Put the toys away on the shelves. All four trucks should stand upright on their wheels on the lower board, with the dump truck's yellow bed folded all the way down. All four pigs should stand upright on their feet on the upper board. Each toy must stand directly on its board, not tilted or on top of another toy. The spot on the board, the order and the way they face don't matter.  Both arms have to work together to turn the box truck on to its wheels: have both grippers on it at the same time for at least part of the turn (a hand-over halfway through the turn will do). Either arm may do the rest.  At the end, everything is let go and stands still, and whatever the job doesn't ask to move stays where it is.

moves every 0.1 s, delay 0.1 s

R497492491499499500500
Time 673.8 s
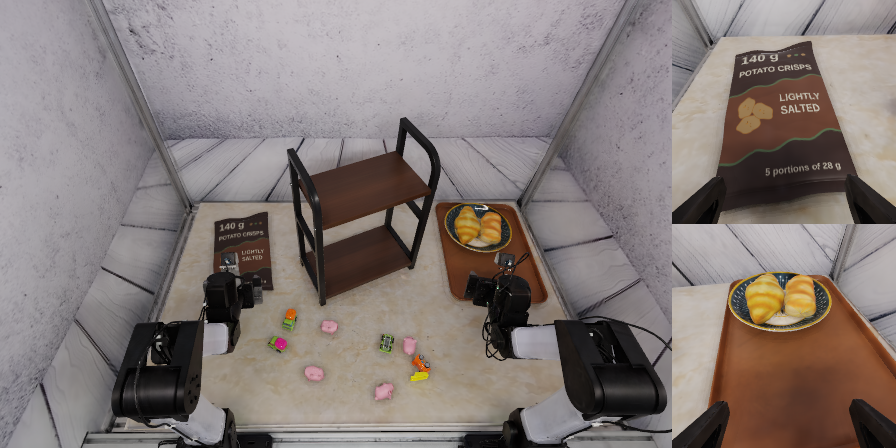C548 R605703384520541589598497480087 L435708384489549587599503511087

R494485481497498500500
R473481473498492500500
R453483470499486499500
R434500469496480499500
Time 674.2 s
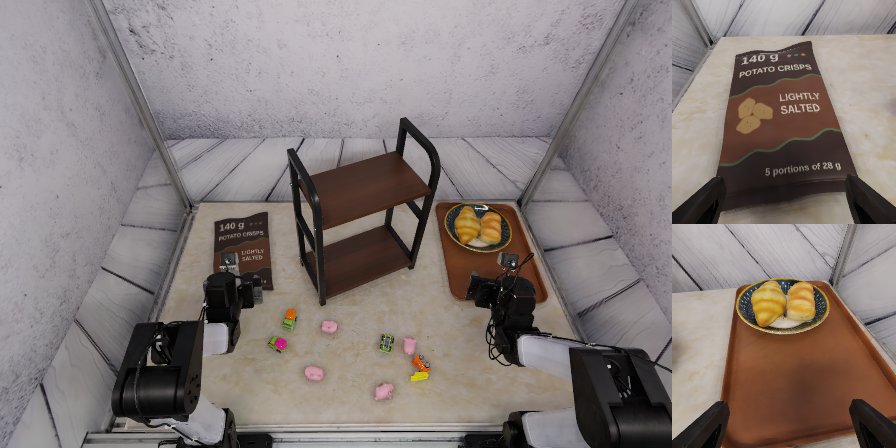C548 R601697379516539591599498484087 L435708384489549587599503511087

R431510469494479499500
R431512471495480498500
R432508473496480499500
R432505474498480500493
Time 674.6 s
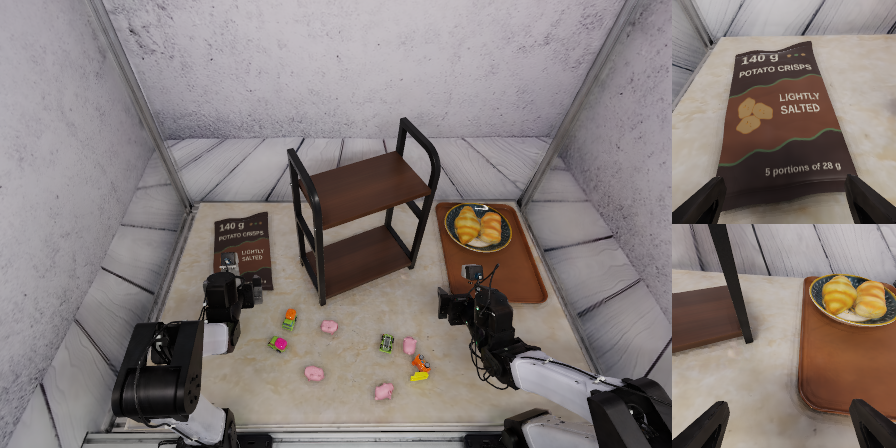C548 R576698370490543590599496512087 L435708384489549587599503511087

R432502475499481501493
R431501475500480501492
R429502477499480501500
R428498480500480501495
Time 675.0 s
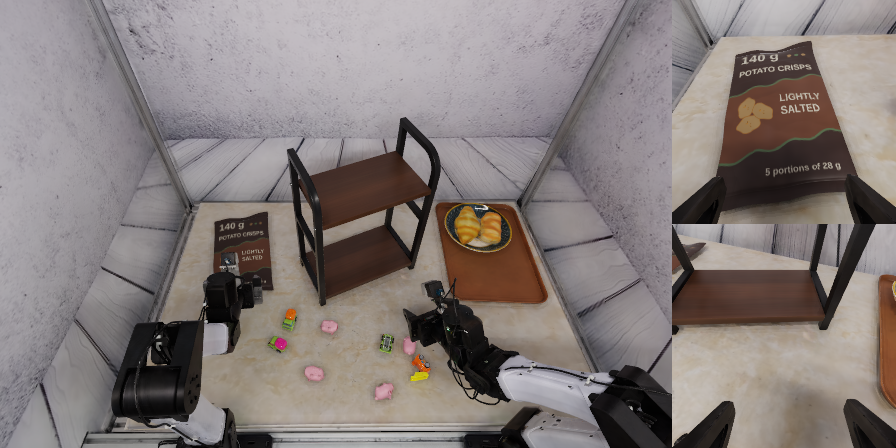C548 R552702360467548582592496539078 L435708384489549587599503511087

R425491482501480503500
R424490481502479504495
R424492479501478504500
R422495477500477503494
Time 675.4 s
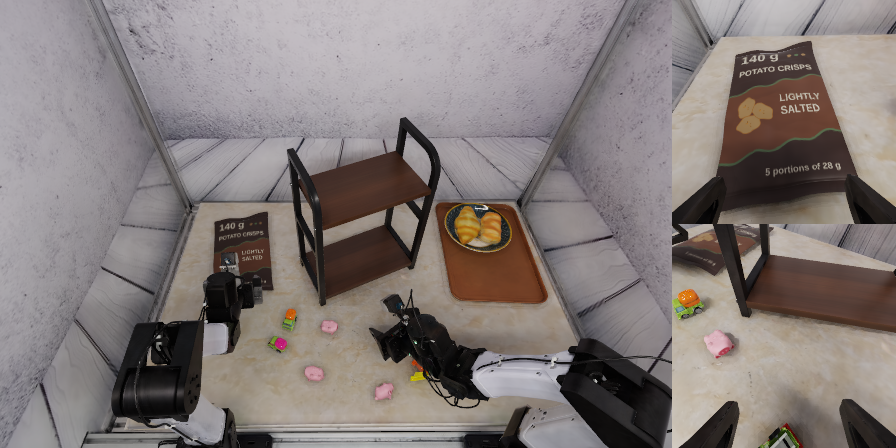C548 R529704352449551569579495561072 L435708384489549587599503511087

R421494476500476503500
R420493476500476504494
R421494476500476504500
R427493481501479505495
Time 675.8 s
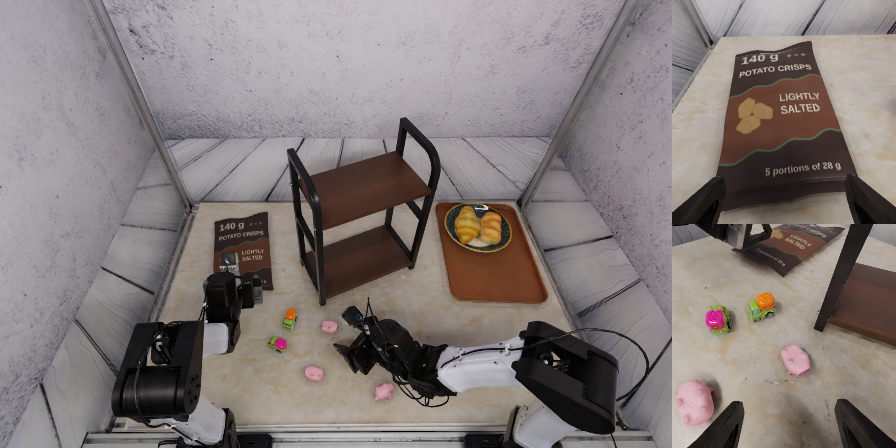C548 R506706344434553554562498578065 L435708384489549587599503511087

R432492484502482506500
R450501491502487504500
R463511495501491501500
R479509497501494500500
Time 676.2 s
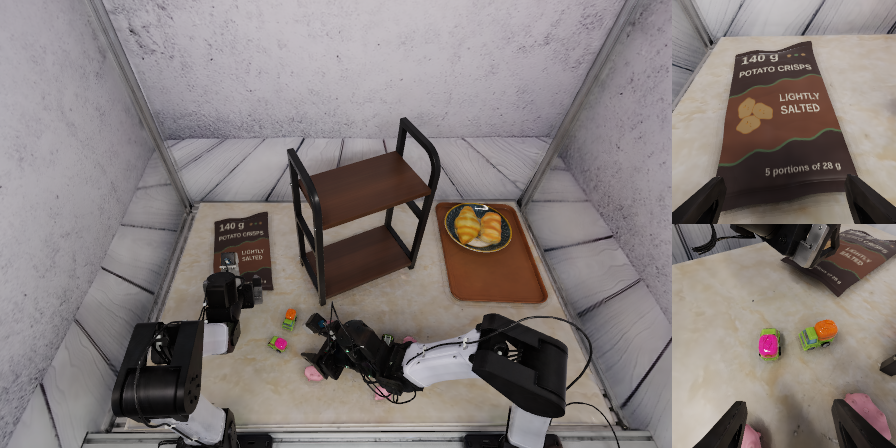C548 R487708340426552542549500587061 L435708384489549587599503511087

R487502498501496501500
R490493498502497503500
R491491499502498503500
R491491499502498503500
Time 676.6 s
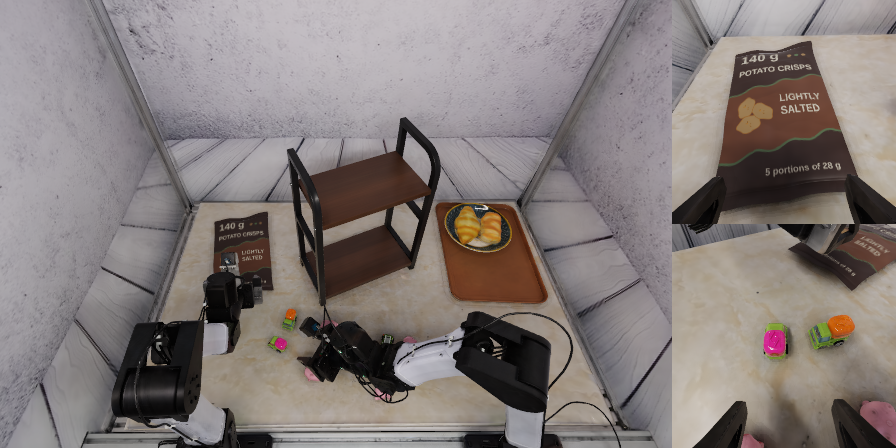C548 R485712340426554539546500589061 L435708384489549587599503511087

R491491500502499503500
R492492500502499503500
R495495500
hold
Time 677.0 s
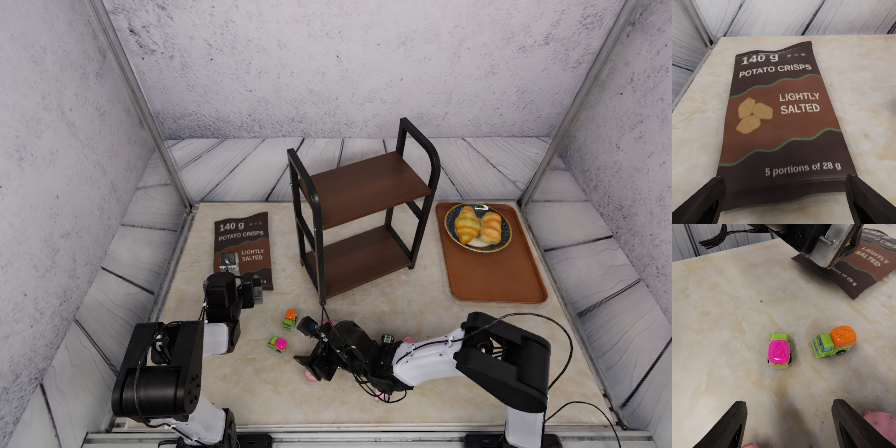C548 R483709340424552539545499589061 L435708384489549587599503511087

hold
R500502500
hold
hold
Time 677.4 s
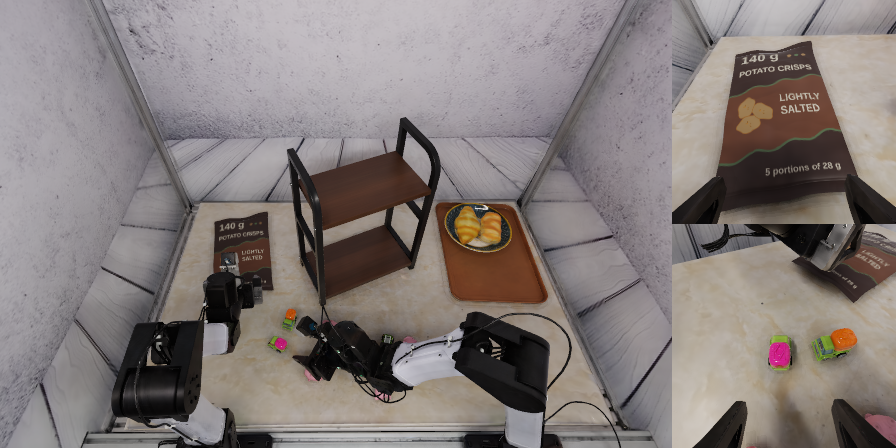C548 R483710340424551539545499589061 L435708384489549587599503511087

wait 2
R496501500500499500500
R492502500
R483508503
R477513505500498500500
R472519510
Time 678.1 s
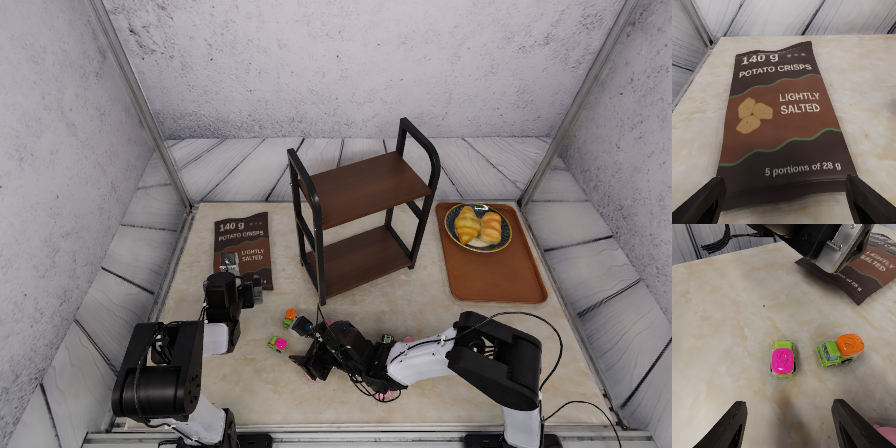C548 R479711341423551539544499590061 L435708384489549587599503511087

R471521513
R475516512
R480511510
R488506507
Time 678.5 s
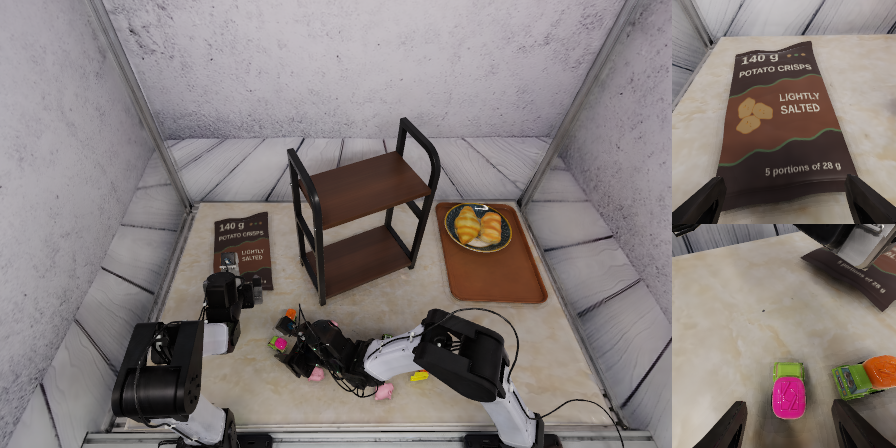C548 R470718344423551538544499590061 L435708384489549587599503511087

R493504505
R498504502500500499494
R500504501500500499494
R501503501499500499489
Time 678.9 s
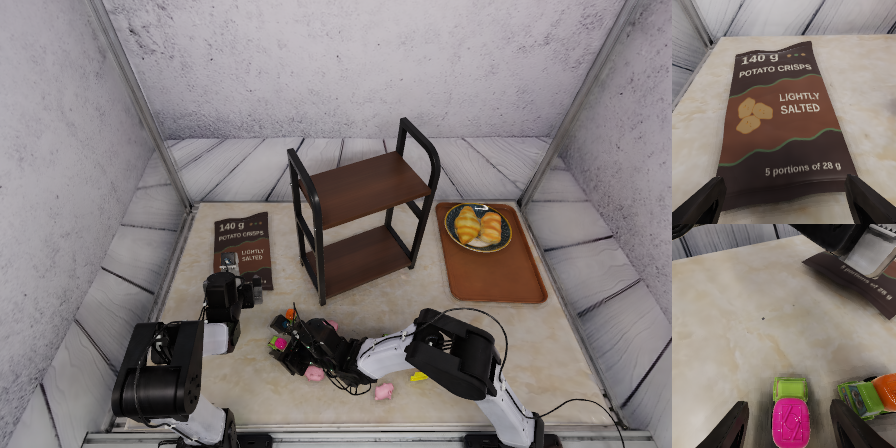C548 R467718346422550538543499590057 L435708384489549587599503511087

R501503501499500499492
R502503501499500499486
R502504501499500499490
R502504501499500499484
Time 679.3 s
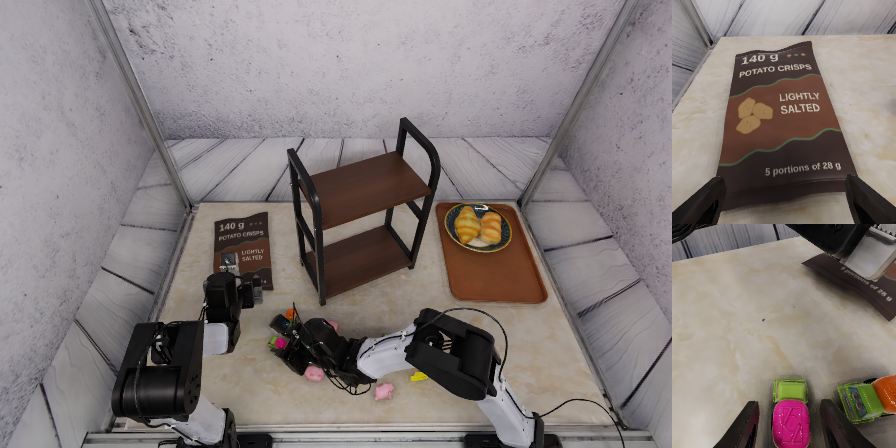C548 R467718346422550538543499590041 L435708384489549587599503511087

R502504501499500499489
R502503501500500499485
R501502500500500499491
R502502499499500498495
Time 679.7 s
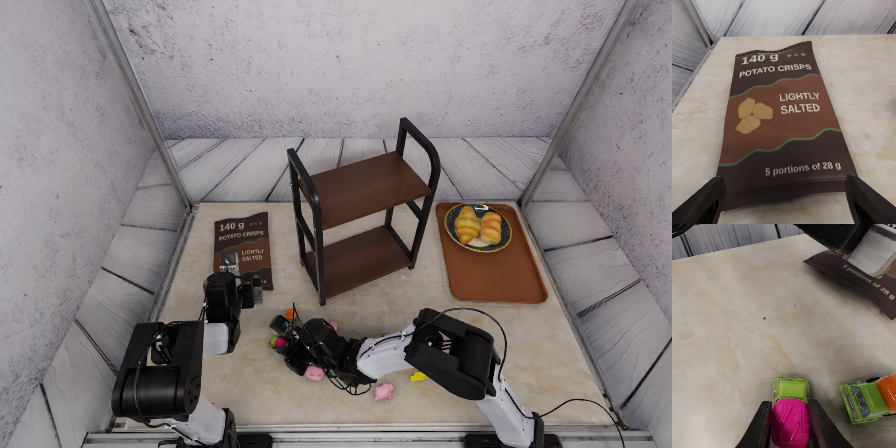C548 R467718345422551537543499590024 L435708384489549587599503511087

R504502499499500497495
R502482502501501500495
R501462504503502503505
R518443509506506508500 L510506488493510506500
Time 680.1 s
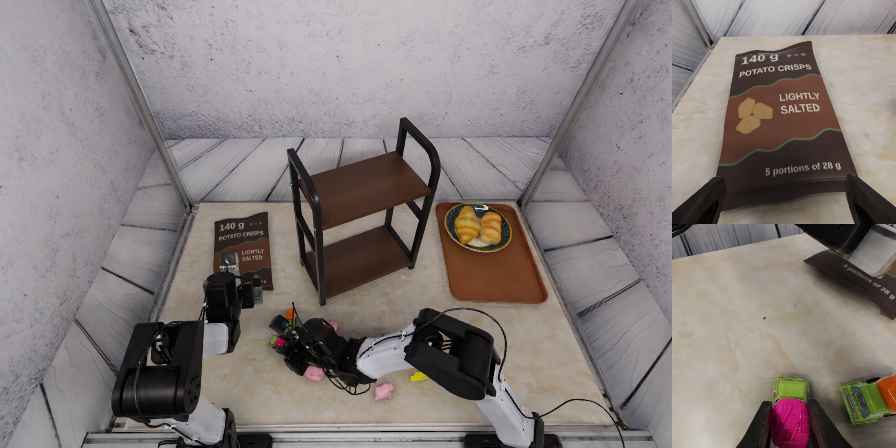C548 R467718345423551537543499590024 L435708384489549587599503511087

R534424515509510513500 L521513477486520512500
R556428520511514515500 L530511464482529517500
R569440527512517515500 L537507458481534519500
R576458532512519514500 L540507453479537520493
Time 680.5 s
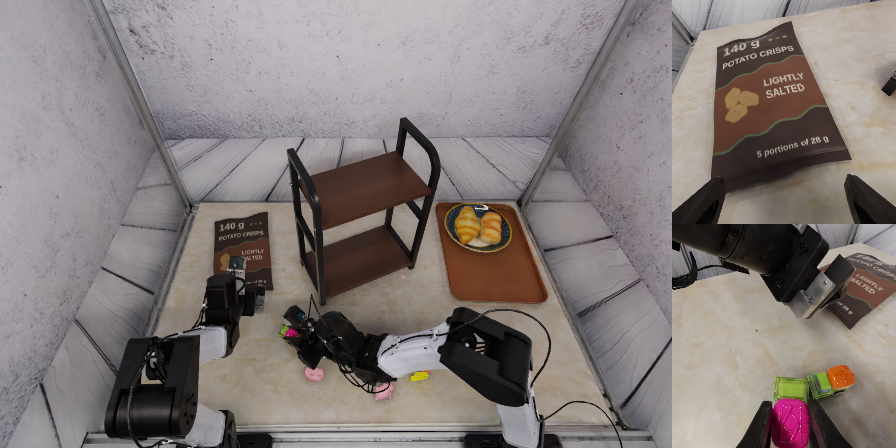C548 R478704347422544544548498587024 L439709378497557582599513494087

R576467533512519513500 L541510450477538521493
R572469540513519513500 L539510449476538521494
R568468545513519513500 L538505451477538521500
R561474556511519510500 L537502451477538521500
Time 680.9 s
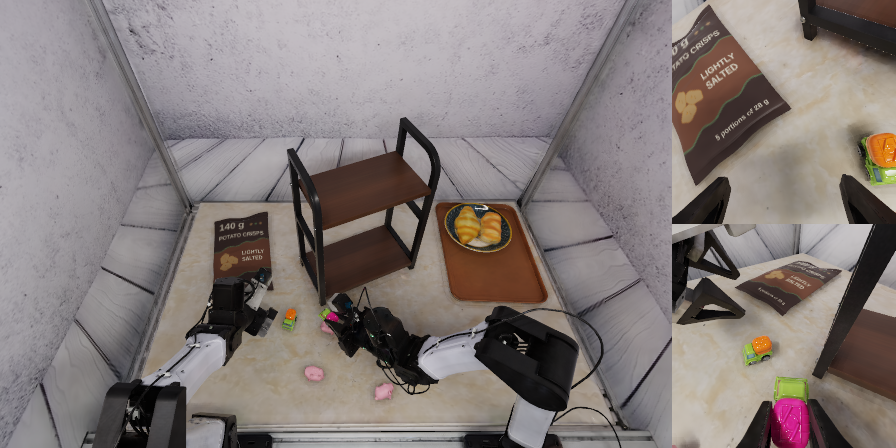C548 R502702357430537561564496577024 L451709366512572568586527457080

R556483561508519507500 L536502450477538521500
R545489566505518505500 L535502448477537521495
R536498569501516503500 L532502447477536521495
R524500572496514500500 L530501448478536522495
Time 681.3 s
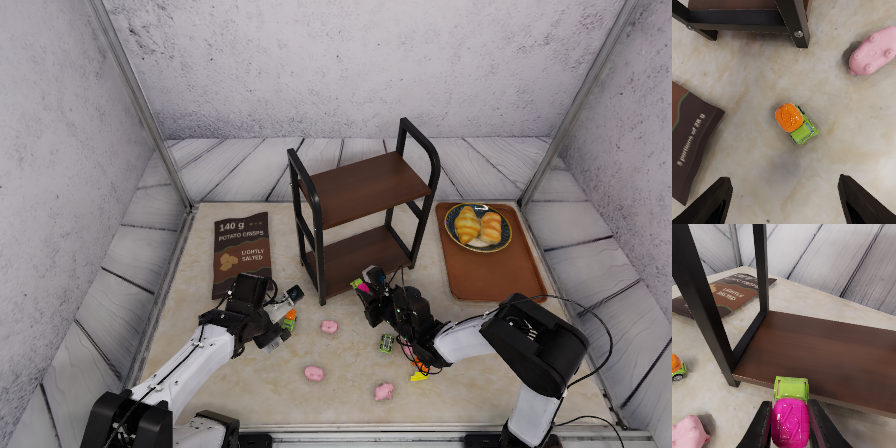C548 R521701377444531577580495560024 L465707354520586546556529422076

R520499573492513498500 L527502449477535523500
R514496569487512496500 L527502450478535523500
R511499563482510494500 L527501452479535522500
R506510548482508494500 L528501460483531519495
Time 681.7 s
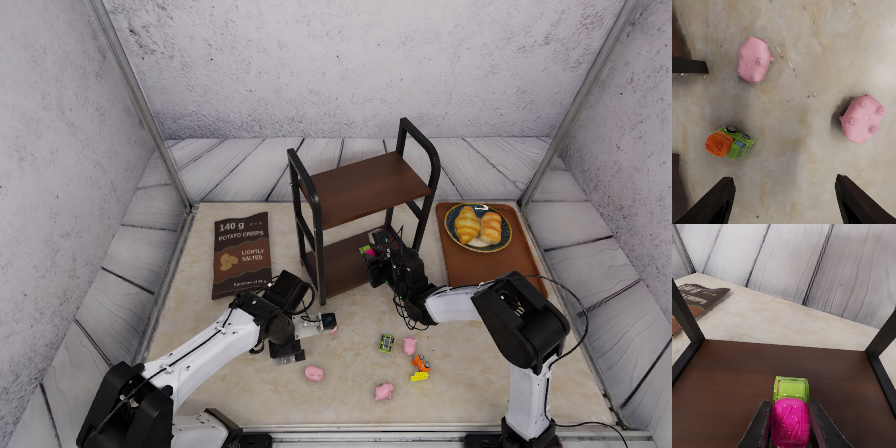C548 R525697403456535583588496548024 L478706341514597521516519403073

R504522535484505495500 L529502469487528515495
R504537516486503496500 L515511474489520513500
R504543506488502497500 L502519477490513512500
R504534502492502498500 L493515483492507510500
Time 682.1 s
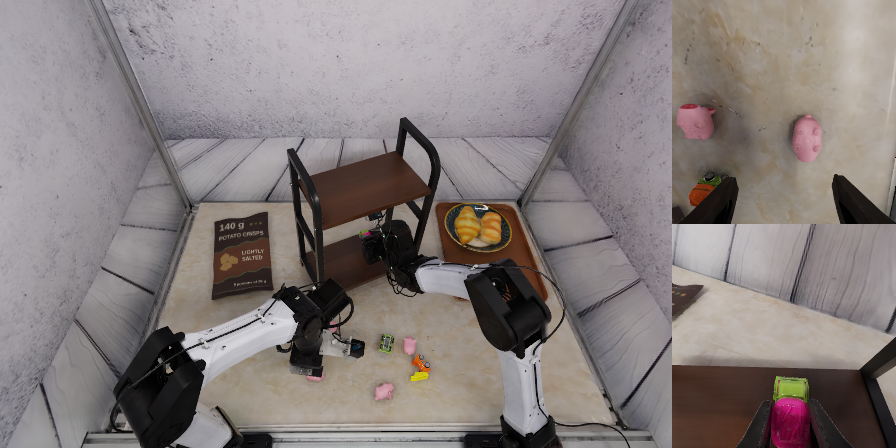C548 R525701415462546580590497544024 L489709333505600507486507401069

R503521503496502500500 L492509489495504507500
R503505505 L491504492496502505500
R503500504 L492502492497502504500
R503500503 L493502492497502504500
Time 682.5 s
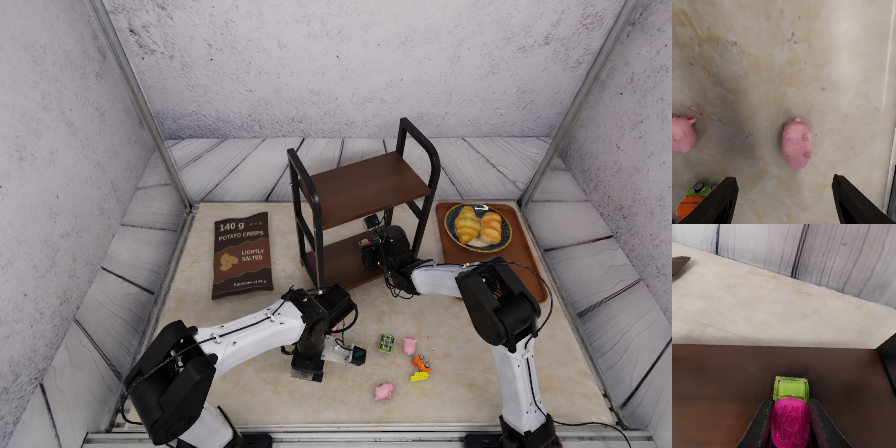C548 R525708415463552577590497544024 L489711332502600504483504402069

R503500503 L493502492497502504500
R503500503 L494502493497501503500
R503500503 L495502495498501502500
R503499503 L497501497
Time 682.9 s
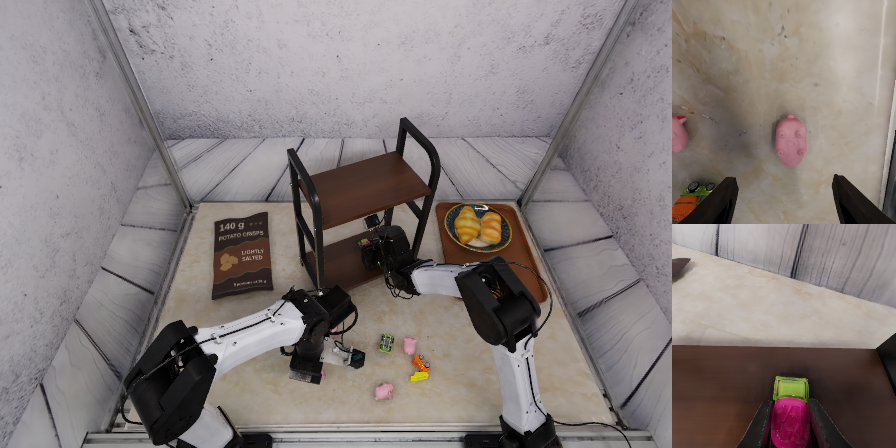C548 R525708415463551577590498544024 L488711330499600502482502402069

R503500502
R502500501
hold
hold
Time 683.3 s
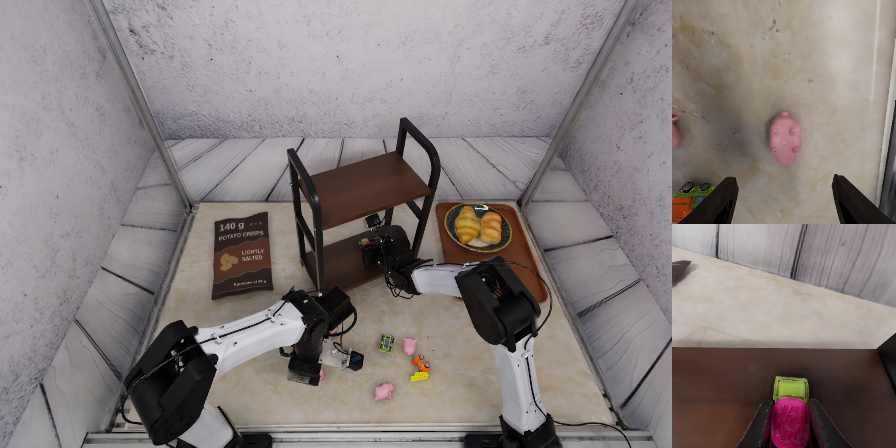C548 R525708416463551577590500544024 L487712329498600501481500402069

hold
hold
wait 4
R500500500500500499537 L508509507503499497500
R500501499500500499537 L516517512506498494500
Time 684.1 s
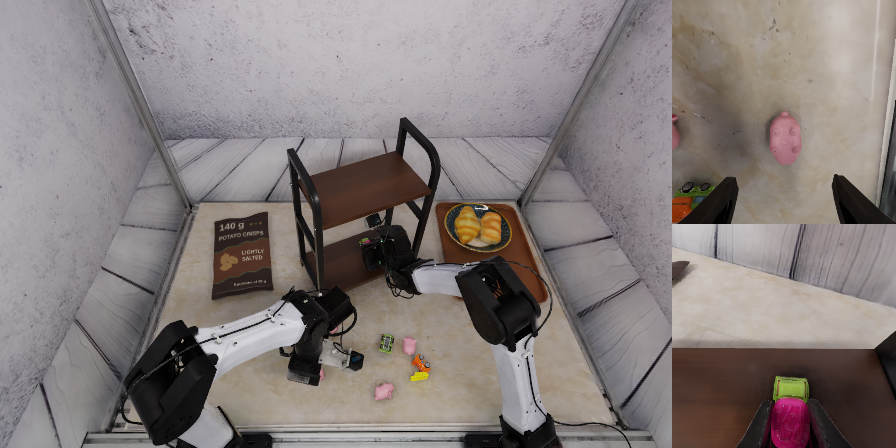C548 R525708416463551578590500543031 L487712330498600501481501402069

R500500498500500500522 L512529508504498496500
R500500497 L506536502501498498500
R504493487 L500531499500498500500
R508485478499500500500 L499524498499498500500
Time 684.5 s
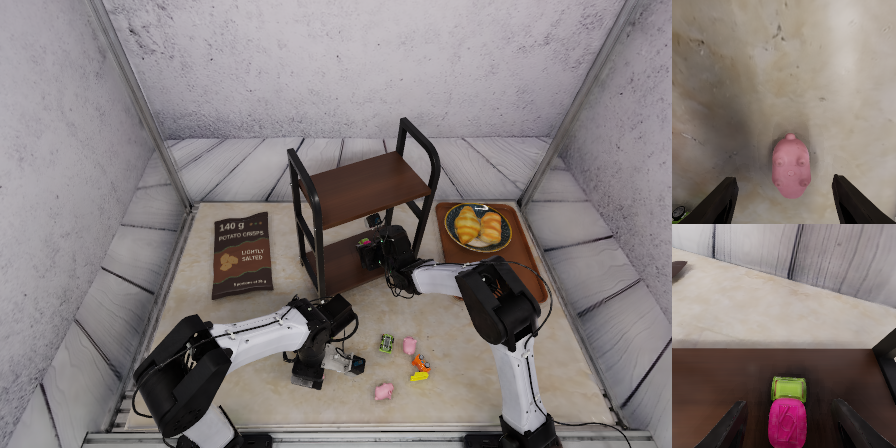C548 R526709416464551578590499543060 L488720330499600502481501402069

R513476460493500502500 L501514500500498500500
R513460449490501506500 L501510500
R505459440480503513500 L501507500500498500494
R498473433469504517500 L500505499500498500494
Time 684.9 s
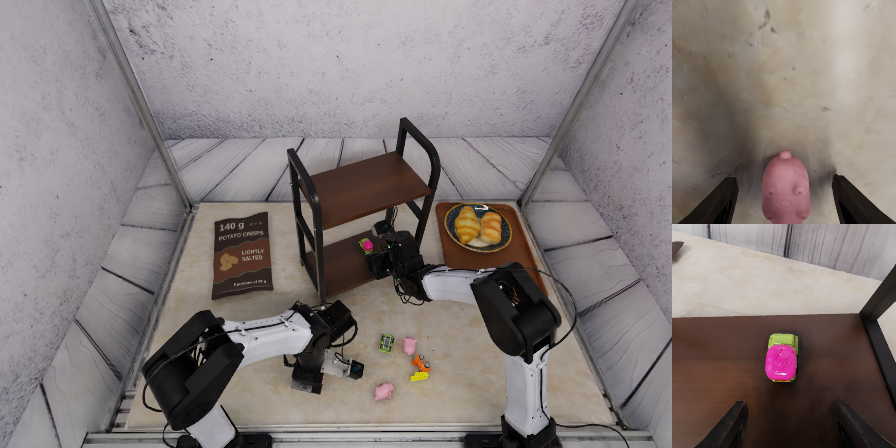C548 R532706406466558574592503540060 L488725329498600501481501402068

R492494429458504519500 L500503500500498500489
R489510423450503518500 L500503500500498500492
R489506425448503518507 L500503500500498500485
R488494427450503519507 L500503500500499500489
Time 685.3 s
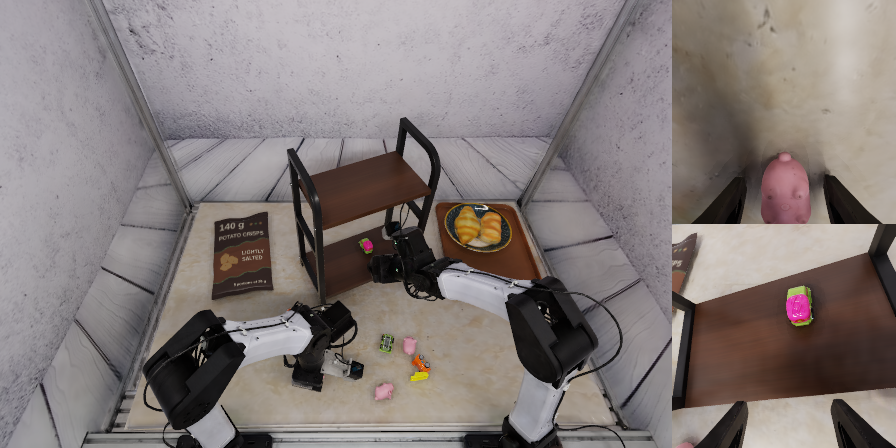C548 R532702390460574554591530528061 L488725329498600501482501402054

R490479429452504520507 L500503499500499500483
R492470429452504520500 L500502499500499500489
R495463431453504520506 L500501500500499500477
R499459432452505520500 L500500500500500500482
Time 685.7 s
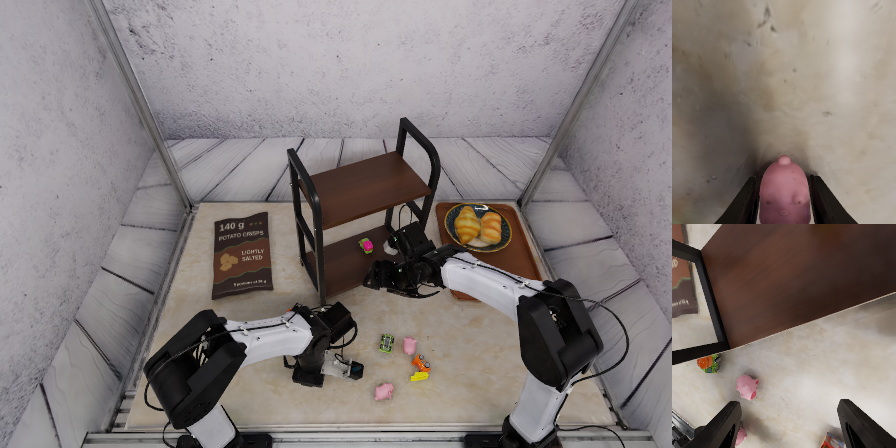C548 R529700374448583520585552504070 L488726329498600501483501401032

R502455433452505520506 L497498497499500501490
R503451433452505520500 L494496495498500503500
R504448437454505520506 L494481499500501503500
R505446440455505520500 L495466503503502503500
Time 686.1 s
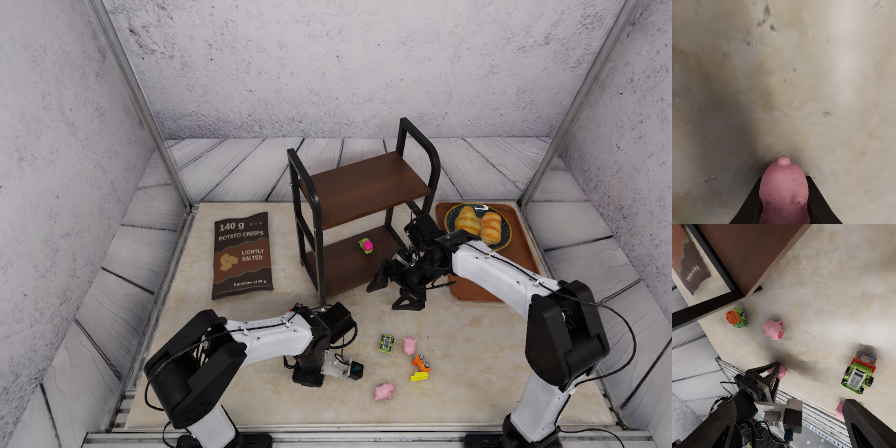C548 R531692361436576490575560473078 L487726329497600500483500401022

R503450451462505519506 L511447514514509498506
R500454461468506519500 L527435524525516492500
R495466461474504514500 L536438522532524491500
R491475457477502510500 L536447520535528492500
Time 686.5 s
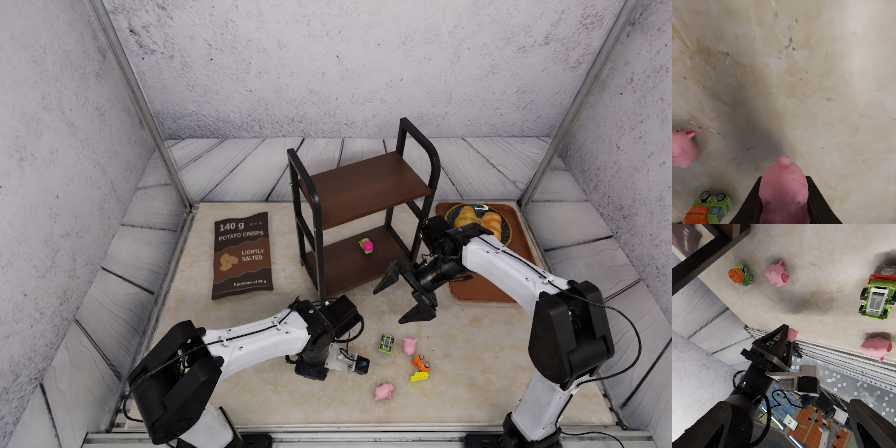C548 R533684352425560473564557448084 L492712332502599514475514404022

R492482462483500507500 L537454518537529494500
R494484471488499506500 L539455520539530492500
R496484479492499505500 L540454520541530492500
R497484482494499505500 L541451519542530490500
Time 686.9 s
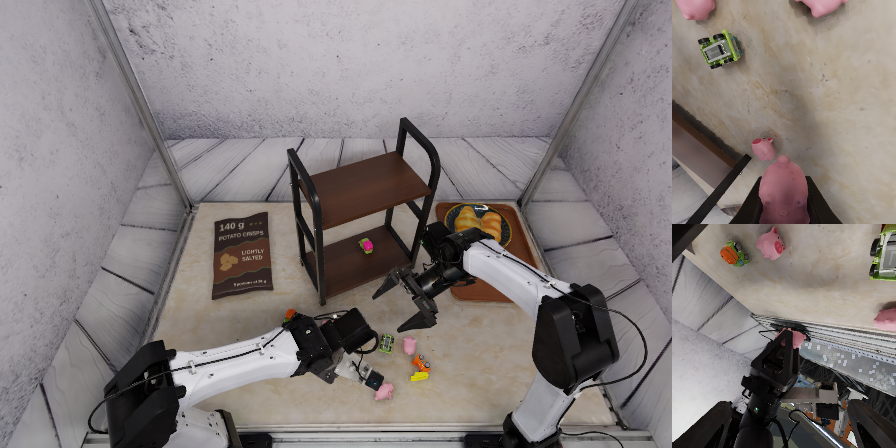C548 R531682347422553468560553440084 L504701334517589541449544426022

R498485482495499504500 L541450518542529490500
R498486483495499504500 L540449516541528489500
R498488485496499503500 L534453514537525490500
R499492490497499502500 L530456513534522491500
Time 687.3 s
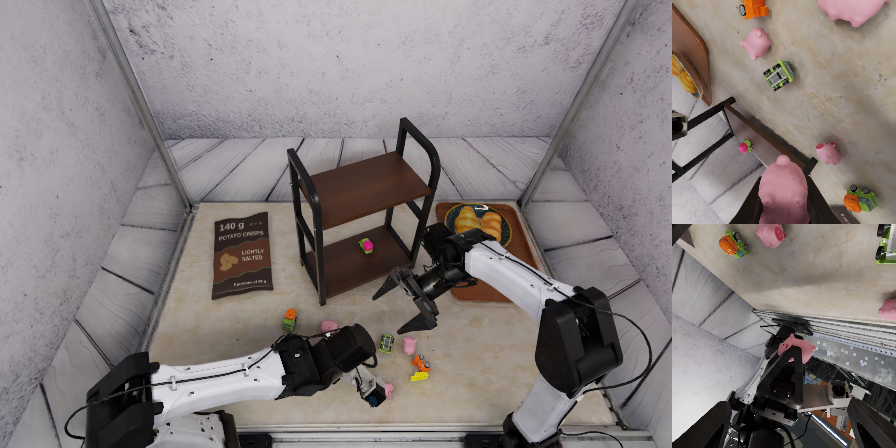C548 R531680345420551467559553439084 L514693336538570560435566464022

R500497494 L522465510527517494500
R500500498 L515474508521513496500
L510477506515508496500
L507479505510505495500
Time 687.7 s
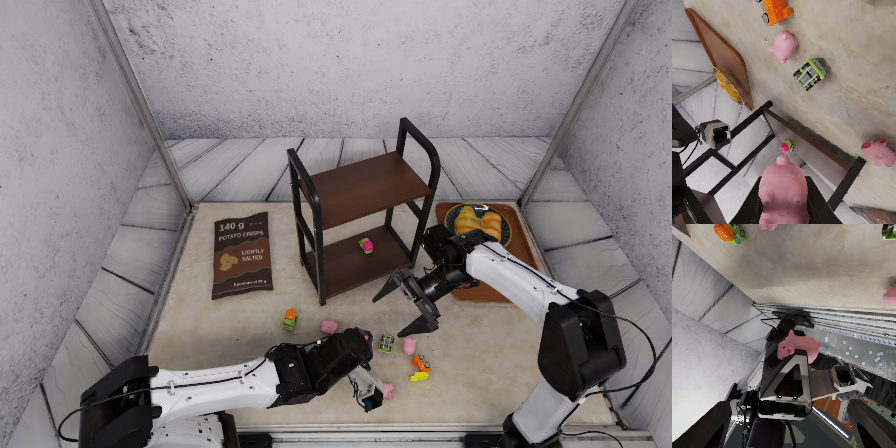C548 R531678343420548465558552437084 L518690337550558565430571490022

L506478505507503494500
L505479504506501494500
L505481503505501494500
L505482502504501494500
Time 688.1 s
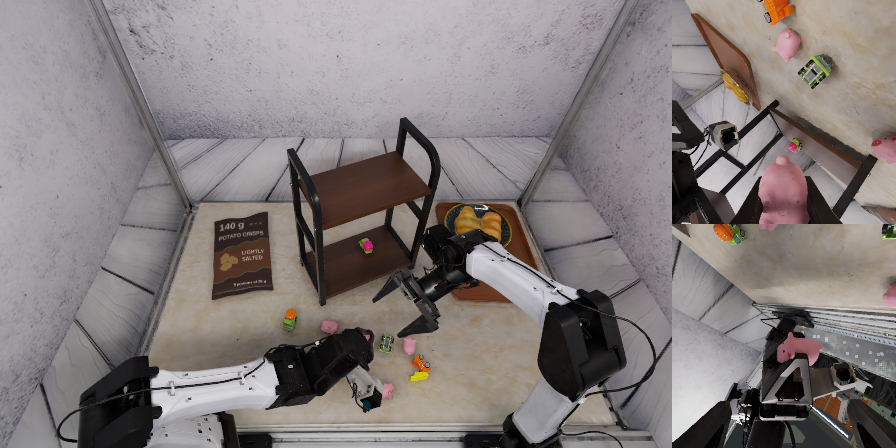C548 R531678343420548465558552437084 L519689337552555565430571495022

L503484503503500494500
L502489502502500496500
L502495501
hold
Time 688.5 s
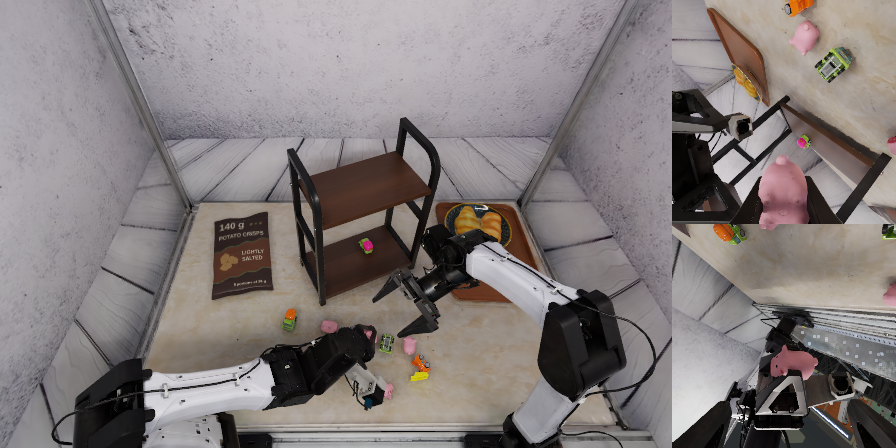C548 R531678343420548465558552437084 L520685338555550567434575498022

hold
hold
hold
R497505506503500500500
R493509512505500500500
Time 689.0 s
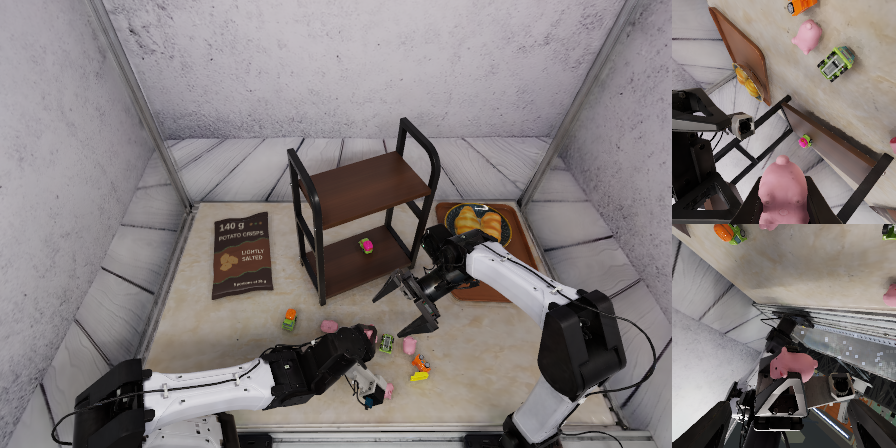C548 R531678343420548465558552438084 L520684338555550567434575498022

R487515510505500500500
R482520508503501499500
R478525498499501498500
R477526491496501497500
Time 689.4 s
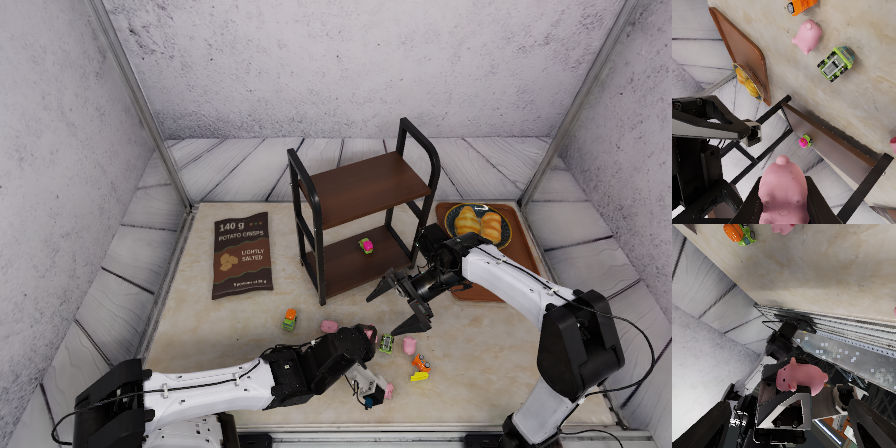C548 R527680343419549466559556442084 L520684338555550567434575498022

R481522489495501496500
R486515489496502496500
R492508493497502497500
R496504494498502497500
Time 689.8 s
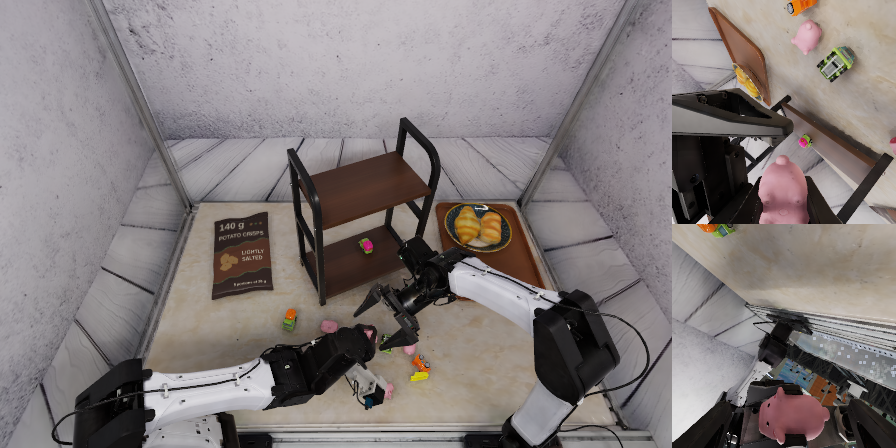C548 R521686338422549462561552440084 L520684338555550567434575498022

R498500498499502498496
hold
R501501501500502499489
R501502501500502499491
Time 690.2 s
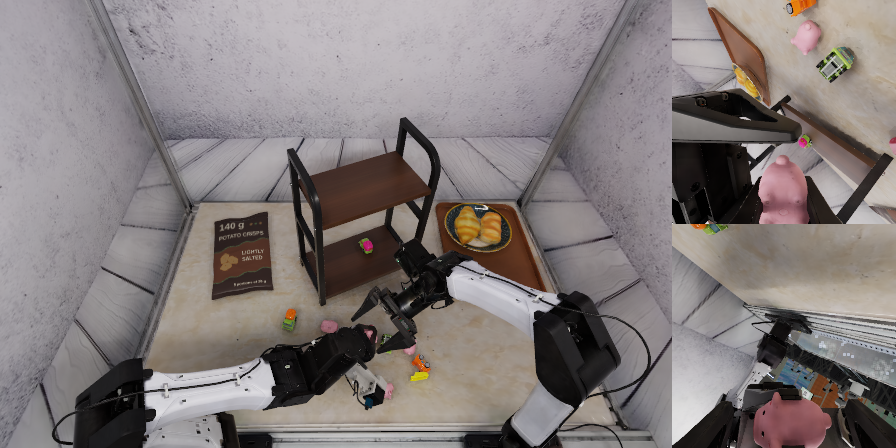C548 R520686337422549462562550439079 L520685338555550567434575498022

R501502501500502499485
R501501502501501499490
R501500502501501499484
R500500501501501500489
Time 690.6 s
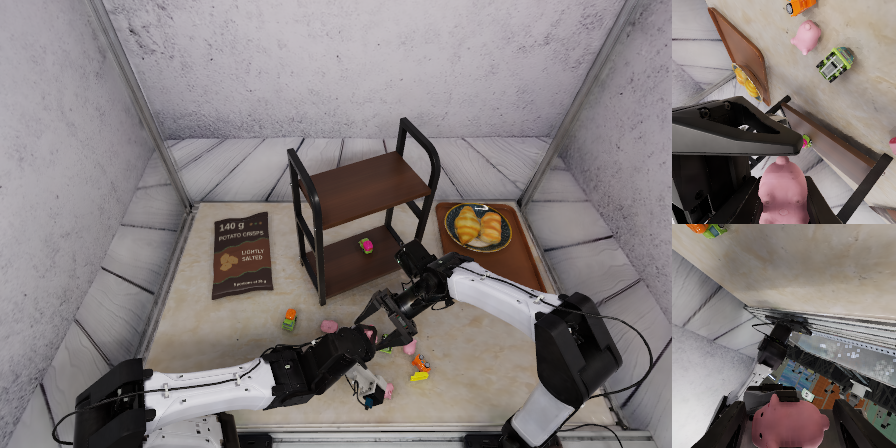C548 R520687337422550463561550439060 L520685338555550567434575498022

R500500501500500500477
R500500500500500500482
R500500500500500500490
R500500500500500500495
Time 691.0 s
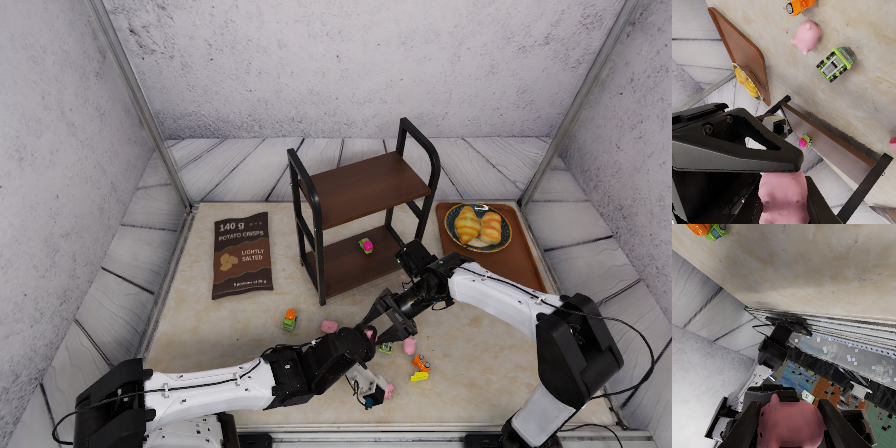C548 R520687337422551463561550439040 L520685338555550567434575498022

R500500500500500500495
R500500500500500500495
R500500500500500500505 L500500500500500500527
L500500499500500500527
L499499499500500500516
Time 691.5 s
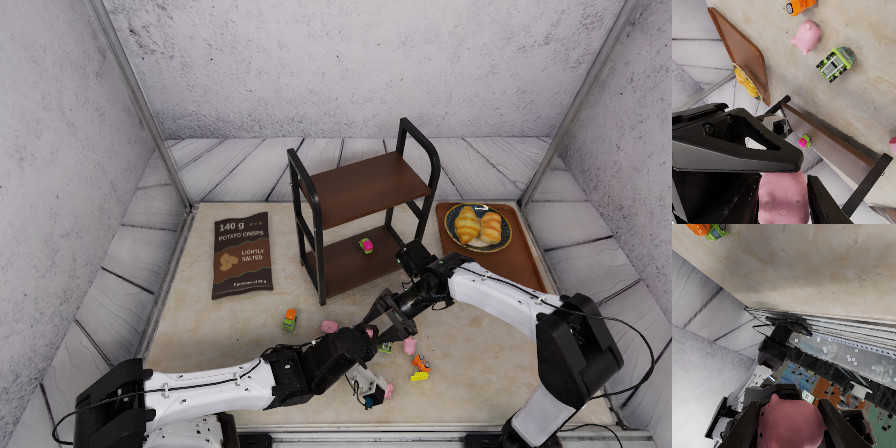C548 R520687337422551463561550439040 L520685338555550567434575498040

L498499499
L489493490499499500500
L481487481499497500500
L481487474492489499500
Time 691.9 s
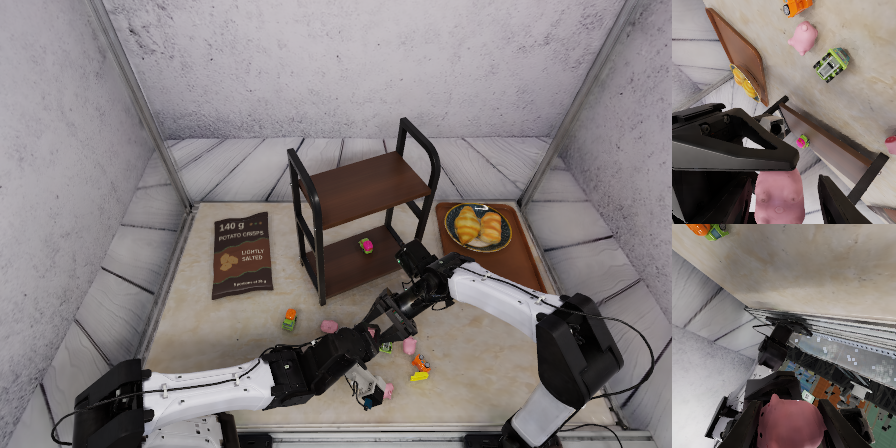C548 R520687337422551463561550439040 L519684336555551566434575497048

L484493473485481499500
R505498504508498501500 L487503485487482501500
R510497507515496501500 L484511495491485503500
R513493510521494502500 L482515502496490505500
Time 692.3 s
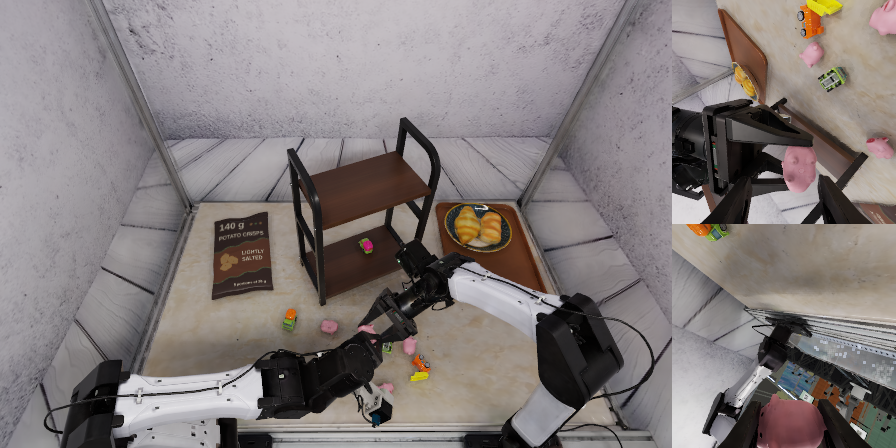C548 R520687337422551464562552440040 L519678328551555566438577484048

R515490512523494502500 L487510503499493504500
R516488515525494502500 L494514499490485502500
R515487516526494502500 L499520495481475500500
R514483518528494502500 L504523491474468499500
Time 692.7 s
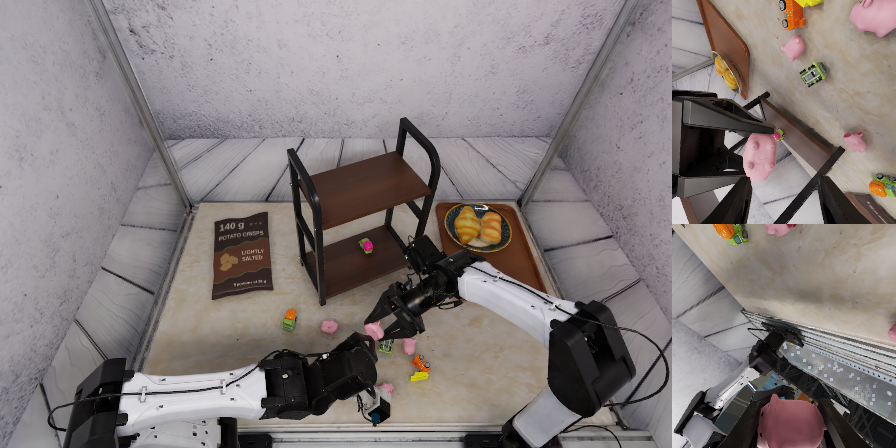C548 R524685339423557471564563455040 L516682328542561567438573471048

R514481519530494502500 L503525489472465498500
R515476522533493503500 L499527488471463499506
R515474525536492503500 L498529485469463499506
R515468529540492502500 L498530482467463500507
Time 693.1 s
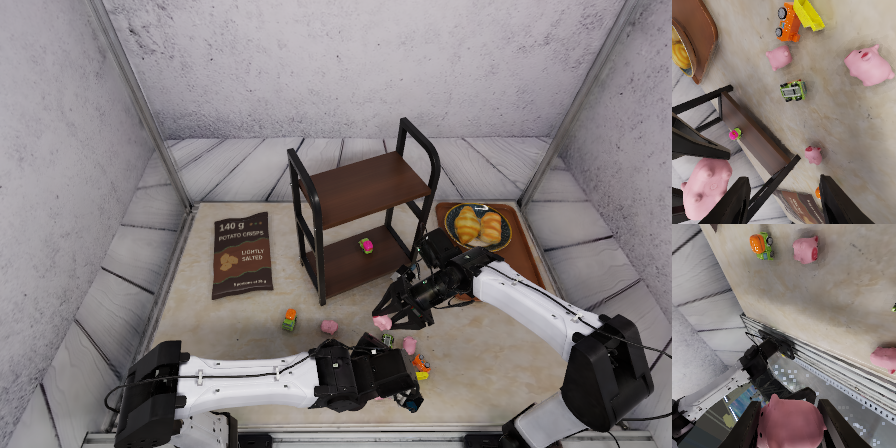C548 R528679343423561482564574478040 L522688327523577560456563436052

R514464530542492501500 L498530481466463500500
R512456533545493500500 L498529481466463500505
R510450535546493500500 L499528480466463501500
R506443538546494498500 L501528479466464501505
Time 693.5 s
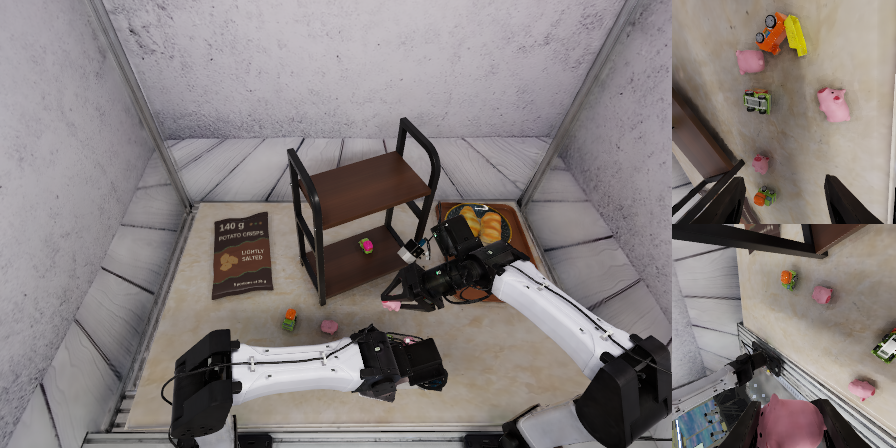C548 R532669349423563500563577511040 L525695323508592539486540409058

R503439540545495497500 L503527479467465501500
R496435542544496495500 L507526484471470499505
R491432543542497494500 L511525489475474497500
R482433546540498492500 L502528489481482500500
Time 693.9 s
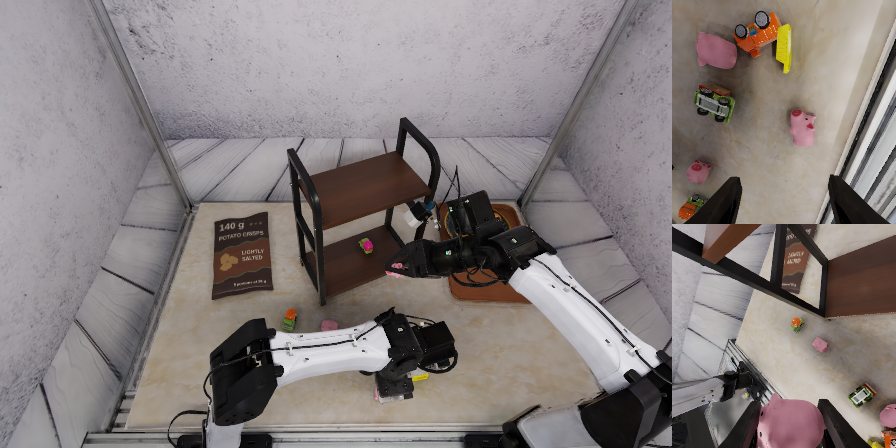C548 R533650359423560523563564544040 L529703321502599515520514403064

R474439547537499490500 L492531488486488504500
R467449553536499488500 L490524489490495505500
R464454558536500487500 L489518490493498505500
R459467565536501488500 L492512494495499504500
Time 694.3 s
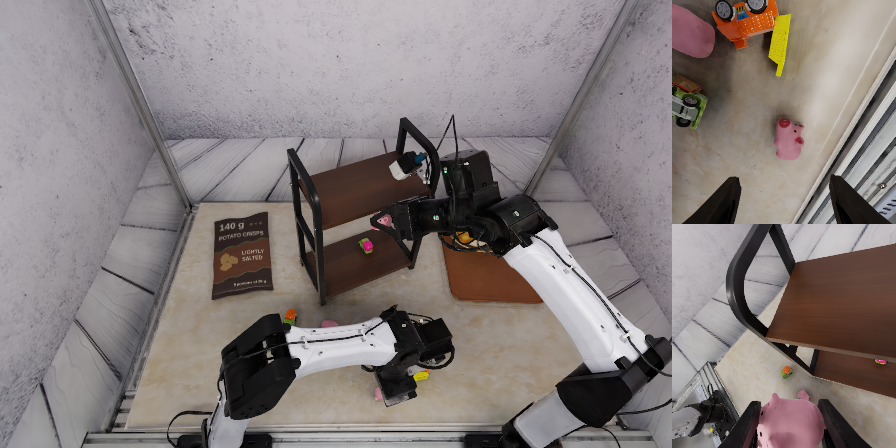C548 R523627372425551542564538567040 L529709319501600504532503405065

R455478569535502489500 L492509495496500503500
R458499564529502490500 L491509496497500503500
R461509559524502492500 L491509496497501504500
R473518544517502495500 L492507497497501503500
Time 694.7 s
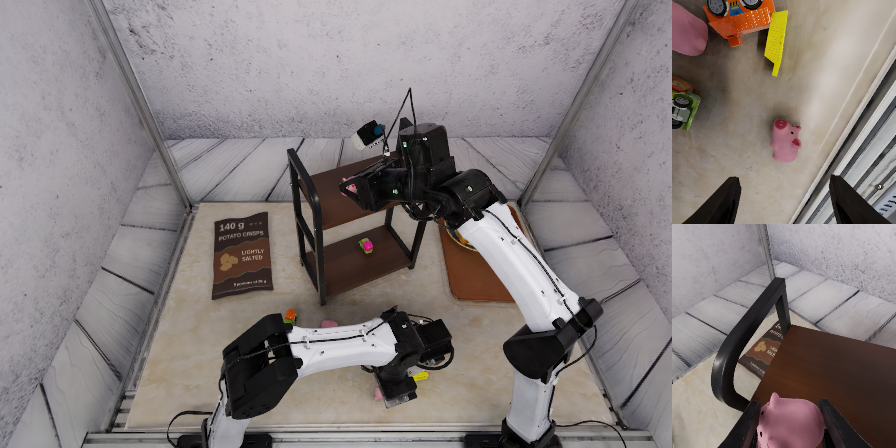C548 R509623389429545554565511575039 L529710318500600502533502406065

R480518533514501497500 L495504498498501502500
R486518522510501499500 L497503498
R489520516507501499500 L498502498
R491519510504501500500
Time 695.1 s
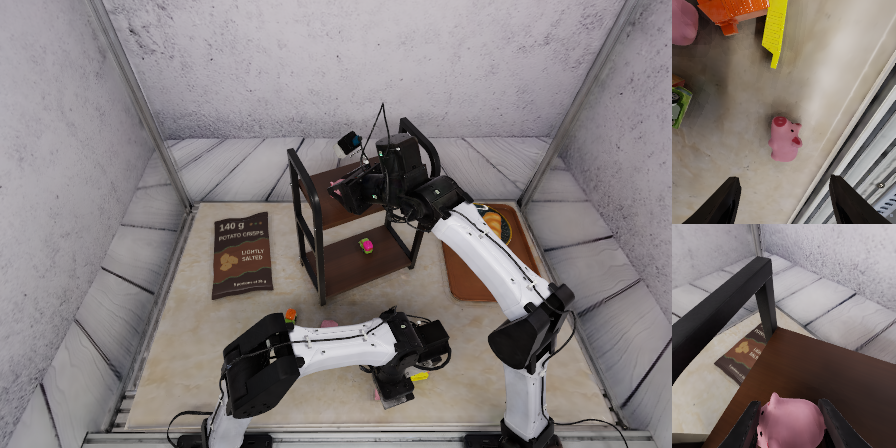C548 R504634396433546558566502575039 L528711318499600500534501406065

R494514507503500500500
R496501505505500501500
R497498504504500501500
R497498504503500501500
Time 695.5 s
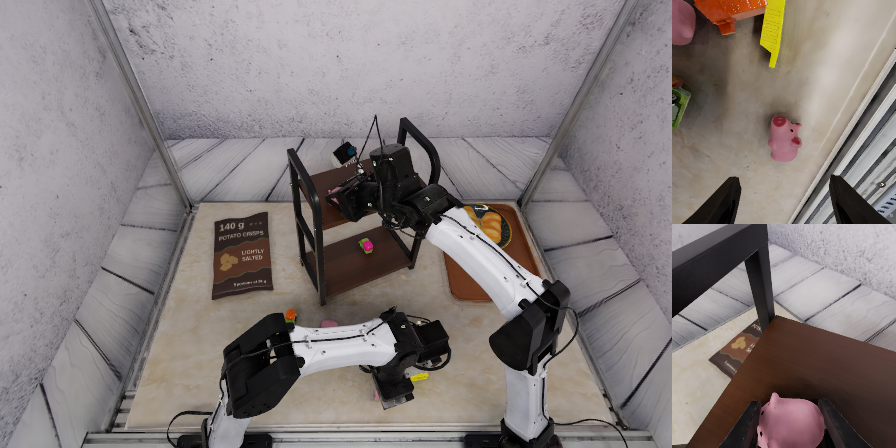C548 R503639398433547557566501575039 L528712318499600500533501406065

R497499504503500500500
R497498504503500500500
R497499504503501500500
R497499504
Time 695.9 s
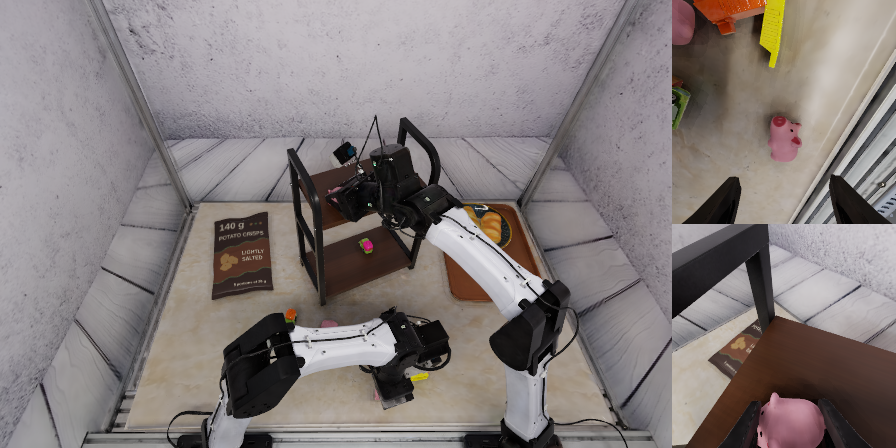C548 R502639398433547558566501576039 L528712318499600500533501406065

R498499503
R498500503
R499501502
R499501502
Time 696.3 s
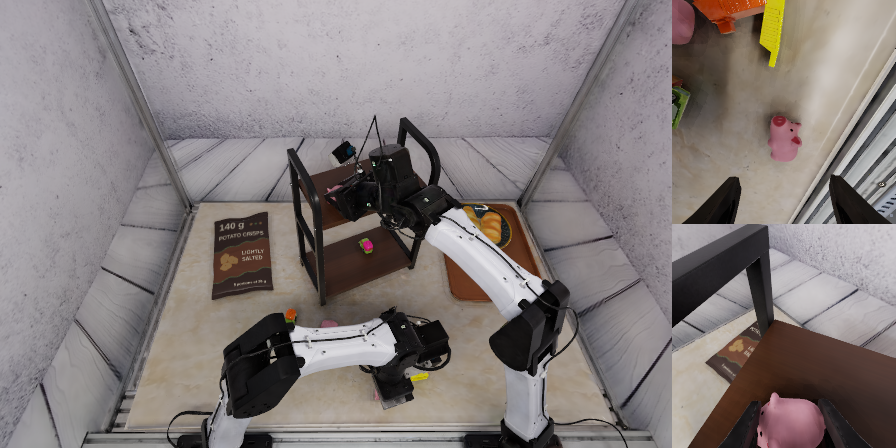C548 R502639398433546559566499575039 L528712318498600500533501406065

R499502501
R499502501
R499502500
R499502500
R499502500
R499502501
R500502501
R500502501
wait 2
L508508504502499497500
L516517506503499493500
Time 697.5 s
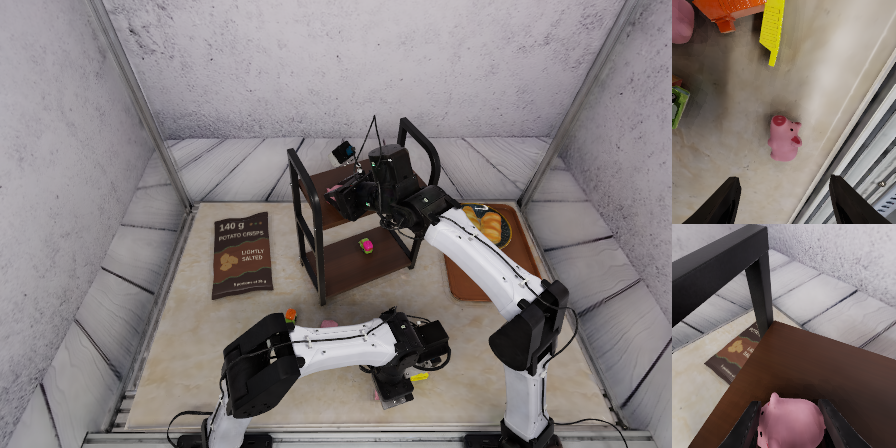C548 R502639398434545559566499575039 L527712318498600500533501406065

L512527505502499495500
L507532503501499497500
L504527502501499499500
L503520501501499499500
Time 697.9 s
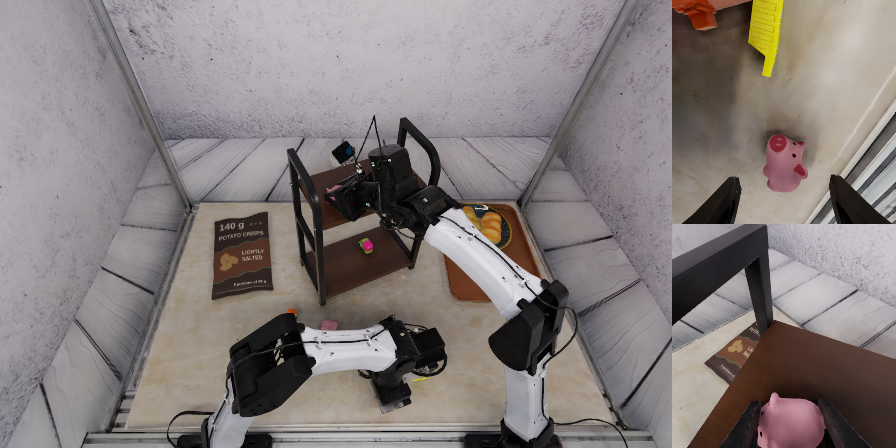C548 R502639398434545559566499575039 L527721318498600500533501406065

L505511502
L505506502501499498500
L505503502501499498496
L505501503
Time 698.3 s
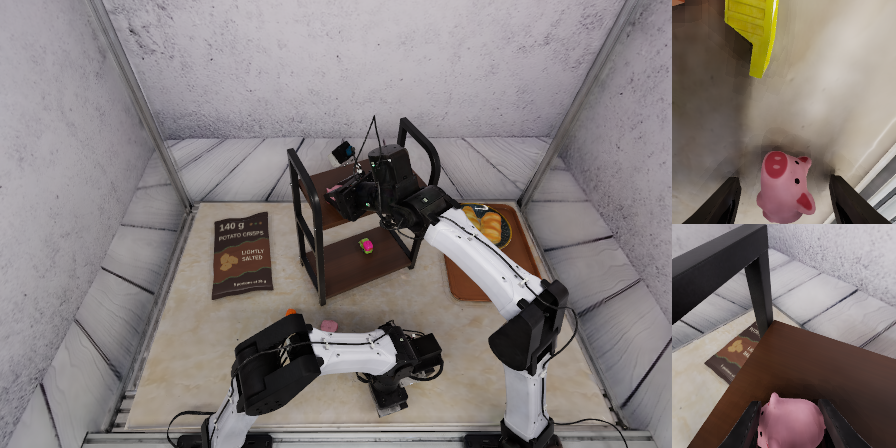C548 R502639398434545559566499575039 L526725317496600499533501406064

L505500502501499498489
L505500502501499498491
L505500502501499498495
L505500502
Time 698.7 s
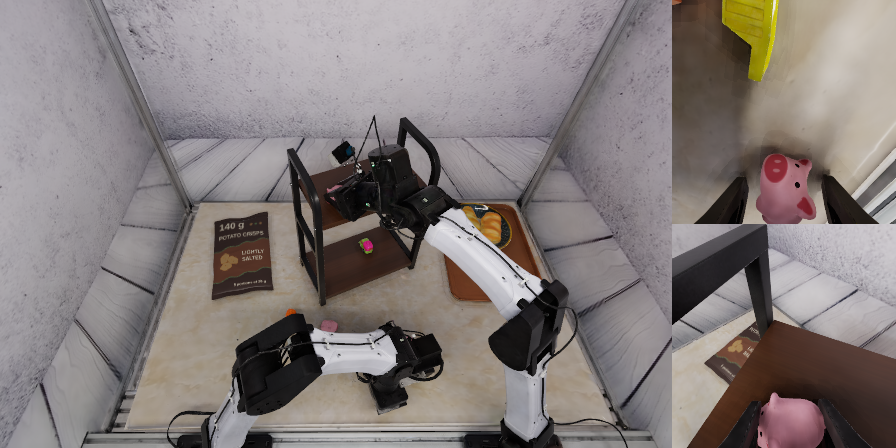C548 R502639398434545559566499575039 L526725317497600499533501406054

L504499502
L503499502
L502499501500500499489
L502499501500500499489
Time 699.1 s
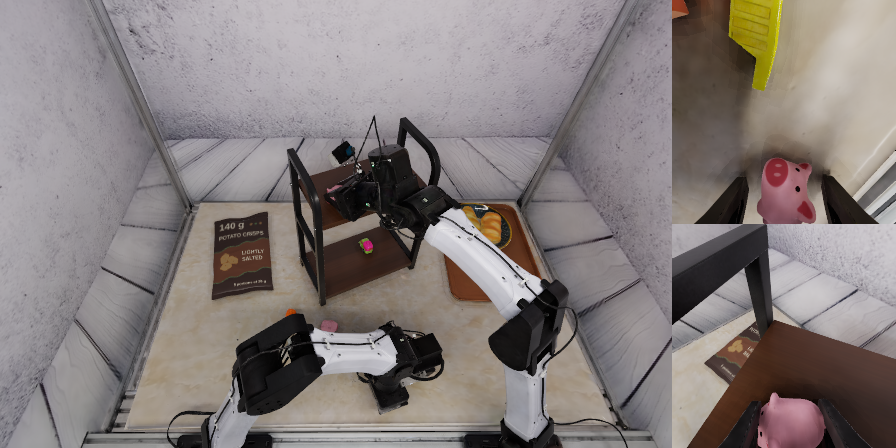C548 R502639398434545559566499575039 L527725318498600500534501406051

L501499501500500499494
hold
hold
hold
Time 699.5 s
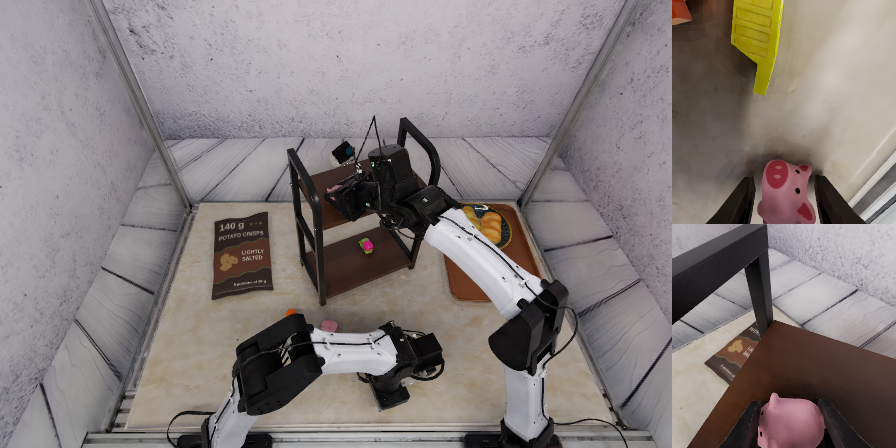C548 R502639398434545559566499575039 L528725318498600500534501406043

L500499499500500500489
L500500499500500500489
L500500500500500500494
hold
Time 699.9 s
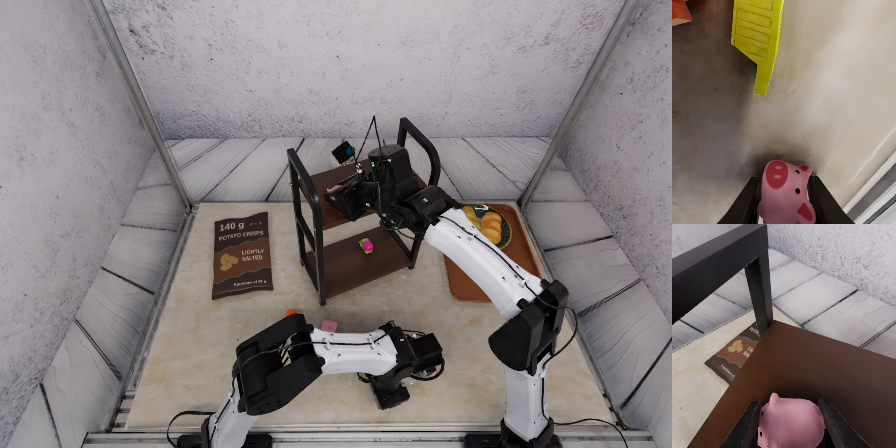C548 R502639398434545559566499575039 L528725318498600500534501406033

hold
hold
L500500500500500500483
L500500500500500500483
L500500500500500500490
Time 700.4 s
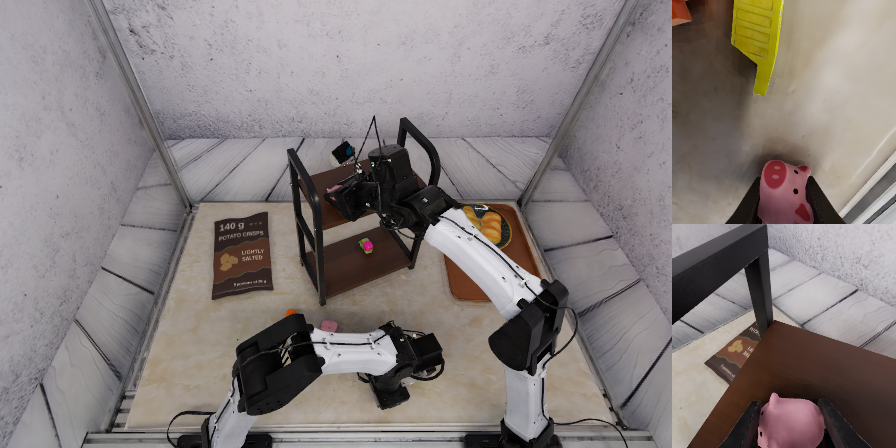C548 R502639398434545559566499575039 L528725318498600500534501406023

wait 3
L497498498499500501507
L494496497499500503500
L499480496498500500500
L504465496497500497500
R500499499500500500536 L513441503496497483500
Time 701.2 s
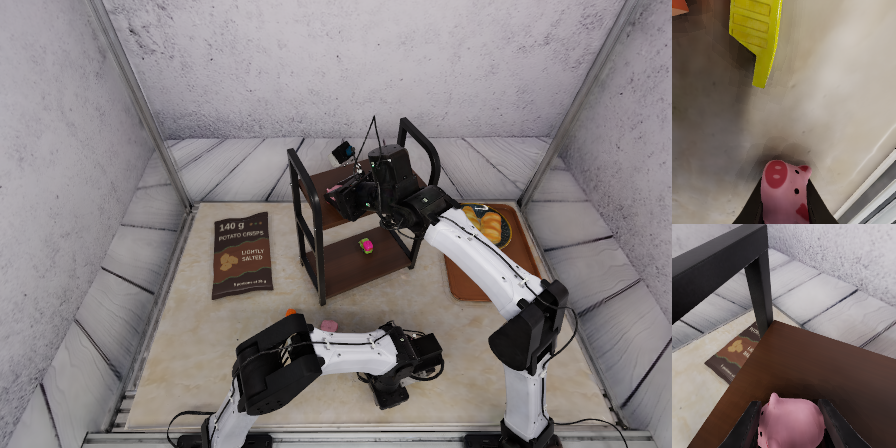C548 R502639398434545559566499575039 L527724318497600499534500406019

R500499499500500500536 L520422510496495469500
R501499498500499500521 L513414516495491460500
R502500497 L504419519493489457500
R509493490 L499431518491489456500
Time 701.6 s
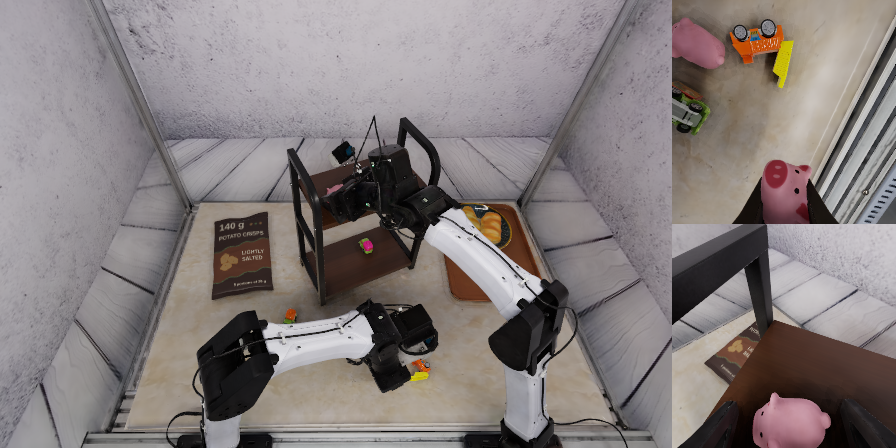C548 R502639398434545559566499575074 L530704321524597497539488409019

R516486482500498499500 L501435517491490455500
R522467470506494501500 L504432517492490453500
R528443460513489504500 L506424519494490450500
R539439446521483504500 L504422519495491450500
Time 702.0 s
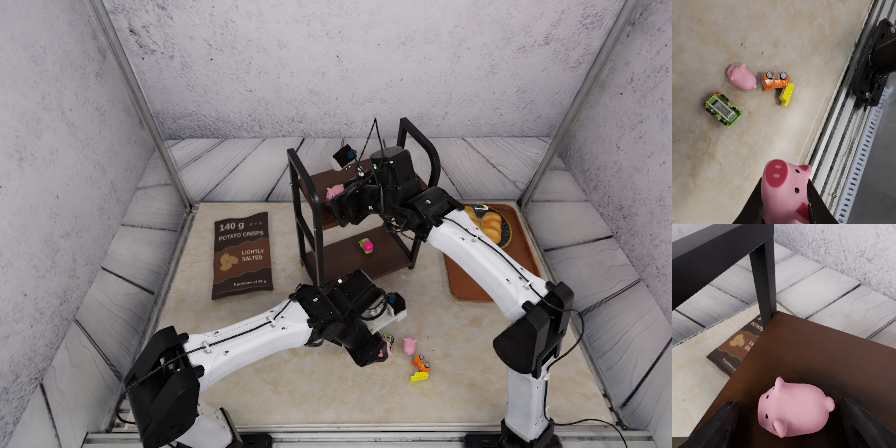C548 R504639395433547558564498577074 L525689328560580497545463419019

R545445438526478503500 L500422519496491451500
R546470432529475500500 L498430515497493456500
R541487433531473498500 L496436512498494460500
R536505434531473497500 L496452506498496470500
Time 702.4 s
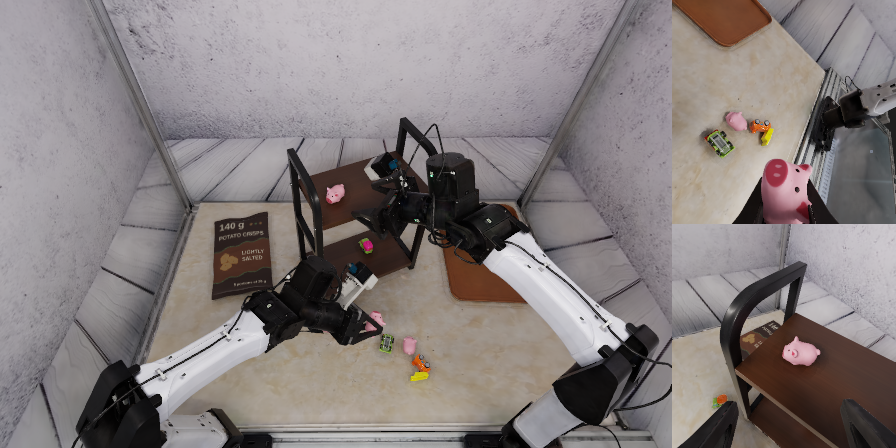C548 R520628377423535553550483585074 L522674335587550505538441429019

R534513436532473497500 L495465503497497477500
R530518436533475498506 L498472500500499484500
R526520435535477498506 L500477499502501489500
R517525434535478499506 L501478499504502491500
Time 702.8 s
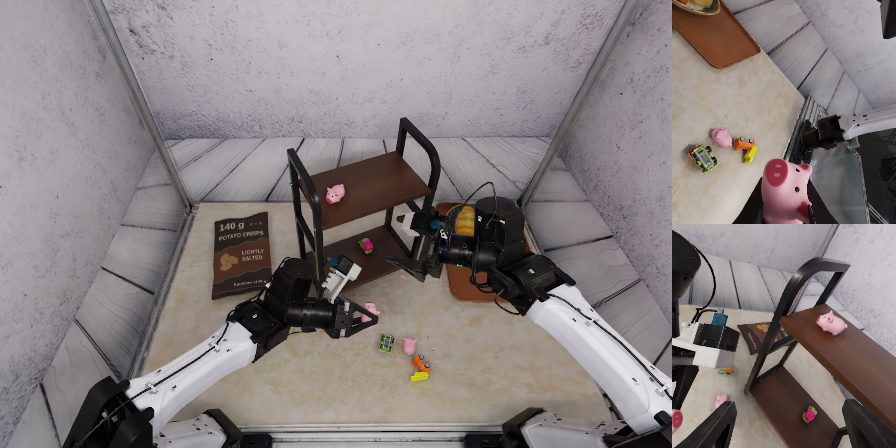C548 R533637359414528543530460587078 L520669336593535508532430436019

R511530436534480499500 L501480499505502493500
R504530444530483500500 L500482499506502494500
R499529453526486501500 L500483498506502495500
R489525465517488501500 L500485499505501495500
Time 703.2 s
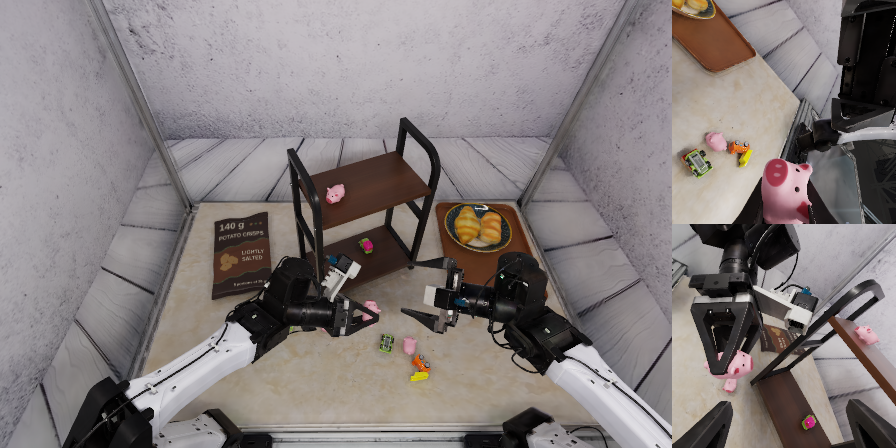C548 R537650341408520534515438577082 L521667336595532508529429436019

R480525471509488499500 L500490499504501497500
R484514483505492499500 L500495500
R492506492503497500500
R500503498
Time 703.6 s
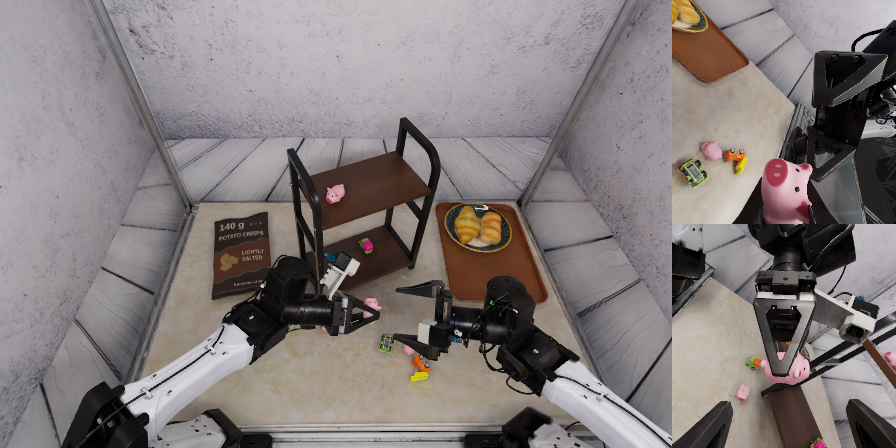C548 R532657333405518525505431572082 L521664336596528508526430433019

R501502497
R501503496
R501504496
R501503496
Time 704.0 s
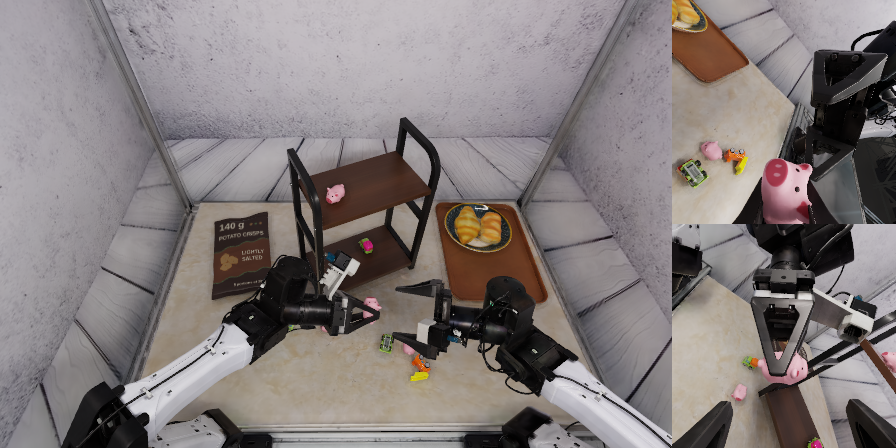C548 R532658334405518525506430572082 L521664336596528508526430433019

R500500497
R500499498
hold
hold
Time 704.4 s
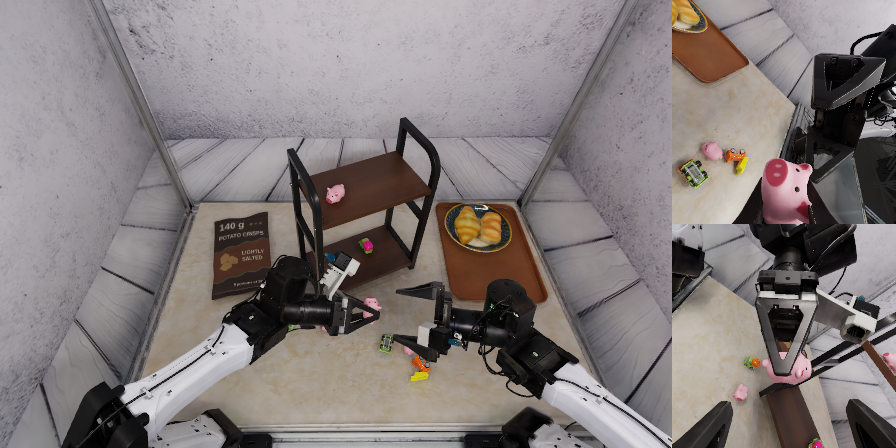C548 R533658333405517525506430571082 L521664336596528508526431432019

hold
R491495506502501502500
R482489512504503504500
R472495513501502503500
R467502513498501501500
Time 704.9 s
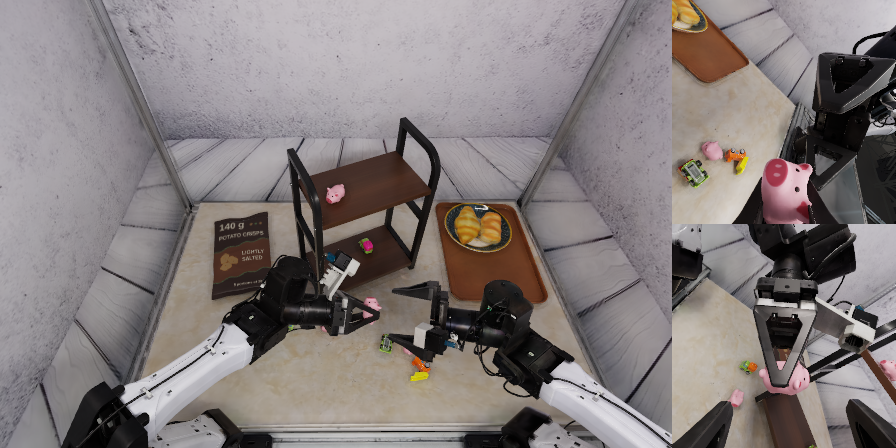C548 R529657333404515524506428569082 L521664336596528508526431433019

R473501511497502501500
R479495510499502502500
R487486509501502503500
R490486508501502503500
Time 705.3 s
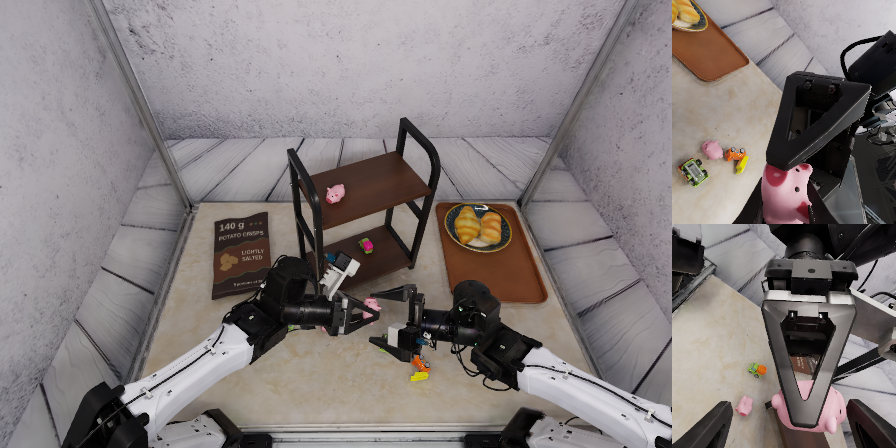C548 R521663335405520523503431573082 L521664336596528508526431433019

R494487506
R496489505
R497490505500501502490
R497490504499501502490
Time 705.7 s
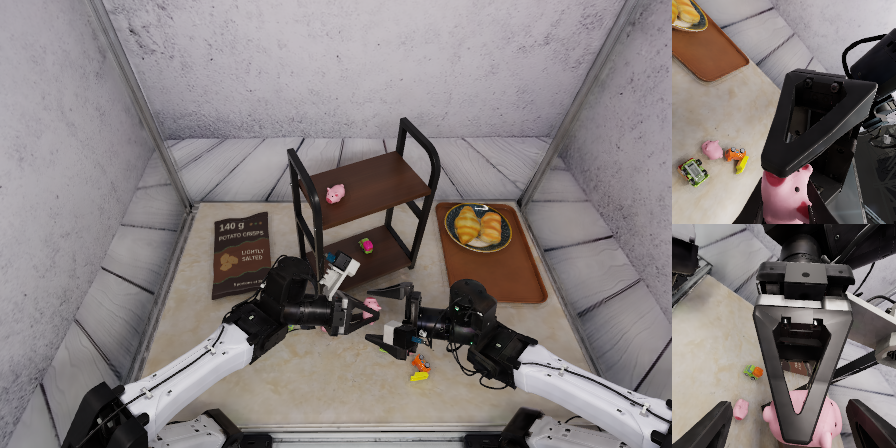C548 R519663335405519524504431572080 L521664336596528508526431433019

R497490504499500502494
R497490504
R498491503
R499495501
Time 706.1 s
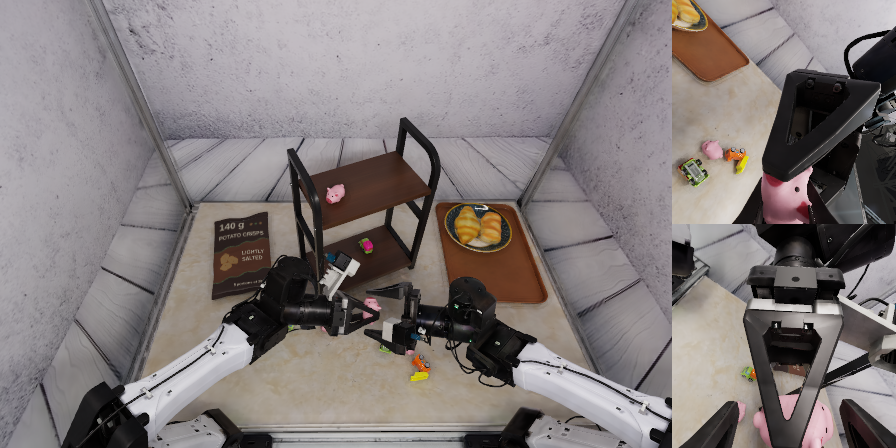C548 R519661336405518525505431572073 L521664336596528508526431433019

R500498500500500500489
R500500500500500500489
R500500500500500500494
hold
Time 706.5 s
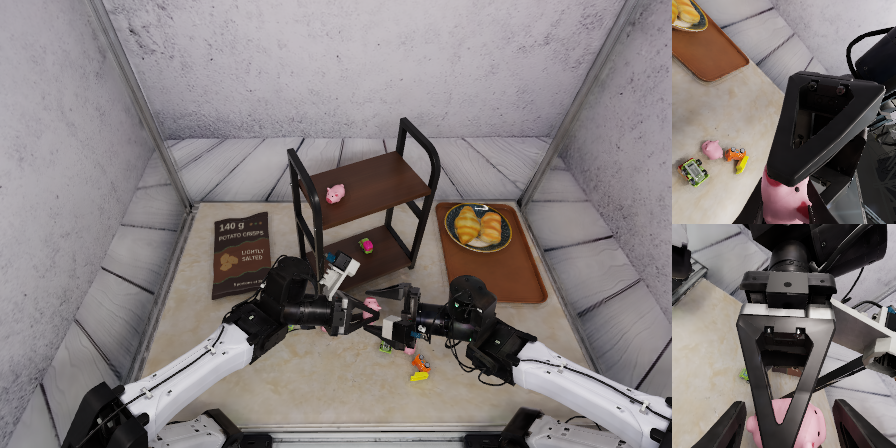C548 R519660336405518525506431572062 L521664336596528508526431433019

hold
hold
R500500500500500500489
R500500500500500500489
R500500500500500500495
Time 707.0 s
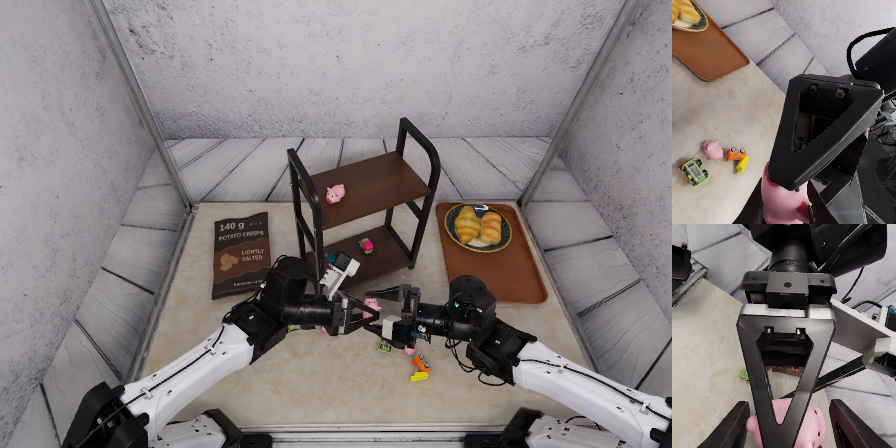C548 R519660336405518525506431572054 L521664336596528508526431433019

hold
hold
hold
R500500500500500500482
R500500500500500500482
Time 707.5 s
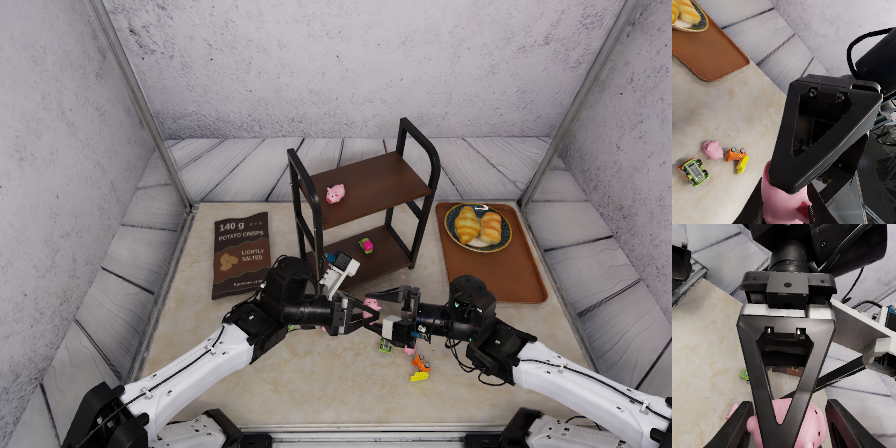C548 R519660336405518525506431572048 L521664336596528508526431433019

R500500500500500500490
R500500500500500500495
R500500500500500500495
R500500500500500500495
R500500500500500500505 L500501500499500500527
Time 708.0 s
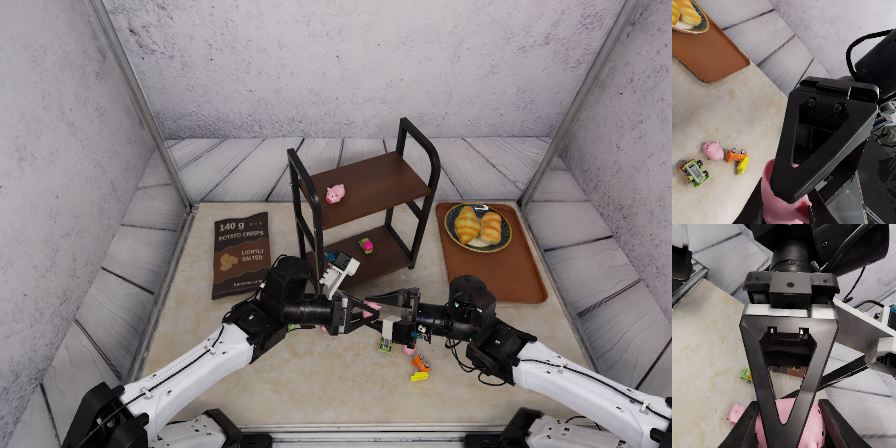C548 R519660336405518524506431572039 L521664336596528508526431433019

L499500500500500500527
L498500500500500500517
L497499500
L483497498500501500500
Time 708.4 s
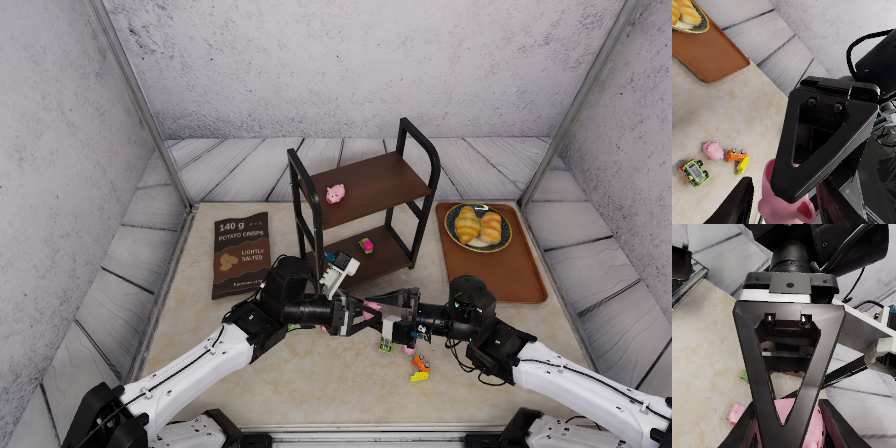C548 R519660336405518524506431572039 L521664336596528508526431433046

L469495495501502501500
L455508494504506505500
L449523491506511510500
R502493513492506500500 L465526490504511509500
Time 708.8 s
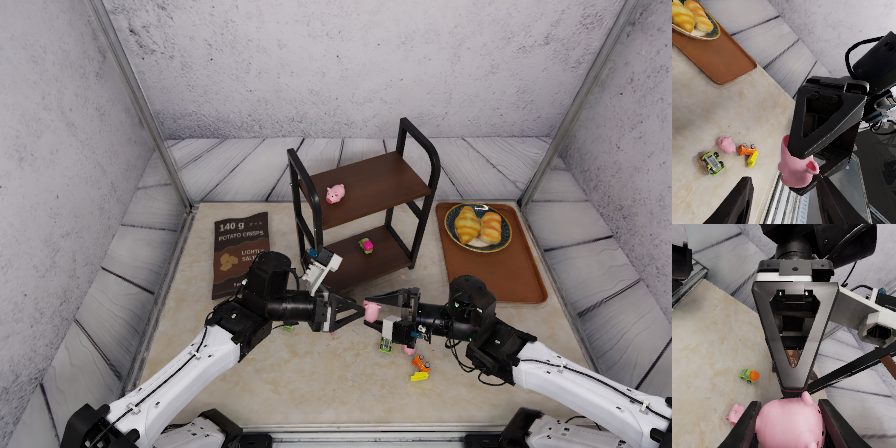C548 R519660336405518524506431572039 L510663339595530511529434431046

R505486525484511500500 L483519485501511506500
R506470542478518501500 L498510482500510502500
R509462553475522502500 L501504487499507500500
R511461560473525502500 L496527500508507511500
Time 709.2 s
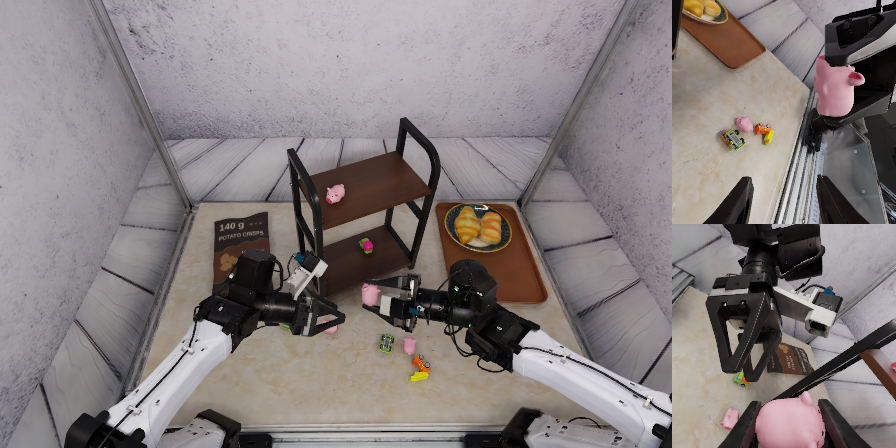C548 R518651344406518530514440578039 L503668338593536507530437428046

R512465562471526502500 L491552510516509522500
R512471564469527501500 L500568514518511531500
R513475566468527501500 L509573512517511536500
R513483569468529502500 L520561508516512535508
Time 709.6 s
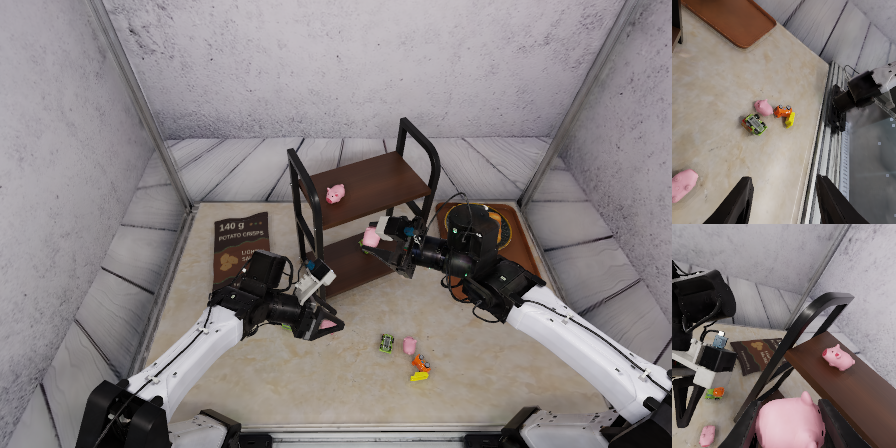C548 R519631364415521548537459583039 L503682340585552503533451419046

R514491571468530502500 L523551509516511532508
R512504573469530502500 L521540512516510529508
R512512576470530502500 L518535512514509528505
R509519574476527503500 L517529511512510527507
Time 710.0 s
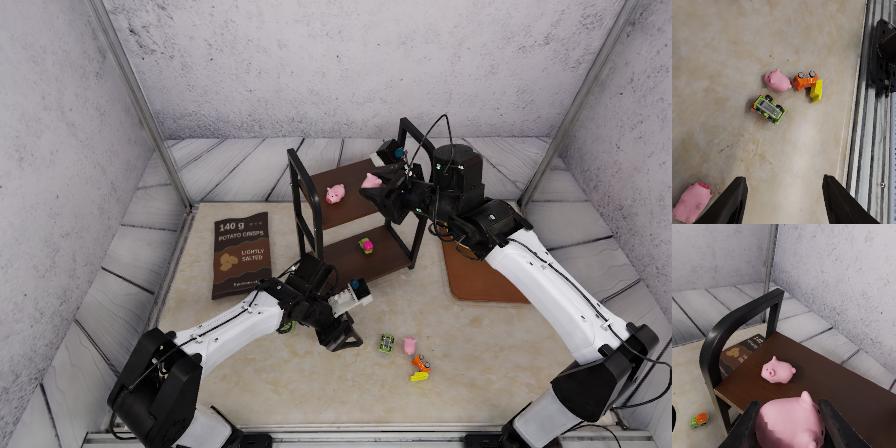C548 R519620387428529563561482577039 L513696341566575499529473408056

R505522571483524504500 L516525509510511527505
R504533553487517502500 L511521506508512525507
R502539539491512501500 L506519503507511524505
R504543523492508499500 L500517501505511523506
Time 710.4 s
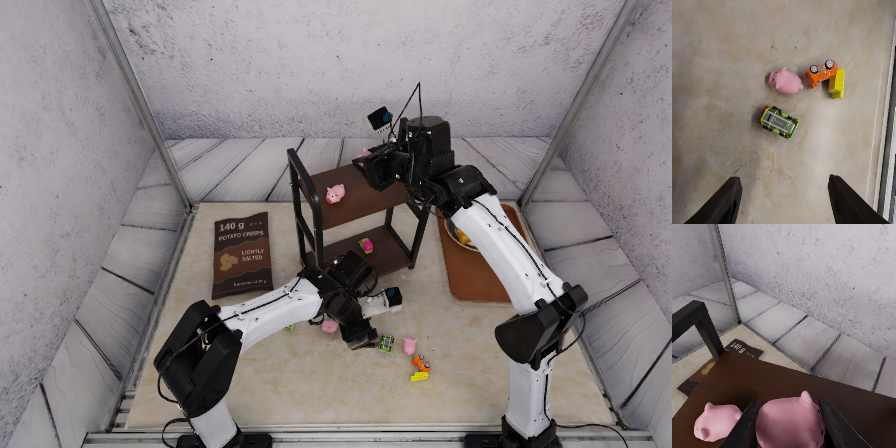C548 R518624408440536572576496565039 L523701345549587500520489403064

R503541515494506498500 L499515499504511522500
R503539510495504497500 L497514499503511522507
R504534507495503497500 L496513498502512522505
R504519505498502498500 L495513497502512522507
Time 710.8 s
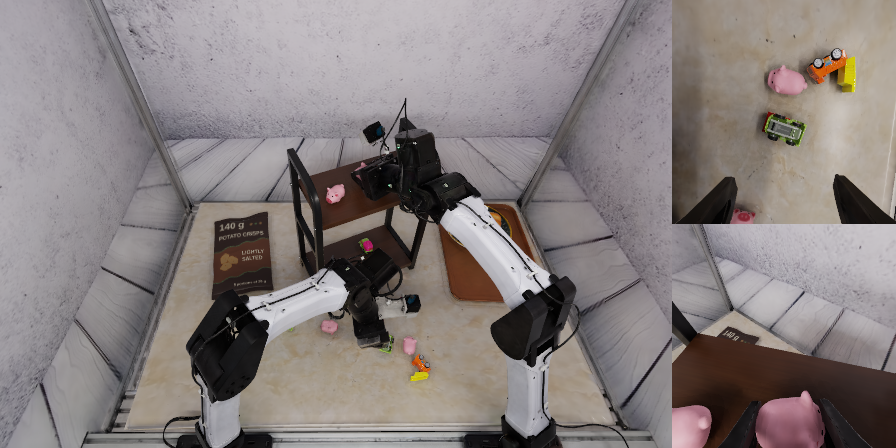C548 R517637412444544570578500562039 L527702346534594500508497400072

R504507504 L495512496502513522505
R504503504 L494512495502513522507
R505504504 L493511496501513522500
R505504503 L497512498502512521506
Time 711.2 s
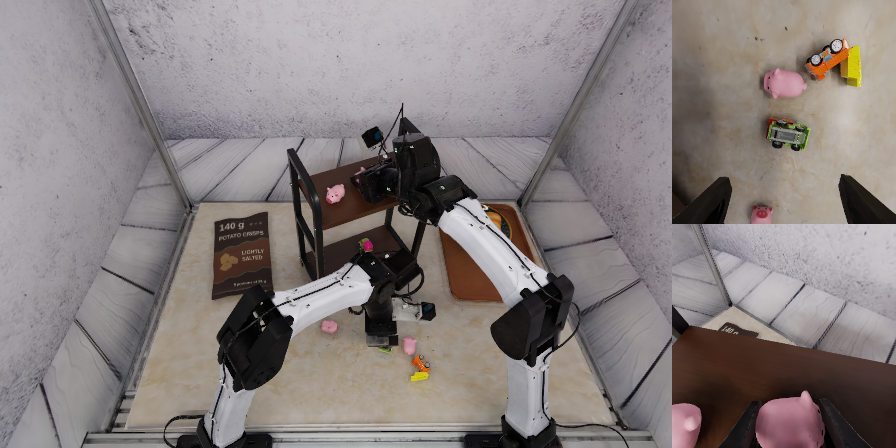C548 R517639412445545570578500562039 L531703347520598500494502400080

R505504503 L501512500503511519500
R505503502 L497521497501509517500
R505502502 L491528494499507516500
R505501501 L485525493498504514500
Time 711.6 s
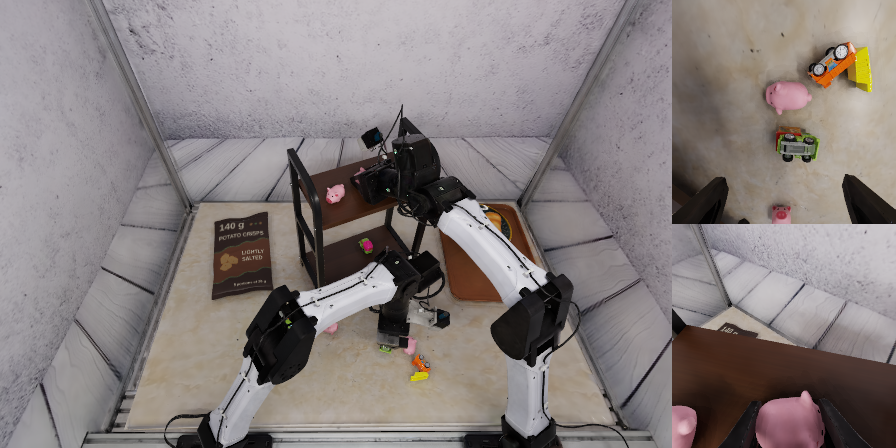C548 R517640412445545570579500562039 L536705348509600503482504402084

R505501500 L486517495498502511500
R505501500 L489509497499500508500
R505501500 L490506497499500506500
R504501500 L491506497499500506500
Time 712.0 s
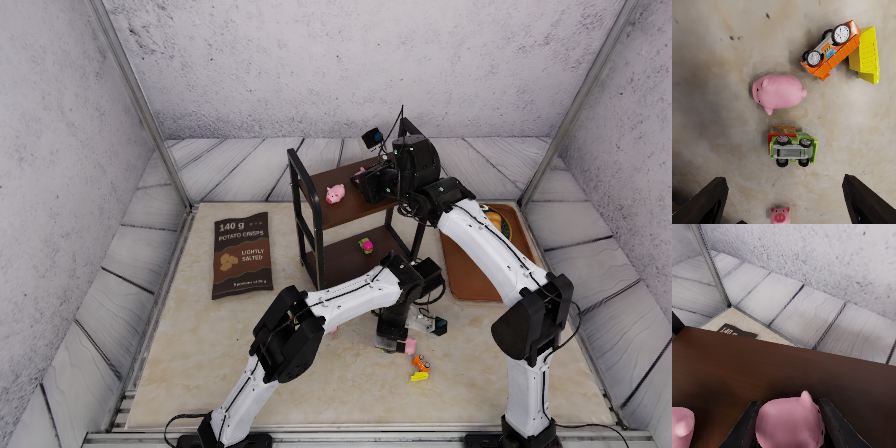C548 R517640413445544571579500562039 L535709348503600502479502402084

R503501499 L491507496499500506500
R501502498 L492507496499499505500
R500501498 L494505497499499504500
R500501498 L496503498
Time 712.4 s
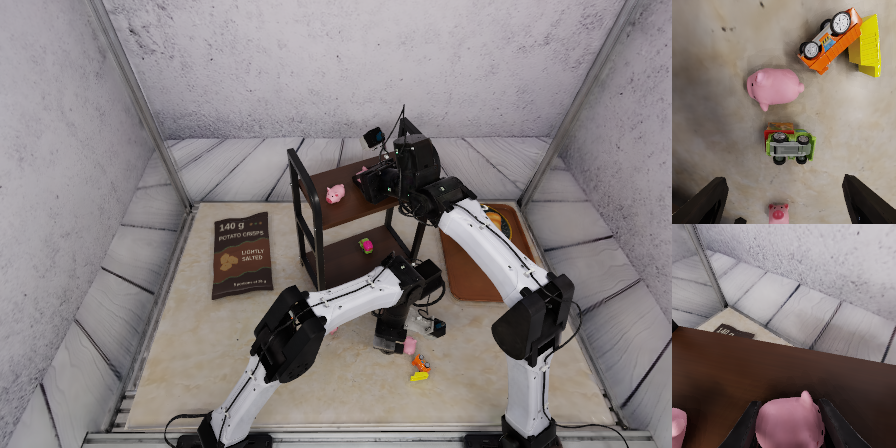C548 R518640413446545572580499560039 L533709347500600501479501402084

R499501498 L497503499
R499501498
R499501498
R499501498
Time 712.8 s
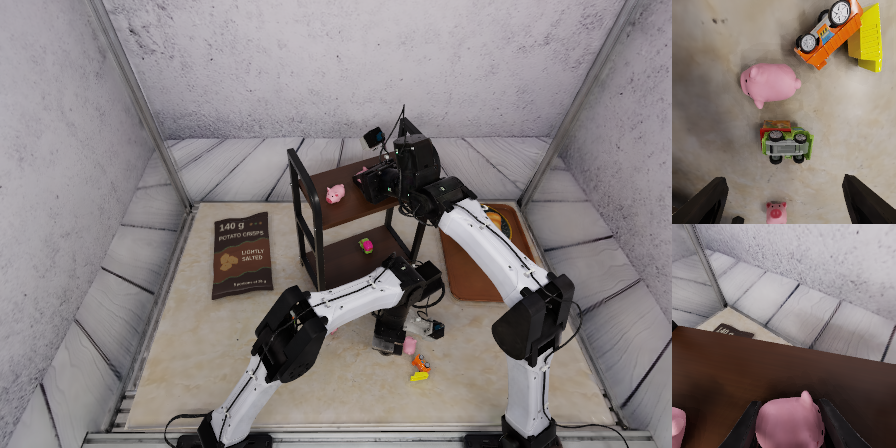C548 R519640413446545572580499560039 L533710347498600501479500402084

R499501498
R499501498
R499501499
R498501499
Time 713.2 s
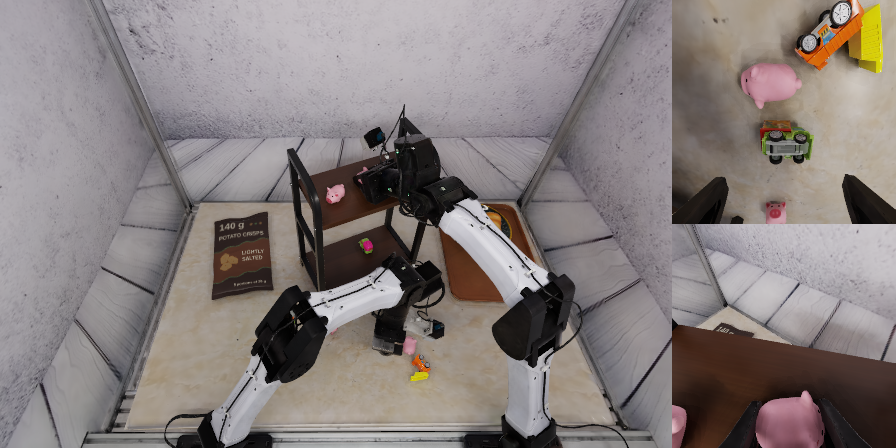C548 R519640413447545571580499560039 L533710347498600501479500402084

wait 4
L507509504502502497500
L514517509504504493500
L510528506503504495500
L505534502501504498500
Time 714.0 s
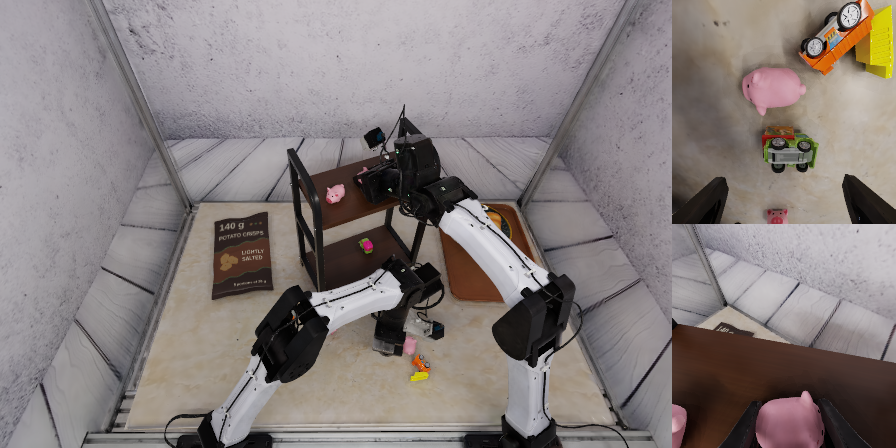C548 R519640413447545571580499560039 L533713348499600502479502402084

L502529500500503500500
L501524500
L501514500500502499500
L501508500500502499500
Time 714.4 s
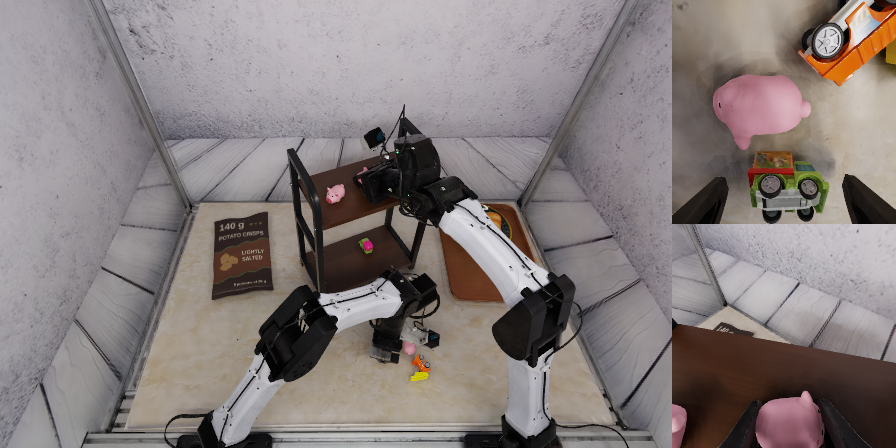C548 R519640413447545571580499560039 L532723347498600501478500403084

L503504501
L502503501
L502503500500502499488
L501502500500502499489
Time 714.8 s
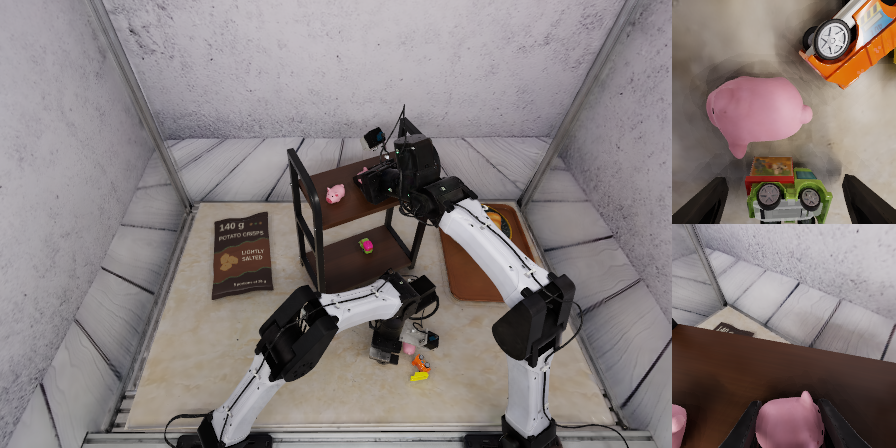C548 R519640413447545571580499560039 L532724347498600501478500403082

L501502500500502499493
L501502500
hold
hold
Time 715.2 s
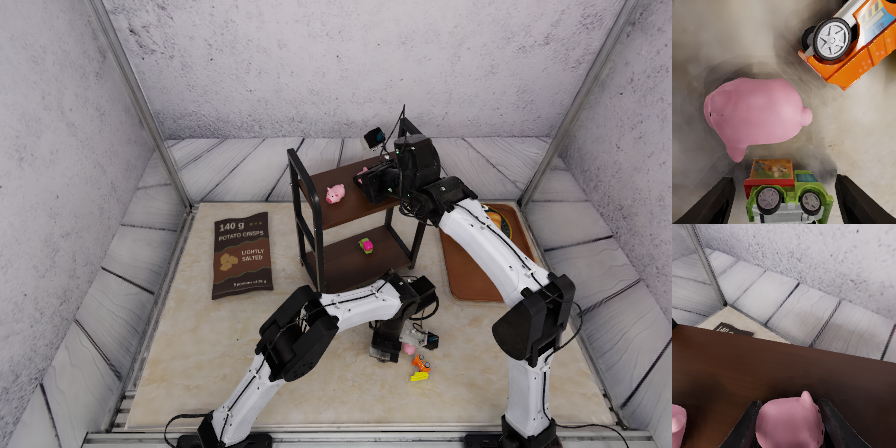C548 R519640413447545571580499560039 L532724347498600501477501403073

L501500499500501500490
L500500499500500500490
L500500499500500500494
hold
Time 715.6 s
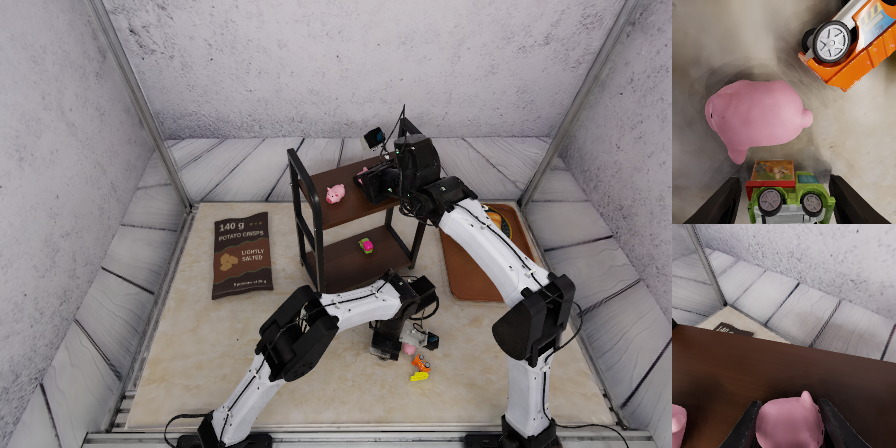C548 R519640413447545571580499560039 L533724347499600501476501403064

hold
hold
R501500501500500500536 L501499500500500500489
R501500501500500500536 L501499500500500500489
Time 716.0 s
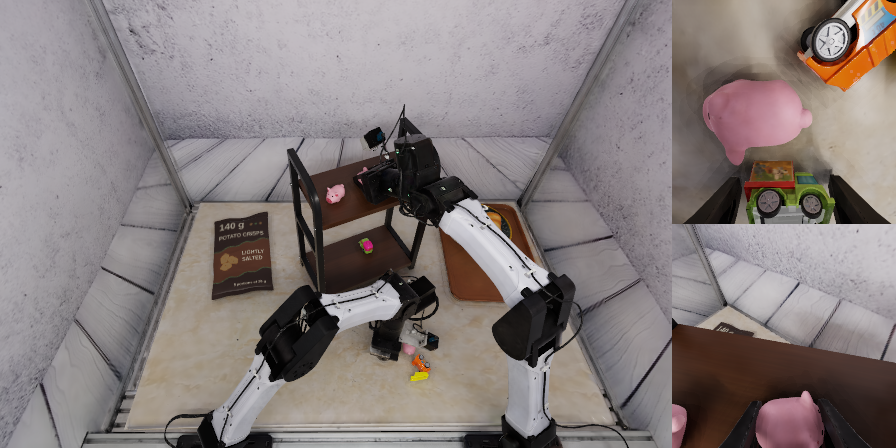C548 R519640413447546571580499560046 L532724347498600501476501403061

R501498501501500501521 L501499500500500500484
R501498501 L501499500500500500489
R502498500 L498498498499500501494
R503498498500500500500 L496495496498500502495
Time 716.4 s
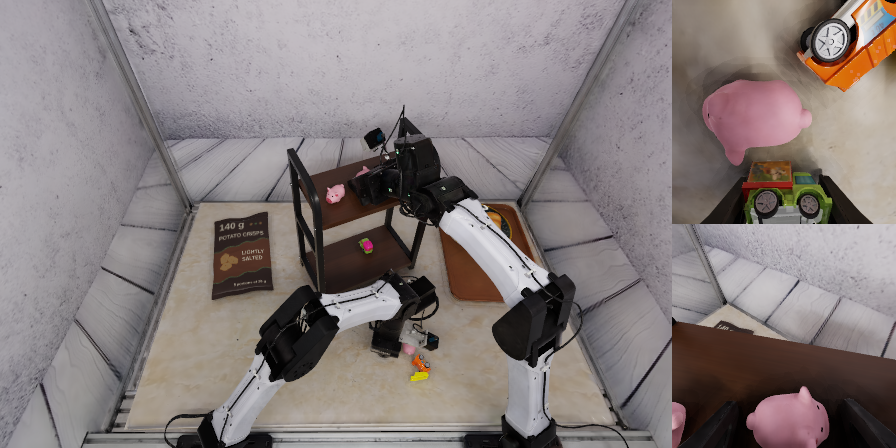C548 R519641413447546571580499560074 L532724347498600501476501403048

R510492488499500501500 L507479499499499496495
R516486479498501501500 L519463502499499490495
R526475464494504506500 L523440508500494476505
R532464455491507511500 L520423512501490465500
R527452449487512521500 L507416511500486457500
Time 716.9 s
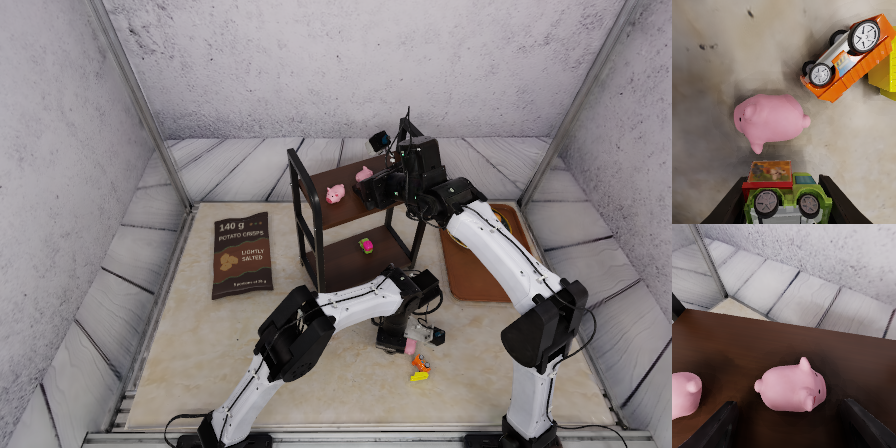C548 R523639406448550569581502559074 L536718347508600499477501403048

R520446445484515529500 L501415515499483452500
R509453447482515537500 L500422516499482450500
R501460451481514541500 L503428514498483449500
R496481451479511543496 L503430513498484448500
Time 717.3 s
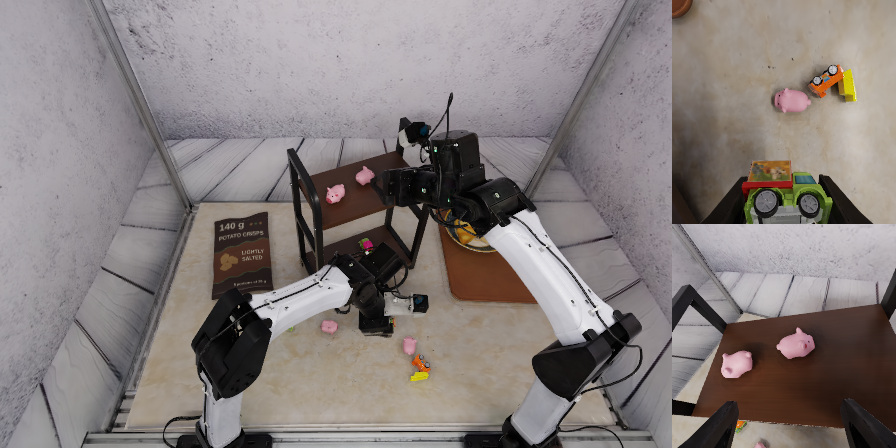C548 R531625391446547570584530544074 L531698349545589503497504400048

R495494453478509544500 L502425513499484447500
R498509453477508544495 L499421513500484447500
R498511454479507545500 L496418512500483447500
R499512454481506545500 L493417511502484446500
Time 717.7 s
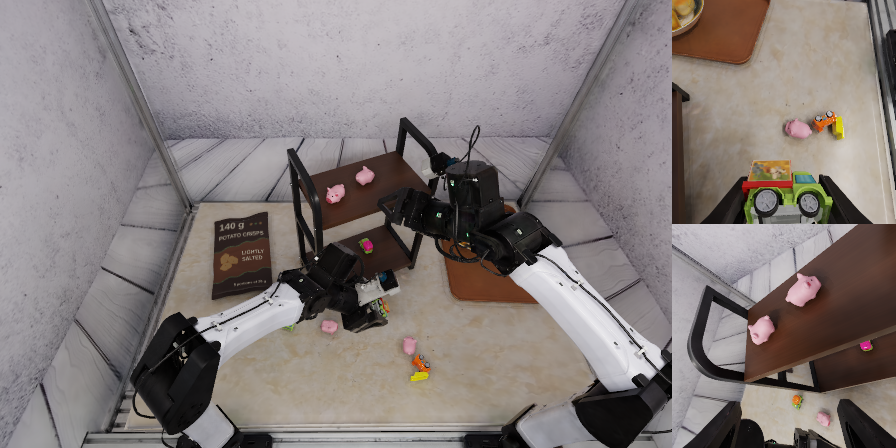C548 R532632374439546564571567521069 L527686351577563512519495402048

R500511455483506546500 L490416510504485446500
R502512456484505546494 L490422507505486451500
R503514457485505545494 L489426505506488455500
R503512461488504541495 L491442503504490465500
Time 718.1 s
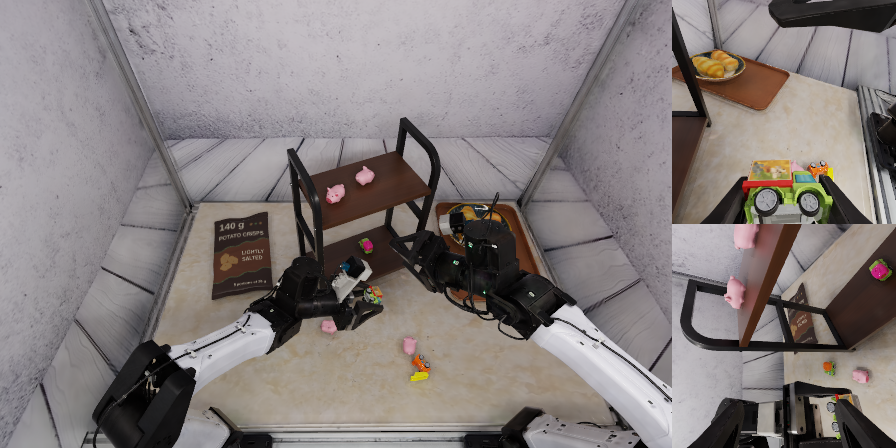C548 R536647358430538560544590495064 L523675352592528526532480407048

R501508465491503537500 L490458502502491473500
R493508478493502527500 L491465504503493481500
R486512489493500518500 L493468504505495487500
R487502498497500512500 L495469504507496490500
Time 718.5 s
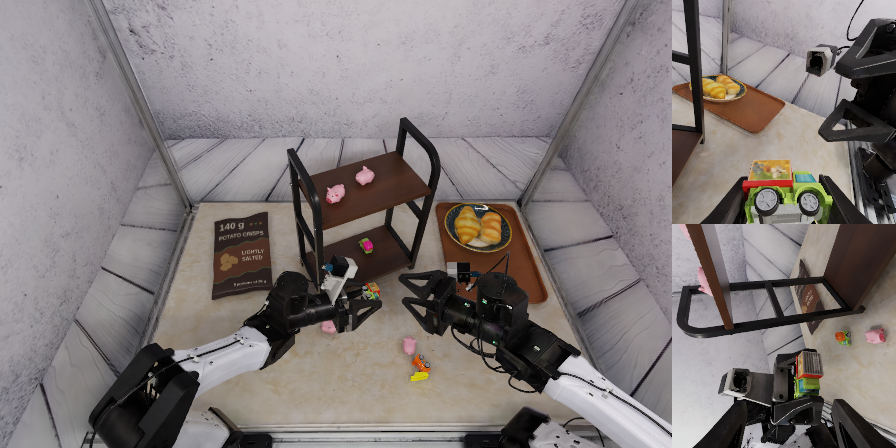C548 R537659346423528558518596478061 L522671351595511530532470410048

R492495502500501509500 L495473504507496492500
R496487502504501508500 L495475504507496493500
R497486502505501507500 L495477504507496494500
R498488502505501505500 L495480503506497495500
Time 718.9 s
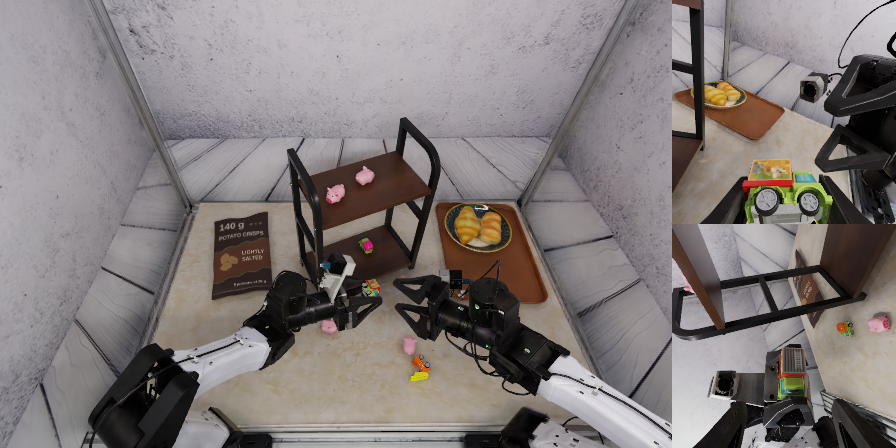C548 R535662346422527556514595473061 L522668351595508532533470410048

R498490502504501504500 L496486502504498496500
R499491501504500504500 L498493502502499498500
R500493501503500503500
R500495500503500502500
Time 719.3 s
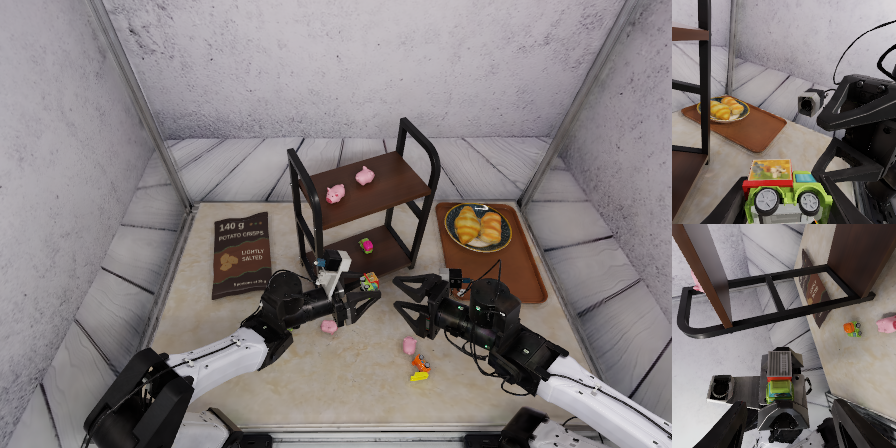C548 R534660346421524557511596475061 L521663352594502534533473410048

R500495500 L500502500
R500497500 L500502500
L500502500
L500502500
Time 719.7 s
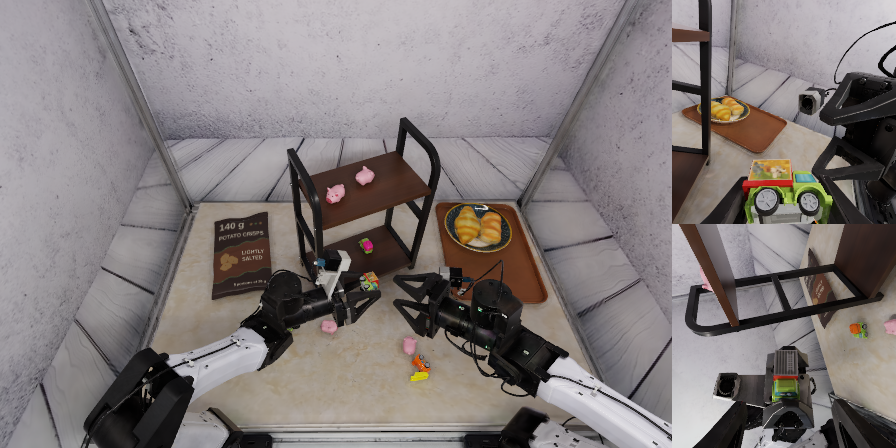C548 R534659346421521557509597477061 L521663352594502534533473410048

L500502500
L500502500
L501502500
L501502499
L501502499
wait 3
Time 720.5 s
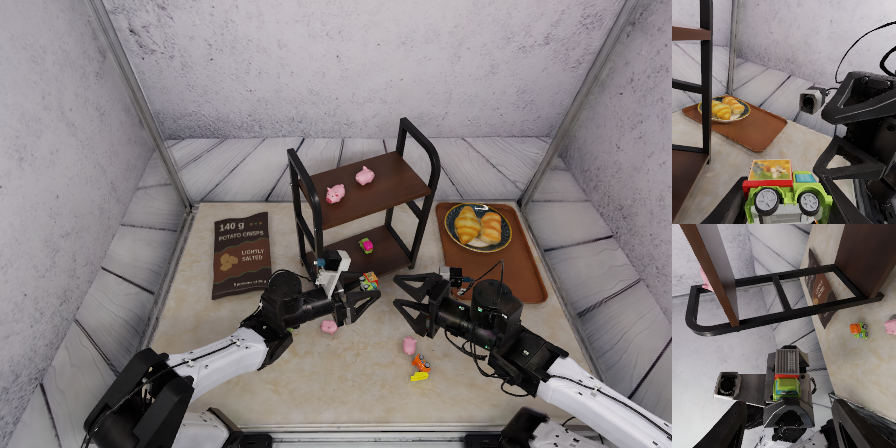C548 R534659346421521557509597477061 L521663352594502534534472410048

hold
hold
R493495506502501501500
R485490513504502503500
R477496518502502502500
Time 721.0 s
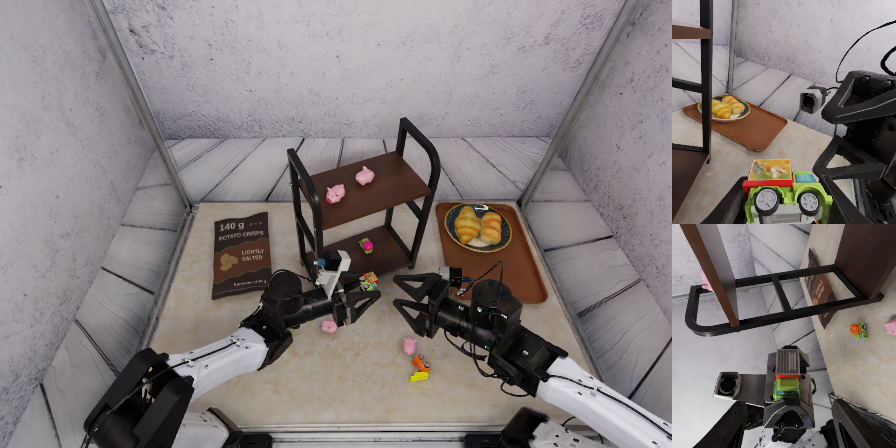C548 R533659347421521558509597477061 L521663352594502534534472410048

R473498521501502502500
R477493519501501502500
R482488517502501503500
R488485513503501504500
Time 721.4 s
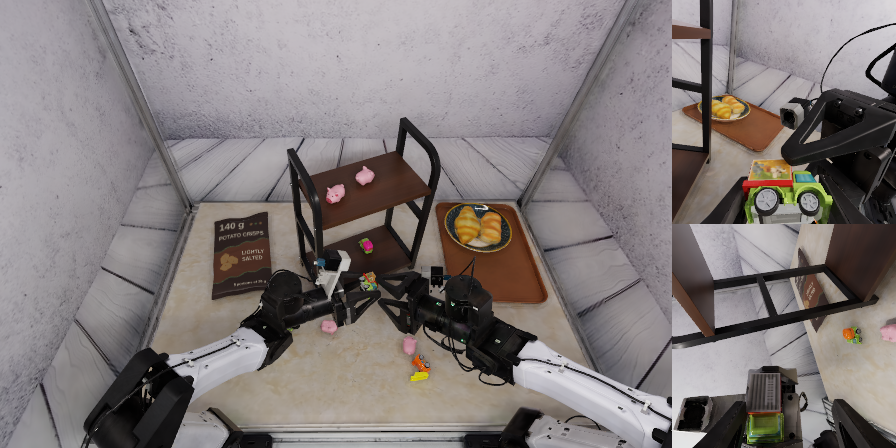C548 R526665351422526557513596474061 L521663352594502534534472410048

R491486509502501504500
R493487506502501504494
R495486505502501504494
R495485505502501504489
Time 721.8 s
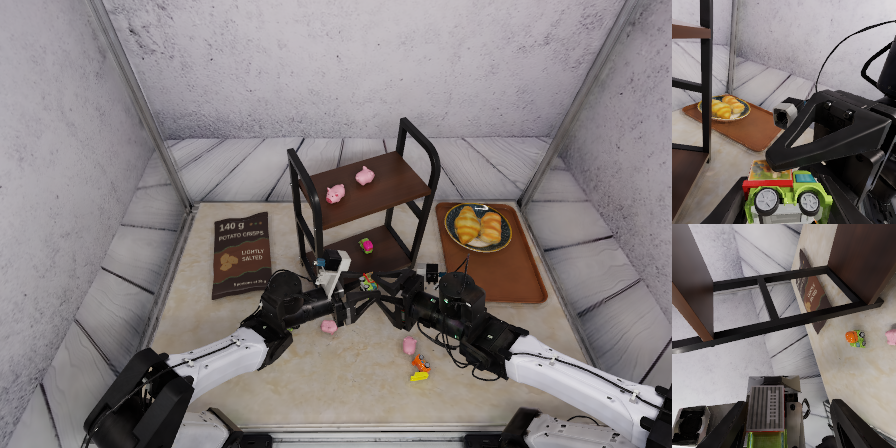C548 R524665353422526557513596475057 L521663352594502534534472410048

R496486505501501504492
R496487504501500503486
R496489504500500503490
R496491503500500502484
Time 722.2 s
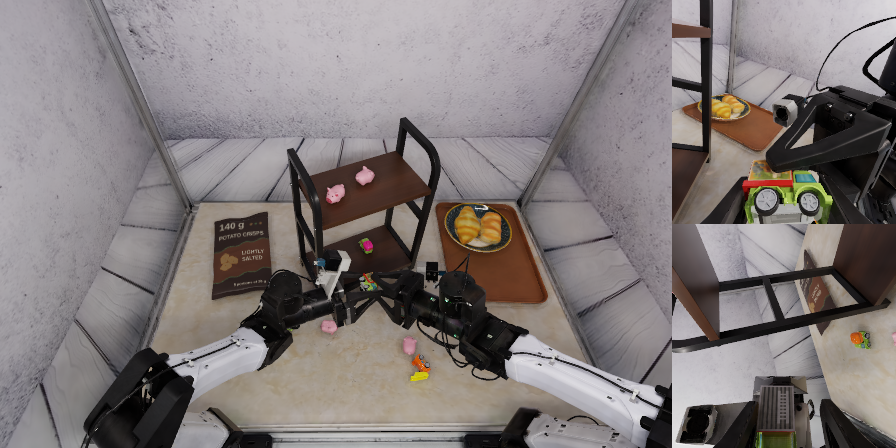C548 R524664353422524558512596476041 L521664352594503534534472410048

R498495502500500502489
R499497500500500501485
R500498500500500501491
R500499499500500500494
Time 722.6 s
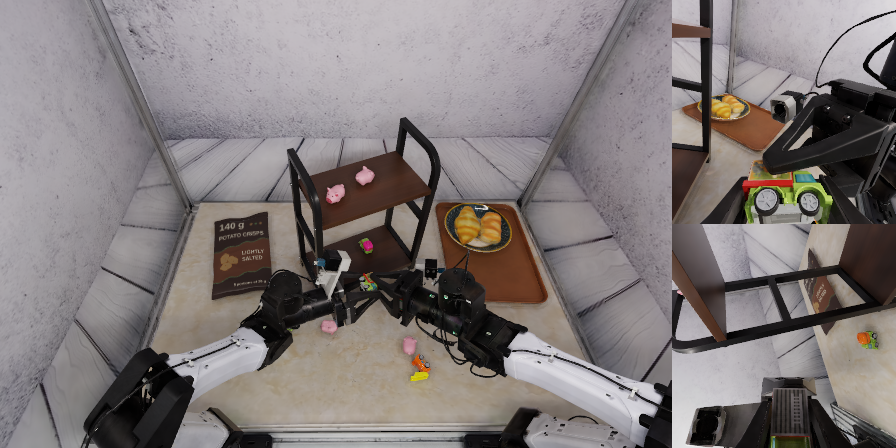C548 R523662354422523558510597476024 L521664352594503534534472410048

R500499500500500500495
R500499500500500500495
R500499500500500500505
L500499500500500500518
L499500500500500500518
L498500500500500500512
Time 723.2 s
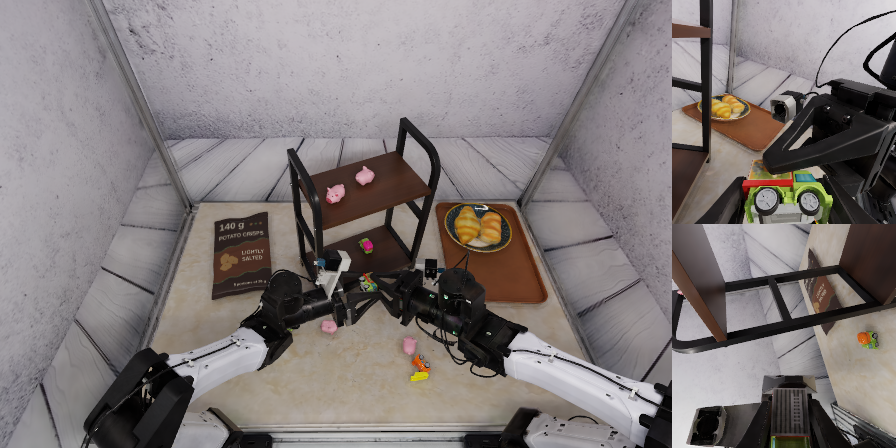C548 R523662354422522558510597476024 L521664352594503534534472410059

L498500499
L485502494
L472503490
L453518490497492507500
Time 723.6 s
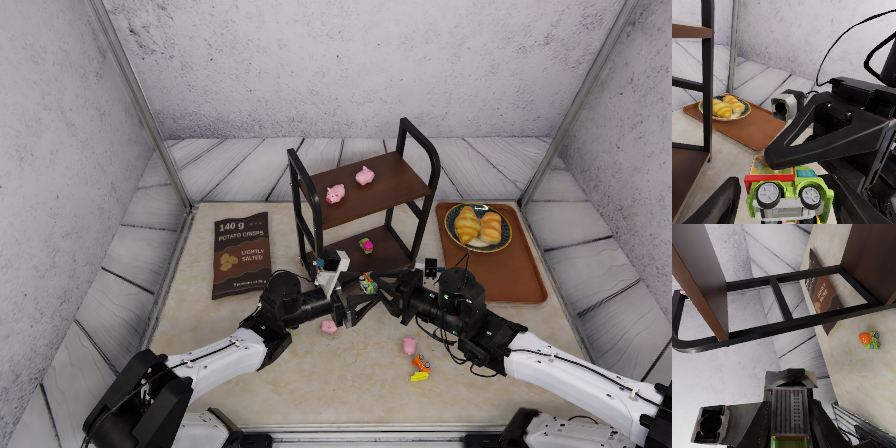C548 R523661354422522558510597476024 L519664352594502535534472410065

R500502499 L445531491493486513500
R495498507513496497500 L444549496488479520500
R490495515526493495500 L445565503484474525500
R487514527532491488500 L447576508480470528500
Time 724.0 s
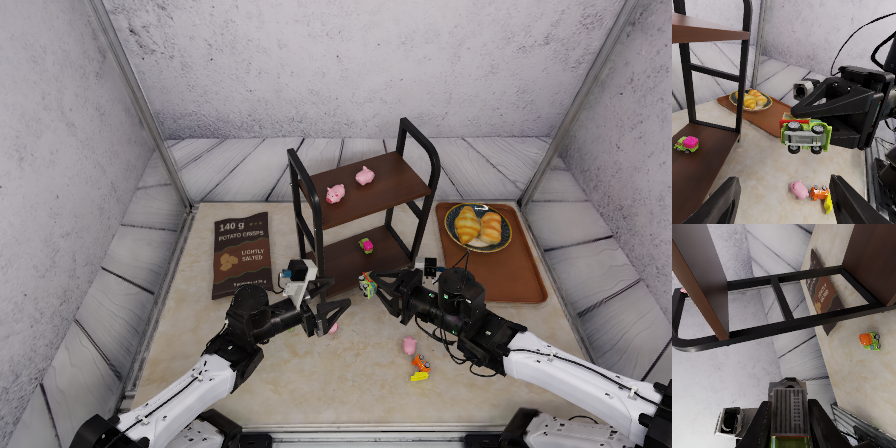C548 R522661355421521558511597480024 L502666349587508549549475417065

R488533534534491482500 L445581510479468529500
R490551538533491476500 L443578509480467529500
R490558538532490473500 L441573508481467529500
R489554538532488471500 L443567507483469527500
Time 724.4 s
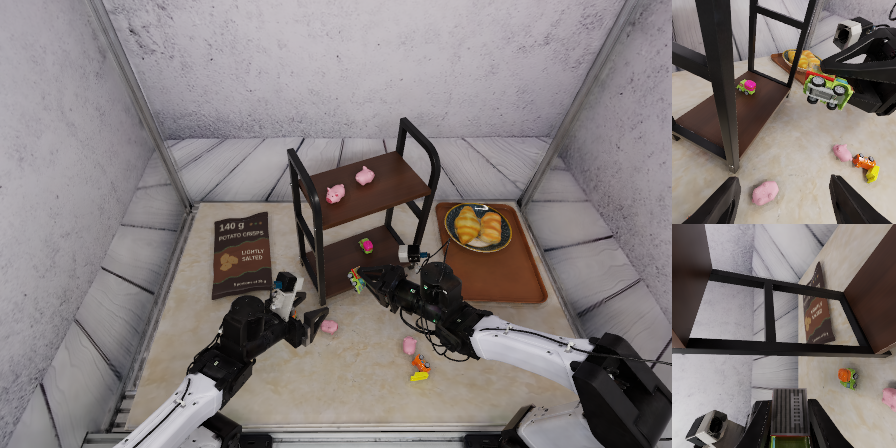C548 R518675366421522557531595506024 L488682351565535568576478439065

R488546539533487470500 L446561505486470525500
R486530541535486471500 L456552507490475520496
R486523541536485470500 L465543510493479516500
R488519537534485468500 L474545506492486514500
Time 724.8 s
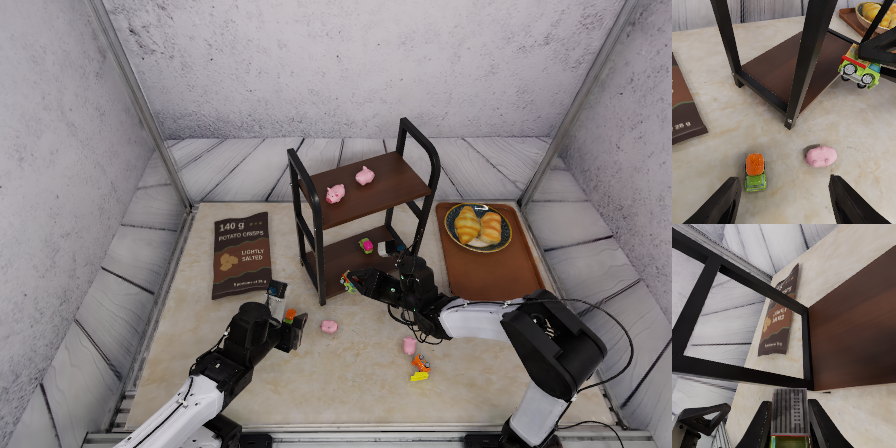C548 R513692378422533554555577533024 L474697354535554576593490464063

R490520534532486465500 L480549501490490512500
R493521529528487463500 L487536498493494508500
R495523527526488462500 L491519498496496504500
R495524522523490463500 L495504500501497501500
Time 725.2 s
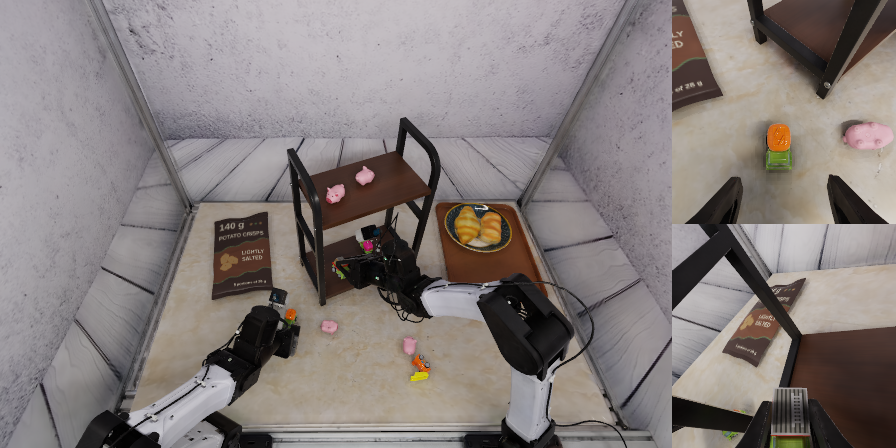C548 R506693390425537554566543562024 L469711354522566572596498473062

R494524519520491465500 L497501501
R493529516516493472500 L497502500
R490532513512494479500 L496504498
R494539508506496485500 L497504497
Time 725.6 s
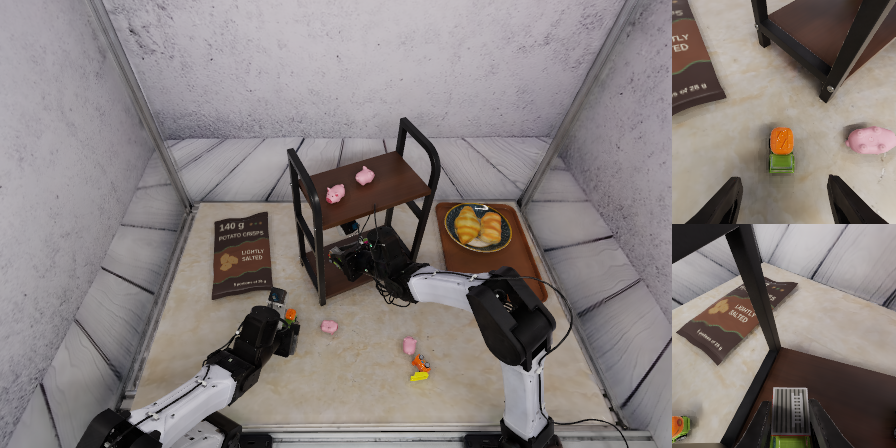C548 R503695397431544558568509573024 L468710354521565573597498474062

R497541505502498489500 L498504498
R500536503500499493500
R499529502499499495500
R499517502
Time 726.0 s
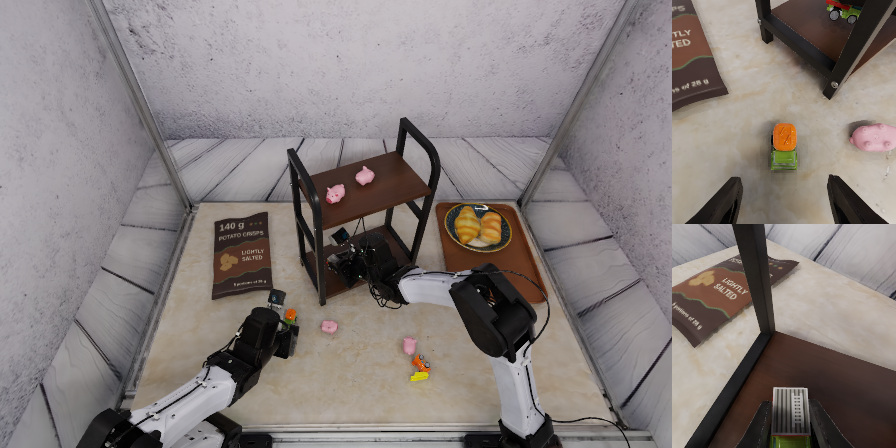C548 R501705398435550557566501575024 L468711354519565573597499475062

R499509502
R499505502
R499505501
R499506501
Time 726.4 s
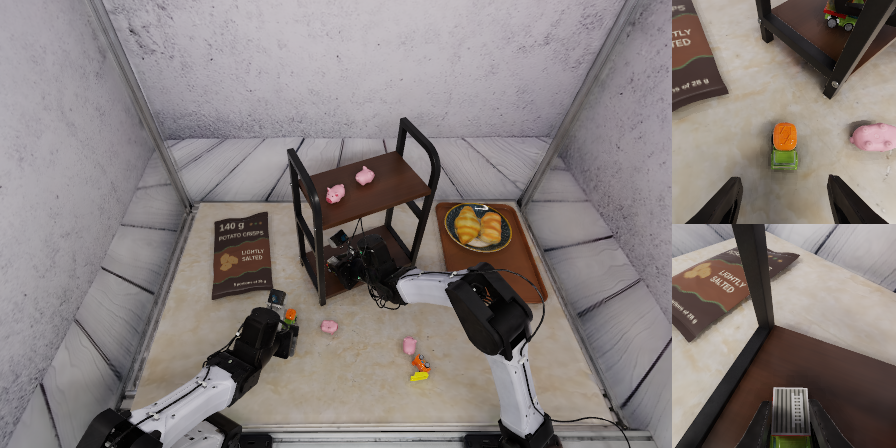C548 R501707399435551557566500575024 L468711354519565573597499475062

R500507501
R500506501
R500505500
R500504500
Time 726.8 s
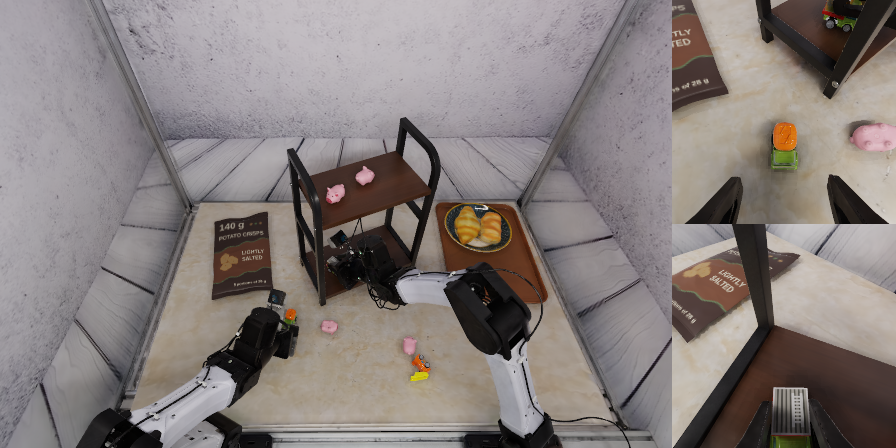C548 R501708399435551557566500575024 L468712354519565573597499475062

R501504500
R501504499
R501504499
R501504499
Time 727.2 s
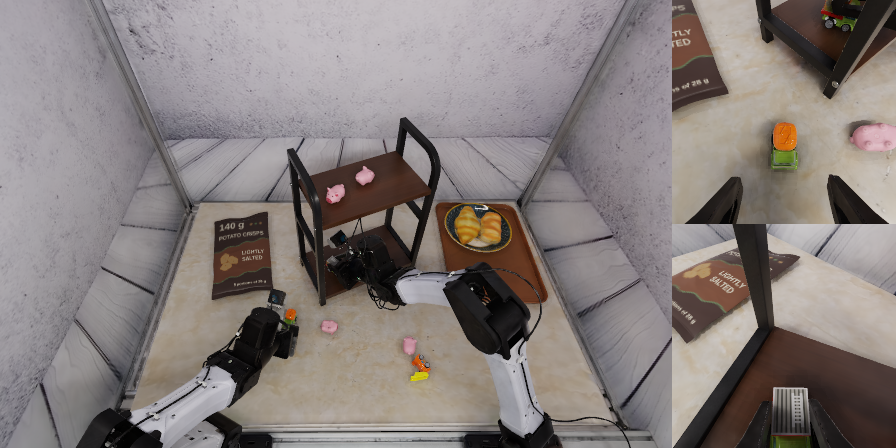C548 R501708399435550557566499575024 L468711354519565573597499475062

R501503499
R501503499
R501503499
R501503499
R501503499
R501503499
R501503499
R501503499
R501503499
R501503499
R501503499
R501503499
R501502499499500499536 L506495513505502498500
R501501499499500499536 L511491527510504496500
R501498499500500500522 L512503531507504497500
R500489501 L510512530504503499500
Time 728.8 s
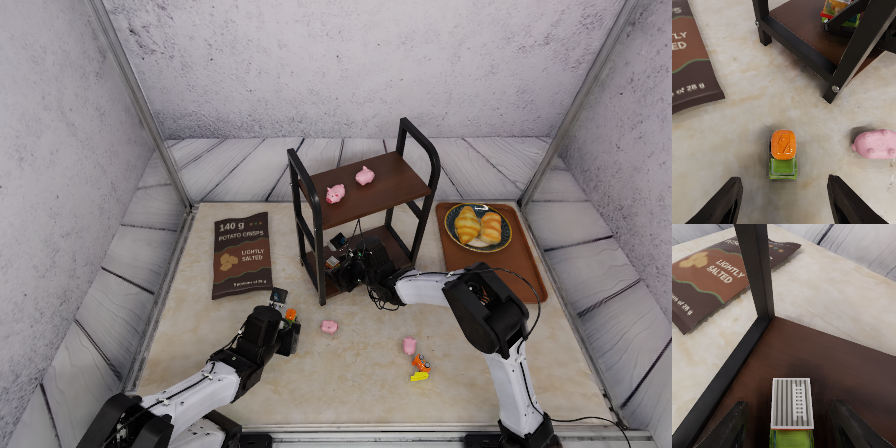C548 R501711398437554555566500575059 L469714357520565574597499474062

R506479496503500503500 L509511524502502500500
R513471489504500503500 L508505521502502500500
R525463477503499501500 L507495519504501499500
R532448470503498500500 L505494516503501499500
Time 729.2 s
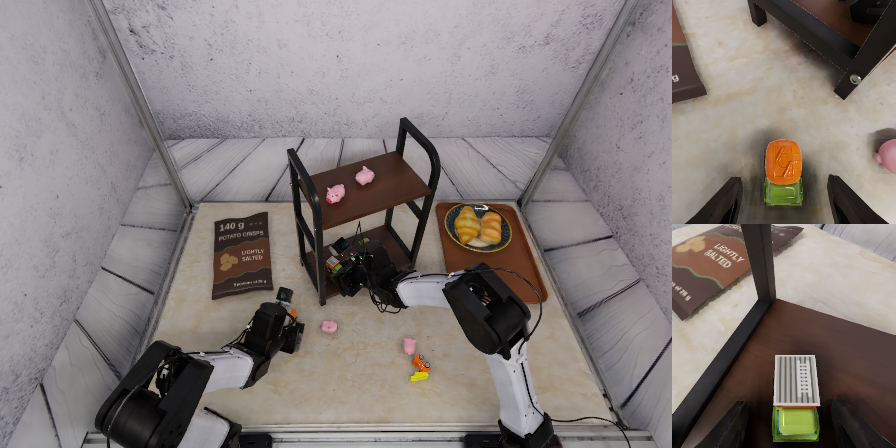C548 R504713395438558553566501576060 L470722361520568570596500473062

R541449458500496494500 L504494511503501499494
R550459448497494489500 L503494509502501499494
R554478438492492483505 L503493508502501499489
R555494432488490480505 L502493507502501499492
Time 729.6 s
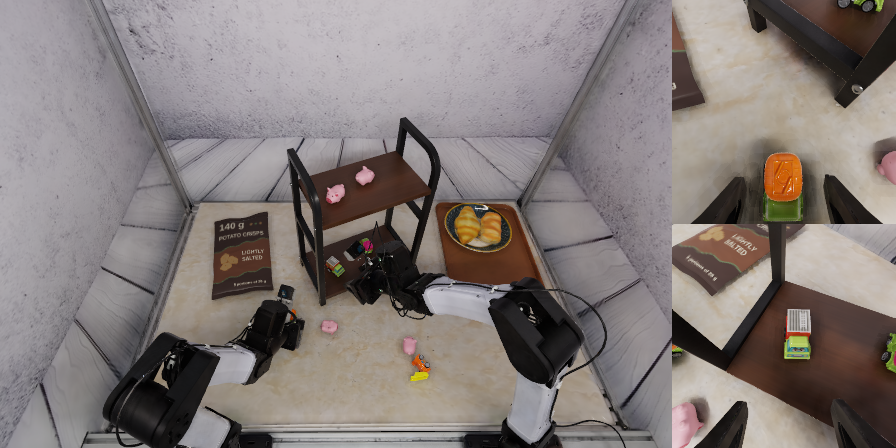C548 R516702381442564550563498577061 L470722362520568571596500473055

R554503430485490477508 L502494507502501499485
R556506429484490476506 L502494507502501499489
R557506428484490476509 L503495506502501500483
R557506427484491476506 L502497504501501500489
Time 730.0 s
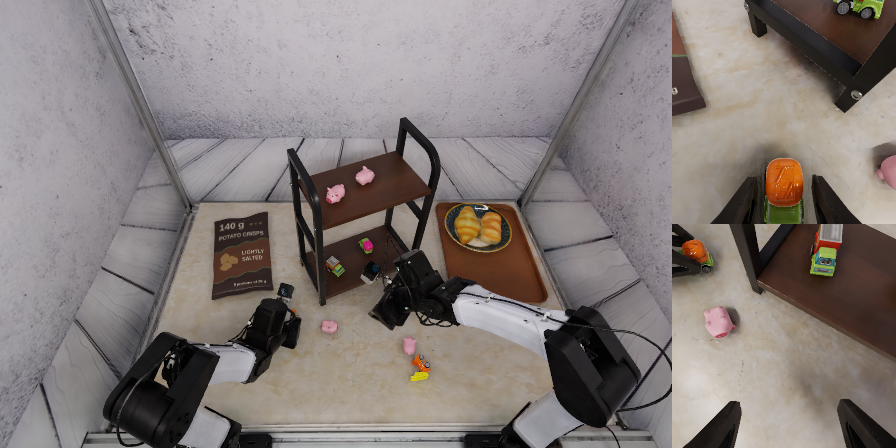C548 R531701362454582534555496583071 L471721364521567572596499473037

R556506428485491476509 L501499501500501500485
R554506430485491477506 L500500500500500500491
R542506440489491482508 L498504495497500501495
R533506451493492486506 L496506492494499502495
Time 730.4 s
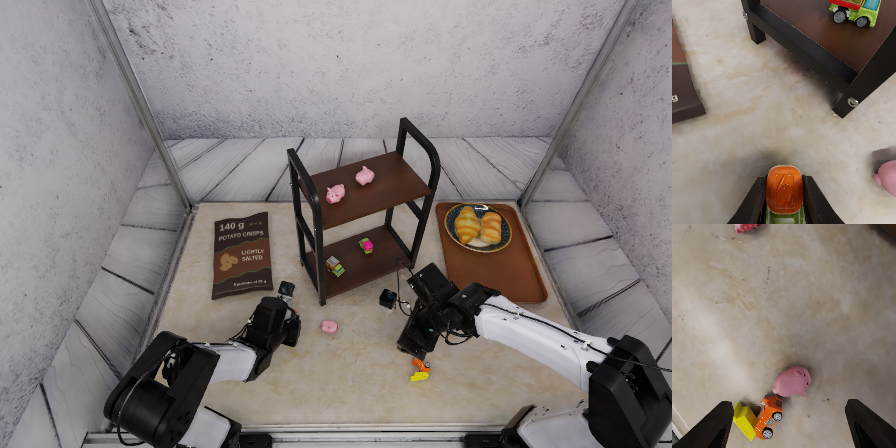C548 R546703343473595518548497588082 L471720364521566572596500472024

R526515462494494489500 L490489495496494503495
R522522469494496491500 L483472497498488503505
R515517480496497494500 L503453491505487502500
R508508489498498498500 L523445484509487501500
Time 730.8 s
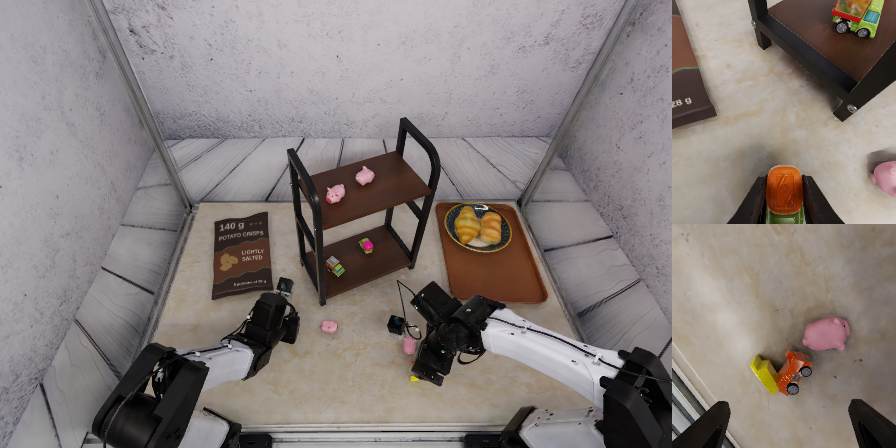C548 R554708331485599507543500590086 L470714365518565573597500476024

R502499497 L555464474506493500500
R500498498 L567482473503494500500
R500498498 L563501495498490500500
R500498498 L555510517495485499500
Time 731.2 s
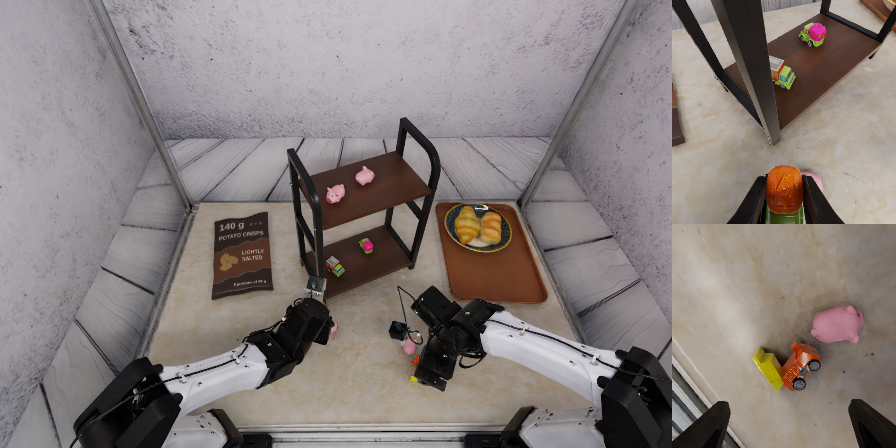C548 R555710330487599506542500591086 L494700358524558578596500471024

R500498498 L536509545495476498500
R500498498 L526507557494471497500
R500498499 L513502562495466498500
L501499563494461501500
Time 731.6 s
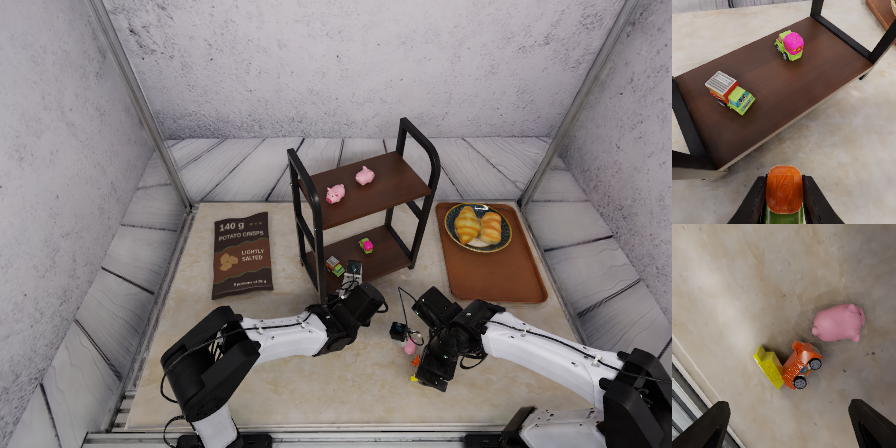C548 R555710330486599506541500591086 L514703372513562577599496487024

L491499559494460504500
L486501554493461507500
L482510544494468508500
L481518536495474508500
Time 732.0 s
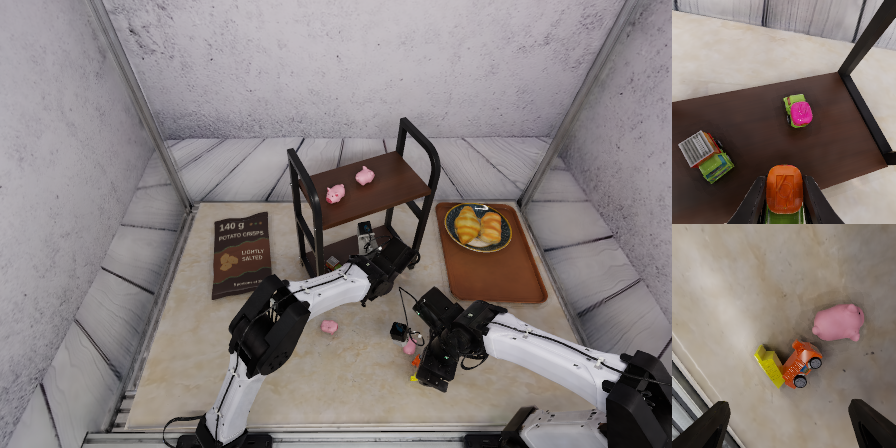C548 R555709329486599507541500591086 L522699397490564576597489522024

L476528517495482510500
L476532506495488510500
L476530496495492510500
L479524495496494509500
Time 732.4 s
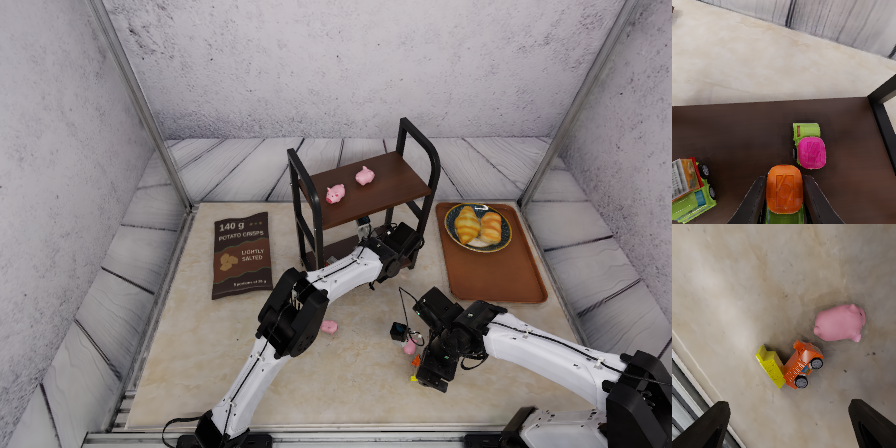C548 R555709329485599506541500591086 L520705405477566571593492537024

L482517495498495508500
L483514494498495508500
L484512494498496508500
L485512494498496508500
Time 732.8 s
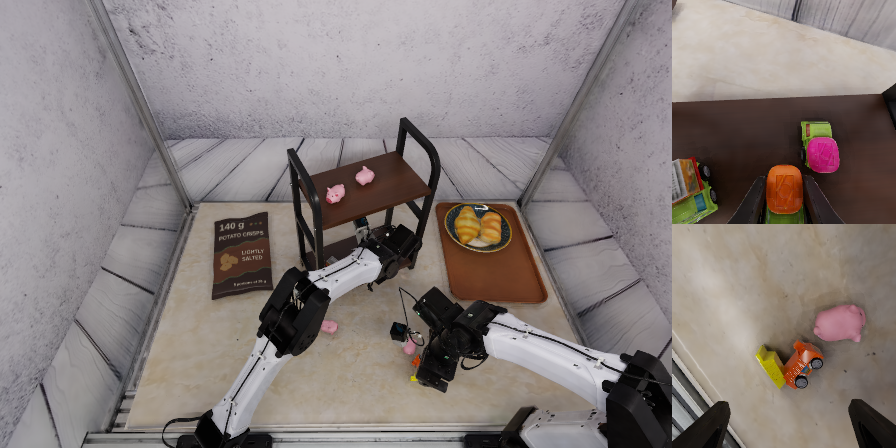C548 R555709329485599506541500591086 L519707406476567570592494538024

L485512494498496508500
L485511494498496508500
L487511495498497507500
L490508496498498505500
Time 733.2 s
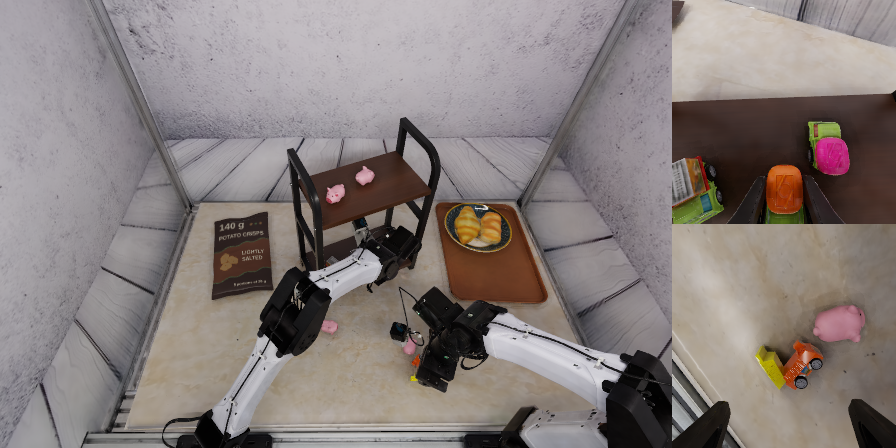C548 R555709329485599506541500591086 L517709405472566569592497540024

L494503498499499503500
L497501499
hold
hold
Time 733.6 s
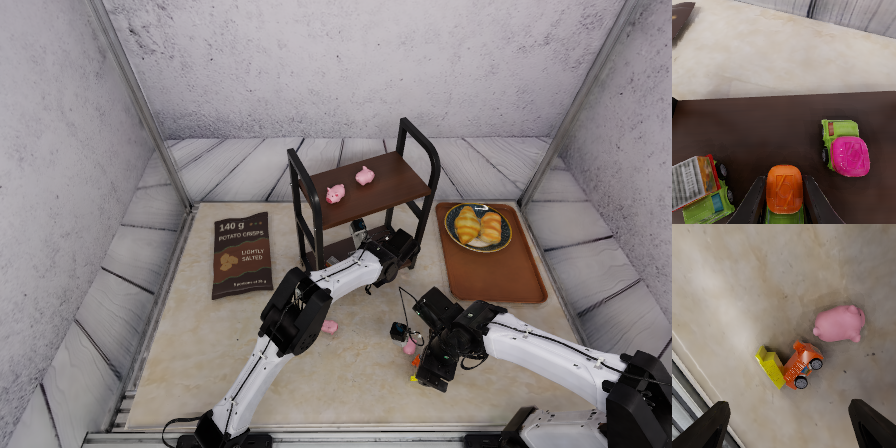C548 R555709329485599506541500591086 L515710404469566569591500541024

hold
hold
R492507508504501503500 L500501499500500500523
R484514516507501506500 L501501499500500500523
R486525513505501504500 L502500499500500499515
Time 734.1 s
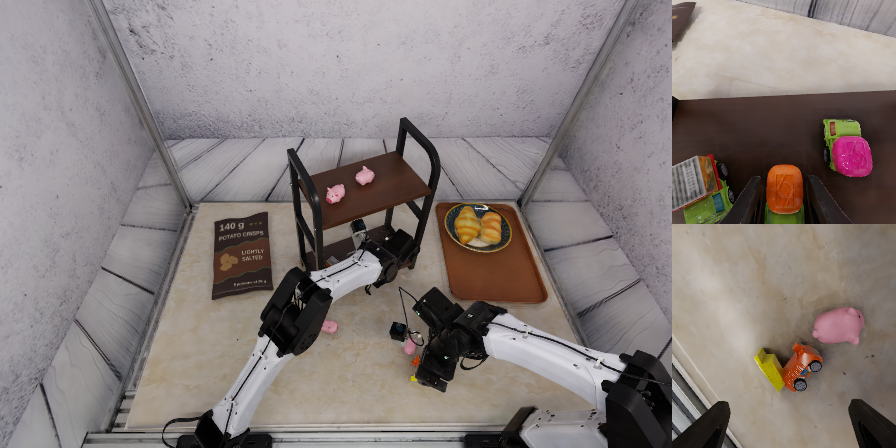C548 R554710330484598508541499591086 L514710404468566568591501541039

R490532508502501501500 L503497499
R495531502499501498500 L510487494503500497500
R498526499498501498500 L518476488504501495500
R498516501499502498500 L528464477506509491500
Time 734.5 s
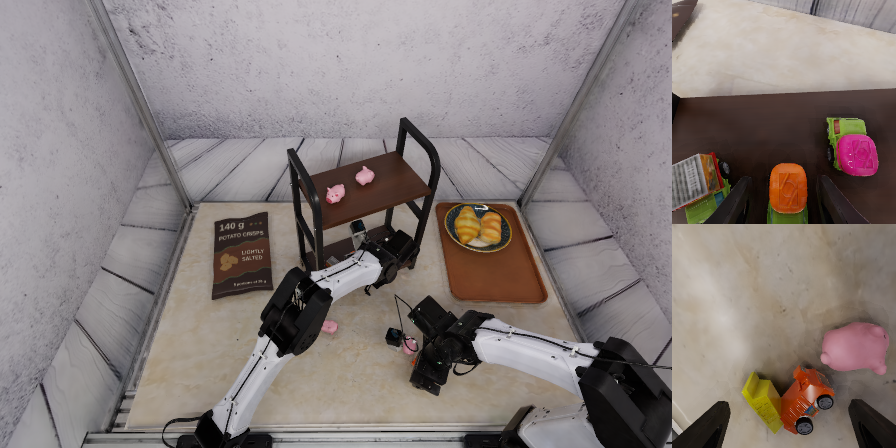C548 R553719331484598508540499592086 L514711403468566568591501542046

R499511500 L537452468507517488500
R499507500 L529454453503530489500
R500506499 L522456448500541489500
R501505499499501498493 L510469444497547492500
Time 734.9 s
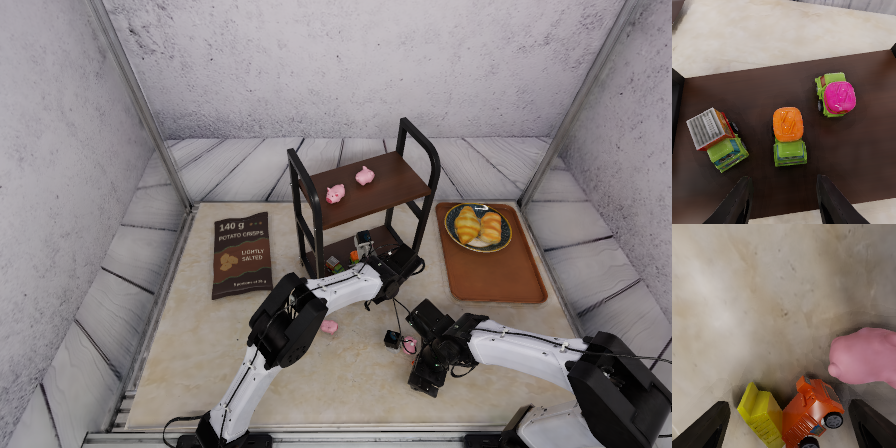C548 R552722331484598508541499591086 L517708390479568570596502527046

R501505500499501498493 L507477446496550493500
R501505499498501498489 L497484445497545495500
R501505499498501498493 L484486442498539497500
R501503500499499498487 L472475442503526497500
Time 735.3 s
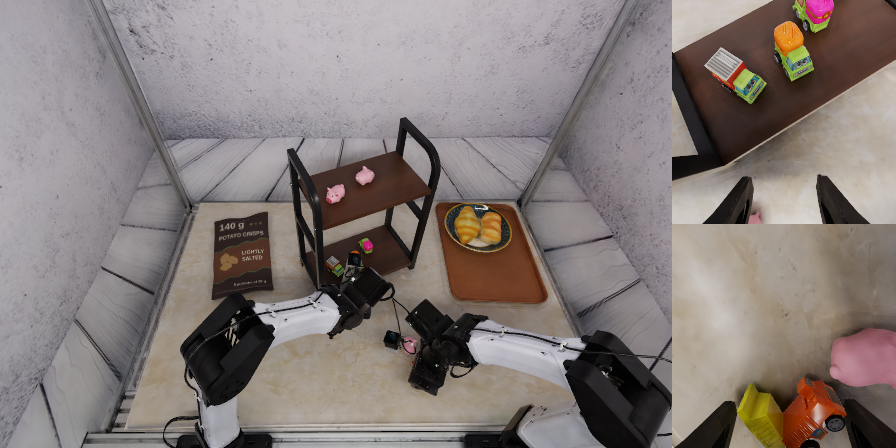C548 R552722331484598507541500591075 L508708369505577564599504487046

R500501500500497499490 L466464444506515496500
R499499501501495499489 L465449463508501494500
R499499501501494500494 L460444479507490495500
R499499501501493500491 L458449499504482497500
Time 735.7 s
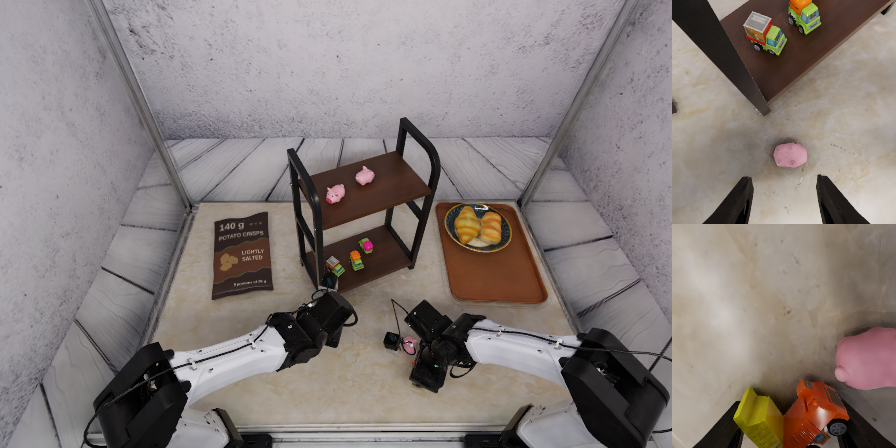C548 R553723330485599506540500592060 L493699353513575565597504476046

R499499501500493500493 L457455509501479498500
R499499501500493500490 L464459515500480497500
R499499501500493500493 L472463515501484496500
R499498501500493500491 L486473508501491496500
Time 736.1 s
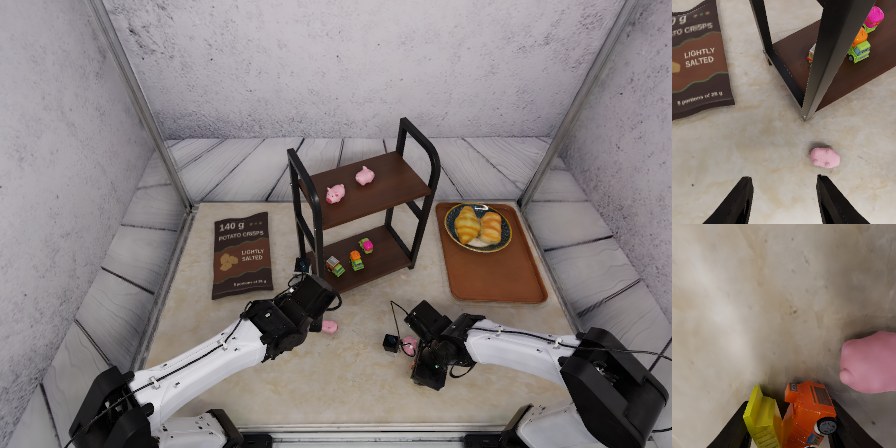C548 R553723330485599506535499594047 L480688356499574567600505497046

R499498501500493500494 L495482503501496496500
R499498501500492501491 L502487500502499497500
R499498501499492501493 L504488501502500496500
R498498501499493501490 L506487503503500496500
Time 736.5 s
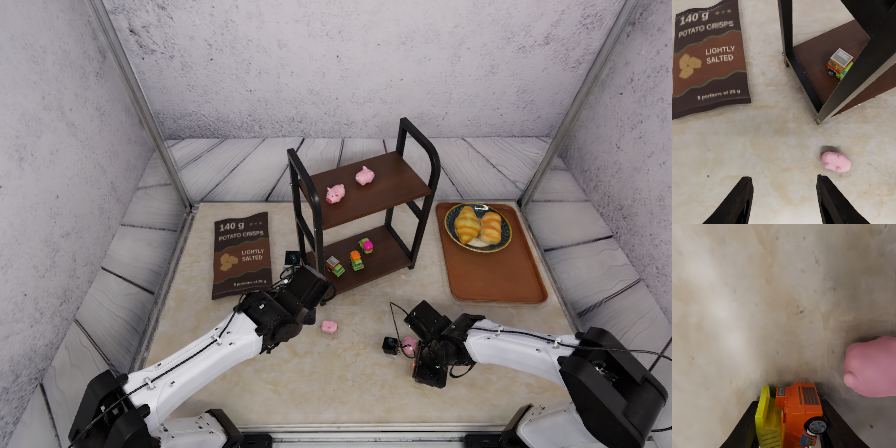C548 R553724330485599506530499596036 L476685356494575566600505503046

R498498501499494501494 L507486503504500495500
R499497502499496501500 L506487503504501496500
R499497501 L505491502503501497500
R499497502 L503492502502501497500
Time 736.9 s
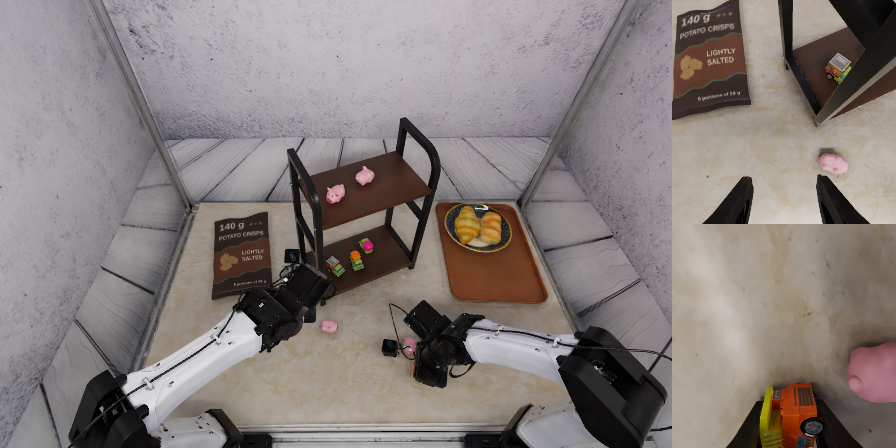C548 R552724330485599505525499597032 L477684357495575566600504504046

R499497502499499501506 L503493502502501497500
R499497502 L503494501502501498500
R499498501 L503497500
L502500500
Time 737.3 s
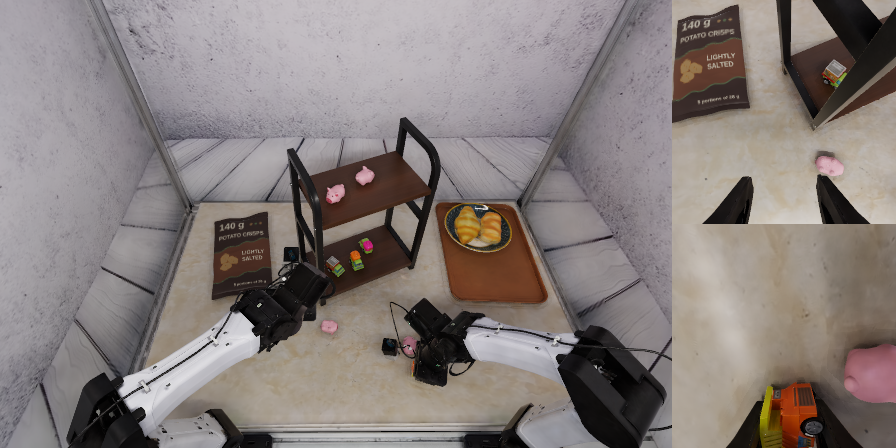C548 R552723330484599505524499597032 L477682357496573568600502504046

hold
hold
hold
hold
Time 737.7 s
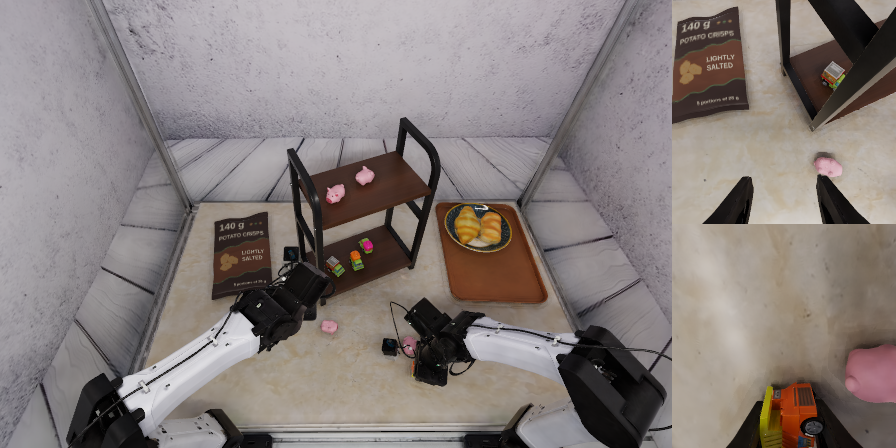C548 R552723330484599504524500597032 L477682357496573568600501504046

R500486494497501500500 L513491497506510497506
R501472487493502500500 L525481496513519494506
R491451489489507506500 L531474483519529492510
R482437491486512512500 L533474472521535493507
R474434494481518518500 L534475464522538494509
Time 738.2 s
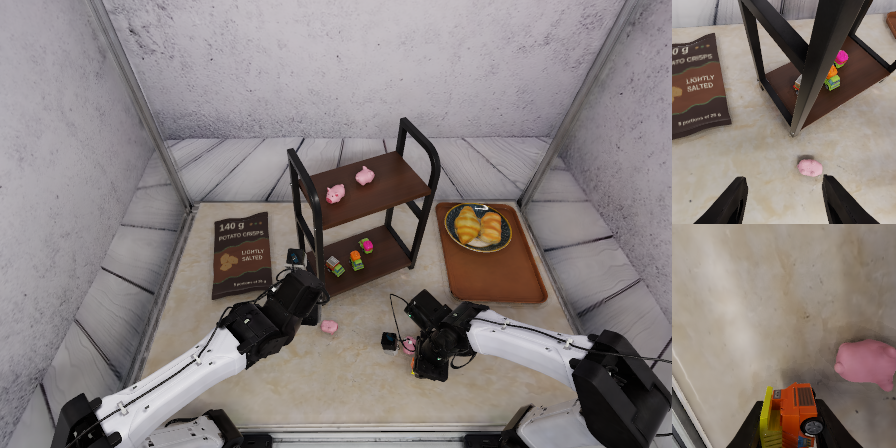C548 R550714330481598500526505597032 L483676354515563576599495485056

R470438494476522520500 L536474462523540494506
R467444492472525522500 L537475462524541494510
R464447493469525523500 L538475460525541494507
R460447498469526525500 L537474460525541493509
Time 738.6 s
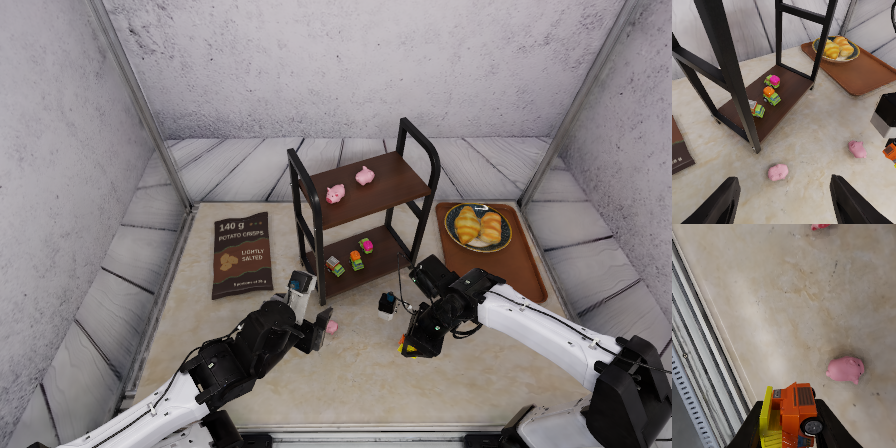C548 R540693334459591491541528587032 L491668343549542576585495448067

R456444504471526527500 L536473459525540493506
R455442506473525528500 L531474466524534493509
R456441507474523528500 L528475471522529492507
R461446506477520526500 L528494483513521497500
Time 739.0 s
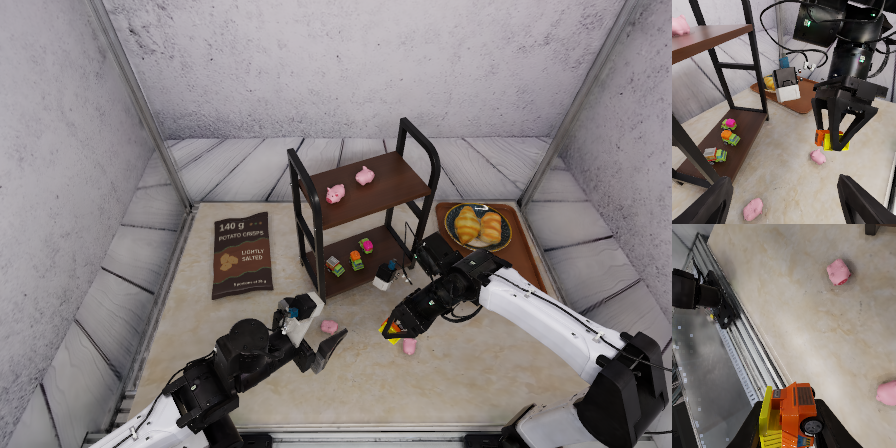C548 R529677336435574484549558565032 L500659332577520561561504421078

R465449506479518523500 L528509492506516502500
R474459500483514518500 L521513497502510503500
R481465495486510514500 L513512498501506503500
R488473494492506510500 L506505497501504500500
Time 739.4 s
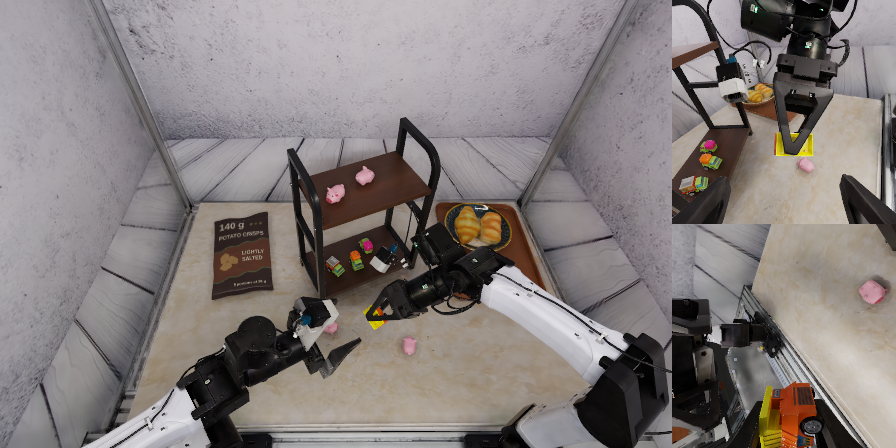C548 R521667338420558484548578540032 L507661331584519551550510414080

R491482493496502507500 L503501497502503499500
R493489494499500505500 L503502497
R495492495500499504500 L503503498
R495493495501499504500 L502504498
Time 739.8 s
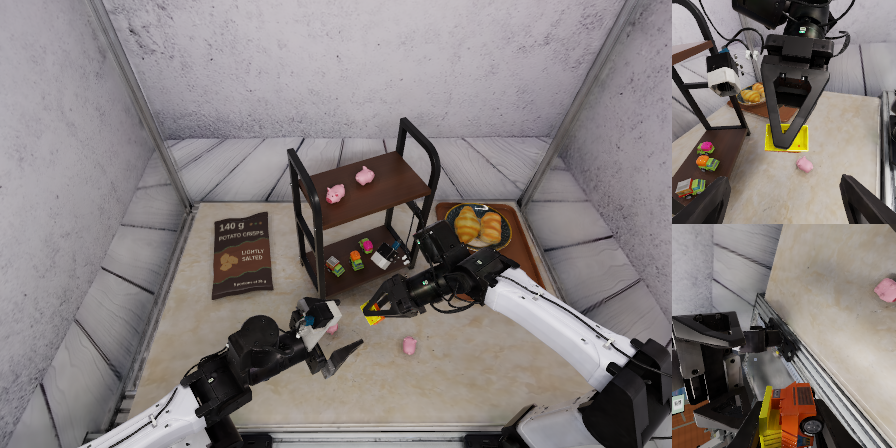C548 R520664338417553484546582533032 L507661331585518550549510413080

R495493495502499504500 L501503499
R496494496502499503500 L501502500
R498496497
hold
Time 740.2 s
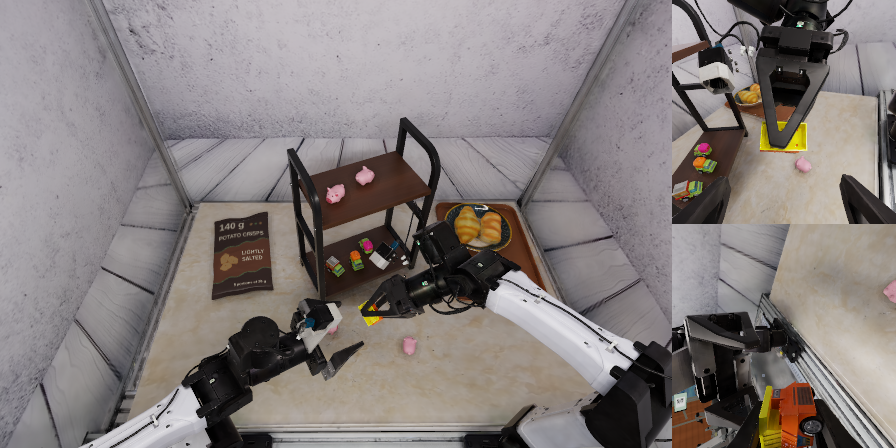C548 R519662337415551484544583534032 L508661330586518548547511413080

hold
hold
hold
hold
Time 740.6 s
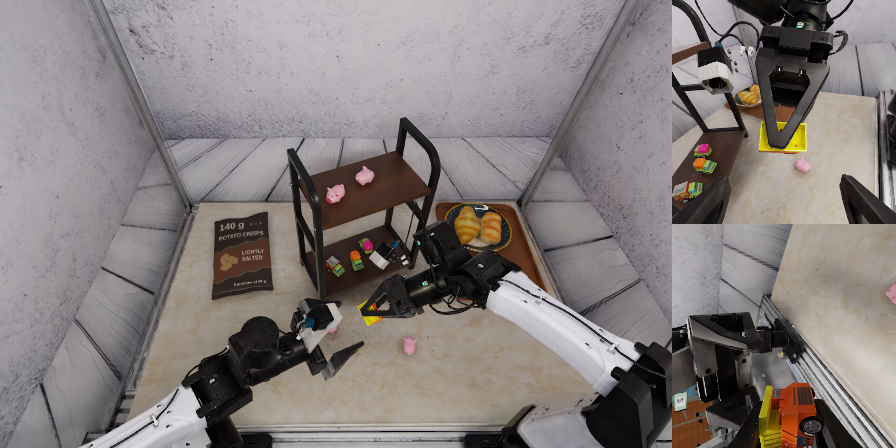C548 R519662337415550484543583534032 L508661330586518548547511412080

hold
L508492507502500497500
L515484513504499494500
L524489517502500495500
L528496519500500498500
L523493515
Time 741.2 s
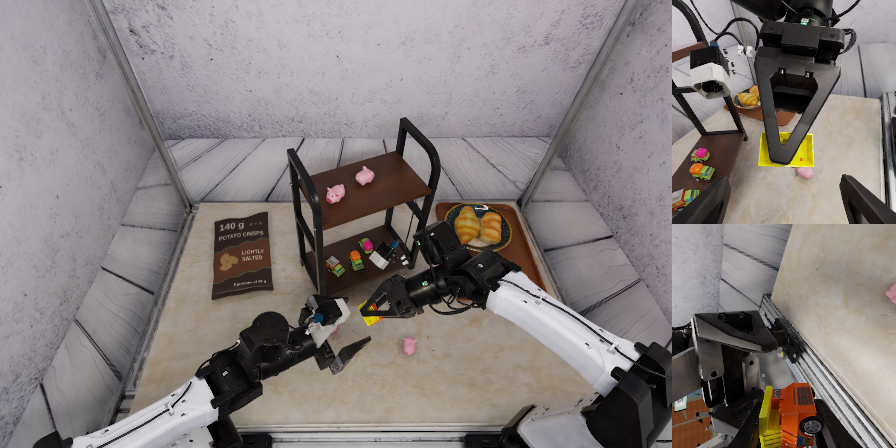C548 R519662337415550484543583534032 L513663334586518548547511412080

L519491511501500497500
L511485506502499496500
L509485505501499496500
L505486504501499497496
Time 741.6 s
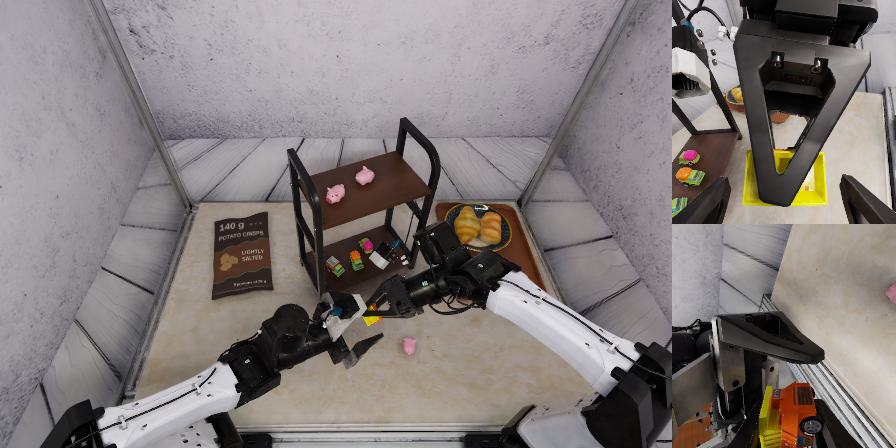C548 R519662337415550484543583534032 L518666337586521546545510411080

L503488504501498497500
L502489503500498497489
L502489503500498497491
L502490503500498498495
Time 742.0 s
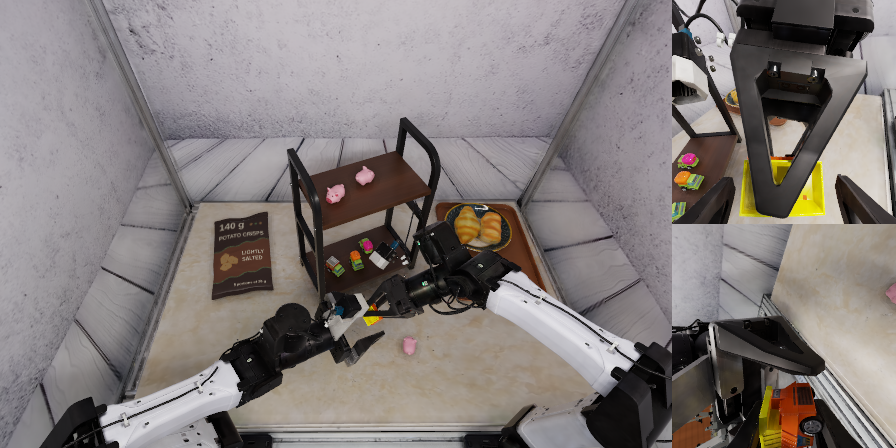C548 R519662337415550484543583534032 L519666337586520546545510411071

L501490504500498498500
L501491503
L500496502
L500500501500499500489
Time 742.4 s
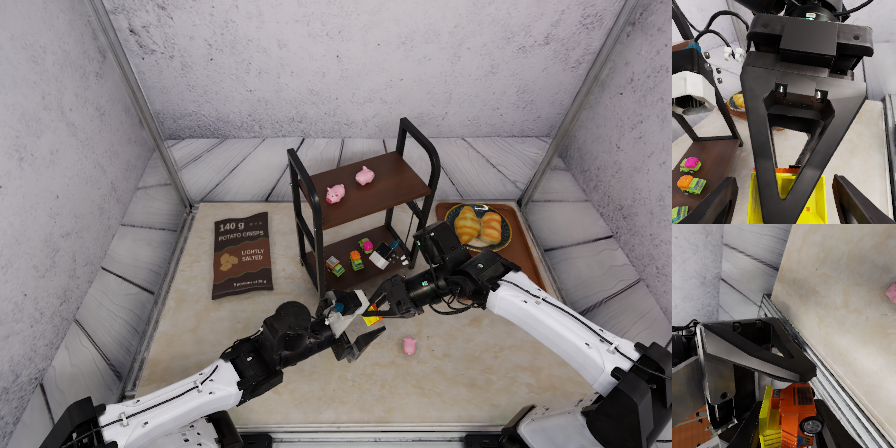C548 R519662337415550484543583534032 L519663337586518547546510412069

L500501500500500500489
L500501500500500500494
hold
hold
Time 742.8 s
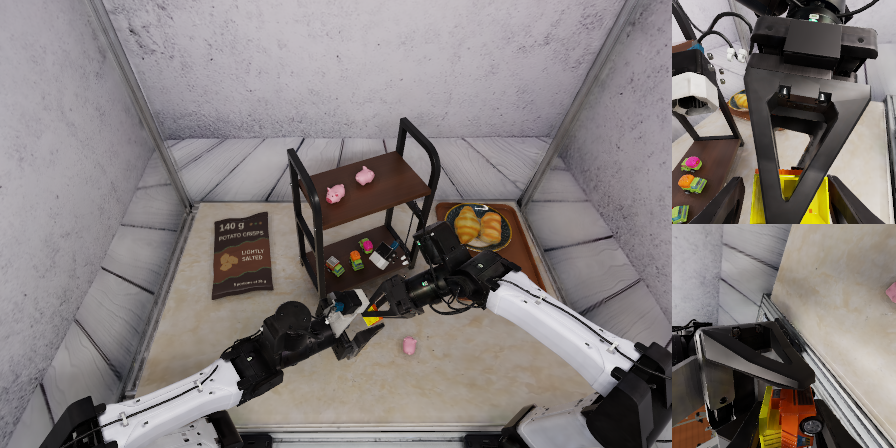C548 R519662337415550484543583534032 L519663338586518548547510412059

hold
L500501500500500500489
L500501500500500500489
L500501500500500500494
hold
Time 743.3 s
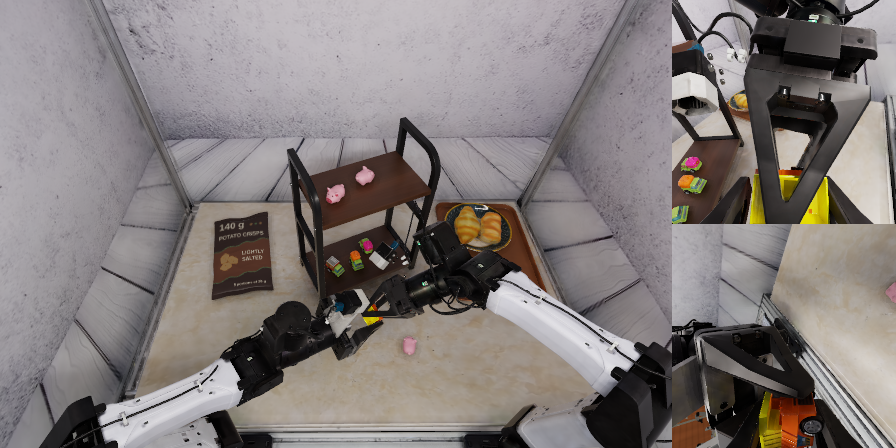C548 R519662337415550484543583534032 L520663338586518548547510412049

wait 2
L500501500500500500491
L500501500500500500491
L499501500500500500494
L499500500500500500495
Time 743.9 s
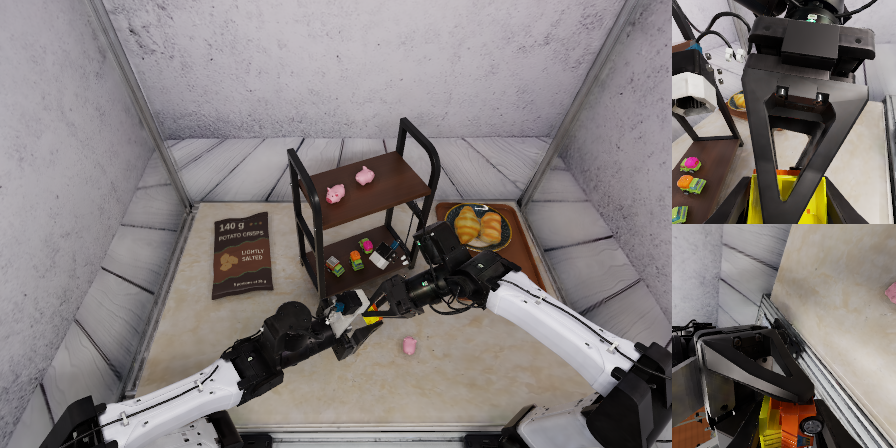C548 R519662337415551484543583534032 L520663337586518548547510412045

L500501500500500500495
L500500499500500500505
R501500500500500500518
R501500500500500500518
R502500500500500500511
R502499501
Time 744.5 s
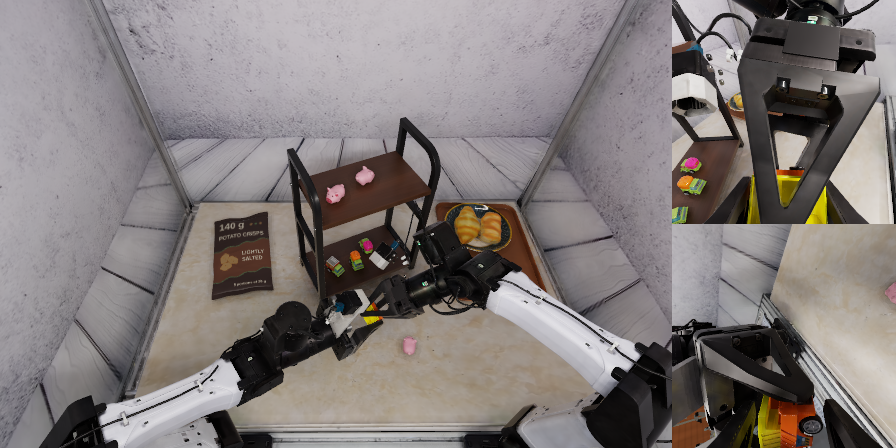C548 R519662337415551484543583535049 L520663337586518548547510412045

R514493503
R525487507501501499500
R535490509507510496500
R539493510514518493500
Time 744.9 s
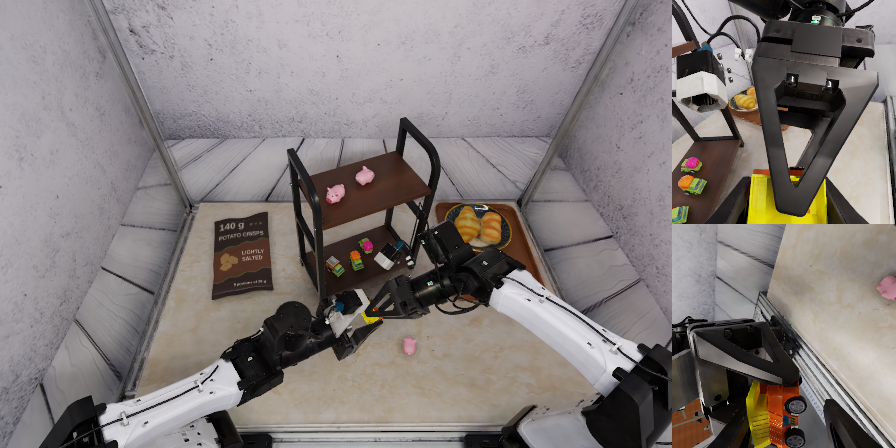C548 R523662337416552485545582534049 L520663338586518548547510412045

R536511504520528488500
R532527506522536484500
R527539514523542483500
R524539522524546483500
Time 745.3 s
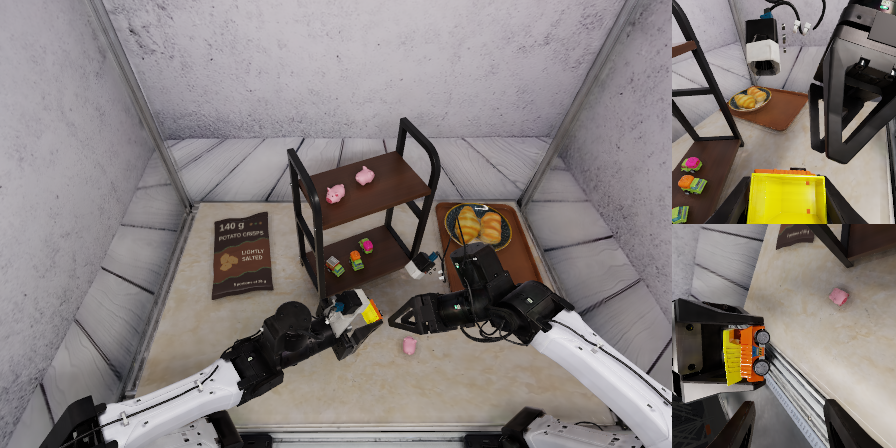C548 R534666332423562513561569538049 L520663338586518548547510412045

R527538530526550483507 L500499516501491496500
R530536533527553484507 L500496532502482492500
R532538530527553484508 L504513547499475493500
R533540526527552483500 L507528554495471496500
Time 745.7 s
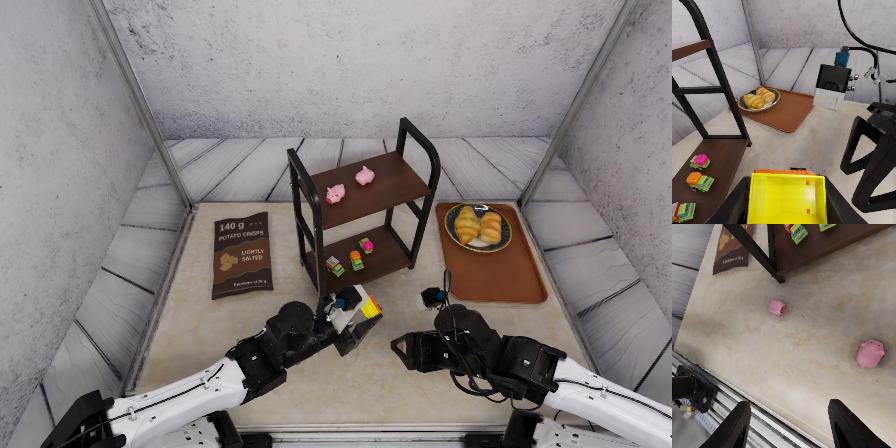C548 R539683329448570548585544528056 L520664342581516556555509417044

R527542520526547483506 L507544556492469500500
R521544516526542482500 L507548557491468502500
R510542514525534485506 L508541559492467501500
R500538513525527489500 L509534561494466499500
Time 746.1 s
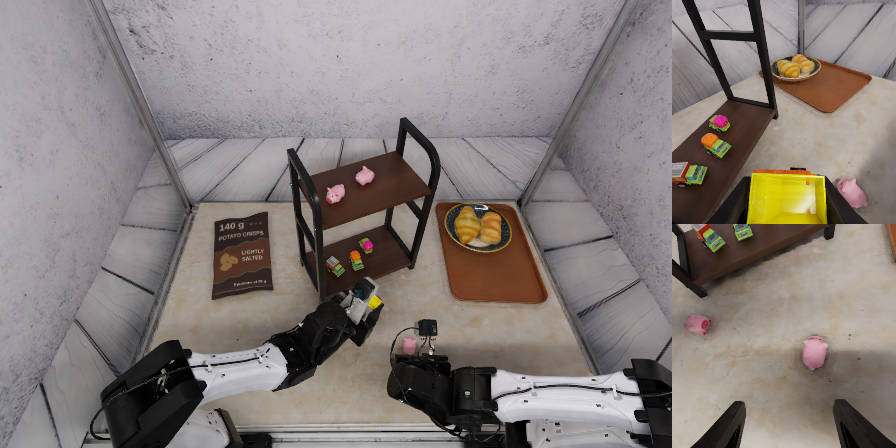C548 R544703329490568573599513502064 L522685357560530574576506435044

R503527516521520493500 L509532560493465499500
R506519518517514495500 L508536558491465500500
R507504516513510499500 L508534556487464499500
R504497512510506500500 L507534553484464499500
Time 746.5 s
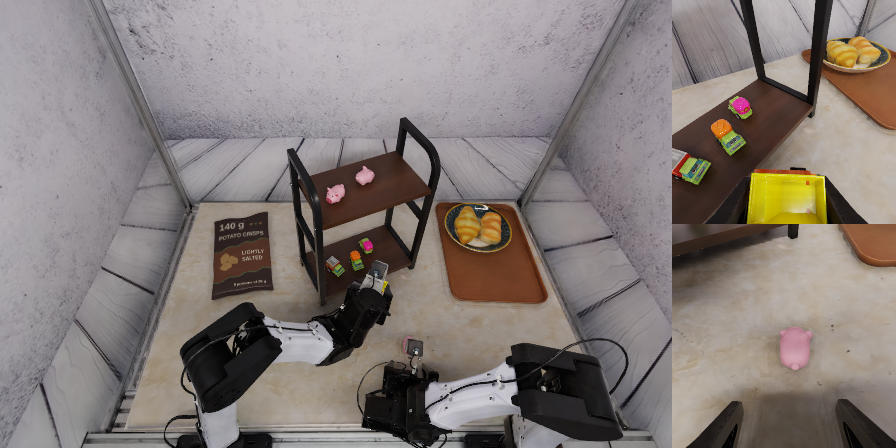C548 R545717331511558581599498488067 L528696375534538586593502463044

R503493510509505500500 L505531549480464500500
R503493509508504500500 L500531545476465502500
R503494508507504499500 L493530540473467506500
R503494508506504499500 L487532534472470509500
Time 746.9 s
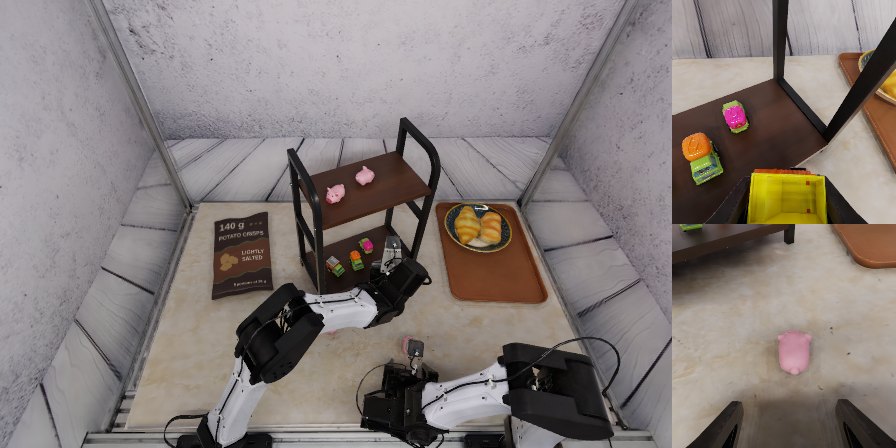C548 R545717331512556582599500486067 L538699393510549587599491493044

R503495507505503499500 L484538526476477510500
R503496504504502499500 L483544519480483509500
R503498502 L479550507484489510500
L481549502488493510500
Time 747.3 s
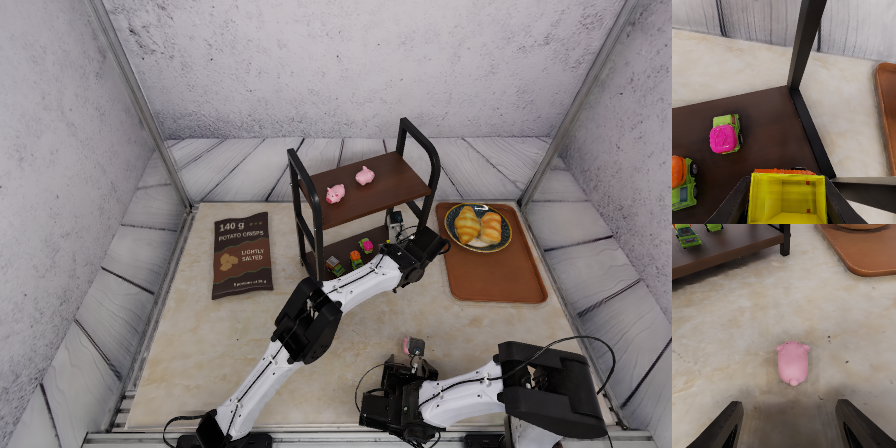C548 R545716333514552584598501483067 L541702406494562578598489516044

L482543497490496509500
L486534497492498507500
L490523499495499506500
L491518499495499505500
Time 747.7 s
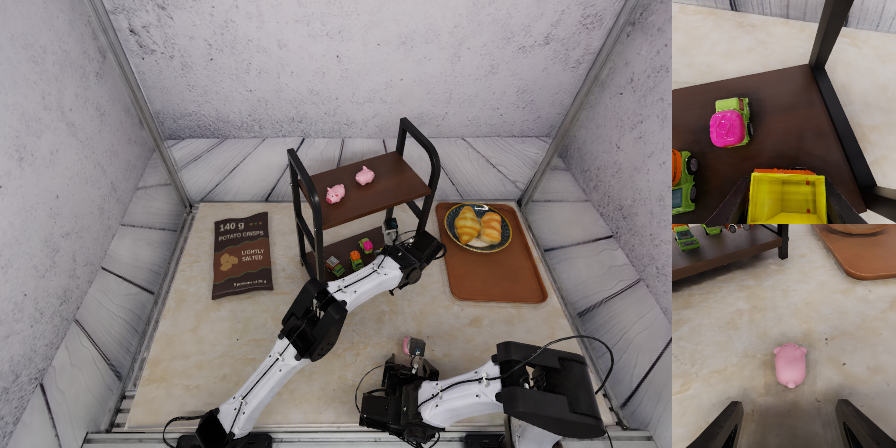C548 R546716333515551585598500482067 L537710406488566574598495521044

L492518499496499505500
L492518499496499505500
L492518499496499505500
L492518499496499505500
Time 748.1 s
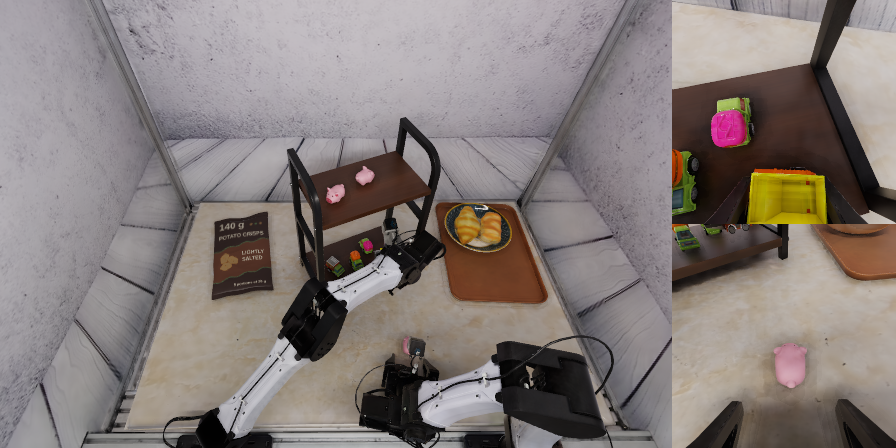C548 R546716333515551585598500482067 L537711406487567573598496521044

L493515499496499504500
L495508499498499503500
L498502500
L498502500
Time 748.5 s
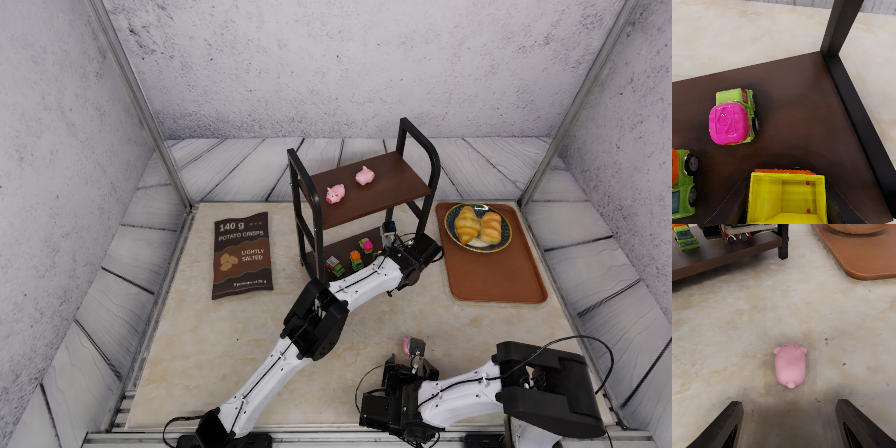C548 R546716333515551585598500482067 L536714406484568571598500522044

L499502500
hold
hold
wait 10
R491503510501498504500 L500501500500500500532
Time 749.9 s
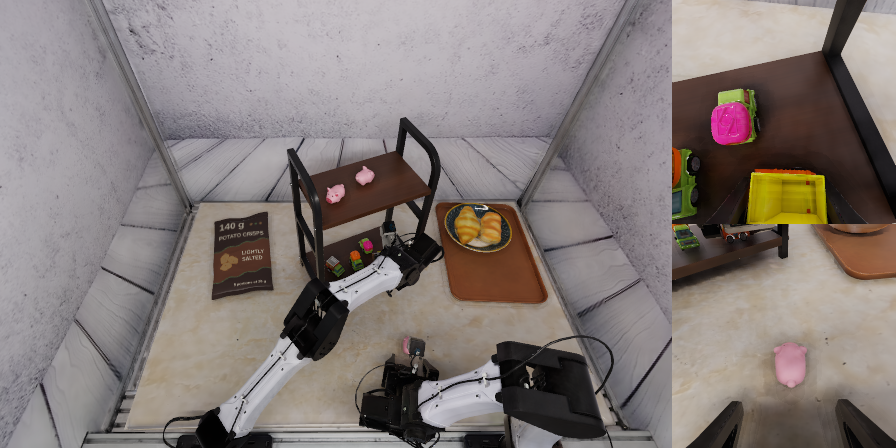C548 R546716333515551585598500482067 L535714406484568571598500522044

R482506521502495508500 L500501500500500500532
R492511528501497505500 L501499500500500500520
R504516530501498501500 L502496499
R509516523500499498500 L503495497
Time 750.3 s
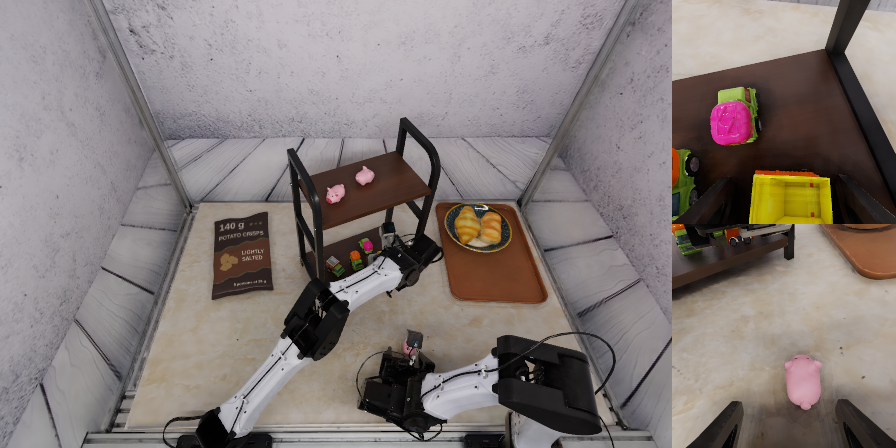C548 R545718339513551585598504482067 L535715406483568571597501523075

R509514517500498497500 L503494496
R504509509499498497500 L504484487
R503507506 L505475478
R502505502500499499496 L503462463497497497500
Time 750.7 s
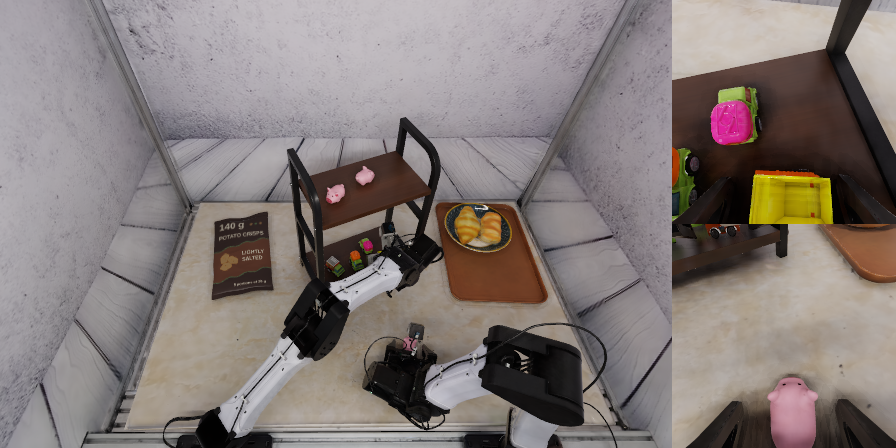C548 R548722345516551584598500482067 L535715406483568571597500523076

R502504501 L502450448496493494500
R502503499500499499489 L491451438493483486500
R503503499500499499491 L480456434491473480500
R503503499500499499485 L466469430489467478500
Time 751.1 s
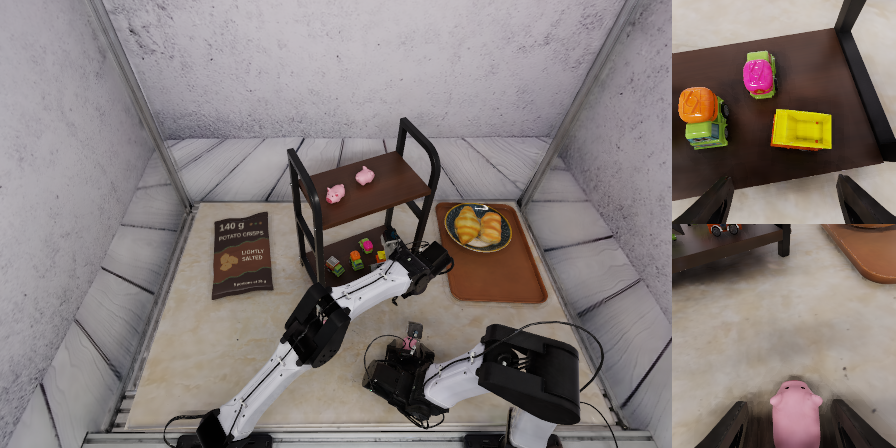C548 R548722346515551584598499483057 L535710392479573565595499531076

R503503499500500500490 L460482426488464478500
R503502499500500500484 L458491418486467481496
R501501500500500500489 L463492414486470482500
R501500500500500500477 L464491422483475482495
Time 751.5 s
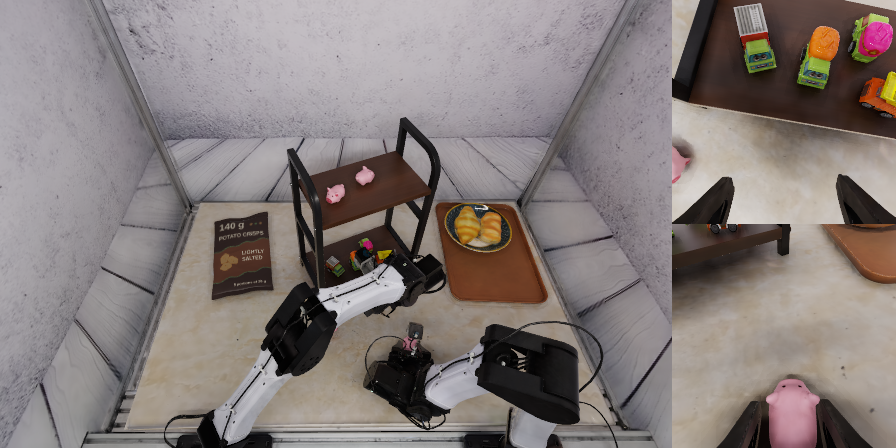C548 R548723345515551584599499483037 L522708371472583548579491561074

R500500501500500500483 L460490434480478482500
R503499499499500498491 L458494468481480482500
R506498498498500496500 L457498497483480482500
R505484498498498494500 L465508504486485488500
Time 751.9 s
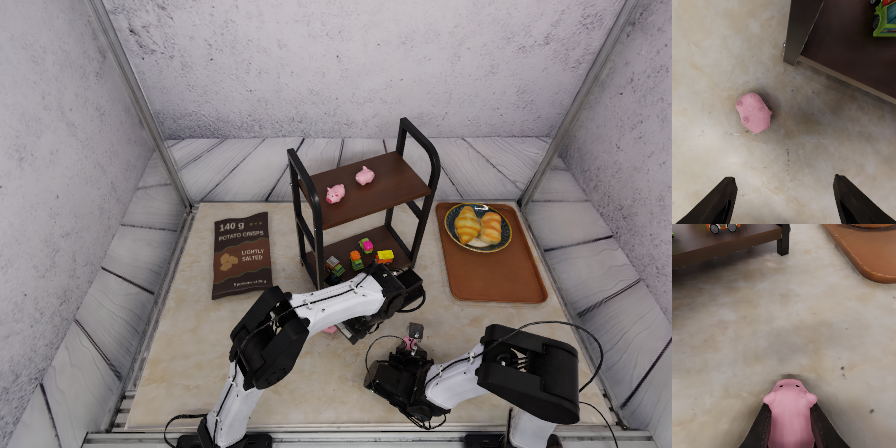C548 R549723345515551584599498483021 L509708355475593527562494578071

R503470499498497493500 L473516496488491494500
R500446505499494495506 L489509488492498496500
R496430511501492497500 L502500486495502496500
R497421517502490498500 L505493491498503496500
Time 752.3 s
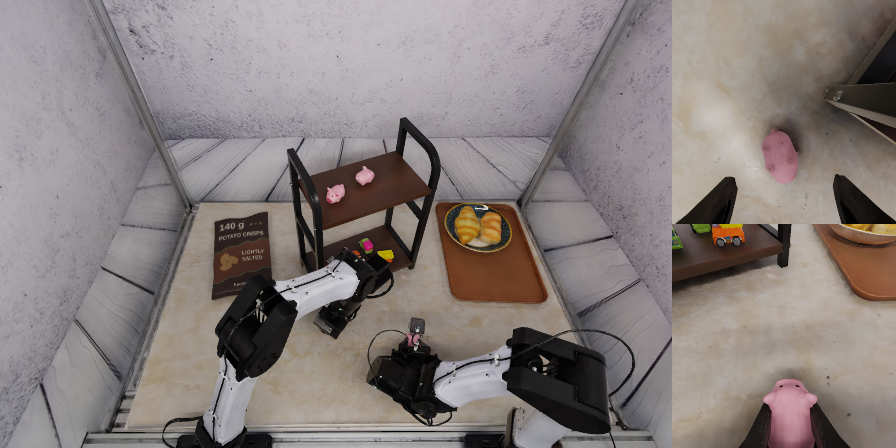C548 R549714346515552584599495486021 L499714357475596513550501587071

R498420520502489497500 L504492493498503497500
R499422522502488496500 L503492493498502497500
R498422523503487496500 L503492492499502497500
R496421524503486497500 L502492493499502498500
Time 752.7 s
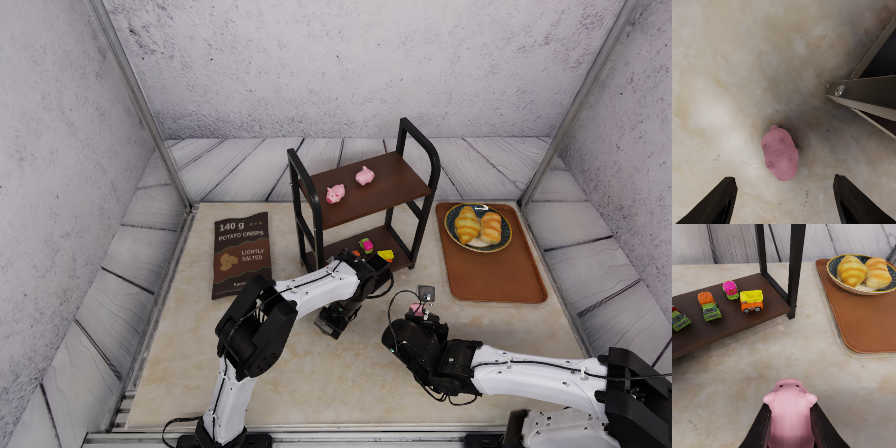C548 R550689353507548587600498493021 L500714356477596512550501586070

R495420525503485498500 L501492495
R493419527502486498500 L500493497
R491419527502486498500 L499496498
R489421528501486499500 L498498498
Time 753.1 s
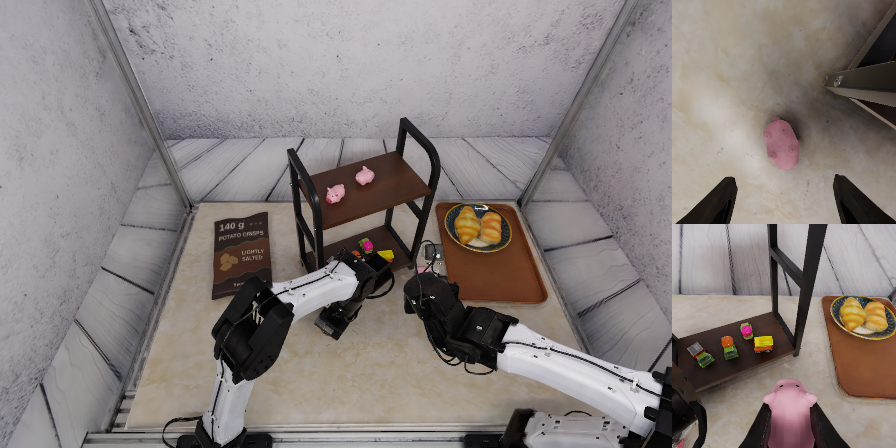C548 R550664363499544590600498502021 L501712355479597512552500586070

R487427529499486498500 L498500499
R484434533497486497500
R482437535496485498500
R479446546495486499500
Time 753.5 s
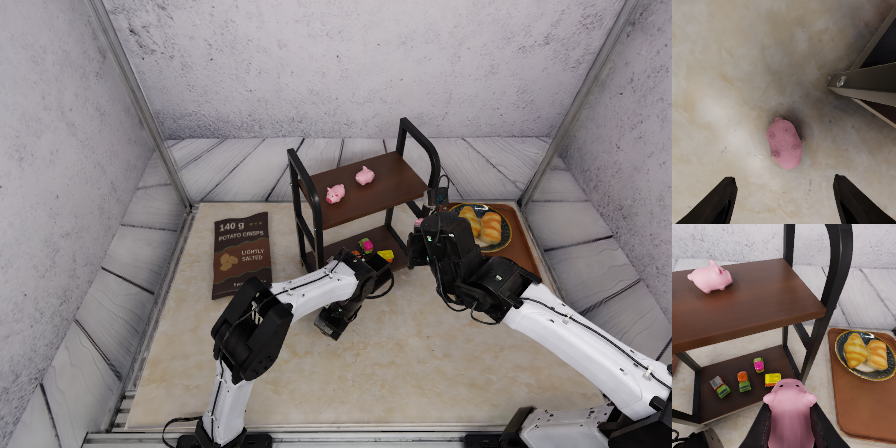C548 R547640376492543590599498510021 L500712355479597512552501586070

R478455555494487500500
R476474561496489501500
R476490561498490502500
R481512542498492502500
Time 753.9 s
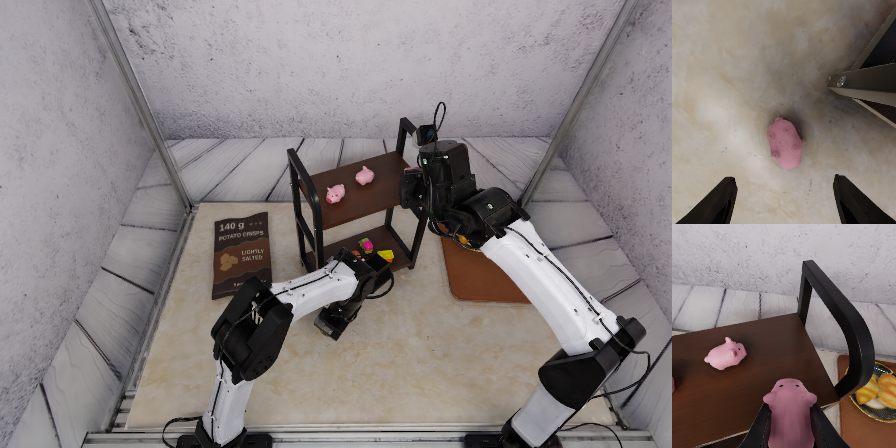C548 R542626398485545588599499517021 L500712355479597512552501586070

R485520527499493502500
R490519511499495502500
R492514507501496502500
R494510504502497502500
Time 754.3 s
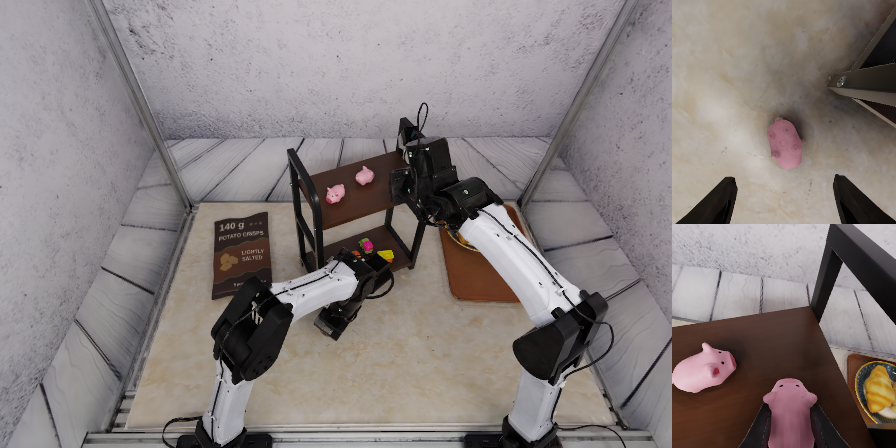C548 R539637407483553583598498521021 L500712355479597512552501586070

R496510503501498502500
R497499501503498503500
R498499498
R498499497
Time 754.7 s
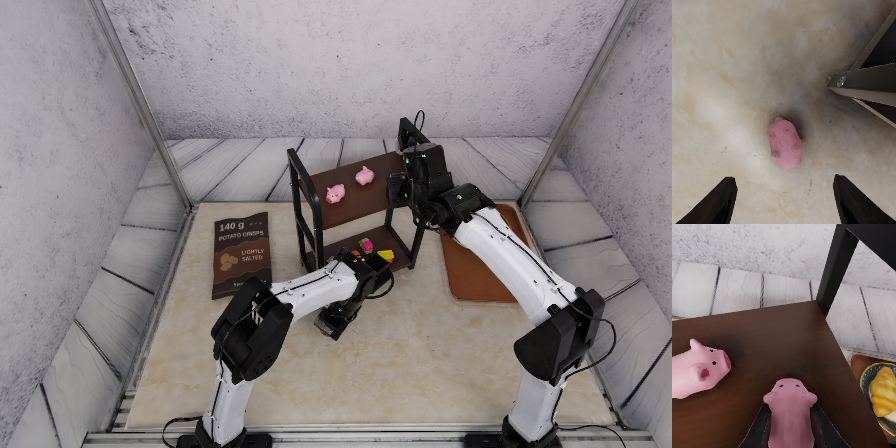C548 R539641408482551584598498521021 L500712355479597512552501586070

R499499496
R499500496
R499500496
R499500496
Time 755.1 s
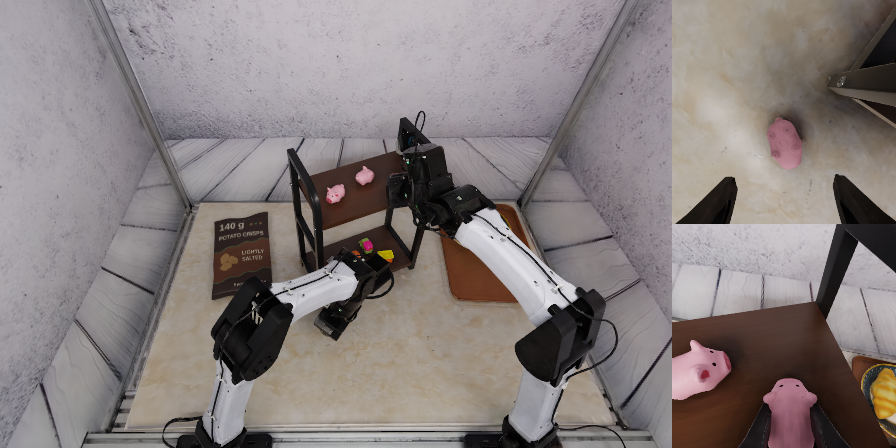C548 R539641409482551584598499522021 L500712355479597512552501586070

R500500496
R500499496
R500499497
R500499498
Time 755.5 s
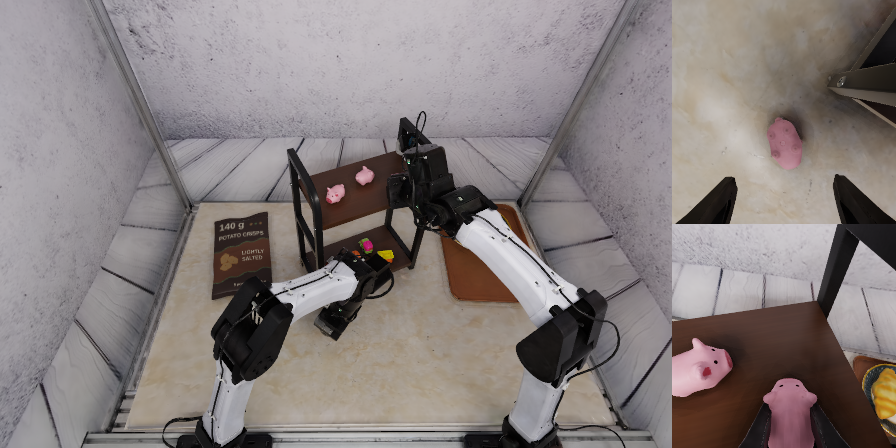C548 R539641408481551584597499522021 L500712355479597512552501586070

hold
hold
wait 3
L504509507503501497500
L508518515506502494500
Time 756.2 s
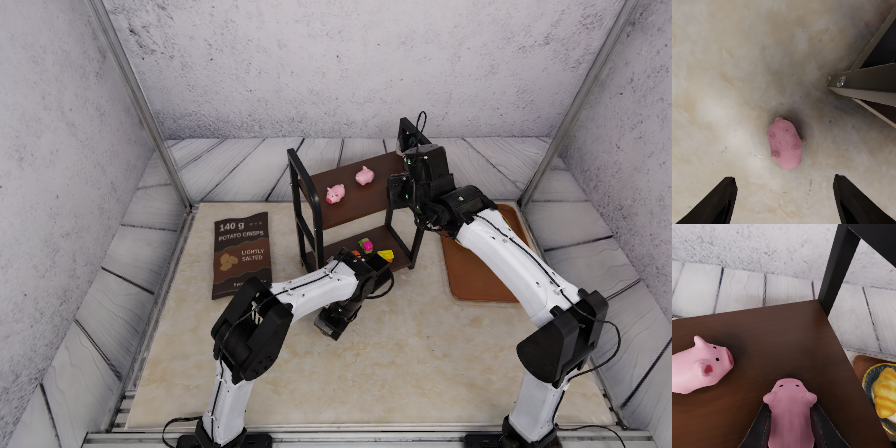C548 R539641408481551584597499523021 L500712355479597512552501586070

L503528512504502496500
L497533509502502499500
R500500501500500500540 L493530506500501500500
R499500501500500500540 L492528504499500502500
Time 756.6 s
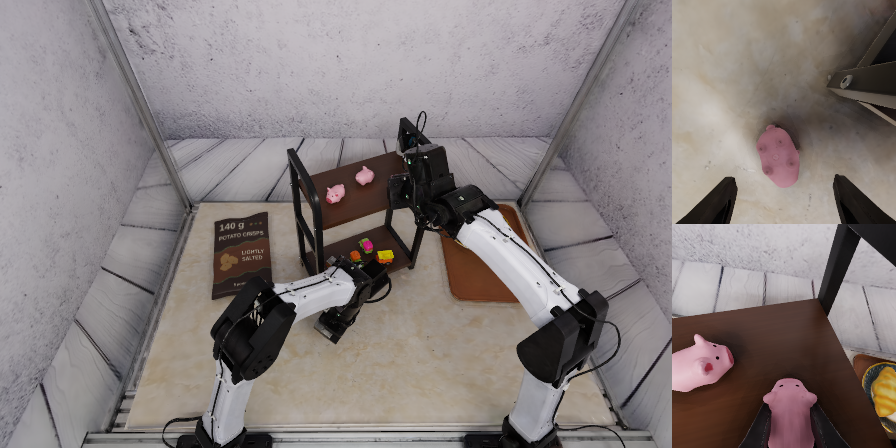C548 R539641407481552583597499523030 L500719356481597515554498584070

R499500501500500500524 L494523503
L495518502498500502500
R500500499 L496514501498500502493
R501501497499501500500 L496512501499500502493
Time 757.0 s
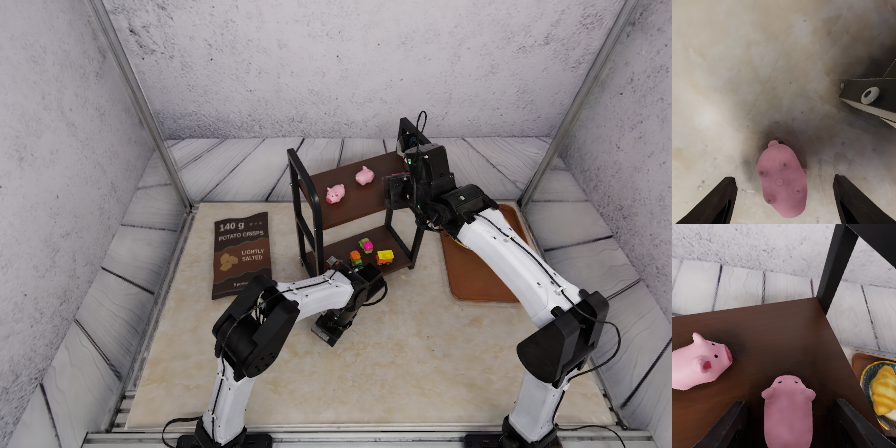C548 R539641407481552583597499523061 L498723356481597514554499584069

R503496486 L497511501499500502488
R506490475497501501500 L497511501499500502491
R507484458492501505500 L497511500499500502485
R505477446489501510500 L497511501499500502489
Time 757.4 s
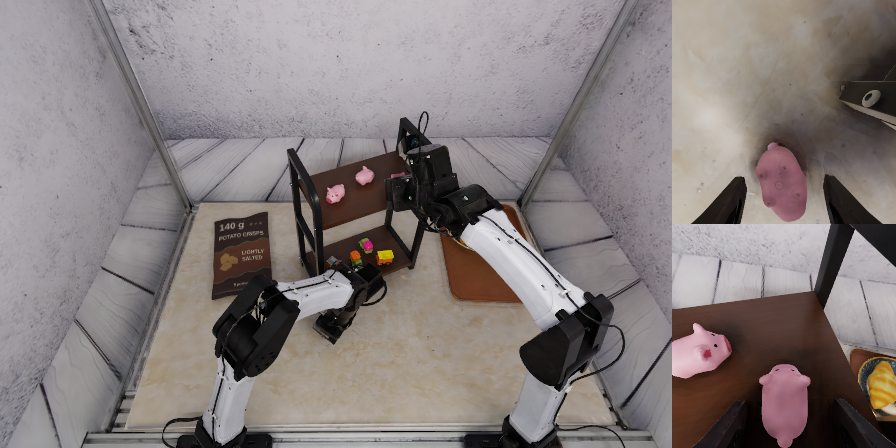C548 R541641404482555581597499523061 L498723356481597514554499584054

R500476442483503519500 L497509500499500501483
R499474443478504526500 L498505500499500501489
R498484449473506530500 L499502501500500500477
R496497453468506530500 L500500501500500500482
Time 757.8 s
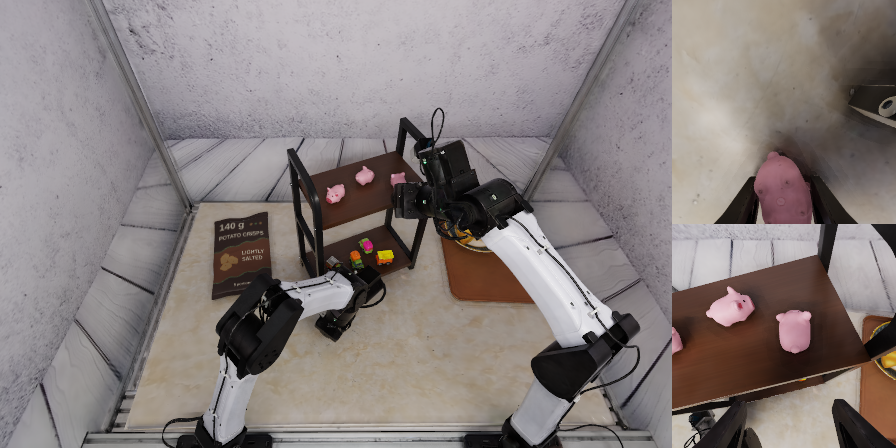C548 R541634388474566571596516521061 L498725356479597513554500584032

R495509456465506530507 L498498498499500501490
R494513461463507530507 L495496496498500502493
R490518464463506530507 L498481502501500501493
R487515465464505531500 L502466509505500500493
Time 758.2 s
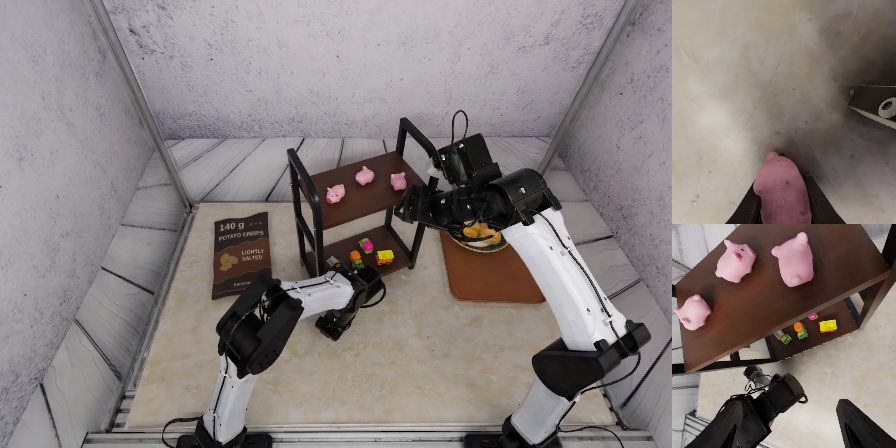C548 R542636375458577549589546505069 L497725356479597513554501584025

R485515466465503532505 L512447515517503495490
R486512465466502532500 L521432519528506491490
R485506469467501533505 L523427512536510489504
R483502473469501533500 L526431505540514488500
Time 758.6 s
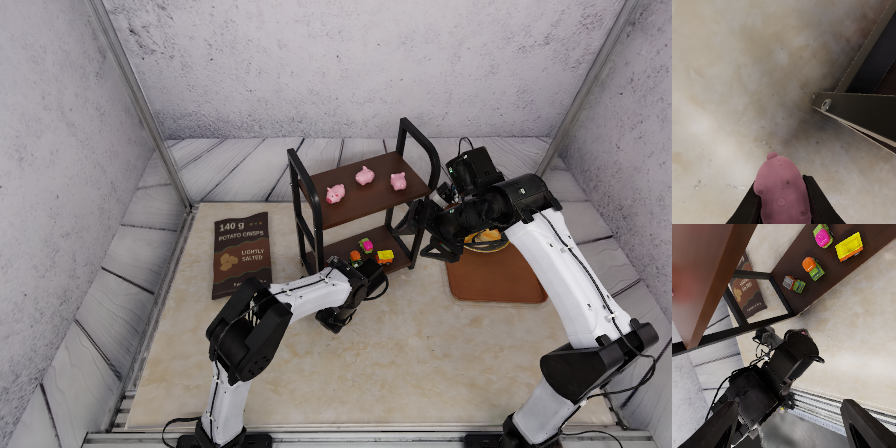C548 R541645365440577520574564478075 L499714360482595527556487582025

R483504481470500532506 L526438500542516489490
R483507486471500531500 L527438501544516489490
R483506494476501528506 L531431503545517488504
R484506500480502525500 L533423503546517486500
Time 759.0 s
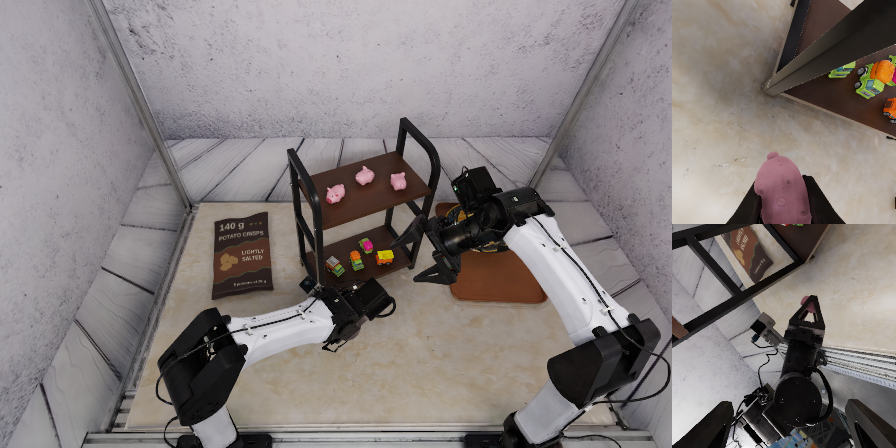C548 R538652359422562497555568451082 L504701356497579561568457560025

R481506495485501519500 L532419502546518486500
R480508489487499513500 L530417499546518487500
R484502491493499509500 L528415497545518485500
R489494495498499507500 L527411495545518483500
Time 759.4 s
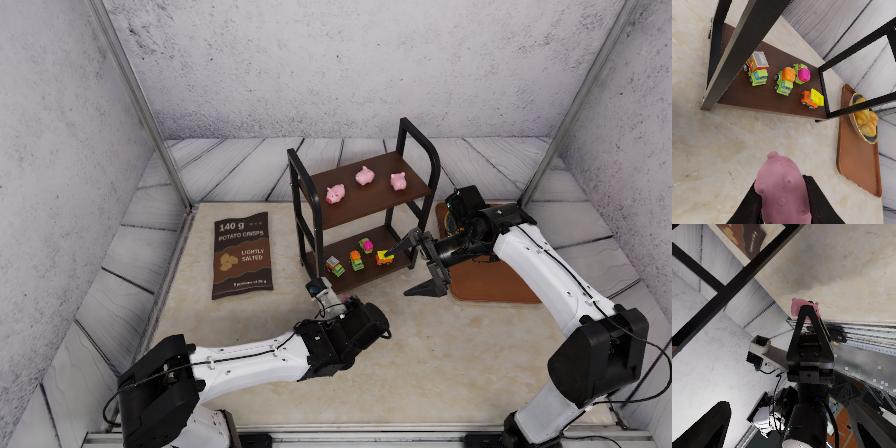C548 R535659356414549488545562436084 L512686354518550585573436522025

R493489498502499506500 L523417494541516483500
R495490499503499505500 L520423493538515485500
R496491499502499504500 L515440494529512489500
R496492499502499504500 L512455494522510493500
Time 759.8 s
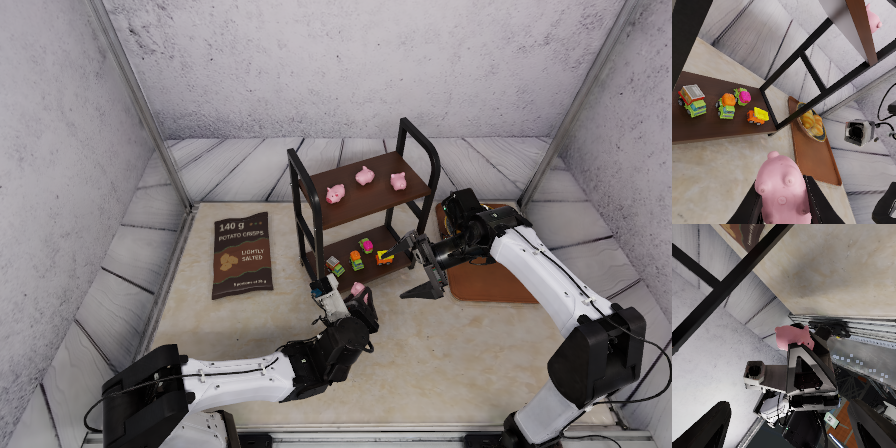C548 R533659356413547487543562435084 L517673354534519592570430488025

R497493498502499503500 L511466494515508494500
R497495498 L510474494510507494500
R498498499 L509479494507506494500
L508481494505506494500
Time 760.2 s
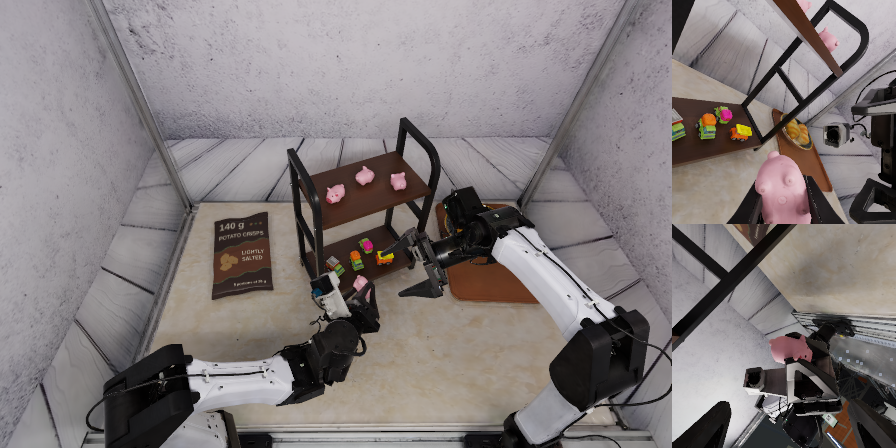C548 R532657356411544487542565437084 L518668354537508592569431478025

R500503501 L507484495504506494500
R500503500 L507485495503505494500
R501503501 L506486495503504495500
R500502501 L503489496502503496500
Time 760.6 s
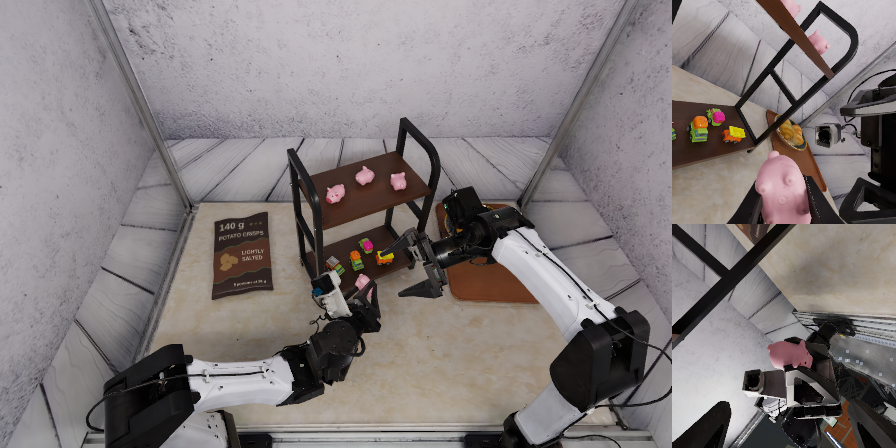C548 R532657355411544487542565437084 L519666354540505592567430474024

L502492497501502497500
L501494498
L500495499
L499497499
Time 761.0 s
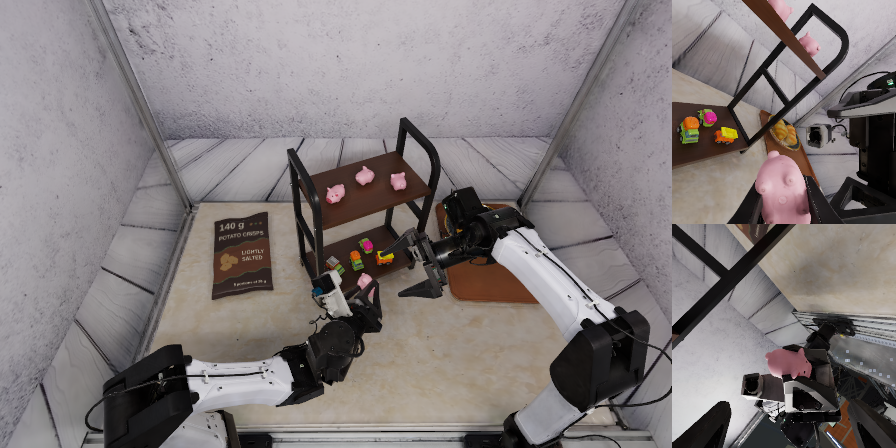C548 R532657355411544487542565437084 L520664353542503591565429472024

L499498500
hold
hold
hold
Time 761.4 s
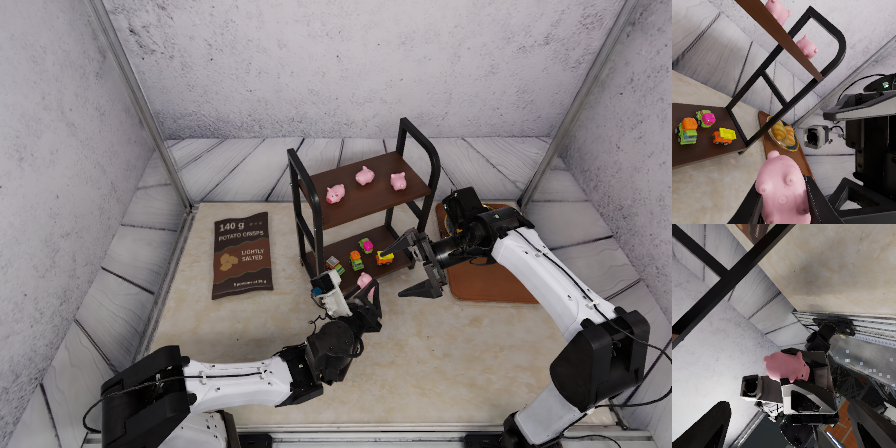C548 R532657355411544487542565437084 L520664353542502591564429472024

hold
hold
hold
hold
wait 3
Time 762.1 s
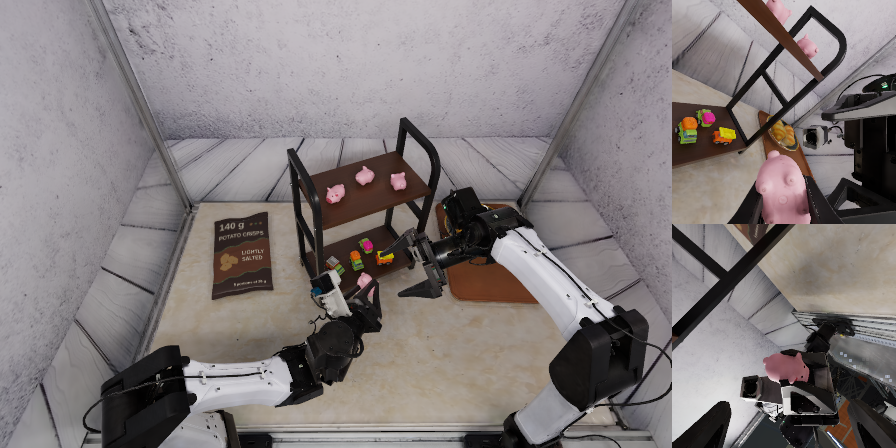C548 R532657356411544487542565436084 L520664353542502591564429472024

hold
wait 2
R497501506500502499500
R494503512499503498500
R485506515499503498500
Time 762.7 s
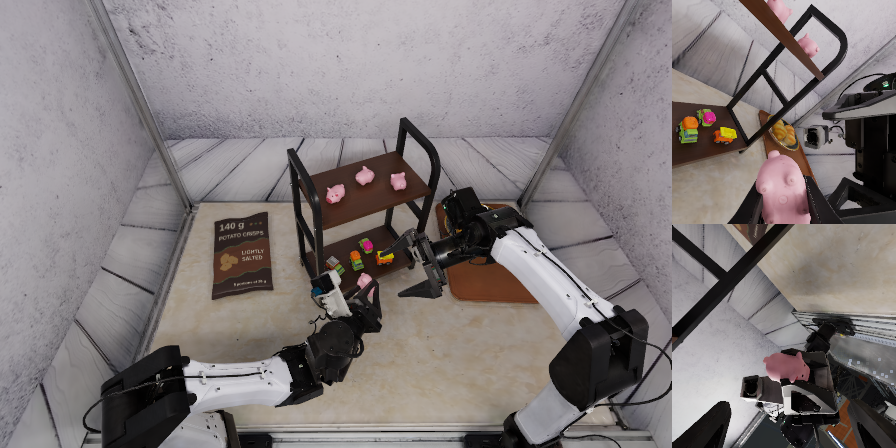C548 R532657356411544487542564436084 L520664353542503591564429472024

R478509515
R474513506499501499500
R473515499499501499500
R478515493497501499500
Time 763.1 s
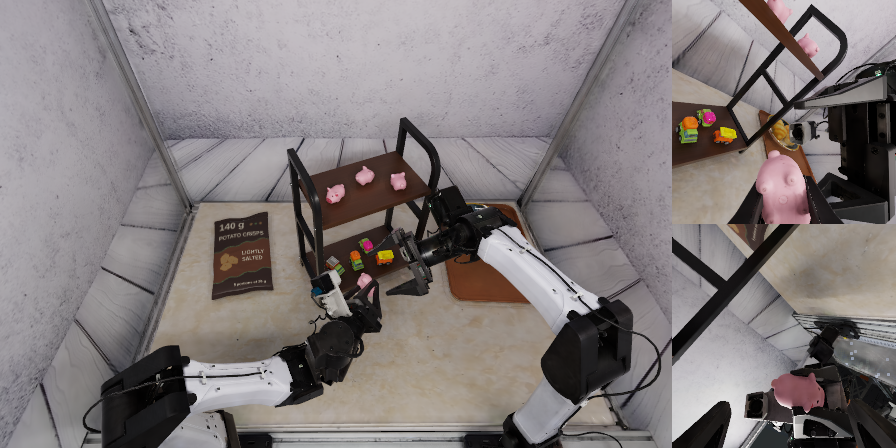C548 R525660358412545485543562435084 L520664353542503591564429472024

R483515491496502498500
R489506493498502499500
R494501494
R498497496502502500495
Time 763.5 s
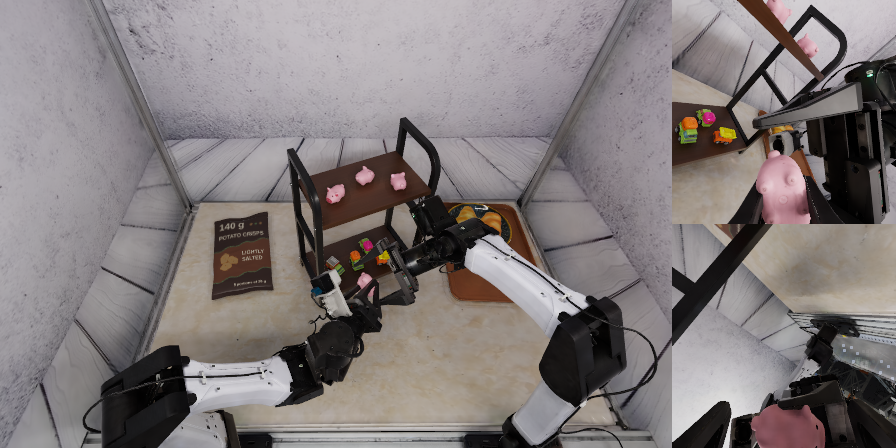C548 R519665354413546482545558432084 L520664353542502591564429472023

R500497497502501500495
R501495498503501500489
R501495498503501501492
R502494498503501501500
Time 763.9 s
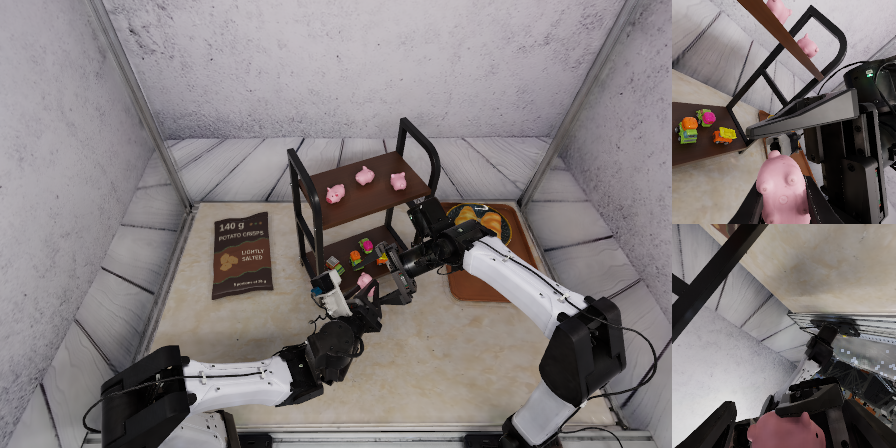C548 R519665354414547482545557431074 L520664353542502591564429472023

R502494498503501501500
R501495498
R501497499
R500501500500500500490
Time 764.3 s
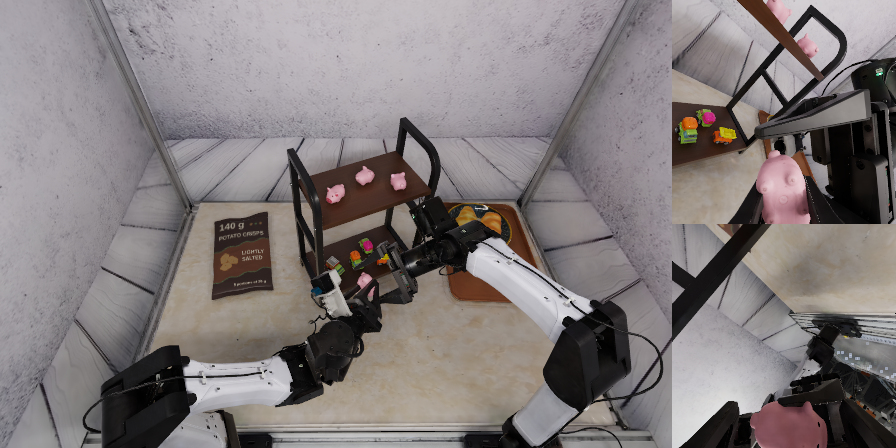C548 R519663353413546484544559432072 L520664353542502591564429472023

R500502500500500499490
R500502500500500499494
hold
hold
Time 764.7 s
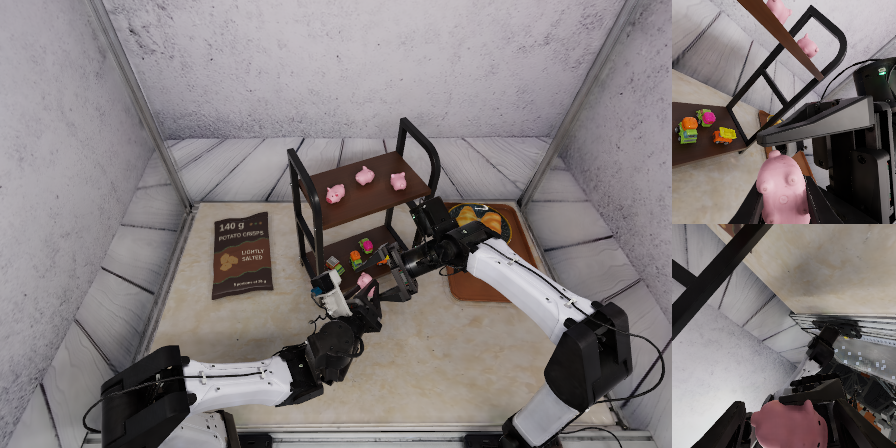C548 R519663354413547484544559432063 L520664353542502591564429472023

hold
R500501500499500500489
R500501500499500500489
R500501500499500500494
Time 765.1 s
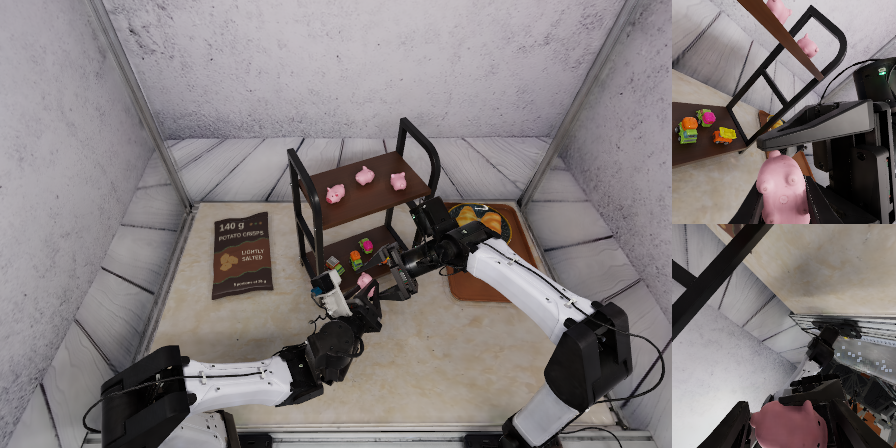C548 R519664354413547484544559432055 L520664353542502591564429472023

hold
hold
hold
R500501500499500500482
R500501500499500500482
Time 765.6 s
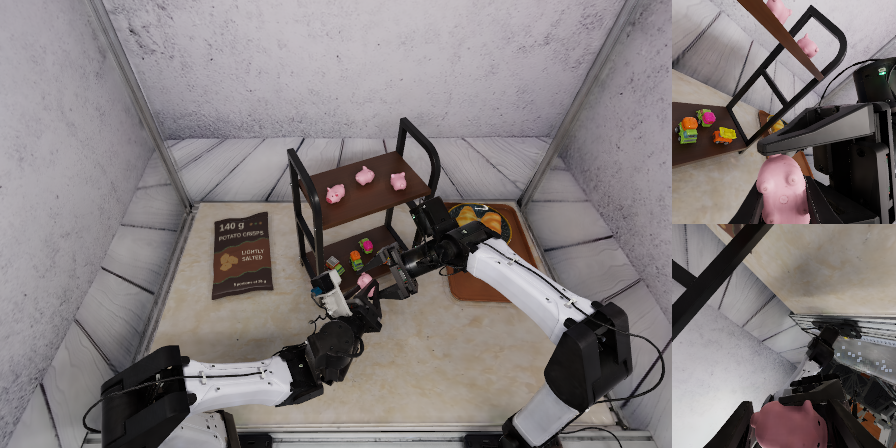C548 R519664354413547484544559432048 L520664353542502591564429472023

R500500500499500500490
R500500499498500500494
R500500499497500500495
R500500499497500500495
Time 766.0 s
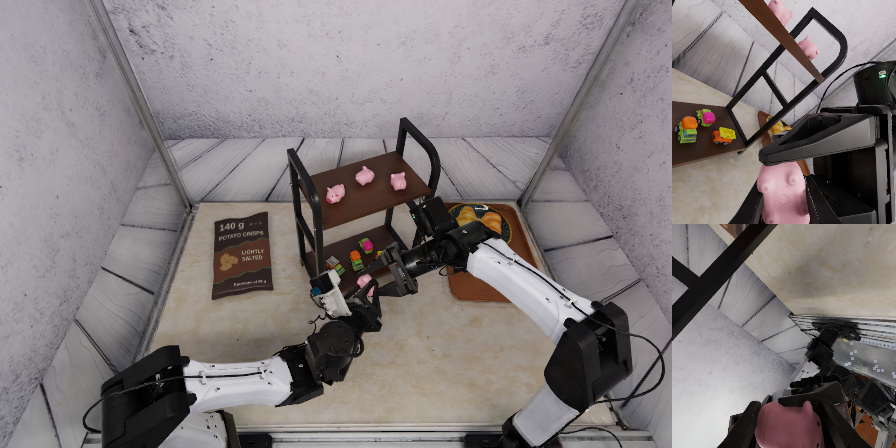C548 R519664354413547485544560434040 L519664353542502591563428473023

R500500499497500500505 L500501500501501502526
L500500499501501501526
L500500498500501501516
R499499502 L499500497
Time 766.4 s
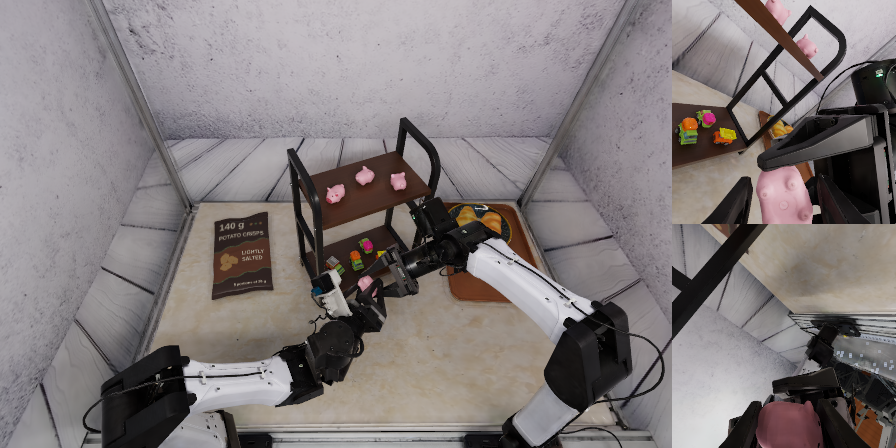C548 R519664353413547483544557431039 L520664353542502591565429472047

R499498503503499501500 L493501487
R499497503504500501500 L487501476
R499497503504500501500 L479503464499498499500
R499498503504500501500 L473506460499496500500
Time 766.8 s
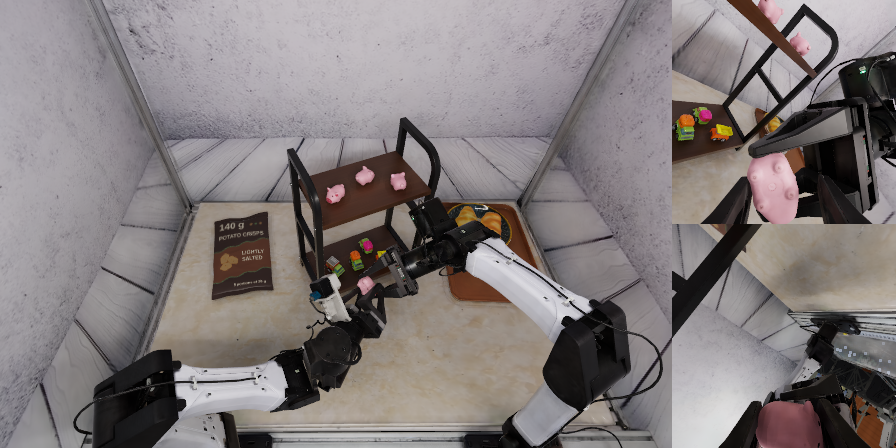C548 R519664353413547482544556430039 L519662348545501589563429469048

R508497506512501491500 L475507465499496500500
R517497508520503480500 L476510473498495502500
R523484509529503473500 L482511487498494503500
R526475507533503469500 L487512496498495503500
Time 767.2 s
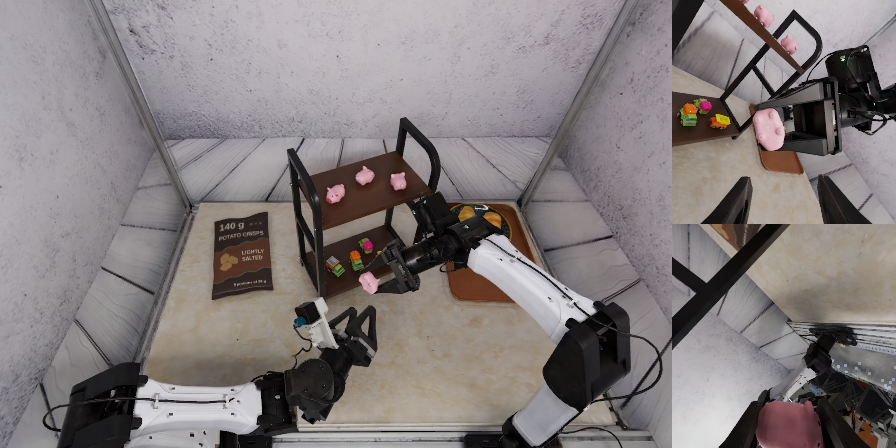C548 R520662355417555489548561437039 L514660335547499588560427467048

R529467507536502468500 L490514502498495503500
R531463508538502467500 L492513502498496503500
R532464512539502467500 L493512502499497503500
R532466516539502467500 L493511502499497502500
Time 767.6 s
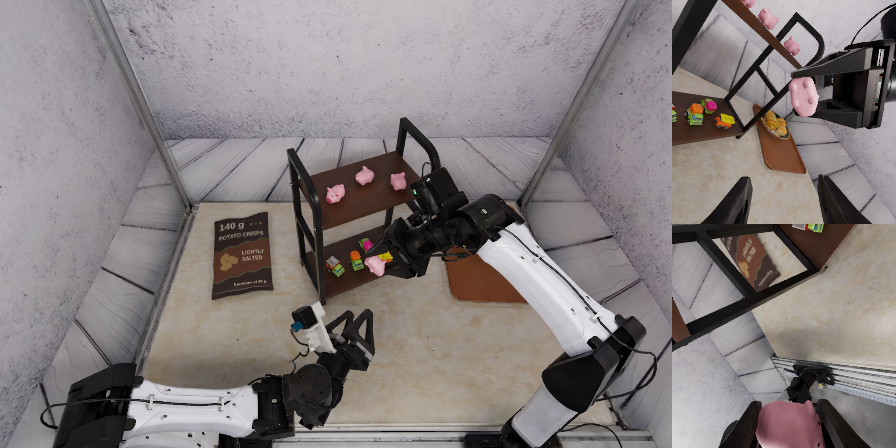C548 R523647358433573514564566461039 L513661334545500589562428469048

R527467524539501468500 L495509501499498501500
R521469533540500468500 L497504501
R513470542541498470500
R508469548543496471500
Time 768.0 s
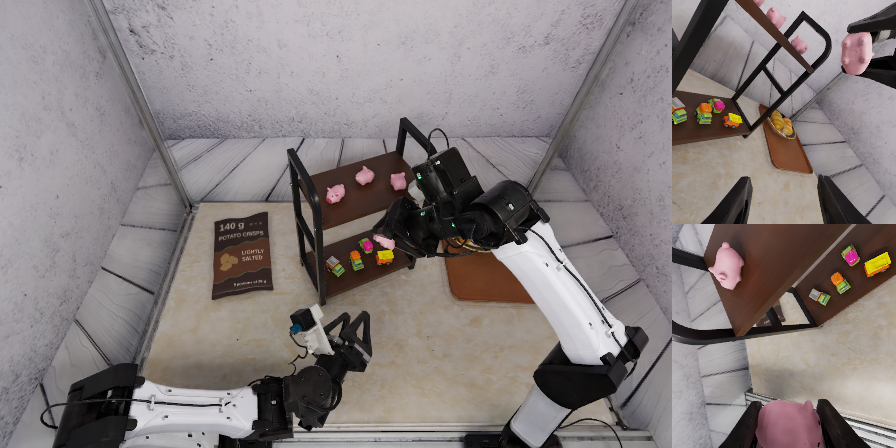C548 R526632363449574544579560491039 L512663335543501590564429470048

R505469552543493472500
R501467556543490474500
R497474559540488474500
R494480562537487475500
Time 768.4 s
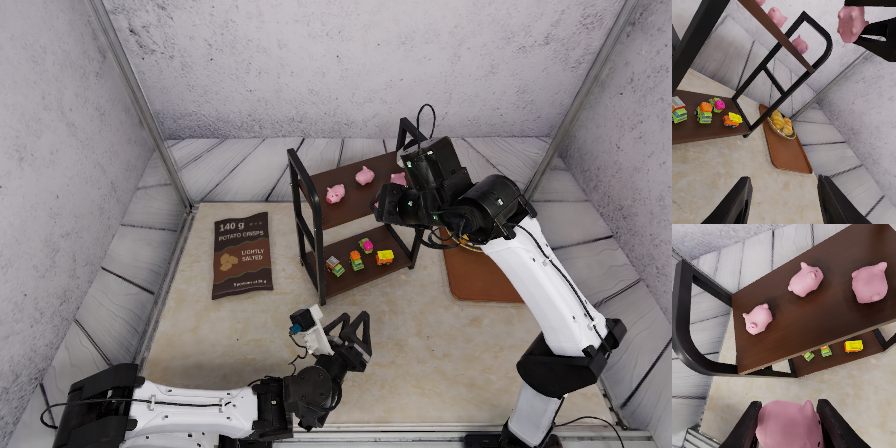C548 R525624375459564565591537521039 L512664335543502590564429471048

R494491562531489478500
R495500561526491482500
R496514549518494486500
R496524537512496490500
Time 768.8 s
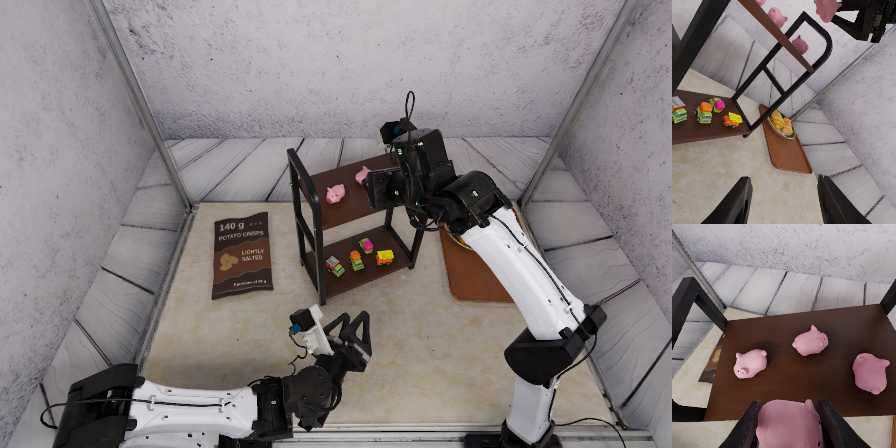C548 R522624390461553575591510540039 L512664335543501590564429471048

R496528524506498494500
R499526517504500497500
R503516511503501499500
R506512507502502499500
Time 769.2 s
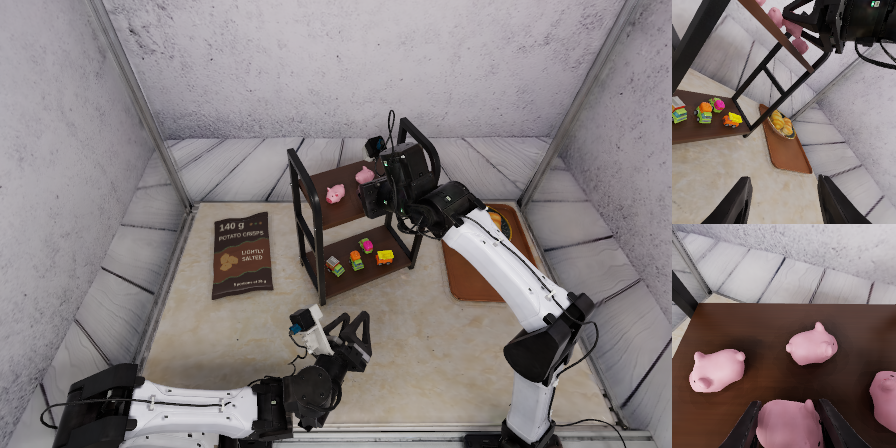C548 R520638397463556574590500544039 L512664335543501590564429471048

R508499505504503501500
R508499504503503501500
R508499504502503501500
R508499503501503501500
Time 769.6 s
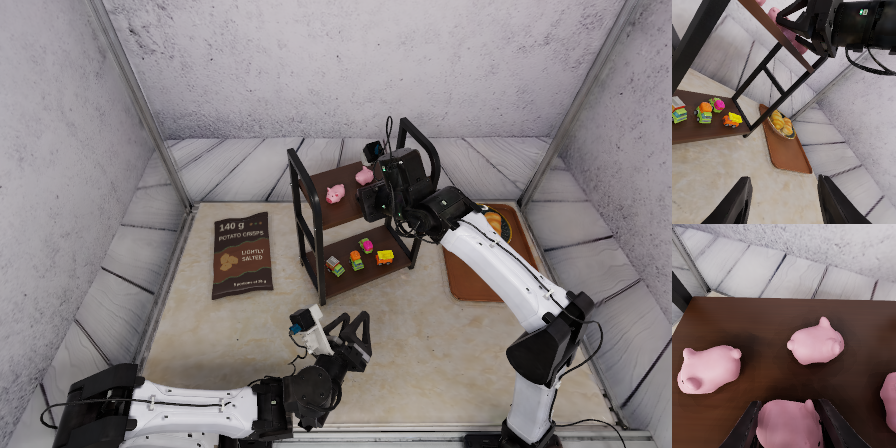C548 R520640397463556574589500545039 L512664335543501590564429471048

R508499503
R508499503
R507499503
R507499503
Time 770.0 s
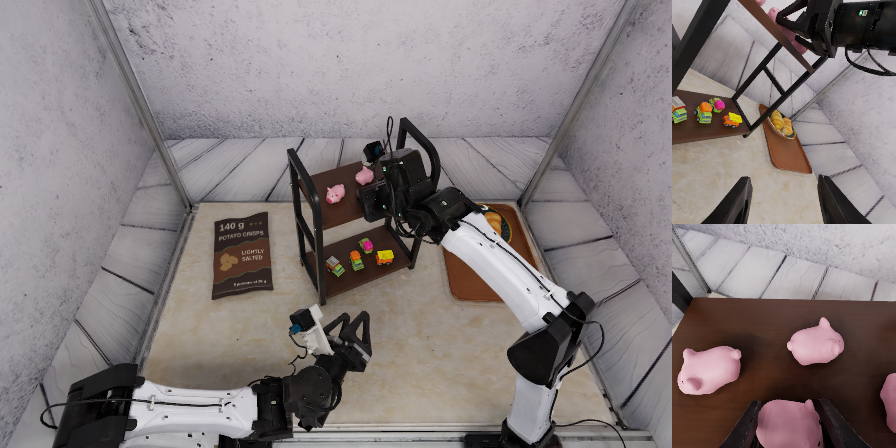C548 R520639397463555575589500545039 L512664335543501590564429471048

R507499502
R506499501
R504500500
R503500499
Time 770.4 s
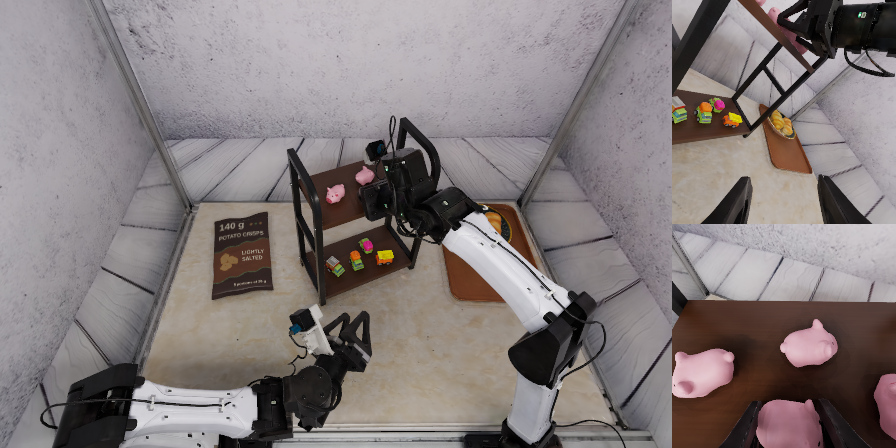C548 R521639398463554575590500544039 L512664335543501590564429471048

R502499499
R502499499
hold
hold
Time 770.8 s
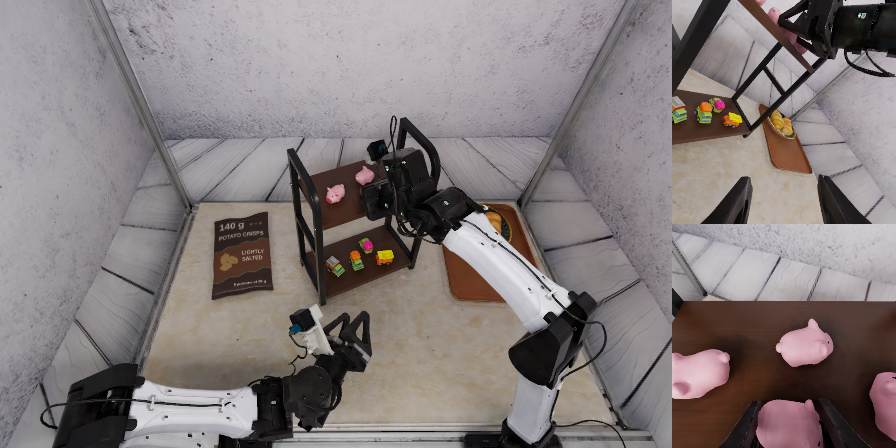C548 R522639398464554576590500543039 L512664335543501590564429471048

hold
hold
R499499498
hold
hold
R499499499
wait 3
R499499499500499500536
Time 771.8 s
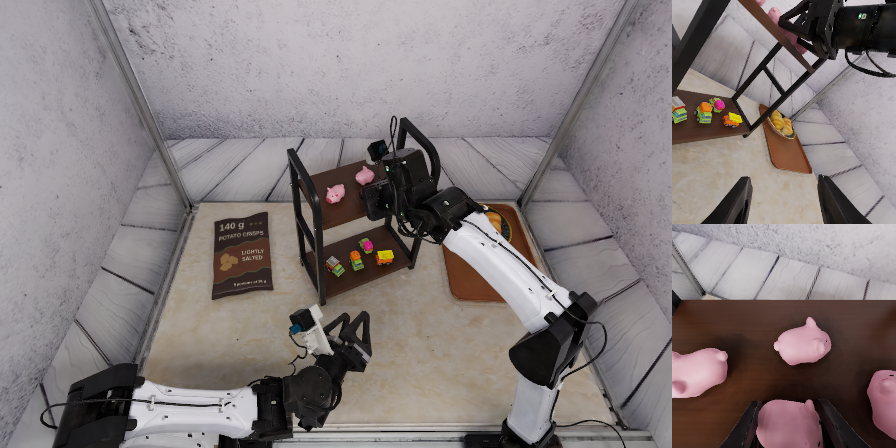C548 R522639398465555576591500542039 L512664335543501590564429471048

R500499499500499500536
R500497499501499500521
R499494500
R503487492
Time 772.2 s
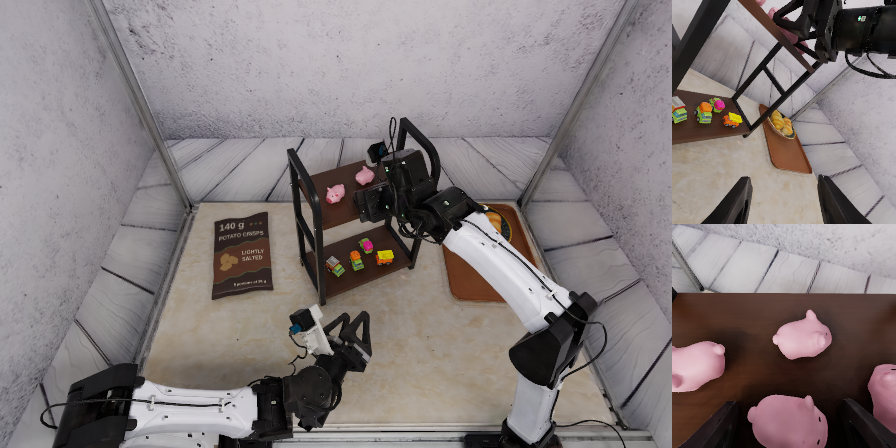C548 R523641397466557575591499542074 L512664335543501590564429471048

R507480484
R512469473503499502500
R514462465503500502500
R515469460503500502500
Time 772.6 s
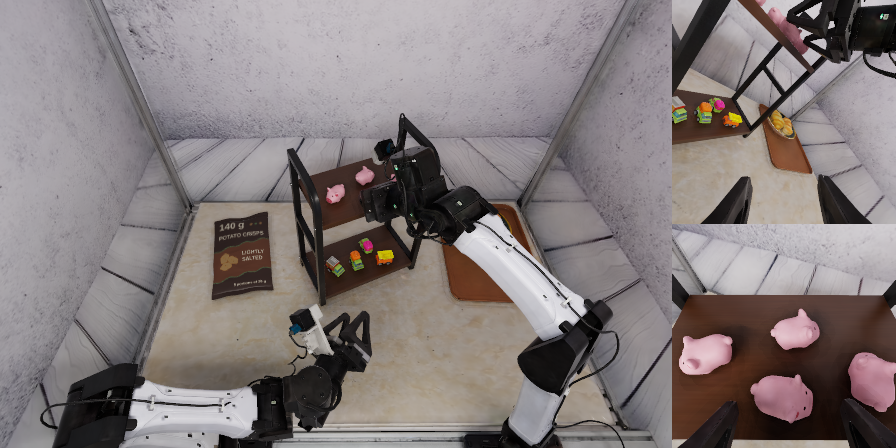C548 R526634393465555576591500542074 L512664335543501590564429471048

R513479458503500502500
R511501461500499500500
R510520466497499498500
R503523482497500497500
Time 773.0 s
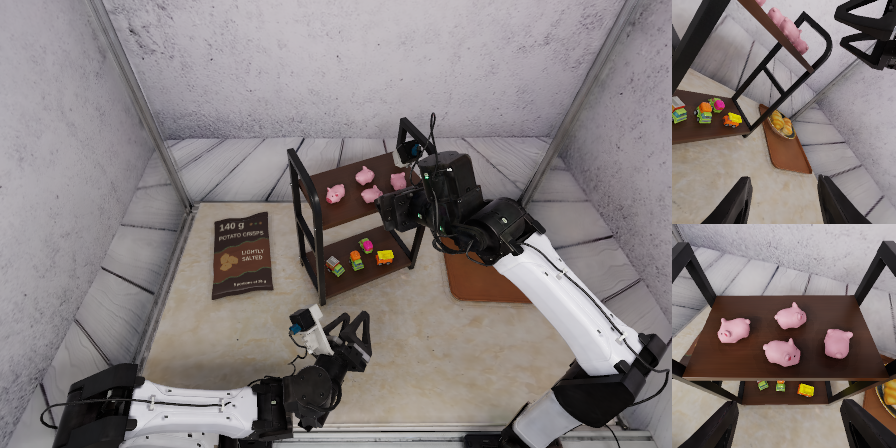C548 R533626378464552577591500542074 L512664335543501590564429471048

R496518494
R492509502
R492507504
R492507504
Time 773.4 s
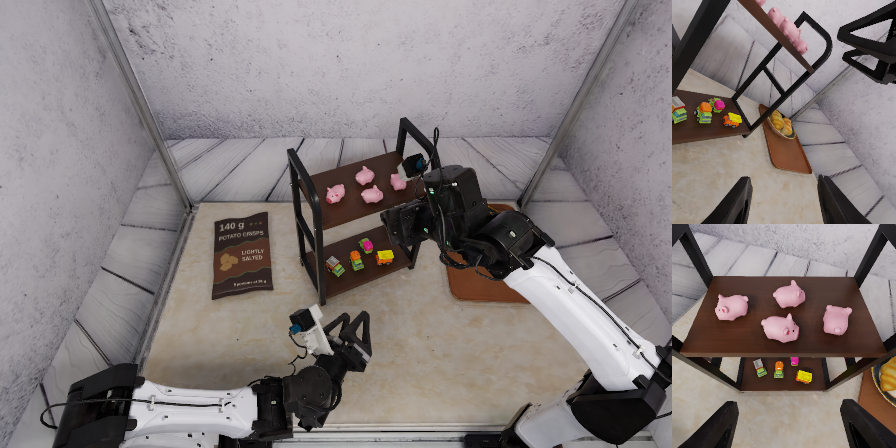C548 R535629374465554576591499542074 L512664335543501590564429471048

R492507503
R492506504
R494504504
R496502504
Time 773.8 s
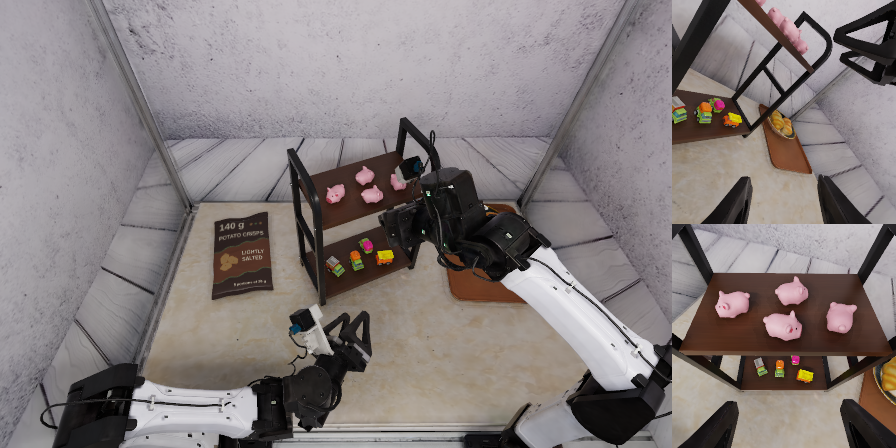C548 R534630374465555576591499542074 L512664335543501590564429471048

R497502503
R498503502
R499502501
hold
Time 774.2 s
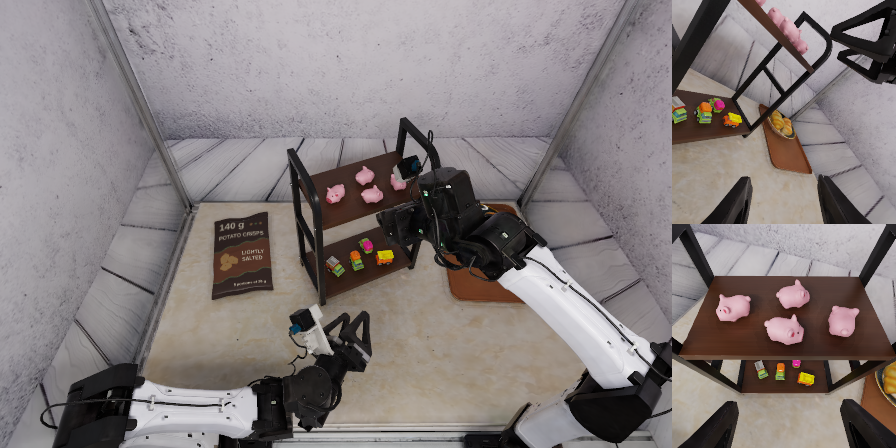C548 R533631375465554576591499542074 L512664335543501590564429471048

hold
hold
hold
hold
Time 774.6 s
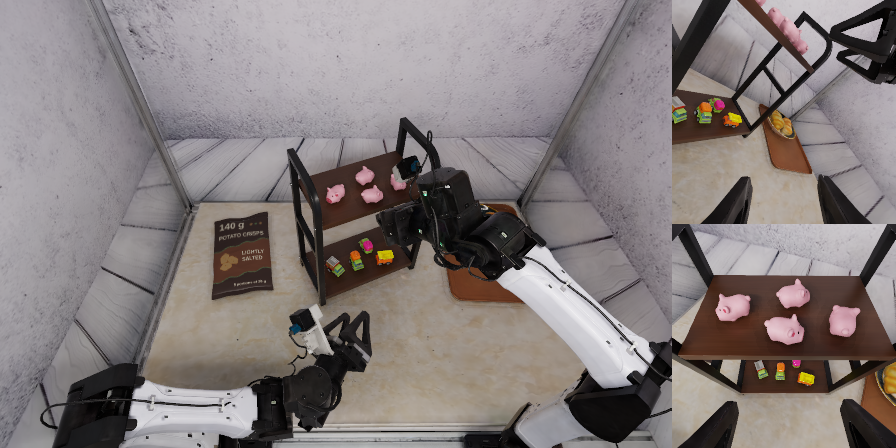C548 R533631375465554576591499542074 L512664335543501590564429471048

hold
hold
hold
hold
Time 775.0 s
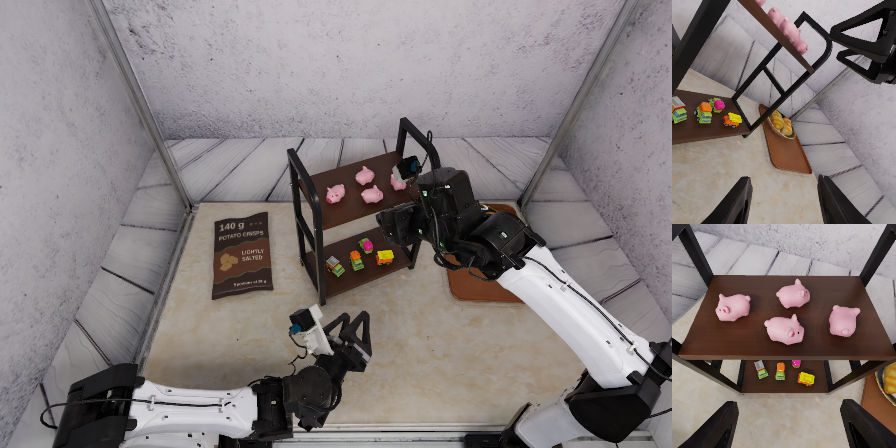C548 R533631375465554576591499542074 L512664335543501590564429471048

hold
hold
hold
hold
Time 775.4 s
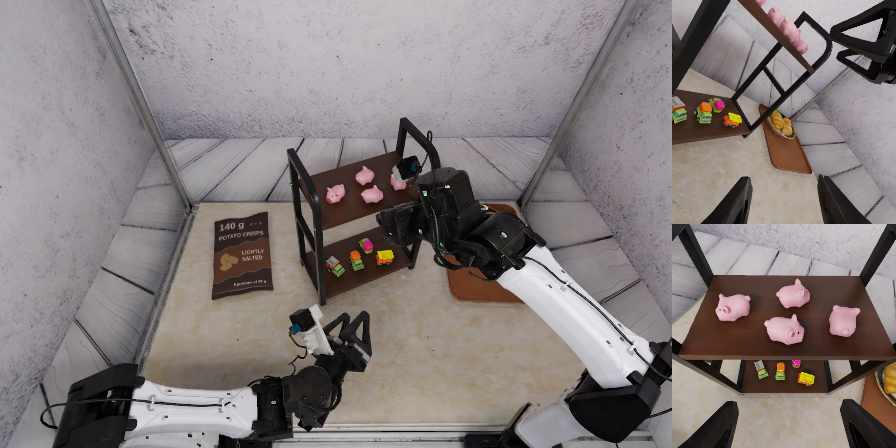C548 R533631375465554576591499542074 L512664335543501590564429471048

done
